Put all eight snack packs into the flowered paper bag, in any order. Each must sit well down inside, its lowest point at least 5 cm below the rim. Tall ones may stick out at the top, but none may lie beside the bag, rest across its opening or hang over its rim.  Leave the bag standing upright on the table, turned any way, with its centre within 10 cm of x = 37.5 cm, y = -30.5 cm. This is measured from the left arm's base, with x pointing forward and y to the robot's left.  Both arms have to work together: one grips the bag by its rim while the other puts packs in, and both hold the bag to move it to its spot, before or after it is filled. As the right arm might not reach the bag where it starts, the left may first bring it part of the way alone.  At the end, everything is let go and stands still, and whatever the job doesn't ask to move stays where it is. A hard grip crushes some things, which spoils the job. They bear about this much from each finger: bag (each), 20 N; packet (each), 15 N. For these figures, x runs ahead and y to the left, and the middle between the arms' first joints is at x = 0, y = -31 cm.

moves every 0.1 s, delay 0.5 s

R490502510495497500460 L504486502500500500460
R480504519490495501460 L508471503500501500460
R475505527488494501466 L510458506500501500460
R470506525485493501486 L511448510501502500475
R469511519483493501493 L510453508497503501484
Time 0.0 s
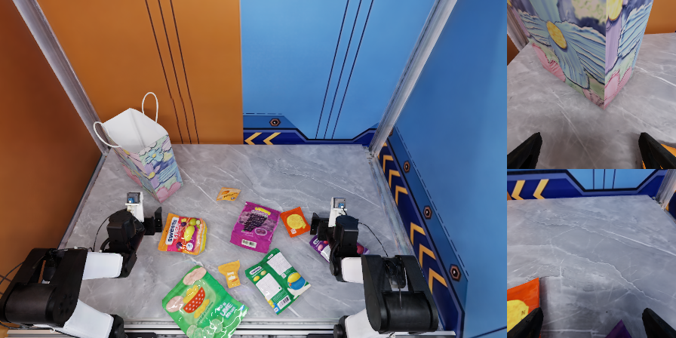C549 R567709377504545589600501496092 L412705381495539592600506502092

R469513514481493501500 L511463505493504501500
R468512511481494501500 L512466502491507502500
R468511507480494500500 L513464501490509502500
R467510505480494500500 L514462499490511502500
R477510500484496500500 L512472497492510502500
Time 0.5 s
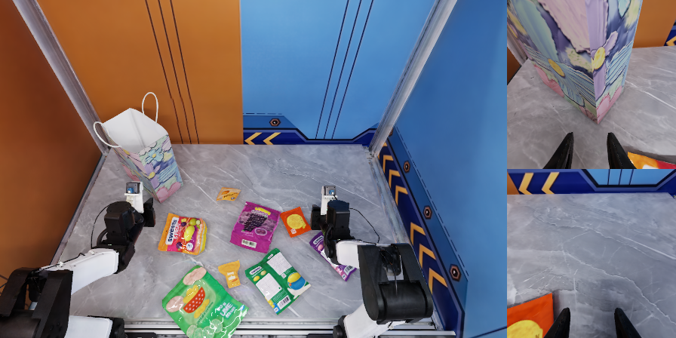C549 R558708387497554584600500503040 L416689384498536593600507499029

R477510497484496499500 L512472493492511502500
R475509494482495499500 L513471490491512502500
R467505498481494498500 L514459490492513502500
R462499495480493498500 L513452497493515502500
R460499489478493497500 L512455502491516503500
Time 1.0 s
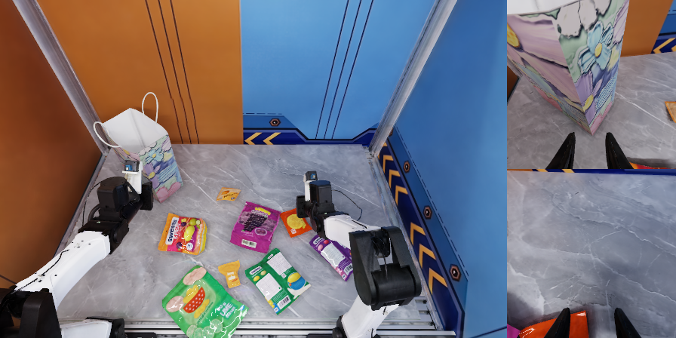C549 R546708394490568573599501512040 L420673387504543590599508492029

R469503484480494497500 L509471503490514503500
R472504478479494496500 L508486513487515503500
R474504474478495495500 L507495519485516504500
R474501476479495495500 L505493525486516503500
R471496472479494494500 L505494528487518503500
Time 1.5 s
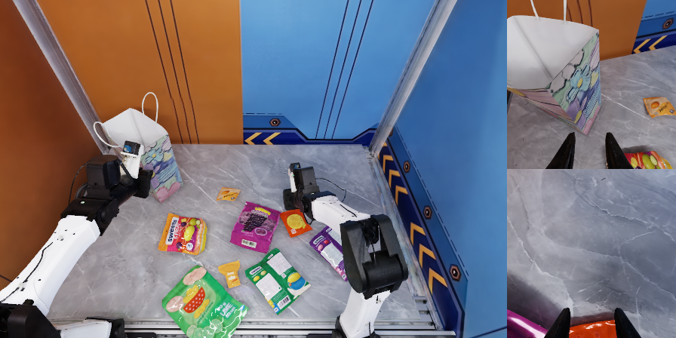C549 R533706396486580559598502521040 L424656387516549586597509477029

R472494466477493493500 L505496527487520502500
R478496467479495493500 L504499521489518501500
R480494461478495492500 L502508518489519499500
R483494456478495491500 L502515513488520498500
R485494459479495491500 L501513512490519497500
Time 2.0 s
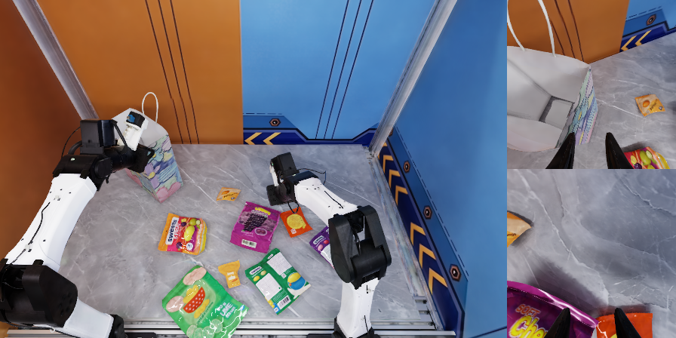C549 R521703392486590542596502529040 L426650399526561575592509461029

R488497458480495491500 L503512503492514497500
R493501460481496491500 L505509491493509497500
R496503463483497491500 L506502487495506497500
R499504472487498493500 L505496492499504497500
R501508479490500495500 L504494495500504498500
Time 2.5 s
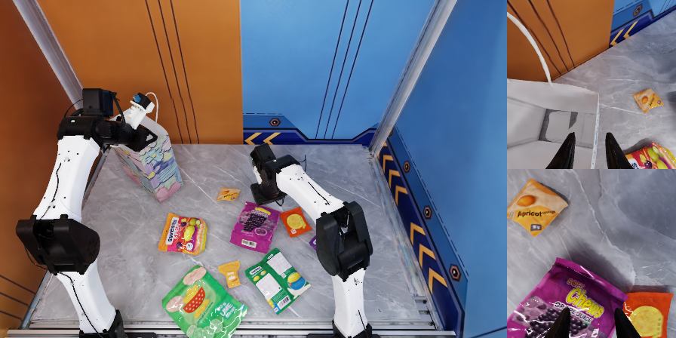C549 R509697384489597524593501538040 L425650414539568562582506443029

R503511485492500496500 L503496497500503498500
R503514488494501497500 L502496498
R502517488494500497500
R502518489494500497500 L499503500
R500516490495500498500 L498504501
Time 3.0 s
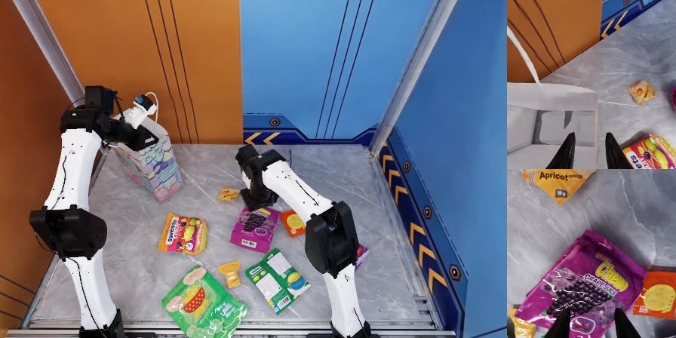C549 R506696376495599511591500542040 L426653412543572555579501438029

R499515491496500498500 L498502501
R499514491495500498500
R499510491496500498500
R500508492496500498500
R501508491496500498500
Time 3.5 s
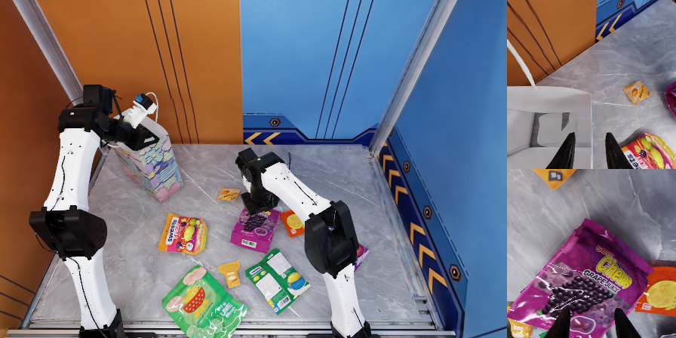C549 R507699374496600509591500542040 L426652411545571554577499436029

R501508491495500498500
R501508491495500498500
R501506492496500498500
R501505493496500498500
R502502495497500499500
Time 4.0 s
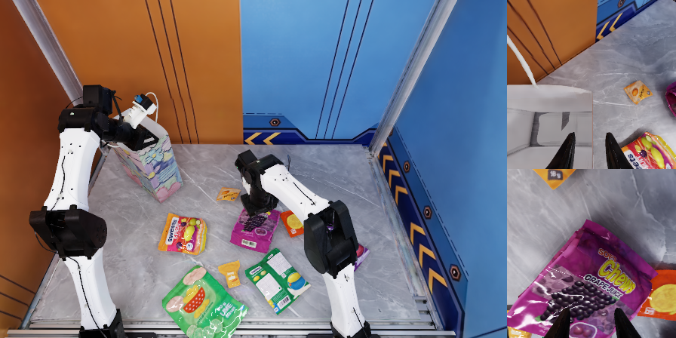C549 R506701374496600509591500542040 L426652411545571554577499436029

R502501497
hold
hold
hold
hold
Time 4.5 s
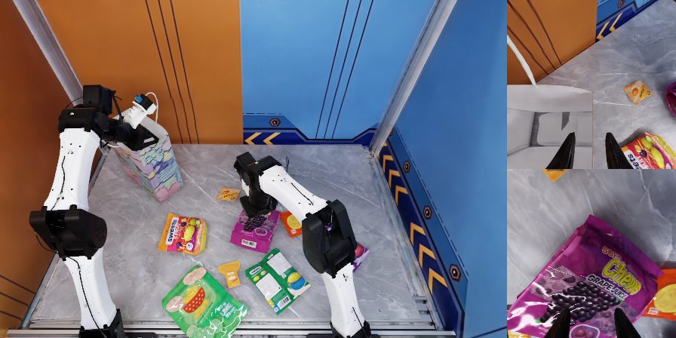C549 R506703373497600506591500542040 L426652411545571554577499436029

hold
R500501499
R499503496500500502500
R499503496
R498502495500499503500
R496498496501499505500
R496497497502499505500
R496495496502498505500
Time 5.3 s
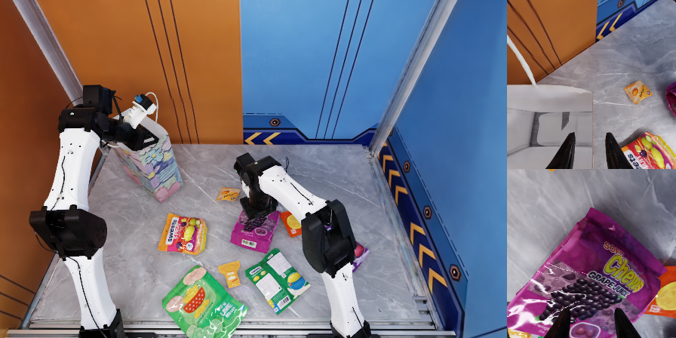C549 R506704371498600504591500542040 L426652411545571554577499436029

R494492497503498506500
R494491497503498506500
R494493497503498506500
R494495498503498506500
R495497499503498505500
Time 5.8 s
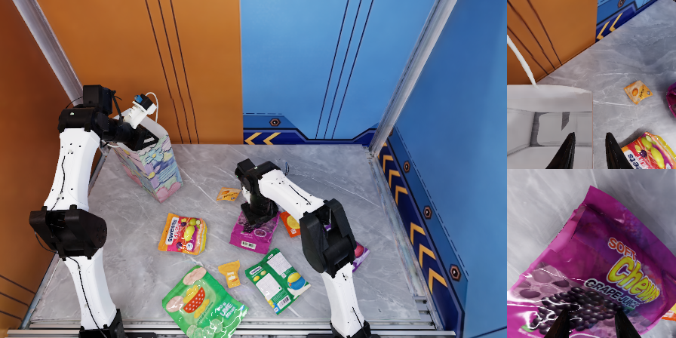C549 R507708369497600500591503542040 L426652411545571554577499436029

R495499499502498504500
R500500500500500500500
hold
hold
hold
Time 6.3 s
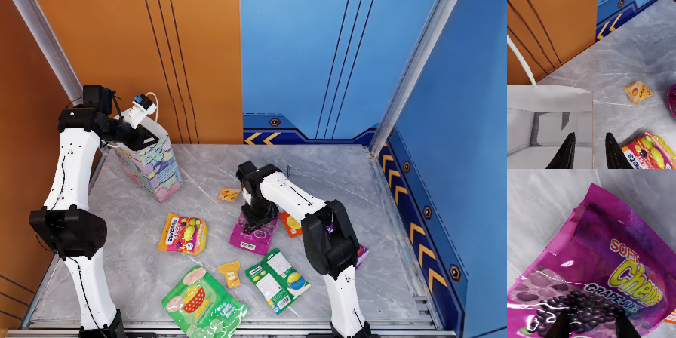C549 R507709368495600501590504542040 L426652411545571554577499436029

R498503500 L504508504501501500500
R496505501500498500500 L508517507
R487505503500494500500 L512523512
R478505505500491500500 L516517514
R469505507500487500500 L514500512505501500500
R464505506500485500500 L511498508504501500500
R465504504500484500500 L505500503501500500495
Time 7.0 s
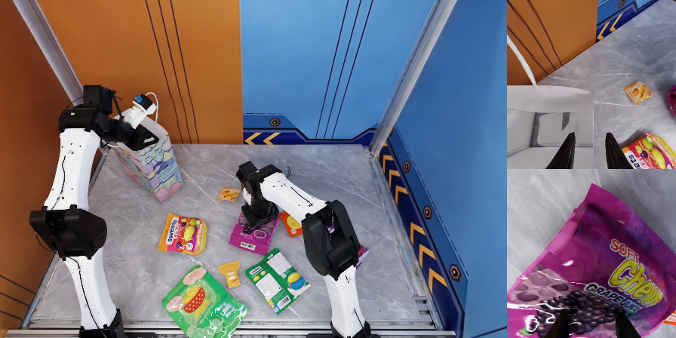C549 R507709368495600501590504542040 L426656413545571553577498436029

R468501503500484500500 L504501501500500500495
R473499503500486501500 L504502501500500500494
R478500502500488501500 L503502501500500500494
R486500500500491500500 L502502501499499500494
R492500498499494500500 L502503500499499500494
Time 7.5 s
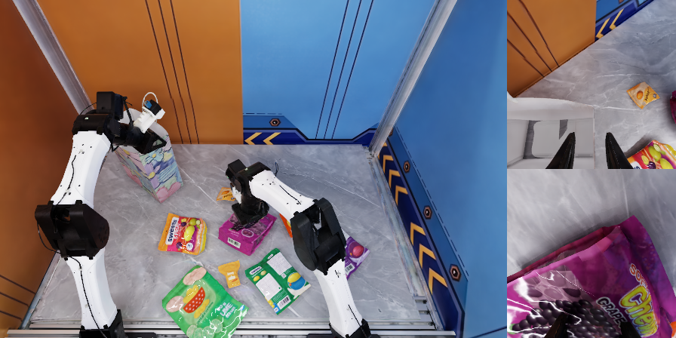C549 R497710371495600500585504552040 L429659416546570554576500435027

R495485499500495501500 L502503499499500500494
R495470499501496501500 L502503499499500500494
R496463500500498504500 L501501499499500500495
R499464499498499505500 L500500499500500500495
R505484499492501507520 L500500499500500500495
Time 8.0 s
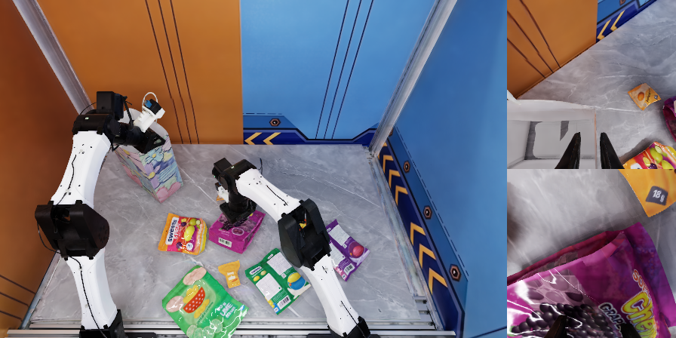C549 R490710373495600500579504561040 L429659416545570555577500436016

R508499501487503510520 L500500499500500500495
R511512505484505513511
R510515508484507516500
R506511508485506519500
R502509508486506521500
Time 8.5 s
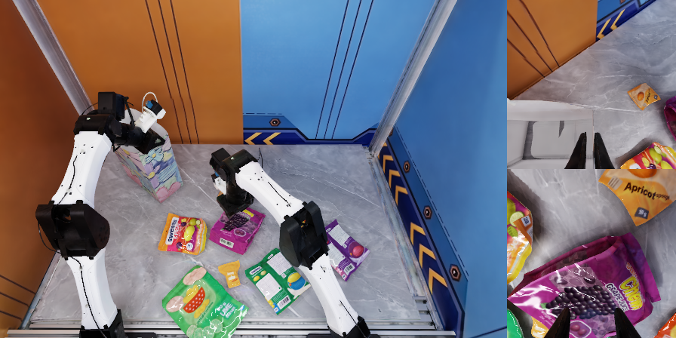C549 R487698373489599500578508562049 L430660416546571554577500436003

R500507509487506522500 L500498500500500500507
R501507510487506523500
R502505511488506523500
R503503512490507524500
R505501513491507525500
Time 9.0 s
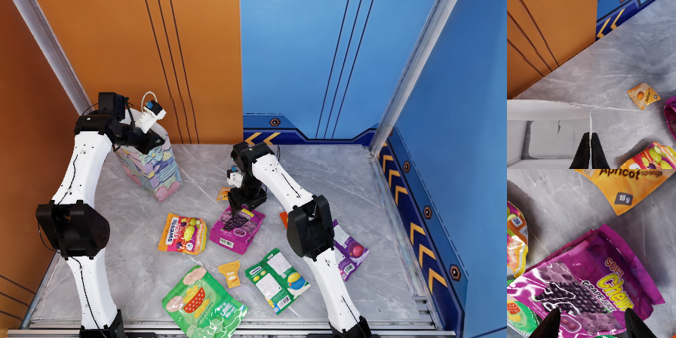C549 R494703377472595484582532548060 L430660416546571554577500436002

R505498514492508525500
R506494517494508526500
R507493517494508526500
R508493516495508525500
R508493514496507524500
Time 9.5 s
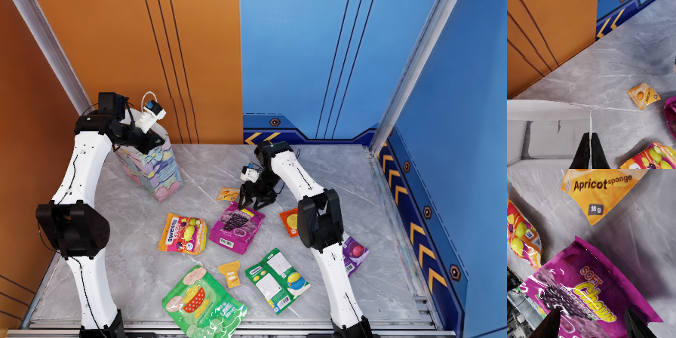C549 R499706382448582475576558530060 L430660416546571554577500436002

R506493511497506521500 L500502500
R504492509499504518500 L500502500
R502493508500503515500 L500502500
R502494506500502513500 L500502500
R502495505500502512500 L500502500
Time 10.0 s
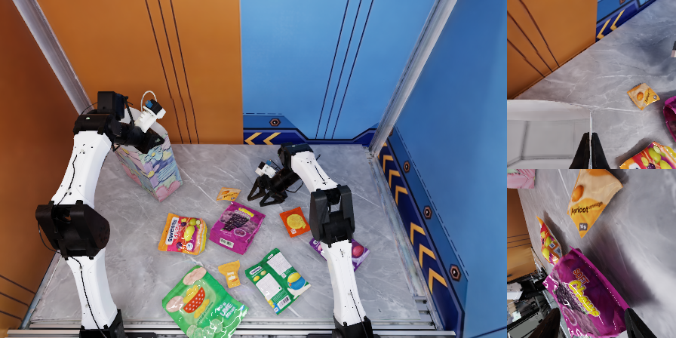C549 R506704389426563478562578513060 L430659416546571554577500436002

R503496505500502511500 L500502500
R504497505500502511500 L500502500
R505497505501502510500 L500502500
R503498503501501508500 L500502500
R500499501501500506500 L500502500
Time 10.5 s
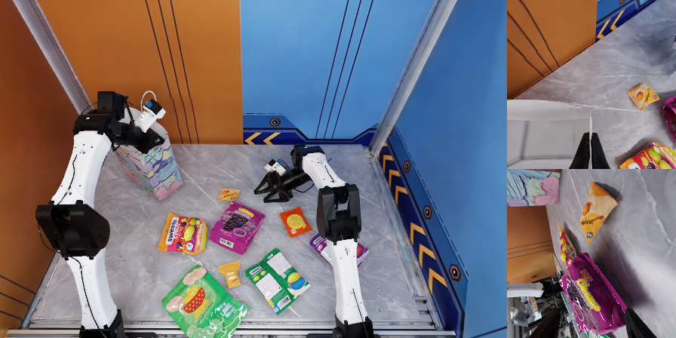C549 R508702392416551482551586507060 L430659416546571554577500436002

R497499501502500505500 L500502500
R497500500501500504500 L500502501
R498500500501500504500
R498497501501500504500
R499497501501500503500
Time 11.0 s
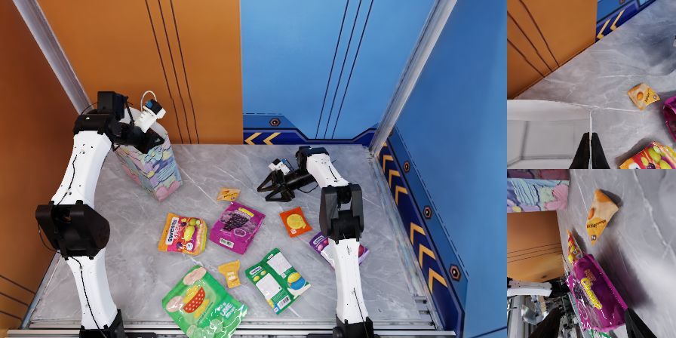C549 R511701394412545484545589505060 L430659416546571554577500436002

R499498500
hold
hold
hold
hold
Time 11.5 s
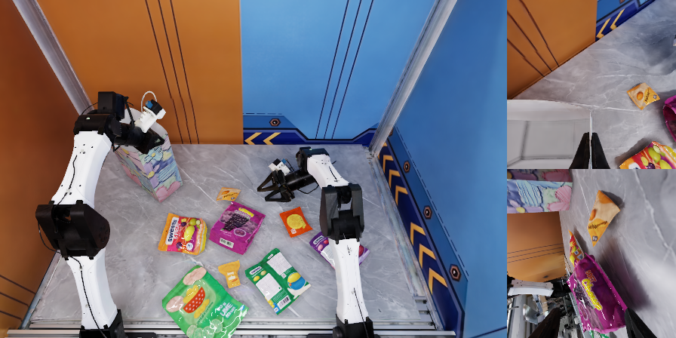C549 R510702394411543484543590505060 L430660416546571554577500436002

hold
R504500495500505497500 L495489489501505500500
R508500491500511494500 L491480478501509500500
R508494493501511494500 L494480478501509500500
R509481501508513493500 L488482469501513499500
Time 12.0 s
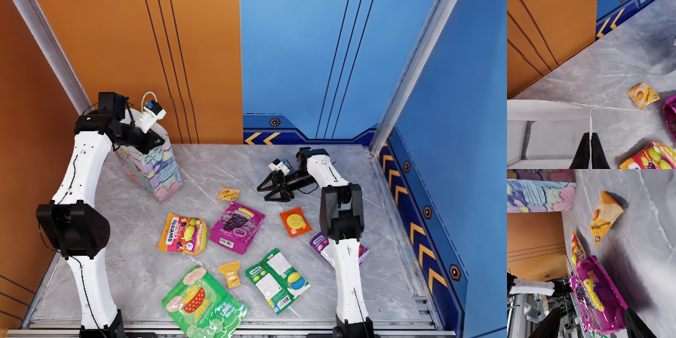C549 R510701394411542484542591505060 L430660416546571554577499436002

R511477505511516493500 L486489460500516499500
R511484501507515493500 L488490460500516499500
R511487501507516493500 L489488457501517499500
R511490504507516494500 L492484456503517498500
R512492499506516495500 L494484456503517498500
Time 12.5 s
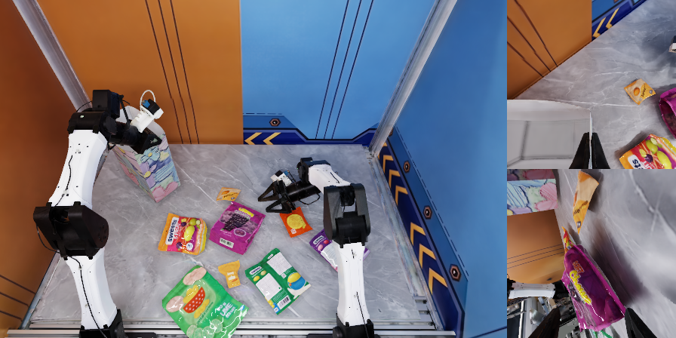C549 R511705387411544488545589496060 L428657412548571551573500431002

R510489505506513496500 L496483462503514497500
R508487509508512496500 L499487468503512497500
R507487508507511497500 L501491472503511497500
R507489504506510497500 L501493473502509497500
R507488505506509497500 L500491476503507497500
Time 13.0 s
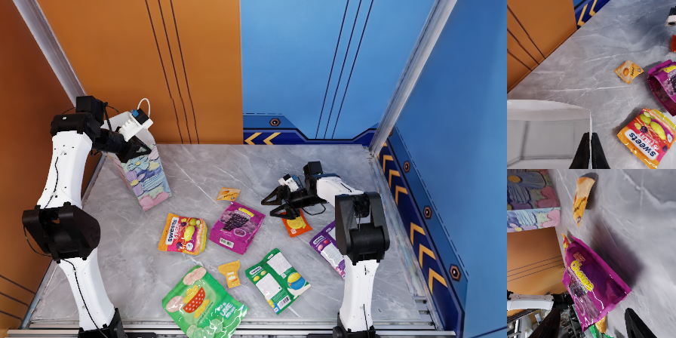C549 R515705379413549502548587489060 L421659402555573541561498421002

R507488507507509497500 L500491478502506497500
R507488506506509497500 L500493479501506497500
R507488506506508497500 L500494479500505497500
R507488506506508498500 L499496478499505497500
R506489508506507498500 L500496480499504498500
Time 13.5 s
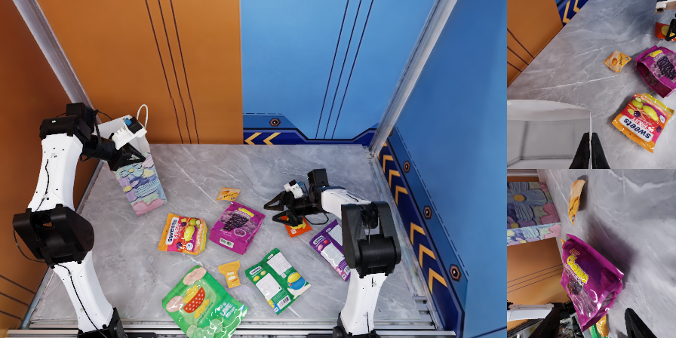C549 R516705377414549510548587485060 L419660396559572536553500415002

R505489509506506497500 L500496482498503498500
R504488512506505497500 L500496484497502498500
R504488511506504497500 L500496485497501498500
R504488510506504497500 L500496485497501498500
R504488510505504497500 L499496486497501498500
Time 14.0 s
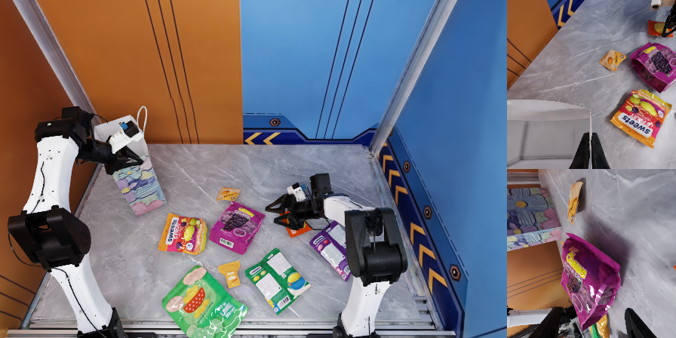C549 R517705374414549515547587483060 L418660394561571535548502412002

R503489509505503498500 L500496487
R502494506503502499500 L501496489
R501498505 L502496493
R501499503 L502496497
L501496500
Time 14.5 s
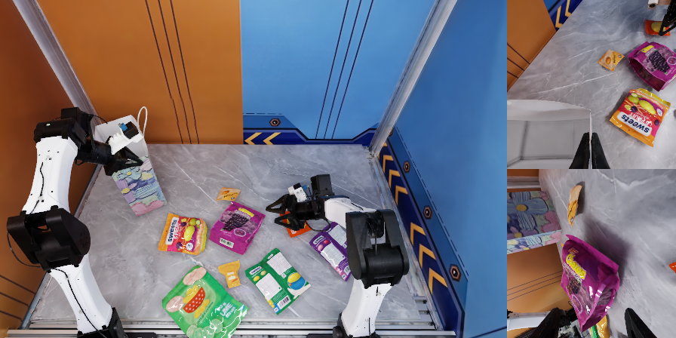C549 R518703376415550518548586484060 L418660393562570534547502412002

L501497502
L501497503
L501497502
L501497502
L501497502
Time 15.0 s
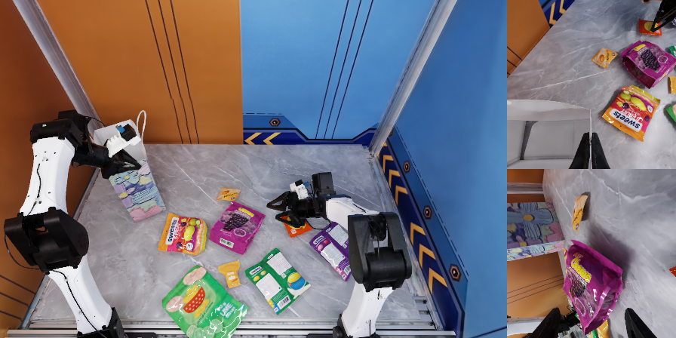C549 R519702377416551521548586485060 L418660389563571532547498411002

L501497502
L501497502
L501497502
L501498501
L500498501
L500498501
L500498501
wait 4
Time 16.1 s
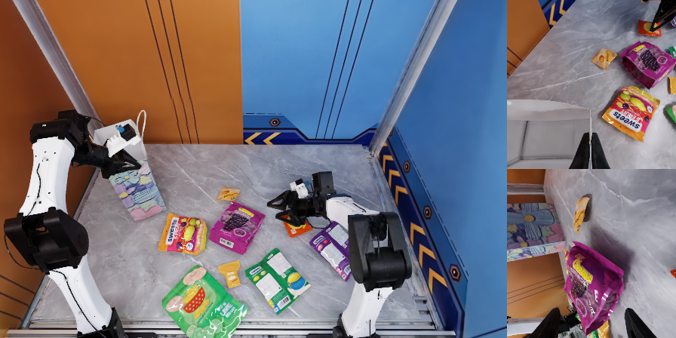C549 R519701378416550521548586486060 L418660389563571532546498411002

L500500501501500500526
L500500501501500500526
L500500500500500500515
L500503499
L500504499
L500504499
L500504499
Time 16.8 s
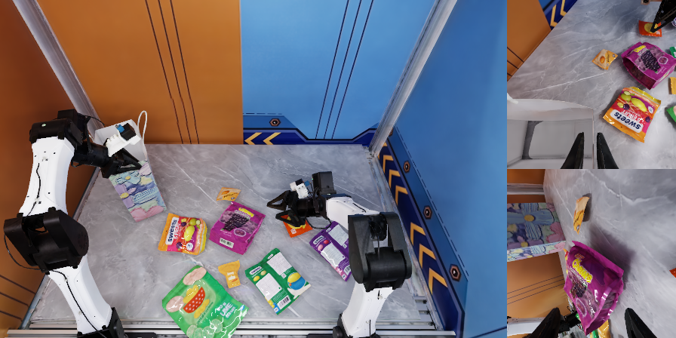C549 R519701378416550521548586485060 L418659390563570533546500411027

L500504499
L498501499501499501500
L497498498504499502500
L492489497511499504500
L488480496519500507500
L483473497524499509500
L481472498527500510500
L482474502526500510500
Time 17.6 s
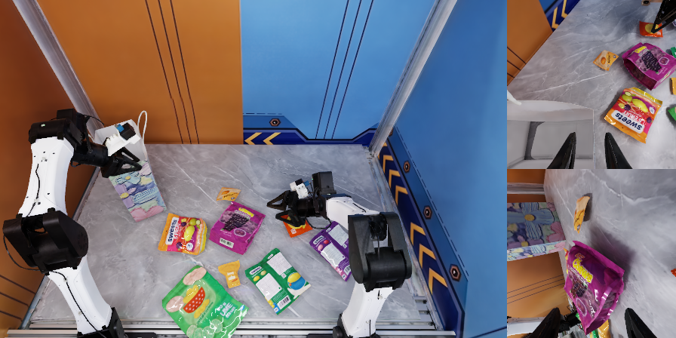C549 R519701377416550521548586486060 L418659389563570533546500411027

L483478504524499510500
L490488509514494507500
L496496512505488505500
L499502516497482503500
L500506517493477502500
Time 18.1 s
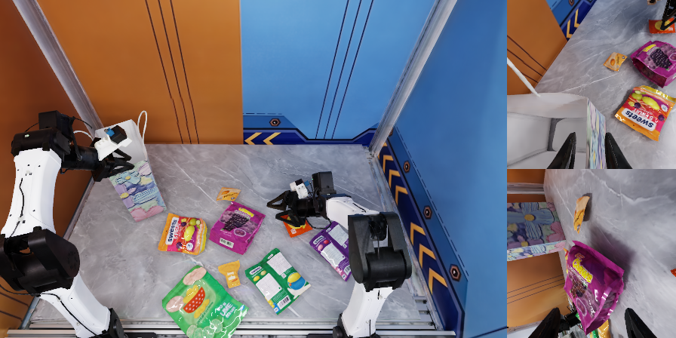C549 R518701377416550521548586486060 L414650385557564550547525415027

L499506516492473500500
L496505515492470500500
L494501514494469499500
L494498515496468498500
L493497514498468497500
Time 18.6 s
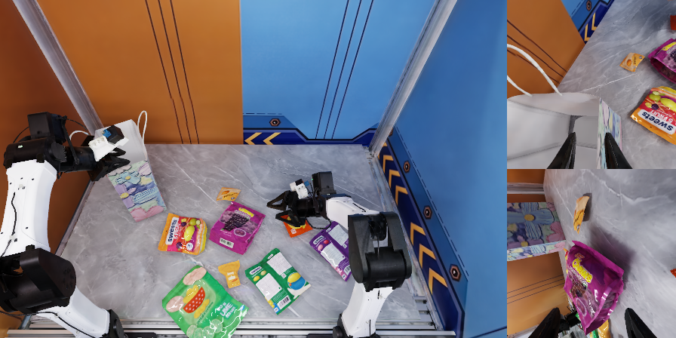C549 R518702377416550521548586486060 L415647387549563560554532422027

L493495514500468496500
L492493514502468495500
L492491515503468494500
L492493516500469494500
L492495518497469494500
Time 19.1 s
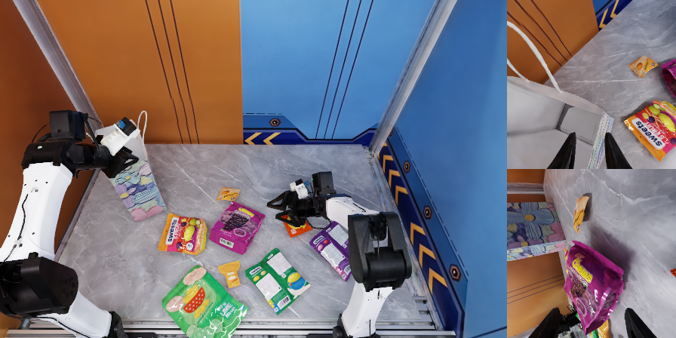C549 R518702377416550521548586486060 L418649389533569565576522439027

L493497518495470494500
L493502519493470495500
L493510516491470495500
L494513513490469496500
L494512511491469497500
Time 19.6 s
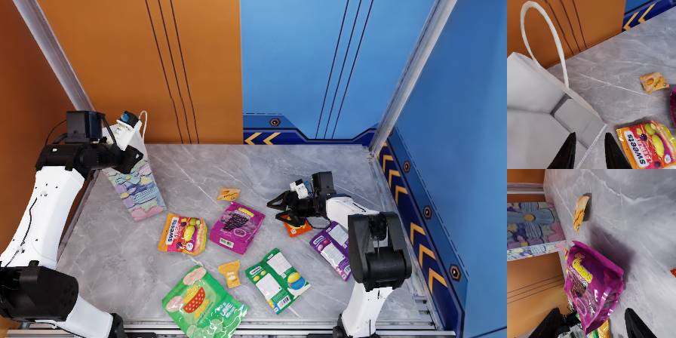C549 R518702377416550521548586486060 L420647391517569570592513464027

L495511510492468498500
L492509507494475500500
L491509506495476501500
L492510505496475501500
L493508506498478502500
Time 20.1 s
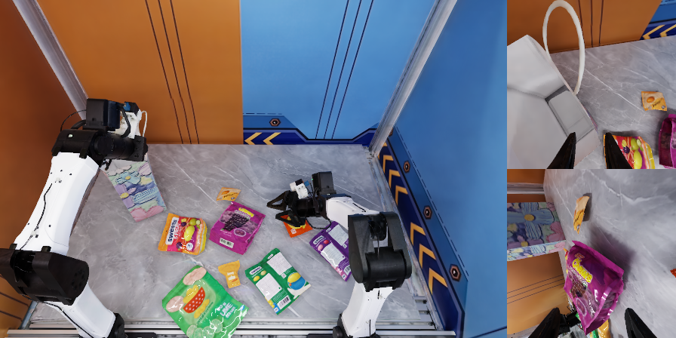C549 R518702377416550521548586486060 L423647396504575566600502492027

L496509506498477503500
L496509506498475503500
L494507507499477504500
L492507505499483504500
L489507502499488505500
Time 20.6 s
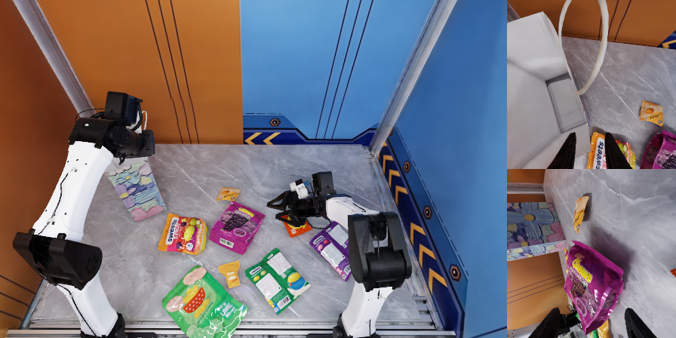C549 R518702377416550521548586486060 L424649397492579560599498517027

L489504503500492506500
L490503505501494506500
L490503506501495506500
L492503506501496505500
L495503505501497504500
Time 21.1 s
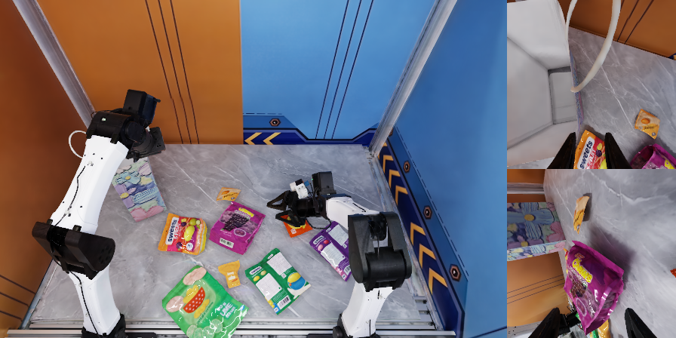C549 R518702377416550521548586486060 L426650397483581556594497534027

L497501504
L499499503
L501499502
L502500501
L502500501
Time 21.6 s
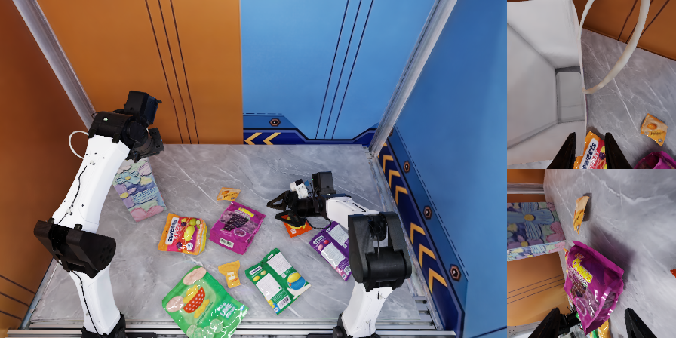C549 R518702377416550521548586486060 L424651398476580554592501538027

hold
hold
hold
hold
hold
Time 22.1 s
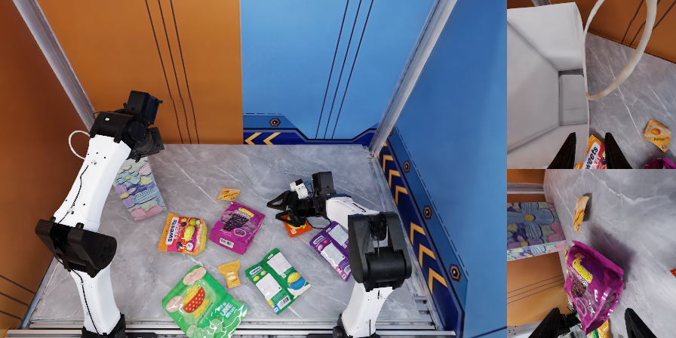C549 R518702377416550521548586486060 L423651399475579556592502539027

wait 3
R495511502 L498508500499502499500
R491521504500501500500 L494514501499503499500
R492520504 L495511500500503499500
R491522502 L494501503503503499500
R490521501 L493490506507502498500
R490523501500502499500 L493490506506502498500
R493520500499503498500 L494491503505501499500
R495517500499503498500 L495493503504501499500
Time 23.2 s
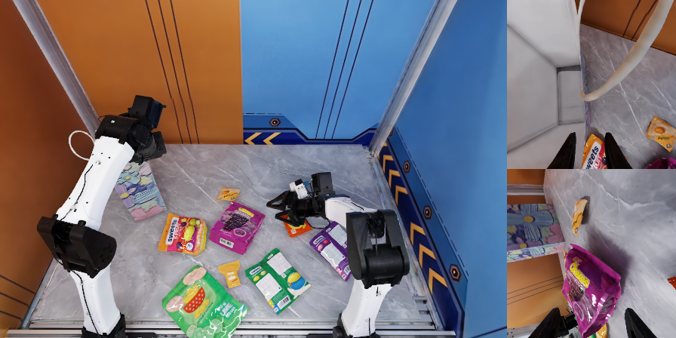C549 R518705379416550521548587486060 L423659399475582551593505538027

R496514501499503498500 L495495502
R496516500499503498500 L494495501
R496518499498503498500 L494496500
R496518498498502498500 L494496500
R496517498498502498500 L494495500
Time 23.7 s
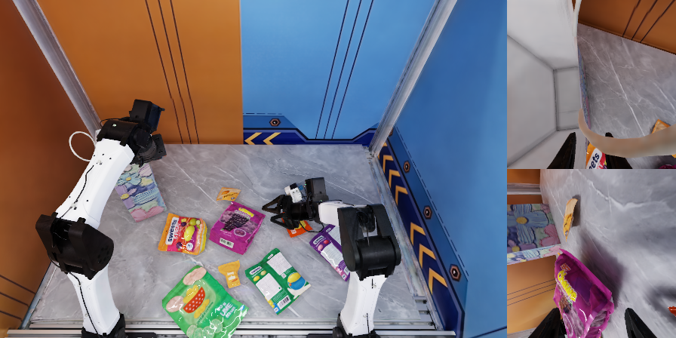C549 R515710380416549522547587486060 L422661402476581554593503537027

R496515498499502498500 L494494501
R497512498499502498500 L495494500
R499510497499502498500 L495493499
R500509496498502498500 L496492498
R500509496498502498500 L496493498
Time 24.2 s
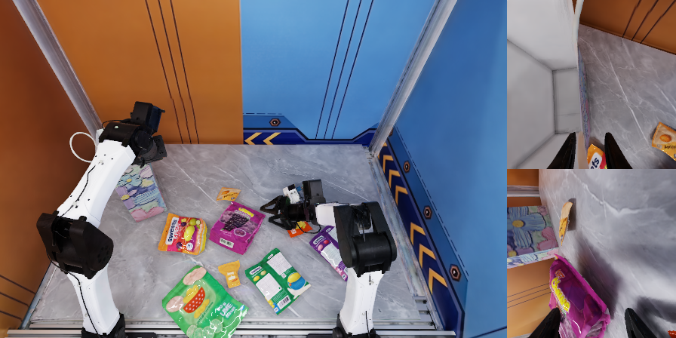C549 R513714381416549522547587486060 L422663403477580555593502537027

R500509495498502498500 L496493498
R500510495498502498500 L496492498
R500508496498502498500 L496493497
R500507497497501498500 L497493497
R501507496497501498500 L499493497
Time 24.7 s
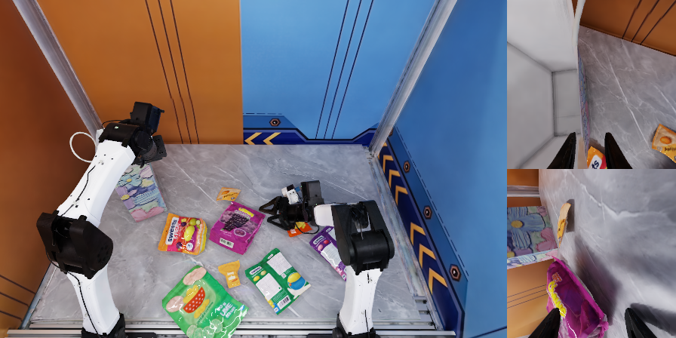C549 R512714382416548523547588487060 L422663404477580555593502537027

R501506496497501498500 L500495499
R500506496497501498500 L500498500
R501506496497501498500
R495502497497500498500
R490498499497500498500 L500499500
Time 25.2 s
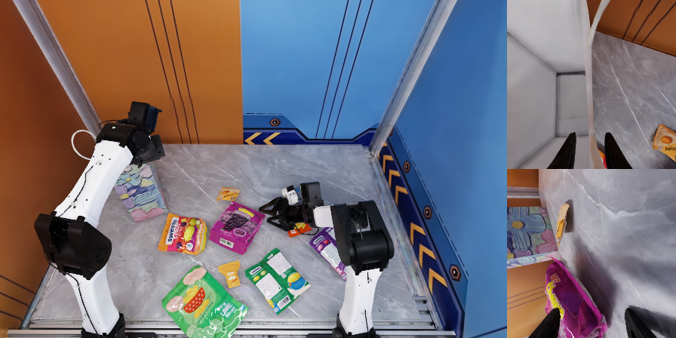C549 R512715382416548524546588487060 L420662403477580556593501536027

R484496501497500498500 L500499500500500500495
R480495503 L500499500500500500495
R478495507 L500499500500500500494
R477495510 L500499500500500500494
R480495512500501501495 L500499500500500500494
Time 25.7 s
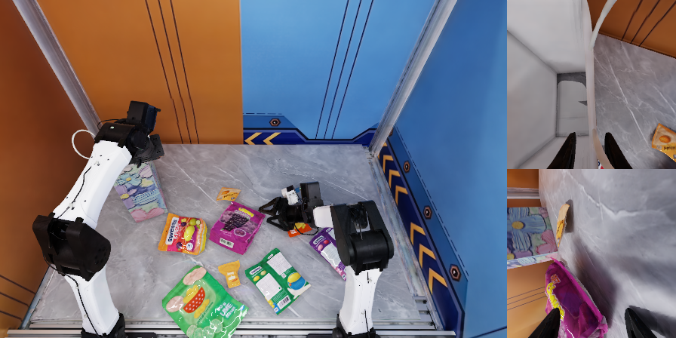C549 R511715382416549524547587487060 L421661403477580556593501536027

R483495512501501501495 L500499500500500500494
R490495510501501502494 L500499500500500500494
R495495510502501502494 L500499500500500500494
R499495508502501502494 L500499500500500500495
R500496508502500501494 L500499500500500500495
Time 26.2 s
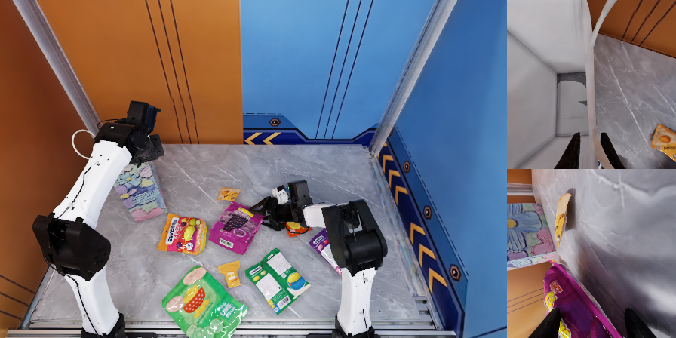C549 R502715382417552522549585484058 L421661403477580556593501536017

R501496506502500501494 L500500500499500500495
R501494506503499502494 L500501500499500500495
R501494506503499502494 L500502500
R502494506503499502494 L500505501
R502495505503499502494 L500504501
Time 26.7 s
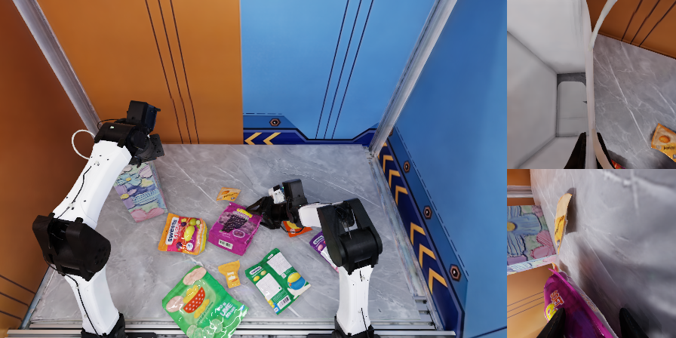C549 R501717382418552523549585482047 L421661403478580556593501536005

R503494505503499502494 L500504502500499500507
R503495505503499502494 L500504501
R504496505503499502494 L500504501
R503496504503499502494 L500504501
R503497503503499502494 L500504501
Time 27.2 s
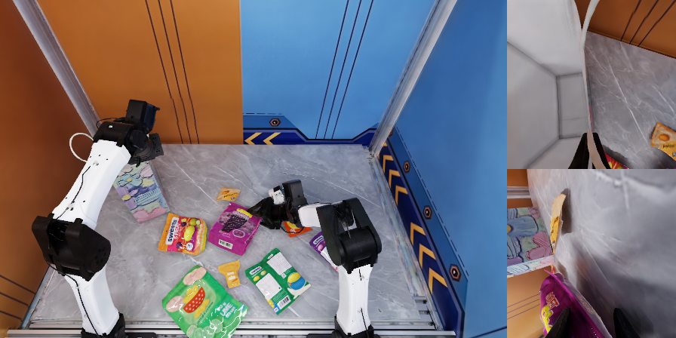C549 R501717382418553523549585481037 L421660403478580556594501535003

R504498503503498502494 L500503501
R504498503503498502494 L500503501
R506489502503498502494 L499503501
R509480502503499502494 L499503500
R512470500503499502494 L500503500
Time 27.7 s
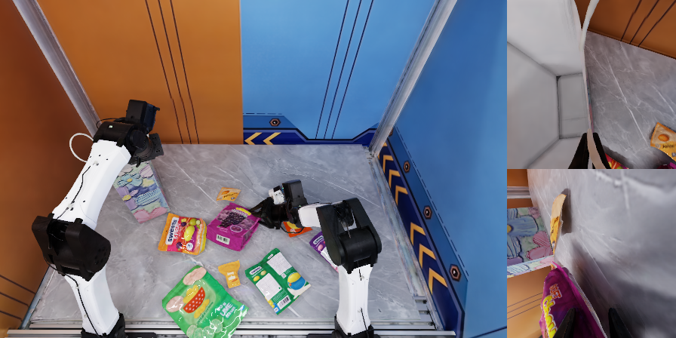C549 R501717382418553523549585482027 L421660403478580556593501536003

R513463500503498502494 L500502499
R512459500504498502494 L499503498
R508457502506497503507 L499502498
R505456504508497504500 L499502498
R503456507509497505500 L500502498
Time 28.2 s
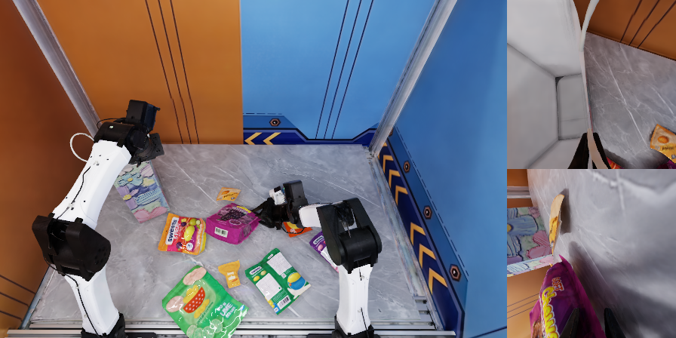C549 R502717382418553522550585480020 L421660404478579557593500536003

R503456509510497505500 L500502498
R502456510510497506500 L499502498
R501455510510497506500 L500502498
R501454510511497506500 L500502498
R500453510511496506500 L500502498
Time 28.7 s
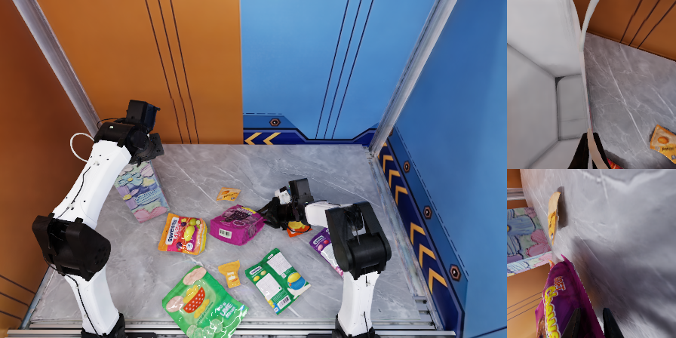C549 R506714379420557520552582476019 L421660404478579557593500536003

R499456511511496506500 L500502498
R498459511511496507500 L500502498
R498462510511497507500 L500502498
R498462510510497507500 L500502499
R497462510510497507500 L500502499
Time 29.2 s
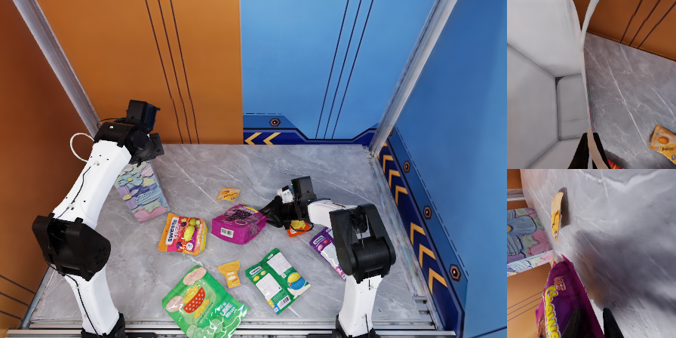C549 R508711379421558520553581475019 L421660404478579557593500536003

R497462509510497507500 L500502498
R497465509510497506500 L500502498
R496475506508497505500 L500502499
R497489503504497503500 L500502499
L500502499
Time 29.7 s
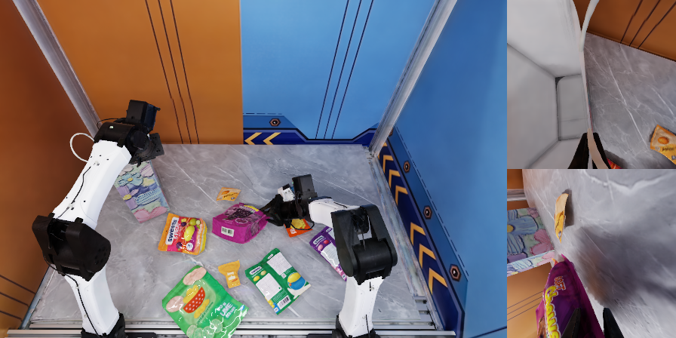C549 R509710379421557521553582476019 L421660404478579557593500536003

R500504500 L500502499
R501505500 L500502499
R501505501 L500502499
R500505501 L500502499
R500505500
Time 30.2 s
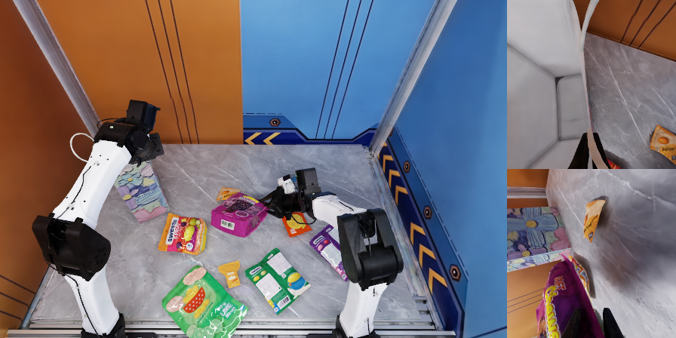C549 R508700381417550523548586485019 L421660404477579557593500536003

R500505500
R500505500
R500505500
R500504500
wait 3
L509491503499507502500
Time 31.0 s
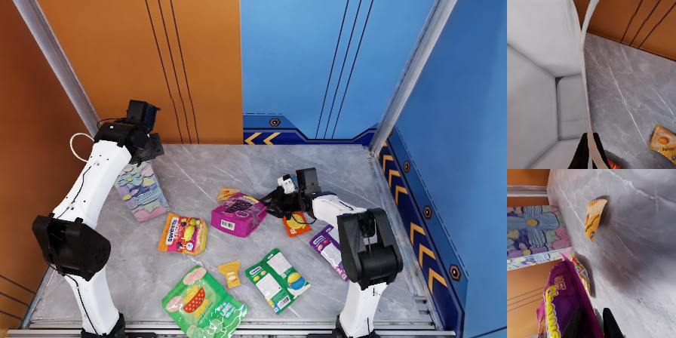C549 R508700382417550523548586485019 L421660404477579557593500536003

L518482505498513504500
L527481508498519506500
L534481510500523507500
L540481509501525507500
L544481510503526507500
L545482510505525508500
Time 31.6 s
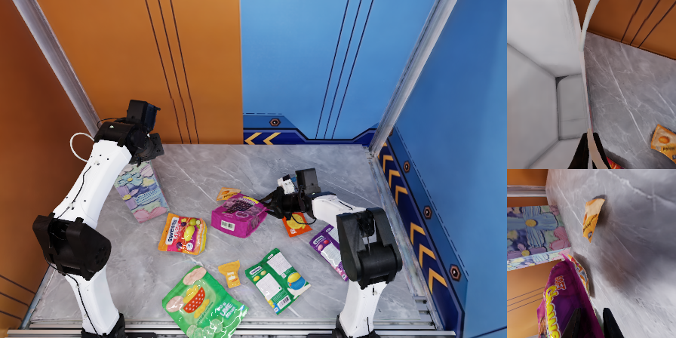C549 R508701382417550523548586485019 L421660404477581554594504534003

L544483509506525508500
R511490505 L541483509507523507500
R521480510500500498500 L538483510508520506500
R528471513 L534483510508518505500
R530467508 L534483510509518504500
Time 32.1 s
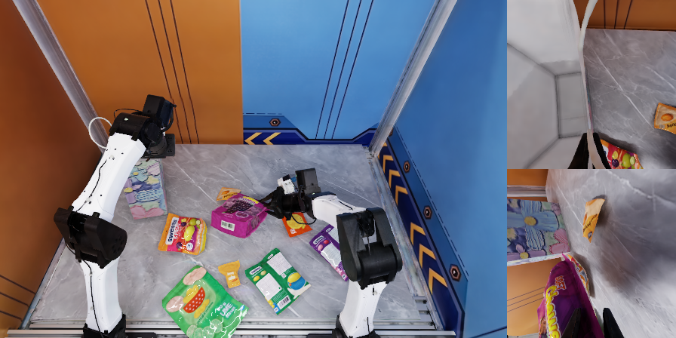C549 R508701382417550523548586485019 L433661404481583553598517509003

R528469498498496499500 L535484509510518504500
R525470491496495500500 L535485508510517504500
R524466487496495501500 L535485507511517503500
R524464484496495502500 L535484505511517502500
R523464481496495502500 L535483504511518501500
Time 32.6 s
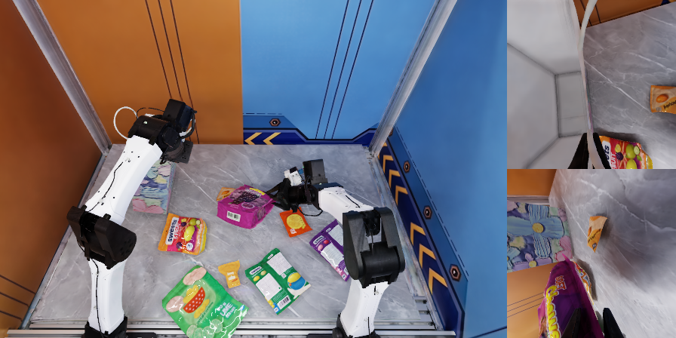C549 R516693389419552528550586485019 L444662403482582554595529486003

R522461478496495503500 L536482503512518500500
R520459476497495504500 L537481501512519499500
R519459474497495505500 L538480500512519498507
R518458472498495505500 L540480499513520497500
R516457471499496505500 L540481498513521496500
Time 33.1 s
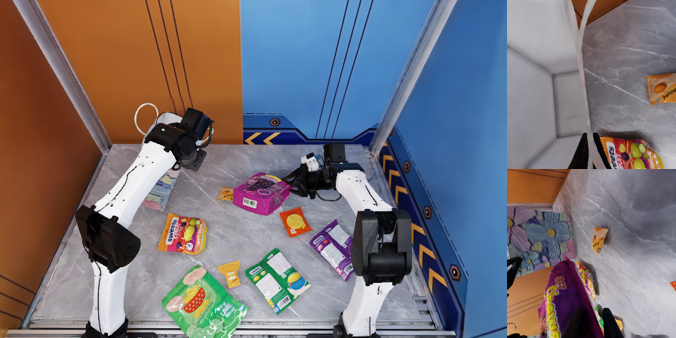C549 R528681391421555527552584484019 L452666401480580557586542471004

R513460472499497505500 L538480498513520495500
R512461475504499502500 L539481497513522495500
R513458479509500499500 L541483494514524496500
R514454483514503496500 L542486491514526497500
R516451488519504493500 L543488489515528497500
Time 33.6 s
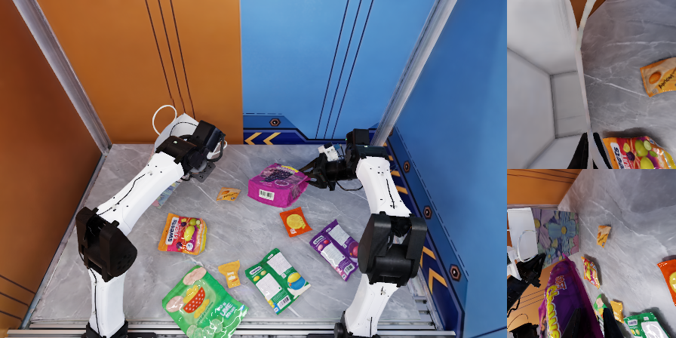C549 R539666388421555527553584485019 L458670397480577561574553458004

R518452490520506490500 L543491489516528498500
R519454494521508489500 L542493488516528498500
R518459496519509488500 L544497487517527499500
R515462496517510489500 L544501486518525499500
R503477497508509491500 L544505487519522500500
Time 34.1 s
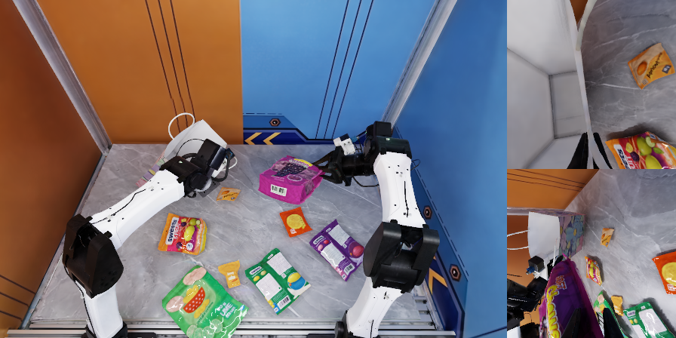C549 R547654384424554535555583491019 L463675391485572568557562447005

R492490498500509493500 L544508489519519500500
R489499499496509495500 L541503493517516497507
R481507498492509496500 L540506495516514497500
R479511496490510496500 L538511496516512497500
R480512495489510497500 L535513497516510497500
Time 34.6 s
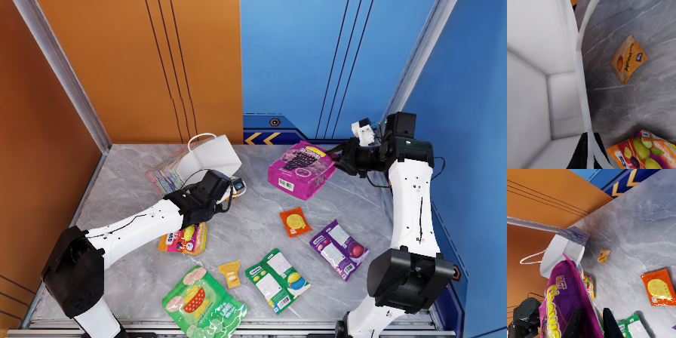C549 R553641383436554554565576501019 L468686382492561579534576444005

R478516493488512496500 L530503500512508495500
R480517492488513496500 L527491504509508492500
R481518492488513495500 L525483506506508490500
R490511493492511497500 L523483505505508490500
R494508494494511497500 L522483504504507490500
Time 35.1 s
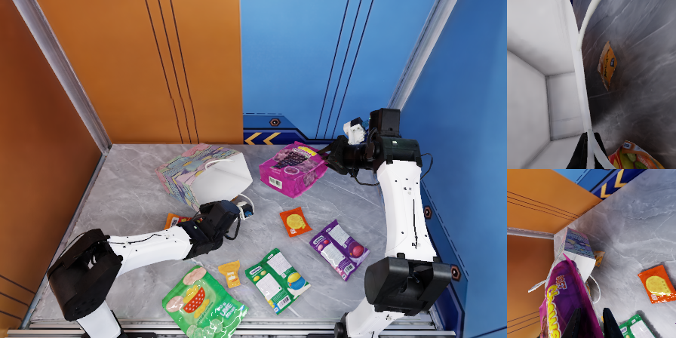C549 R545645384444564552570571488019 L474698377493548587519587454006

R496509493495510497500 L522483504504507490500
R493509492495509496500 L520484504504506491500
R492507492496507497500 L517485503504505492500
R494503493498507497500 L513487503503503494500
R496504493498507498500 L508488503503501495500
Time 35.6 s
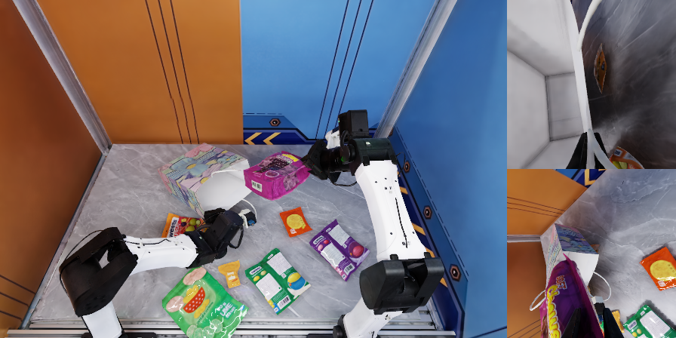C549 R537650383452573549570565472019 L476700377494545589517588457006

R496504493498506498500 L504490503502500496500
R496504493498506498500 L502490503502499496500
R497501494499505498500 L501492503502499497500
R499500495500504498500 L500492502502498497500
R501499495 L499493502502498498500
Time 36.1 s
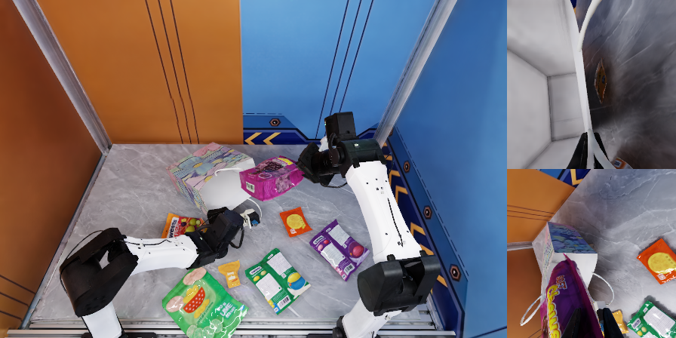C549 R533654382458577547571561463019 L480698377502544590519588456005

R502499496 L498495502
R502499495 L497496501
R501499495 L497496501
R501498495 L497497501
R500495497 L497498500
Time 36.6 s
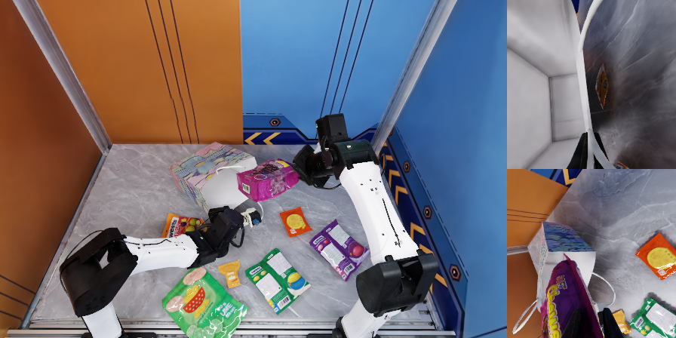C549 R532655381461579547570558459019 L481697377503543590520588457005

R500495499 L497500500
R500498500 L498500500
L498501500
L498501500
L498501500
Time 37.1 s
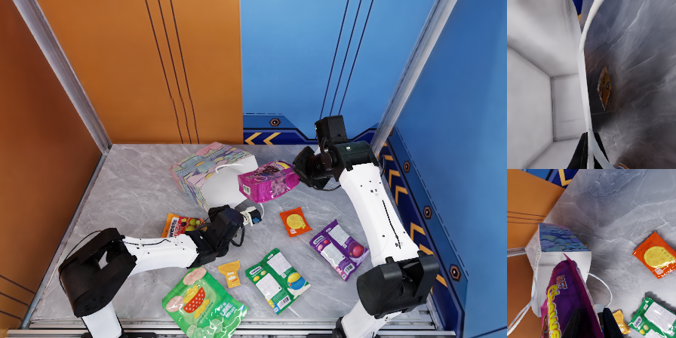C549 R532655380463580548570558458019 L481696378504543590522588458005

L498501500
L498501500
L498501500
L498501500
L498501500
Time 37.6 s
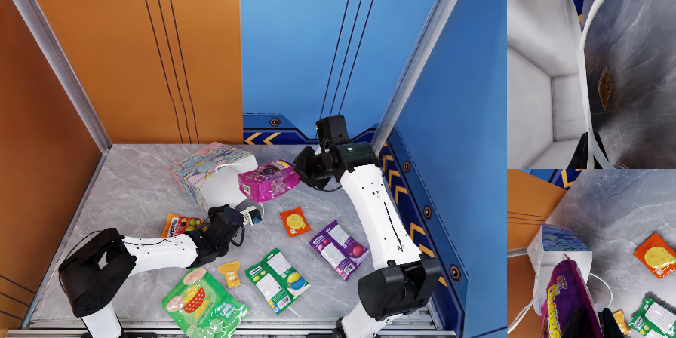C549 R532655380463579548570558458019 L481696378504542591522588458005

L499501500
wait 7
R487507500501500502500
R473515500502501504500
R474513499503501504500
R472510506505503505500
R473506515507504506500
R481501515507505505500
R480505521505503503500
R480509528504503502500
R484511528503503501500
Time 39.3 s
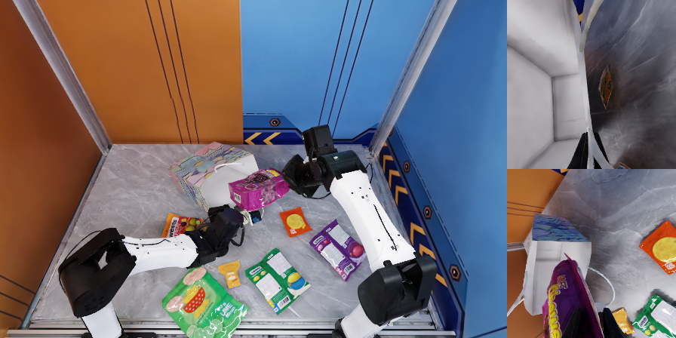C549 R523662378460579546569559458019 L481696378503542591522588458004

R480517531
R479515533503502500500
R482508529504502500500
R480510531504502501500
R479511532504502501500
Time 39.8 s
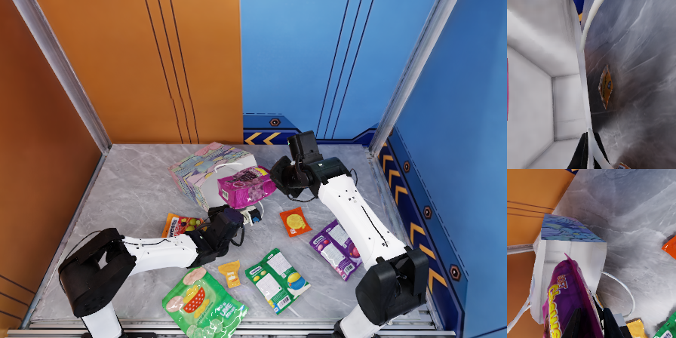C549 R515667383458576549566563459019 L481696378503542591522588458004

R484506528504502501500
R484510527503502501500
R486510524503502500500
R485509525504502500500
R488505520504501500500
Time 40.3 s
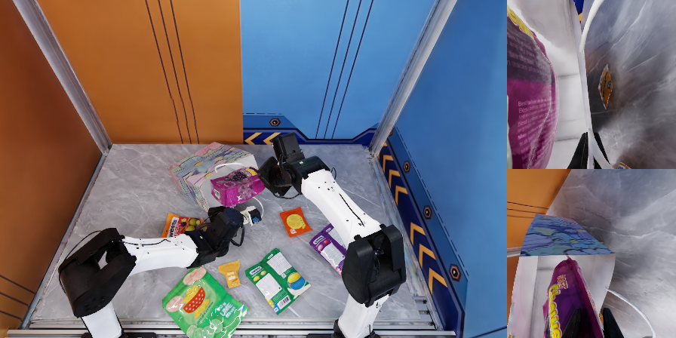C549 R508675391458577549566562459019 L481696378503542591522588458004

R490505518503501501500
R492502518503502501500
R491502519503502501500
R491504517503501500500
R492504515
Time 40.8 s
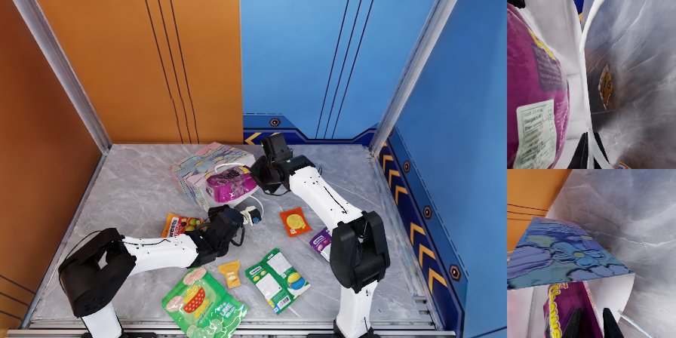C549 R502682396459577549566562459019 L481696378503542591522588458004

R493504514
R493503515
R493503515
R494501514502502500515
R496500512502502500515
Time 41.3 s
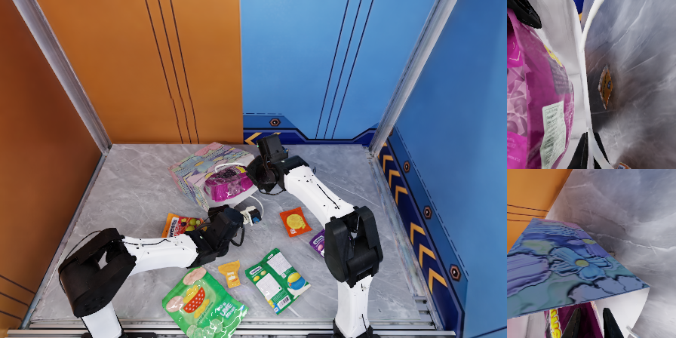C549 R500684399458576550566563459019 L481696378503542591522588458004

R498499510502501500510
R500503508
R501505506
R501506505
R501506505
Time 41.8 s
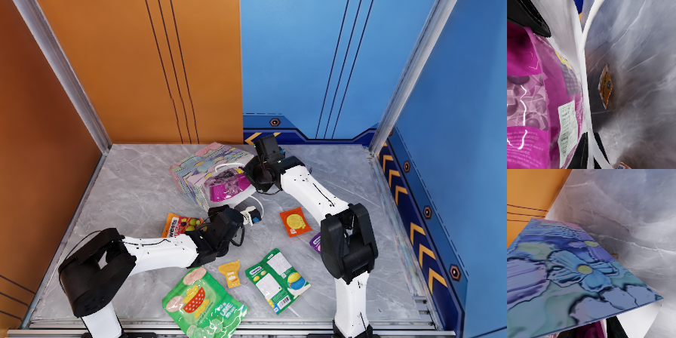C549 R498684402458575551565564460033 L481696378503542590521588458004

R502507503
R502505502
R502502500
R502501500
hold
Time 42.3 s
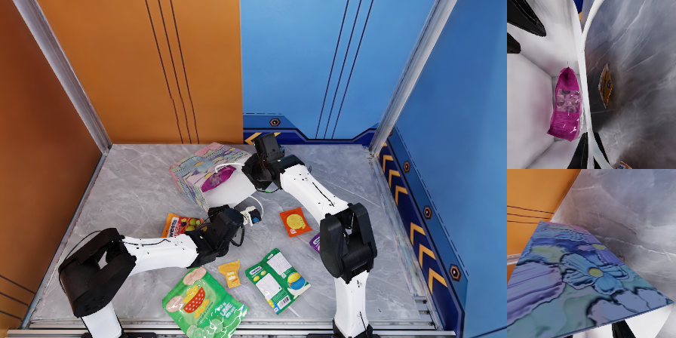C549 R497684403457574552565565460034 L481696378503542591521588458004

hold
R510492489
R519483479
R527478469500499498500
R533472464502498498500
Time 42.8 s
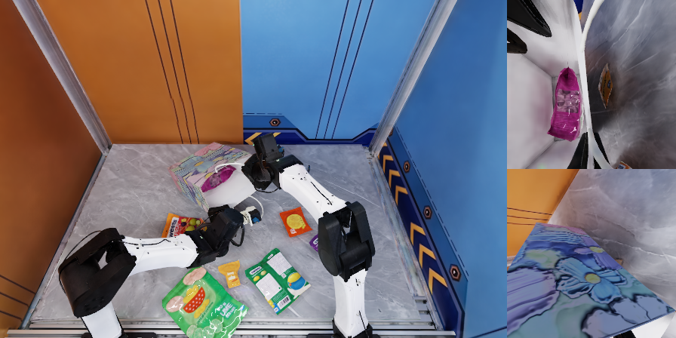C549 R497685404458574552565565460034 L481696378503542591521588458004

R538480469504494494540
R540495473505490490540
R528506480503491491540
R527515480502488489519
R529516481504486487510
R524509482505487489500
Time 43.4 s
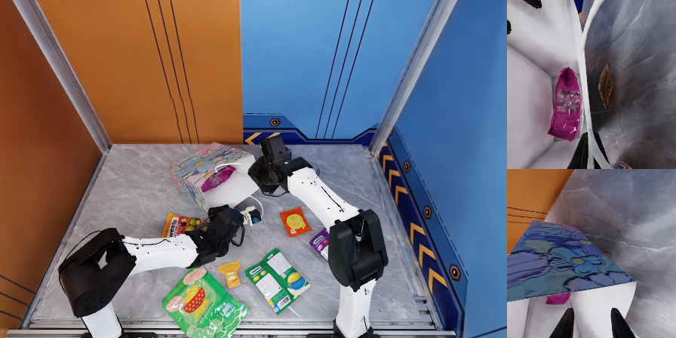C549 R506679396460575553567563461052 L481696378503542591521588458004

R526505483506485488500
R528504485508483487500
R529510481507481485500
R528514479507480483500
R521514478507479483500
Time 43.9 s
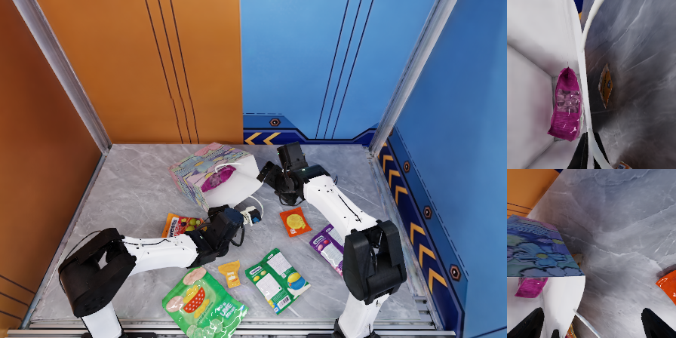C549 R519687390467581549580551469091 L481696378503542591521588458004

R518514478507478482500
R517514478506478482500
R518514479506478483500
R517514479505480484500
R516512481505482486500
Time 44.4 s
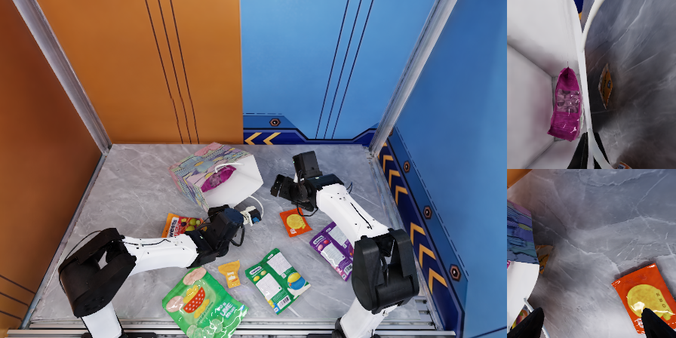C549 R530693384473584547592536488091 L481696378503542591521588458004

R513508484505484488500
R508503489504489492500
R507502491504491494500
R506502491503492495500
R506504489502492495500
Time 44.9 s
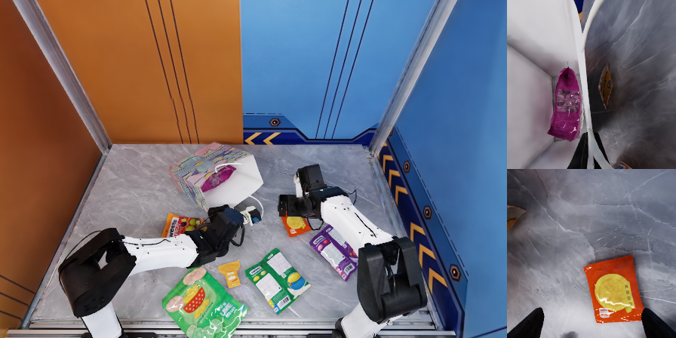C549 R536701376480588543598516513091 L481696378503542591522588458004

R506503489502493496500
R506503489502494496500
R506503488502494496500
R506502489502494496500
R504501491502496498500
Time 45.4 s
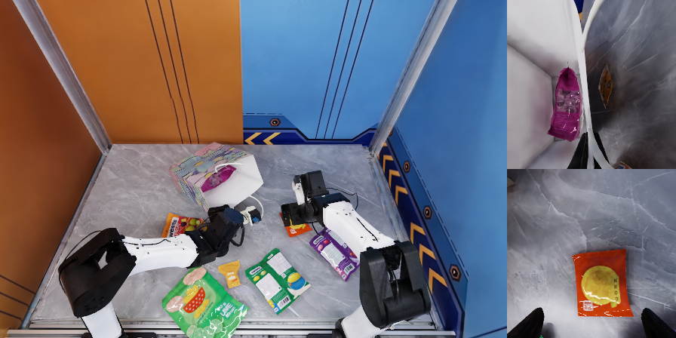C549 R539703374483589542597507525091 L481696378503542591522588458004

R503499494502497499500
R501498495
R501498495
R501498494
R501498494
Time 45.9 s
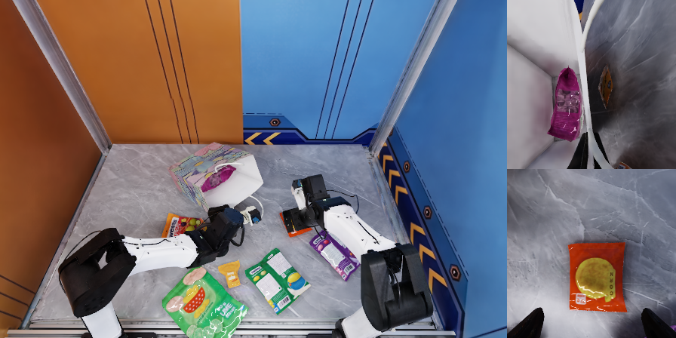C549 R541705371485590541595501531091 L481696378503542591522588458004

R500498495
R500499498
hold
hold
hold
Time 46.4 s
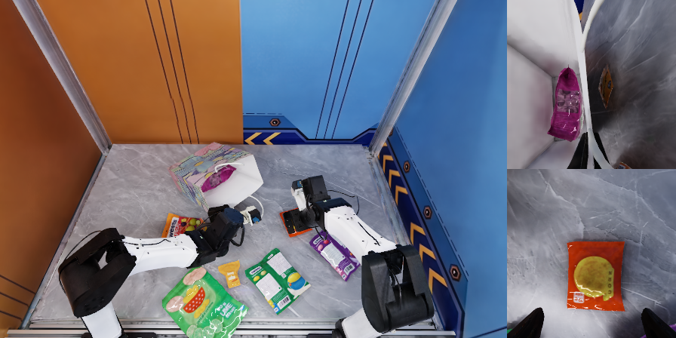C549 R541705370486590542595500533091 L481696378503542591522588458004

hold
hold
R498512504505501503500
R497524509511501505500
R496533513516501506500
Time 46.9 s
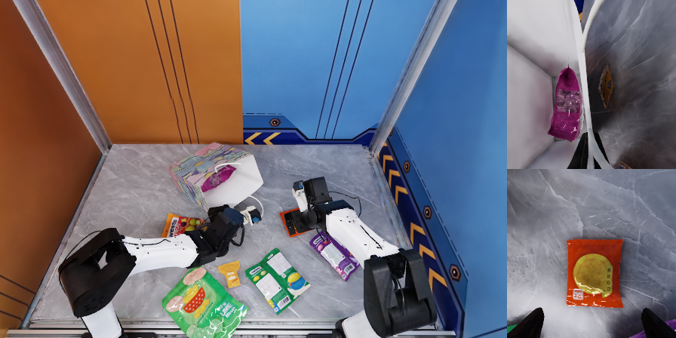C549 R542705370486589543595500532091 L481696378503542591522588458004

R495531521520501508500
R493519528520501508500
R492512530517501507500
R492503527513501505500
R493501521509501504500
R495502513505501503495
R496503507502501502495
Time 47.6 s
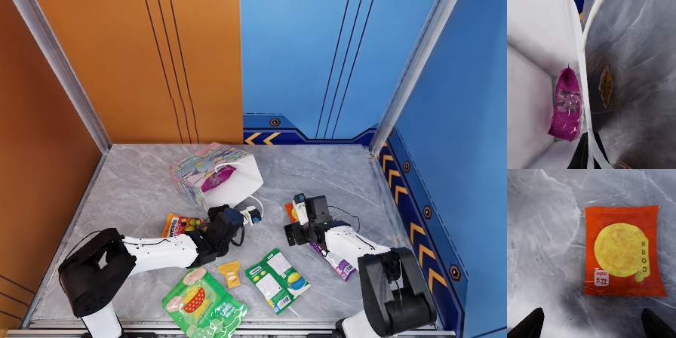C549 R542719369482583553595500532091 L481696378503542591522588458004

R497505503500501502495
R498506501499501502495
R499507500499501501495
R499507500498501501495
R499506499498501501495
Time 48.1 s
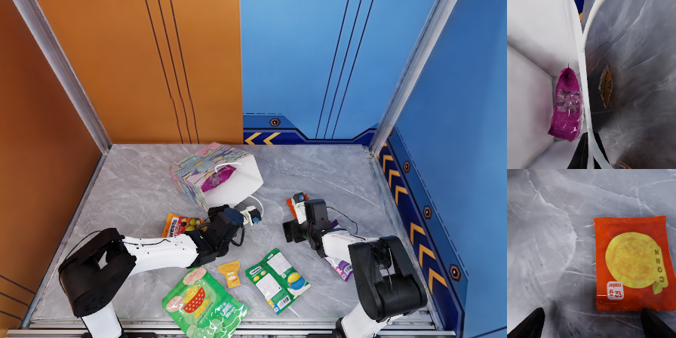C549 R541719376480575563595499532087 L481696378503542591522588458004

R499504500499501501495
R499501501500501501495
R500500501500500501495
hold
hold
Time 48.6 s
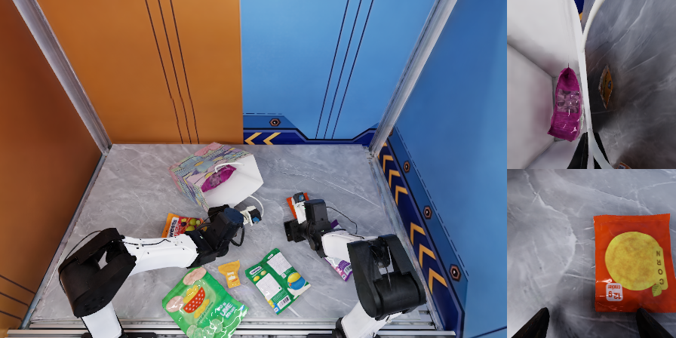C549 R541720376480576562595499531079 L481696378503542591522588458004

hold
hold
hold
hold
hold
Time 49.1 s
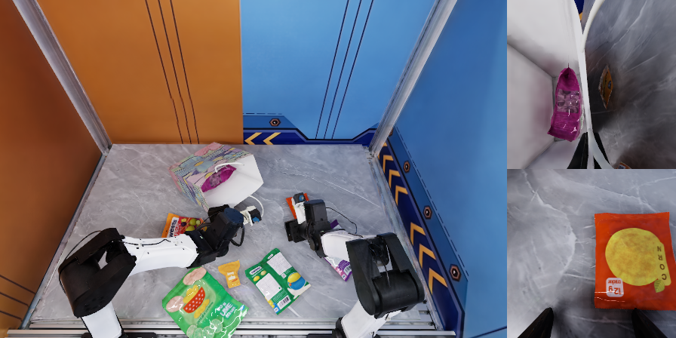C549 R540721376479575562595501531073 L481696378503542591522588458004

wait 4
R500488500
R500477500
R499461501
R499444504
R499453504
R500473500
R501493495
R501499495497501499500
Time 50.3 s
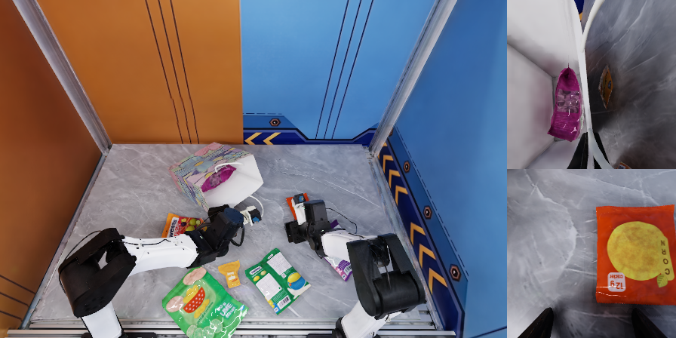C549 R540719375479577560595501531073 L481696378503542591522588458004

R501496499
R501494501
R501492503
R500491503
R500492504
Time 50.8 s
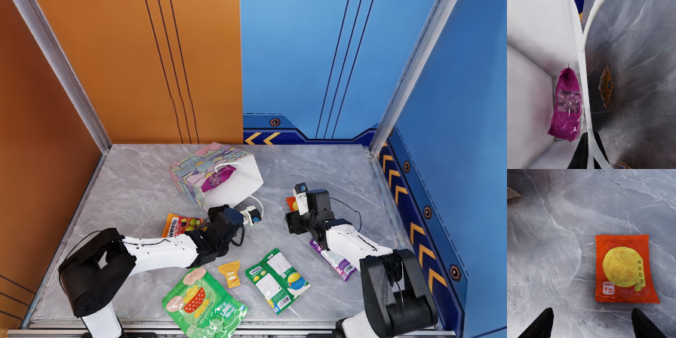C549 R540709376479576562595501531072 L481696378503542591522588458004

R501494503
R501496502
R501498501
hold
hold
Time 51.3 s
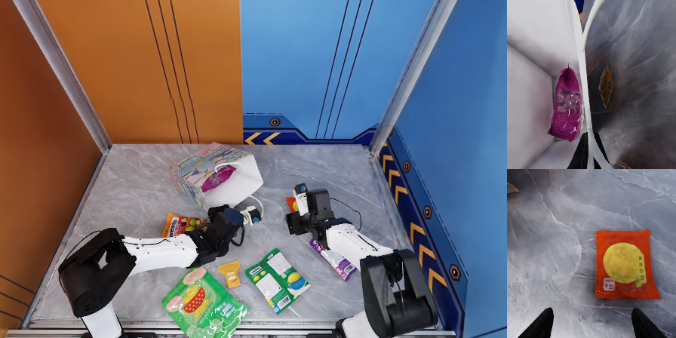C549 R540708376479576561595501531072 L481696378503542591522588458004

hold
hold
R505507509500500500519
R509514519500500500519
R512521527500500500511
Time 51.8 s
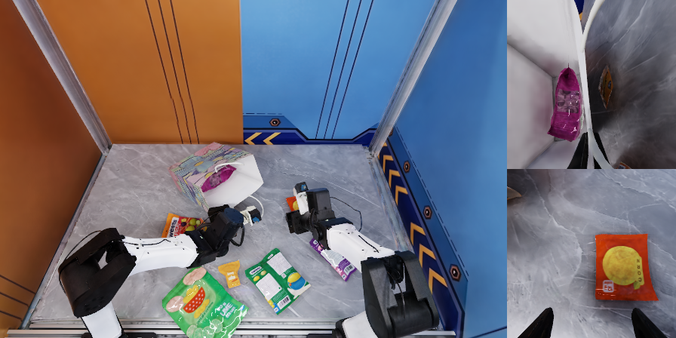C549 R540707376479576562595501531072 L481696378503542591522588458004

R512527530
R509527529501497500500
R507524529502496500500
R502520524502495501500
R498517518502495501500
R495513511501495501500
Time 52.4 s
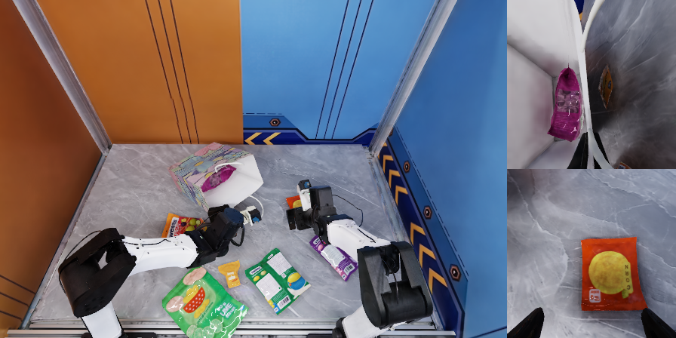C549 R545712383483577562597501526091 L481696378503542591522588458004

R494512507501495501500
R495510504500496500495
R496510502500496500495
R496509501499496500495
R496510501499497500495
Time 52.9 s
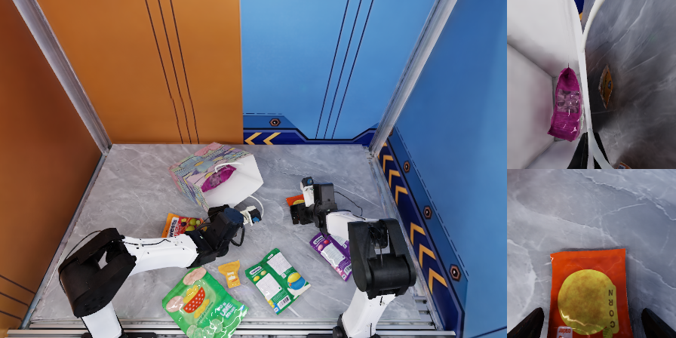C549 R548718391483576563597500526091 L481696378503542591522588458004

R496510500499497500495
R496511499499497500495
R497509499498497500495
R498506498499498500495
R499504498499499500495
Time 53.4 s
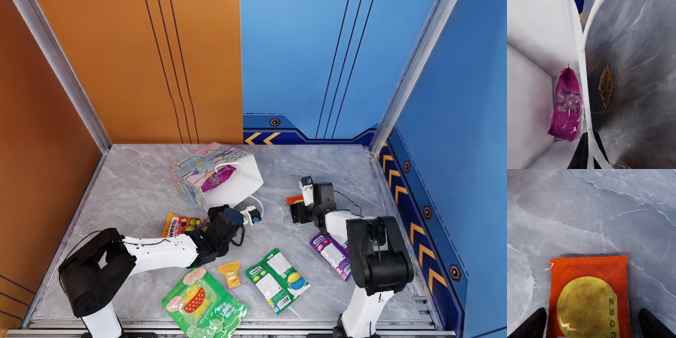C549 R548718392482575564596500527084 L481696378503542591522588458004

R499502499499499500495
hold
hold
hold
hold
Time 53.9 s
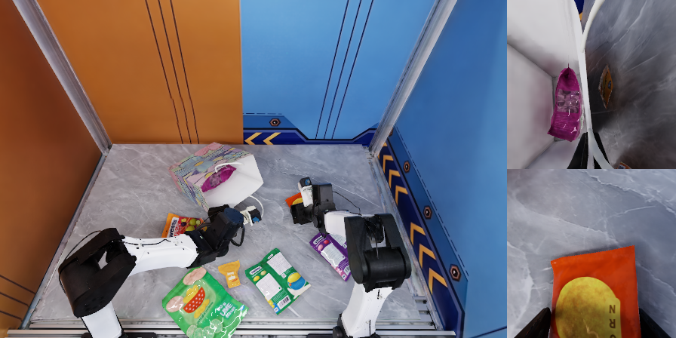C549 R547720392481575563596500529075 L481696378503542591522588458004

hold
hold
hold
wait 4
R502488496
R503476492
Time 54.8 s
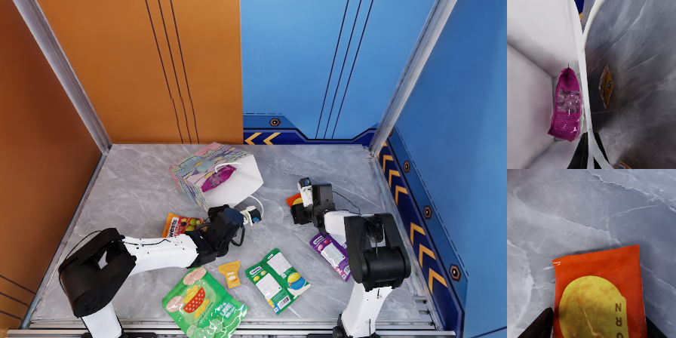C549 R547721392480576562595500530073 L481696378503542591522588458004

R505461485
R507445481
R505454486504500500500
R503473491
R501493494
R501501495
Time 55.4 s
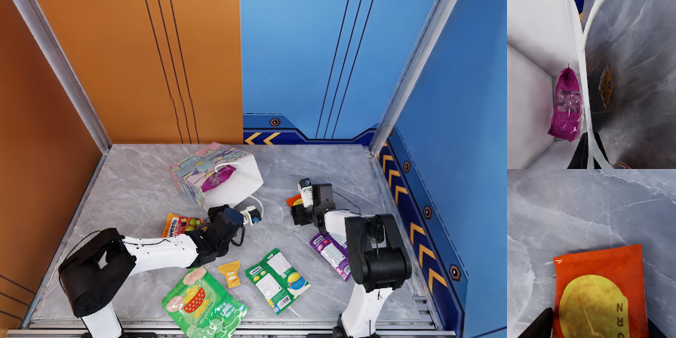C549 R547719389480578560595501530073 L481696378503542591522588458004

R501499497
R501497498
R501497499
R500497499
R500497499
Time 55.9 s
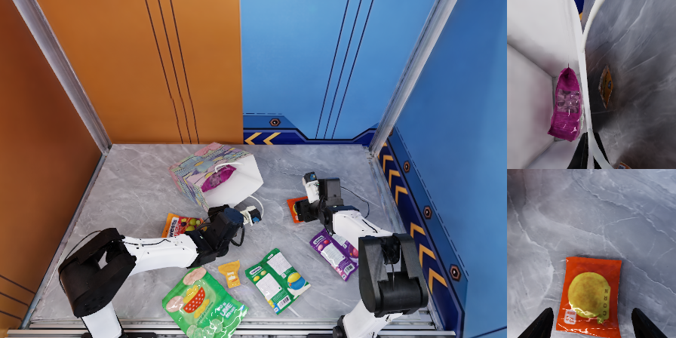C549 R548708387480576562596501530073 L481696378503542591522588458004

R500497499
R500497499
hold
hold
R500502499
R500502499
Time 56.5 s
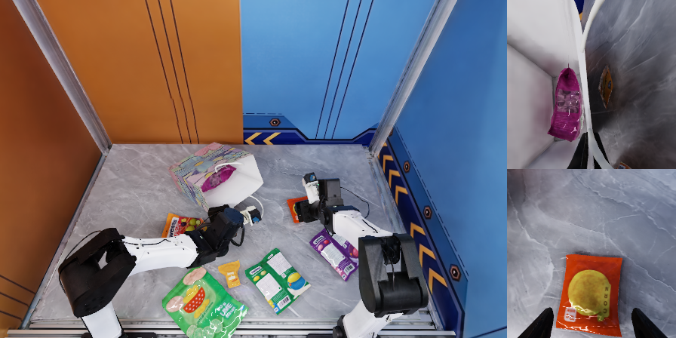C549 R548707386480576562595500530073 L481696378503542591522588458004

R500502499
hold
hold
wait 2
R494486504499501504500
R487473508497502508500
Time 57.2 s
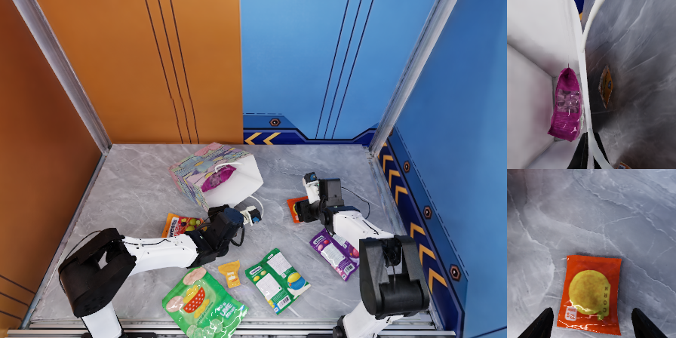C549 R549707386480576562595500530073 L481696378503542591522588458004

R482460511496502511500
R484463511497502510500
R477461506493503513500 L498486509494501499500
R471460502488503517500 L496473519488501498500
R468455503487504520500 L496467527484501497500
R468459503485504521500 L493468528483500496500
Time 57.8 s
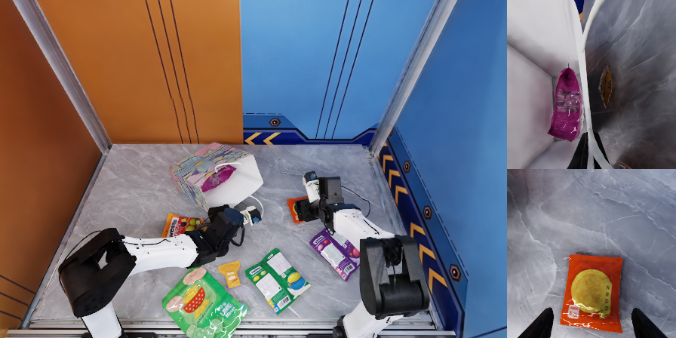C549 R547702388478576562596504528072 L481696378503542591522588458004

R474479497483504517500 L493482518483501499500
R474487493480504517500 L495499505486502502500
R473484491479504517500 L497511498490502503500
R475481493482504516500 L496515495493501504500
R473476495482504516500 L496511498495500503500
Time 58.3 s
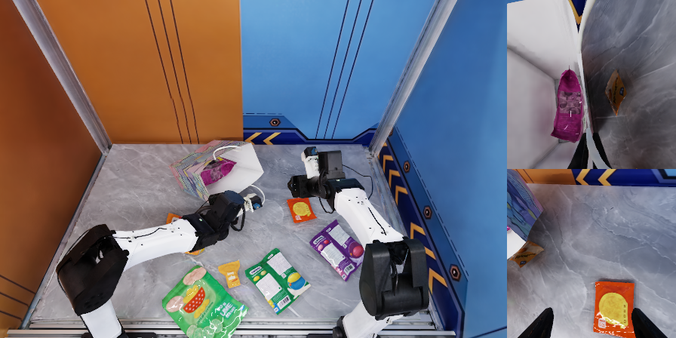C549 R539680394466571562594522526072 L481685387505551586526583450004

R471477495481503516500 L496509499496500503500
R472482497481503514500 L496508499497500502500
R468485500481503514500 L496507500497499502500
R465488502480503513500 L496507500
R463489505481503512500 L496506500
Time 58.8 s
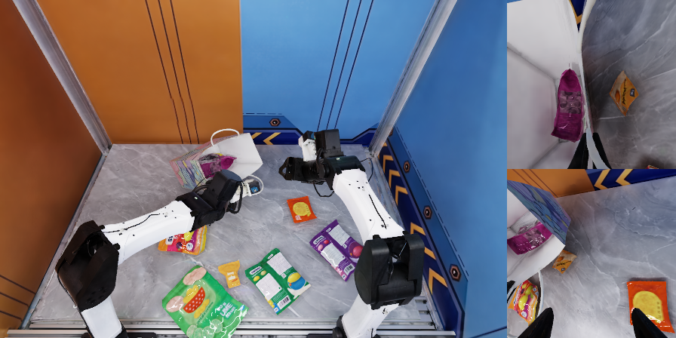C549 R530669394455572552589543517072 L481683388506558581525578442004

R459499504483503510500 L496504500
R456508501483503508500 L496503500
R466513499486502506500 L496503500
R469520506490502504500 L497503500
R473527513493502502500 L497503499
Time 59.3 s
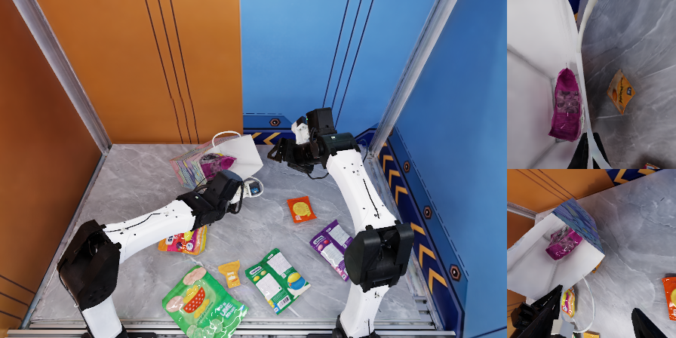C549 R519657397444570544580559508072 L481684388506560580524577441004

R478523515495502501500 L498503499
R476526520497502501500 L498503499
R479522522 L498503499
R480519524 L498503499
R485515521 L499503499
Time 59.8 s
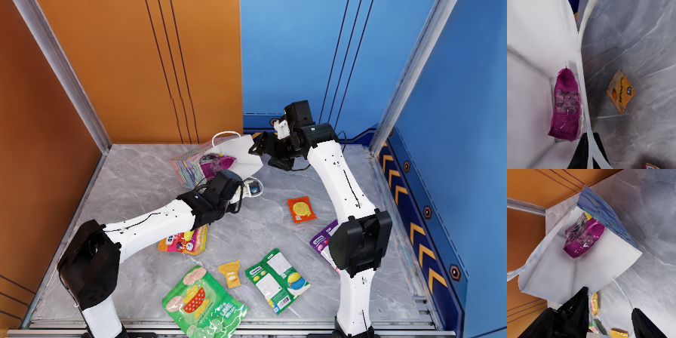C549 R506659398440571536576565500072 L481684388506560580524577441004

R487514518 L499503499
R488513516 L499502499
R488512516 L499502499
R489513515 L499502499
R490514513 L499502499
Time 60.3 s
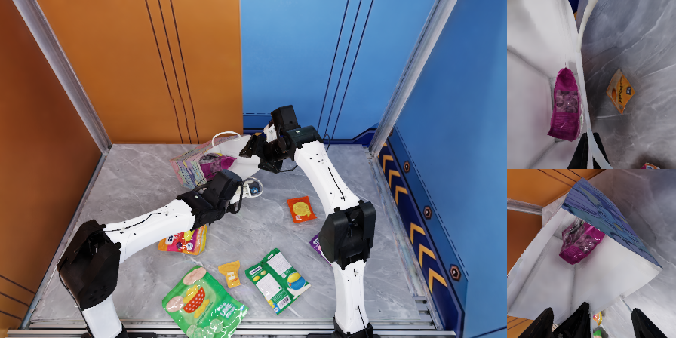C549 R499667403439571534575566498072 L481684388506560580524577440004

R491514513 L499502499
R491513512 L499502500
R490513512 L499502500
R492511511 L499502500
R493510509500501499513
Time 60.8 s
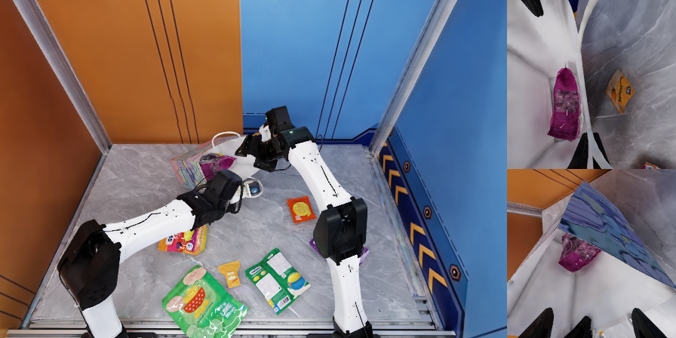C549 R496670406439571534575566498072 L481684388506560580524576440004

R495509508500501499513
R496508507499501499507
R496508507
R496509506
R497510502
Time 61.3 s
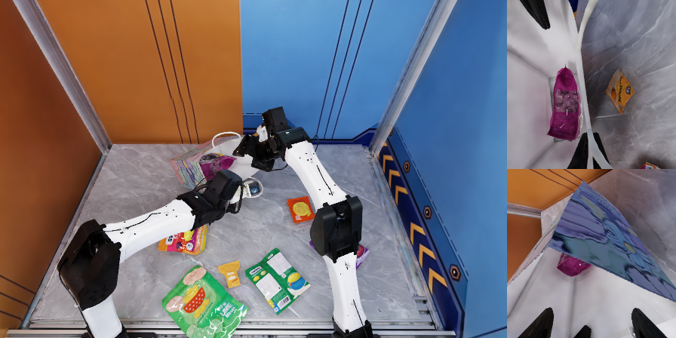C549 R494672408439571534575566498078 L481684388506560580524576440004

R498508500
R499503500
hold
hold
hold
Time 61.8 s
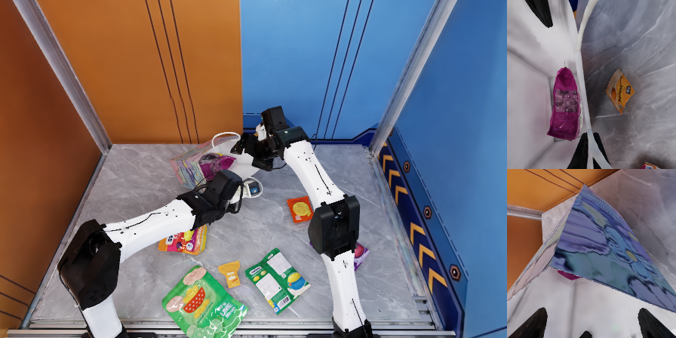C549 R493673410439571535575566497085 L480684388505560580525576440005

hold
hold
R509488491
R518477482
R531472477502500499500
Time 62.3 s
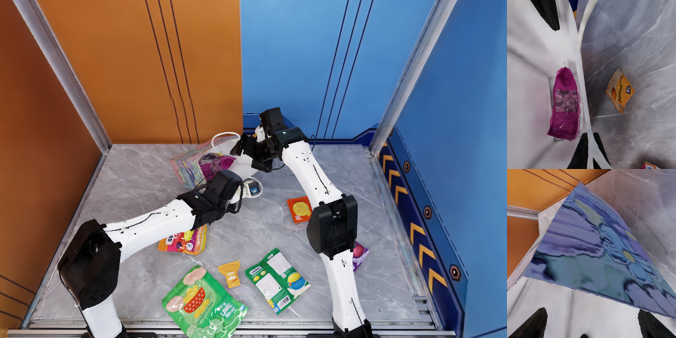C549 R493674410440572534576565496085 L480685388505560580525576440005

R539465472504499498500
R533465480506499499500
R535478487509498497507
R537497489509497495507
R541510490508497493500
R541509492512497491500
R543504496516497490500
R543503495518497489500
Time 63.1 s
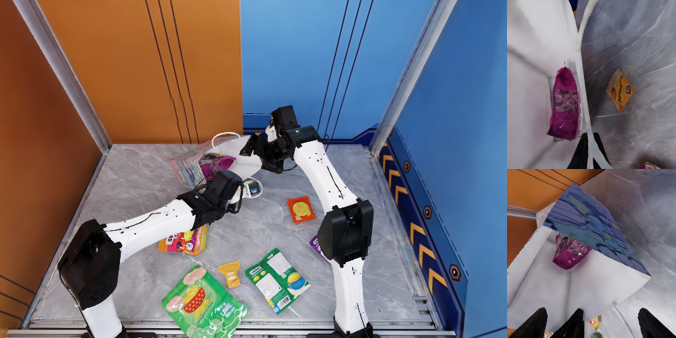C549 R504666404442573537577564496087 L480685388505560579524576440005

R530494498517497492500
R528499497517497490500
R530504495517497488500
R535512490516497486500
R534516489517497484500
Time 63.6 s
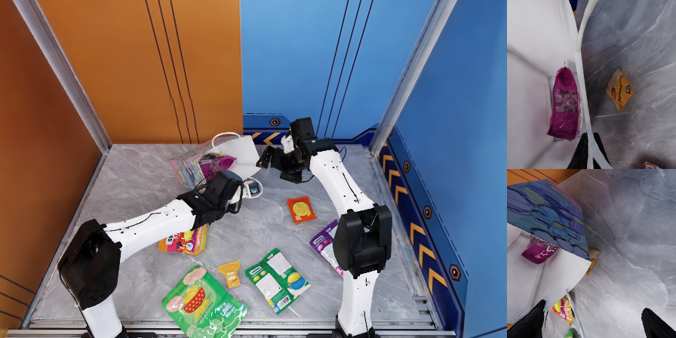C549 R519677399450578538584555499091 L480685388505561579524576440005

R534517491518497483500
R529516491517497484500
R527515491517497483500
R527515489517497483500
R527514488517498483500
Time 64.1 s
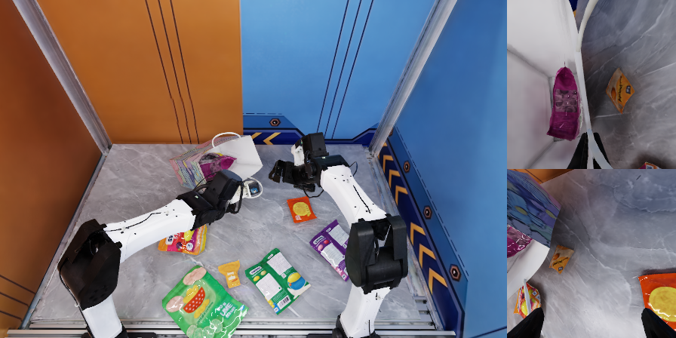C549 R529686394459579545590542507091 L480685388505561579524576440005

R521505494514499487500
R519501496513499489500
R517498497512499490500
R517502492510499491500
R515501492509499492500
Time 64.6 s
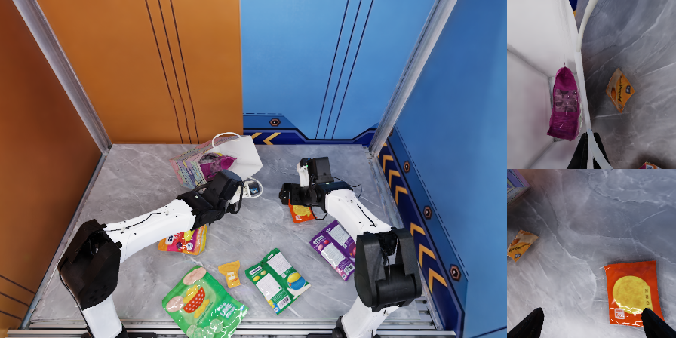C549 R538699386473581552596523515091 L480685388505561579524576440005

R513500494508500493500
R512498495508500494500
R511497495507500494500
R510497495507500495500
R510497495507500495500
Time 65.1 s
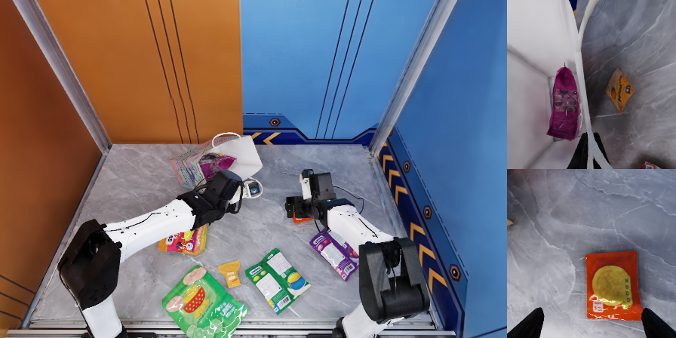C549 R543704383481579558598511518091 L480685388505561579524576440005

R510498494506500495500
R509497496505500496500
R507495497505500497500
R506493498505500498500
R506494498504500499500
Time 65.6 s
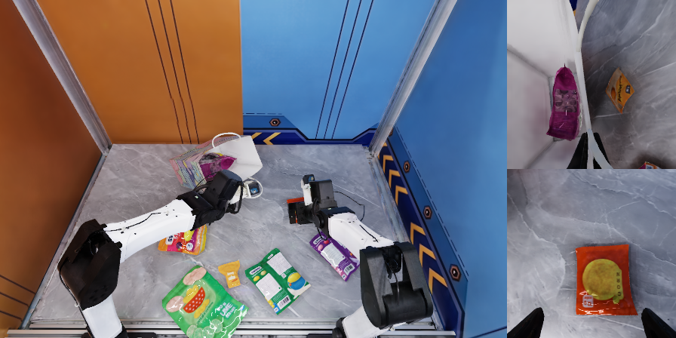C549 R545706381485578561598505518091 L480685388505561579524576440005

R506494498504500499500
R505494497504500499500
R503494498503500499500
R503496500
R502499501
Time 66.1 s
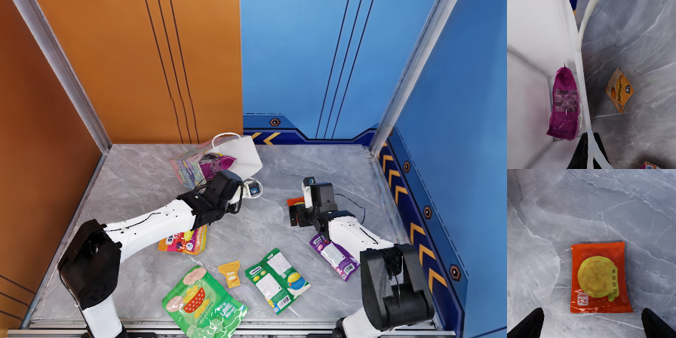C549 R546707381487578562598502518091 L480685388505561579524576440005

R502501500
hold
R501502499
R500501499
hold
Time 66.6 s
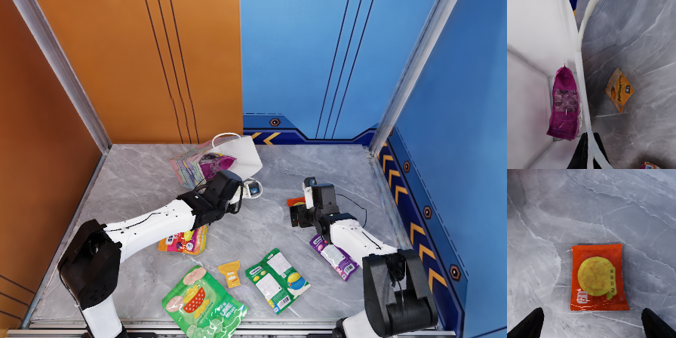C549 R547705380487575564598501519091 L480685388505561579524576440005

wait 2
R500512506
R500522512500499500500
R500523512
R499526512
R498521513500498501500
R497519515
R497517513
R496513512
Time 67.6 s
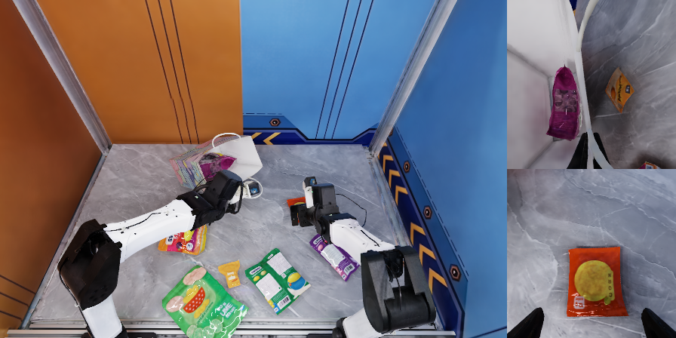C549 R548709382488576564598500518091 L480685388505561579524576440005

R495510511501497501500
R496510511501497501500
R496510510501497502500
R496507510501498502500
R495506509501498502500
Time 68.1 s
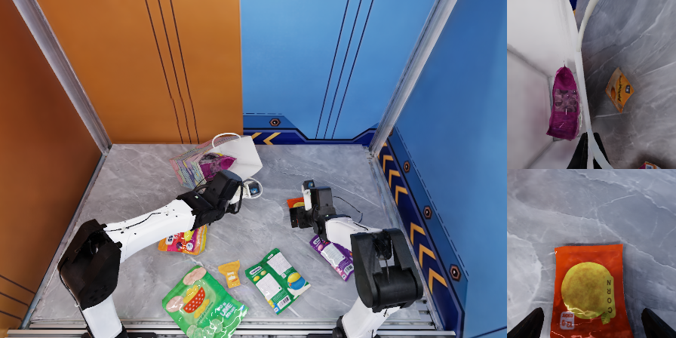C549 R548716385489576564598499518091 L480685388505561579524576440005

R494507509
R494506508500498502495
R494505507500498502495
R494502507500498502495
R494500507501498502495
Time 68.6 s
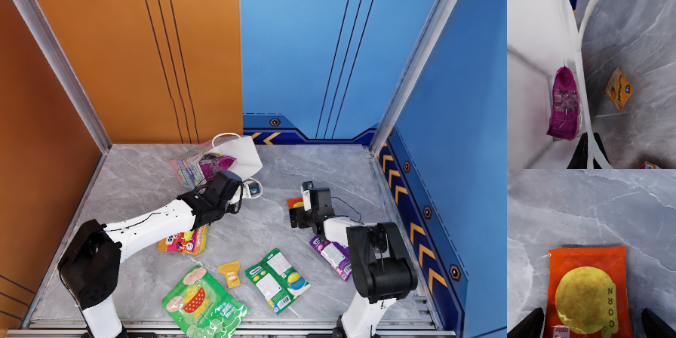C549 R548719387489576564598499519091 L480685388505561579524576440005

R495501507500498502495
R495501507500498502495
R495501505500498502495
R496501502500499501495
R498501500500499501495
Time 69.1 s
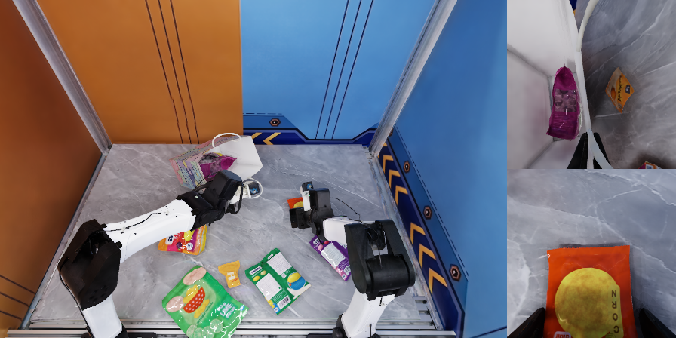C549 R548720387489576564598499519084 L480685388505561579524576440005

R499501500500500500495
R500501499499500500495
R500501499499500500508
hold
R501502498
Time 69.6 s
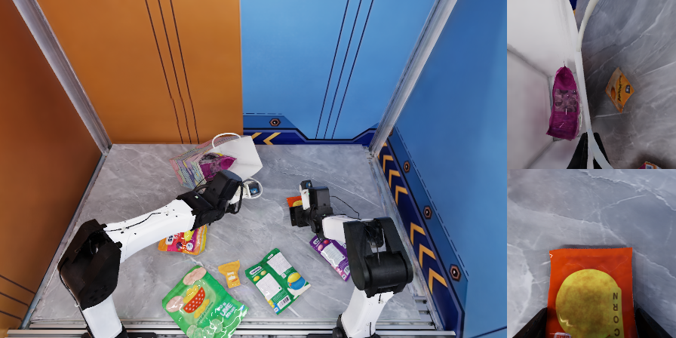C549 R547720389487575564598500520078 L480685388505561579524576440005

R501502498
R501502498499500499495
R501502498499500499495
R501502498
R501501499
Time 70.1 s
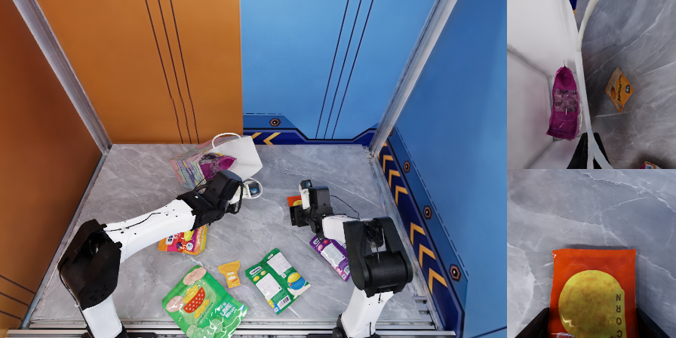C549 R547720389486575565598501521076 L480685388505561579524576440005

R501501499
R501501499499500500508
hold
hold
hold
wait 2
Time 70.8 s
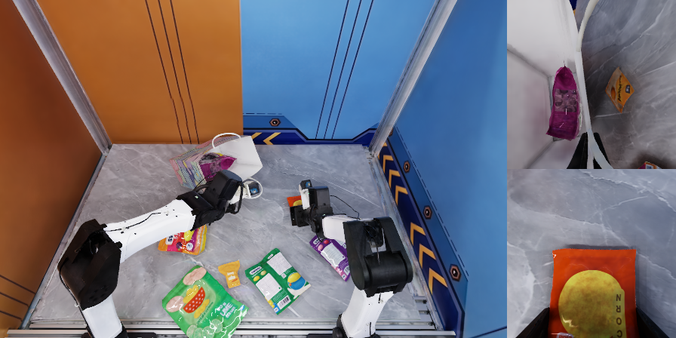C549 R547720389486575564598501521075 L480685388505561579524576440005

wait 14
R501489496
R502477492
R503462484
R503448480
R501453488505500500500
R500469495505500500500
R499486500503500500500
R499491502
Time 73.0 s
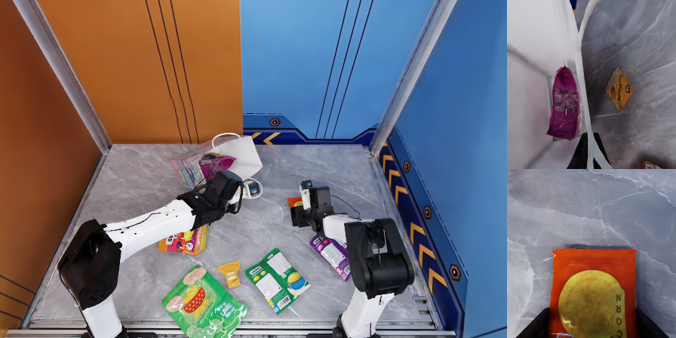C549 R548719386487578561598501520075 L480685388505561579524576440005

R499489505504500500500
R498487507505500500500
R498487507505500500500
R499487507505500501500
R499488506505500501500
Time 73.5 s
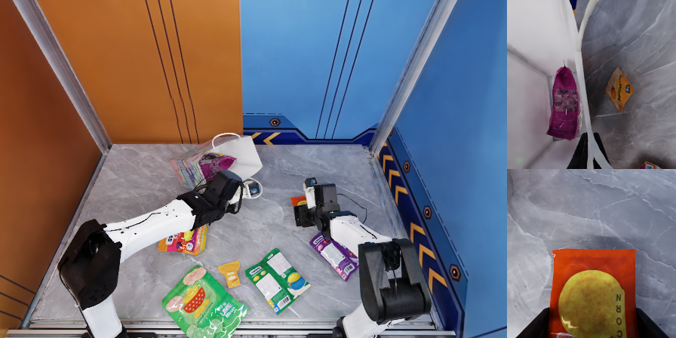C549 R549710382487578561598501520075 L480685388505561579524576440005

R499490506504500501500
R499493504503500500500
R500497503
hold
hold
hold
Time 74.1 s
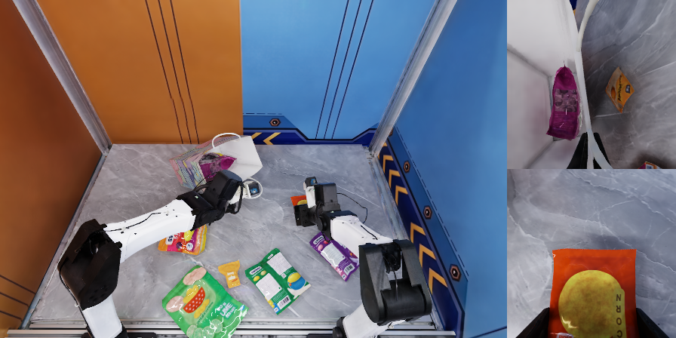C549 R548708383486577563598501520075 L480685388505561579524576440005

R494491504497501507500
R487481510495503515500
R482472512492504521500
R478474509488505525500
R477483503482504526500
R476491500478504526500
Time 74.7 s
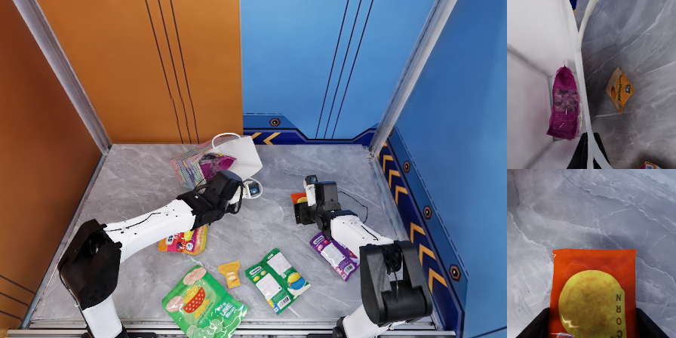C549 R548706384486576564598501520075 L480685388505561579524576440005

R475493498476504526500
R475492498475504526500
R475489497475504526500
R476488497474504526500
R477488494473504525500
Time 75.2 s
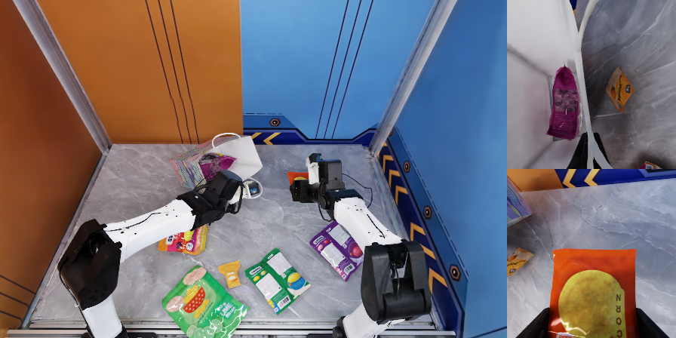C549 R542687393470570565595526515075 L480685388505561579524576440005

R477488493473504525500
R473488492472504524500
R470488493471503524500
R465488494470503523500
R463489493470503523500
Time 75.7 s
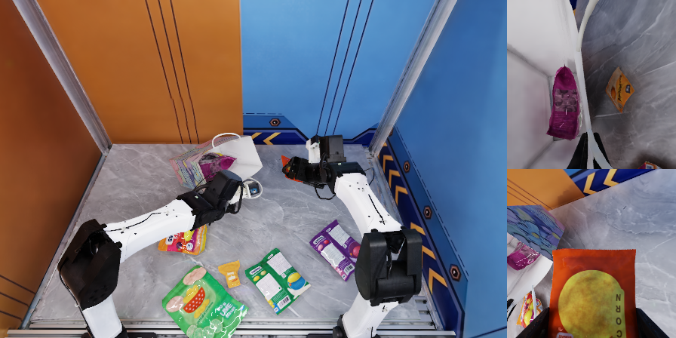C549 R534674398453569555584554504075 L480685388505561579524576440005

R459492489469502522500
R457493487468501521500
R456503488471501517500
R455513489474501513500
R456529495479500509500
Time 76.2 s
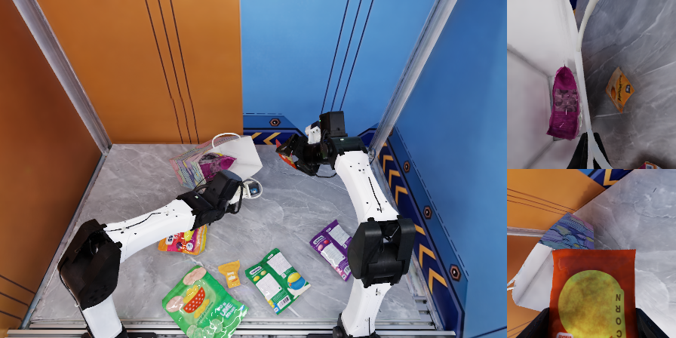C549 R525660402438564545566574486075 L480685388505561579524576440005

R458537505484500506500
R471533509489500504500
R477535515492500502500
R481534518493500501500
R480534519494500501500
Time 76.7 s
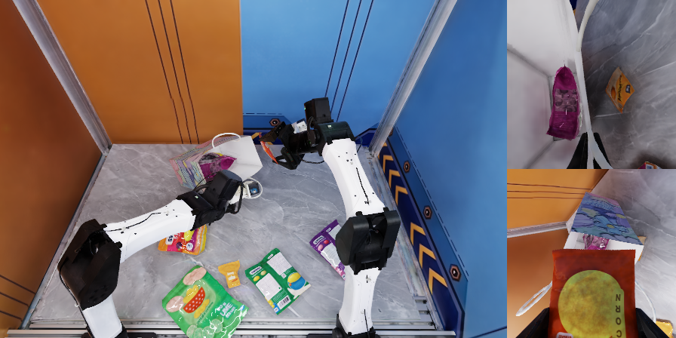C549 R509654400427559533551580468075 L480685388505561579524576440005

R483530514495500500500
R485526511496500500500
R487522510497500500500
R488522511497500500500
R488525510496500499500
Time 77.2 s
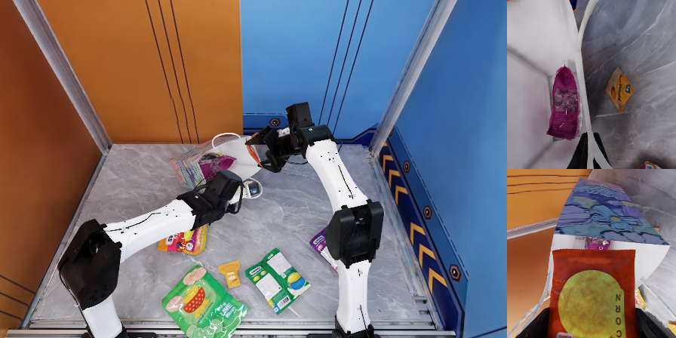C549 R501662405425559529548580463075 L480685388505561579524576440005

R489525509496500499500
R489524508496500499500
R490524507496500499500
R490524507496500499500
R492523506496499499500
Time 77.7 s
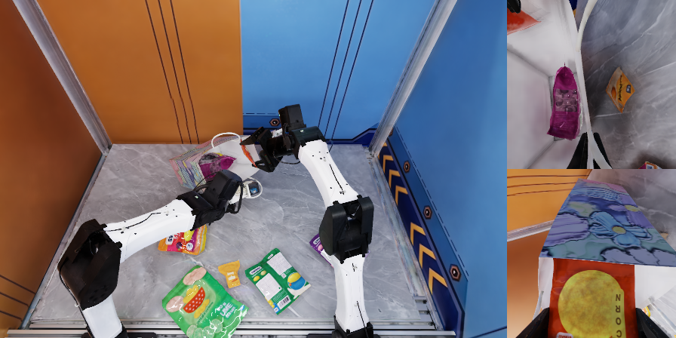C549 R497665408424558529547580463075 L480685388505561579524577440005

R493521504496499499514
R494520502495499499510
R495519501495499499505
R495519501495499499500
R495522500494499498500
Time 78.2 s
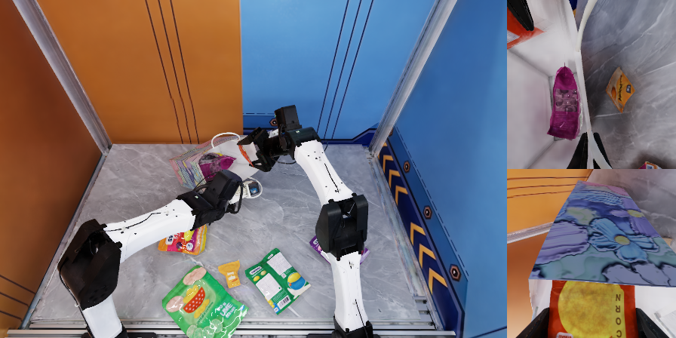C549 R495668410424558529547580463075 L480685388505560579524577440005

R496522499494499498500
R497515497495500499500
R500505497
R501499498
R501499498
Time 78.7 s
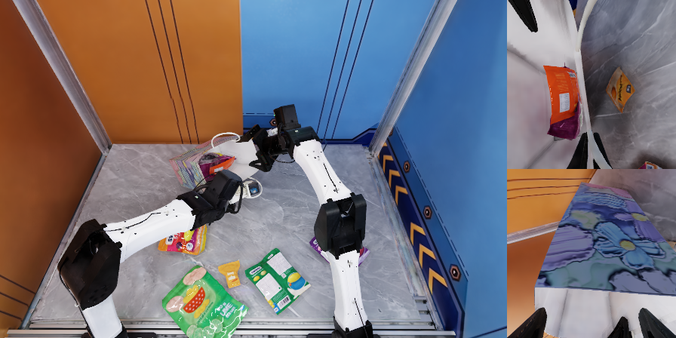C549 R494669412424558529547580464086 L480685388505560579524577440005

R501499498
R501498498
R501496499
R501493500
R501492500
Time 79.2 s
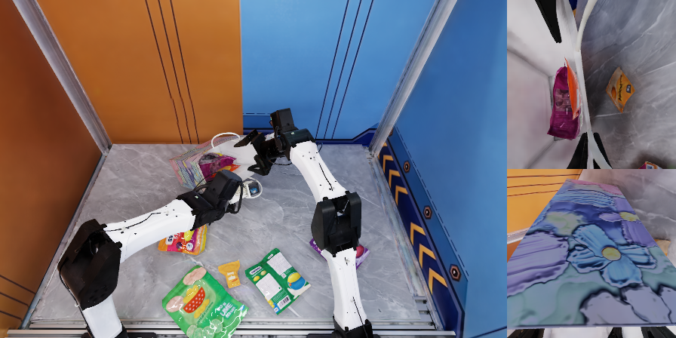C549 R493673411425560527548578460086 L480685388505561579524577440005

R501492500
R501493500
R501493500
R501494500
R500496500
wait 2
R500503500
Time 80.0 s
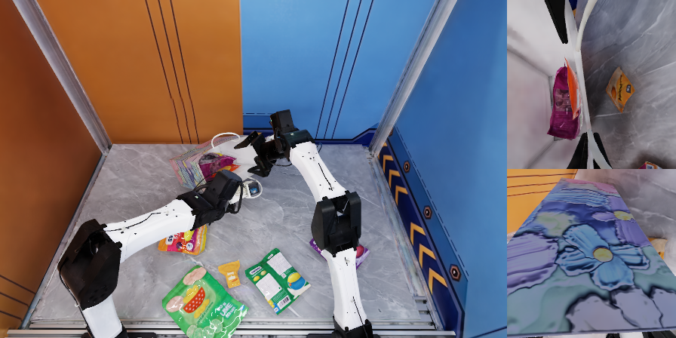C549 R493674411425561526548577459086 L480685388505561579524577440005

R500502500
hold
hold
hold
R508491493
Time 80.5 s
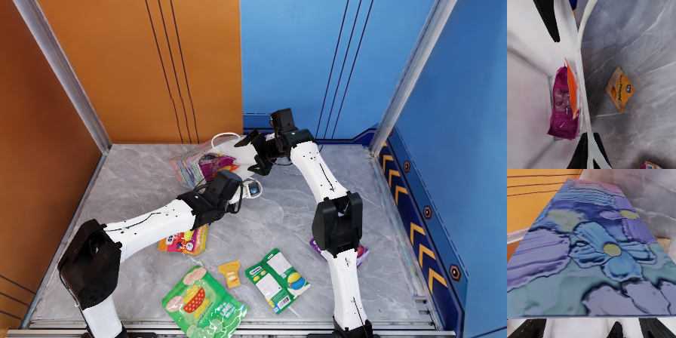C549 R493672411425560527548578460086 L480685388505561579524577440005

R517481485
R516479484
R520474482502498499500
R522476482503496499500
R523492487505490496500
R523504493508486494500
R522515500511482493500
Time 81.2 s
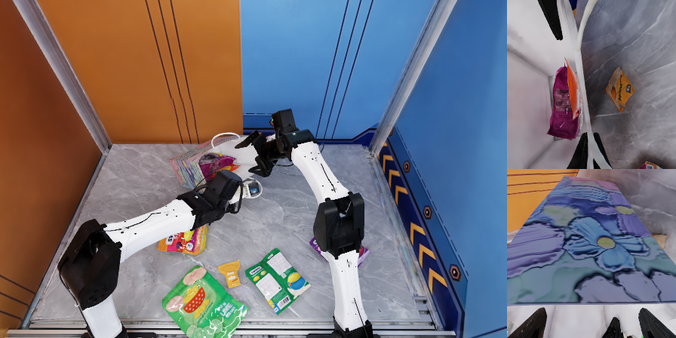C549 R496670408425561527548578459086 L480685388505561579524577440005

R520520505513479493500
R519528508513477493500 L495491505497500495500
R519534509513476493500 L489482511493499490500
R517536505512476493500 L483475516489499486500
R515533503513476494500 L480473518487499483500
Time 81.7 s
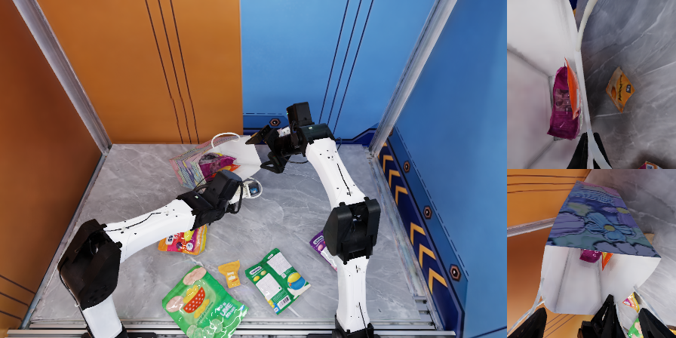C549 R505662405426561528554579471086 L480685388505561579524577440005

R504530499514475495500 L480475515486499483500
R495530497515475496500 L483478514486500482500
R486532496514475496500 L485479515487501482500
R482533497514476497500 L484481516487501481500
R477536496513475497500 L483484517486501481500
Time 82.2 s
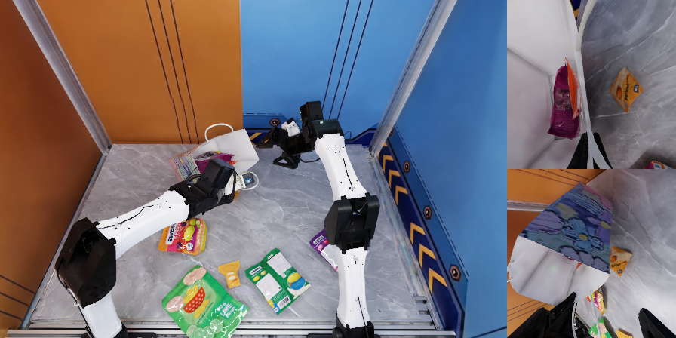C549 R514669410426563523565576501086 L474679394509566575533569435004

R475537495514475497500 L481487516486501481500
R475535496515476498500 L489494508489502486500
R476534496515476498500 L497501499491502491500
R477536497515476499500 L503505494494501495500
R477539497514476499500 L505506494495501497500
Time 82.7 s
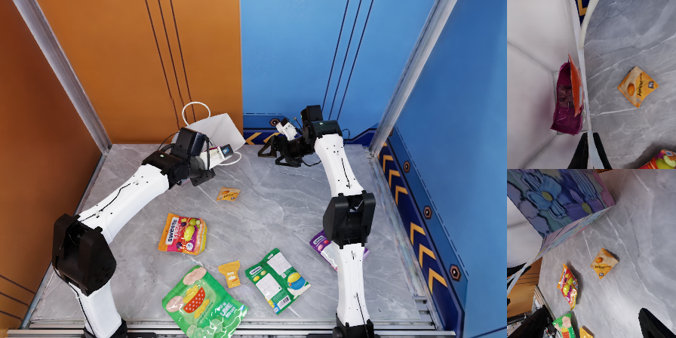C549 R513675410425564517566568533086 L464670402522573564546551427004

R476541497514477499500 L505506495495500497500
R475540496514477499500 L505506495495500497500
R475539495515476500500 L504505496496500497500
R475542494514476500500 L503505496497500498500
R477543494512478500500 L502504497497499498500
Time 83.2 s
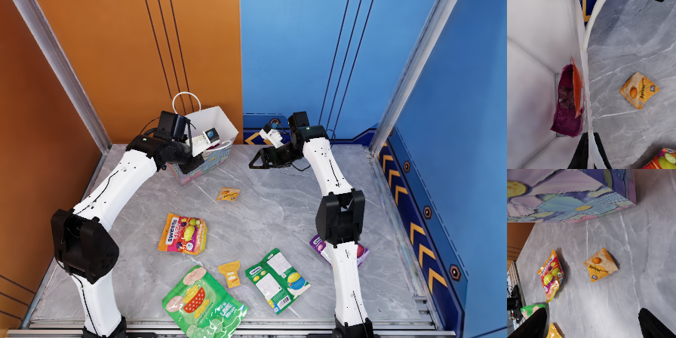C549 R505683409425565511556555562086 L460667406530575560550541424004

R480540493510480500500 L502504498
R482535493508482501500 L502503498
R487529494505487501500 L501503499
R489526494503489501500 L501502499
R490524494502490501500 L501502499
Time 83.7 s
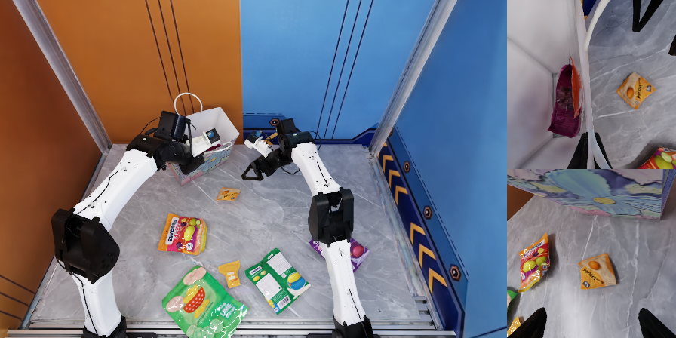C549 R497692408425565506538537584086 L461667405531575558550539422005

R489526493501490501500 L501502499
R489528492500490501500 L501502499
R488528492500491501500
R488525492500491501500
R490523493500492501500
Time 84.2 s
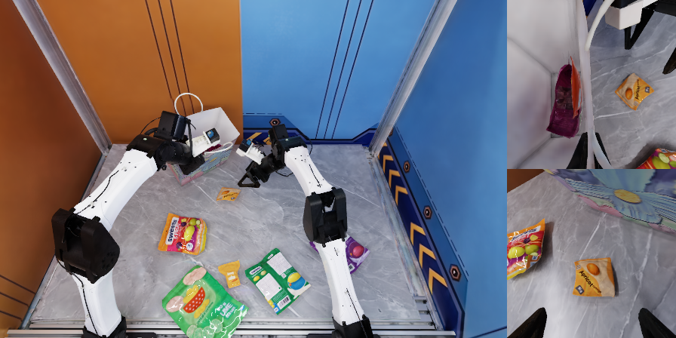C549 R494696408425566503526525593086 L461667405531575558551538423005

R492523492497494501500
R495522493496495501500
R496522493495496501500
R496522493494497501500
R496522493494497501500
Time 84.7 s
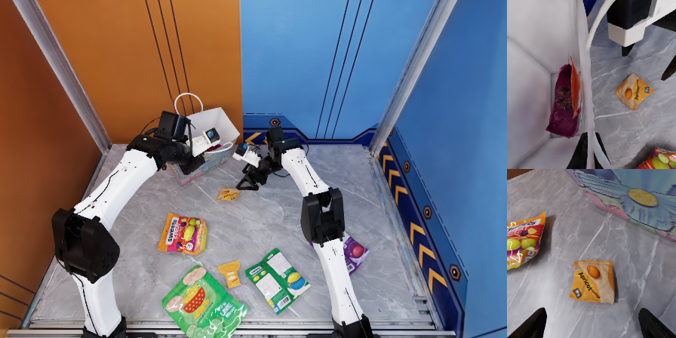C549 R491699407425566502519519596086 L461667405532575558551538423005

R496519494494498501500
R497512494496498501500
R498502496
R499496497
R500496498
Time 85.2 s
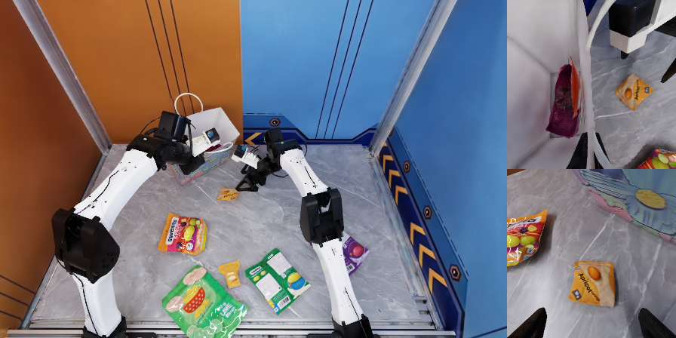C549 R491702407424565500516519597086 L461667405532575558551538423005

R500497499
R500497500
R500497500
R500497500
R500497500
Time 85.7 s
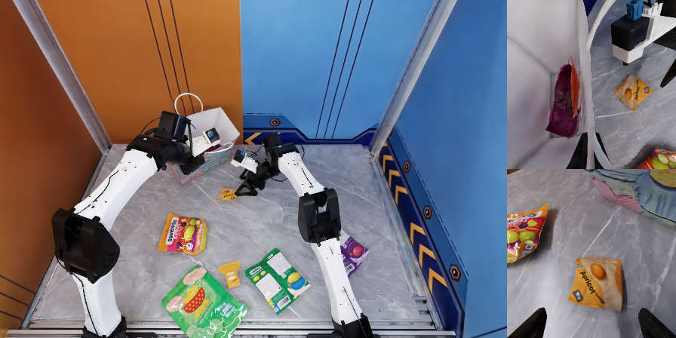C549 R490706406424565496514523596086 L461667405532575558551538423005

R500497500
R500497500
R501497500
R501498500
R501497500
R500498500
R501497501
R500497501
R500497501
R500497501
R493508500500502500500
R485518500500504500500
R478528499501506500500
R474529503503507500500
R477522509505507500500
R482513515507506501500
R490511514505506499500
R495512511503505499500
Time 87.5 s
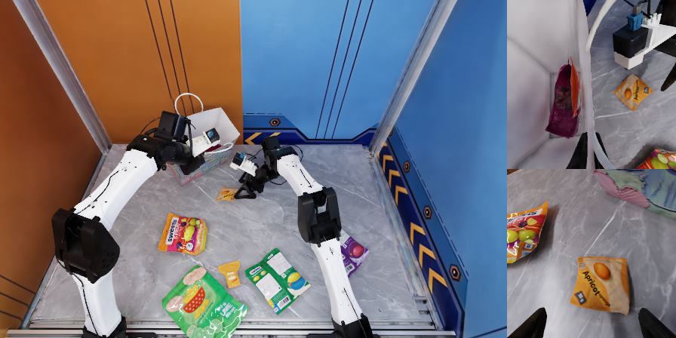C549 R487711403424565494516527595086 L461668405532575557551537423005

R498511508502504498495
R500510506501503498495
R501510505500502498495
R501510504500502498495
R501509504500502498495
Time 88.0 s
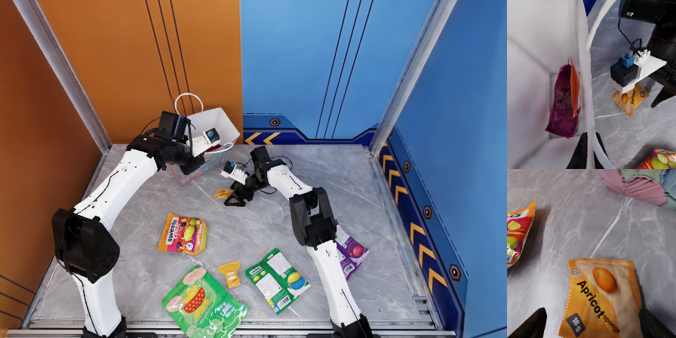C549 R480717403423564499519524595086 L461668405532575557551537423005

R501510504500502498495
R501509504500502498495
R500509503500501499495
R501509502500501499495
R501508501500500499495
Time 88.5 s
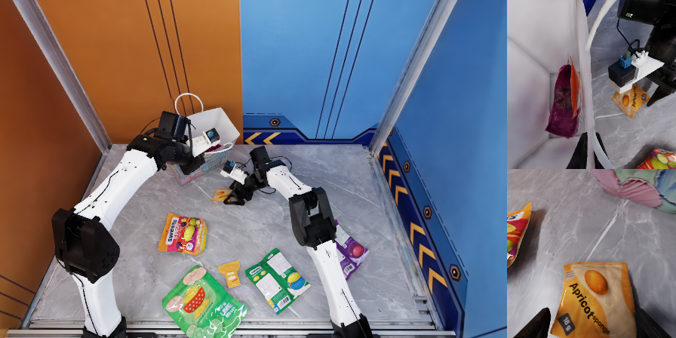C549 R480717404423564501520523595076 L461668405532575557551537423006

R501508500
R501509499
R501508499
R501507499
R501507498
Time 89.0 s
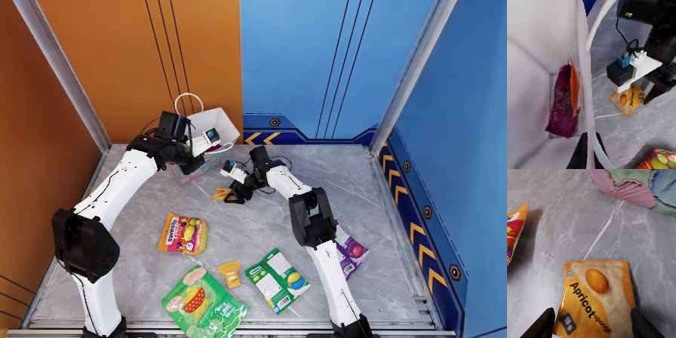C549 R479717405423564503521521595068 L461668405532575557551537423006

R505495497
R509483496
R517467494
R523452493
R519453494
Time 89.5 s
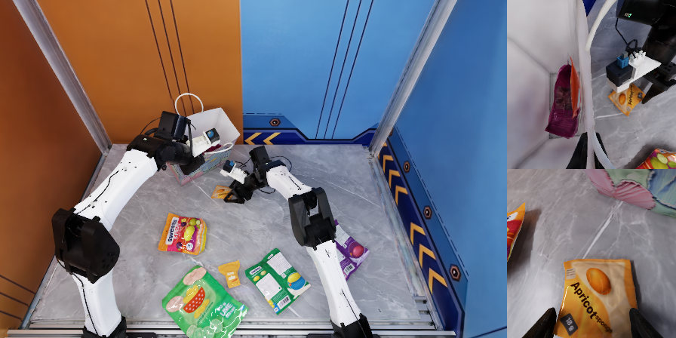C549 R479718405423564503521521595067 L461668405532575557551537422006

R514452498503500502500
R506454502506500503500
R501456503507499504500
R500457504508499504500
R500456504508499505500
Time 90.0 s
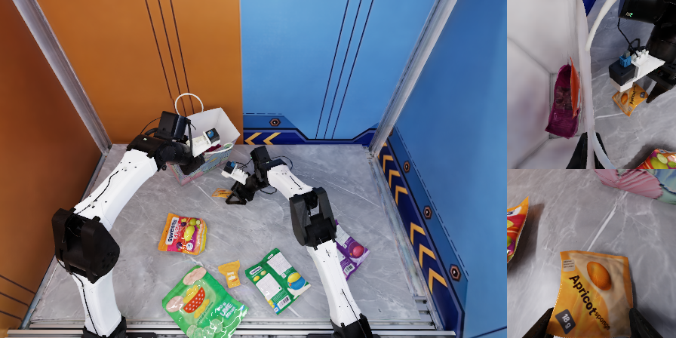C549 R483717402426567498522527594067 L461668405532575557551537422006

R499459505508499505500
R498466504507499504500
R497479502504499503500
R498494500
R499504498
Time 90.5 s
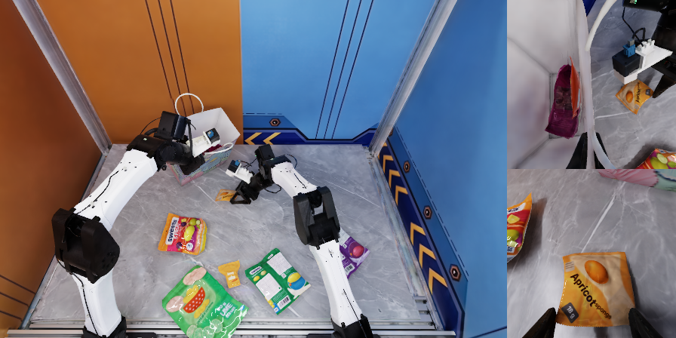C549 R486714402426568498523528593067 L461668405532575557551537422006

R500506497
R500506498
R500506498
R500507498
R501507499
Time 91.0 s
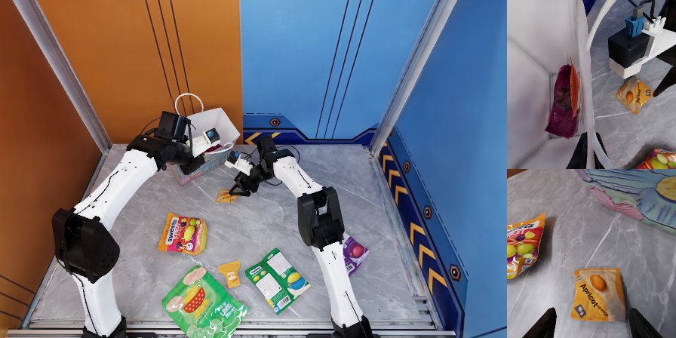C549 R485704404424565503522521595067 L461668405532575557551537422006

R501507499
R501507499
R501507499
R501506499
R500505500
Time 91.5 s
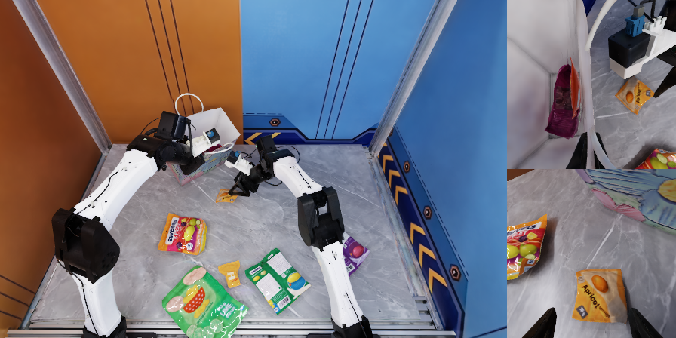C549 R484704403424565502521522595067 L461668405532575557551537422006

R500504500
R500504500
R500504500
R500504500
R500503501
R500503501
R500502501
hold
R500498501
R500497501
R500497501
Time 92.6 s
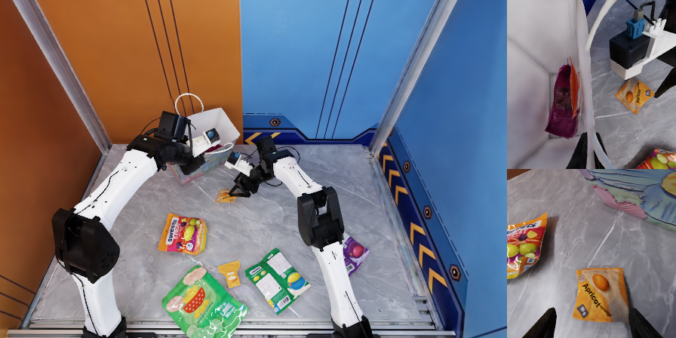C549 R485705403424565501521523595067 L462668405532575557551537422006

R504499502501498500521
R508500504501497500521
R504507504501497500512
R499514502500497500500
R490520499
R486520499
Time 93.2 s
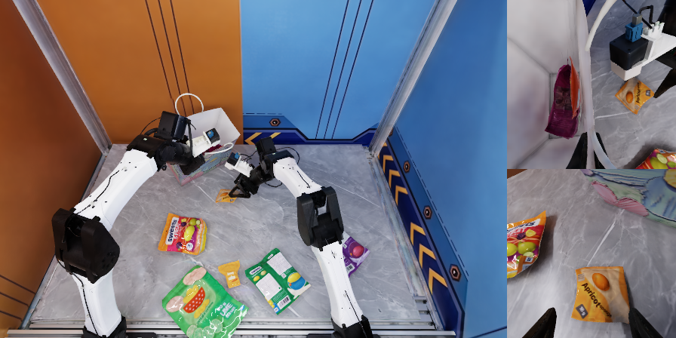C549 R485706403424565501521523595076 L462668405532576557551537422006

R483516499502498501500
R483508499503498502500
R486507499
R489510499
R491512498
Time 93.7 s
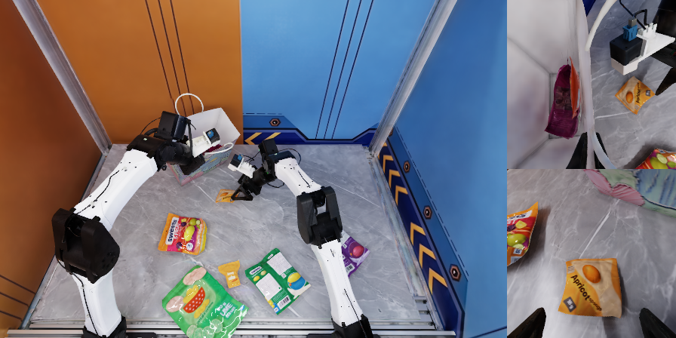C549 R487713405425566499521525595087 L462668405532576557551537422006

R491514497
R491513496
R490512496
R490512496
R492511496498500499495
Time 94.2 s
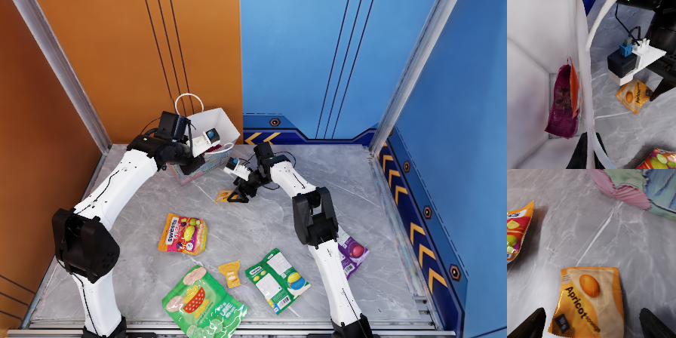C549 R483715406424565501519521596087 L462668405532576557551537422006

R494510496498500499495
R496507497499500499495
R496504498499500499495
R496503498500500499495
R496503498500500499495
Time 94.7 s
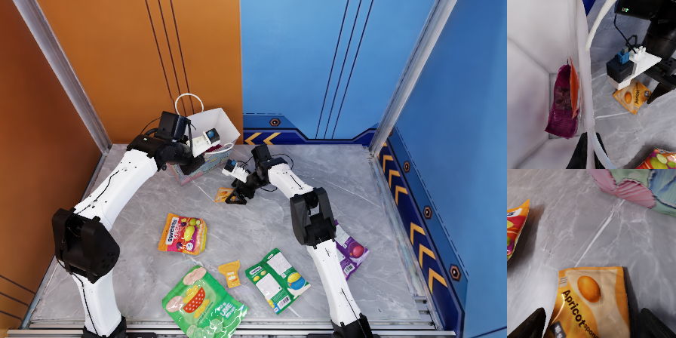C549 R481717405423564500518521596086 L462668405532576557551537422006

R497502498500500499495
R498502499500501499495
R500503500500501499495
R501503500500501499495
R502502500500501499495
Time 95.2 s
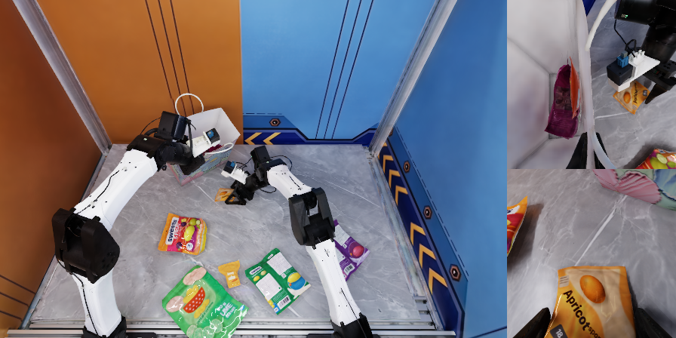C549 R480719405424565499518522596077 L462668405532576557551537422006

R502502499499501499508
R502502499
R503502499
R503502499
R503502499
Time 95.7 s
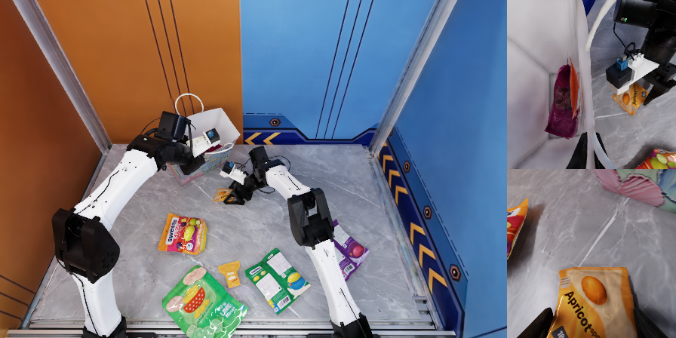C549 R479719405423564500518522596073 L462668405532576557551537422006

R502502499
R502502499
R502502499
R502501499
R502501499
R502501499
R502501499
R502501499
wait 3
R505489498
R509477498
R515462496
R519448496
R514450501504498503500
R505454506507497506500
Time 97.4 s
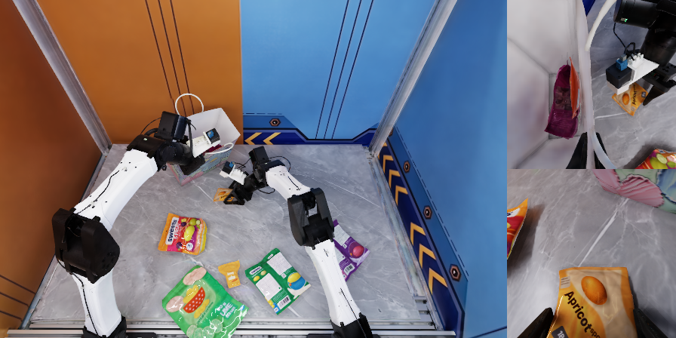C549 R479719405423564500518522596073 L462668405532576557551537422006

R495458509510496508500
R490461510511496509500
R488461510512496509500
R487461511513496509500
R487462511512496509500
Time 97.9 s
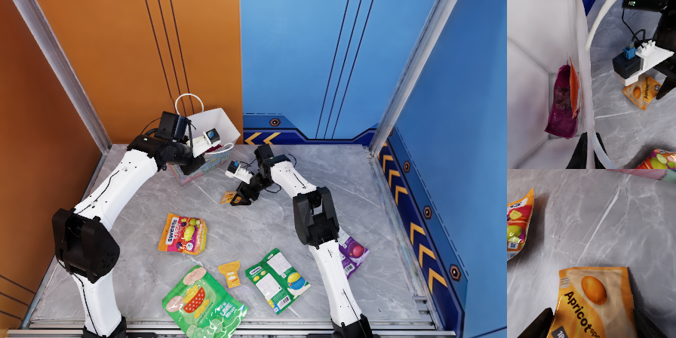C549 R488716401429570495524531592073 L462668405532576557551537422006

R489468509510497508500
R491480504506498506500
R495495499501499503500
R498506497
R500511496496500499500
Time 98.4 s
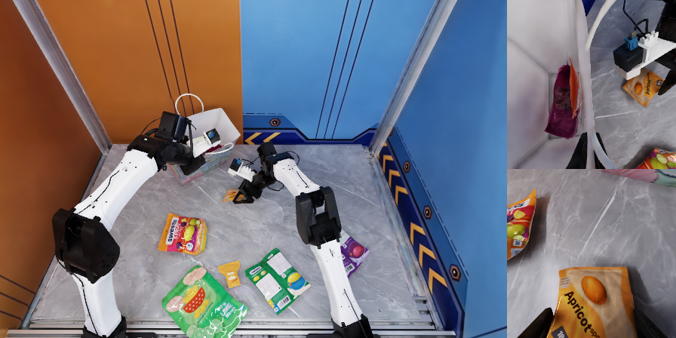C549 R488711402428569498522527594073 L462668405532576557551537422006

R502512497496500499500
R502512497497500499500
R502512497497500499500
R502511498497501498500
R501507500
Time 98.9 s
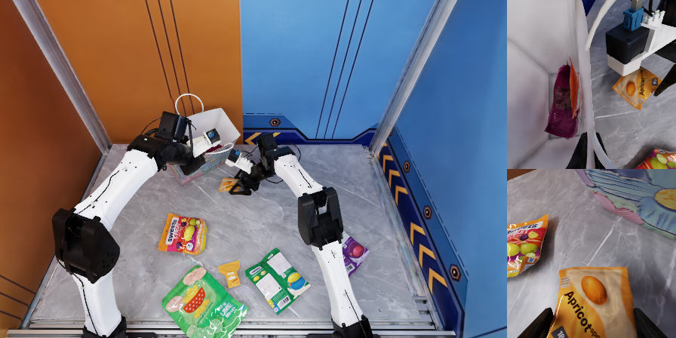C549 R485703404423564501518520596073 L462668405532576557551537422006

R501506501
R501505501
R501505501
R501505501
R501505501
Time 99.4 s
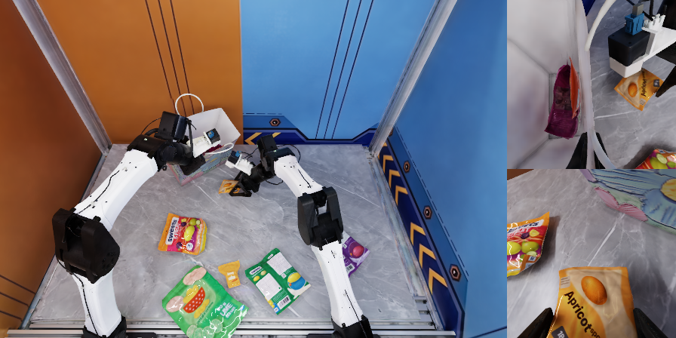C549 R485704403423564500518522596073 L462668405532576557551537422006

R501505501
R501503501
hold
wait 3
R500498501
R510487502496506500500
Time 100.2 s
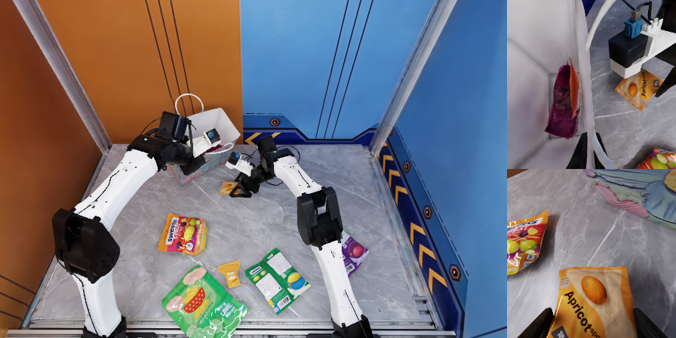C549 R485706403424565499519523596073 L462668405532576557551537422006

R520476503492513499500
R520476503493512499500
R526465502493515499500
R531455500492518499500
R524458498495514499500
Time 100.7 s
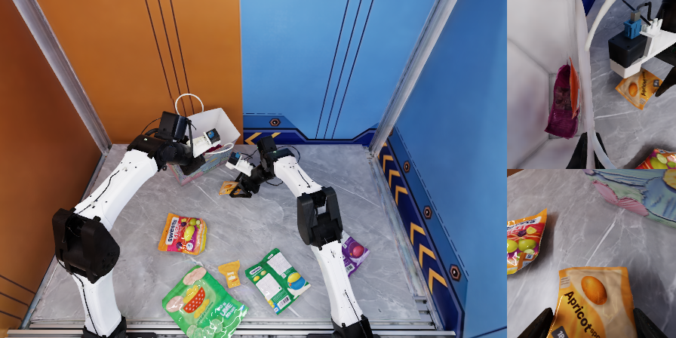C549 R486706403424565499520524595073 L462668405532576557551537422006

R526455498494516499500
R529458496492518499500
R535458493489521499500
R537455492488523499500
R538451496489524500500 L508503494504500504500
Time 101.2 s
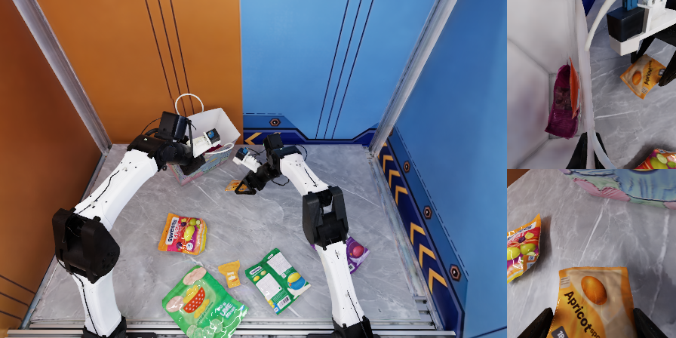C549 R494700404427568504537535586073 L462668405532576557551537422006

R536450497490524501500 L516507487507500509500
R527460497492518501500 L515506488507500509500
R526458497493517501500 L516506486509500511500
R527453498494518501500 L517503487511500510500
R524456497496515501500 L513500490511500508500
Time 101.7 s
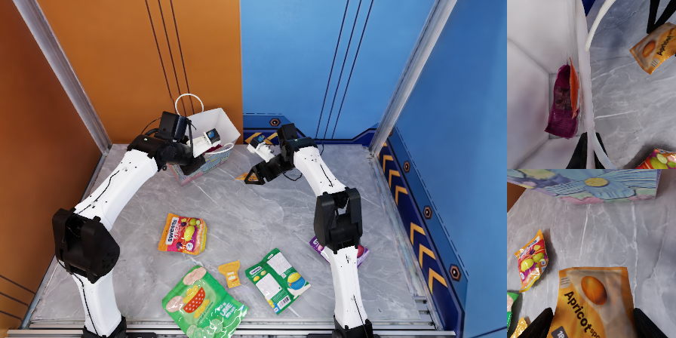C549 R505688404430570513557544570073 L462668405532576557551538422006

R525451494495518502500 L514501489512500509500
R525448490494520502500 L517502487513500511500
R513445485493523502500 L519506484515501513500
R502442482493524502500 L519507484516502514500
R490443478493525503500 L518508484516502514500
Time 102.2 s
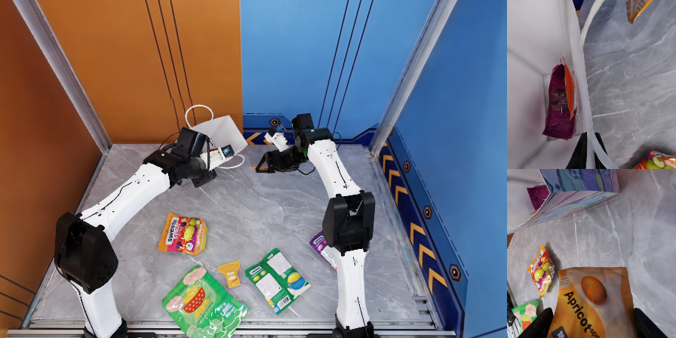C549 R514679405434573519571552548073 L470675398521574563543551426006

R480446476494525504500 L516507485515503514500
R484459480496519503500 L511500490512503510500
R486466484497519504500 L506492496508502505500
R489472488497520505500 L505485500506503501500
R486487497498517504500 L504484502504502499500
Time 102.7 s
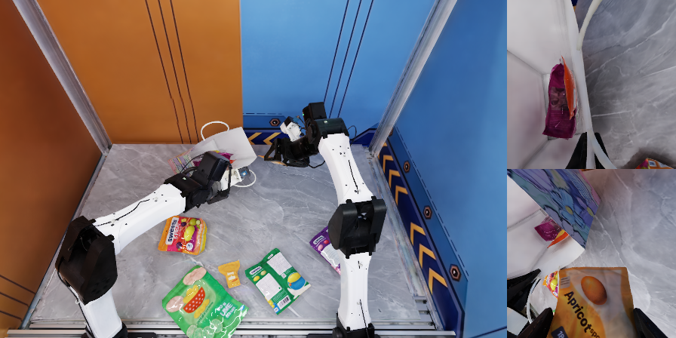C549 R518665402439575527579557521073 L477683391508567574532568434006

R484499504501513503500 L504485502504503499500
R480509515504508502500 L504485502504502498500
R480515523505505502500 L504484502504502498500
R485506523508504502500 L504485502503502498500
R484512527507503501500 L504486502503502498500
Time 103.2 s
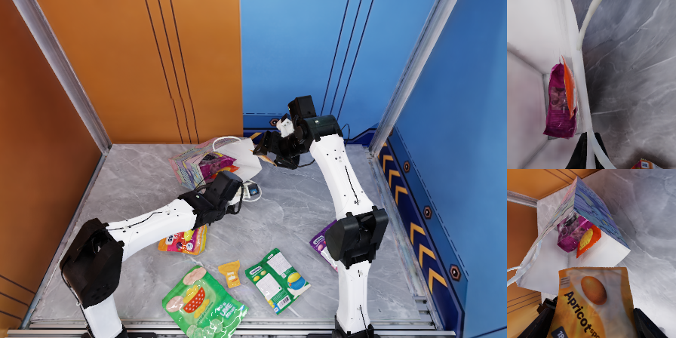C549 R510658396443576532580561497073 L479687388503563578524575438006

R484517526505502500500 L504486502503502497500
R483517525504501500500 L504486502503501497500
R487509520505501501500 L504486502503501497500
R489500518506501501500 L504487502503501497500
R490494516507501502500 L504489502503501497500
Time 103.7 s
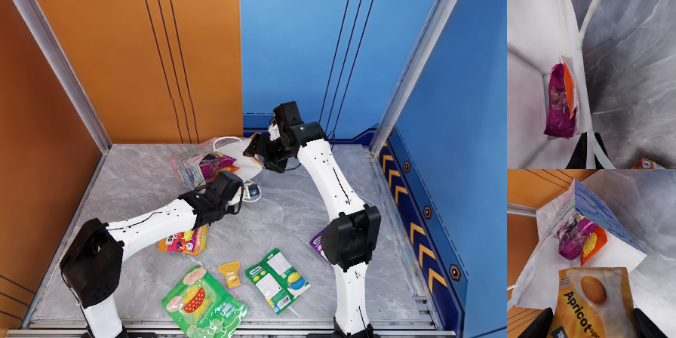C549 R502663400444575535578562493073 L479687388503563578522575438006

R490495516507500501500 L504491503503500497500
R491500514506500501500 L504493503502500497500
R492500513505500500500 L504494503502500497500
R493499513505501501500 L504494503502500498500
R493497513506501501500 L504495503502500498500
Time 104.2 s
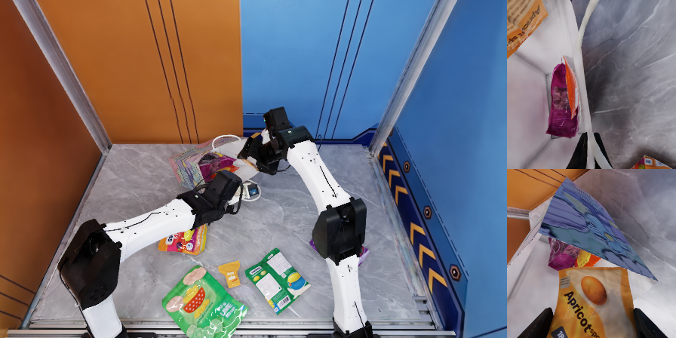C549 R498671405445576534578561491073 L479685387503562578522576439005

R493498511505500501500 L504495503502500498500
R494497510505500500500 L503496503
R495496509505500500514 L503497502
R497495507505500500508 L502498502
R498493506505500501500 L502498502
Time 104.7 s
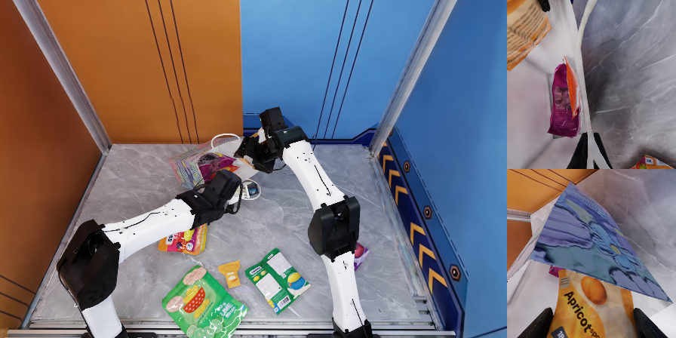C549 R495674408445576535578562491073 L479685388503562579522576439005

R498493506505500501500 L502499502
R498493506505500501500 L502499501
R499494505504500500500
R500495503
R500496501
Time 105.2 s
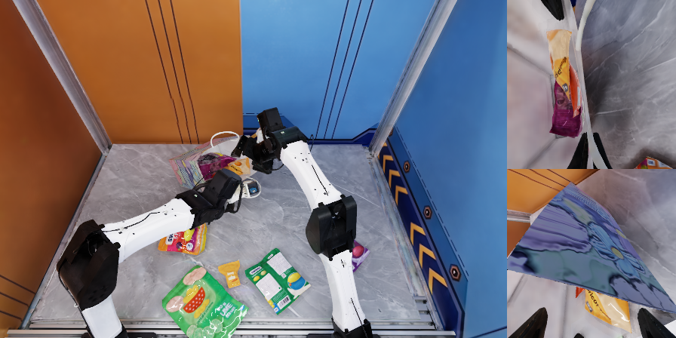C549 R494675409445575535578562492082 L479684388503561579523576440004

R500497501
R500497500
R500497500
R500497500
R500497500
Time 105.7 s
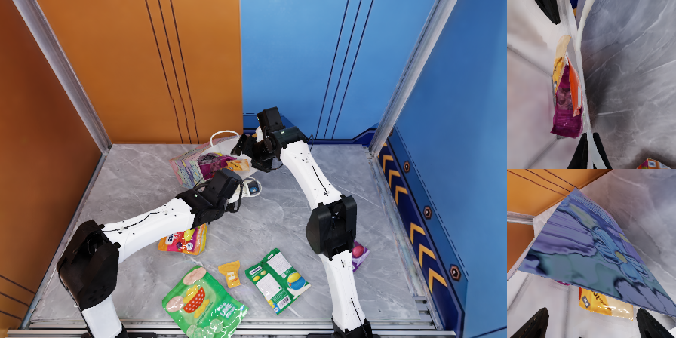C549 R494674410444574537578562493082 L479683388504561579524577440004

R500498499
hold
hold
hold
hold
hold
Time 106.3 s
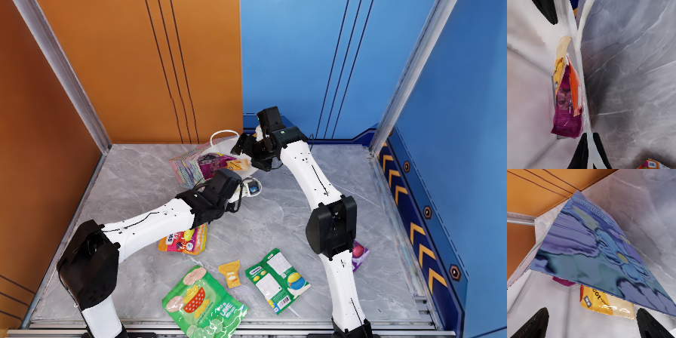C549 R493673411444573538578563494082 L479683388504561579524577440004

hold
hold
hold
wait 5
R500498500
hold
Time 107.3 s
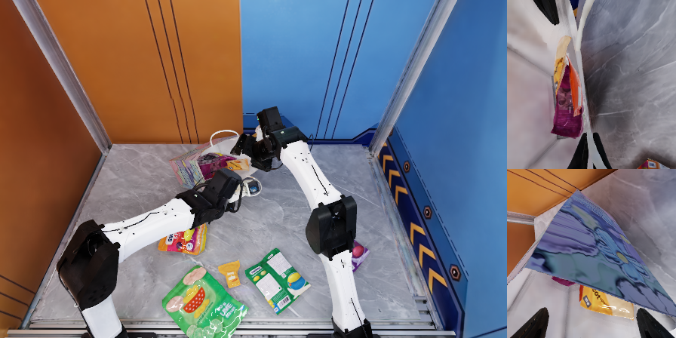C549 R493673410444574538578562494082 L479683388504561580524577440004

R500498500
R500498500
R500498500
R508488492
R516478485
R517477484
R523472481
R528474480
R526484483
R529489481499500501495
R530494478499499501495
R533497475498498501495
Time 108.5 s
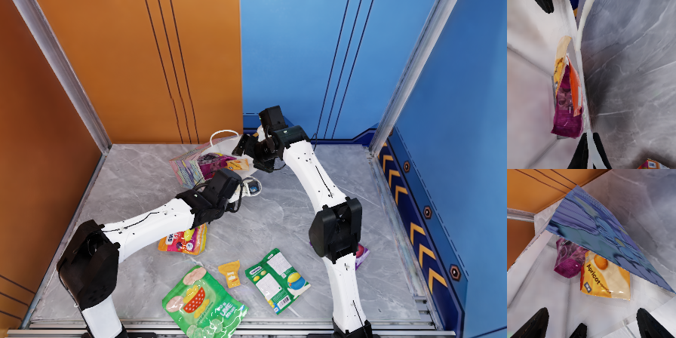C549 R496667406444574538578562495082 L479683388504560580524577440004

R533494475501498502495 L496499501499500497500
R531496472502498502495 L492497502499500493500
R527500470501498502495 L490496501498500491500
R514505469502497500495 L485495501498500488500
R502511469502496498495 L481494498497500487500
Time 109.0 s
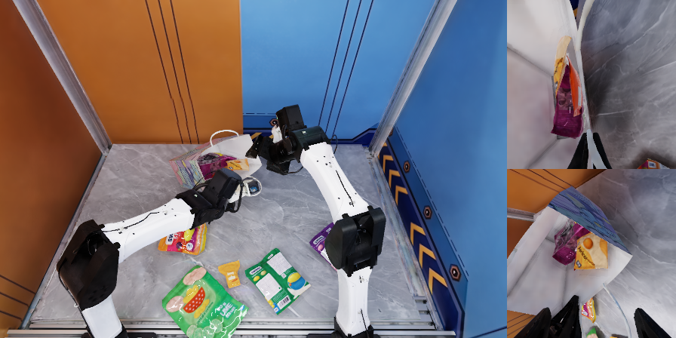C549 R509664397446576538579560492076 L479683388504560580524577440004

R497514474502496497495 L483495497498501489500
R488516476502496494495 L488496496498501493500
R484518478503497492495 L492500495498500496500
R482522475503497490495 L494502494
R489515485503499493495 L494502494
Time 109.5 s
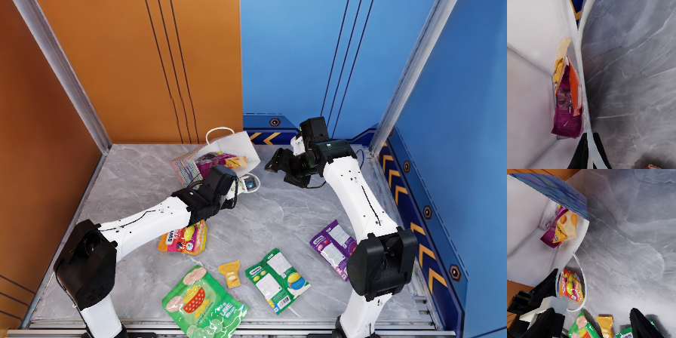C549 R520665383447577537580559492067 L477682390510561579532573440004

R493515485503501493495 L494502494
R494517483504502492495 L494502494
R492523475504502490500 L495502494
R492516482503501493500 L496502495
R495515485504502493500 L497502497
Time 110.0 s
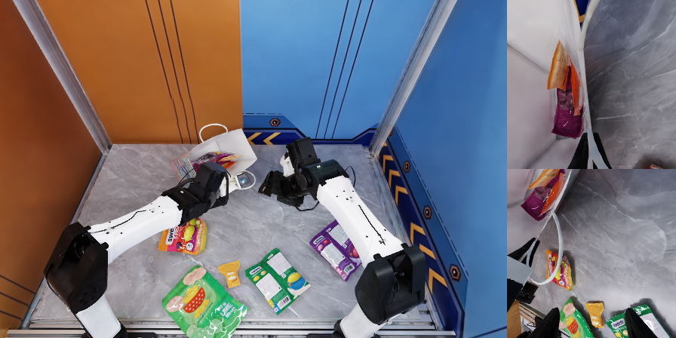C549 R512673370452582532586551500059 L475681391513560579534572439004

R497518484506503492500 L497503498
R497525475506502490500 L497503498
R490526472507500490500 L498503498
R488525478508501490500 L498503498
R487524483509502490500 L498503499
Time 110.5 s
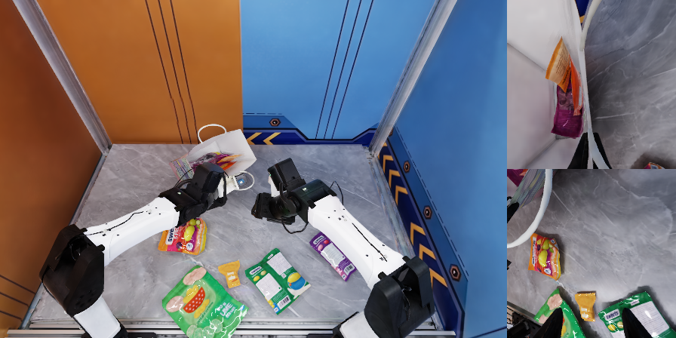C549 R509679360459585533591541505054 L475681390514560578536571439004

R484524484510502490500 L498503499
R483523484512503490500 L498503499
R481524484513503490500 L498503499
R482525482514502490500 L498503499
R485525483514502491500 L498503499
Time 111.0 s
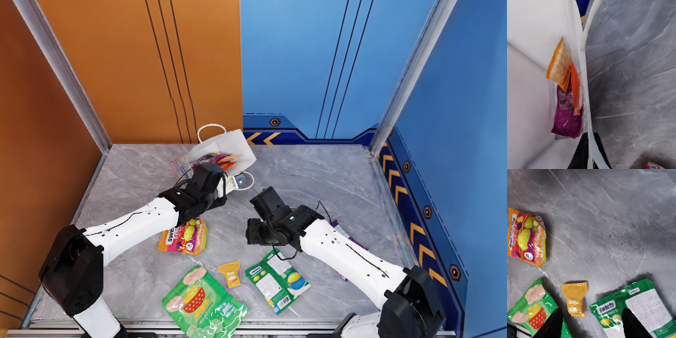C549 R504690346469588536595527515054 L474680390515560578536570439004

R489523485514503492500 L499503499
R494516493512505495500 L498503499
R496513496511505496500 L499503499
R498511496510504497500 L499502499
R498512495510503497500 L499502499
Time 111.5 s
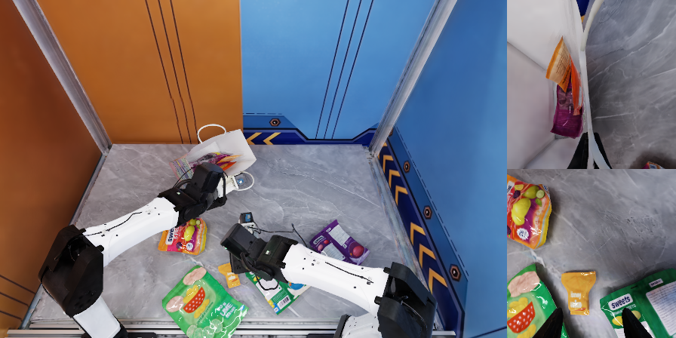C549 R494698333476586546596512526054 L474681390515561578536570439004

R499512495508503497500 L499502500
R501511498507504497500 L499502500
R501510499507504498500 L499502500
R502510499506504498500
R502511498506503497500
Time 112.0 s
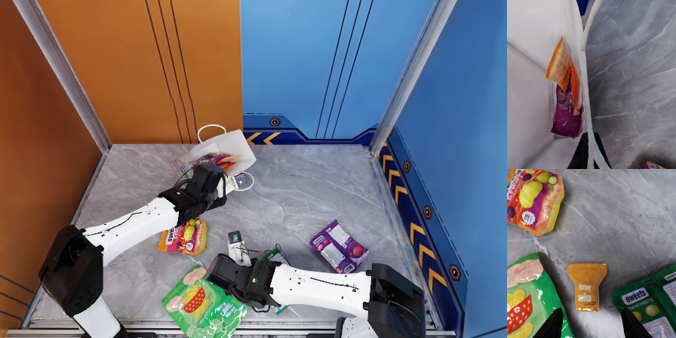C549 R490701327478580555595505530054 L474681389515561578536570438004

R502511498506503497500
R503510500505503497500
R504509503504504497500
R505508505503505498500
R505508505502505498500
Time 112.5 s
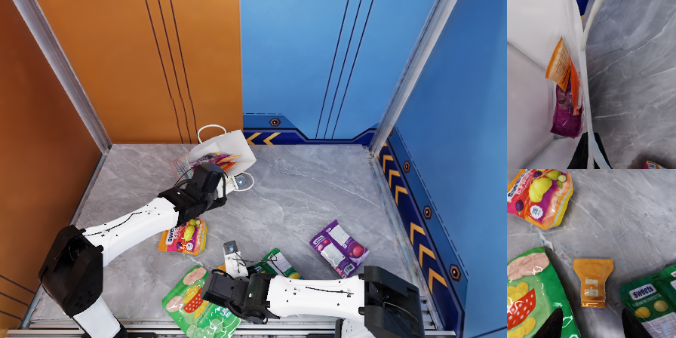C549 R488702324478577560595503532054 L474681389515561578536570438004

R505507505502504498500
R505508504502504498500
R504507504502503498500
R503505503
R502501501
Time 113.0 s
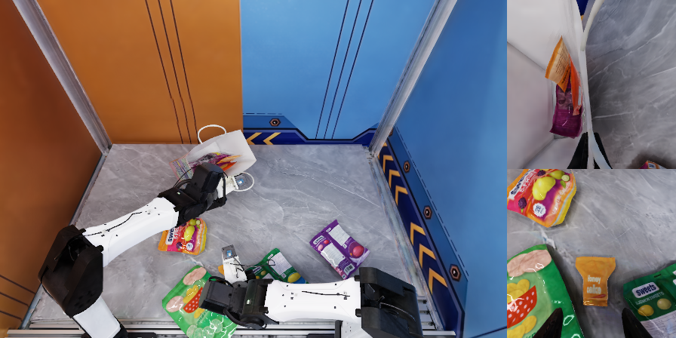C549 R488703323478576562595501532054 L474681389515561578536570438004

R501499501
R500500500
hold
hold
R498511504496499499500
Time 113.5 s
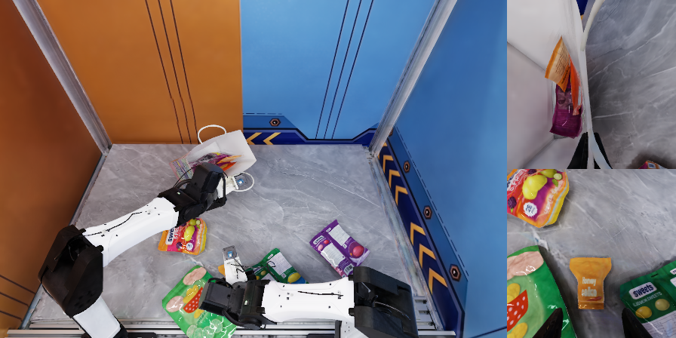C549 R489705324481575564596499529054 L474681389515561578536570438004

R496521508494498498500
R496522506494498498500
R495524505492496498500
R492521503492495499500
R490520503492495499500
R492518502493495499500
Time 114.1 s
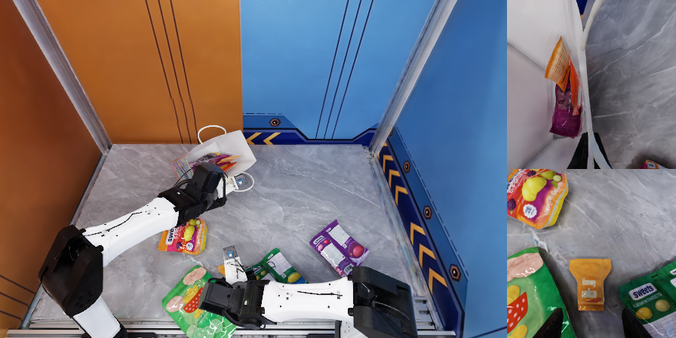C549 R489707325482575564596499529054 L474681389515561578536570438004

R492515501494495500500
R492511501495496501500
R493512501495496500500
R495513500495496499500
R496510499495496500500
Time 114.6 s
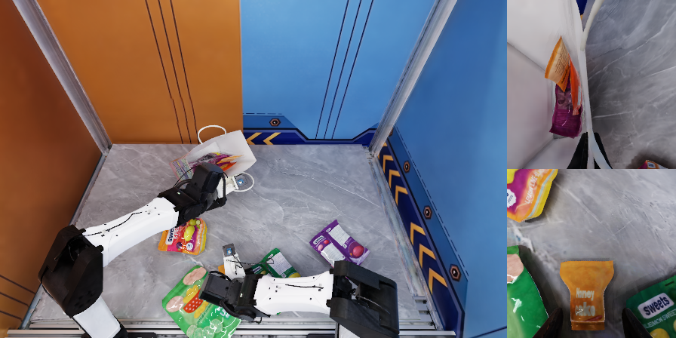C549 R489715328485579559596497529054 L474681389515561578536570438005

R495509499496497500500
R496509500496497500500
R496509500497497500495
R497506499497497500495
R497505497497497500495
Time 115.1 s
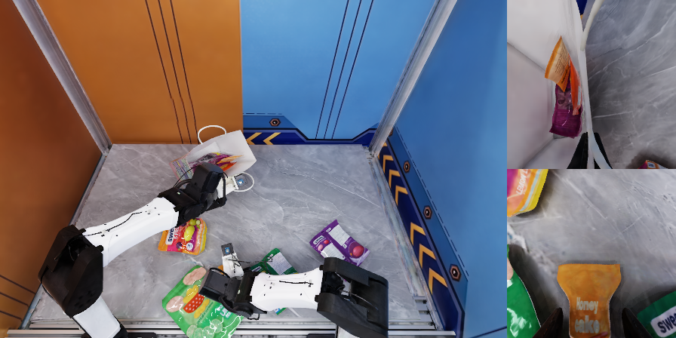C549 R487718329484581557595498530054 L474681389515561578536570438005

R498505497497497499495
R498505497496497499495
R498505497496497499495
R498504497497497500495
R498502498498498500495
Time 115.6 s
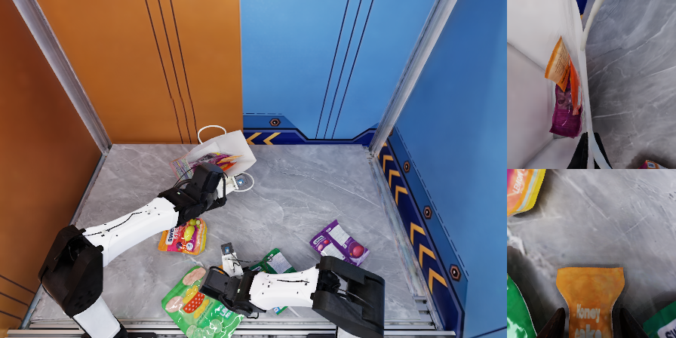C549 R487719330483581557595499530049 L474681389515561578536570438005

R499501498499499500495
R500501499499499500495
R500501500500500500495
R500500500500500500495
R500500500500500500495
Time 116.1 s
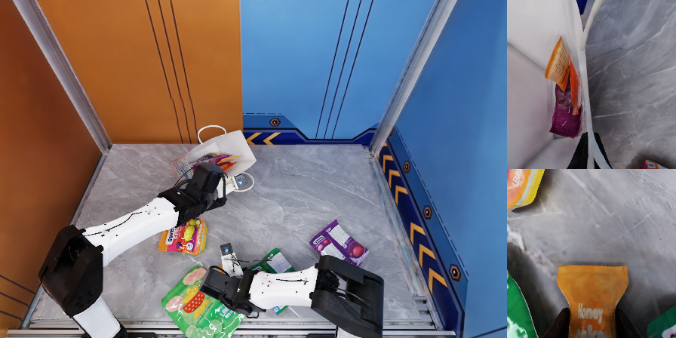C549 R486720329482582554595499532040 L474681389515561578536570438005

hold
hold
hold
hold
R501500500500500500495
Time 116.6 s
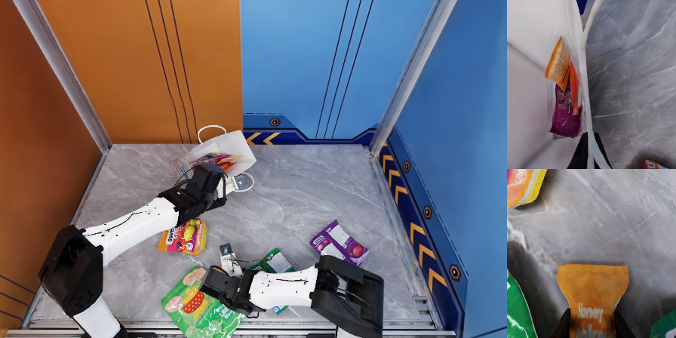C549 R486721329482582554594499533033 L474681389515561578536570438005

R501500500500500500508
hold
hold
hold
hold
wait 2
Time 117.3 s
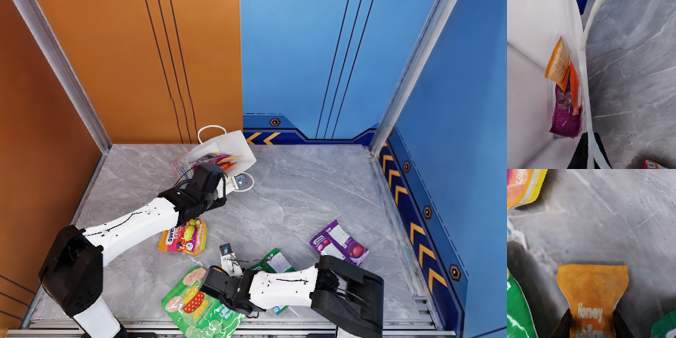C549 R486721329482582554594500533033 L474681389515561578536570438005

hold
R502488496
R503476492
R506461485
R505447481
R498453486501501503500
R497468493502502503500
R500485500502503501500
R501491500502503501500
R498489501502503502500
R496489502503503503500
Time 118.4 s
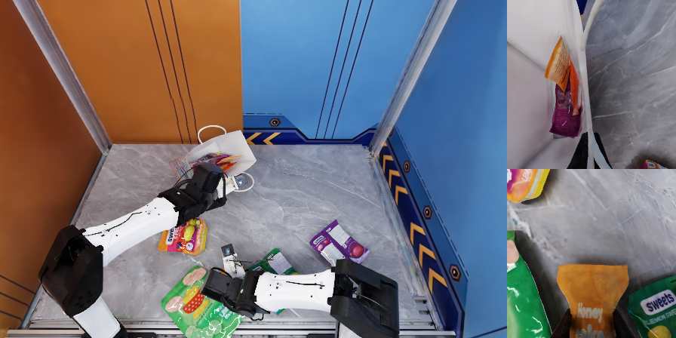C549 R488711324482584552594499535033 L474681389515561578536570438005

R496489502503502503500
R495489503503501503500
R496491503502501502500
R497493503
R499496502
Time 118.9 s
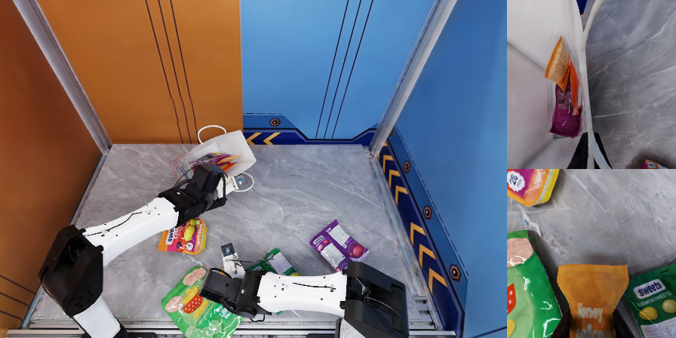C549 R490710323484584551594497533033 L474681389515561578536570438005

R500499500
hold
hold
hold
R506495512494503502500
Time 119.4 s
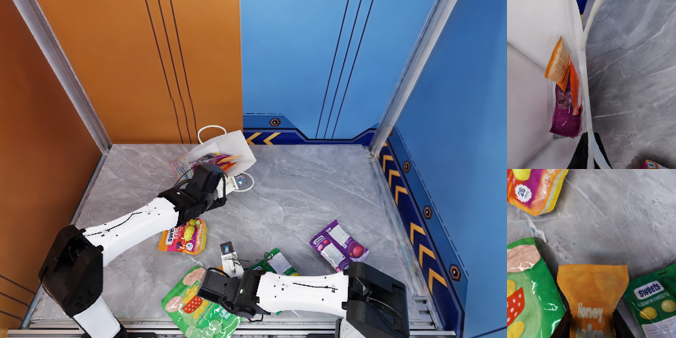C549 R488707324483583554595499532033 L474681389514561578536570438005

R511490525488507503500
R509489524487507504500
R510486523485506506500
R512487517482504506500
R511490512483502505500
R514486515483503507500
R515484513483502509500
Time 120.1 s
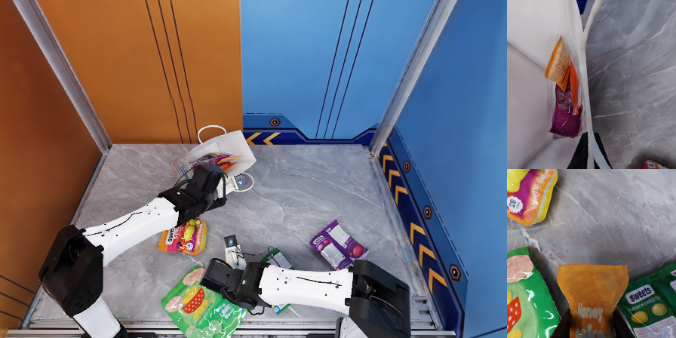C549 R491704332485585551597503522033 L474681389514561578536570438005

R513485510484501509500
R515480512485502511500
R515479510485502513500
R514479508486501513500
R515476510486501514500
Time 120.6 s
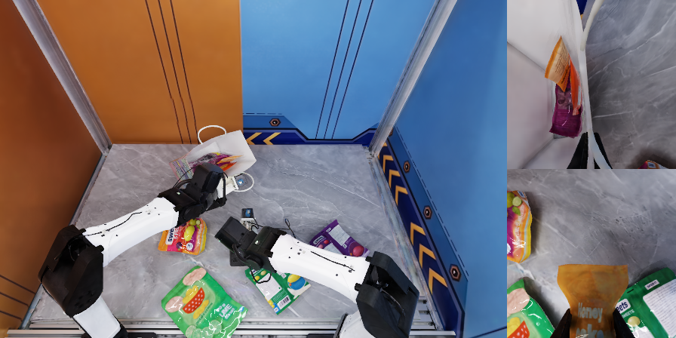C549 R497697341483591539599514510033 L474681389514561578536570438005

R514474511486501515500
R511476509487500515500
R511478511487501515500
R511481512485500515500
R509484513485500515500
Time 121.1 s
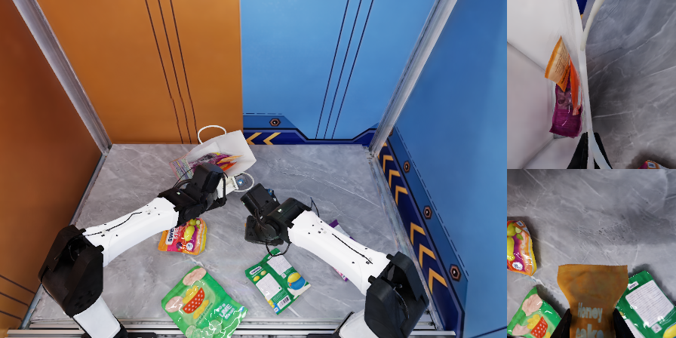C549 R507688351475592529596528495033 L474681389514561578536570438005

R510484515485500516500
R511484513485500516500
R510483513486500517500
R511481514488501518500 L505501499501500503500
R511480514489502520500 L510503498502500507500
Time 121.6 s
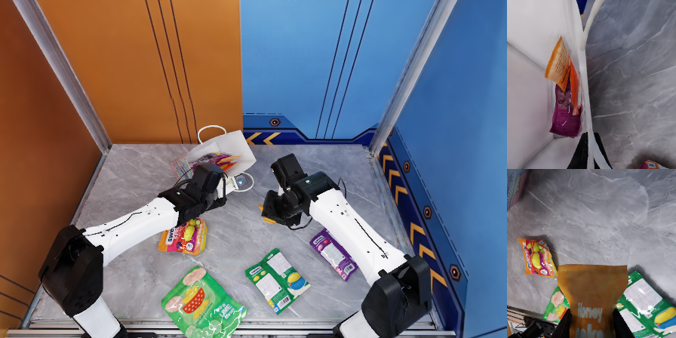C549 R516676360463590524589542481033 L474681389514561578536570438005

R508481513490501519500 L513504497502500509500
R497481519491501520500 L516502496502501510500
R486482524492502521500 L516500497502502510500
R480485525493502520500 L515497497502502510500
R474486526492503520500 L512496496501503508500
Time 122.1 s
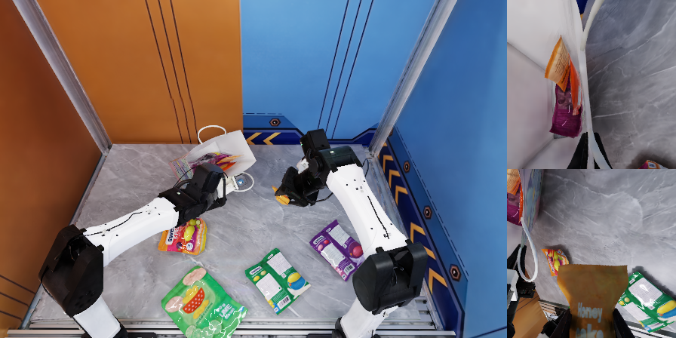C549 R525666369451585519578553468033 L474682389513561578535571439005

R469486528492503520500 L509495496500503505500
R465485532492504520500 L506494496500503503500
R470491523493502517500 L506493496500503503500
R467496524493501517500 L506493496500503503500
R464498526493501518500 L506493496500503503500
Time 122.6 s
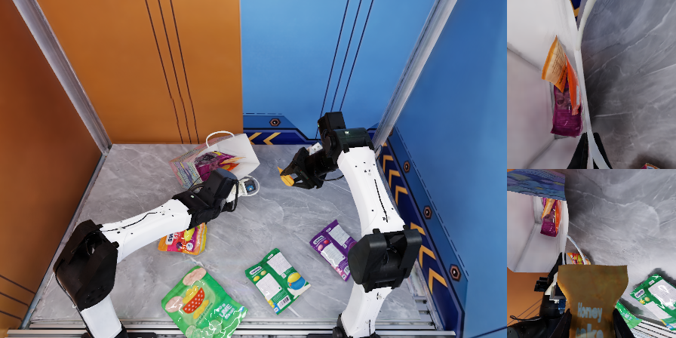C549 R525658380438576520566564460033 L479685389505560580527576441005

R466499527494501517500 L506494497500503502500
R466513526495499514500 L505494498
R468524524496498511500 L505495498
R475521519498498509500 L505495499
R474528521498497508500 L504496500
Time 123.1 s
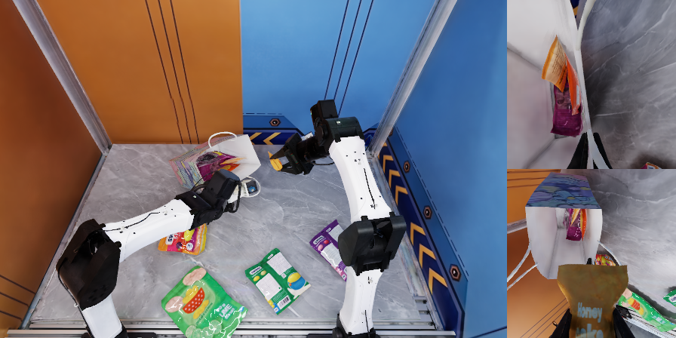C549 R516653390429567522552571452033 L478685389504561580526576441005

R472533524498497507500 L504496500
R475530523498497506500 L504496501
R473533523497497505500 L504496501
R475529522498497505500 L503496501
R477523523500497505500 L503495501
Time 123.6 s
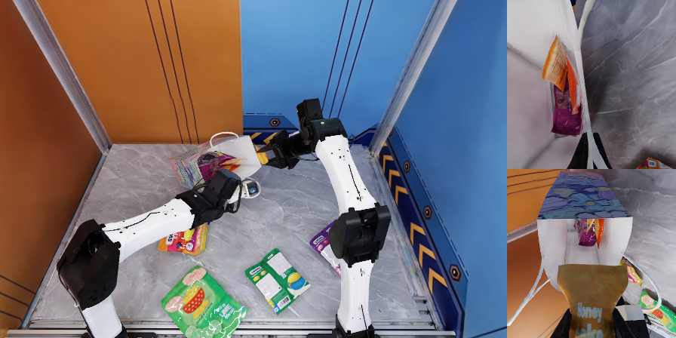C549 R507658397425562522546573449033 L479685388503561579523577440004

R481517518501497505500 L503496501
R484515515501498504500 L503496501
R485514513501498504500 L503496501
R485515514501497503500 L503496501
R486516513500497503500 L503496501
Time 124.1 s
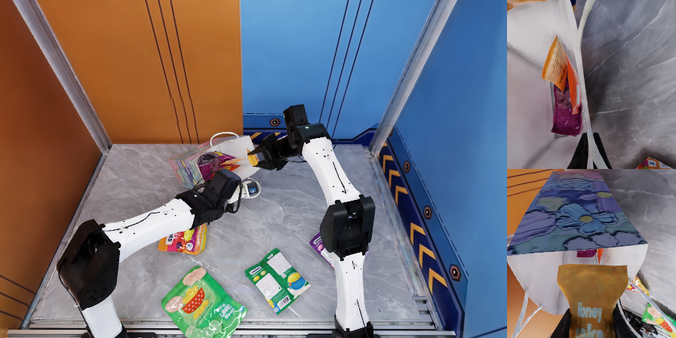C549 R500668404424562520545572448033 L479685388503561579523577440004

R488517512500497503500 L502496501
R489518509498498503500 L502496501
R489516509499498503500 L502497501
R488515510500497503500 L502497501
R489514509500497503500 L502497501
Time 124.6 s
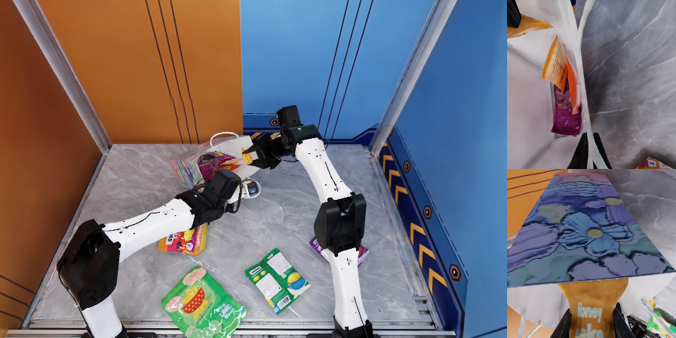C549 R496670408423560521544574449033 L479685388503561579523577440004

R491513507500497503514 L502497500
R493513504499497503512 L501497500
R494511504499497503507 L501498500
R494512504499497503500 L500498500
R494512503499497503500 L500498500
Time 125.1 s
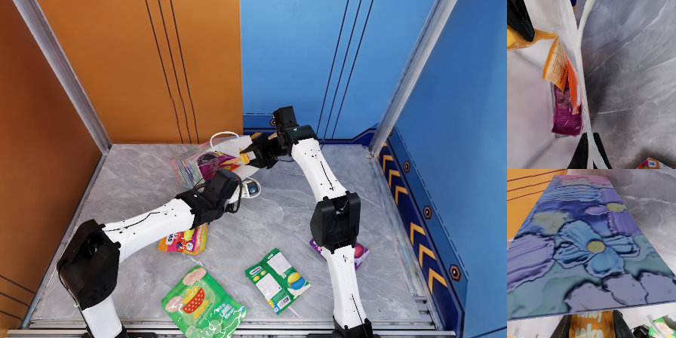C549 R494672410423560521544574449033 L479684388504561579523577440004

R494511502499497502500 L500498500
R495507500499498502500
R497503499 L500498500
R497499499 L500498500
R499500498
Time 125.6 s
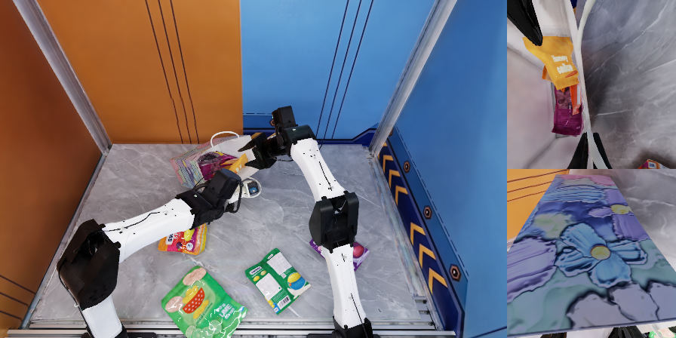C549 R494674411423560521544574449045 L479684388504561579523577440004

R500501498
R500501498
hold
hold
hold
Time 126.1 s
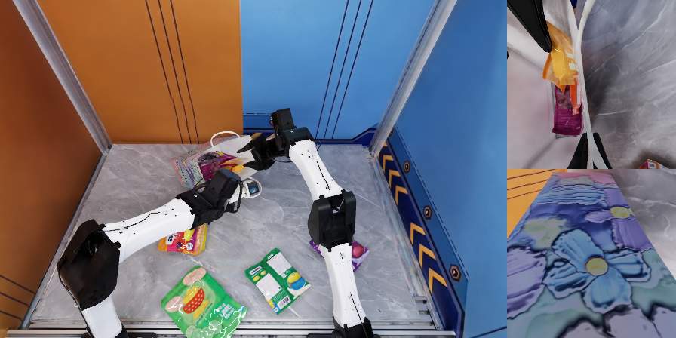C549 R492675412421558519543575449045 L479684388504561579523577440004

hold
R501498500
R501498500
R501498500
R501498500
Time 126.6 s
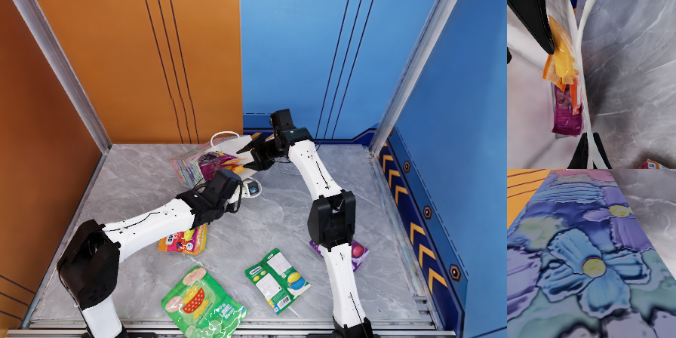C549 R492676412421559519543574449045 L479684388504561579523577440004

R501498500
R501498500
R501498500
R501498500
R501498500
R501498500
R501498500
R501498500
R501498500
R501498500
R501498500
R509487491
R518476483
R526467476
R530460474503499500500
R534471477507498497495
R534488479508496493495
R535506480510493488500
R537516483512492484500
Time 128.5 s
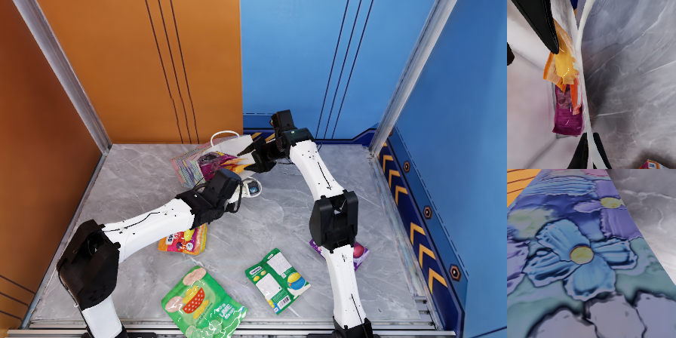C549 R495673407422560518544573448045 L479684388505561579523577440004

R540521483514491481500
R542520482515490480500
R542517480516489480500
R541517479515488480500
R529513486511490485500
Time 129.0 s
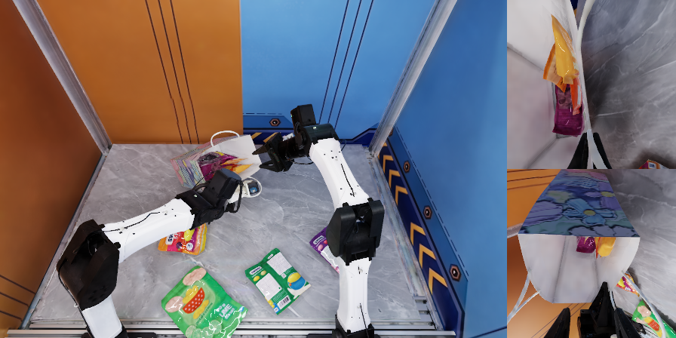C549 R508665399426564522552574458040 L479684388505561579523577440004

R528515486510489484500
R530518484509488483500
R526518484506491486500
R529517484507489485500
R531518484508487484500
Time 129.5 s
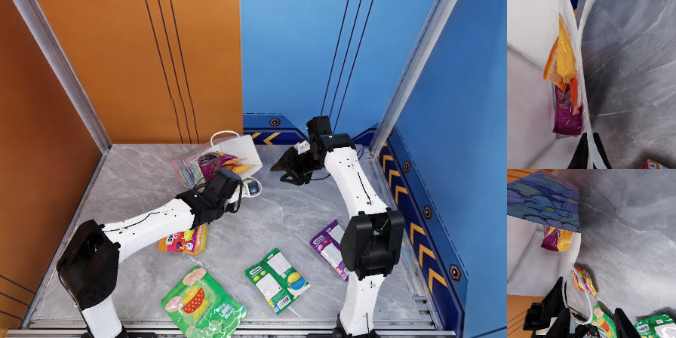C549 R523671390439575525572566477040 L479684388505561579523577440004

R535523480507485481500
R537524479506484480500
R537524478505482480500
R537524476504481480500
R537525474503480480500
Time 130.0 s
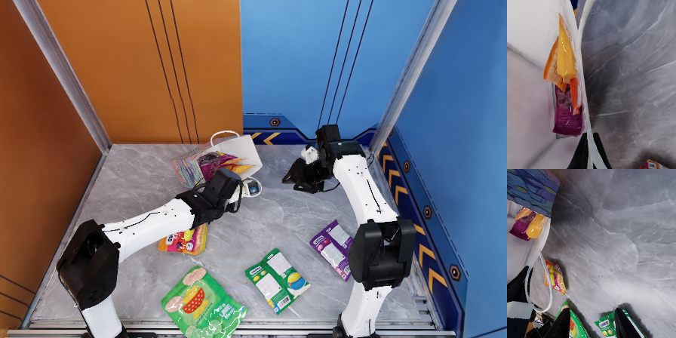C549 R532676383449583525584554493040 L479684388505561579523577440004

R537525473502479480500
R537525474501478481500
R538525475499478481500
R537525474498478482500
R536524472496477483500
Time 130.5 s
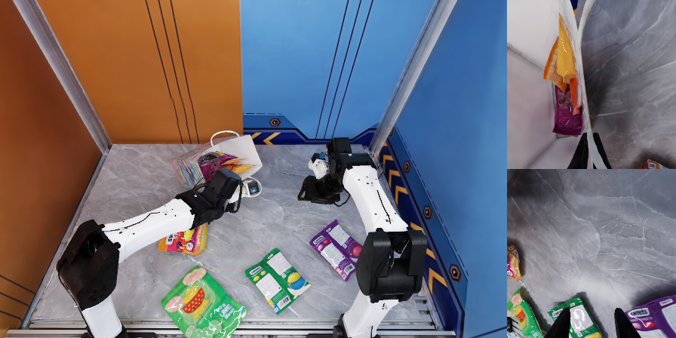C549 R546685374465591522593533515040 L479684388505561579523577440004

R535523470495477484500
R533521470495477485500
R523516477495483489500
R519516480495485491500
R516517484495487493500
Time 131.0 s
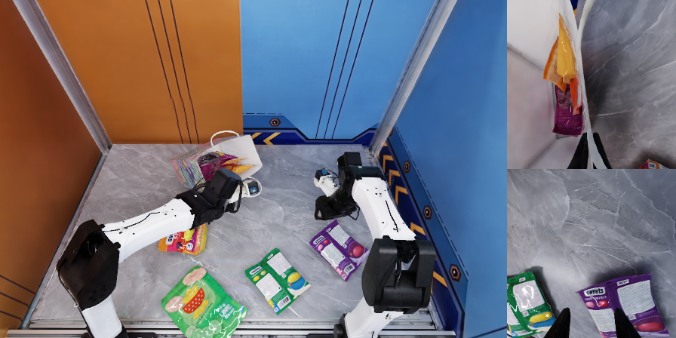C549 R559693365480597515591512539040 L479684388505561579523577440004

R515519483495489494500
R511519488496492495500
R507517493497495497500
R504516496498497498500
R503515497
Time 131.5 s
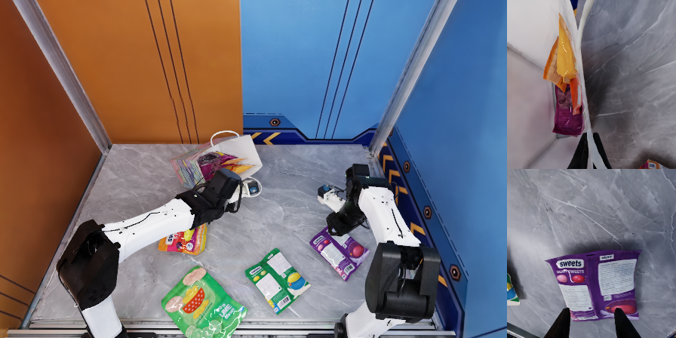C549 R568699357491599508582502558040 L479684388505561579523577440004

R502515496
R502514496
R502515496
R502514496
R502512496497501500500
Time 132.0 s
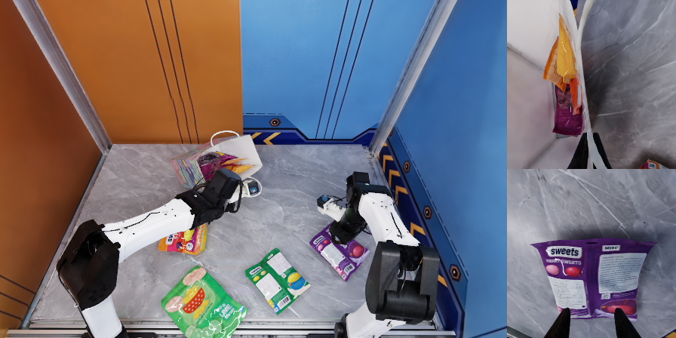C549 R570705354495600506577500564040 L479684388505561579523577440004

R502509496497501500500
R502508496496501500500
R502508495496501500500
R501508494496501500500
R501508494496501500500
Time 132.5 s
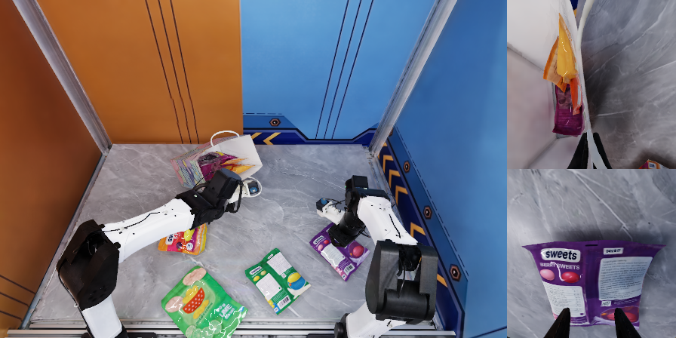C549 R571707354495600507577499564040 L479684388505561579523577440004

R500507495496501500500
R500504497
R500502498
hold
hold
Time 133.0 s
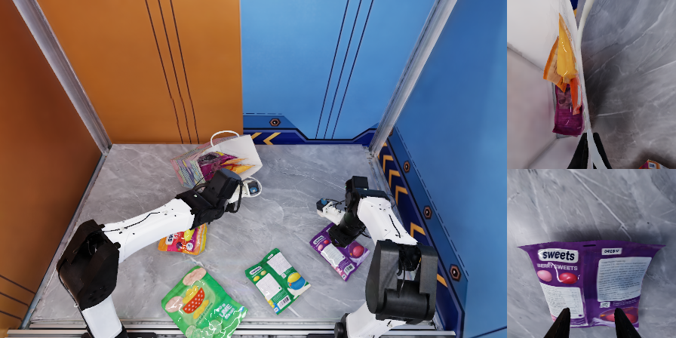C549 R571708354496600507577499564040 L479684388505561579523577440004

hold
hold
hold
hold
hold
hold
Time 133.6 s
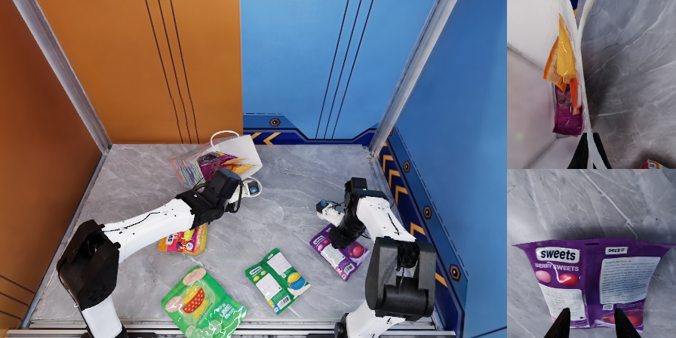C549 R571710353496600504577501564040 L479684388505561579523577440004

R502507500501502500500
R504514500501504500500
R505519499500505500500
R505520502501505500500
R504517505502503500500
R503515505503502500500
R501512506503502500500
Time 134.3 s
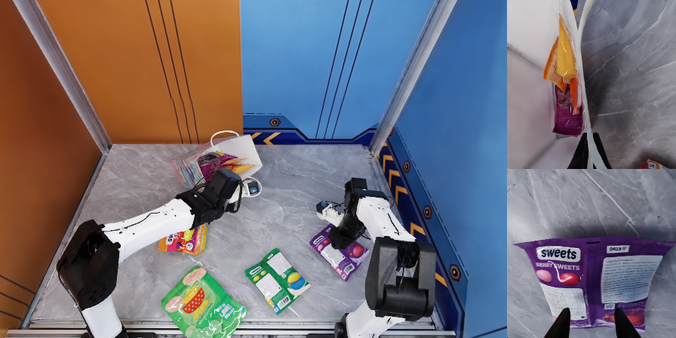C549 R571711352496600503578501563040 L479684388505561579523577440004

R500511506502502500500
R495509513501509500500
R490508518501515500500
R486507525501521500500
R481506530502523500500
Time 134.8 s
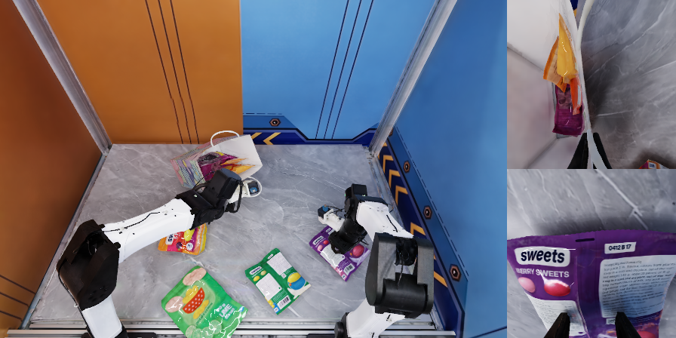C549 R573716352496600503581502559040 L479684388505561579523577440004

R479506532503525501500
R479506533503526501500
R479507532503527502500
R479507532503527502500
R479507532502527502500
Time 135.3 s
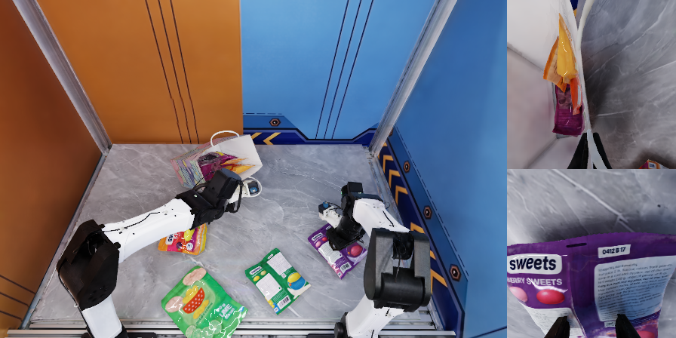C549 R570716356498600502589501545040 L479684388505561579523577440004

R479507532502527501500
R478507532502527501500
R478507530502527501500
R479507530502527501500
R479507530502527501500
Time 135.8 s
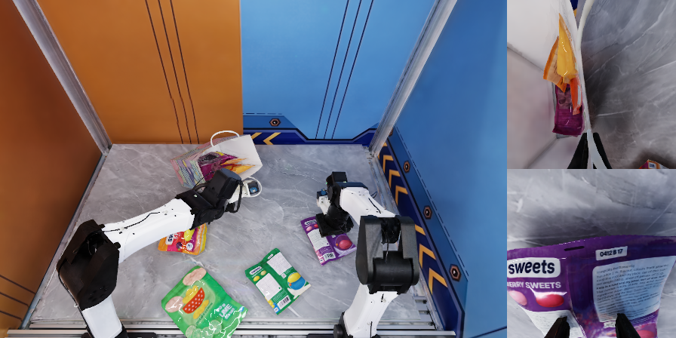C549 R564716366500600503599500515040 L479684388505561579523577440004

R479507530502527501500
R479508529502527501500
R479508528501527500500
R480508528501527500500
R480508528501526500500
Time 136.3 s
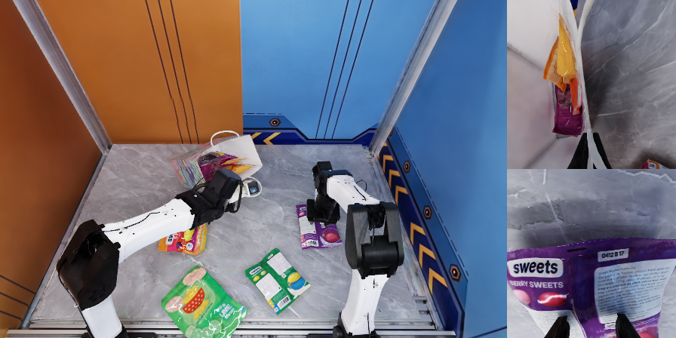C549 R557716376501600504599499484040 L479684388505561579523577440004

R480509527501526500500
R480509526500526499500
R480509526500527499500
R482509522500524499500
R485510517499522499500
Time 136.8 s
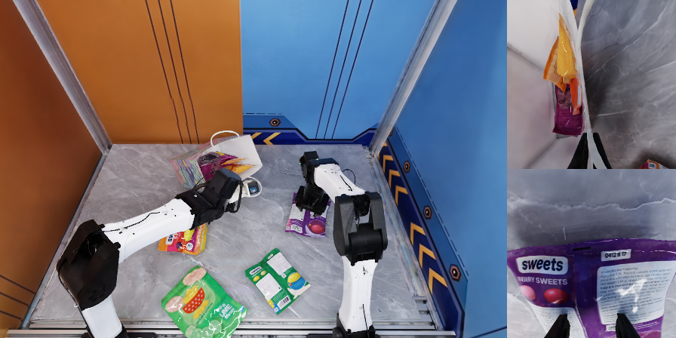C549 R550716387502600504588500453040 L479684388505561579523577440004

R491510509499515499500
R495510505499510498500
R497494501499505498500
R497476502
R499465502500499500500
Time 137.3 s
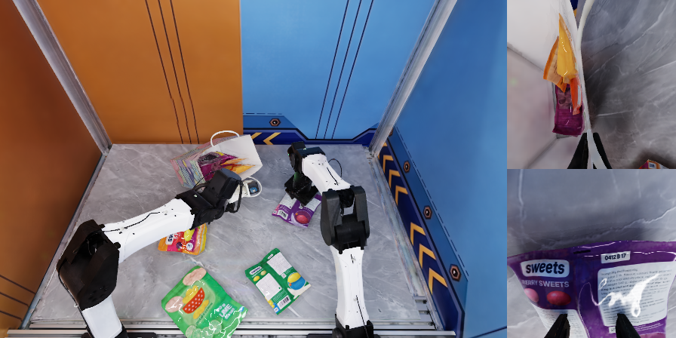C549 R543716397503600505571501429040 L480684388505561579523577440004

R502459502501497502500
R509473501501492506512
R514485501502487510512
R520493504505483513507
R522492508510480516500
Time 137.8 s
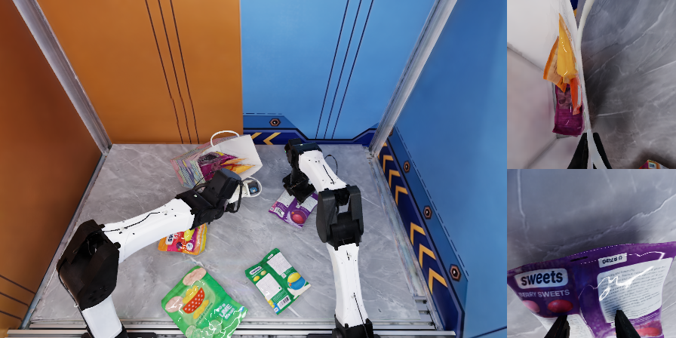C549 R542711399503600504564501423040 L480684388505561579523577440004

R517485513516477518500
R513480516520475518500
R510478515520474518500
R510479513519473518500
R510480510518473518500
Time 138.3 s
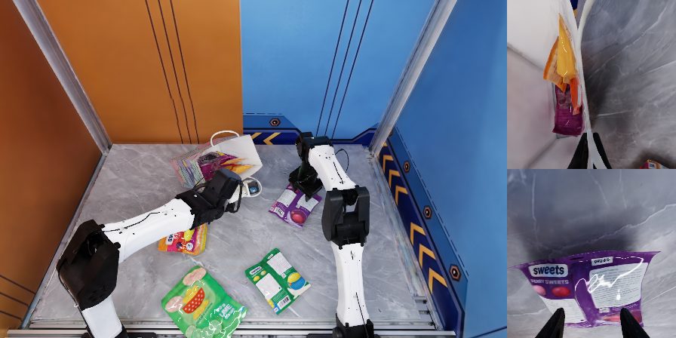C549 R549710398493600501570506429051 L480684388505561579523577440004

R511480506518473518500
R510480503519474519500
R508482501519474519500
R504486498518476521500
R501489496516477522500
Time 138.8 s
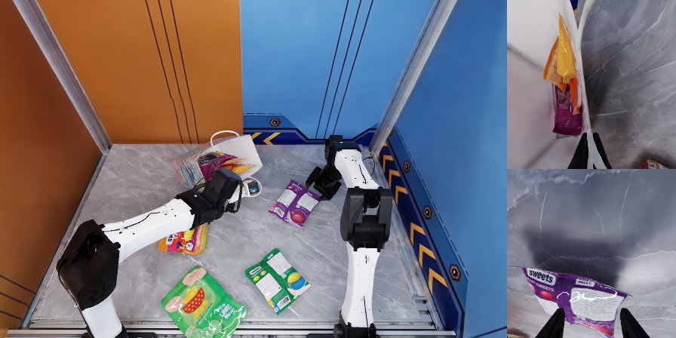C549 R558709400470595510580530448051 L480684388505561579523577440004

R499494495515479524500
R499498495515480525500
R500496498517484525500
R501491501518487524500
R499486503517490520500
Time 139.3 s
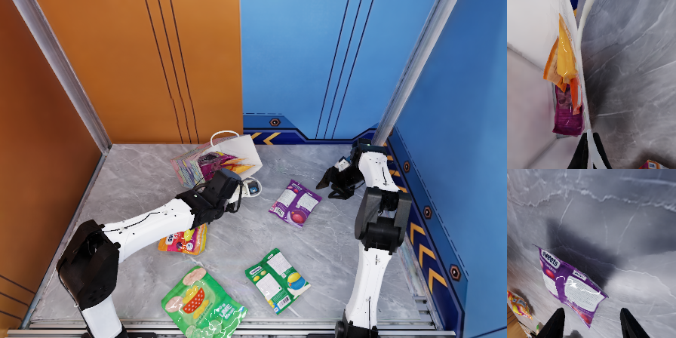C549 R566705399448584516580554474051 L480684388505561579523577440004

R498485505516493517500
R499486504515495515500
R500487504515496515500
R501489505514497515500
R500490505512497513500
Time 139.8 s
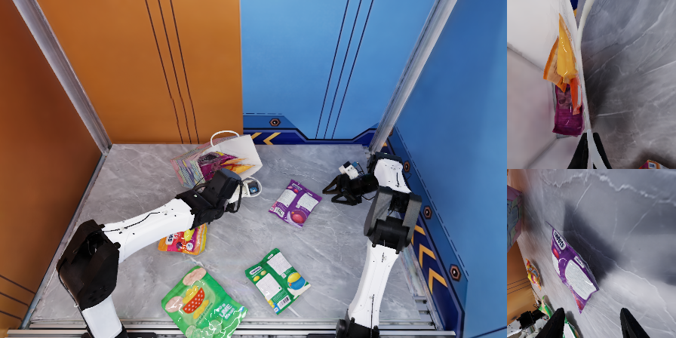C549 R570707397427566515566575493051 L480684388505561579523577440004

R500491505509498509500
R498490504508498507500
R496490504506499505500
R497491504505499505500
R497493504505500504500
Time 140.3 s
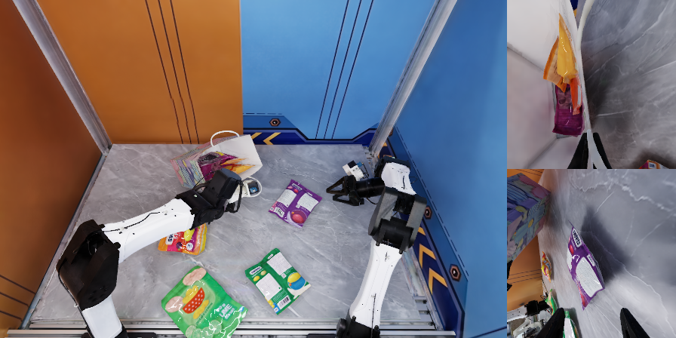C549 R572706397418554519555583504051 L480684388505561579523577440004

R497494503504500503500
R498497502502500502500
hold
hold
hold
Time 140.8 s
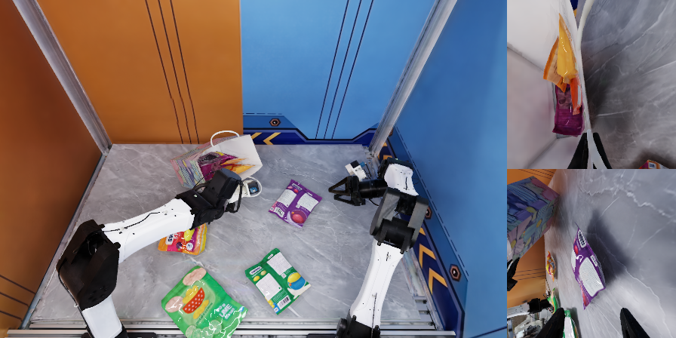C549 R572704397416550521552585508051 L480684388505561579523577440004

hold
hold
R495512500494500502500
R489523501488499505500
R484532502483499507500
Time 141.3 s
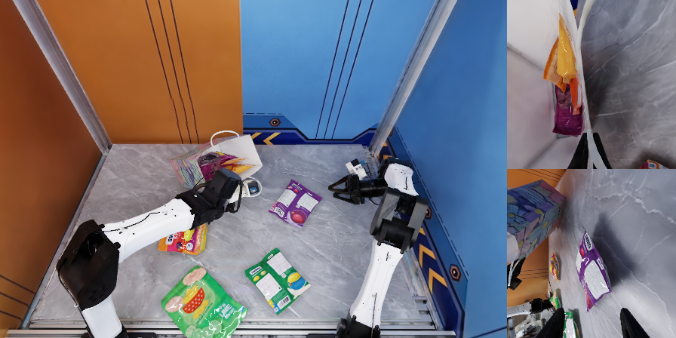C549 R572703398415547522550586510051 L480684388505560579523577440004

R480534500480499508500
R482523498484500506500
R487511498489501504500
R489502500494502502500
R488500501496502501500
R482500501497501501500
R478499502
R474499502499498496500
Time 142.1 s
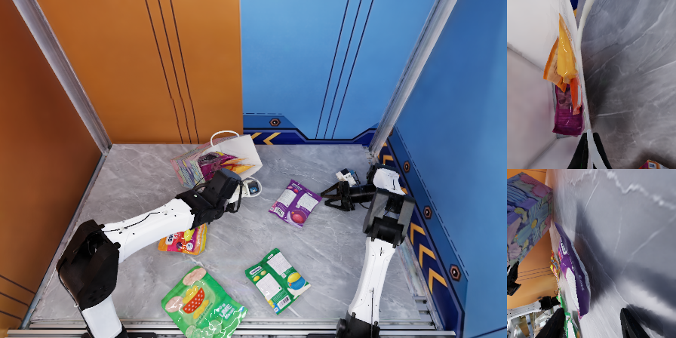C549 R566716399411544513544590496051 L480684388505560579523577440004

R472499503499498495500
R474499503500499495500
R477499504500499494500
R484500504500500494495
R489500504501500494495
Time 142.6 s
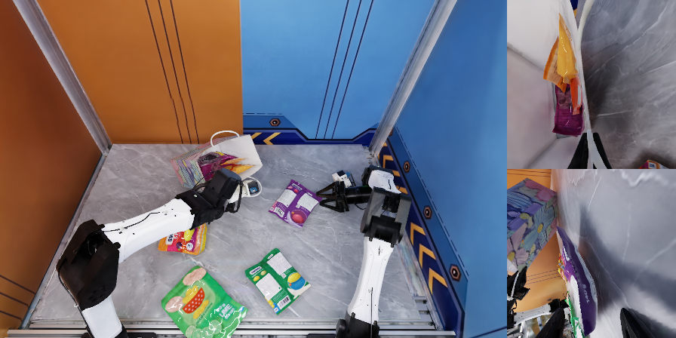C549 R560716399409539514538592492051 L480684388505560579523577440004

R495500502501500494494
R499499502501500494494
R501499501501500494494
R502498500500500495494
R502498499500500495494
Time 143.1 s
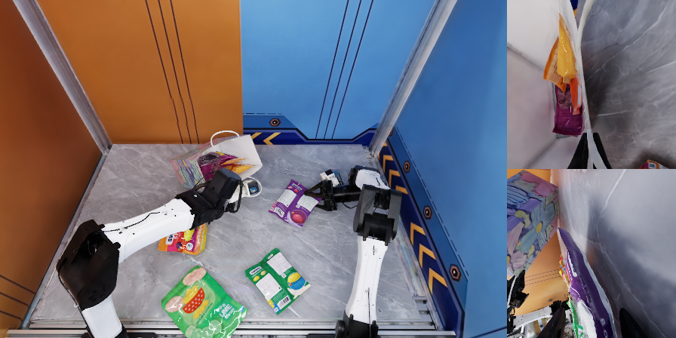C549 R551716400409539512538592492047 L480684388505560579523577440004

R502498499500500495494
R503498499500500496494
R503498499500500496494
R503498499500500496494
R504499498500500496494
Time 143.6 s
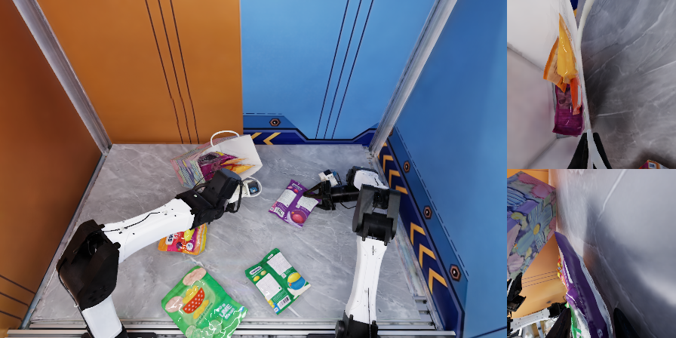C549 R551717401409540513539592492036 L480684388505560579523577440004

R504499498500500496494
R504499499500500497494
R504499498500500497494
R504500498500499497495
R506491498500499497495
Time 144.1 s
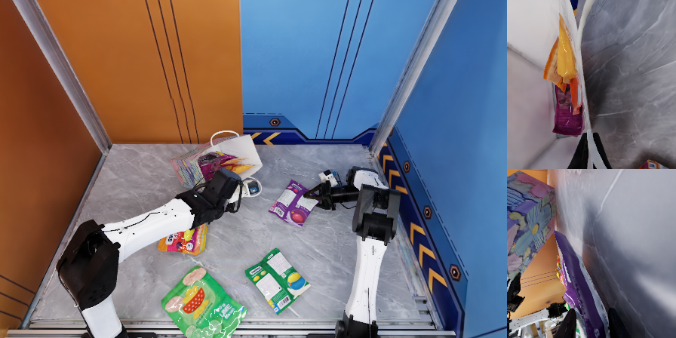C549 R551718401410541513540591492027 L480684388505560579523577440004

R508482498500499497507
R512472498500500497500
R515464498
R518457496
R518450495
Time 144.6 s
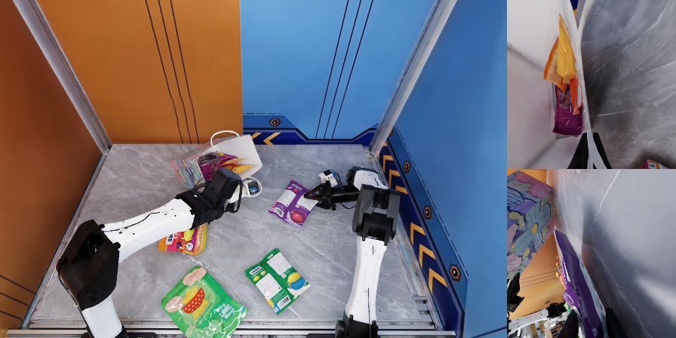C549 R551718400410541512541591492024 L480684388505560579523577440004

R512459494
R506472492
R501484491
R500486494
R500486496
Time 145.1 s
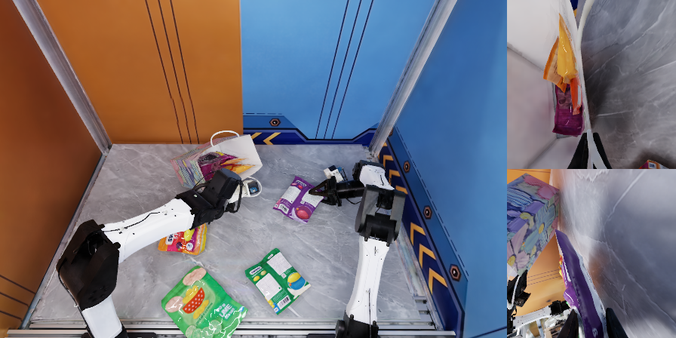C549 R557709402410543513542590493024 L480684388505560579523577440004

R500487497
R500487498
R500487499502499498500
R500488500503499499500
R500490501
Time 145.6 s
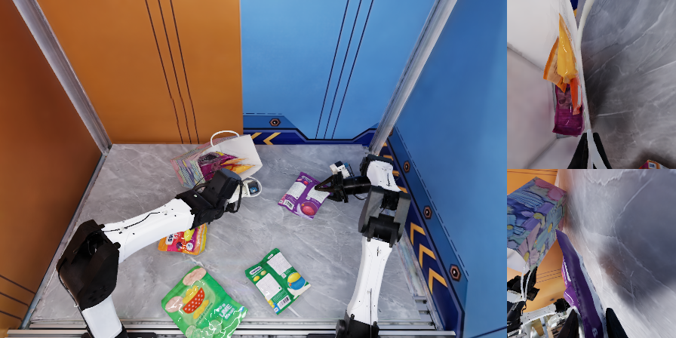C549 R559705400410542513541591491024 L480684388505560579523577440004

R500496500
hold
R499502500
R500502501
R500502501
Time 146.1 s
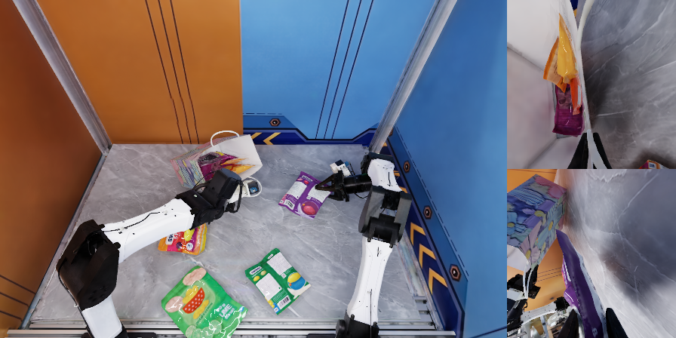C549 R559702400411544512543590492024 L480684388505560579523577440004

R500502501
R500503500
R500503500
R499503500
R500503500
R500503500
R500503500
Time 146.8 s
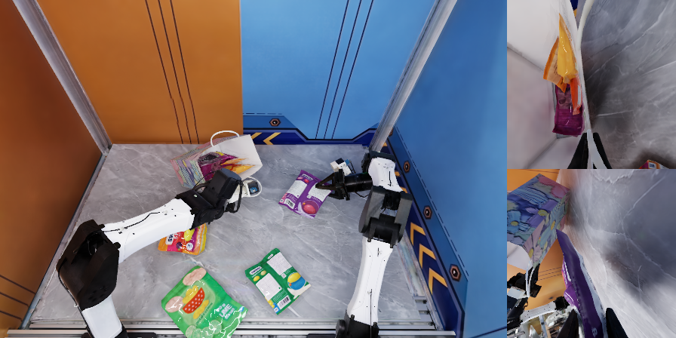C549 R559701400411544512543590493024 L480684388505560579523577440004

R500503500
R500503500
R500503500
R496489498497501495500 L500510494504500500500
R493475495495502489500 L500520488509500501500
R492469494494502487500 L501524486511500502500
R490455493495504484500 L502527487512501503500
R490450493494507483500 L501528489514500503500
R494456494494508484500 L500526491513500503500
R493456495494512486500 L500517495509500501500
R492456496493514487500 L500509501506499500500
R492459497493515488500 L500506503503498499500
R489457497495516489500 L500508502
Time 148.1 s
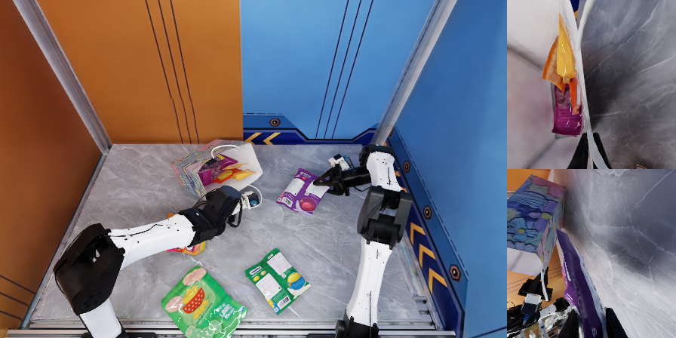C549 R555692398417555511553584486024 L480692383505551586522584450004

R487456495496517491500 L499511501
R489457494498516492500 L499511501
R484460491500513493500 L499511500
R480466487501510494500 L498510500
R477471486501508495500 L497508499
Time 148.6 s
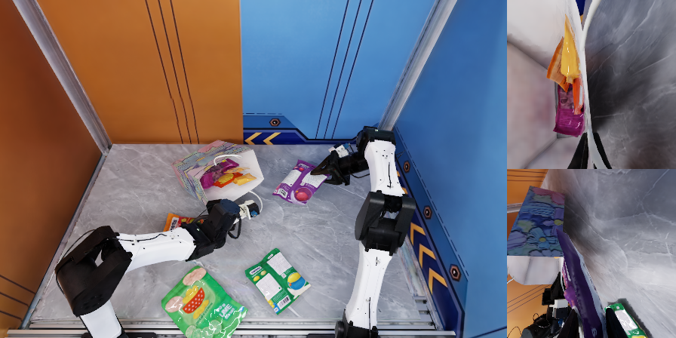C549 R550677396426566515561574473024 L480693382505544590521587456004

R475475482501507496500 L498506499
R475477481502506497500 L497506499
R478479481503506497500 L497505499
R485482489505505497500 L497505499
R489484493506505498500 L498505499
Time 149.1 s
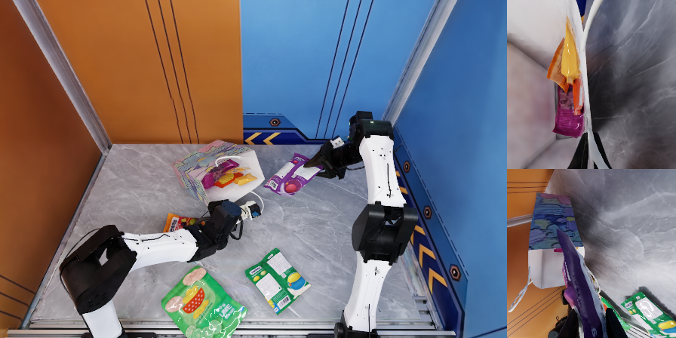C549 R541663390432571519562569463024 L481695382505542590522588458004

R492487495506505498500 L498505499
R492489495505504498500 L498504499
R492488496506504498500 L498504499
R494487498506504498500 L498504499
R496489500506504498500 L498503500
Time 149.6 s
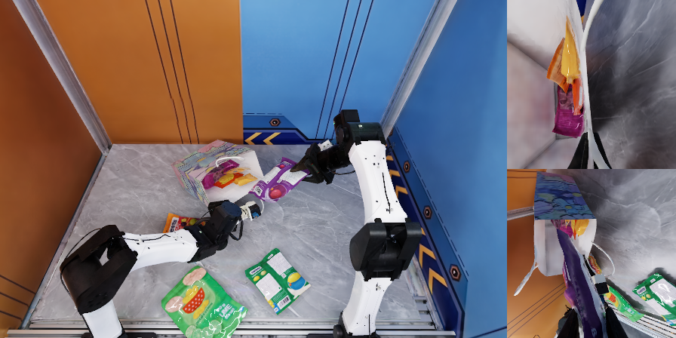C549 R531657380433572518562568460024 L481695382505542590522588458004

R497490501506503498500 L498503500
R497491501506503498500 L498502500
R497491501507503498500 L498501500
R497490501507503498500
R498490503507503498500
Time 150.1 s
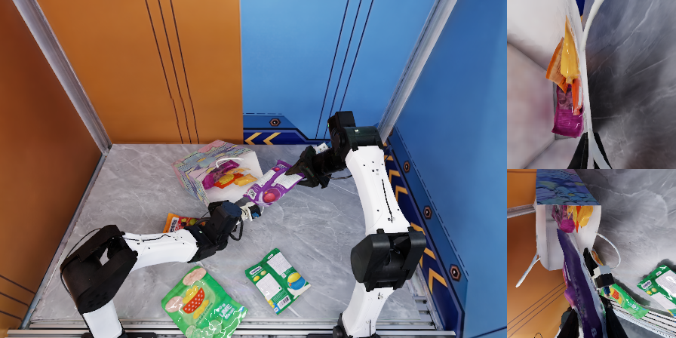C549 R527655376433572518562567459024 L481695381505543590521588457004

R500491506507503498500
R502492507507503498500
R502493508507503498500
R502493508507503498500
R502493507507503499500
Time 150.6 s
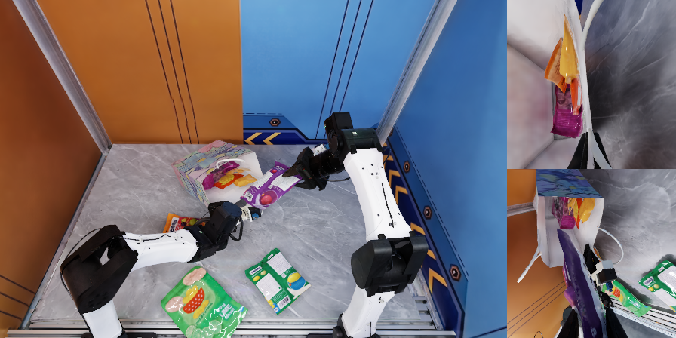C549 R525654373434573518562567459024 L481696381505544590520588456004

R502493506506503499500
R501495505505502499500
R500497504503501500500
R500500503
R500502501
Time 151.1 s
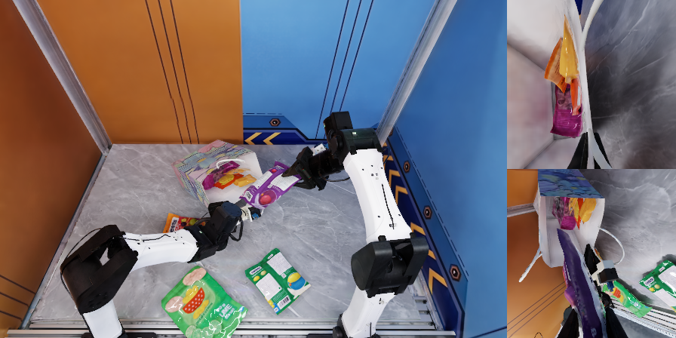C549 R525653374434573520562567459024 L481696381505544590520588456004

hold
hold
hold
hold
hold
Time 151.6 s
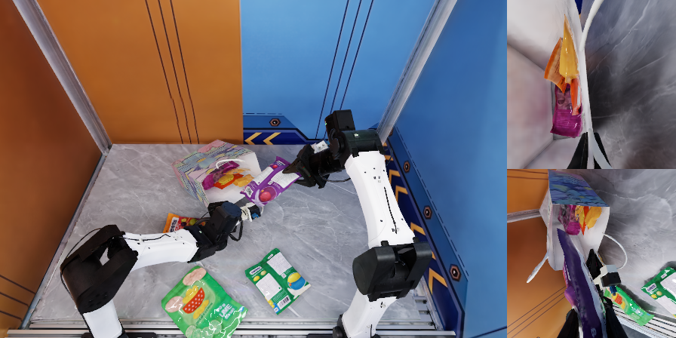C549 R526652375435572525562569461024 L481696381505544590521587456004

R487506502500497504500
R473513503499495508500
R474511503499495508500
R468509505500495510500
R465508510502495512500
R462515518501496510500
R462516525501497508500
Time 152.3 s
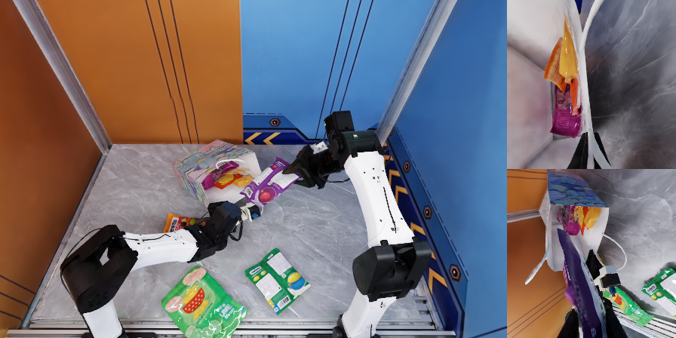C549 R524655375434572523561569461024 L481696381505544590521587456005

R464517534501498506500
R467522538500499505500
R476515530501500504500
R476511528502500503500
R476509528503500503500
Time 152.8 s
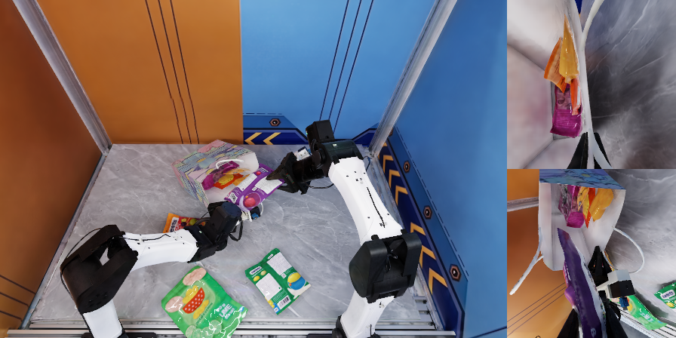C549 R512661377427566519558573464024 L481696381505544590521587456005

R480507525503500502500
R480513525
R483514524
R482512525
R487509520
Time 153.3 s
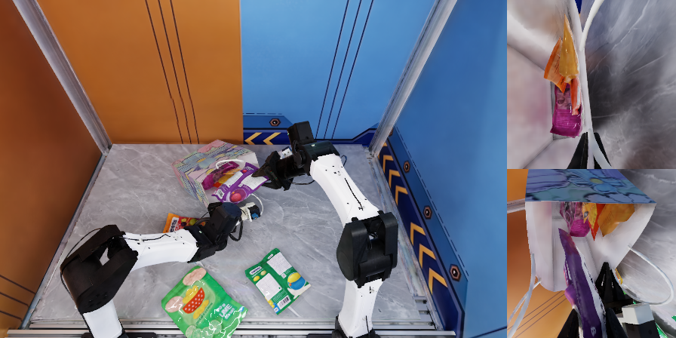C549 R503668386425564518556575464024 L481696381505544590521587456005

R488509518
R490507517
R489507518
R489508516
R490509515
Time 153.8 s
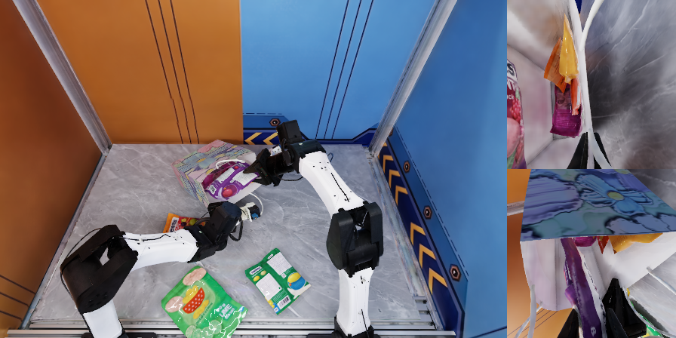C549 R496673392425564517555575464024 L481696381505544590521587456005

R490508515
R491508515
R492508514
R493506512501500500517
R494505510501500500516
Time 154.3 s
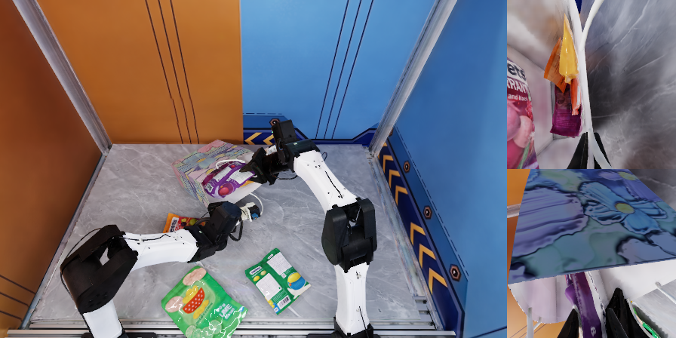C549 R494675395425564518555575464024 L481696381505544590521587456005

R495504509501500500510
R496507507
R496508507
R496508507
R497508505 L502500500
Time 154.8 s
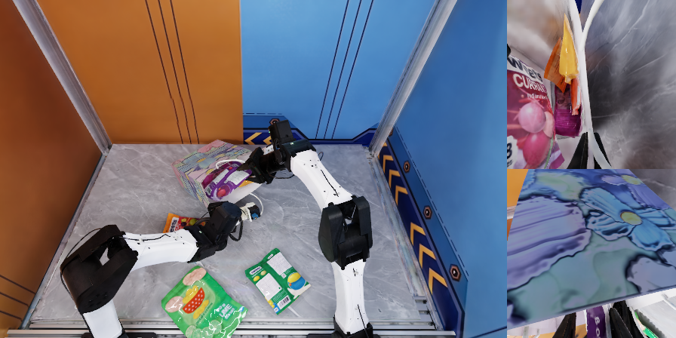C549 R492676397425563518555576464039 L480696381504544590521587456005

R498507503 L503500499
R499504501 L503499500
L503499500
L503499500
L502499500
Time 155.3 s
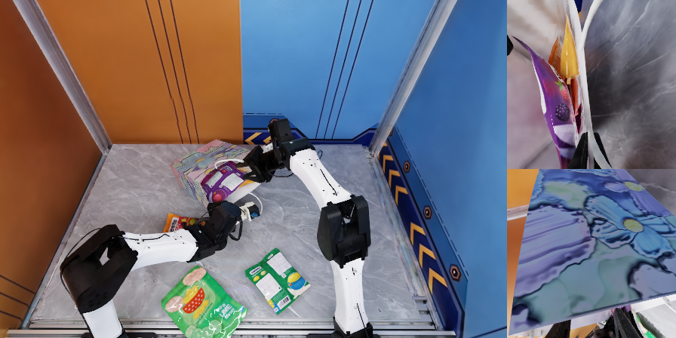C549 R492677399425563519555576465039 L480696381504544590521587456005

L502499500
L502499500
L502499500
L502499500
L502500500
L502499500
L502499500
L502499500
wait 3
R508492490
R517484480
R518483478
R524474471502499499500
R528468469504498499500
R526475472503498499500
R529479470505494495500
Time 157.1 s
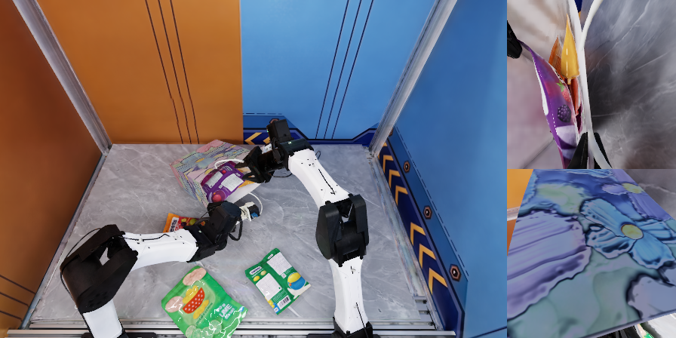C549 R492678398425564518555575464039 L480696381504544590520588456005

R531484467507490492500
R527491470505491492500
R531490467507489490500
R534490463508486488500
R529493467506488489500
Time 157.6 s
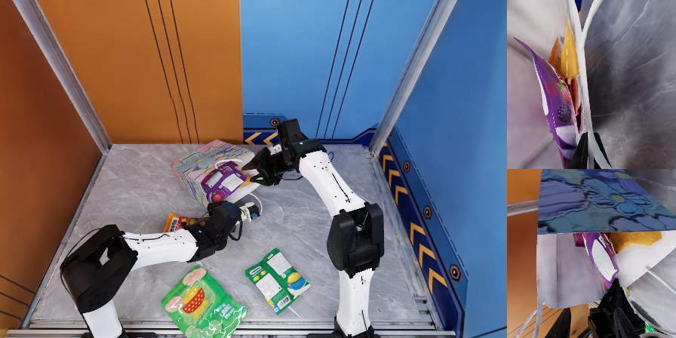C549 R499669391426564520557576467039 L480696381504544590520588456005

R528494463507486488500
R526495460509483487500
R524500456511481486500 L497489505496500496500
R522506454511479485500 L493478509492500492500
R520513455510479484500 L489469513488500489500
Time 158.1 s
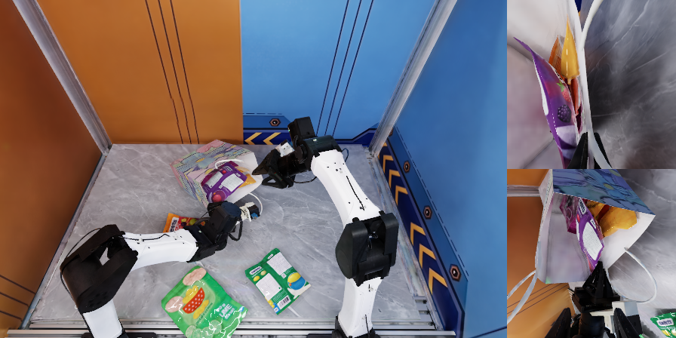C549 R508666382431571516568571482039 L480696381504544590520588456005

R518517458510478484500 L485463515486500486500
R516519458509477484500 L483464514485500485500
R516518458509477485500 L482467513484501486500
R518517459509477485500 L487480505487501491500
R520517459509476486500 L491490498491501495500
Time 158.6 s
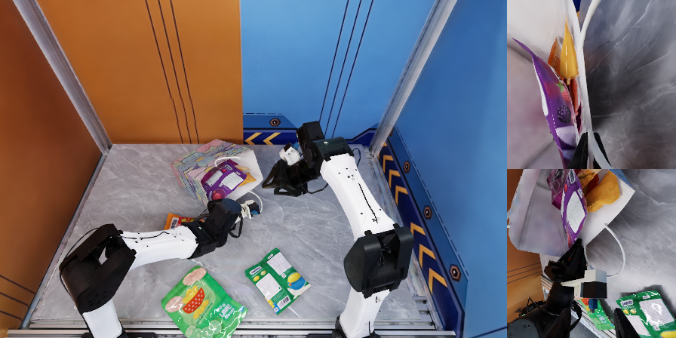C549 R516666371440579512580560505039 L479693384505549587523584452005

R518518460508476486500 L495499493494501498500
R517519461507475486500 L496500492496501499500
R510523463506475486500 L496499493497500499500
R506525466505475486500 L496498493497500499500
R503527468505475486500 L496498494
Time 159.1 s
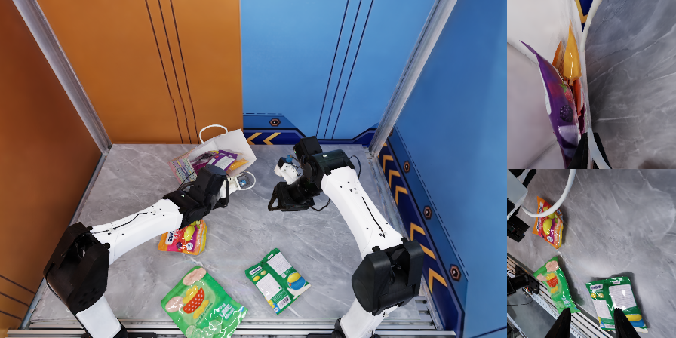C549 R520673358452587507584543534039 L475681391513558580536573441004

R502527471506476487500 L496498496
R503526472506476488500 L497499498
R504525473506476488500 L498500500
R505524475506476488500
R506524475506476488500
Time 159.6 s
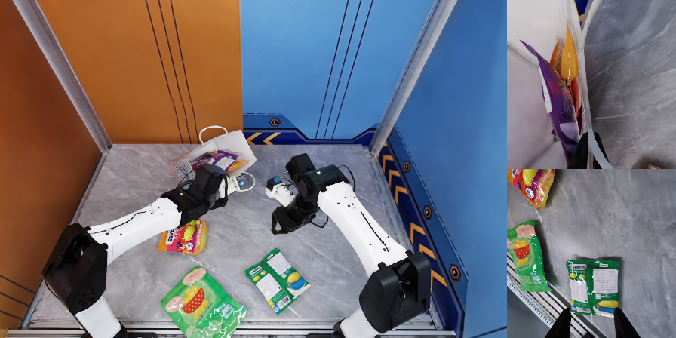C549 R520682347466594500574527561039 L475682390514561578535571439004

R508523474506477488500
R510523475506477489500
R511524477505479490500
R511523482504482491500
R511519486503487493500
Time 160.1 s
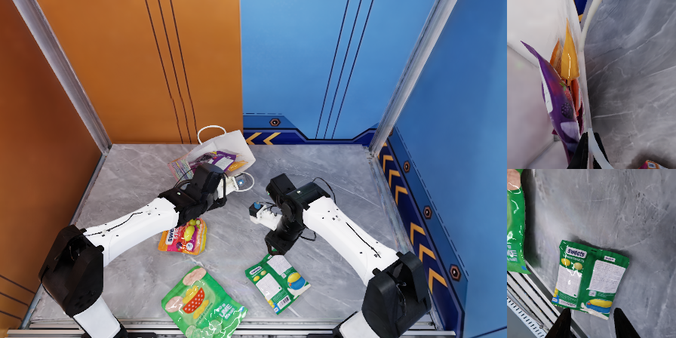C549 R518692338480598498554513583039 L474681389514561578536570438004

R510517491502492495500
R510516492501495497500
R509515493500497498500
R509514492500498498500
R508512492
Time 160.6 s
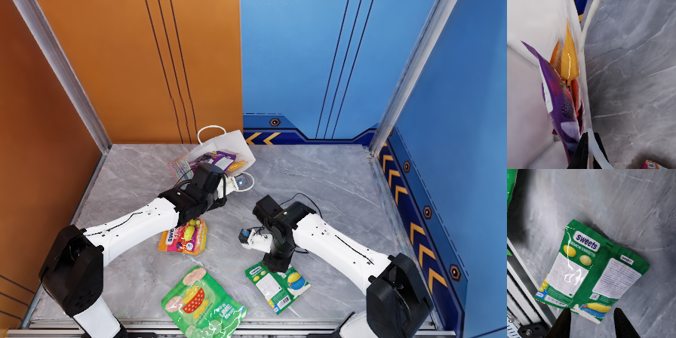C549 R518701331491600500533503595039 L474681389514561578536570438004

R508512491499498498500
R509512491499498498500
R509513490498498497500
R509510490498499497500
R509508490498499497500
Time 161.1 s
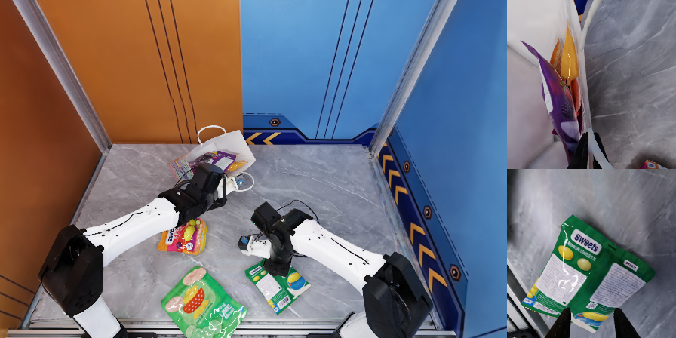C549 R519705331492600502529500596039 L474681389514561578536570438004

R510507490497499497500
R511507489497499497500
R511507489497499497500
R511507489497499497500
R509504491497500497500
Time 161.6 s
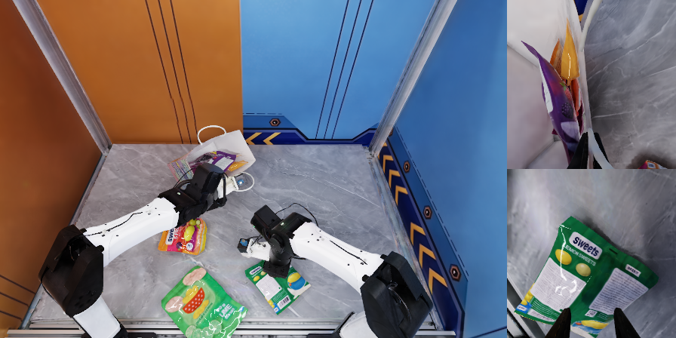C549 R518707332491600504528499596039 L474681389514561578536570438004

R506500495
R504498497
R503498498
R502498498
hold
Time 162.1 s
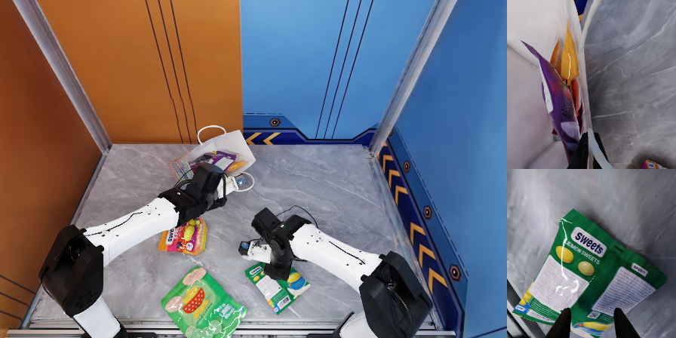C549 R520709330494600502528500596039 L474681389514561578536570438004

hold
hold
hold
hold
R500508499500499500500
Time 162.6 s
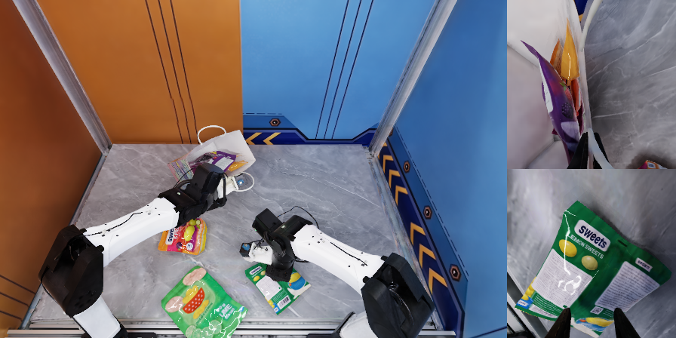C549 R521709329494600501528501596039 L474681389514561578536570438004

R499516497
R498521497
R495520500
R493517503502498502500
R493516504
R493512504501501501500
R494511504500503501500
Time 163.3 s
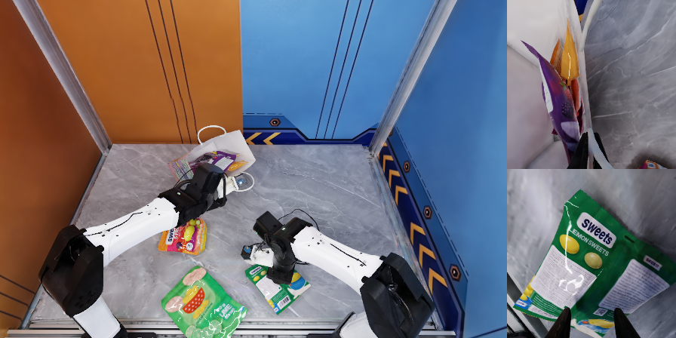C549 R522712327496600499528502596039 L474681389514561578536570438004

R495509505500510500500
R494508506499517500500
R493507507499523500500
R491507508499526500500
R490506510499528499500
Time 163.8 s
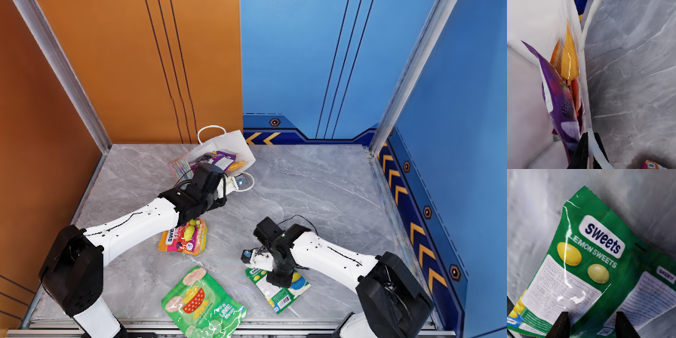C549 R521716327494600502527500596039 L474681389514561578536570438004

R490505511500529499500
R490505511500529499500
R490505512501530500500
R490505513501530499500
R490505513501530499500
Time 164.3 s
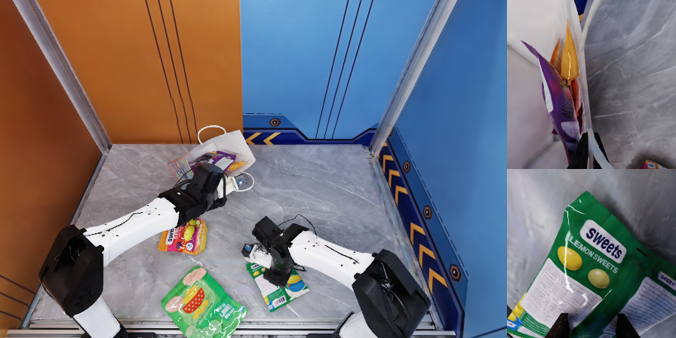C549 R520716329494600502547501588039 L474681389514561578536570438004

R490505514501529499500
R490505514501529499500
R490505514502529499500
R490505515502530499500
R491505514502528499500
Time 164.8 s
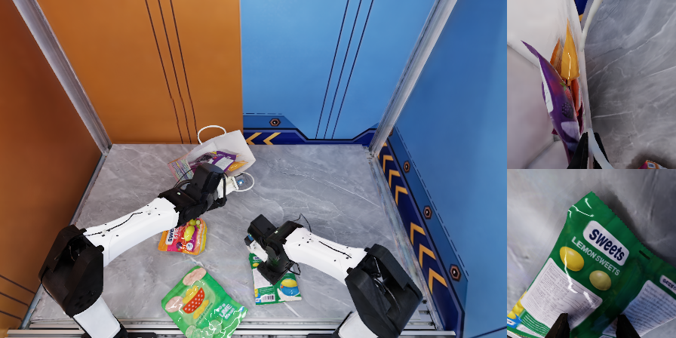C549 R518716331495600502573502568039 L474681389514561578536570438004

R492505514502526499500
R494505512502518499500
R495505510503512499500
R495490509503507499500
R495475509503505498500
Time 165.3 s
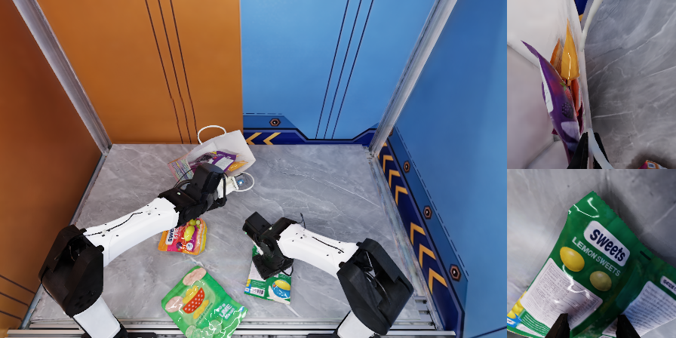C549 R515716333497600503591502541039 L474681389514561578536570438004

R497465509501503499500
R499460508500501499500
R508474503493499500506
R515487499488497501506
R520500498482495504500
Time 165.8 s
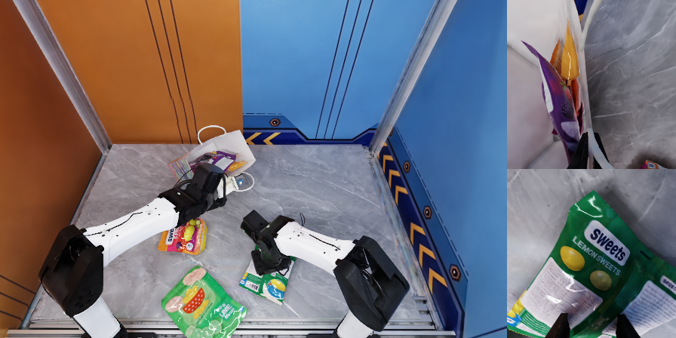C549 R514715334498600503596501528039 L474681389514561578536570438004

R518507496479493507500
R513510496477492511500
R510510496477492515500
R507506496479492519500
R505503497481493521500
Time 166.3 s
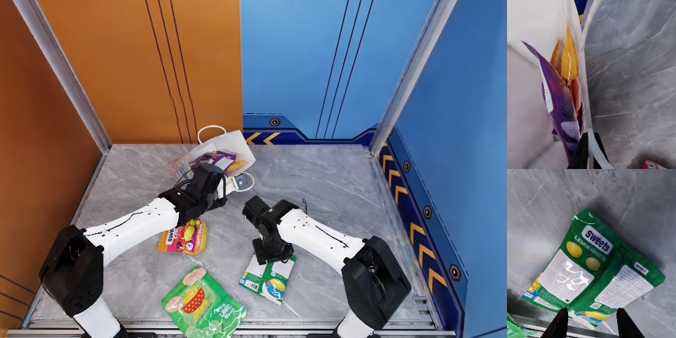C549 R518706337497600497596503526045 L474681389514561578536570438004

R503500498484495524500
R502498499485496525500
R501496500487498527500
R501494501489499528500
R500492504491501529500
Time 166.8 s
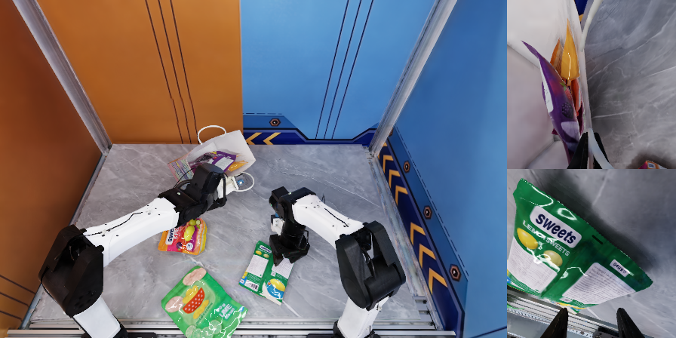C549 R527710337484594470594524526045 L474681389514561578536570438004

R500490506493503529500
R500489509495505529500
R500488510497506529500
R501487513499508529500
R502486514501509529500
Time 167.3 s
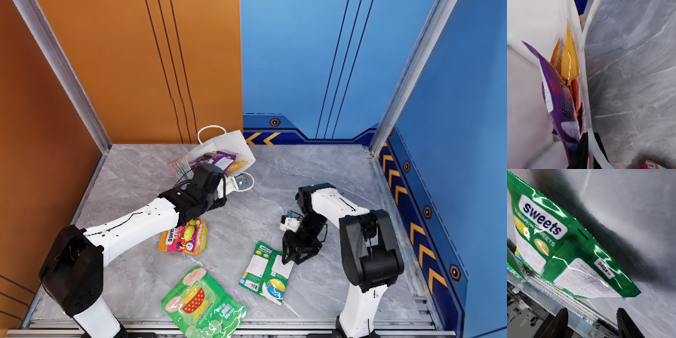C549 R532711338459581458583552519045 L474681389514561578536570438004

R503485516503510527500
R503486516503510524500
R501487514503508521500
R500488512502507518500
R500489511502507515500
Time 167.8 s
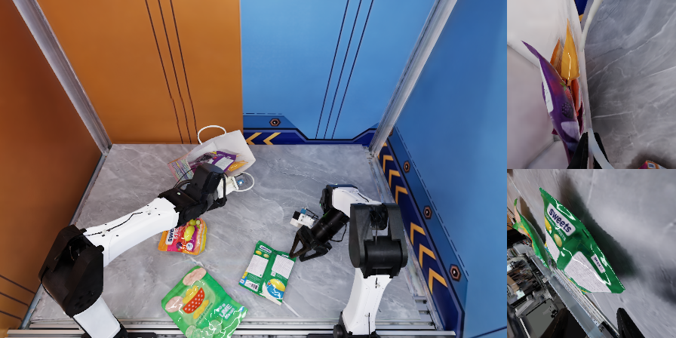C549 R537709341433564462566575510045 L474681389514561578536570438004

R500490511502507513500
R501491511501507512500
R501492510500507512500
R501493509500506511500
R500493508499505509500
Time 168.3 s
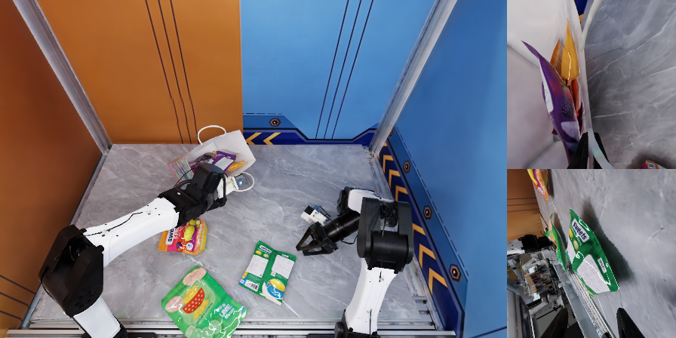C549 R540707345418551473551586509045 L474681389514561578536570438004

R498493506499504507500
R497494505498503506500
R497495505498503505500
R497495505497503505500
R497495504497502505500
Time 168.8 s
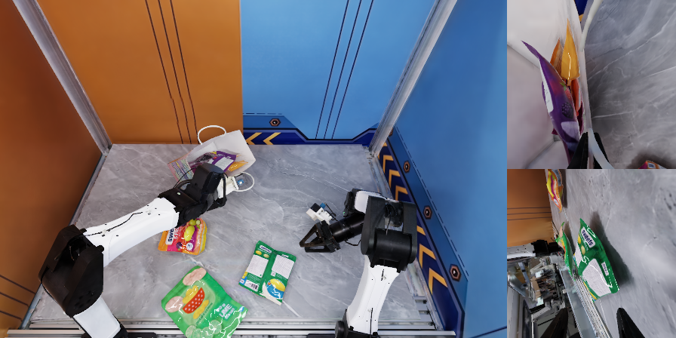C549 R542706348413545479544589510045 L474681389514561578536570438004

R497496503498502504500
R498497502498501503500
R499498501
hold
hold
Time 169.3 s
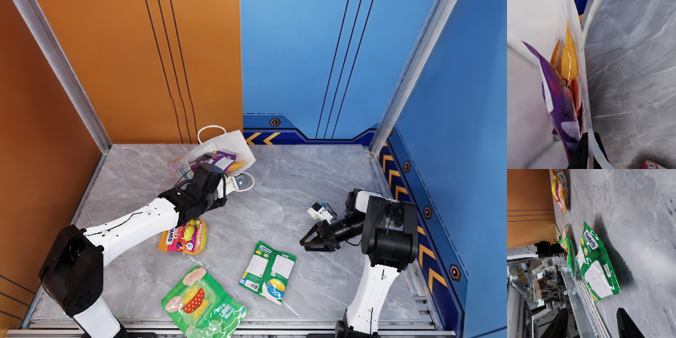C549 R542705348412543481542590509045 L474681389514561578536570438004

hold
hold
R499512495500502500500
R498523490500504500500
R496532486500506499500
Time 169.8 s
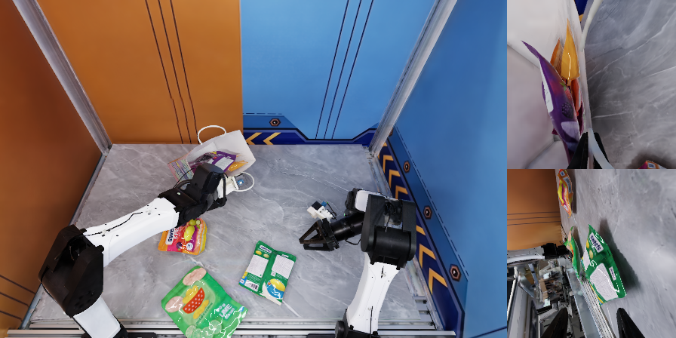C549 R541704349410540481539592507045 L474681389514561578536570438004

R496536488501506499500
R496529496503505498500
R496523502504504498500
R492516503503503498500
R489513501502502499500
R483508499
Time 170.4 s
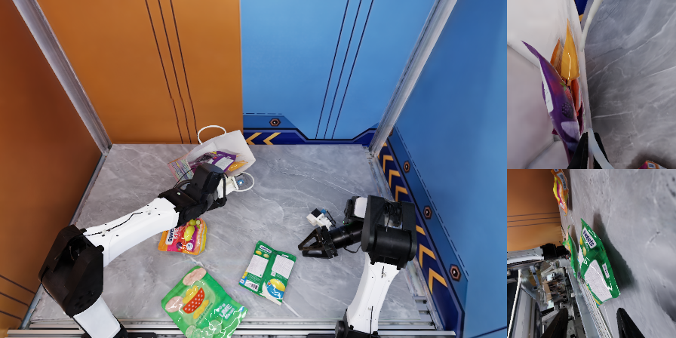C549 R540711344409538483538592503045 L474681389514561578536570438004

R479504499
R476501499
R476502499503501498500
R476501500504501498500
R477501502503502498500
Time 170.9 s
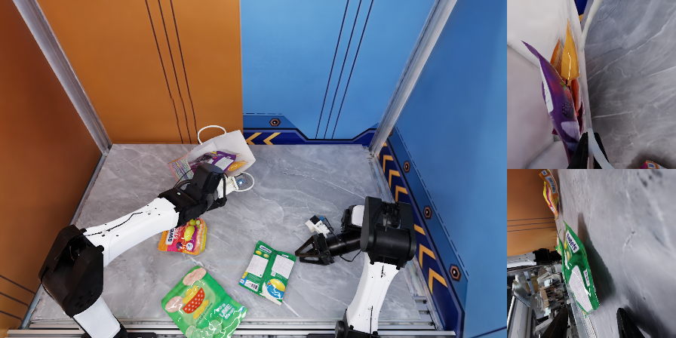C549 R537716344409540486539592503045 L474681389514561578536570438004

R482502504503502498495
R486502504503502498495
R492502504503502499494
R496501504504501499494
R498501503504501499494
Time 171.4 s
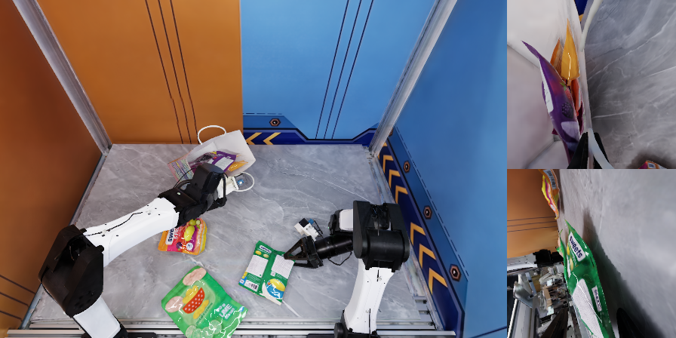C549 R528716341409539485539592502045 L474681389514561578536570438004

R499500502504500499494
R500500502504500499494
R500500501503500499494
R500501501503500499494
R501501501503500499494
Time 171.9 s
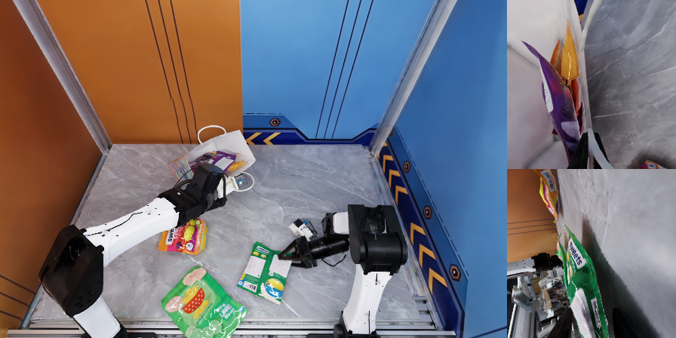C549 R525717342409539487540592501035 L474681389514561578536570438004

R501502501504500499494
R501502501504500499494
R501503501503500499494
R502503501503499499494
R504494501503499499494
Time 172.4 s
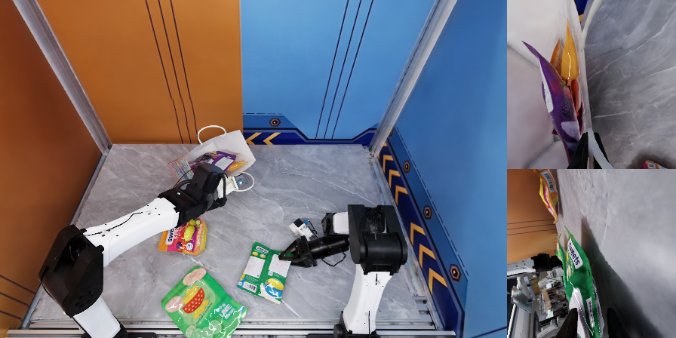C549 R525717342409540487540592501024 L474681389514561578536570438004

R507486501503499499494
R510476502503500499494
R513468503504499499495
R515461503505499498507
R516457501505498498500
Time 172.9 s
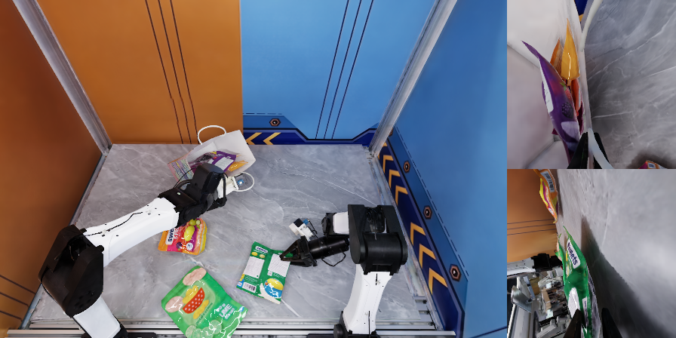C549 R525717342409539487540592502016 L474681389514561578536570438004

R511468496502498499500
R505480493
R501490492
R500494494
R500495496
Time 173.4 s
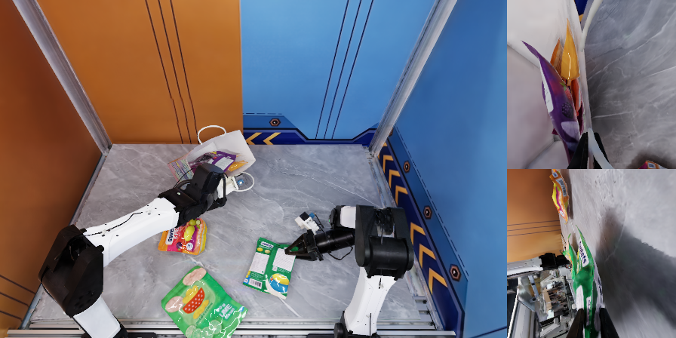C549 R530707345409540489539592503013 L474681389514561578536570438004

R500495498
R500496499
R500496499
R499498500
hold
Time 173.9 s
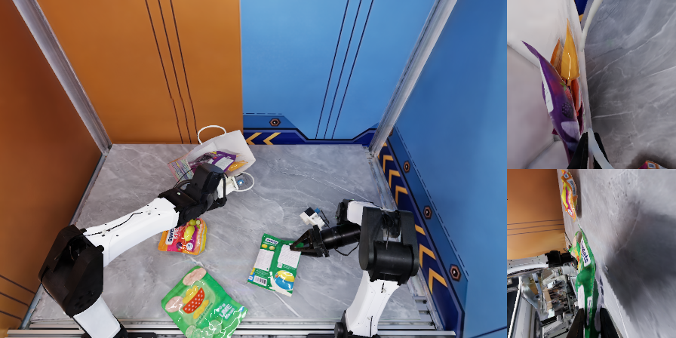C549 R532703344409539488539592502013 L474681389514561578536570438004

hold
hold
hold
hold
hold
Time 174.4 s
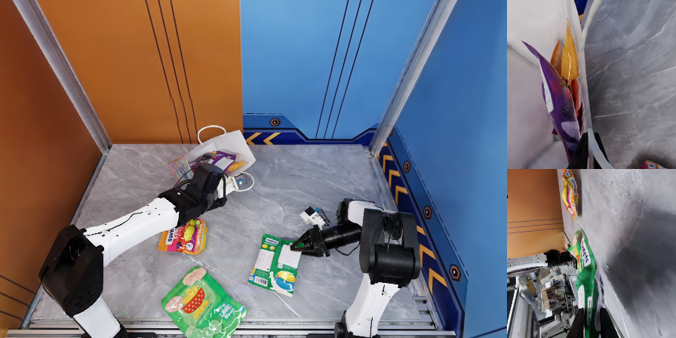C549 R532702344409540488540592504013 L474681389514561578536570438004

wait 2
R505489509501503498500
R510478517501505497500
R513472521501506497500
R514468524500508497500
R515469523497510497500
R515469524497510497500
R515466524497511497500
R516464524498512497500
R516464522497512497500
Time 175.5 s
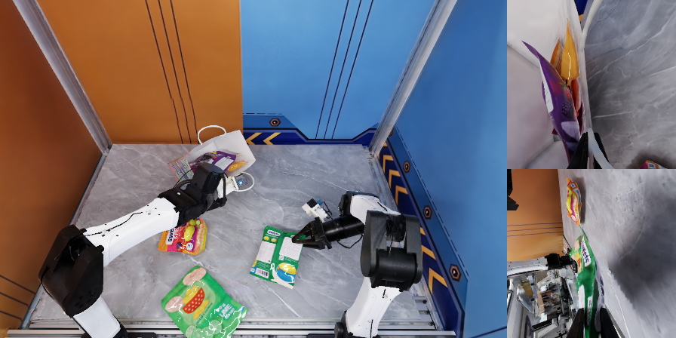C549 R534695350410543493543590507013 L474681389514561578536570438004

R516462520498512498500
R517461519498512498500
R516461518498512498500
R516459516499513498500 L503506496503500502500
R516457514500513499500 L506512493505500505500
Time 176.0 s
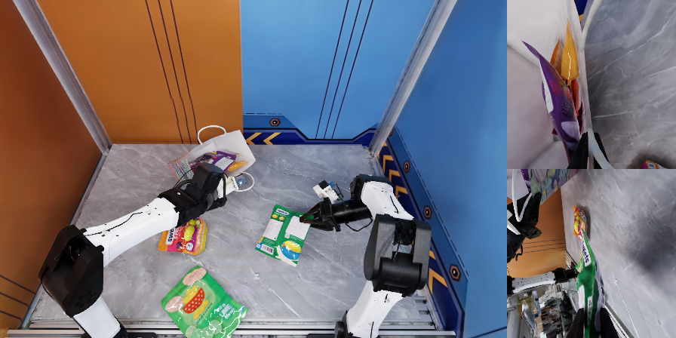C549 R540683360412547505547588501013 L474681389514561578536570438004

R516457512500513499500 L508516490507500506500
R514455512500513499500 L510519488509500508500
R510455512499513499500 L510520488510500508500
R507463509498511500500 L509517491509499507500
R493472512495509501500 L509517492510499507500
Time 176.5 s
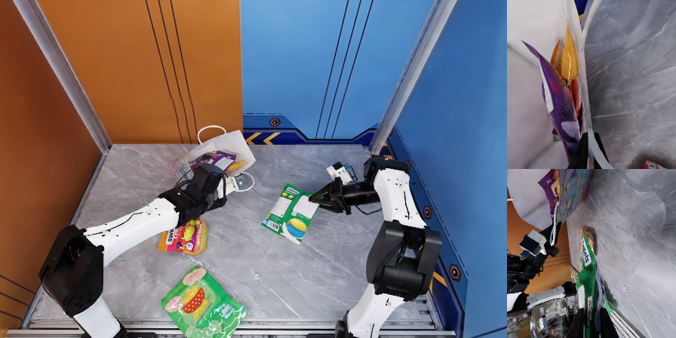C549 R545668367415550517550587495013 L475682389513560579535572440005

R479480515492507502500 L511519493511499507500
R477486516492505502500 L509517494511499506500
R470488519493503503500 L507510497508499504500
R471492522493504503500 L504502500505499501500
R469496525492504503500 L503498502503499500500
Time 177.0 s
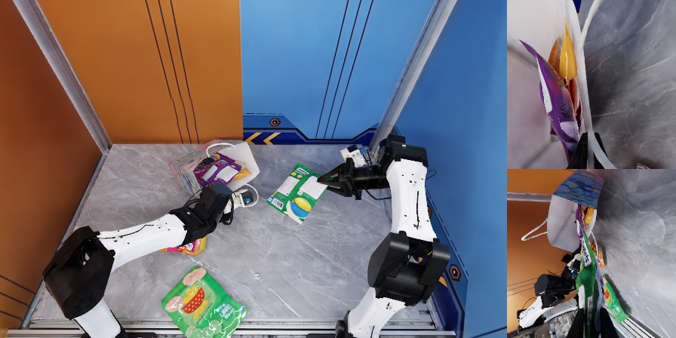C549 R548652371419551528549586486013 L478690384509554584527580446005

R478500524494504502500 L503498502503499500500
R482499523496504502500 L503497502503499499500
R486498522498504501500 L503497502503499499500
R485497521499503501500 L503497502503499499500
R484497519 L503497502
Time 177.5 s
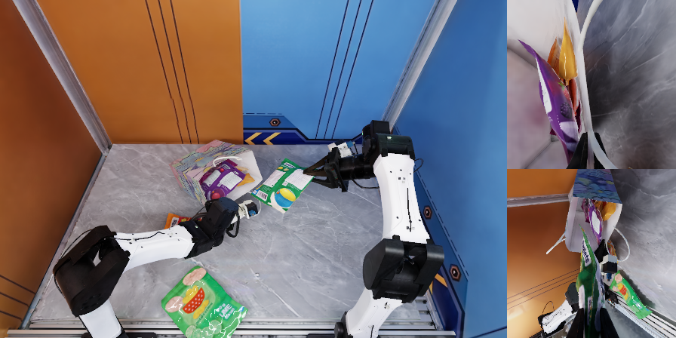C549 R534647373417552521546585474013 L479695382506549587522585451005

R488498519501502501500 L502497501
R491499519 L502496501
R492499519502502501500 L501496501
R492499518503502501500 L502497500
R492498518503501501500 L502498500
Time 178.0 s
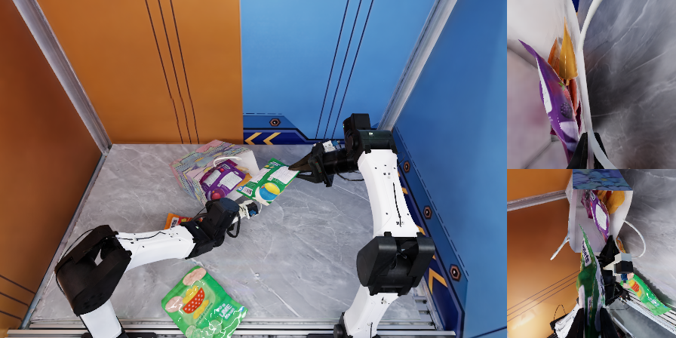C549 R526647375417552518544583465013 L480695382505547588521585453005

R492498518504501501500 L501498500
R495499518504501500500 L502498500
R498500517505501500500 L502499500
R499500517505501500500
R500500517506501500500
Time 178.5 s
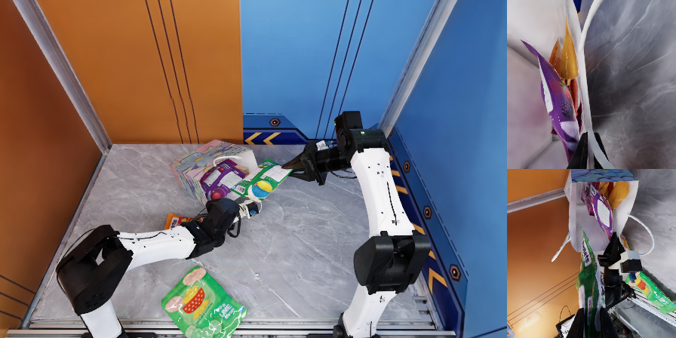C549 R523646375416552516543581461013 L480695382505546588522586454005

R500500517506501500500
R500500517506501500500
R500500515506500500500
R500499510505500500500
R500498506503500500500
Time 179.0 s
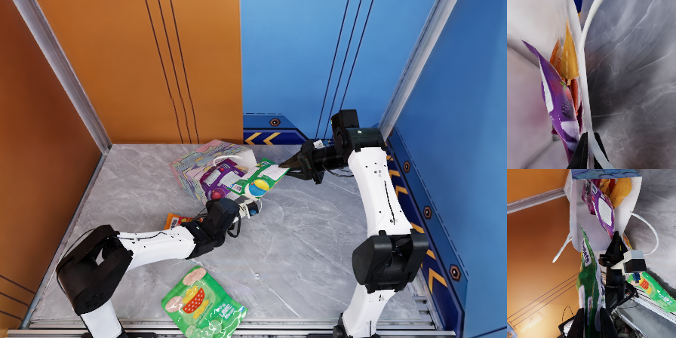C549 R521646376416552516542581459013 L480695382505546589522586454005

R500498502
hold
hold
hold
hold
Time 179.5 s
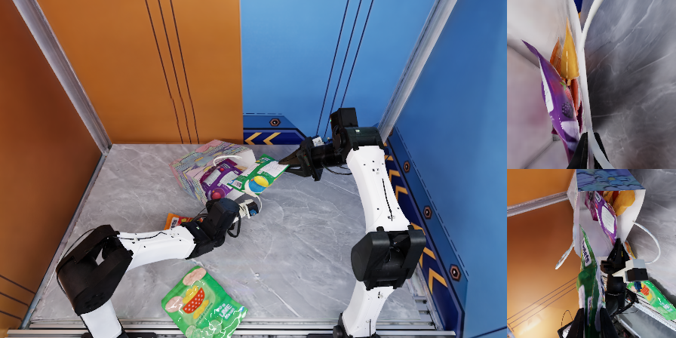C549 R521646380416551519542583463013 L480695382505546589522586454005

R490511501500501502500
R480522503500502505500
R480521502500502505500
R477514508503502505500
R476505517508503504500
R482500514508503503500
R481504518506502502500
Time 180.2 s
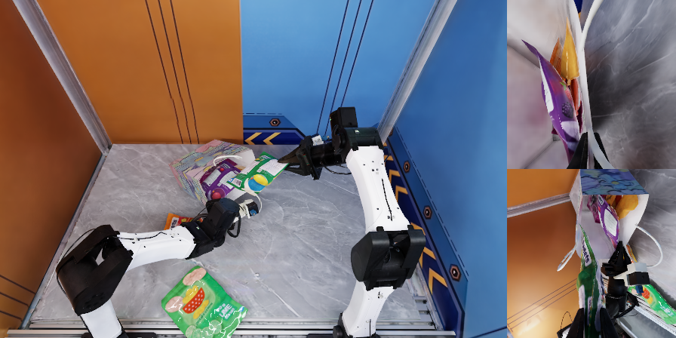C549 R519651381416551519541583462013 L480695382505546589522586454005

R481508525504502502500
R485510523503502501500
R482518527
R480517529
R483508524503501501500
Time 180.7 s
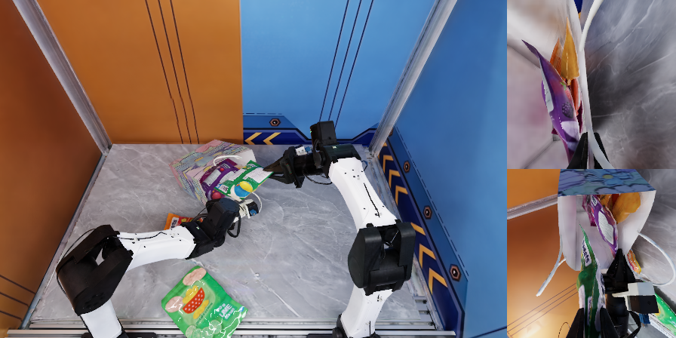C549 R510658384414548520538584462013 L480695382505546589522586454005

R482507523504501501500
R484506521504501501500
R484505521504502501500
R488503517504502501500
R491503514503502500500
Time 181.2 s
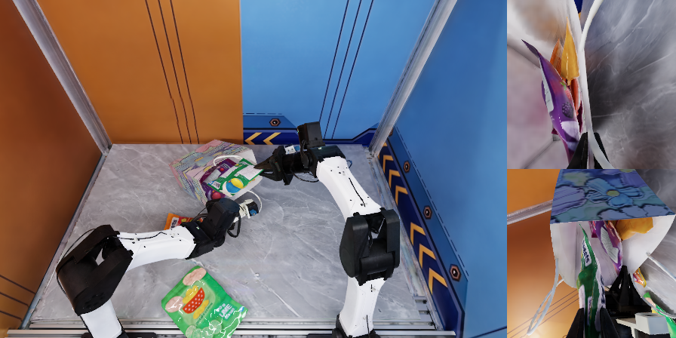C549 R503666393414548520538584461013 L480695382505546589522586454005

R492501514503501500500
R492501514503501500500
R492503512503501500500
R492503510
R492502510
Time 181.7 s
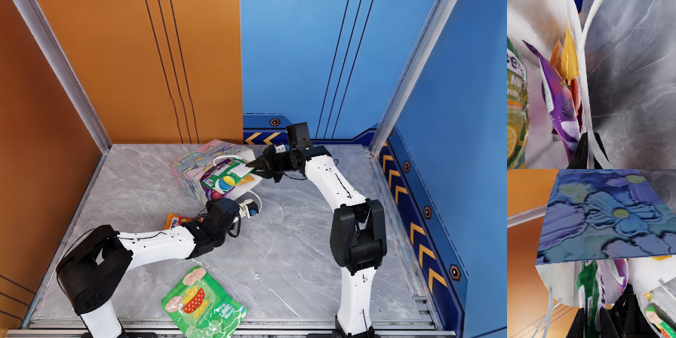C549 R498671398414547520537584461013 L480695382505546589522586454005

R493501511503501501500
R493501511503501501500
R495499509503501501521
R496497507503501500521
R498497505503501500513
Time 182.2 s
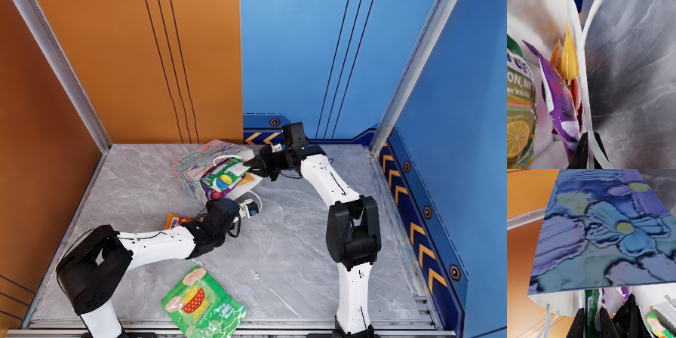C549 R495673401414548520537584461013 L480695382505546589522586454005

R499499504
R499502503
R499502503
R499502502
R500503502
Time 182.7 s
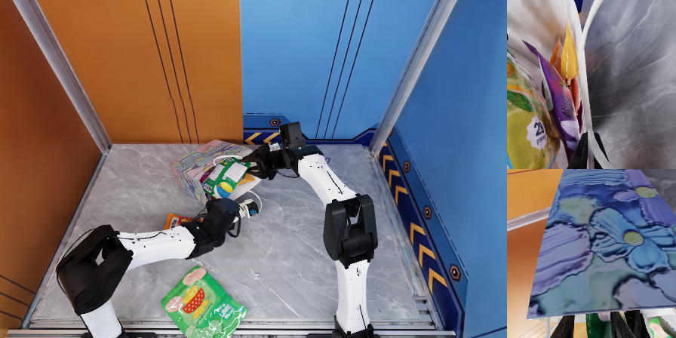C549 R494673403414546521537585463033 L480695382505546589522586454005

R500503501
R501503501
R500503500
R500503500
R500503500
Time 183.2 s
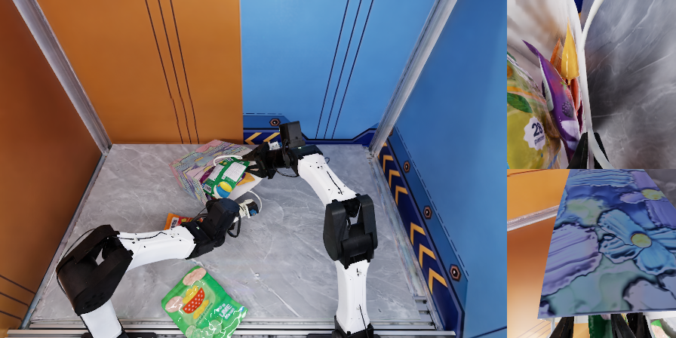C549 R493672403414546522536586464033 L480695382505546589522586454005

R500503499
R500502499
R500502499
R500503499
R500502499
R500502499
R500502499
R500502500
R500502500
R500502499
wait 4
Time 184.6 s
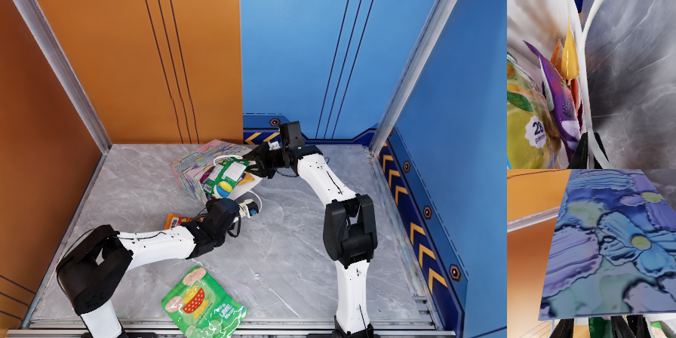C549 R494673404414546523536586464033 L480695382505546589523586454005

hold
R508491490
R516482481
R516479481
R524468479504498501500
R530463479507496501500
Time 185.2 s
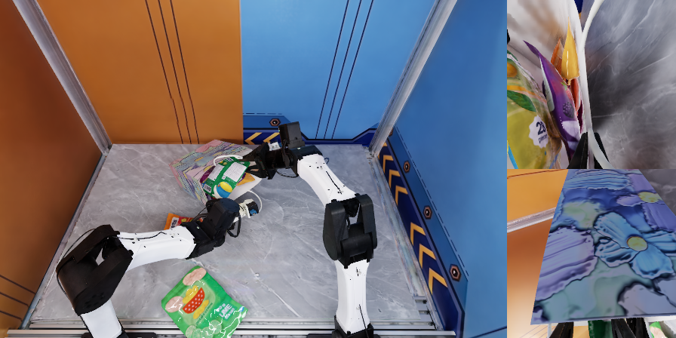C549 R494673404414546523537585463033 L480695382505546589523586454005

R540477482507492501516 L496491504496500497500
R543492486507489501516 L492481508492500494500
R537501488506488501509 L491478509491500492500
R527512488505491502500 L485471511488500489500
R519523489503494503500 L481469511485500488500
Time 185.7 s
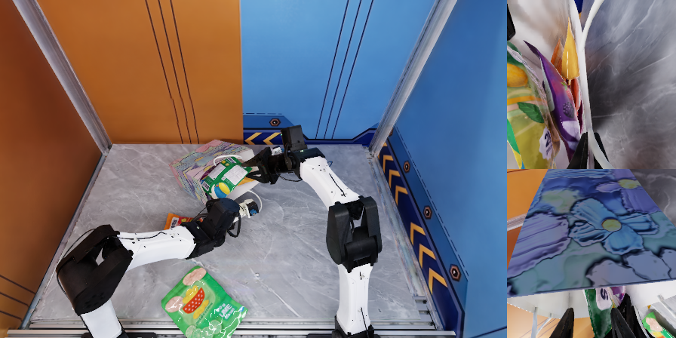C549 R498673398415549521538583460033 L480694382505546589523586454005

R500532486501497503500 L479469513484500487500
R487530486501500503500 L477471512483500487500
R482513492504501503500 L480482505485500491500
R473498496509497504500 L481487502485501493500
R469489500514494504500 L483489502485501493500
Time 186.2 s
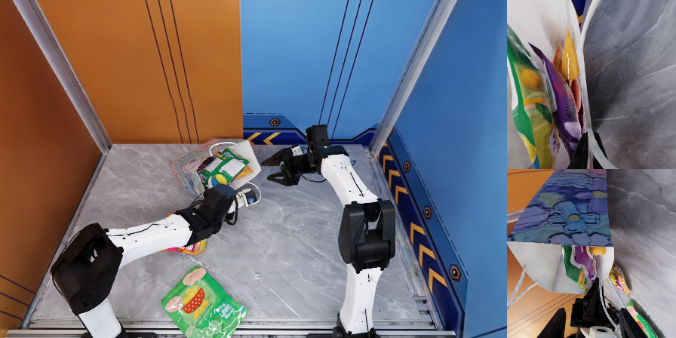C549 R513676396414548518541585467049 L478687388510554583530578445004

R468490499514492503500 L484489504486501493500
R466499494512490503500 L484490508486501493500
R465506491510488502500 L484493509486502493500
R466514490509487502500 L485494508485502493500
R465519488508486502500 L484495508485503492500
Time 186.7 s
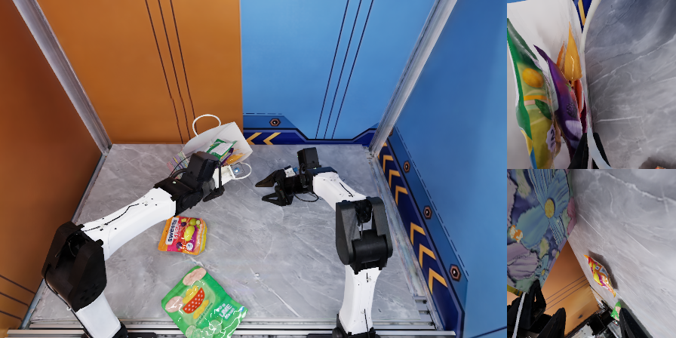C549 R505691390413547513541584465049 L472675395518564575541564435004

R465517486509485503500 L486497507485503492500
R467512487510485504500 L487498506486504493500
R476504491509488504500 L491501501488504495500
R480500493508490505500 L496505495491504498500
R483497496508492505500 L500507491494504500500
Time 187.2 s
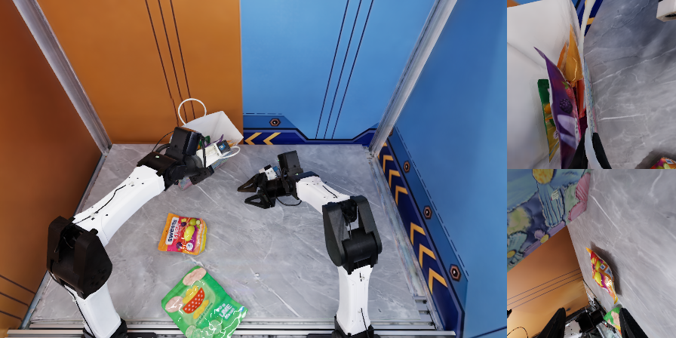C549 R491696385411545505544588480049 L465668403525570567550550429004

R483496496508492505500 L502508490495504501500
R484497495507492504500 L502508491495504501500
R486497495506493504500 L501507491496504501500
R489496498505494504500 L501507491496504501500
R490495499505494504500 L501507492496503501500
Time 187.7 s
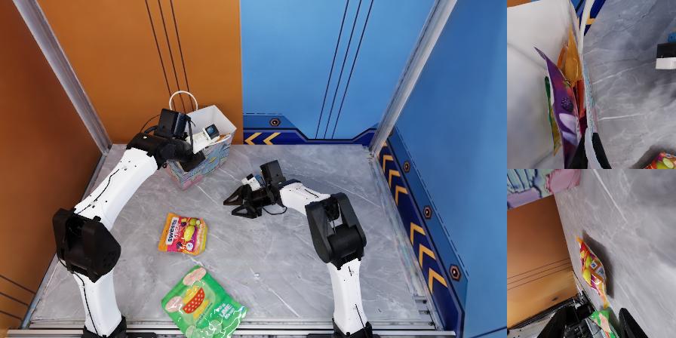C549 R481702380411545495545589491049 L461665407530574560553539425004

R490495499505494504500 L500507493497502501500
R490495499505494504500 L500506494497501501500
R490494498504495504500 L499506495497501501500
R493492500504496504500 L499505495
R495491502503496504500 L499505496
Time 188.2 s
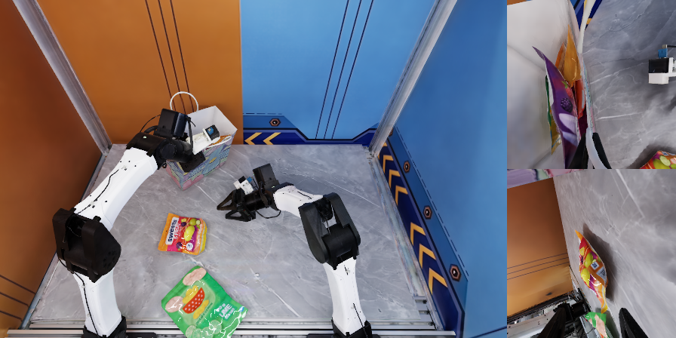C549 R476705377411544491544590497049 L461666406531575559552538424004

R497492503503497504500 L498505497
R497492503503497503500 L498504497
R498492502502498503500 L498504498
R498492502502498503500 L498504498
R499493502502498503500 L498504498
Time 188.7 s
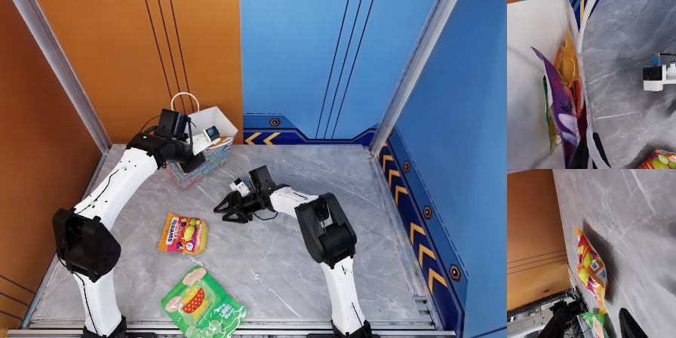C549 R474706376411544489544590500049 L462666406532575558551538423004

R499495502 L498503498
R500497501 L498503499
L498503499
L498503499
L498503499
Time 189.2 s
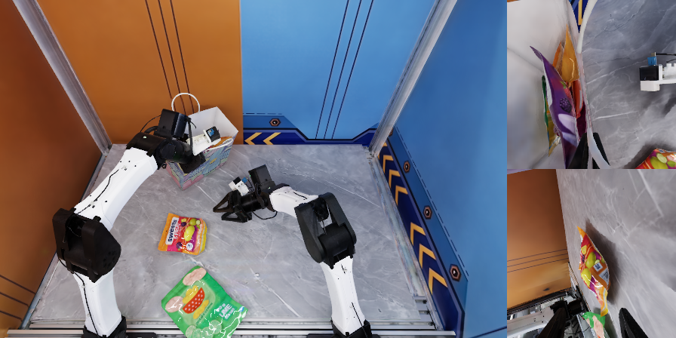C549 R473705376410542489542591502049 L462666405533575557550537422004

L498503499
L498503499
L498503500
L498502500
L498502500
L498502500
L499502500
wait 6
R495512498
R489523496499501499500
R485532495499502499500
R482538492498503498500
R484530495499503499500
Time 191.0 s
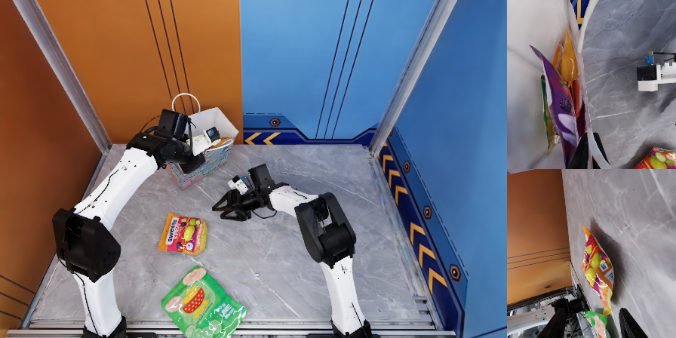C549 R473704376409541488541591504049 L462666405532576557550537422004

R488520500500503499500
R489510504501503500500
R488506504501503499500
R483504501
R478502500
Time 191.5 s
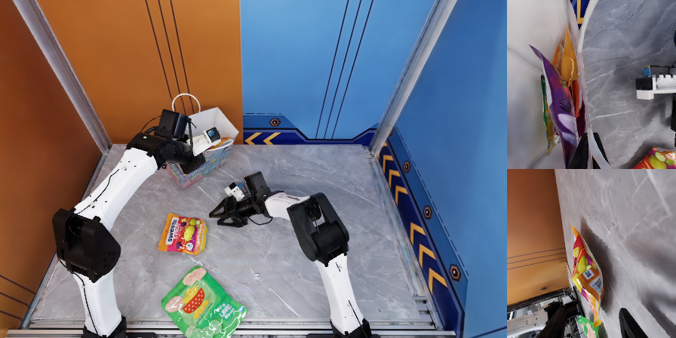C549 R468714373410541487541591502049 L462666405532576557550537422004

R474501500
R472502501
R473502502
R474502502500503499500
R480502503500503499495
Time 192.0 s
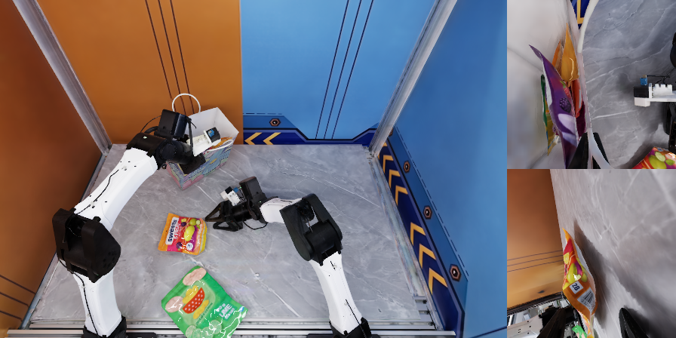C549 R464716373409540488540592503049 L462667405532576556550537422004

R484502503500503499495
R491503505500503498494
R494502506501503499494
R497502505501503499494
R497501504500503499494
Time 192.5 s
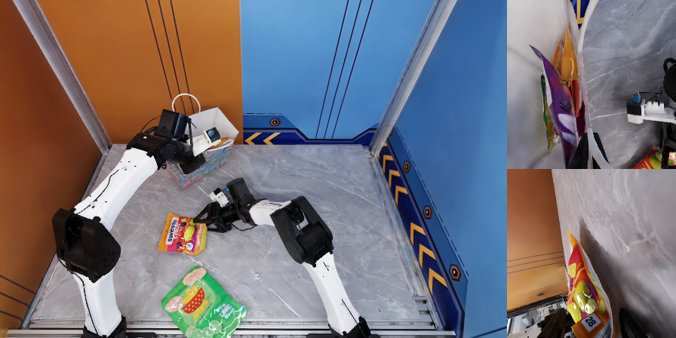C549 R454716372409540488540592504048 L462667405532576556550537422004

R498501504501502499494
R498502504501502499494
R499503504501502499494
R499503504501502499494
R500503503501502499494
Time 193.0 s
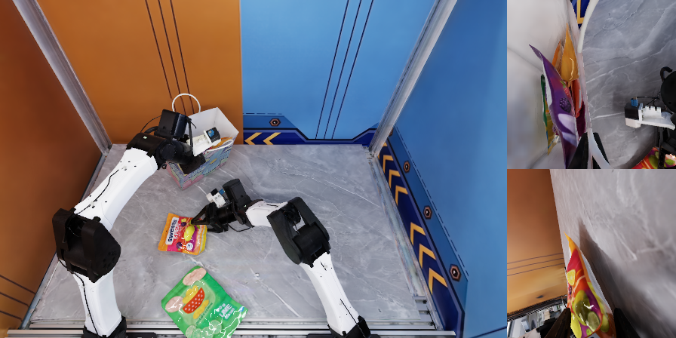C549 R453717372409541488541591503037 L462667405532576556550537422004

R500503503501502499494
R500503503501502499494
R501503503501502499494
R501504503501502499494
R502505503500502499494
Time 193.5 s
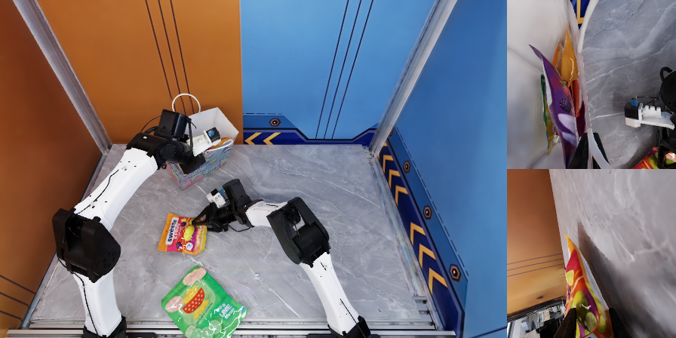C549 R453717372409541488541591502027 L462667405532576556550537422004

R505497502500502499494
R508489502499501498494
R511479501499501498494
R514468500499501498495
R518457501499501498495
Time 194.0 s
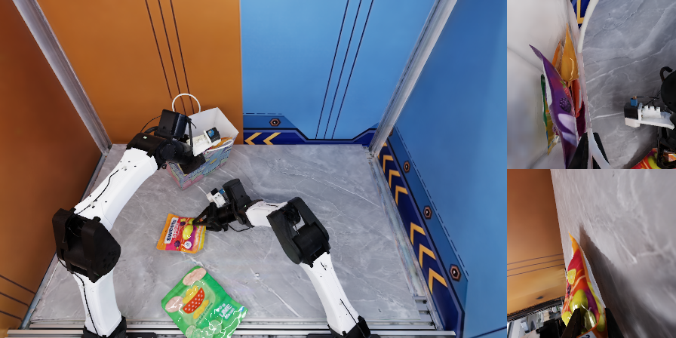C549 R453717373409540489540592504017 L462667405532576556550537422004

R520448502501501500507
R514454501
R507463499503499502500
R502473496503498502500
R500479496502498502500
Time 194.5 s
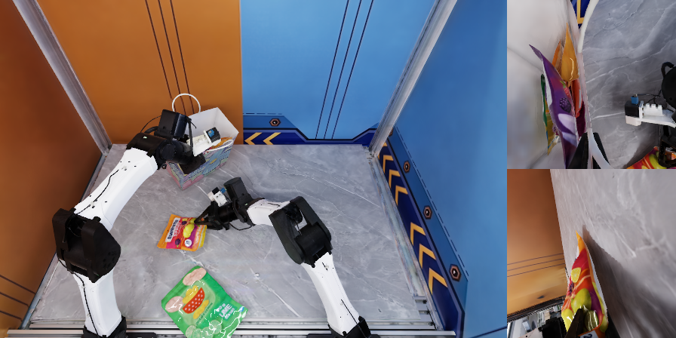C549 R456714373410542489542591501014 L462667405532576556550537422004

R499477497503498503500
R498476498504498504500
R498476499504498504500
R498478499504499504500
R498486499502499503500
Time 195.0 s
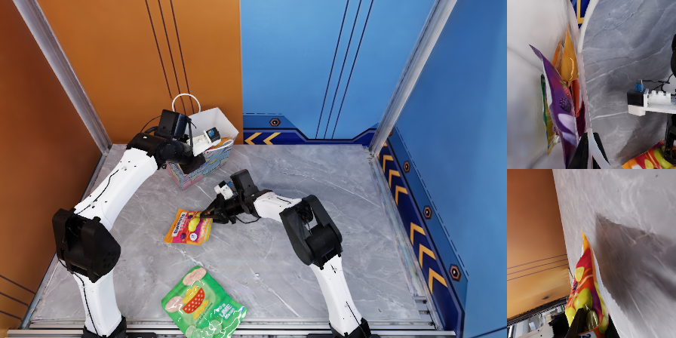C549 R460708374411544490545590499014 L462667405532576556550537422004

R498495500
R499503500
R499505501
R499504501
R499504501
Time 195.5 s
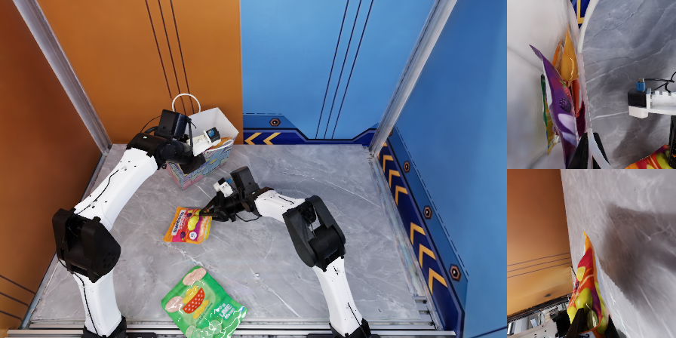C549 R460702374410542490542591502014 L462667405532576556550537422004

R499505501
R499505501
R500505500
R500505500
R500505500
R500505500
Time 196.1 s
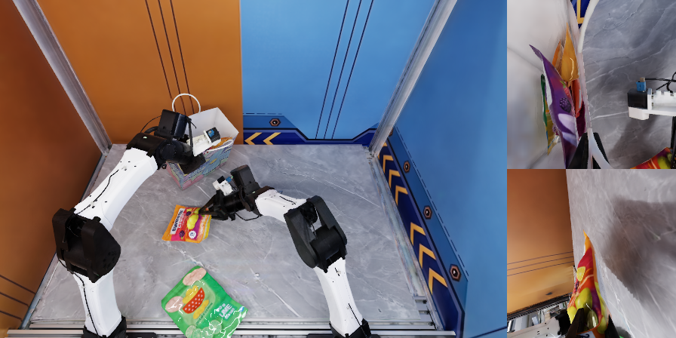C549 R460701374409541490541591503014 L462667405532576556550537422004

R500505500
R500505500
R500504500
R500502500
hold
hold
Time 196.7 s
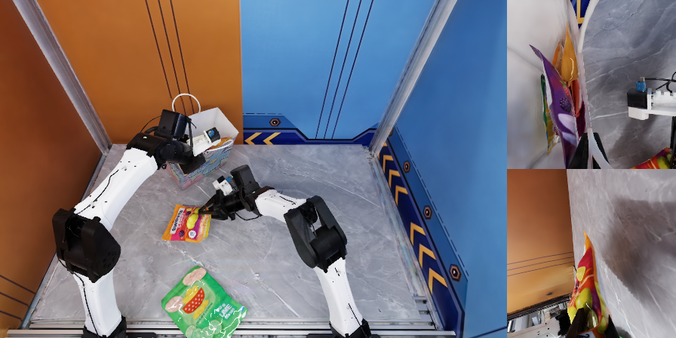C549 R460701374409541490541591503014 L462667405532576556550537422004

hold
R512493505501500499500
R524486510501499498500
R535479515501499497500
R531476514502499498500
R534470511503499499500
R535467503502497499500
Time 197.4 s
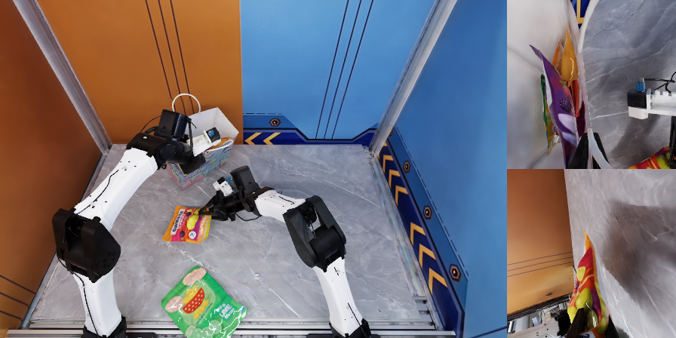C549 R460702374410541490541591502014 L462667405532576556550537422004

R537459499502496500500
R529457498504496501500
R531453496504496502500
R534452494503496502500
R538452492502496503500
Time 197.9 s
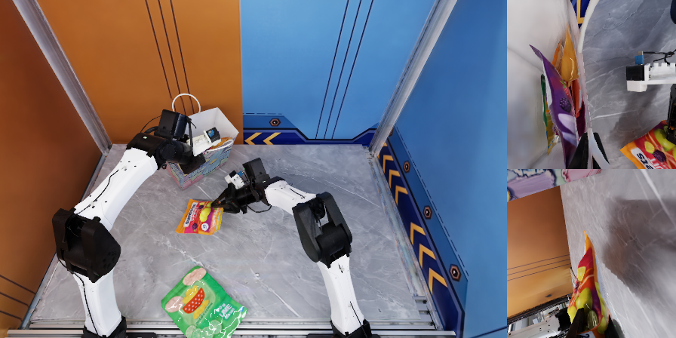C549 R472701381412546491546589499014 L462667405532576556550537422004

R531458491502497503500
R532456488502497503500
R532454486501497503500
R535449484501497504500
R527454483501497504500
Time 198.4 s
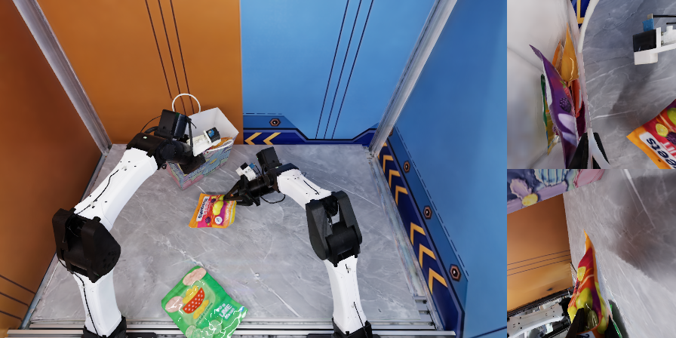C549 R483692383412547489547588501014 L462667405532576556550537422004

R530453483501499504500
R531453483501500504500
R535450483500501504500
R527455483500500504500
R529455486501504503500
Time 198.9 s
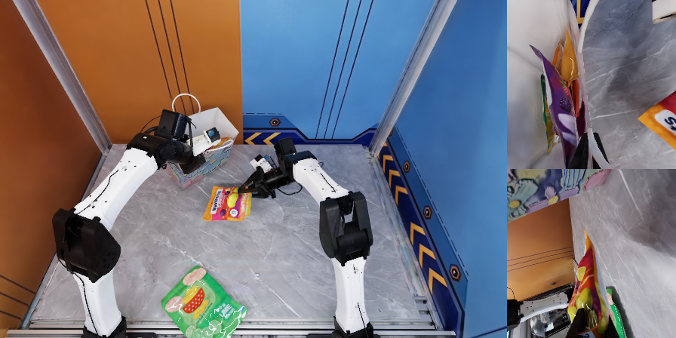C549 R495682383412546490546589502014 L462667405532576556550537422004

R531457487500506501500
R535455490500509500500
R526461489500507500500
R530462491501509498500 L504505495503500502500
R533464491499511496500 L509509489506500505500
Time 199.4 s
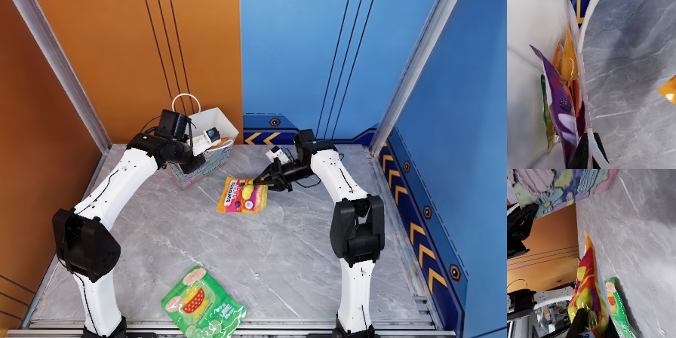C549 R506672384411545495545589501014 L462667405532576556550537422004

R538462493499514495500 L513512486509500507500
R531467491499511495500 L509509491507499506500
R533467489499513495500 L508508493508498506500
R534468487498514495500 L508509494509498506500
R539467486498516494500 L510512490510498507500
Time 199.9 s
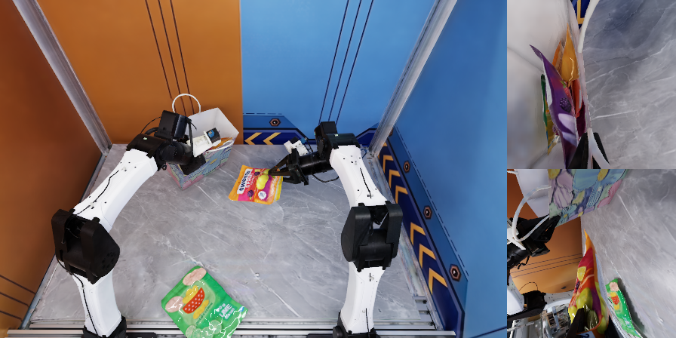C549 R517662385411545505545589497014 L463667403532575558549540423004

R528471485498512495500 L507508495509498505500
R531470484499513495500 L507508496509498505500
R533471482498514495500 L508510495510498506500
R536470481498516495500 L509513493511497507500
R529470479497518494500 L511518490514497509500
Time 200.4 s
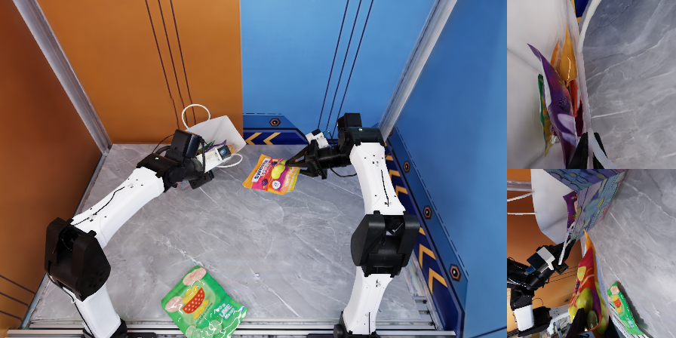C549 R530653386415549519548587490014 L469673396525572565543552426005

R521472477496519493500 L513521489516498510500
R496482478494516493500 L511521491516498510500
R475493482492512494500 L510517495516497508500
R465503487491510495500 L507511499515497506500
R464508492492511497500 L507511500514497506500
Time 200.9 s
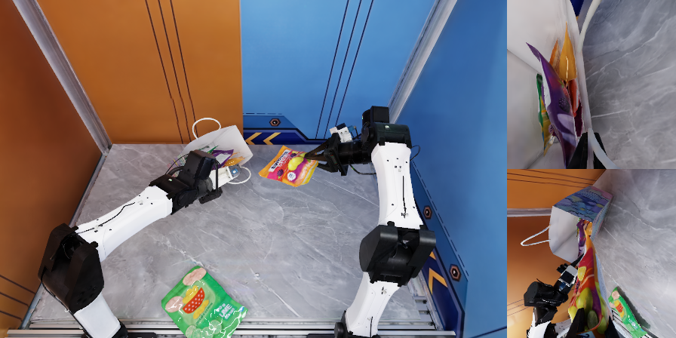C549 R543644385423553535550585481014 L474679390518566573537564433005

R468508495494513498500 L507512500514497506500
R469504495496514498500 L508513500515497506500
R480496497500512498500 L505506503512497504500
R480498498502511499500 L503498507509497501500
R479504500502511500500 L501491509506497499500
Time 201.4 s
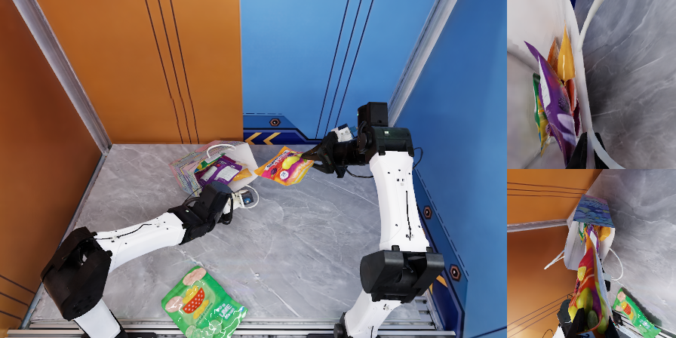C549 R533641379430561537552579469014 L478691382511556582526578443006

R481507500502510500500 L500490510505497498500
R478510506503508500500 L500490510505497498500
R480512513505508500500 L500490510505497498500
R488507514506507499500 L501490509505498498500
R487508520505506499500 L501489508504498497500
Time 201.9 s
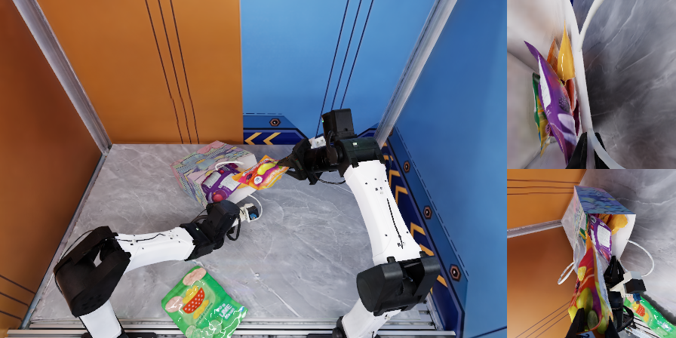C549 R519646377433564538550577459014 L480697380507550586520584450006

R486510528505506499500 L502489507504499497500
R489513528504505499500 L502489506503499497500
R486516530503504498500 L502489506503499497500
R484513532504504499500 L503490505503499497500
R487506527506504499500 L503492504502500497500
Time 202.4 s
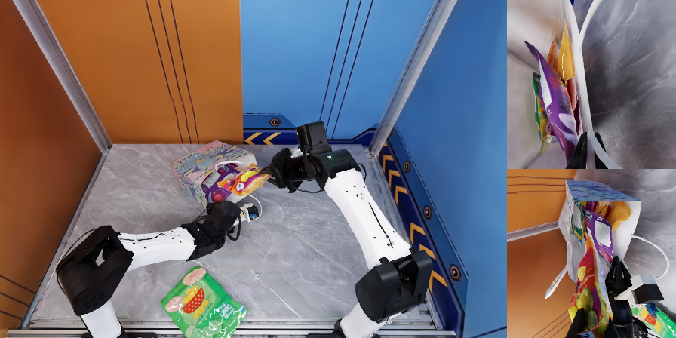C549 R508653378434564540548577457014 L480697380505549587519585451006

R486504527506504499500 L504494502502501497500
R488500526507504499500 L504495501501501497500
R487498527507504500500 L504495501501501497500
R492497521506504500500 L504496500
R494497518505504499500 L504496500
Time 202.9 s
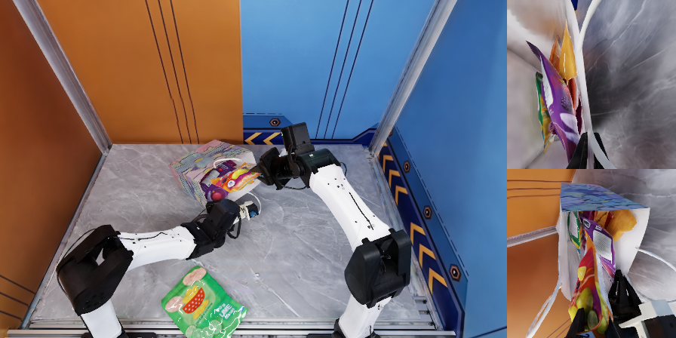C549 R501663387435565539548575455014 L479696382504547588520586453005

R496495516505504499500 L504496500
R495494517506503499500 L504496500
R496496515505503499500 L504497500
R497496514505503499500 L504497500
R497495514505503499500 L504497500
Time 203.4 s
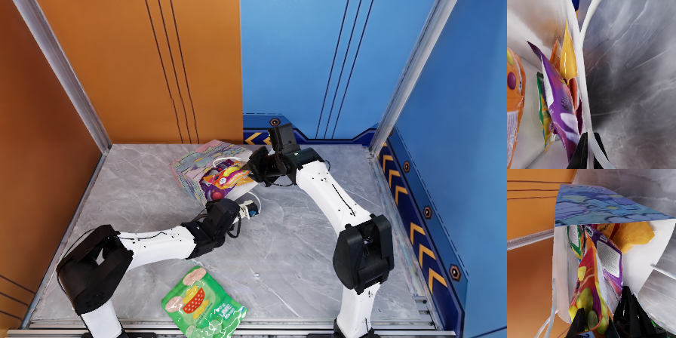C549 R495668393435565540548575455014 L479695382504547588521586453005

R497494514505503499500 L503497500
R497494514505503500500 L503498499
R499494512505503499500 L503499499
R501493510505503499521 L502499499
R502491509505503499521 L502499499
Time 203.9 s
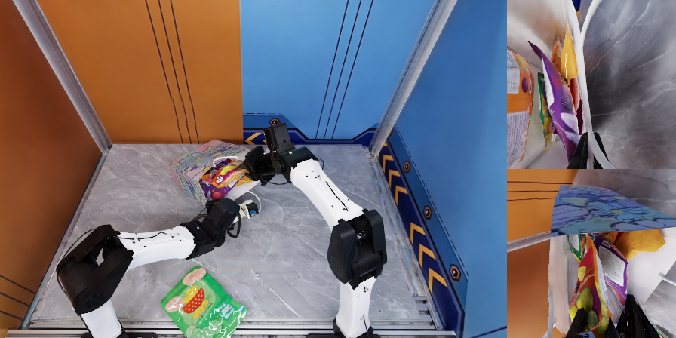C549 R493670396435565540548575456014 L479695382504547588521586454005

R503491508504503499512 L502499499
R503493507504503499500 L502500498
R503494507504503499500 L502500498
R503495506503503499500 L501501498
R504496505503503499500 L501501498
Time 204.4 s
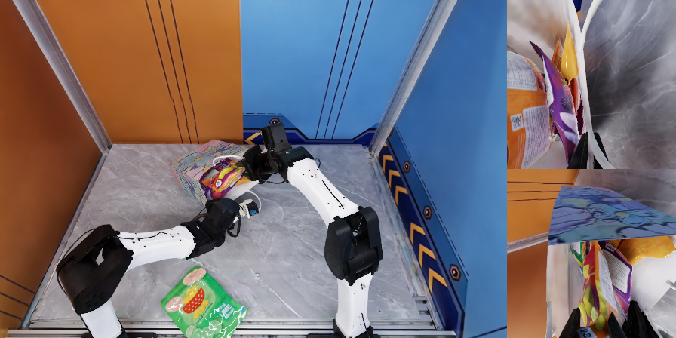C549 R491670398435564541548576457033 L479695383504546589522586454005

R503496504502503499500 L501501498
R503497503 L501502497
R503497502 L500502498
R503497502 L500502498
R502497501 L499502498
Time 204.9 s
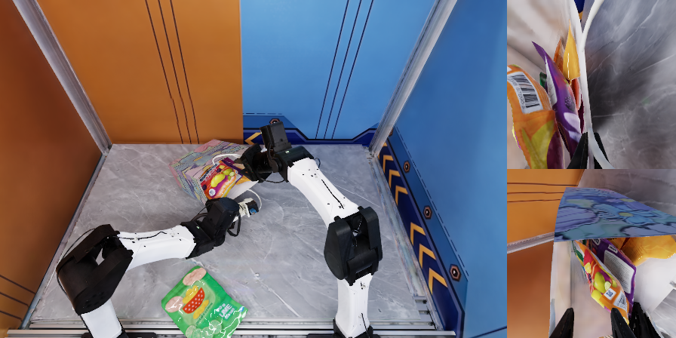C549 R491669398435563542548577457034 L479694383505545589524586455004

R501497501 L500502498
R501497500 L499502498
R501497500 L499502498
R500497500 L499502498
R500497499 L499502498
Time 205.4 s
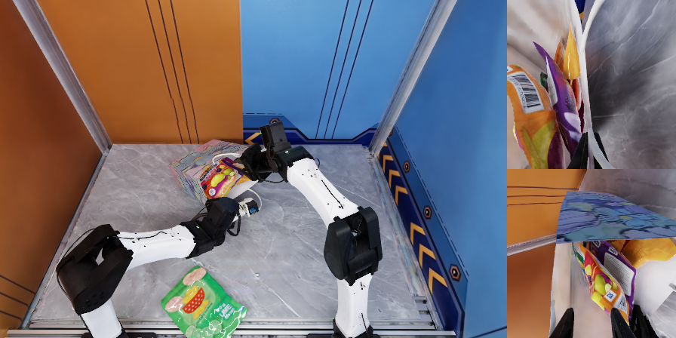C549 R491669399436564543548577458034 L479694383505545589524586455004

R500497499 L499502498
R500498499 L499502498
R500498499 L499502498
R500498499 L499503499
R500498499 L499503499
R500498499 L500503499
R500498499 L500502499
R500498499 L500503499
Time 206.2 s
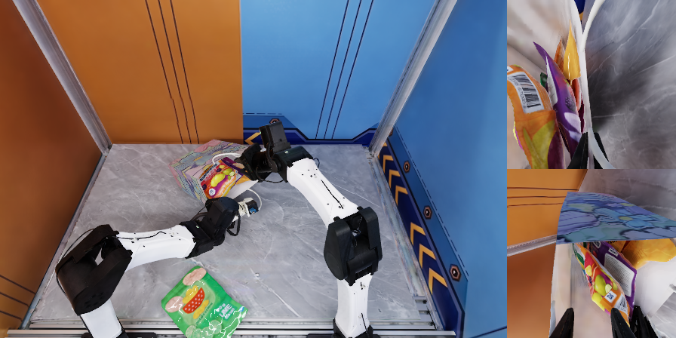C549 R491669399436564544548577458034 L479694383505546589524586455004

R500498499 L499502499
R500498499 L499502499
R500498499 L499502499
L499502499
L499502499
L499502499
R509490490 L500502499
R517482481 L499502499
R518482480 L499502499
R523485476500498498500 L499502500
R526493474498497496500 L499502500
R519505477497496495500
R519517470495491491540
R522531464493487487540 L500498503
R521539465490487485528 L500497503
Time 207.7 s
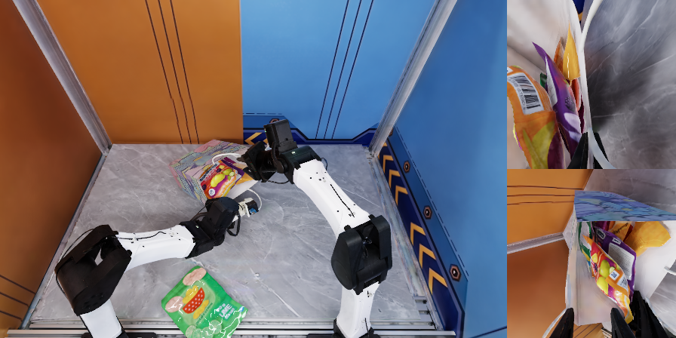C549 R496659394436561547546579460033 L479694383505546589523586454004

R524539460490485484508 L500498503
R523536456491482484500 L500497503
R522536454491482485500 L500498503
R523535452491481485500 L497489507498499495500
R522535449490479485500 L495481510494499493500
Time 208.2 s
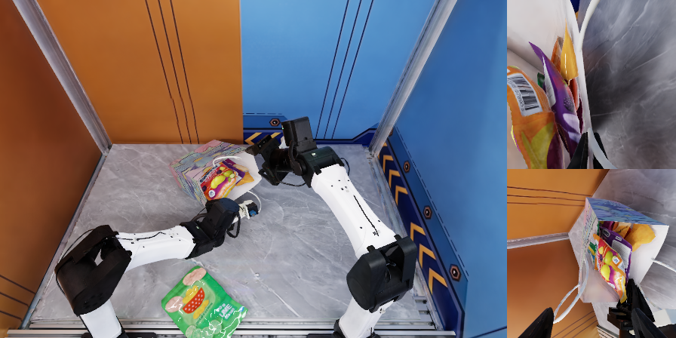C549 R505653386438562549553578467076 L479695382505547588521586453005

R520535450489480486500 L493475512492499491500
R513538447489477486500 L488466517489499488500
R506540444488475485500 L485463519487500486500
R491545448488474484500 L483462520485500485500
R479547453489474484500 L482465519485500486500
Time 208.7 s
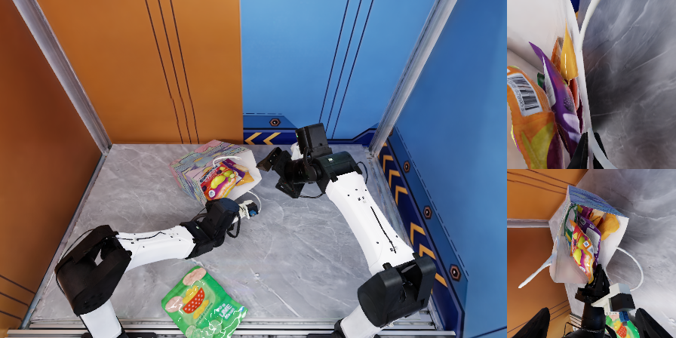C549 R514655374442571541569569477080 L479695382505548587522585452005

R478545463490479486500 L485475512487501489500
R479545467491481485500 L485480510487501491500
R480546470492483484500 L486481510486502491500
R481545472491484485500 L487483510487501492500
R480548471492483484500 L492490506491501495500
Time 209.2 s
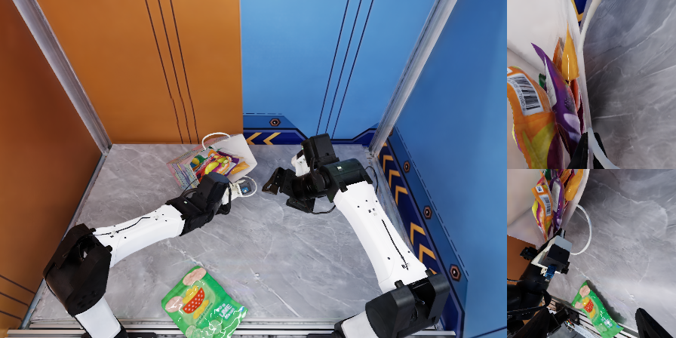C549 R515660359446579527582557496080 L475682390513559579536572440004

R480550471493483482500 L499499499494502498500
R483548473493485483500 L502503497496502500500
R482548472493484483500 L502502498497502500500
R483548472494484482500 L502502498497502500500
R486545474494485483500 L502502498497502500500
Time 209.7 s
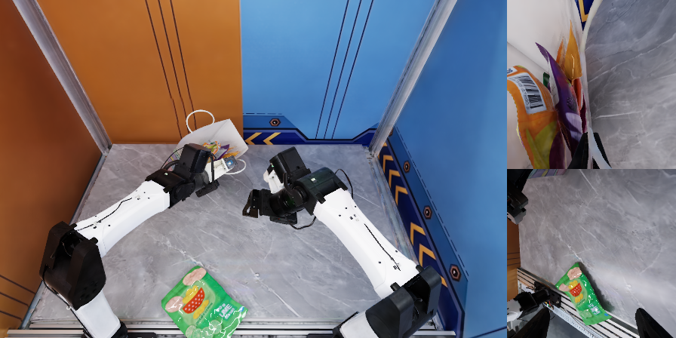C549 R504666350450585518587548515080 L468674396519567572545559433004

R483546472494483482500 L503501498497502500500
R482545473495483481500 L503501498
R484541476495485482500 L502501498
R482538474496483483500 L502501499
R483536473497483482500
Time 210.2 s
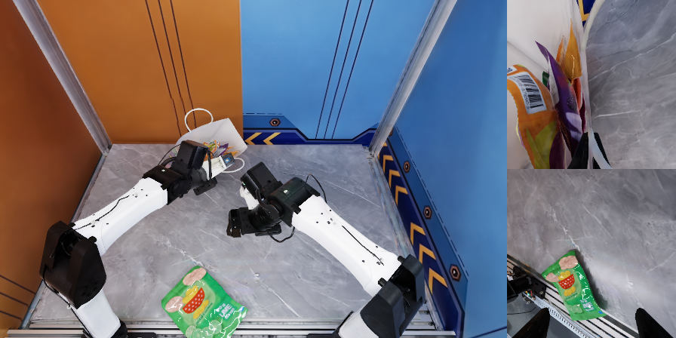C549 R493674340458590511587537533080 L468674396520568571544558432004

R486534474497484483500
R487538470496483481500
R490541468497483480500
R492539470497484481500
R493540466498483480500
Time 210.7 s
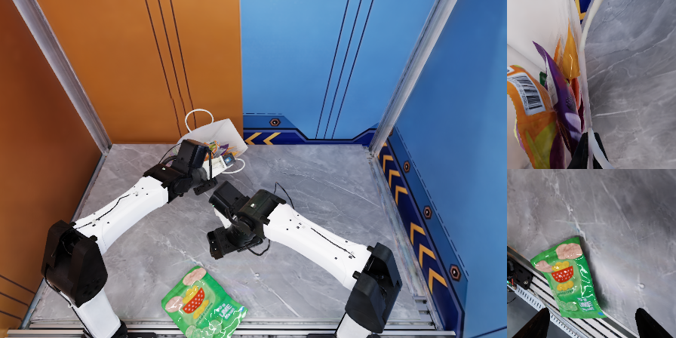C549 R482681333467594507583526550080 L468674396520569569544557430004

R494541466499483480500
R496539468499484480500
R499542469499485480500
R504543474499487481500
R507542477499488481500
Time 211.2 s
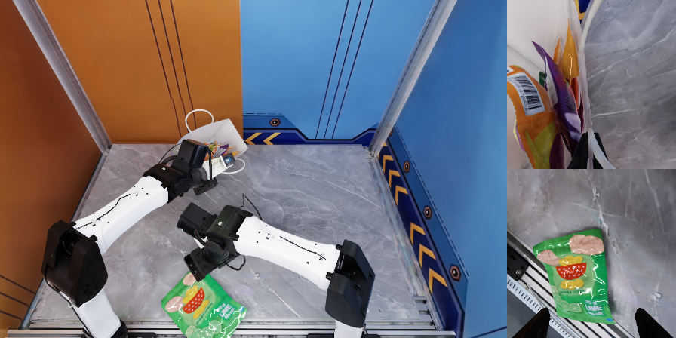C549 R472687323475597505573516566080 L469674396520569569544557430004

R510537482498491483500
R511537487498493485500
R514537491498495486500
R514538493498496487500
R517541492497496486500
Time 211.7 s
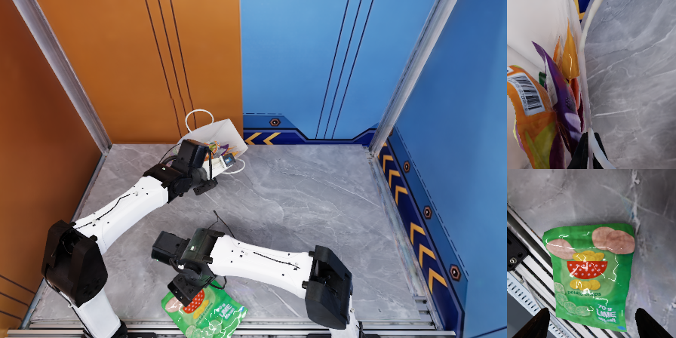C549 R465694313482598505562507578080 L469674395520570569544557430004

R519543491496496485500
R519542490496496485500
R518542490496496485500
R518542490496496485500
R519540490496497484500
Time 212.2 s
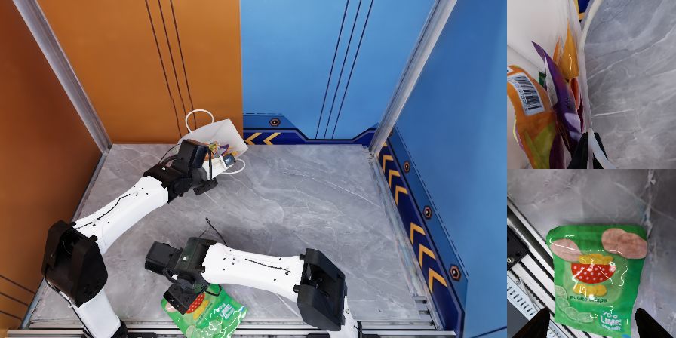C549 R463697312482598507560505580080 L469674395520570569543557430004

R520537491496497484500
R521534491496497485500
R521532491496497485500
R522532491496497485500
R522532491496497485500
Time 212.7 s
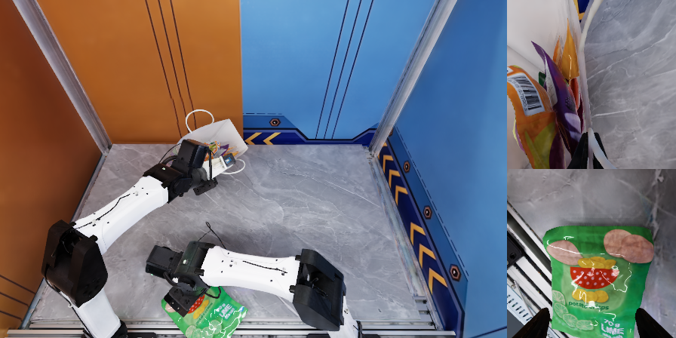C549 R462701311482598507559505581080 L469674395521570569543557430004

R521529491496497486500
R516519493497498490500
R510507496499499495500
R504499498
R501498499
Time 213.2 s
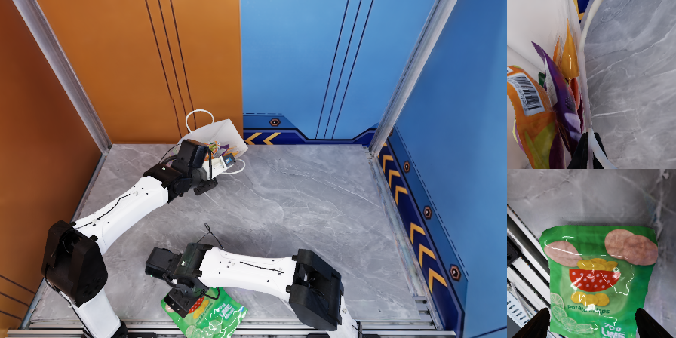C549 R463705311486599506558503581080 L469674395521570569543557430004

R500497500
R500497501
R499497501
R499497501
R499497500
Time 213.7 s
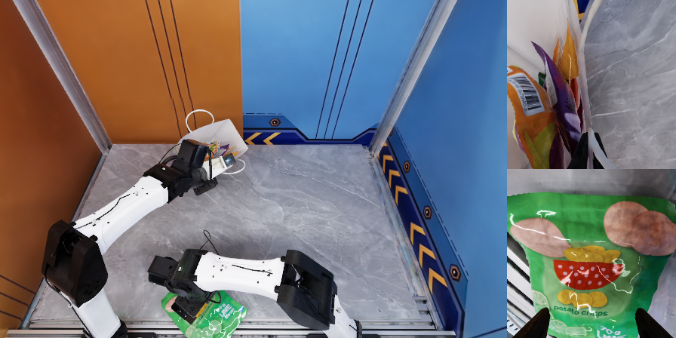C549 R467710309495600503557500582080 L469674395521570569543557430005

R499497500
R499498501
R499497501
R499497501
R499498500
R499498500
R499498500
R499498500
R499498500
R500505499500499500500
R500513497
R500521495500498500500
R500525495500497500500
R497522497
R495520499
R495517500
R496518500
R497516504499495500500
R498515509499491499500
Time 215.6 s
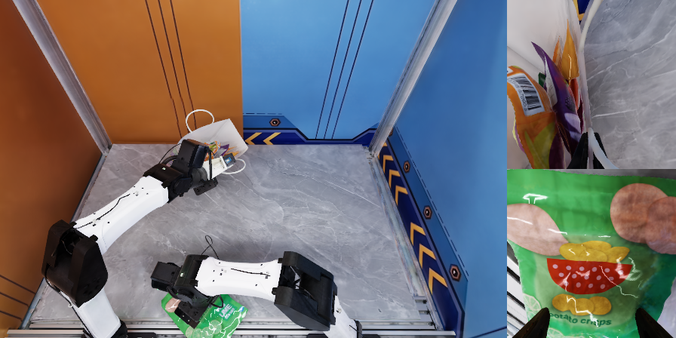C549 R469715307497600503556499583080 L469674396521569569543557430005

R499514517499485499500
R499514524499479498500
R499514530499476498500
R498514531498474498500
R496513528498472498500
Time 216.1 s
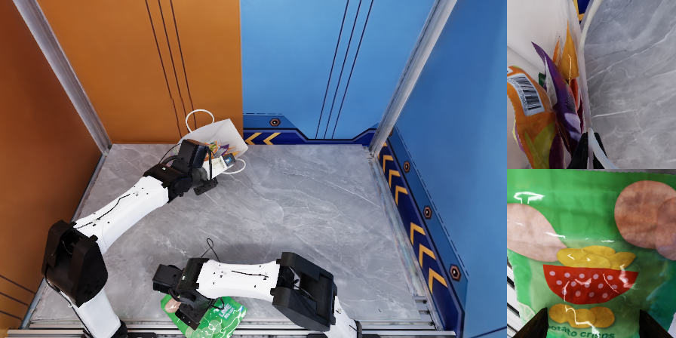C549 R468717307494600504553500585080 L469674396521569569543557430005

R496511527498471498500
R497512526497471498500
R498512526497471497500
R499512523496473497500
R499512519496475497500
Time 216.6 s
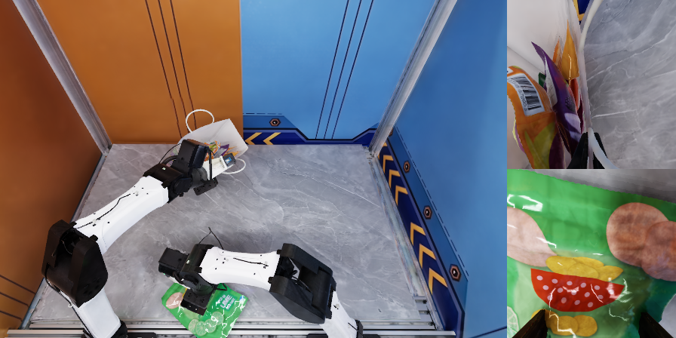C549 R468717319493600504531498595080 L469674396521569569543557430005

R500513510496482498500
R500513503495488498500
R500498498495493498500
R499482497495496498500
R500471497495498499500
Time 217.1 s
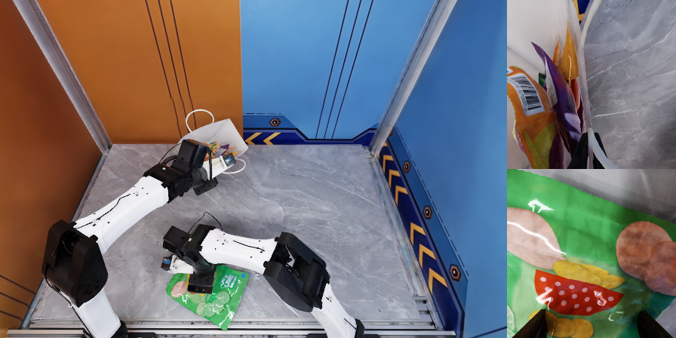C549 R467717330493600504501496600080 L469674396521569569543557430005

R502467496495500499500
R511479492493504500495
R516488489492509503495
R517496492490515507494
R514502497489520510494
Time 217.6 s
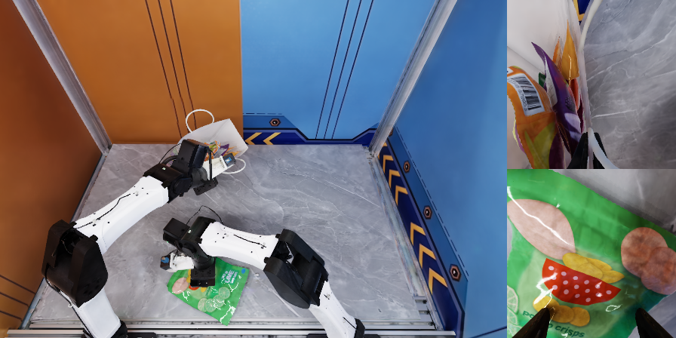C549 R466711332492600504491496600080 L469674396521569569543557430005

R504504504489522514494
R499505507490523515494
R496503507490523516494
R495500506489523517494
R496499506489523518494
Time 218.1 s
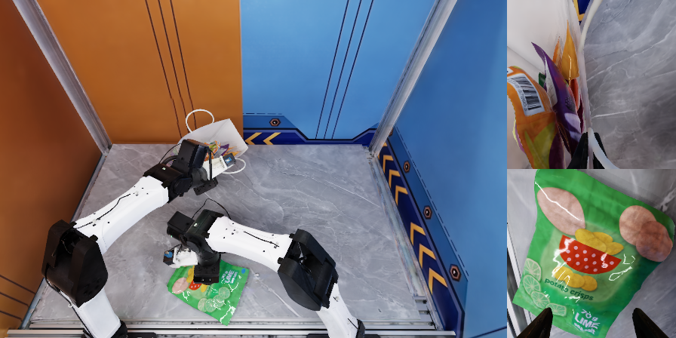C549 R473706330491600499501501600072 L469674396521569569543557430005

R496498507489523518494
R497497507488523518494
R497497507488522518494
R498496506487522519494
R498496505487521519494
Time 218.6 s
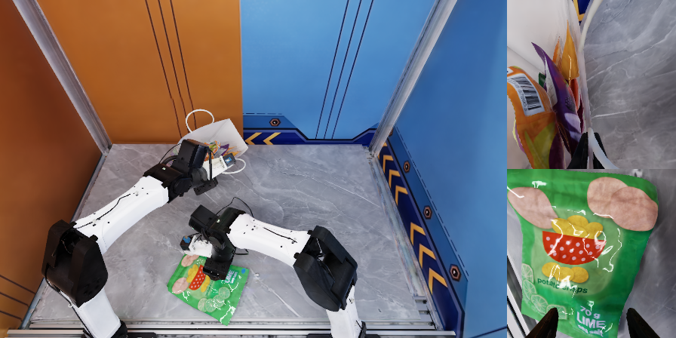C549 R477708332477597494528513595061 L469674396521569569543557430005

R499494504487521519494
R499493505487521520494
R500492504487520520494
R501492504487519520494
R502491503487518521500
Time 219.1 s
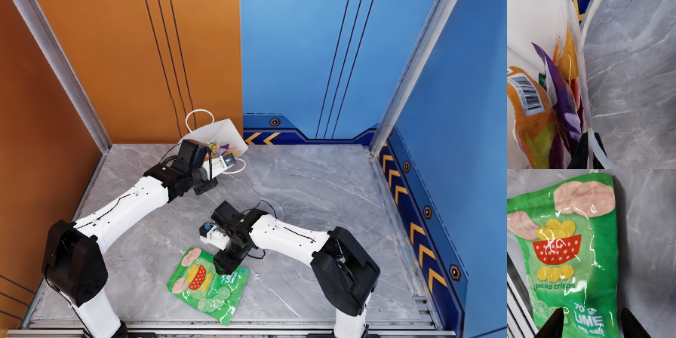C549 R482709334460591493551529581051 L469674396521569569543557430005

R503490502487518521500
R504489501486517521500
R504488500486517522500
R505488499486516522500
R507488498486515522500
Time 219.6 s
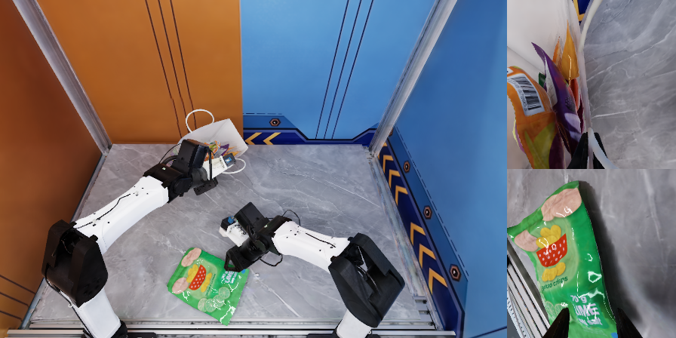C549 R488709335443582494564549560041 L469674396521569569543557430005

R505487502486514523500
R505487506486513523500
R504487508486512523500
R503487507488510521500
R501486505491507519500
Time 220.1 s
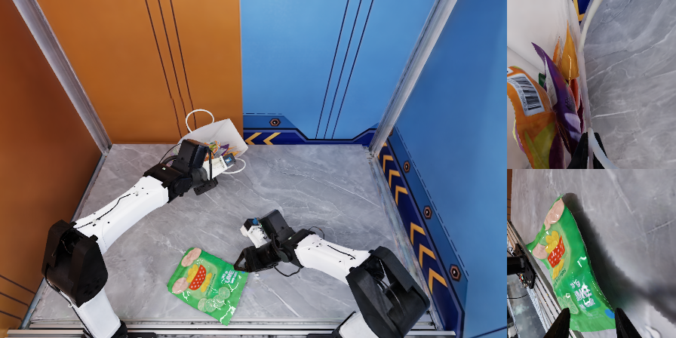C549 R495709333428569498565568533041 L469674396521569569543557430005

R500485504493504517500
R501485503495503516500
R502486502495502515500
R503488500495502514500
R503488500495501513500
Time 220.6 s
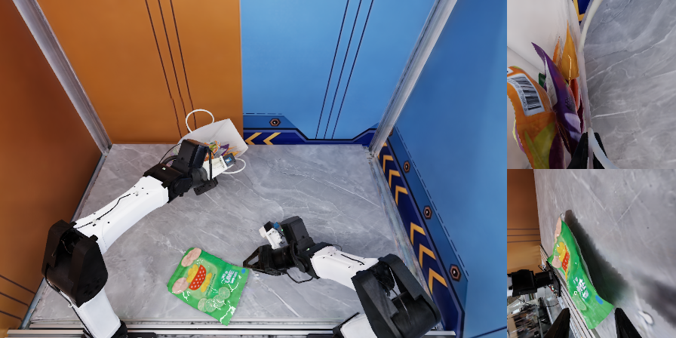C549 R500710334416554503555583508041 L469674396521569569543557430005

R500489500497500510500
R498489500499498508500
R497491500501497506500
R497492500501497506500
R498493500501498505500
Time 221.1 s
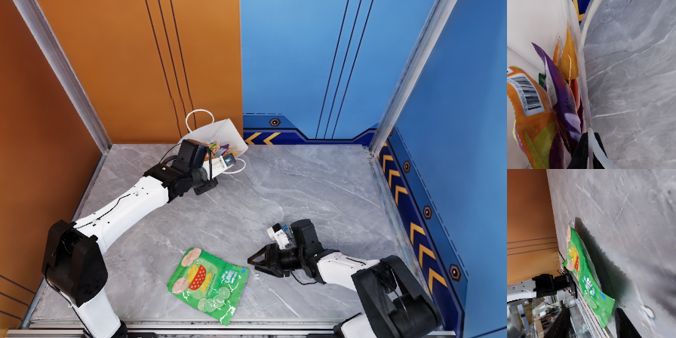C549 R503708335411544506544590496041 L469674396521569569543557430005

R498494500501498505500
R499496500501498504500
R499498499
hold
R500503499
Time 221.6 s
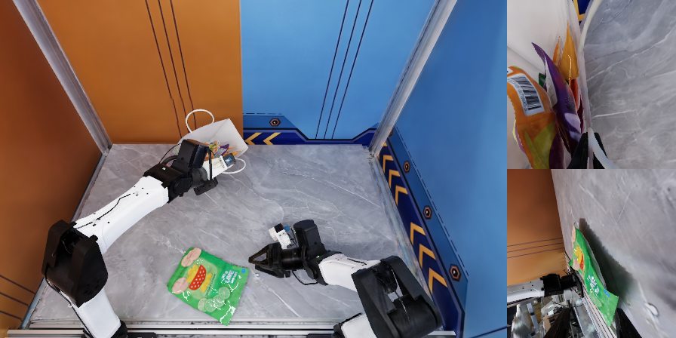C549 R502706335409541506541591495041 L469674396521569569543557430005

R500504499
R501503499
R500502500
hold
hold
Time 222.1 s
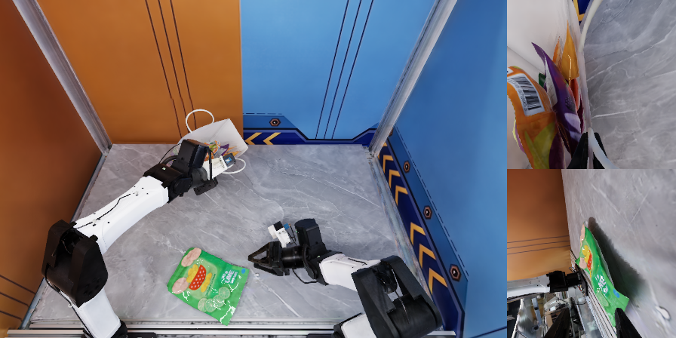C549 R502704335407537504537593498041 L469674396521569569543557430005

R488503508502498492539 L492492508495500496500
R476504516505495486539 L485484517490500492500
R468505521508493481522 L478479525486500488500
R467506521510492478500 L475480526484501487500
R473511514510491476500 L485492511487502491500
R477514508509491474500 L496502498490504496500
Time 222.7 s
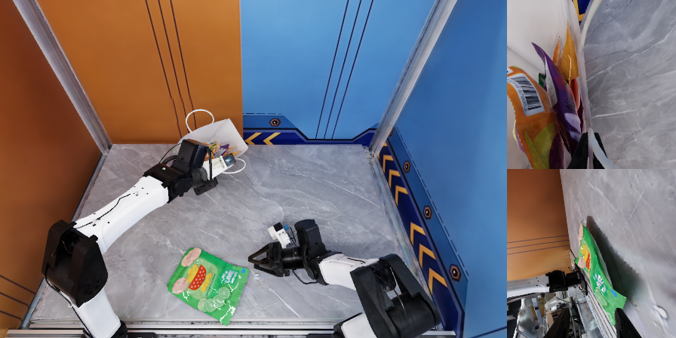C549 R502706335408538504538592496058 L469674396521570568544556430005

R480514503510490474500 L503508490494504500500
R483512500510489474500 L504507490495504501500
R485510497511488475500 L502506493497503502500
R488509496511487475500 L501505494497503502500
R490508492511486476500 L501505495498502502500
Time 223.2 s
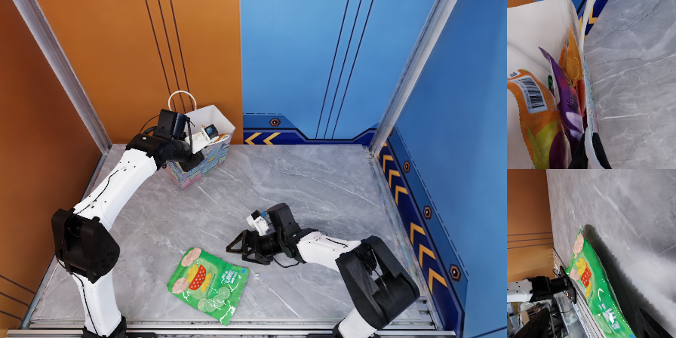C549 R487705342417556497556582511080 L460665407530574561554539426004

R492507491511485476500 L501505495498502502500
R495505489511485476500 L500504496498501502500
R497503489511484476500 L500504497
R499501488511484477500 L499504498
R501501487511483477500 L499503499
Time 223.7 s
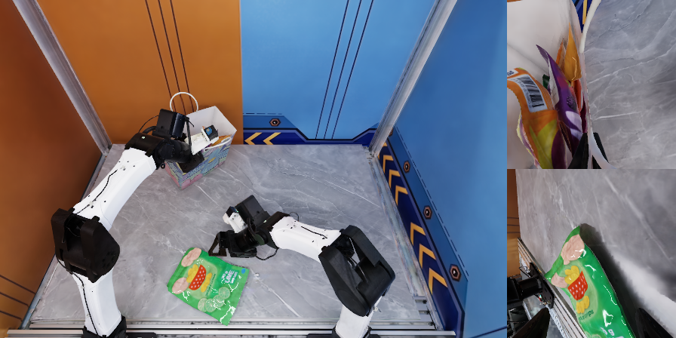C549 R476706341435575493570564531080 L461666406532575558553537424004

R503500486511482477500 L499503499
R505499485511482477500 L499503500
R507497485511482478500 L499503500
R508495485511481478500 L499503500
R510493485511481478500 L499503500
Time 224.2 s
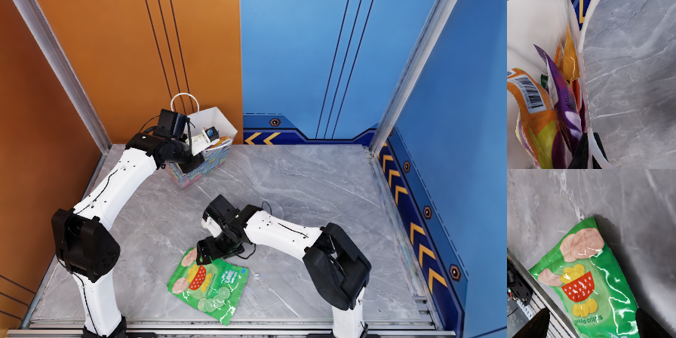C549 R470706337454589492574543552080 L461666405532576557551537422004

R510493486511481478500 L499502500
R513498487510482479500 L499502500
R514503489509484481500 L499502500
R516509494507489484500 L499502500
R514512498505493488500 L499502500
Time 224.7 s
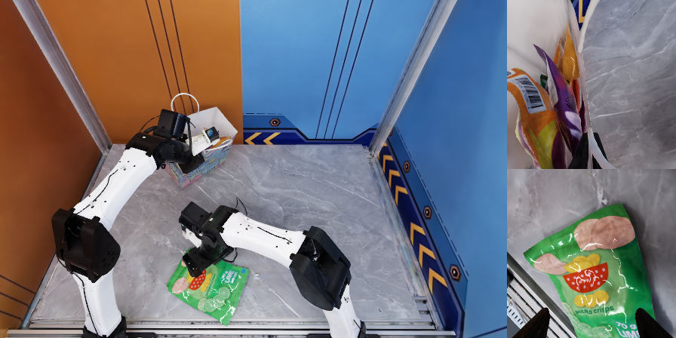C549 R466703331474596495566521572080 L461666405532576557551537422004

R511511502504495492500 L499502500
R509511502503497494500 L499502500
R509513501503497494500 L499502500
R508513501503497494500 L499502500
R507513501503497494500 L499502500
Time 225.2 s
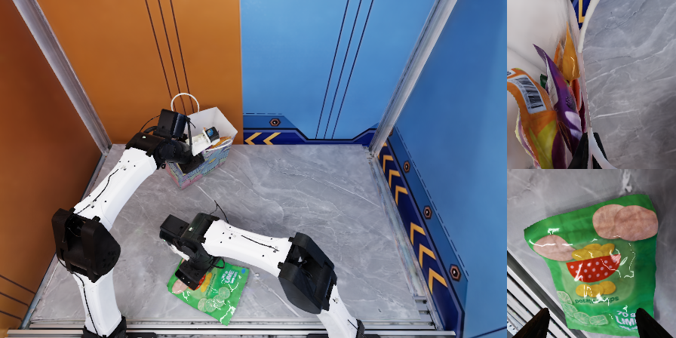C549 R466704326489599500555506584080 L461666405532576557551537422004

R507511500502497495500 L499502500
R507509500502498495500 L499502500
R507507499502498495500 L499502500
R507505499502498495500 L499502500
R507505499502498495500
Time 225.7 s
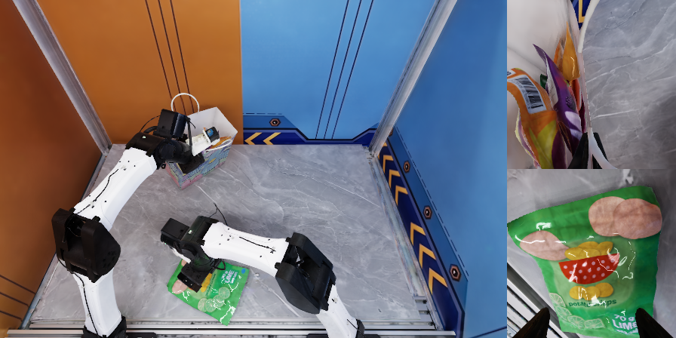C549 R467707326491600501553504584080 L461666405532576557551537422004

R508505499502498495500
R506504499501498495500 L499502500
R506503499501499496500
R504502500
R502498500
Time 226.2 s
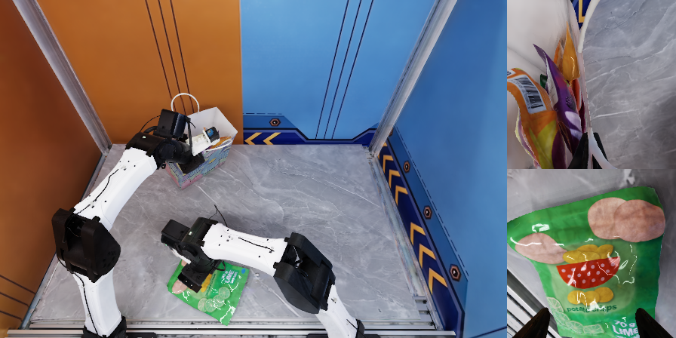C549 R467708327491600501553504585080 L461666405532576557551537422004

R501498500
R500498500
R499498500
R499498500
R499498500
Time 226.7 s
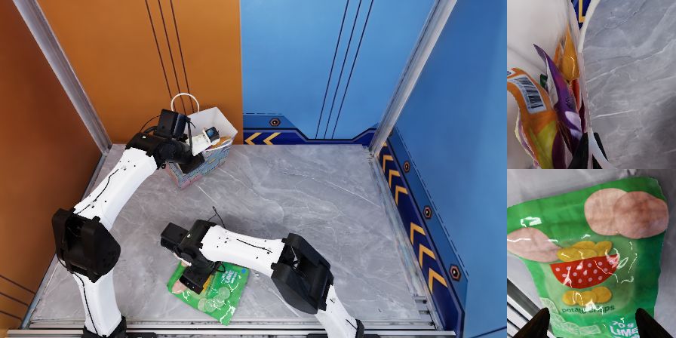C549 R469710326495600503552500585080 L461666405532576557551537422004

R499498500
R499498500
R499498500
R499498500
R499498500
R499498500
R499498500
R499498500
R499498500
R499498500
R499498500
R499506500
R499514500500499501500
R499521499
R500527499
R499524499
R498523500
R498522499
R500522499
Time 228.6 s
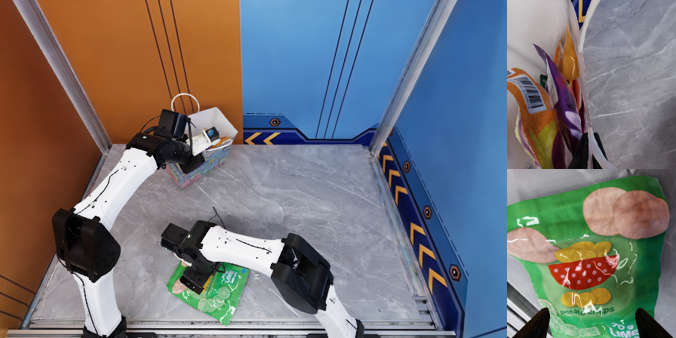C549 R469712326495600503552500586080 L461666405531576557551537422004

R498519503499497498500
R496518506499496497500
R488516516499494497500
R482513526499492498500
R479513531499490498500
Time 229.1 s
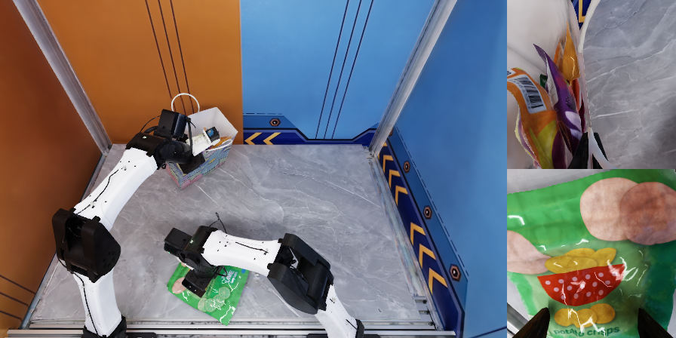C549 R469716326493600504552500586080 L461666405531576557551537422004

R483513534498490497500
R486513533498489496500
R486514531497488495500
R490514526497489495500
R493515522497490494500
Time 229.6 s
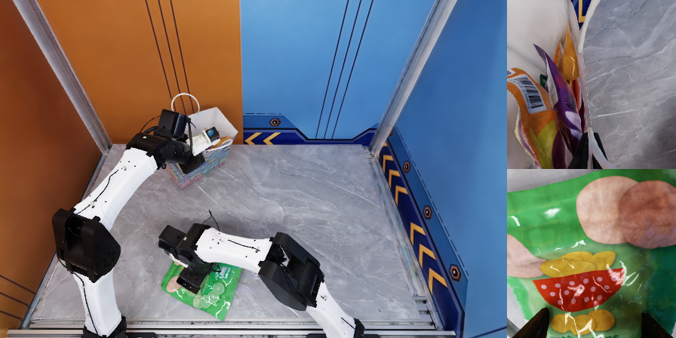C549 R461717332491600504545500589080 L461666405531576557551537422004

R502514510496493494500
R506512503496495495500
R510496498497497497500
R507481499499499501500
R505467501501500505500
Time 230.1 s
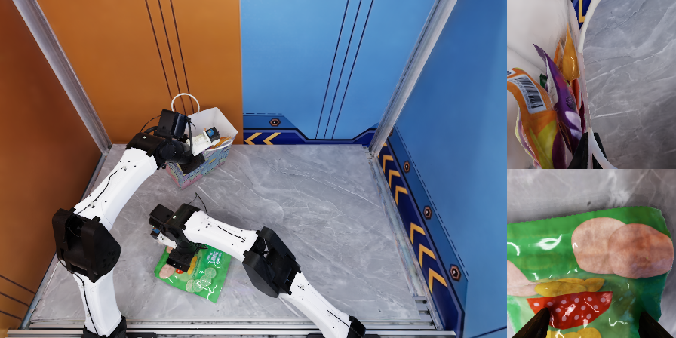C549 R451718346490599505534498594080 L461666405531576557551537422004

R502453502503501508500
R501452505503504511495
R499459508501507513495
R500480512498513513494
R498495516495518514494
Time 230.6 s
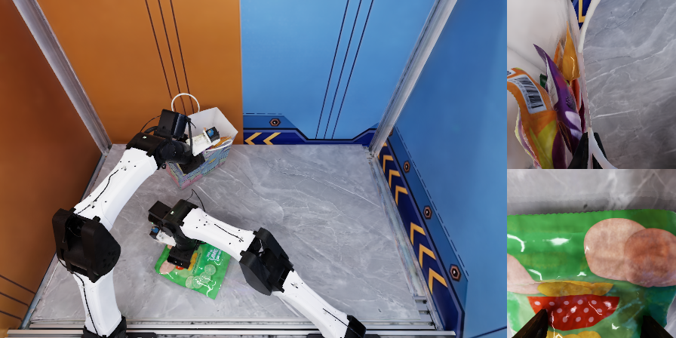C549 R452717347493600504530499595080 L461666405531576557551537422004

R496503518493521516494
R493502518493522518494
R492496518494522520494
R490490518495522522494
R491487518495522523494
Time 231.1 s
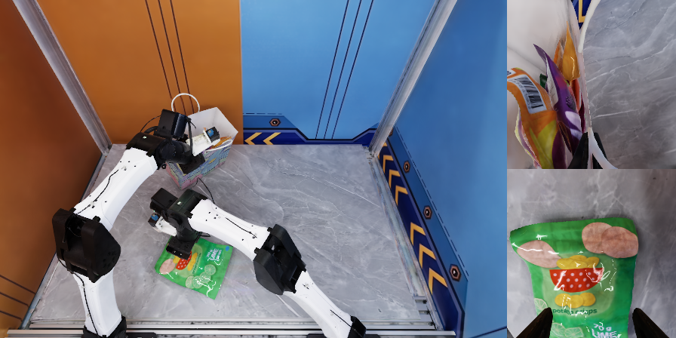C549 R453705349481598507537501593072 L461666405531576557551537422004

R492487518495522523494
R494488518494521523494
R496489517493521523494
R498489516493520523494
R499487515493520524494
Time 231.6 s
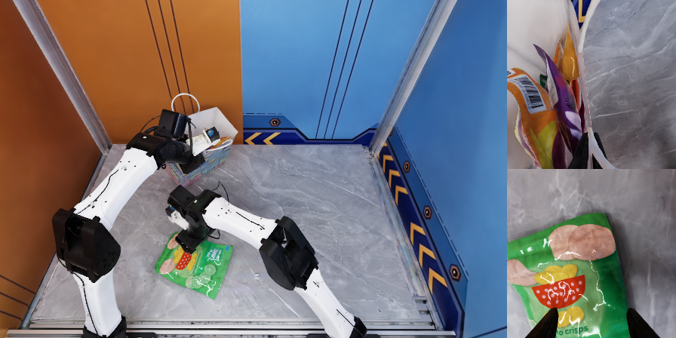C549 R456710353469595505559515579061 L461666405531576557551537422004

R501485513493520524494
R502483512493519525494
R504482510492518525494
R506482510492518525494
R508481507492517525500
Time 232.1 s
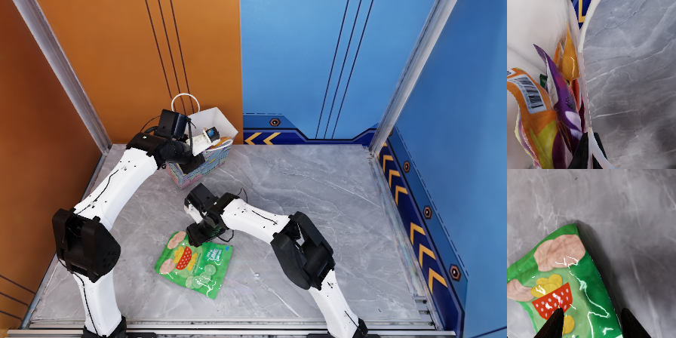C549 R459712357453588506572534560051 L461667405531576557551537422004

R510481505492517525500
R513479502492516526500
R514478500492515526500
R517477497492514527500
R518476494492513527500
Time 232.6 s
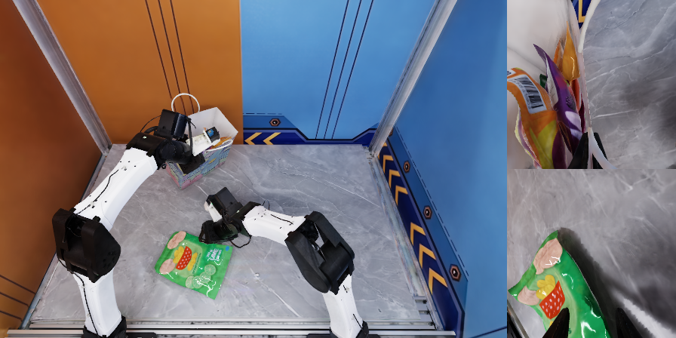C549 R466713358438578509575556536041 L461667405531576557551537422004

R519475491492512526500
R517475490493510525500
R512475492495507522500
R509476493496505519500
R507477495498503516500
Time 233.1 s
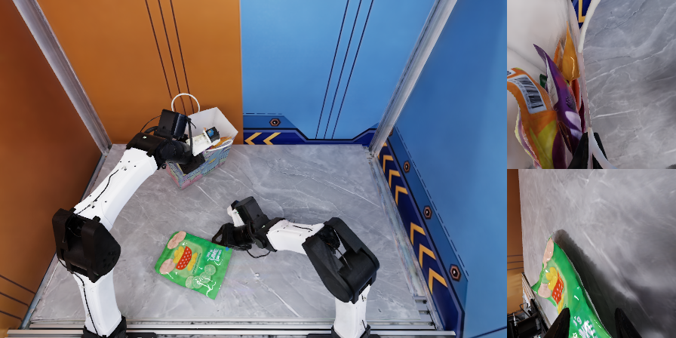C549 R477713354425564514566575511041 L461667405531576557551537422004

R507480495499503514500
R506482495500502512500
R505485495500502511500
R505486496500501510500
R505486497500501509500
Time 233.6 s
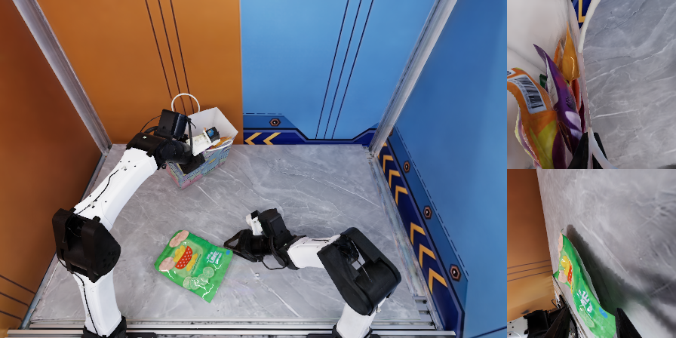C549 R485710349416551517551586495041 L461667405531576557551537422004

R506486497501501509500
R505486497501501508500
R503488498502501507500
R501489500502500505500
R500489501503500505500
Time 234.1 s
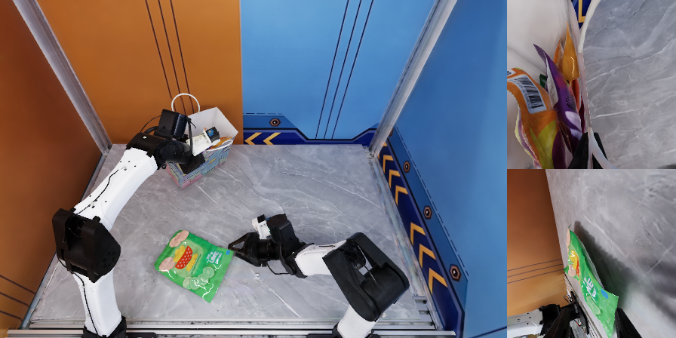C549 R488709346412545518544589490041 L461667405531576557551537422004

R500490501503500504500
R500490501503500504500
R500491501503500504500
R500492501502499503500
R500495501
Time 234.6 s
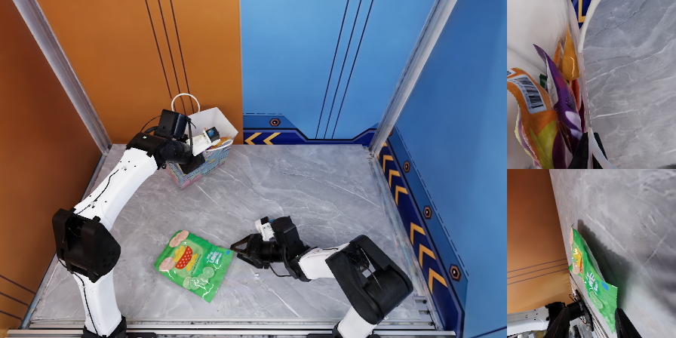C549 R489708345411542519541591488041 L461667405531576557551537422004

R500497500
hold
hold
hold
hold
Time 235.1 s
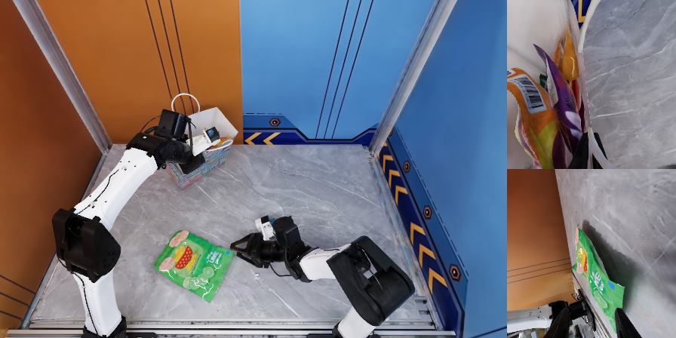C549 R489706345410539519538592490041 L461667405531576557551537422004

hold
R500504487500506499500
R500507474499511498500
R501510466499516497500
R499509470500520498500
R498514490501520499500
R496521505501518499500
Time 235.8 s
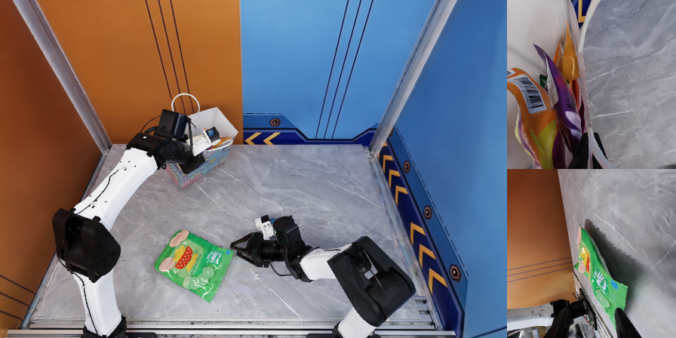C549 R489705345410538520537592490041 L461667405531576557551537422004

R495523516502514500500
R494523517502511500500
R492514513503507502500
R490506512504505503500
R488505512502504501500
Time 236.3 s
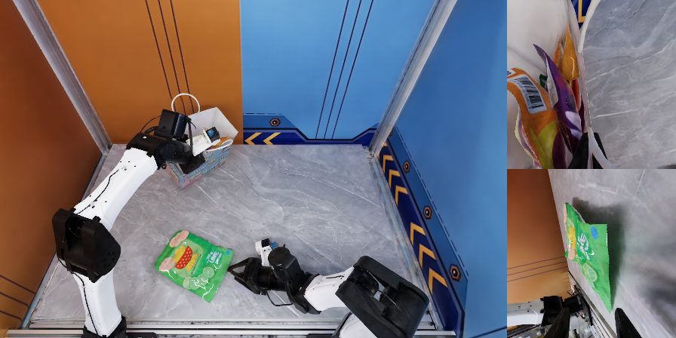C549 R487711329414542528539591484041 L461667405531576557551537422004

R485504513501504499500
R481505513500503498500
R479506513499503497500
R479511513498503496500
R479513513498503495500
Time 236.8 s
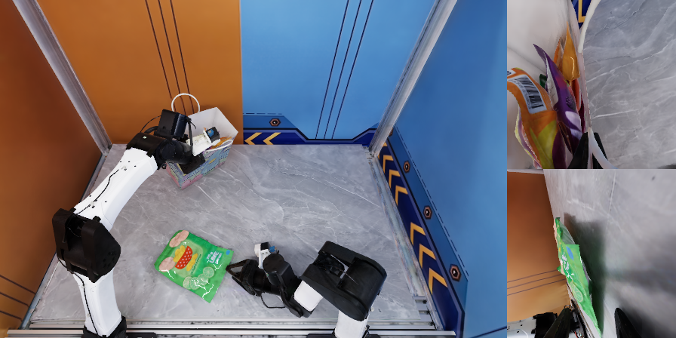C549 R484717333415540535537592483041 L461667405531576557551537422004

R482514511498503496495
R485513509498503496495
R492513506498504496494
R497512505499503496494
R500511504499503497494
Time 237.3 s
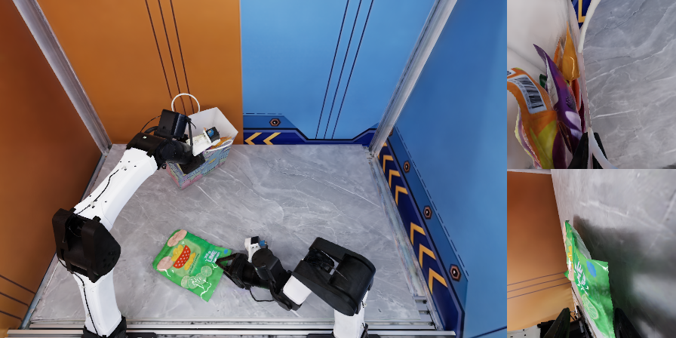C549 R476715337415538535535592485041 L461667405531576557551537422004

R500511504499503497494
R501511504499503497494
R501511503499503497494
R501509502499502498494
R500505501500502499494
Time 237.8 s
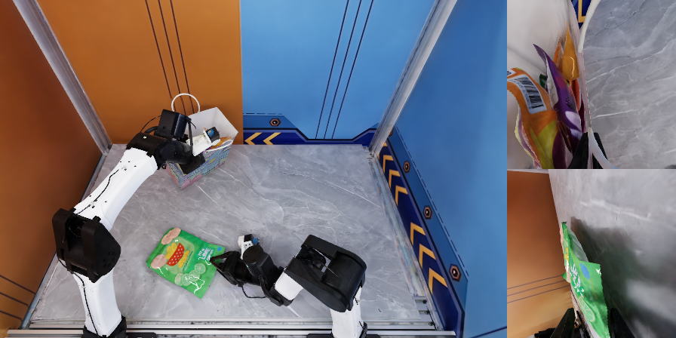C549 R472716339415539535536592484030 L461667405531576557551537422004

R500503501500501499494
R500503501500501499494
R501503500500501499494
R501503500500501499494
R503495499500501499495
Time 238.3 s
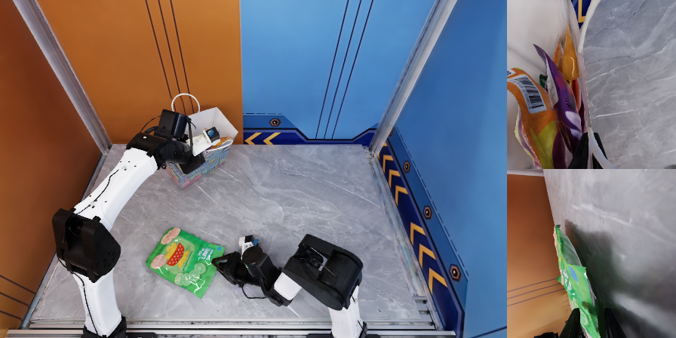C549 R473718339417541536537591482020 L461667405531576557551537422004

R506486498
R510475496
R513466494
R515460494
R518461493
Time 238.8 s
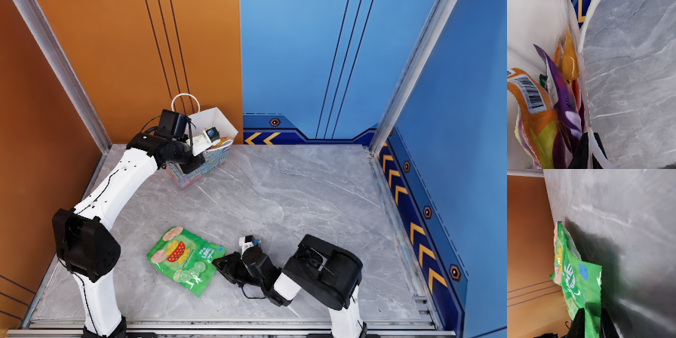C549 R473718339417542537538591482012 L461667405531576557551537422004

R515478494
R511493495
R507507496498499497500
R506508496498499497500
R504503498
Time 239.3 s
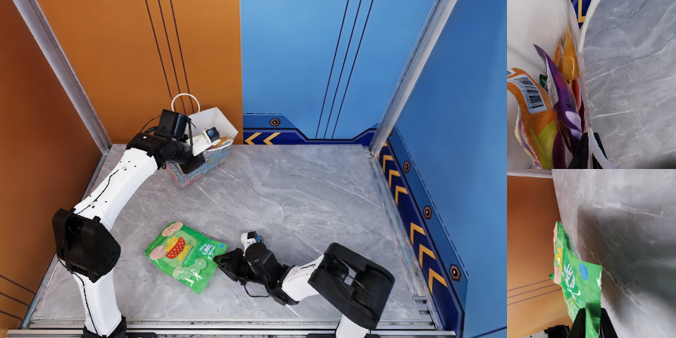C549 R475705337416540537536592483011 L461667405531576557551537422004

R503500499
R502498499
R501497499
R500496499
R499495499
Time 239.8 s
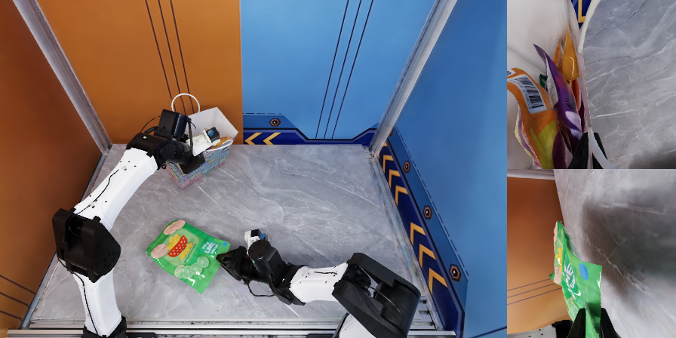C549 R478703336418543537538590481011 L461667405531576557551537422004

R499494500
R499495500
R499497500
hold
hold
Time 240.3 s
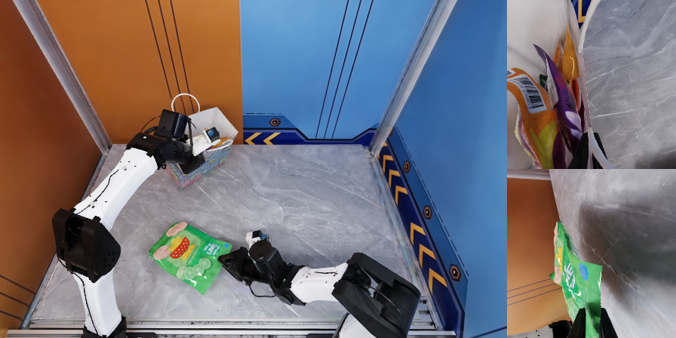C549 R478704336418544537539590481011 L461667405531576557551537422004

hold
R510492508501503498500
R522485516501505495500
R531480522500507492500
R523487516499505492500
R523491510497504490500
R528494507496504488500
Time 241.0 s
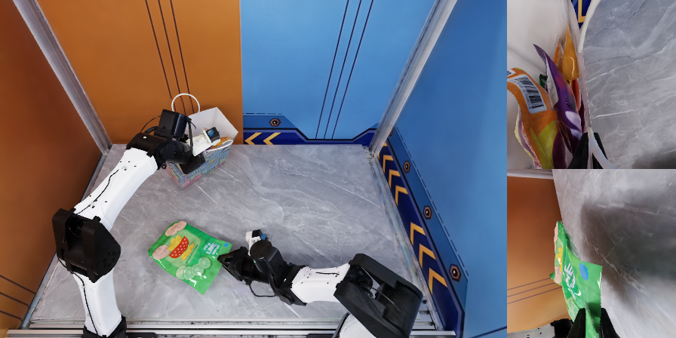C549 R479703336418543537539590482011 L462667405531576557551537422004

R536489507496505488500
R528488507497505491500
R528489502497504491500
R532493498495504489500
R539490496494505488500
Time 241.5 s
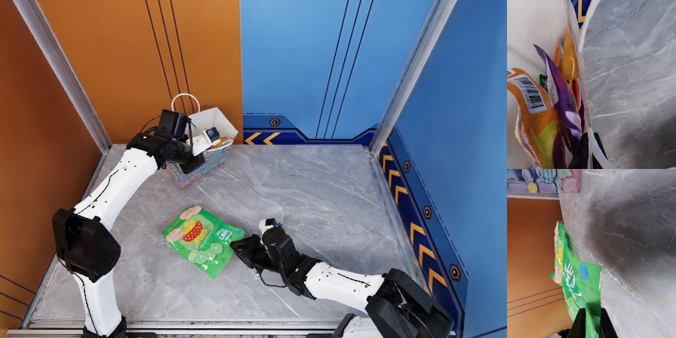C549 R490695343424547544543588480011 L462667405531576557551537422004

R530489498496504491500
R529488496495503491500
R533491495494503490500
R536489494493503489500
R537482502495503490500
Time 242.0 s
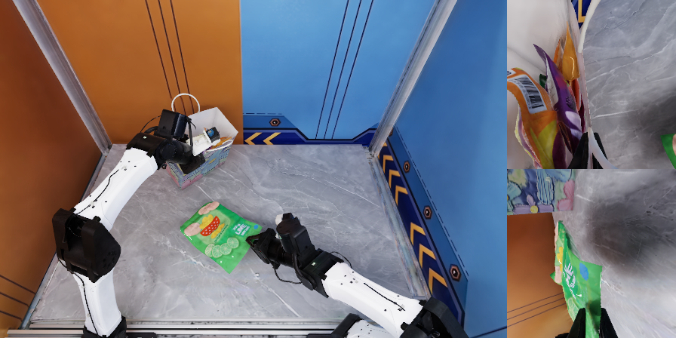C549 R503689345433554550549584475011 L462667405531576557551537422004

R534480506494500490500
R532482510493499490500
R531483510493498490500 L505505494503501503500
R529485508492496492500 L510509488506500505500
R530484508492496493500 L512512484509500508500
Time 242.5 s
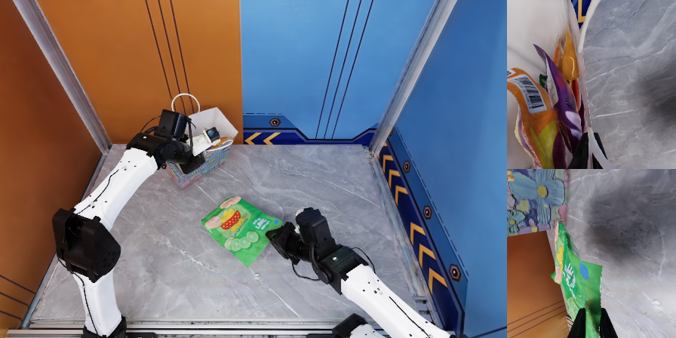C549 R516682347442561554554579470011 L462667405531576557551537422004

R520490503492495495500 L508509489507500506500
R519489500493495496500 L506508491507499506500
R521488499492495498500 L506508491509499506500
R527481502493496499500 L509511489510499508500
R520485501494497499500 L505507493508499506500
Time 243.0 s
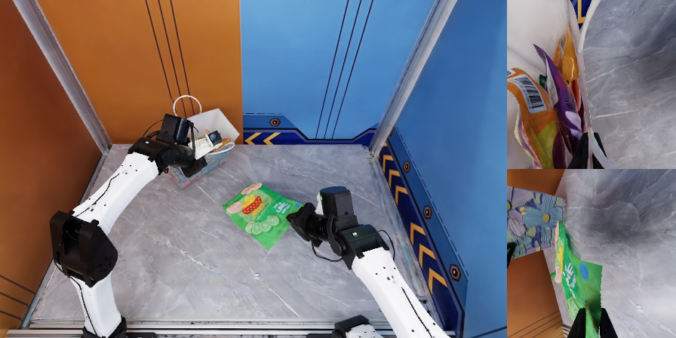C549 R531672355450567555560572466011 L465669401529574560549543424004

R518486497494496500500 L504507494508499506500
R520486495493496501500 L504508493510499507500
R527481497493497502500 L506511490511499508500
R520486497494497502500 L503507495509499506500
R517486493494496503500 L502506496509499506500
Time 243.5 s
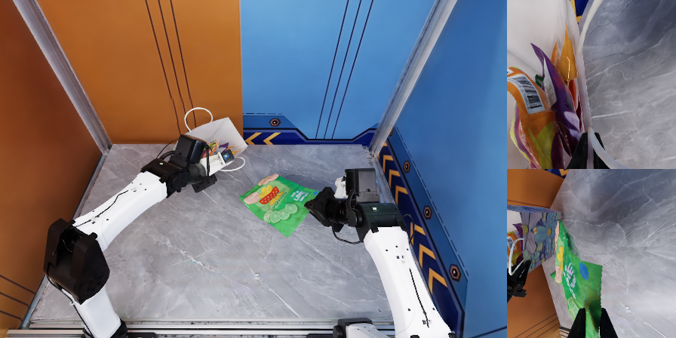C549 R544664360454570555563569464011 L470674395523571567544554428005

R518485490494496505500 L503507495510499506500
R524479492495498506500 L505510493512499508500
R517477495493499504500 L507515491514498509500
R502477496490498503500 L508518490516498511500
R477482497487498501500 L507518491517498510500
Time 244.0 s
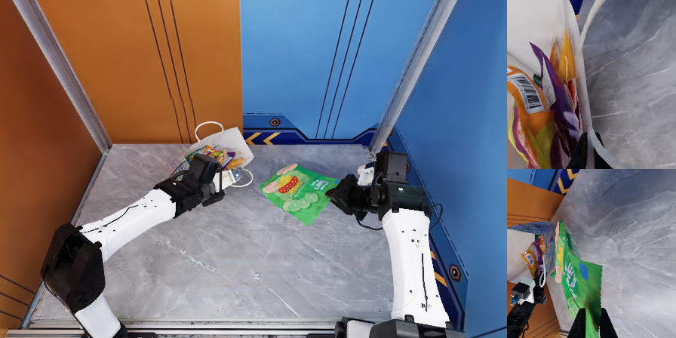C549 R554657362456572554564567463011 L474680390517566573538564433006

R462489497485500499500 L507515494516498509500
R456495496484503497500 L506510497515498508500
R461496497485508497500 L504499502512498504507
R467497499487512496500 L501491505508499502500
R470497500488513495500 L500485507506499499500
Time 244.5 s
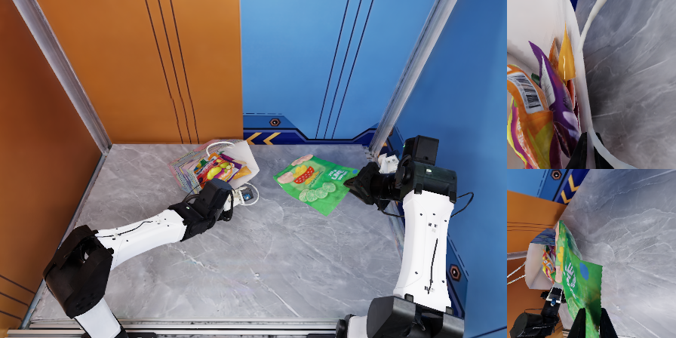C549 R562645365457572555564567462011 L478692383510557582528577443006

R479500500490512496500 L499483507505499499500
R485501499491512497500 L499483507505499499500
R489503497492512497500 L499483507505499499500
R487500497494510498500 L500484507505499499500
R488500497495509498500 L500484507505499498500
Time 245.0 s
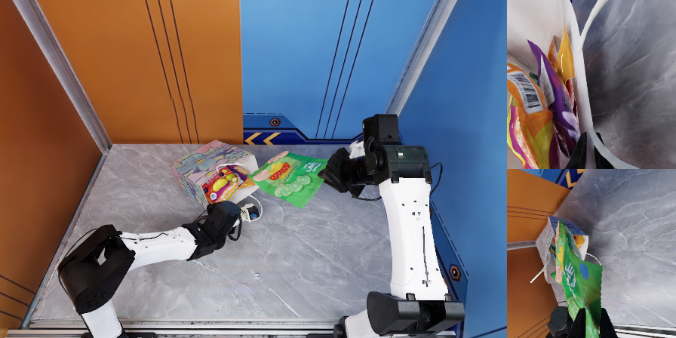C549 R542639365460578548568561459011 L480698380506550586521584450007

R492501498495508498500 L500484507505499498500
R493502500495508498500 L500485506504499498500
R494502501496507499500 L501486506504499497500
R494502500496506499500 L501487505503499497500
R494502500497505499500 L502488504503499497500
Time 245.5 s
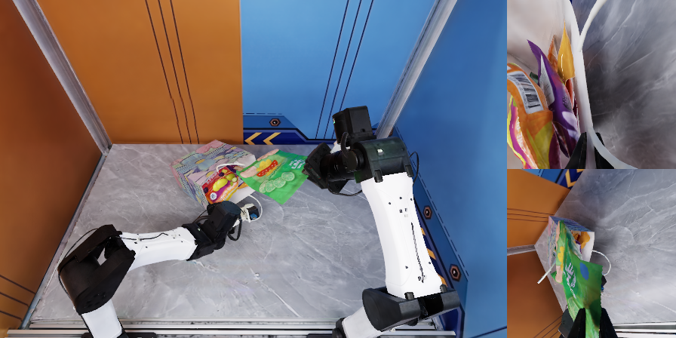C549 R534636364464579549567558454011 L480698380506550587520584450007

R494501501497505499500 L502488504503499497500
R495502501497505499500 L503490503503500497500
R499503502497505498500 L503491502502500497500
R501504501496504498500 L503493502502500497500
R502505502496504498500 L503494501502500497500
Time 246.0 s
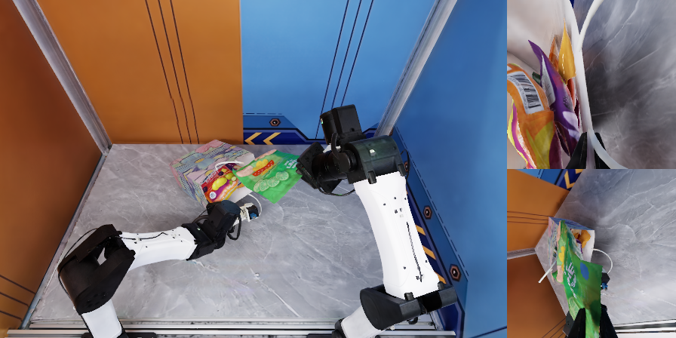C549 R531635364467580550566558451011 L479697381505548587519585452006

R502506501496503498500 L503495501
R502507500496503498500 L503496501
R501506499496503499500 L503496500
R501503499497502499500 L503497500
L503498500
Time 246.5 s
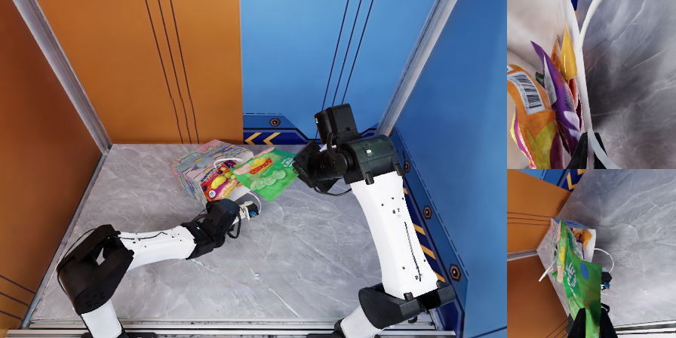C549 R529634364467579551565558451011 L479696382505547588520586453005

L503498499
L503499499
L503499499
L503500499
L502500499
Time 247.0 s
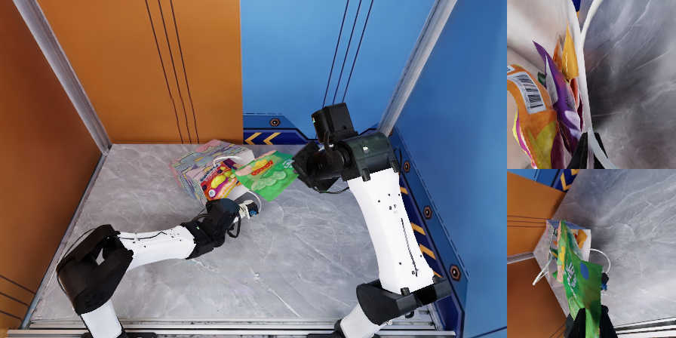C549 R530636364470582549564556447011 L479695382505546589521586454005

L502500499
L502500499
L502500499
L502500499
L502500499
hold
R487506495503499501500
R474513490505498502500
R476512490505498502500
R476507499507501504500
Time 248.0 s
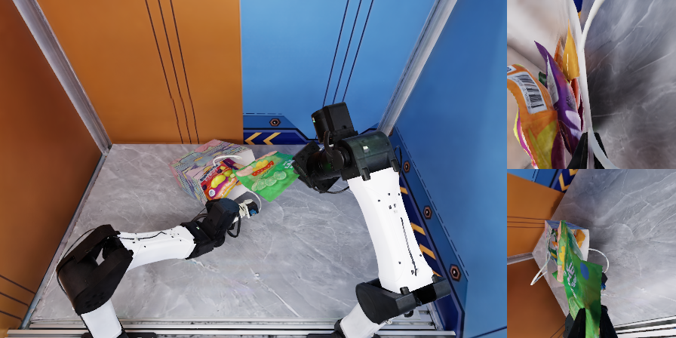C549 R530636364470582549564555446011 L479695382505546589522586454005

R476505509510503504500
R474512519508504503500
R472515526506503503500
R481508527505504503500
R481515530503503502500
R479519531502503501500
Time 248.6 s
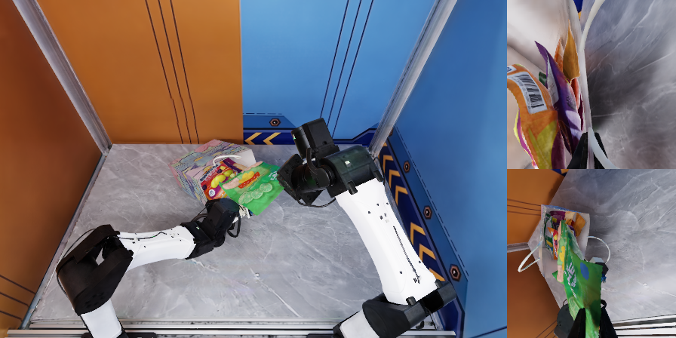C549 R520643360468581549566556451011 L479695382505546589522586454005

R482516525
R482516524
R484513522
R485511522
R489508517
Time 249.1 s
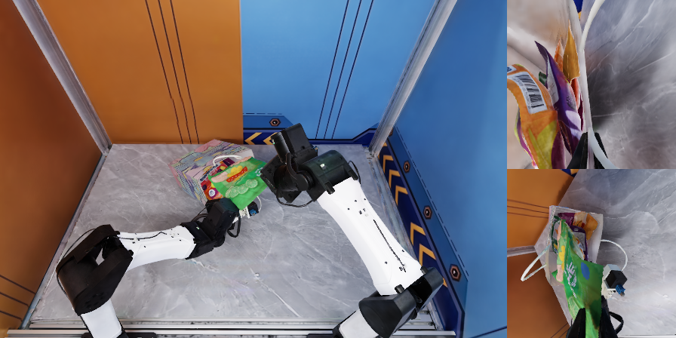C549 R511648368466579552565559452011 L479695382505546589522586454005

R489506514
R490502512
R491501513
R492501513
R493500513
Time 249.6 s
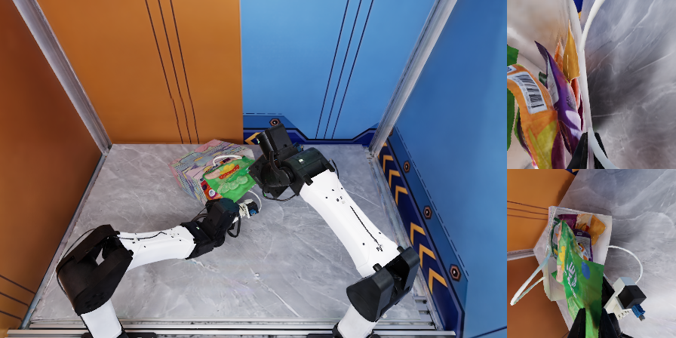C549 R504655375468579552565558451011 L479695382505546589522586454005

R493501511
R493502511
R494502510
R496502508501501500523
R497501506501501500523
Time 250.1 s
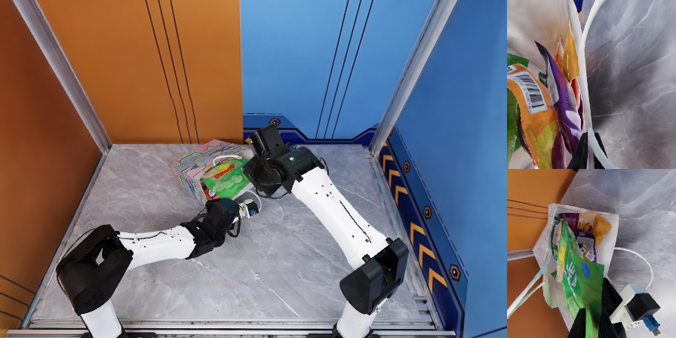C549 R501657378467579552565559452011 L479695382505546589522586454005

R499500505501501500514
R499501504
R500501504
R500501504
R500502503
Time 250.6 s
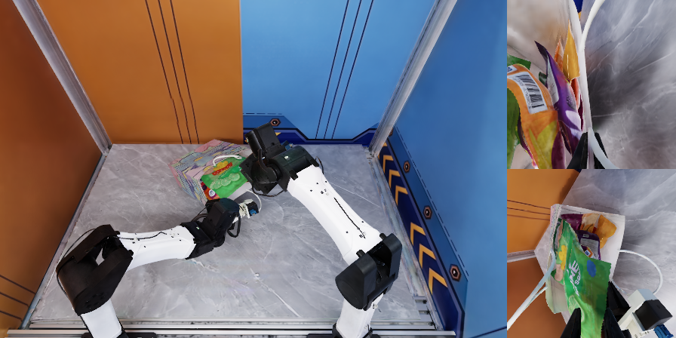C549 R499657380467578553564560452033 L479695382505546589522586454005

R501502502
R501502501
hold
hold
R509493490
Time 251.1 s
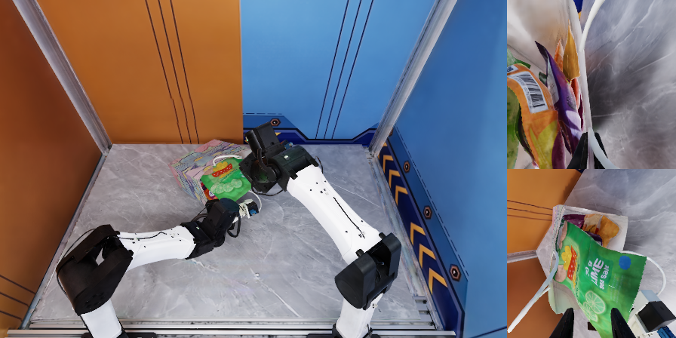C549 R499657381466578553564560452034 L479695382505546589522586454005

R516484480
R518483479
R523478475501498500500
R526477475502497499500
R521487487505491497495 L495489505495500496500
R516497500508486496495 L491477510490500492500
R509507513511481495494 L487468515486500488500
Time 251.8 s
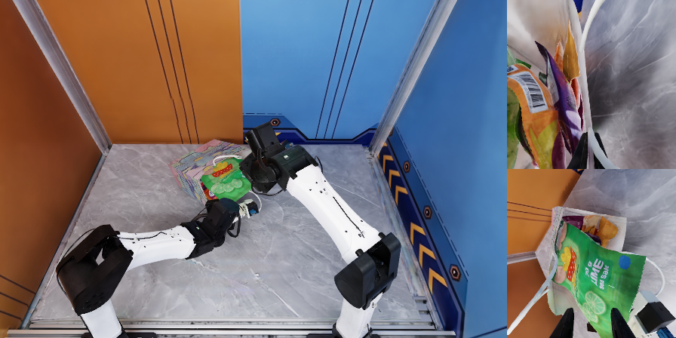C549 R500656379467578554564560452034 L479695382505546589522586454005

R503509521514478495500 L484466517484500486500
R499503525518476495500 L480475515481500488507
R497499528521476495500 L479486512479501490500
R496499529523476495500 L477494511477501491500
R496502530523476494500 L478496512477502491500
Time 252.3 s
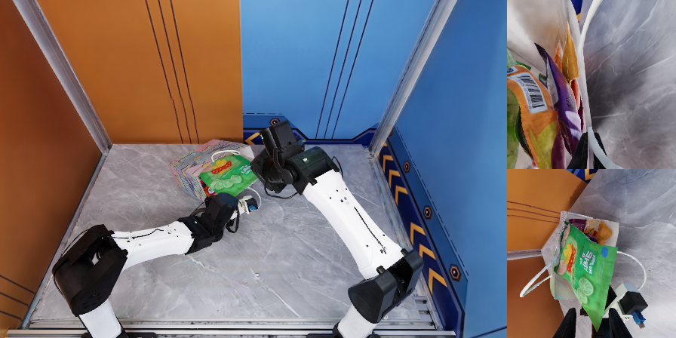C549 R507651378465575557568562461028 L479688386509550586528582449004

R494503531523477493500 L486505506481502495500
R491502532523478492500 L495515501487502499500
R489503532523478491500 L501522496491502502500
R489503531524479491500 L501524496492502504500
R490503529524480491500 L500523497493501504500
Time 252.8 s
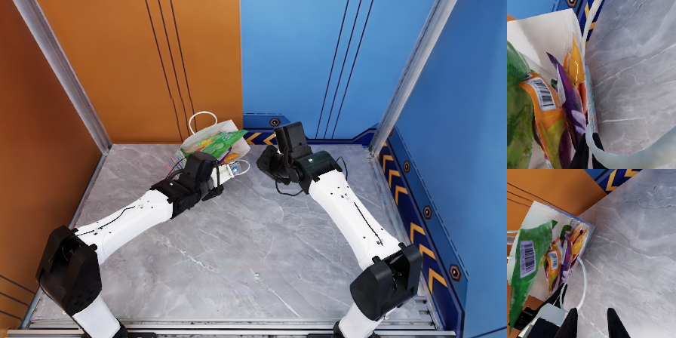C549 R509654389457565563579561490027 L470671395519561577544565437003

R491503528524481490500 L500522497493501504500
R492502527525482490500 L499521498494500504500
R494502526525482489500 L499520499495500504500
R496503524525483489500 L498519499495500503500
R496503523526484489500 L497518499496500503500
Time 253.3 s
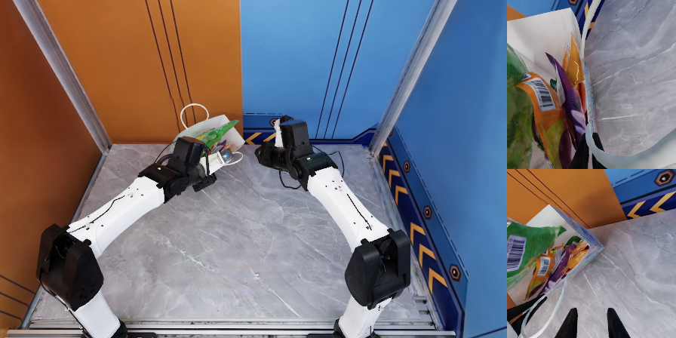C549 R508656402450554568583551521027 L468669396523565573546559433003

R497504521526485488500 L496515499496500503500
R497504520526485488500 L495513499497499503500
R493503516523486489500 L495512499497499502500
R489502513521488490500 L495511499497499502500
R484500506515490493500 L496511498497499502500
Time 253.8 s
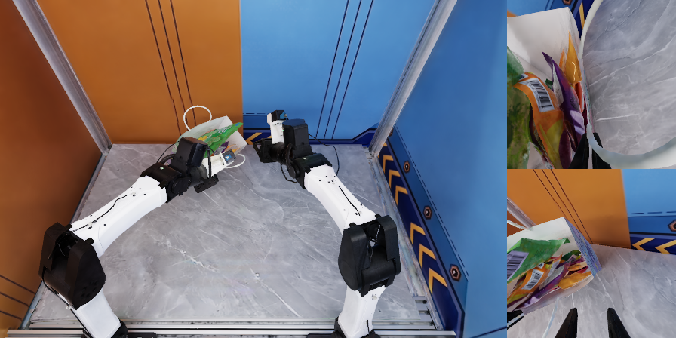C549 R507658413445542572583530546027 L470671396523567571544558431003

R484498501511493496500 L496511498497499502500
R483496498507494498500 L496511498497499502500
R483495496505495499500 L496511498497499502500
R485497498504496499500 L496511498497499502500
R487497499503497499500 L496511498497499502500
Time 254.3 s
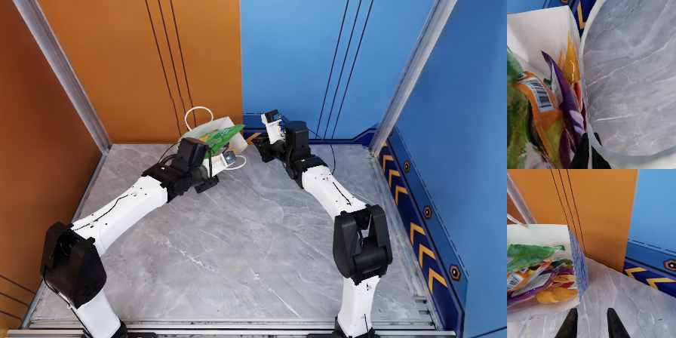C549 R506661421442531575580507560027 L470671396523567571544557431003

R488496500503498499500 L496511498497499502500
R490495500503498499500 L496511498497499502500
R493495500503498500500 L496511498497499502500
R496496500502498500500 L496511498497499502500
R498497501 L496510498497499502500
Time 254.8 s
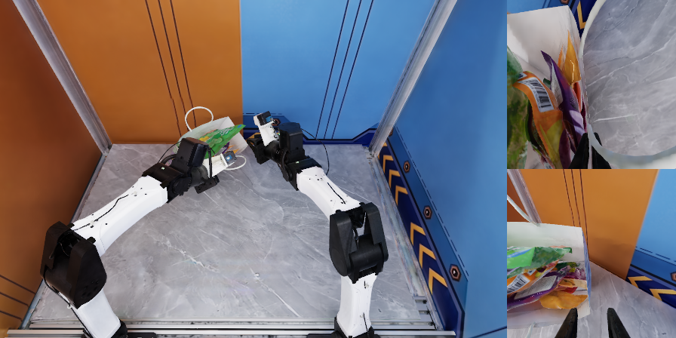C549 R500661420439530574578503563027 L470671396523567571544557431003

R498497501 L496511498497499502500
R498498501 L496511498497499502500
R498498500 L496511498497499502500
R498498500 L496510498497499502500
R499497500 L496511498497499502500
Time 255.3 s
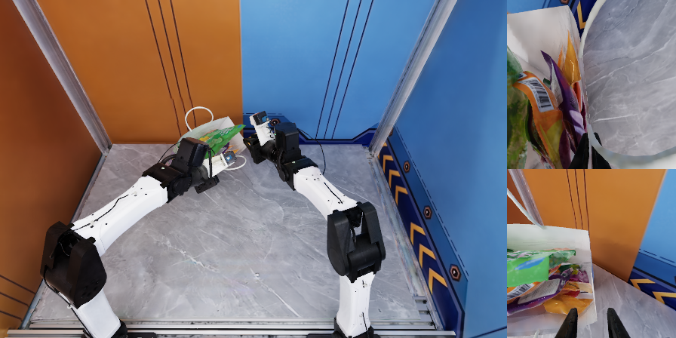C549 R498660420439529574577503563027 L470671396523567571544557431003

R499498499 L496510498497499502500
L495510498497499502500
L495510498497499502500
L496510498497499502500
L496510498497499502500
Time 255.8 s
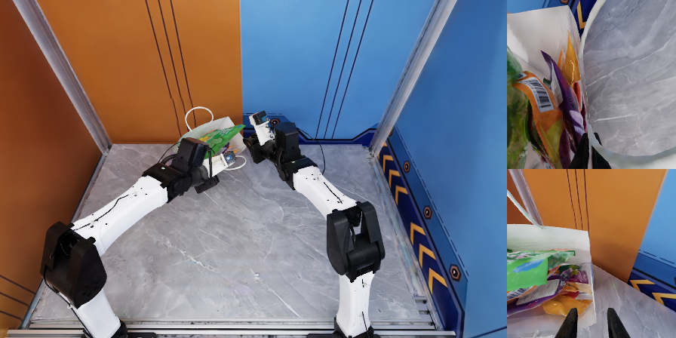C549 R498660420439529574577502563027 L470671396523567570544557431003

L496510498497499502500
L496510498497499502500
R495503506 L496510498497499502500
R490506512 L496510498497499502500
R490506512 L496510498497499502500
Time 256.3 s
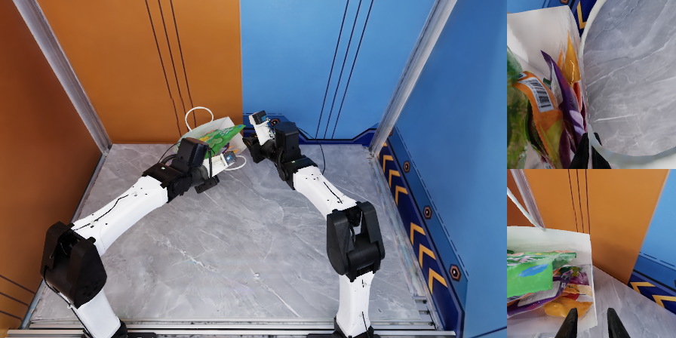C549 R498659420438528573577501564027 L470671396523567570544557431003

R489508511499499500500 L496510498497499502500
R489506509 L496510498497499502500
R488503510 L495510498497499502500
R490503506 L495510498498499502500
R491505505 L496510498498499502500
R493505505498500501500 L496510498497499502500
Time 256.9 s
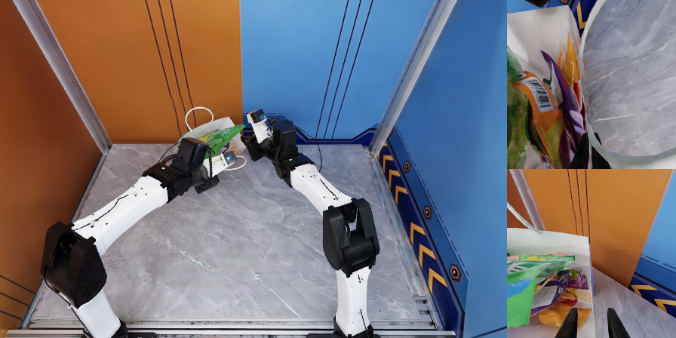C549 R496661423438528573576501565027 L470671396523567570544557431003

R493505506 L495510498497499502500
R494506505 L496510498498499502500
R493506505 L496510498498499502500
R492506505 L496510498497499502500
R492505503 L495510498497499502500
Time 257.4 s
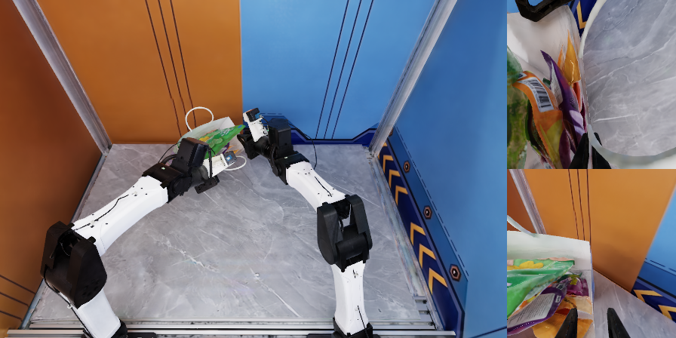C549 R493662427437526573576501566027 L470671396523567570544557431003

R495505501497500500495 L496509498498499502500
R497505500497501500495 L496509498498499502500
R498504500497501500495 L496509498498499502500
R498505500497501500495 L496509498498499502500
R498505500497501500495 L496510498497499502500
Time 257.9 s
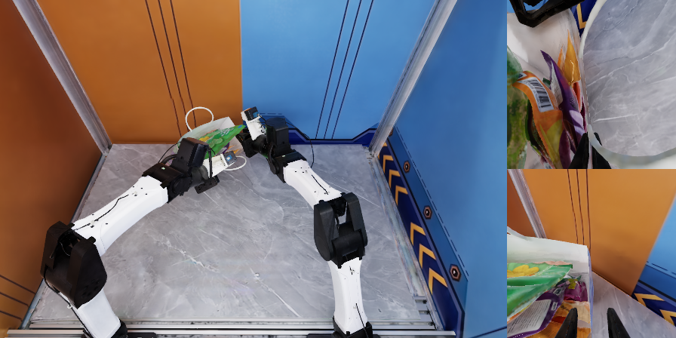C549 R491662429436526573575501566027 L470671396523567570544557431003

R498505500497501500495 L496509498498499502500
R499505500498501500495 L496509498498499502500
R500503500498501500495 L496509498498499502500
R501502501499501500495 L496509498498499502500
R501501501500501500495 L495509498498499502500
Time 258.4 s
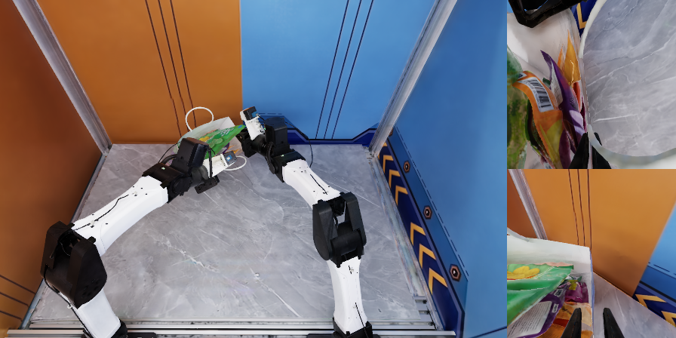C549 R490662429436526572575501566018 L470671396523567570544557431003

R501501500500500500495 L495509498497499502500
R500501500500499500495 L496509498498499502500
R498500499500499500495 L496509498498499502500
L496509498497499502500
L498509497
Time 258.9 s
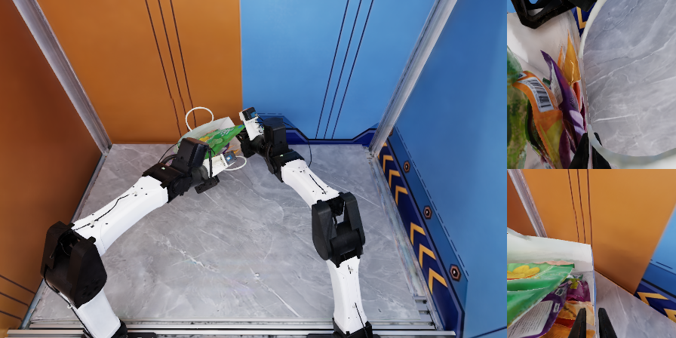C549 R490663429437528573576502565008 L470671396523567570544557431003

L498509497
L498509497
R500500500499500502508 L499509497
L499509497
L499509497
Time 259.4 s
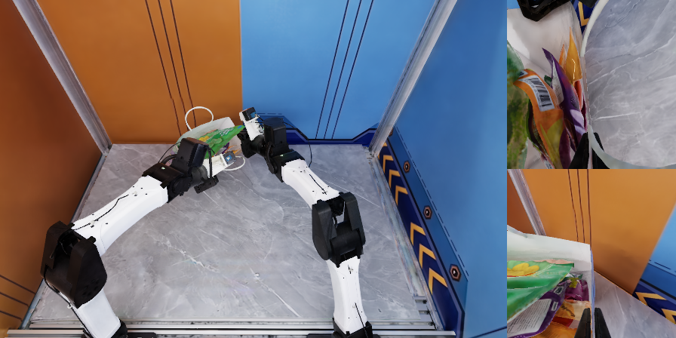C549 R490664429437528572575501566003 L469672396521567571544558432003

L499509497
L499509497
L499509497
L499509497
L499508497
L496506498498499501514
L494504498498498502511
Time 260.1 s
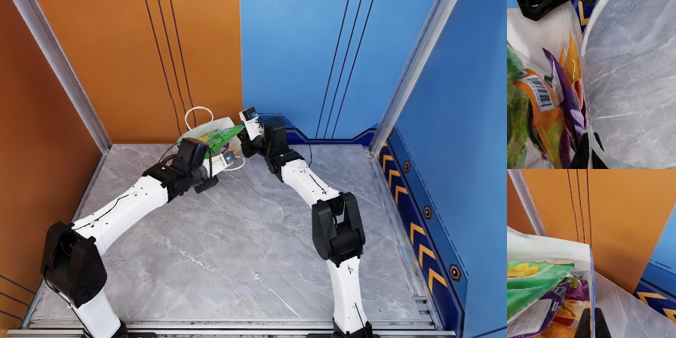C549 R490664429437528572576502565003 L469672396521567571544558432003

L494502498499498502505
L495496497
L494498496
L492500495498498501500
L491501494498498502500
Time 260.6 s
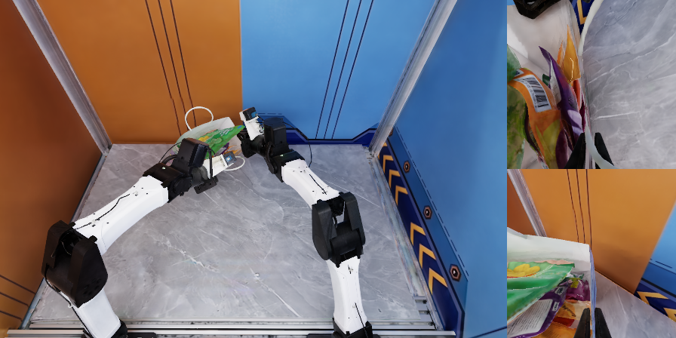C549 R490664429436528572575504566003 L469674396520569570543558431015

L491500495498498502500
L492500495
L493500495498499501495
L493500495498499501495
L493500494498499501495
L494501493498499501495
L494501493498499501495
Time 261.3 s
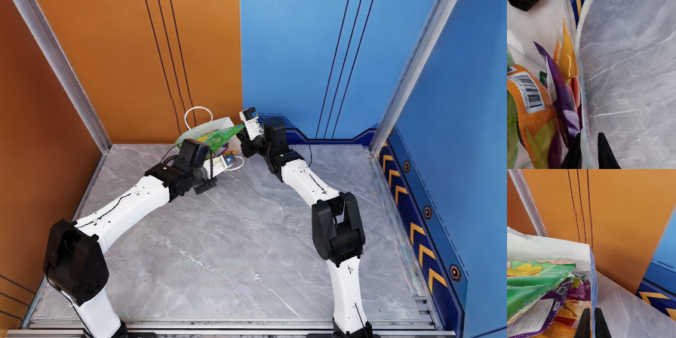C549 R490664429436527572575504566003 L468674396519569570543558431014

L495502492
L496501493
L496501494
L496501494498499500507
L497501494
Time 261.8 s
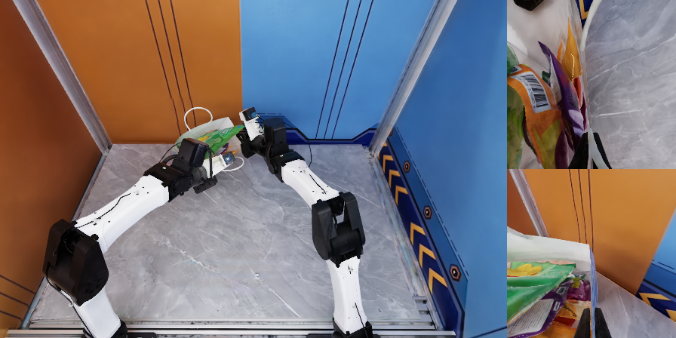C549 R490663429436527572575503566003 L468674397518568571544559432004

L498501495
L498501495
L498501495
L499501496
L500501496
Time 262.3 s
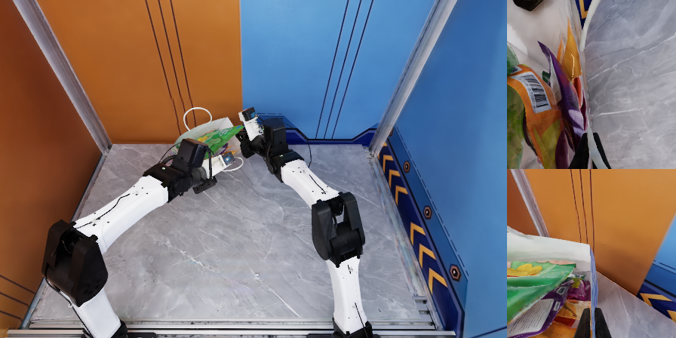C549 R489663429435527571574503567003 L467673397518568571544559432003

L500501497
R502501501 L500501497
R502501501 L500501497
L500501497
L500501497
L500501497
L500501497
L500501497
L500501497
L500501497
R502485497498501497500 L502485493497500498500
R503469493497501495500 L503469489495500496500
R510463484494501493500 L511463478493500494500
R520460478494502493500 L520460473494500491500
R525463481497503495500 L522466478498501492500
R533461476498504495500 L528465474499502491500
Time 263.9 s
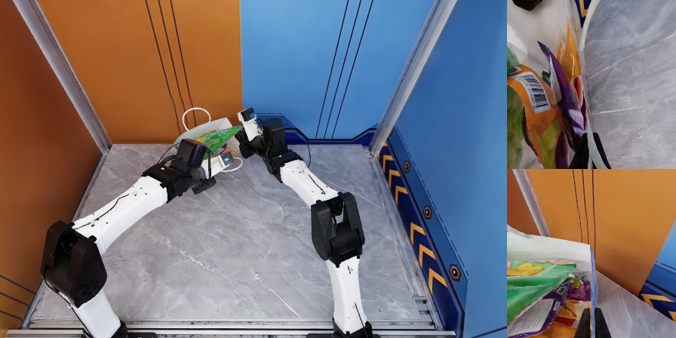C549 R488663428435527571574503567003 L467673396517569571544559432003

R537459473498504495500 L533463471500502490500
R535460477500505496500 L530464476501503490500
R537459474500505496500 L532462473501503489500
R537457473500504496500 L533461471500502488500
R534458478502504497500 L530462476502502488500
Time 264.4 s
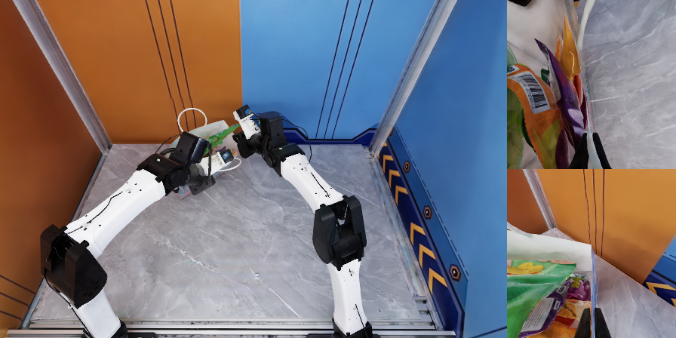C549 R488660421435541564572504569003 L468668387517578561548547426003

R534457478501504495500 L530461476500502486500
R532456479500504493500 L530460476498502484500
R530457481499504492500 L529459477496502482500
R530458483498504490500 L529461479495502481500
R527462489499504490500 L528466484496502481500
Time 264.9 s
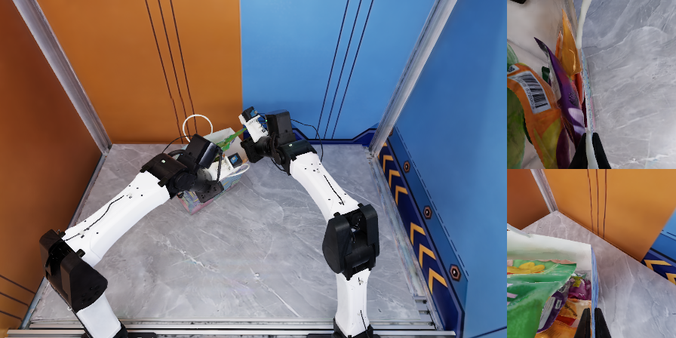C549 R496658410440554558572506569003 L476664376520582553551538423003

R524468493499504490500 L525471487495501481500
R522479493497503490500 L524479486494501482500
R521486490496503490500 L524482484493501482500
R519489493500503493500 L521488487496501485500
R517491496504503496500 L518493491500501488500
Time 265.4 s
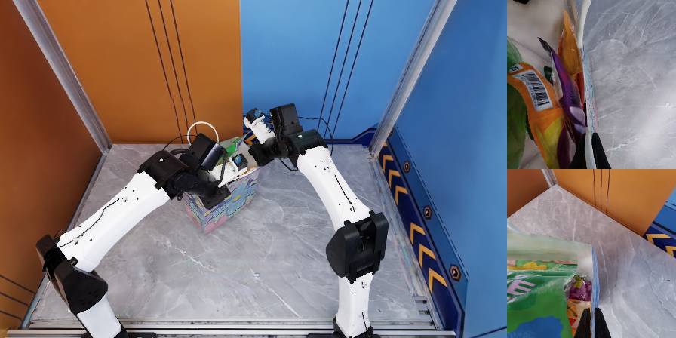C549 R502654400447569549573506568003 L483658365532585542555519419003

R513489500507503499500 L514493495503501491500
R511487501508503501500 L511493498505501493500
R510489503508503501500 L511495499504501494500
R510491504507502501500 L511497499504501495500
R509494504506502500500 L511499499503501496500
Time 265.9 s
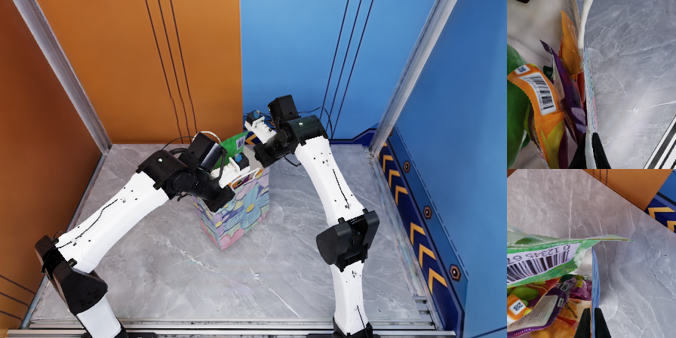C549 R506658396457581539573506568003 L488660361543584532558501418004

R508496505505502500500 L510501500503501497500
R508497505505502500500 L509502500502501497500
R507497506505502500500 L509502501502501498500
R507497506504502500500 L508501501
R506496507504502499500 L508501502
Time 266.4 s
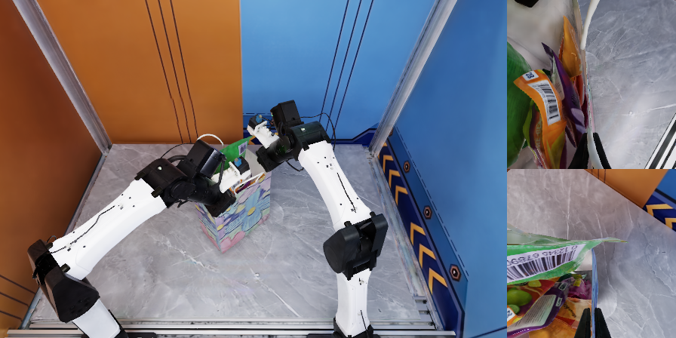C549 R508658394457580542574504567003 L489661359546582534558501418003

R506496507503502499500 L508501502
R506496507503502499500 L508501502
R506496507503502499500 L508501502
R506496507503502499500 L507501502
R506496506503502499500 L506501502
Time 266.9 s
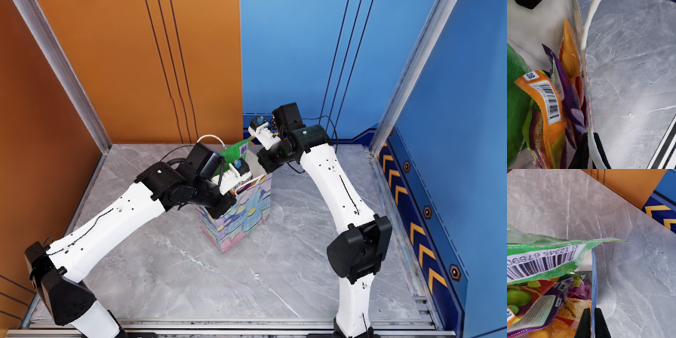C549 R508659394457579543574504567003 L489661358547581534558501418003

R506497506503502499500 L505501502
R505497506503502500500 L504501502
R505496506503502500500 L504501502
R505496506503502500500 L504501502
R505497505502502500500 L503501502
R504496505502502500500 L503501501
R504496505502502500500 L502501501
R503496504
R502496504
R502496503
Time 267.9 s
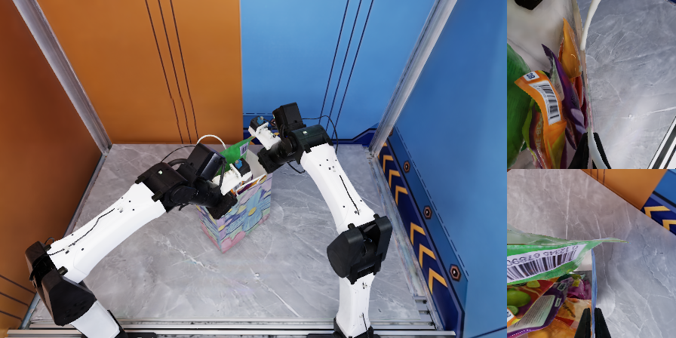C549 R509659394457579543573503568003 L490661359547581535558501418003

R501496503
R501496503
R501496503502501500519 L500500499499500500518
R501497502502501500519 L500500499499500500518
R498497499501500501512 L501498501500500499512
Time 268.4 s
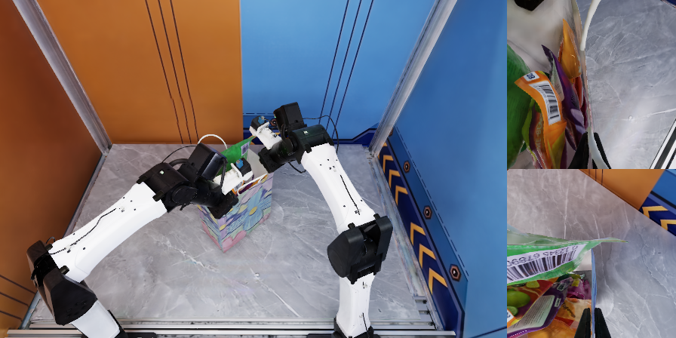C549 R509659394457579544574502567003 L491661359548580535558501418003

R492498495499498502500 L499496503
R492498494499497502500 L499496504
R492498494499497502500 L499496504
R492498494499497502500 L499496503
R492498495499497502500 L499496503
R493498494499497502500 L497490501
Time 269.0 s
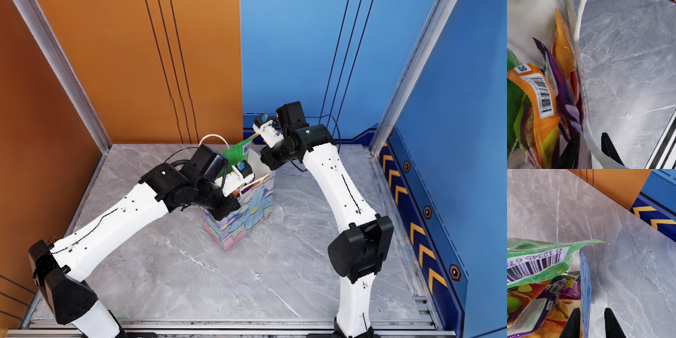C549 R512658397460579547577500564022 L491662358548582533557500418021

R494497494499497502500 L494483500
R498487491499498502500 L490474496
R502477489 L488465495
R510466487500498502500 L489459491504500498500
R518468484498498501500 L489455487505500497500
R532480484495497499500 L488455477504501497500
R539486485494496499500 L487452468504501497500
R526501484491494498500 L491459474505501496500
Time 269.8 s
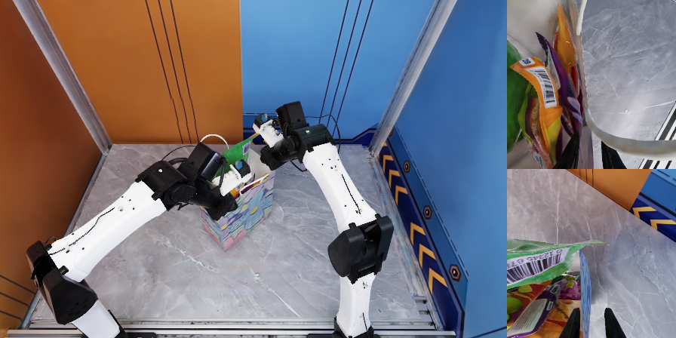C549 R512655397460577550577499564022 L488659356546583531558499418021

R509514483489493498500 L495467482506501495500
R495524482487492498500 L497478492505500496500
R488526482487491499500 L501483497505500496500
R489523484489492500500 L502483499506500495500
R490520485490493500500 L504481501506501495500
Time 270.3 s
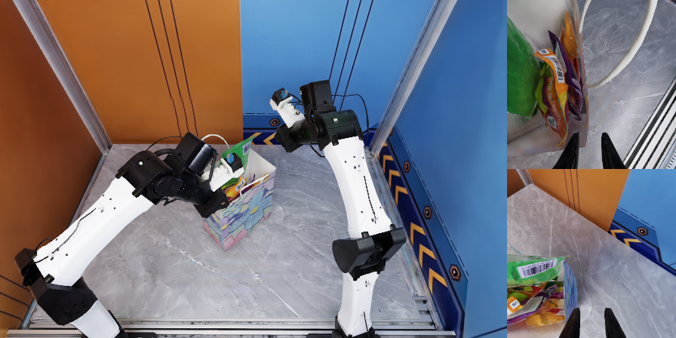C549 R526634399461568562580492559022 L484648349545584531558499418021

R492519487490494500500 L504482501506501495500
R495512489493496500500 L504483501506501495500
R498508493495498499500 L503489500504501496500
R500502496 L502494501502500498500
L502499502
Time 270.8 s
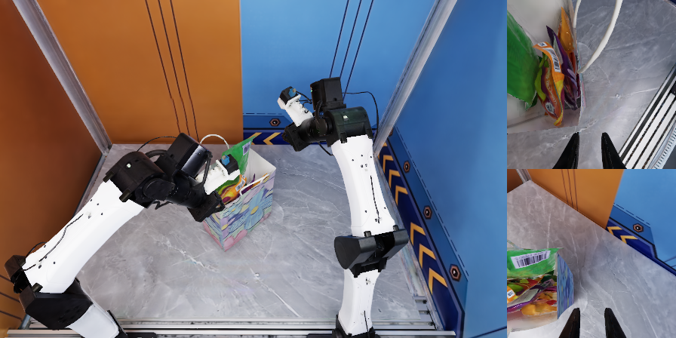C549 R525637397459571557578495562022 L482647347544584531558499419021

R501498500 L502502502
R501497501 L502503501
R501497501 L502503501
R501497501 L501504501
R501497501 L501504502
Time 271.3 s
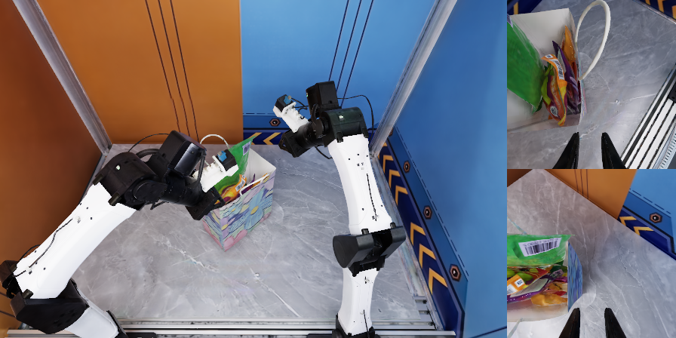C549 R524641394457575550575499566022 L483642347548581535558501418021

R501498501 L501503502
R501498501 L501503502
L500502501
hold
hold
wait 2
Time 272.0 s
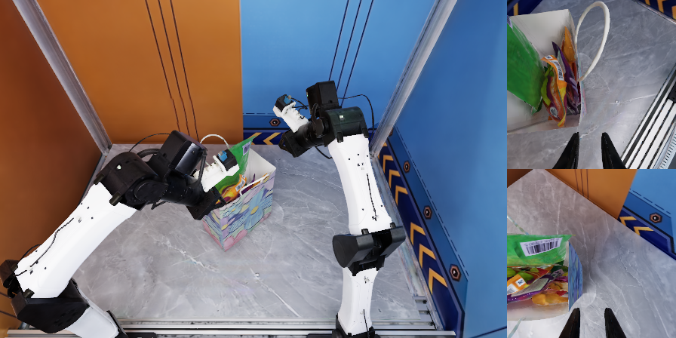C549 R524640394457575551575499566022 L483642347548581534558501418021

hold
hold
hold
hold
hold
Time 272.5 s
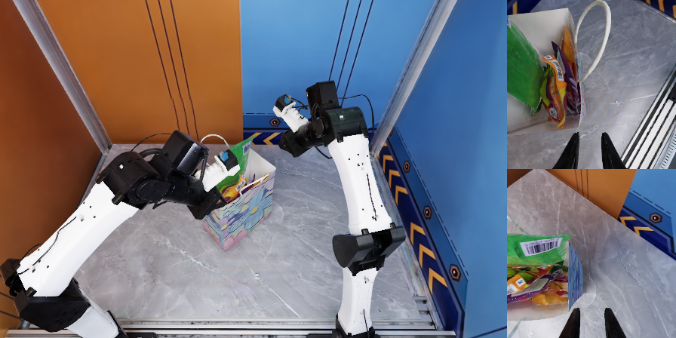C549 R524640394457575551575499566022 L483643347548581534558501418021

hold
hold
hold
hold
hold
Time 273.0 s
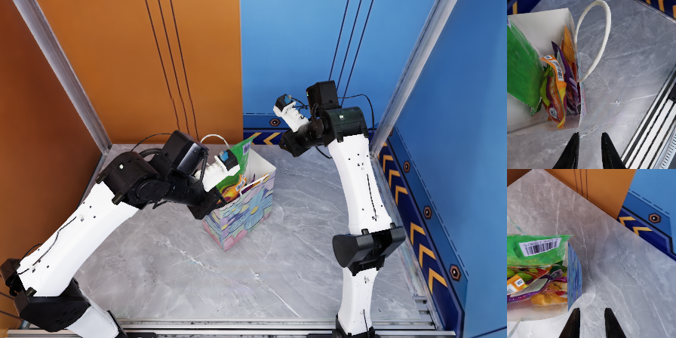C549 R524640394458575551576498565022 L483643347548581534558501418021

done
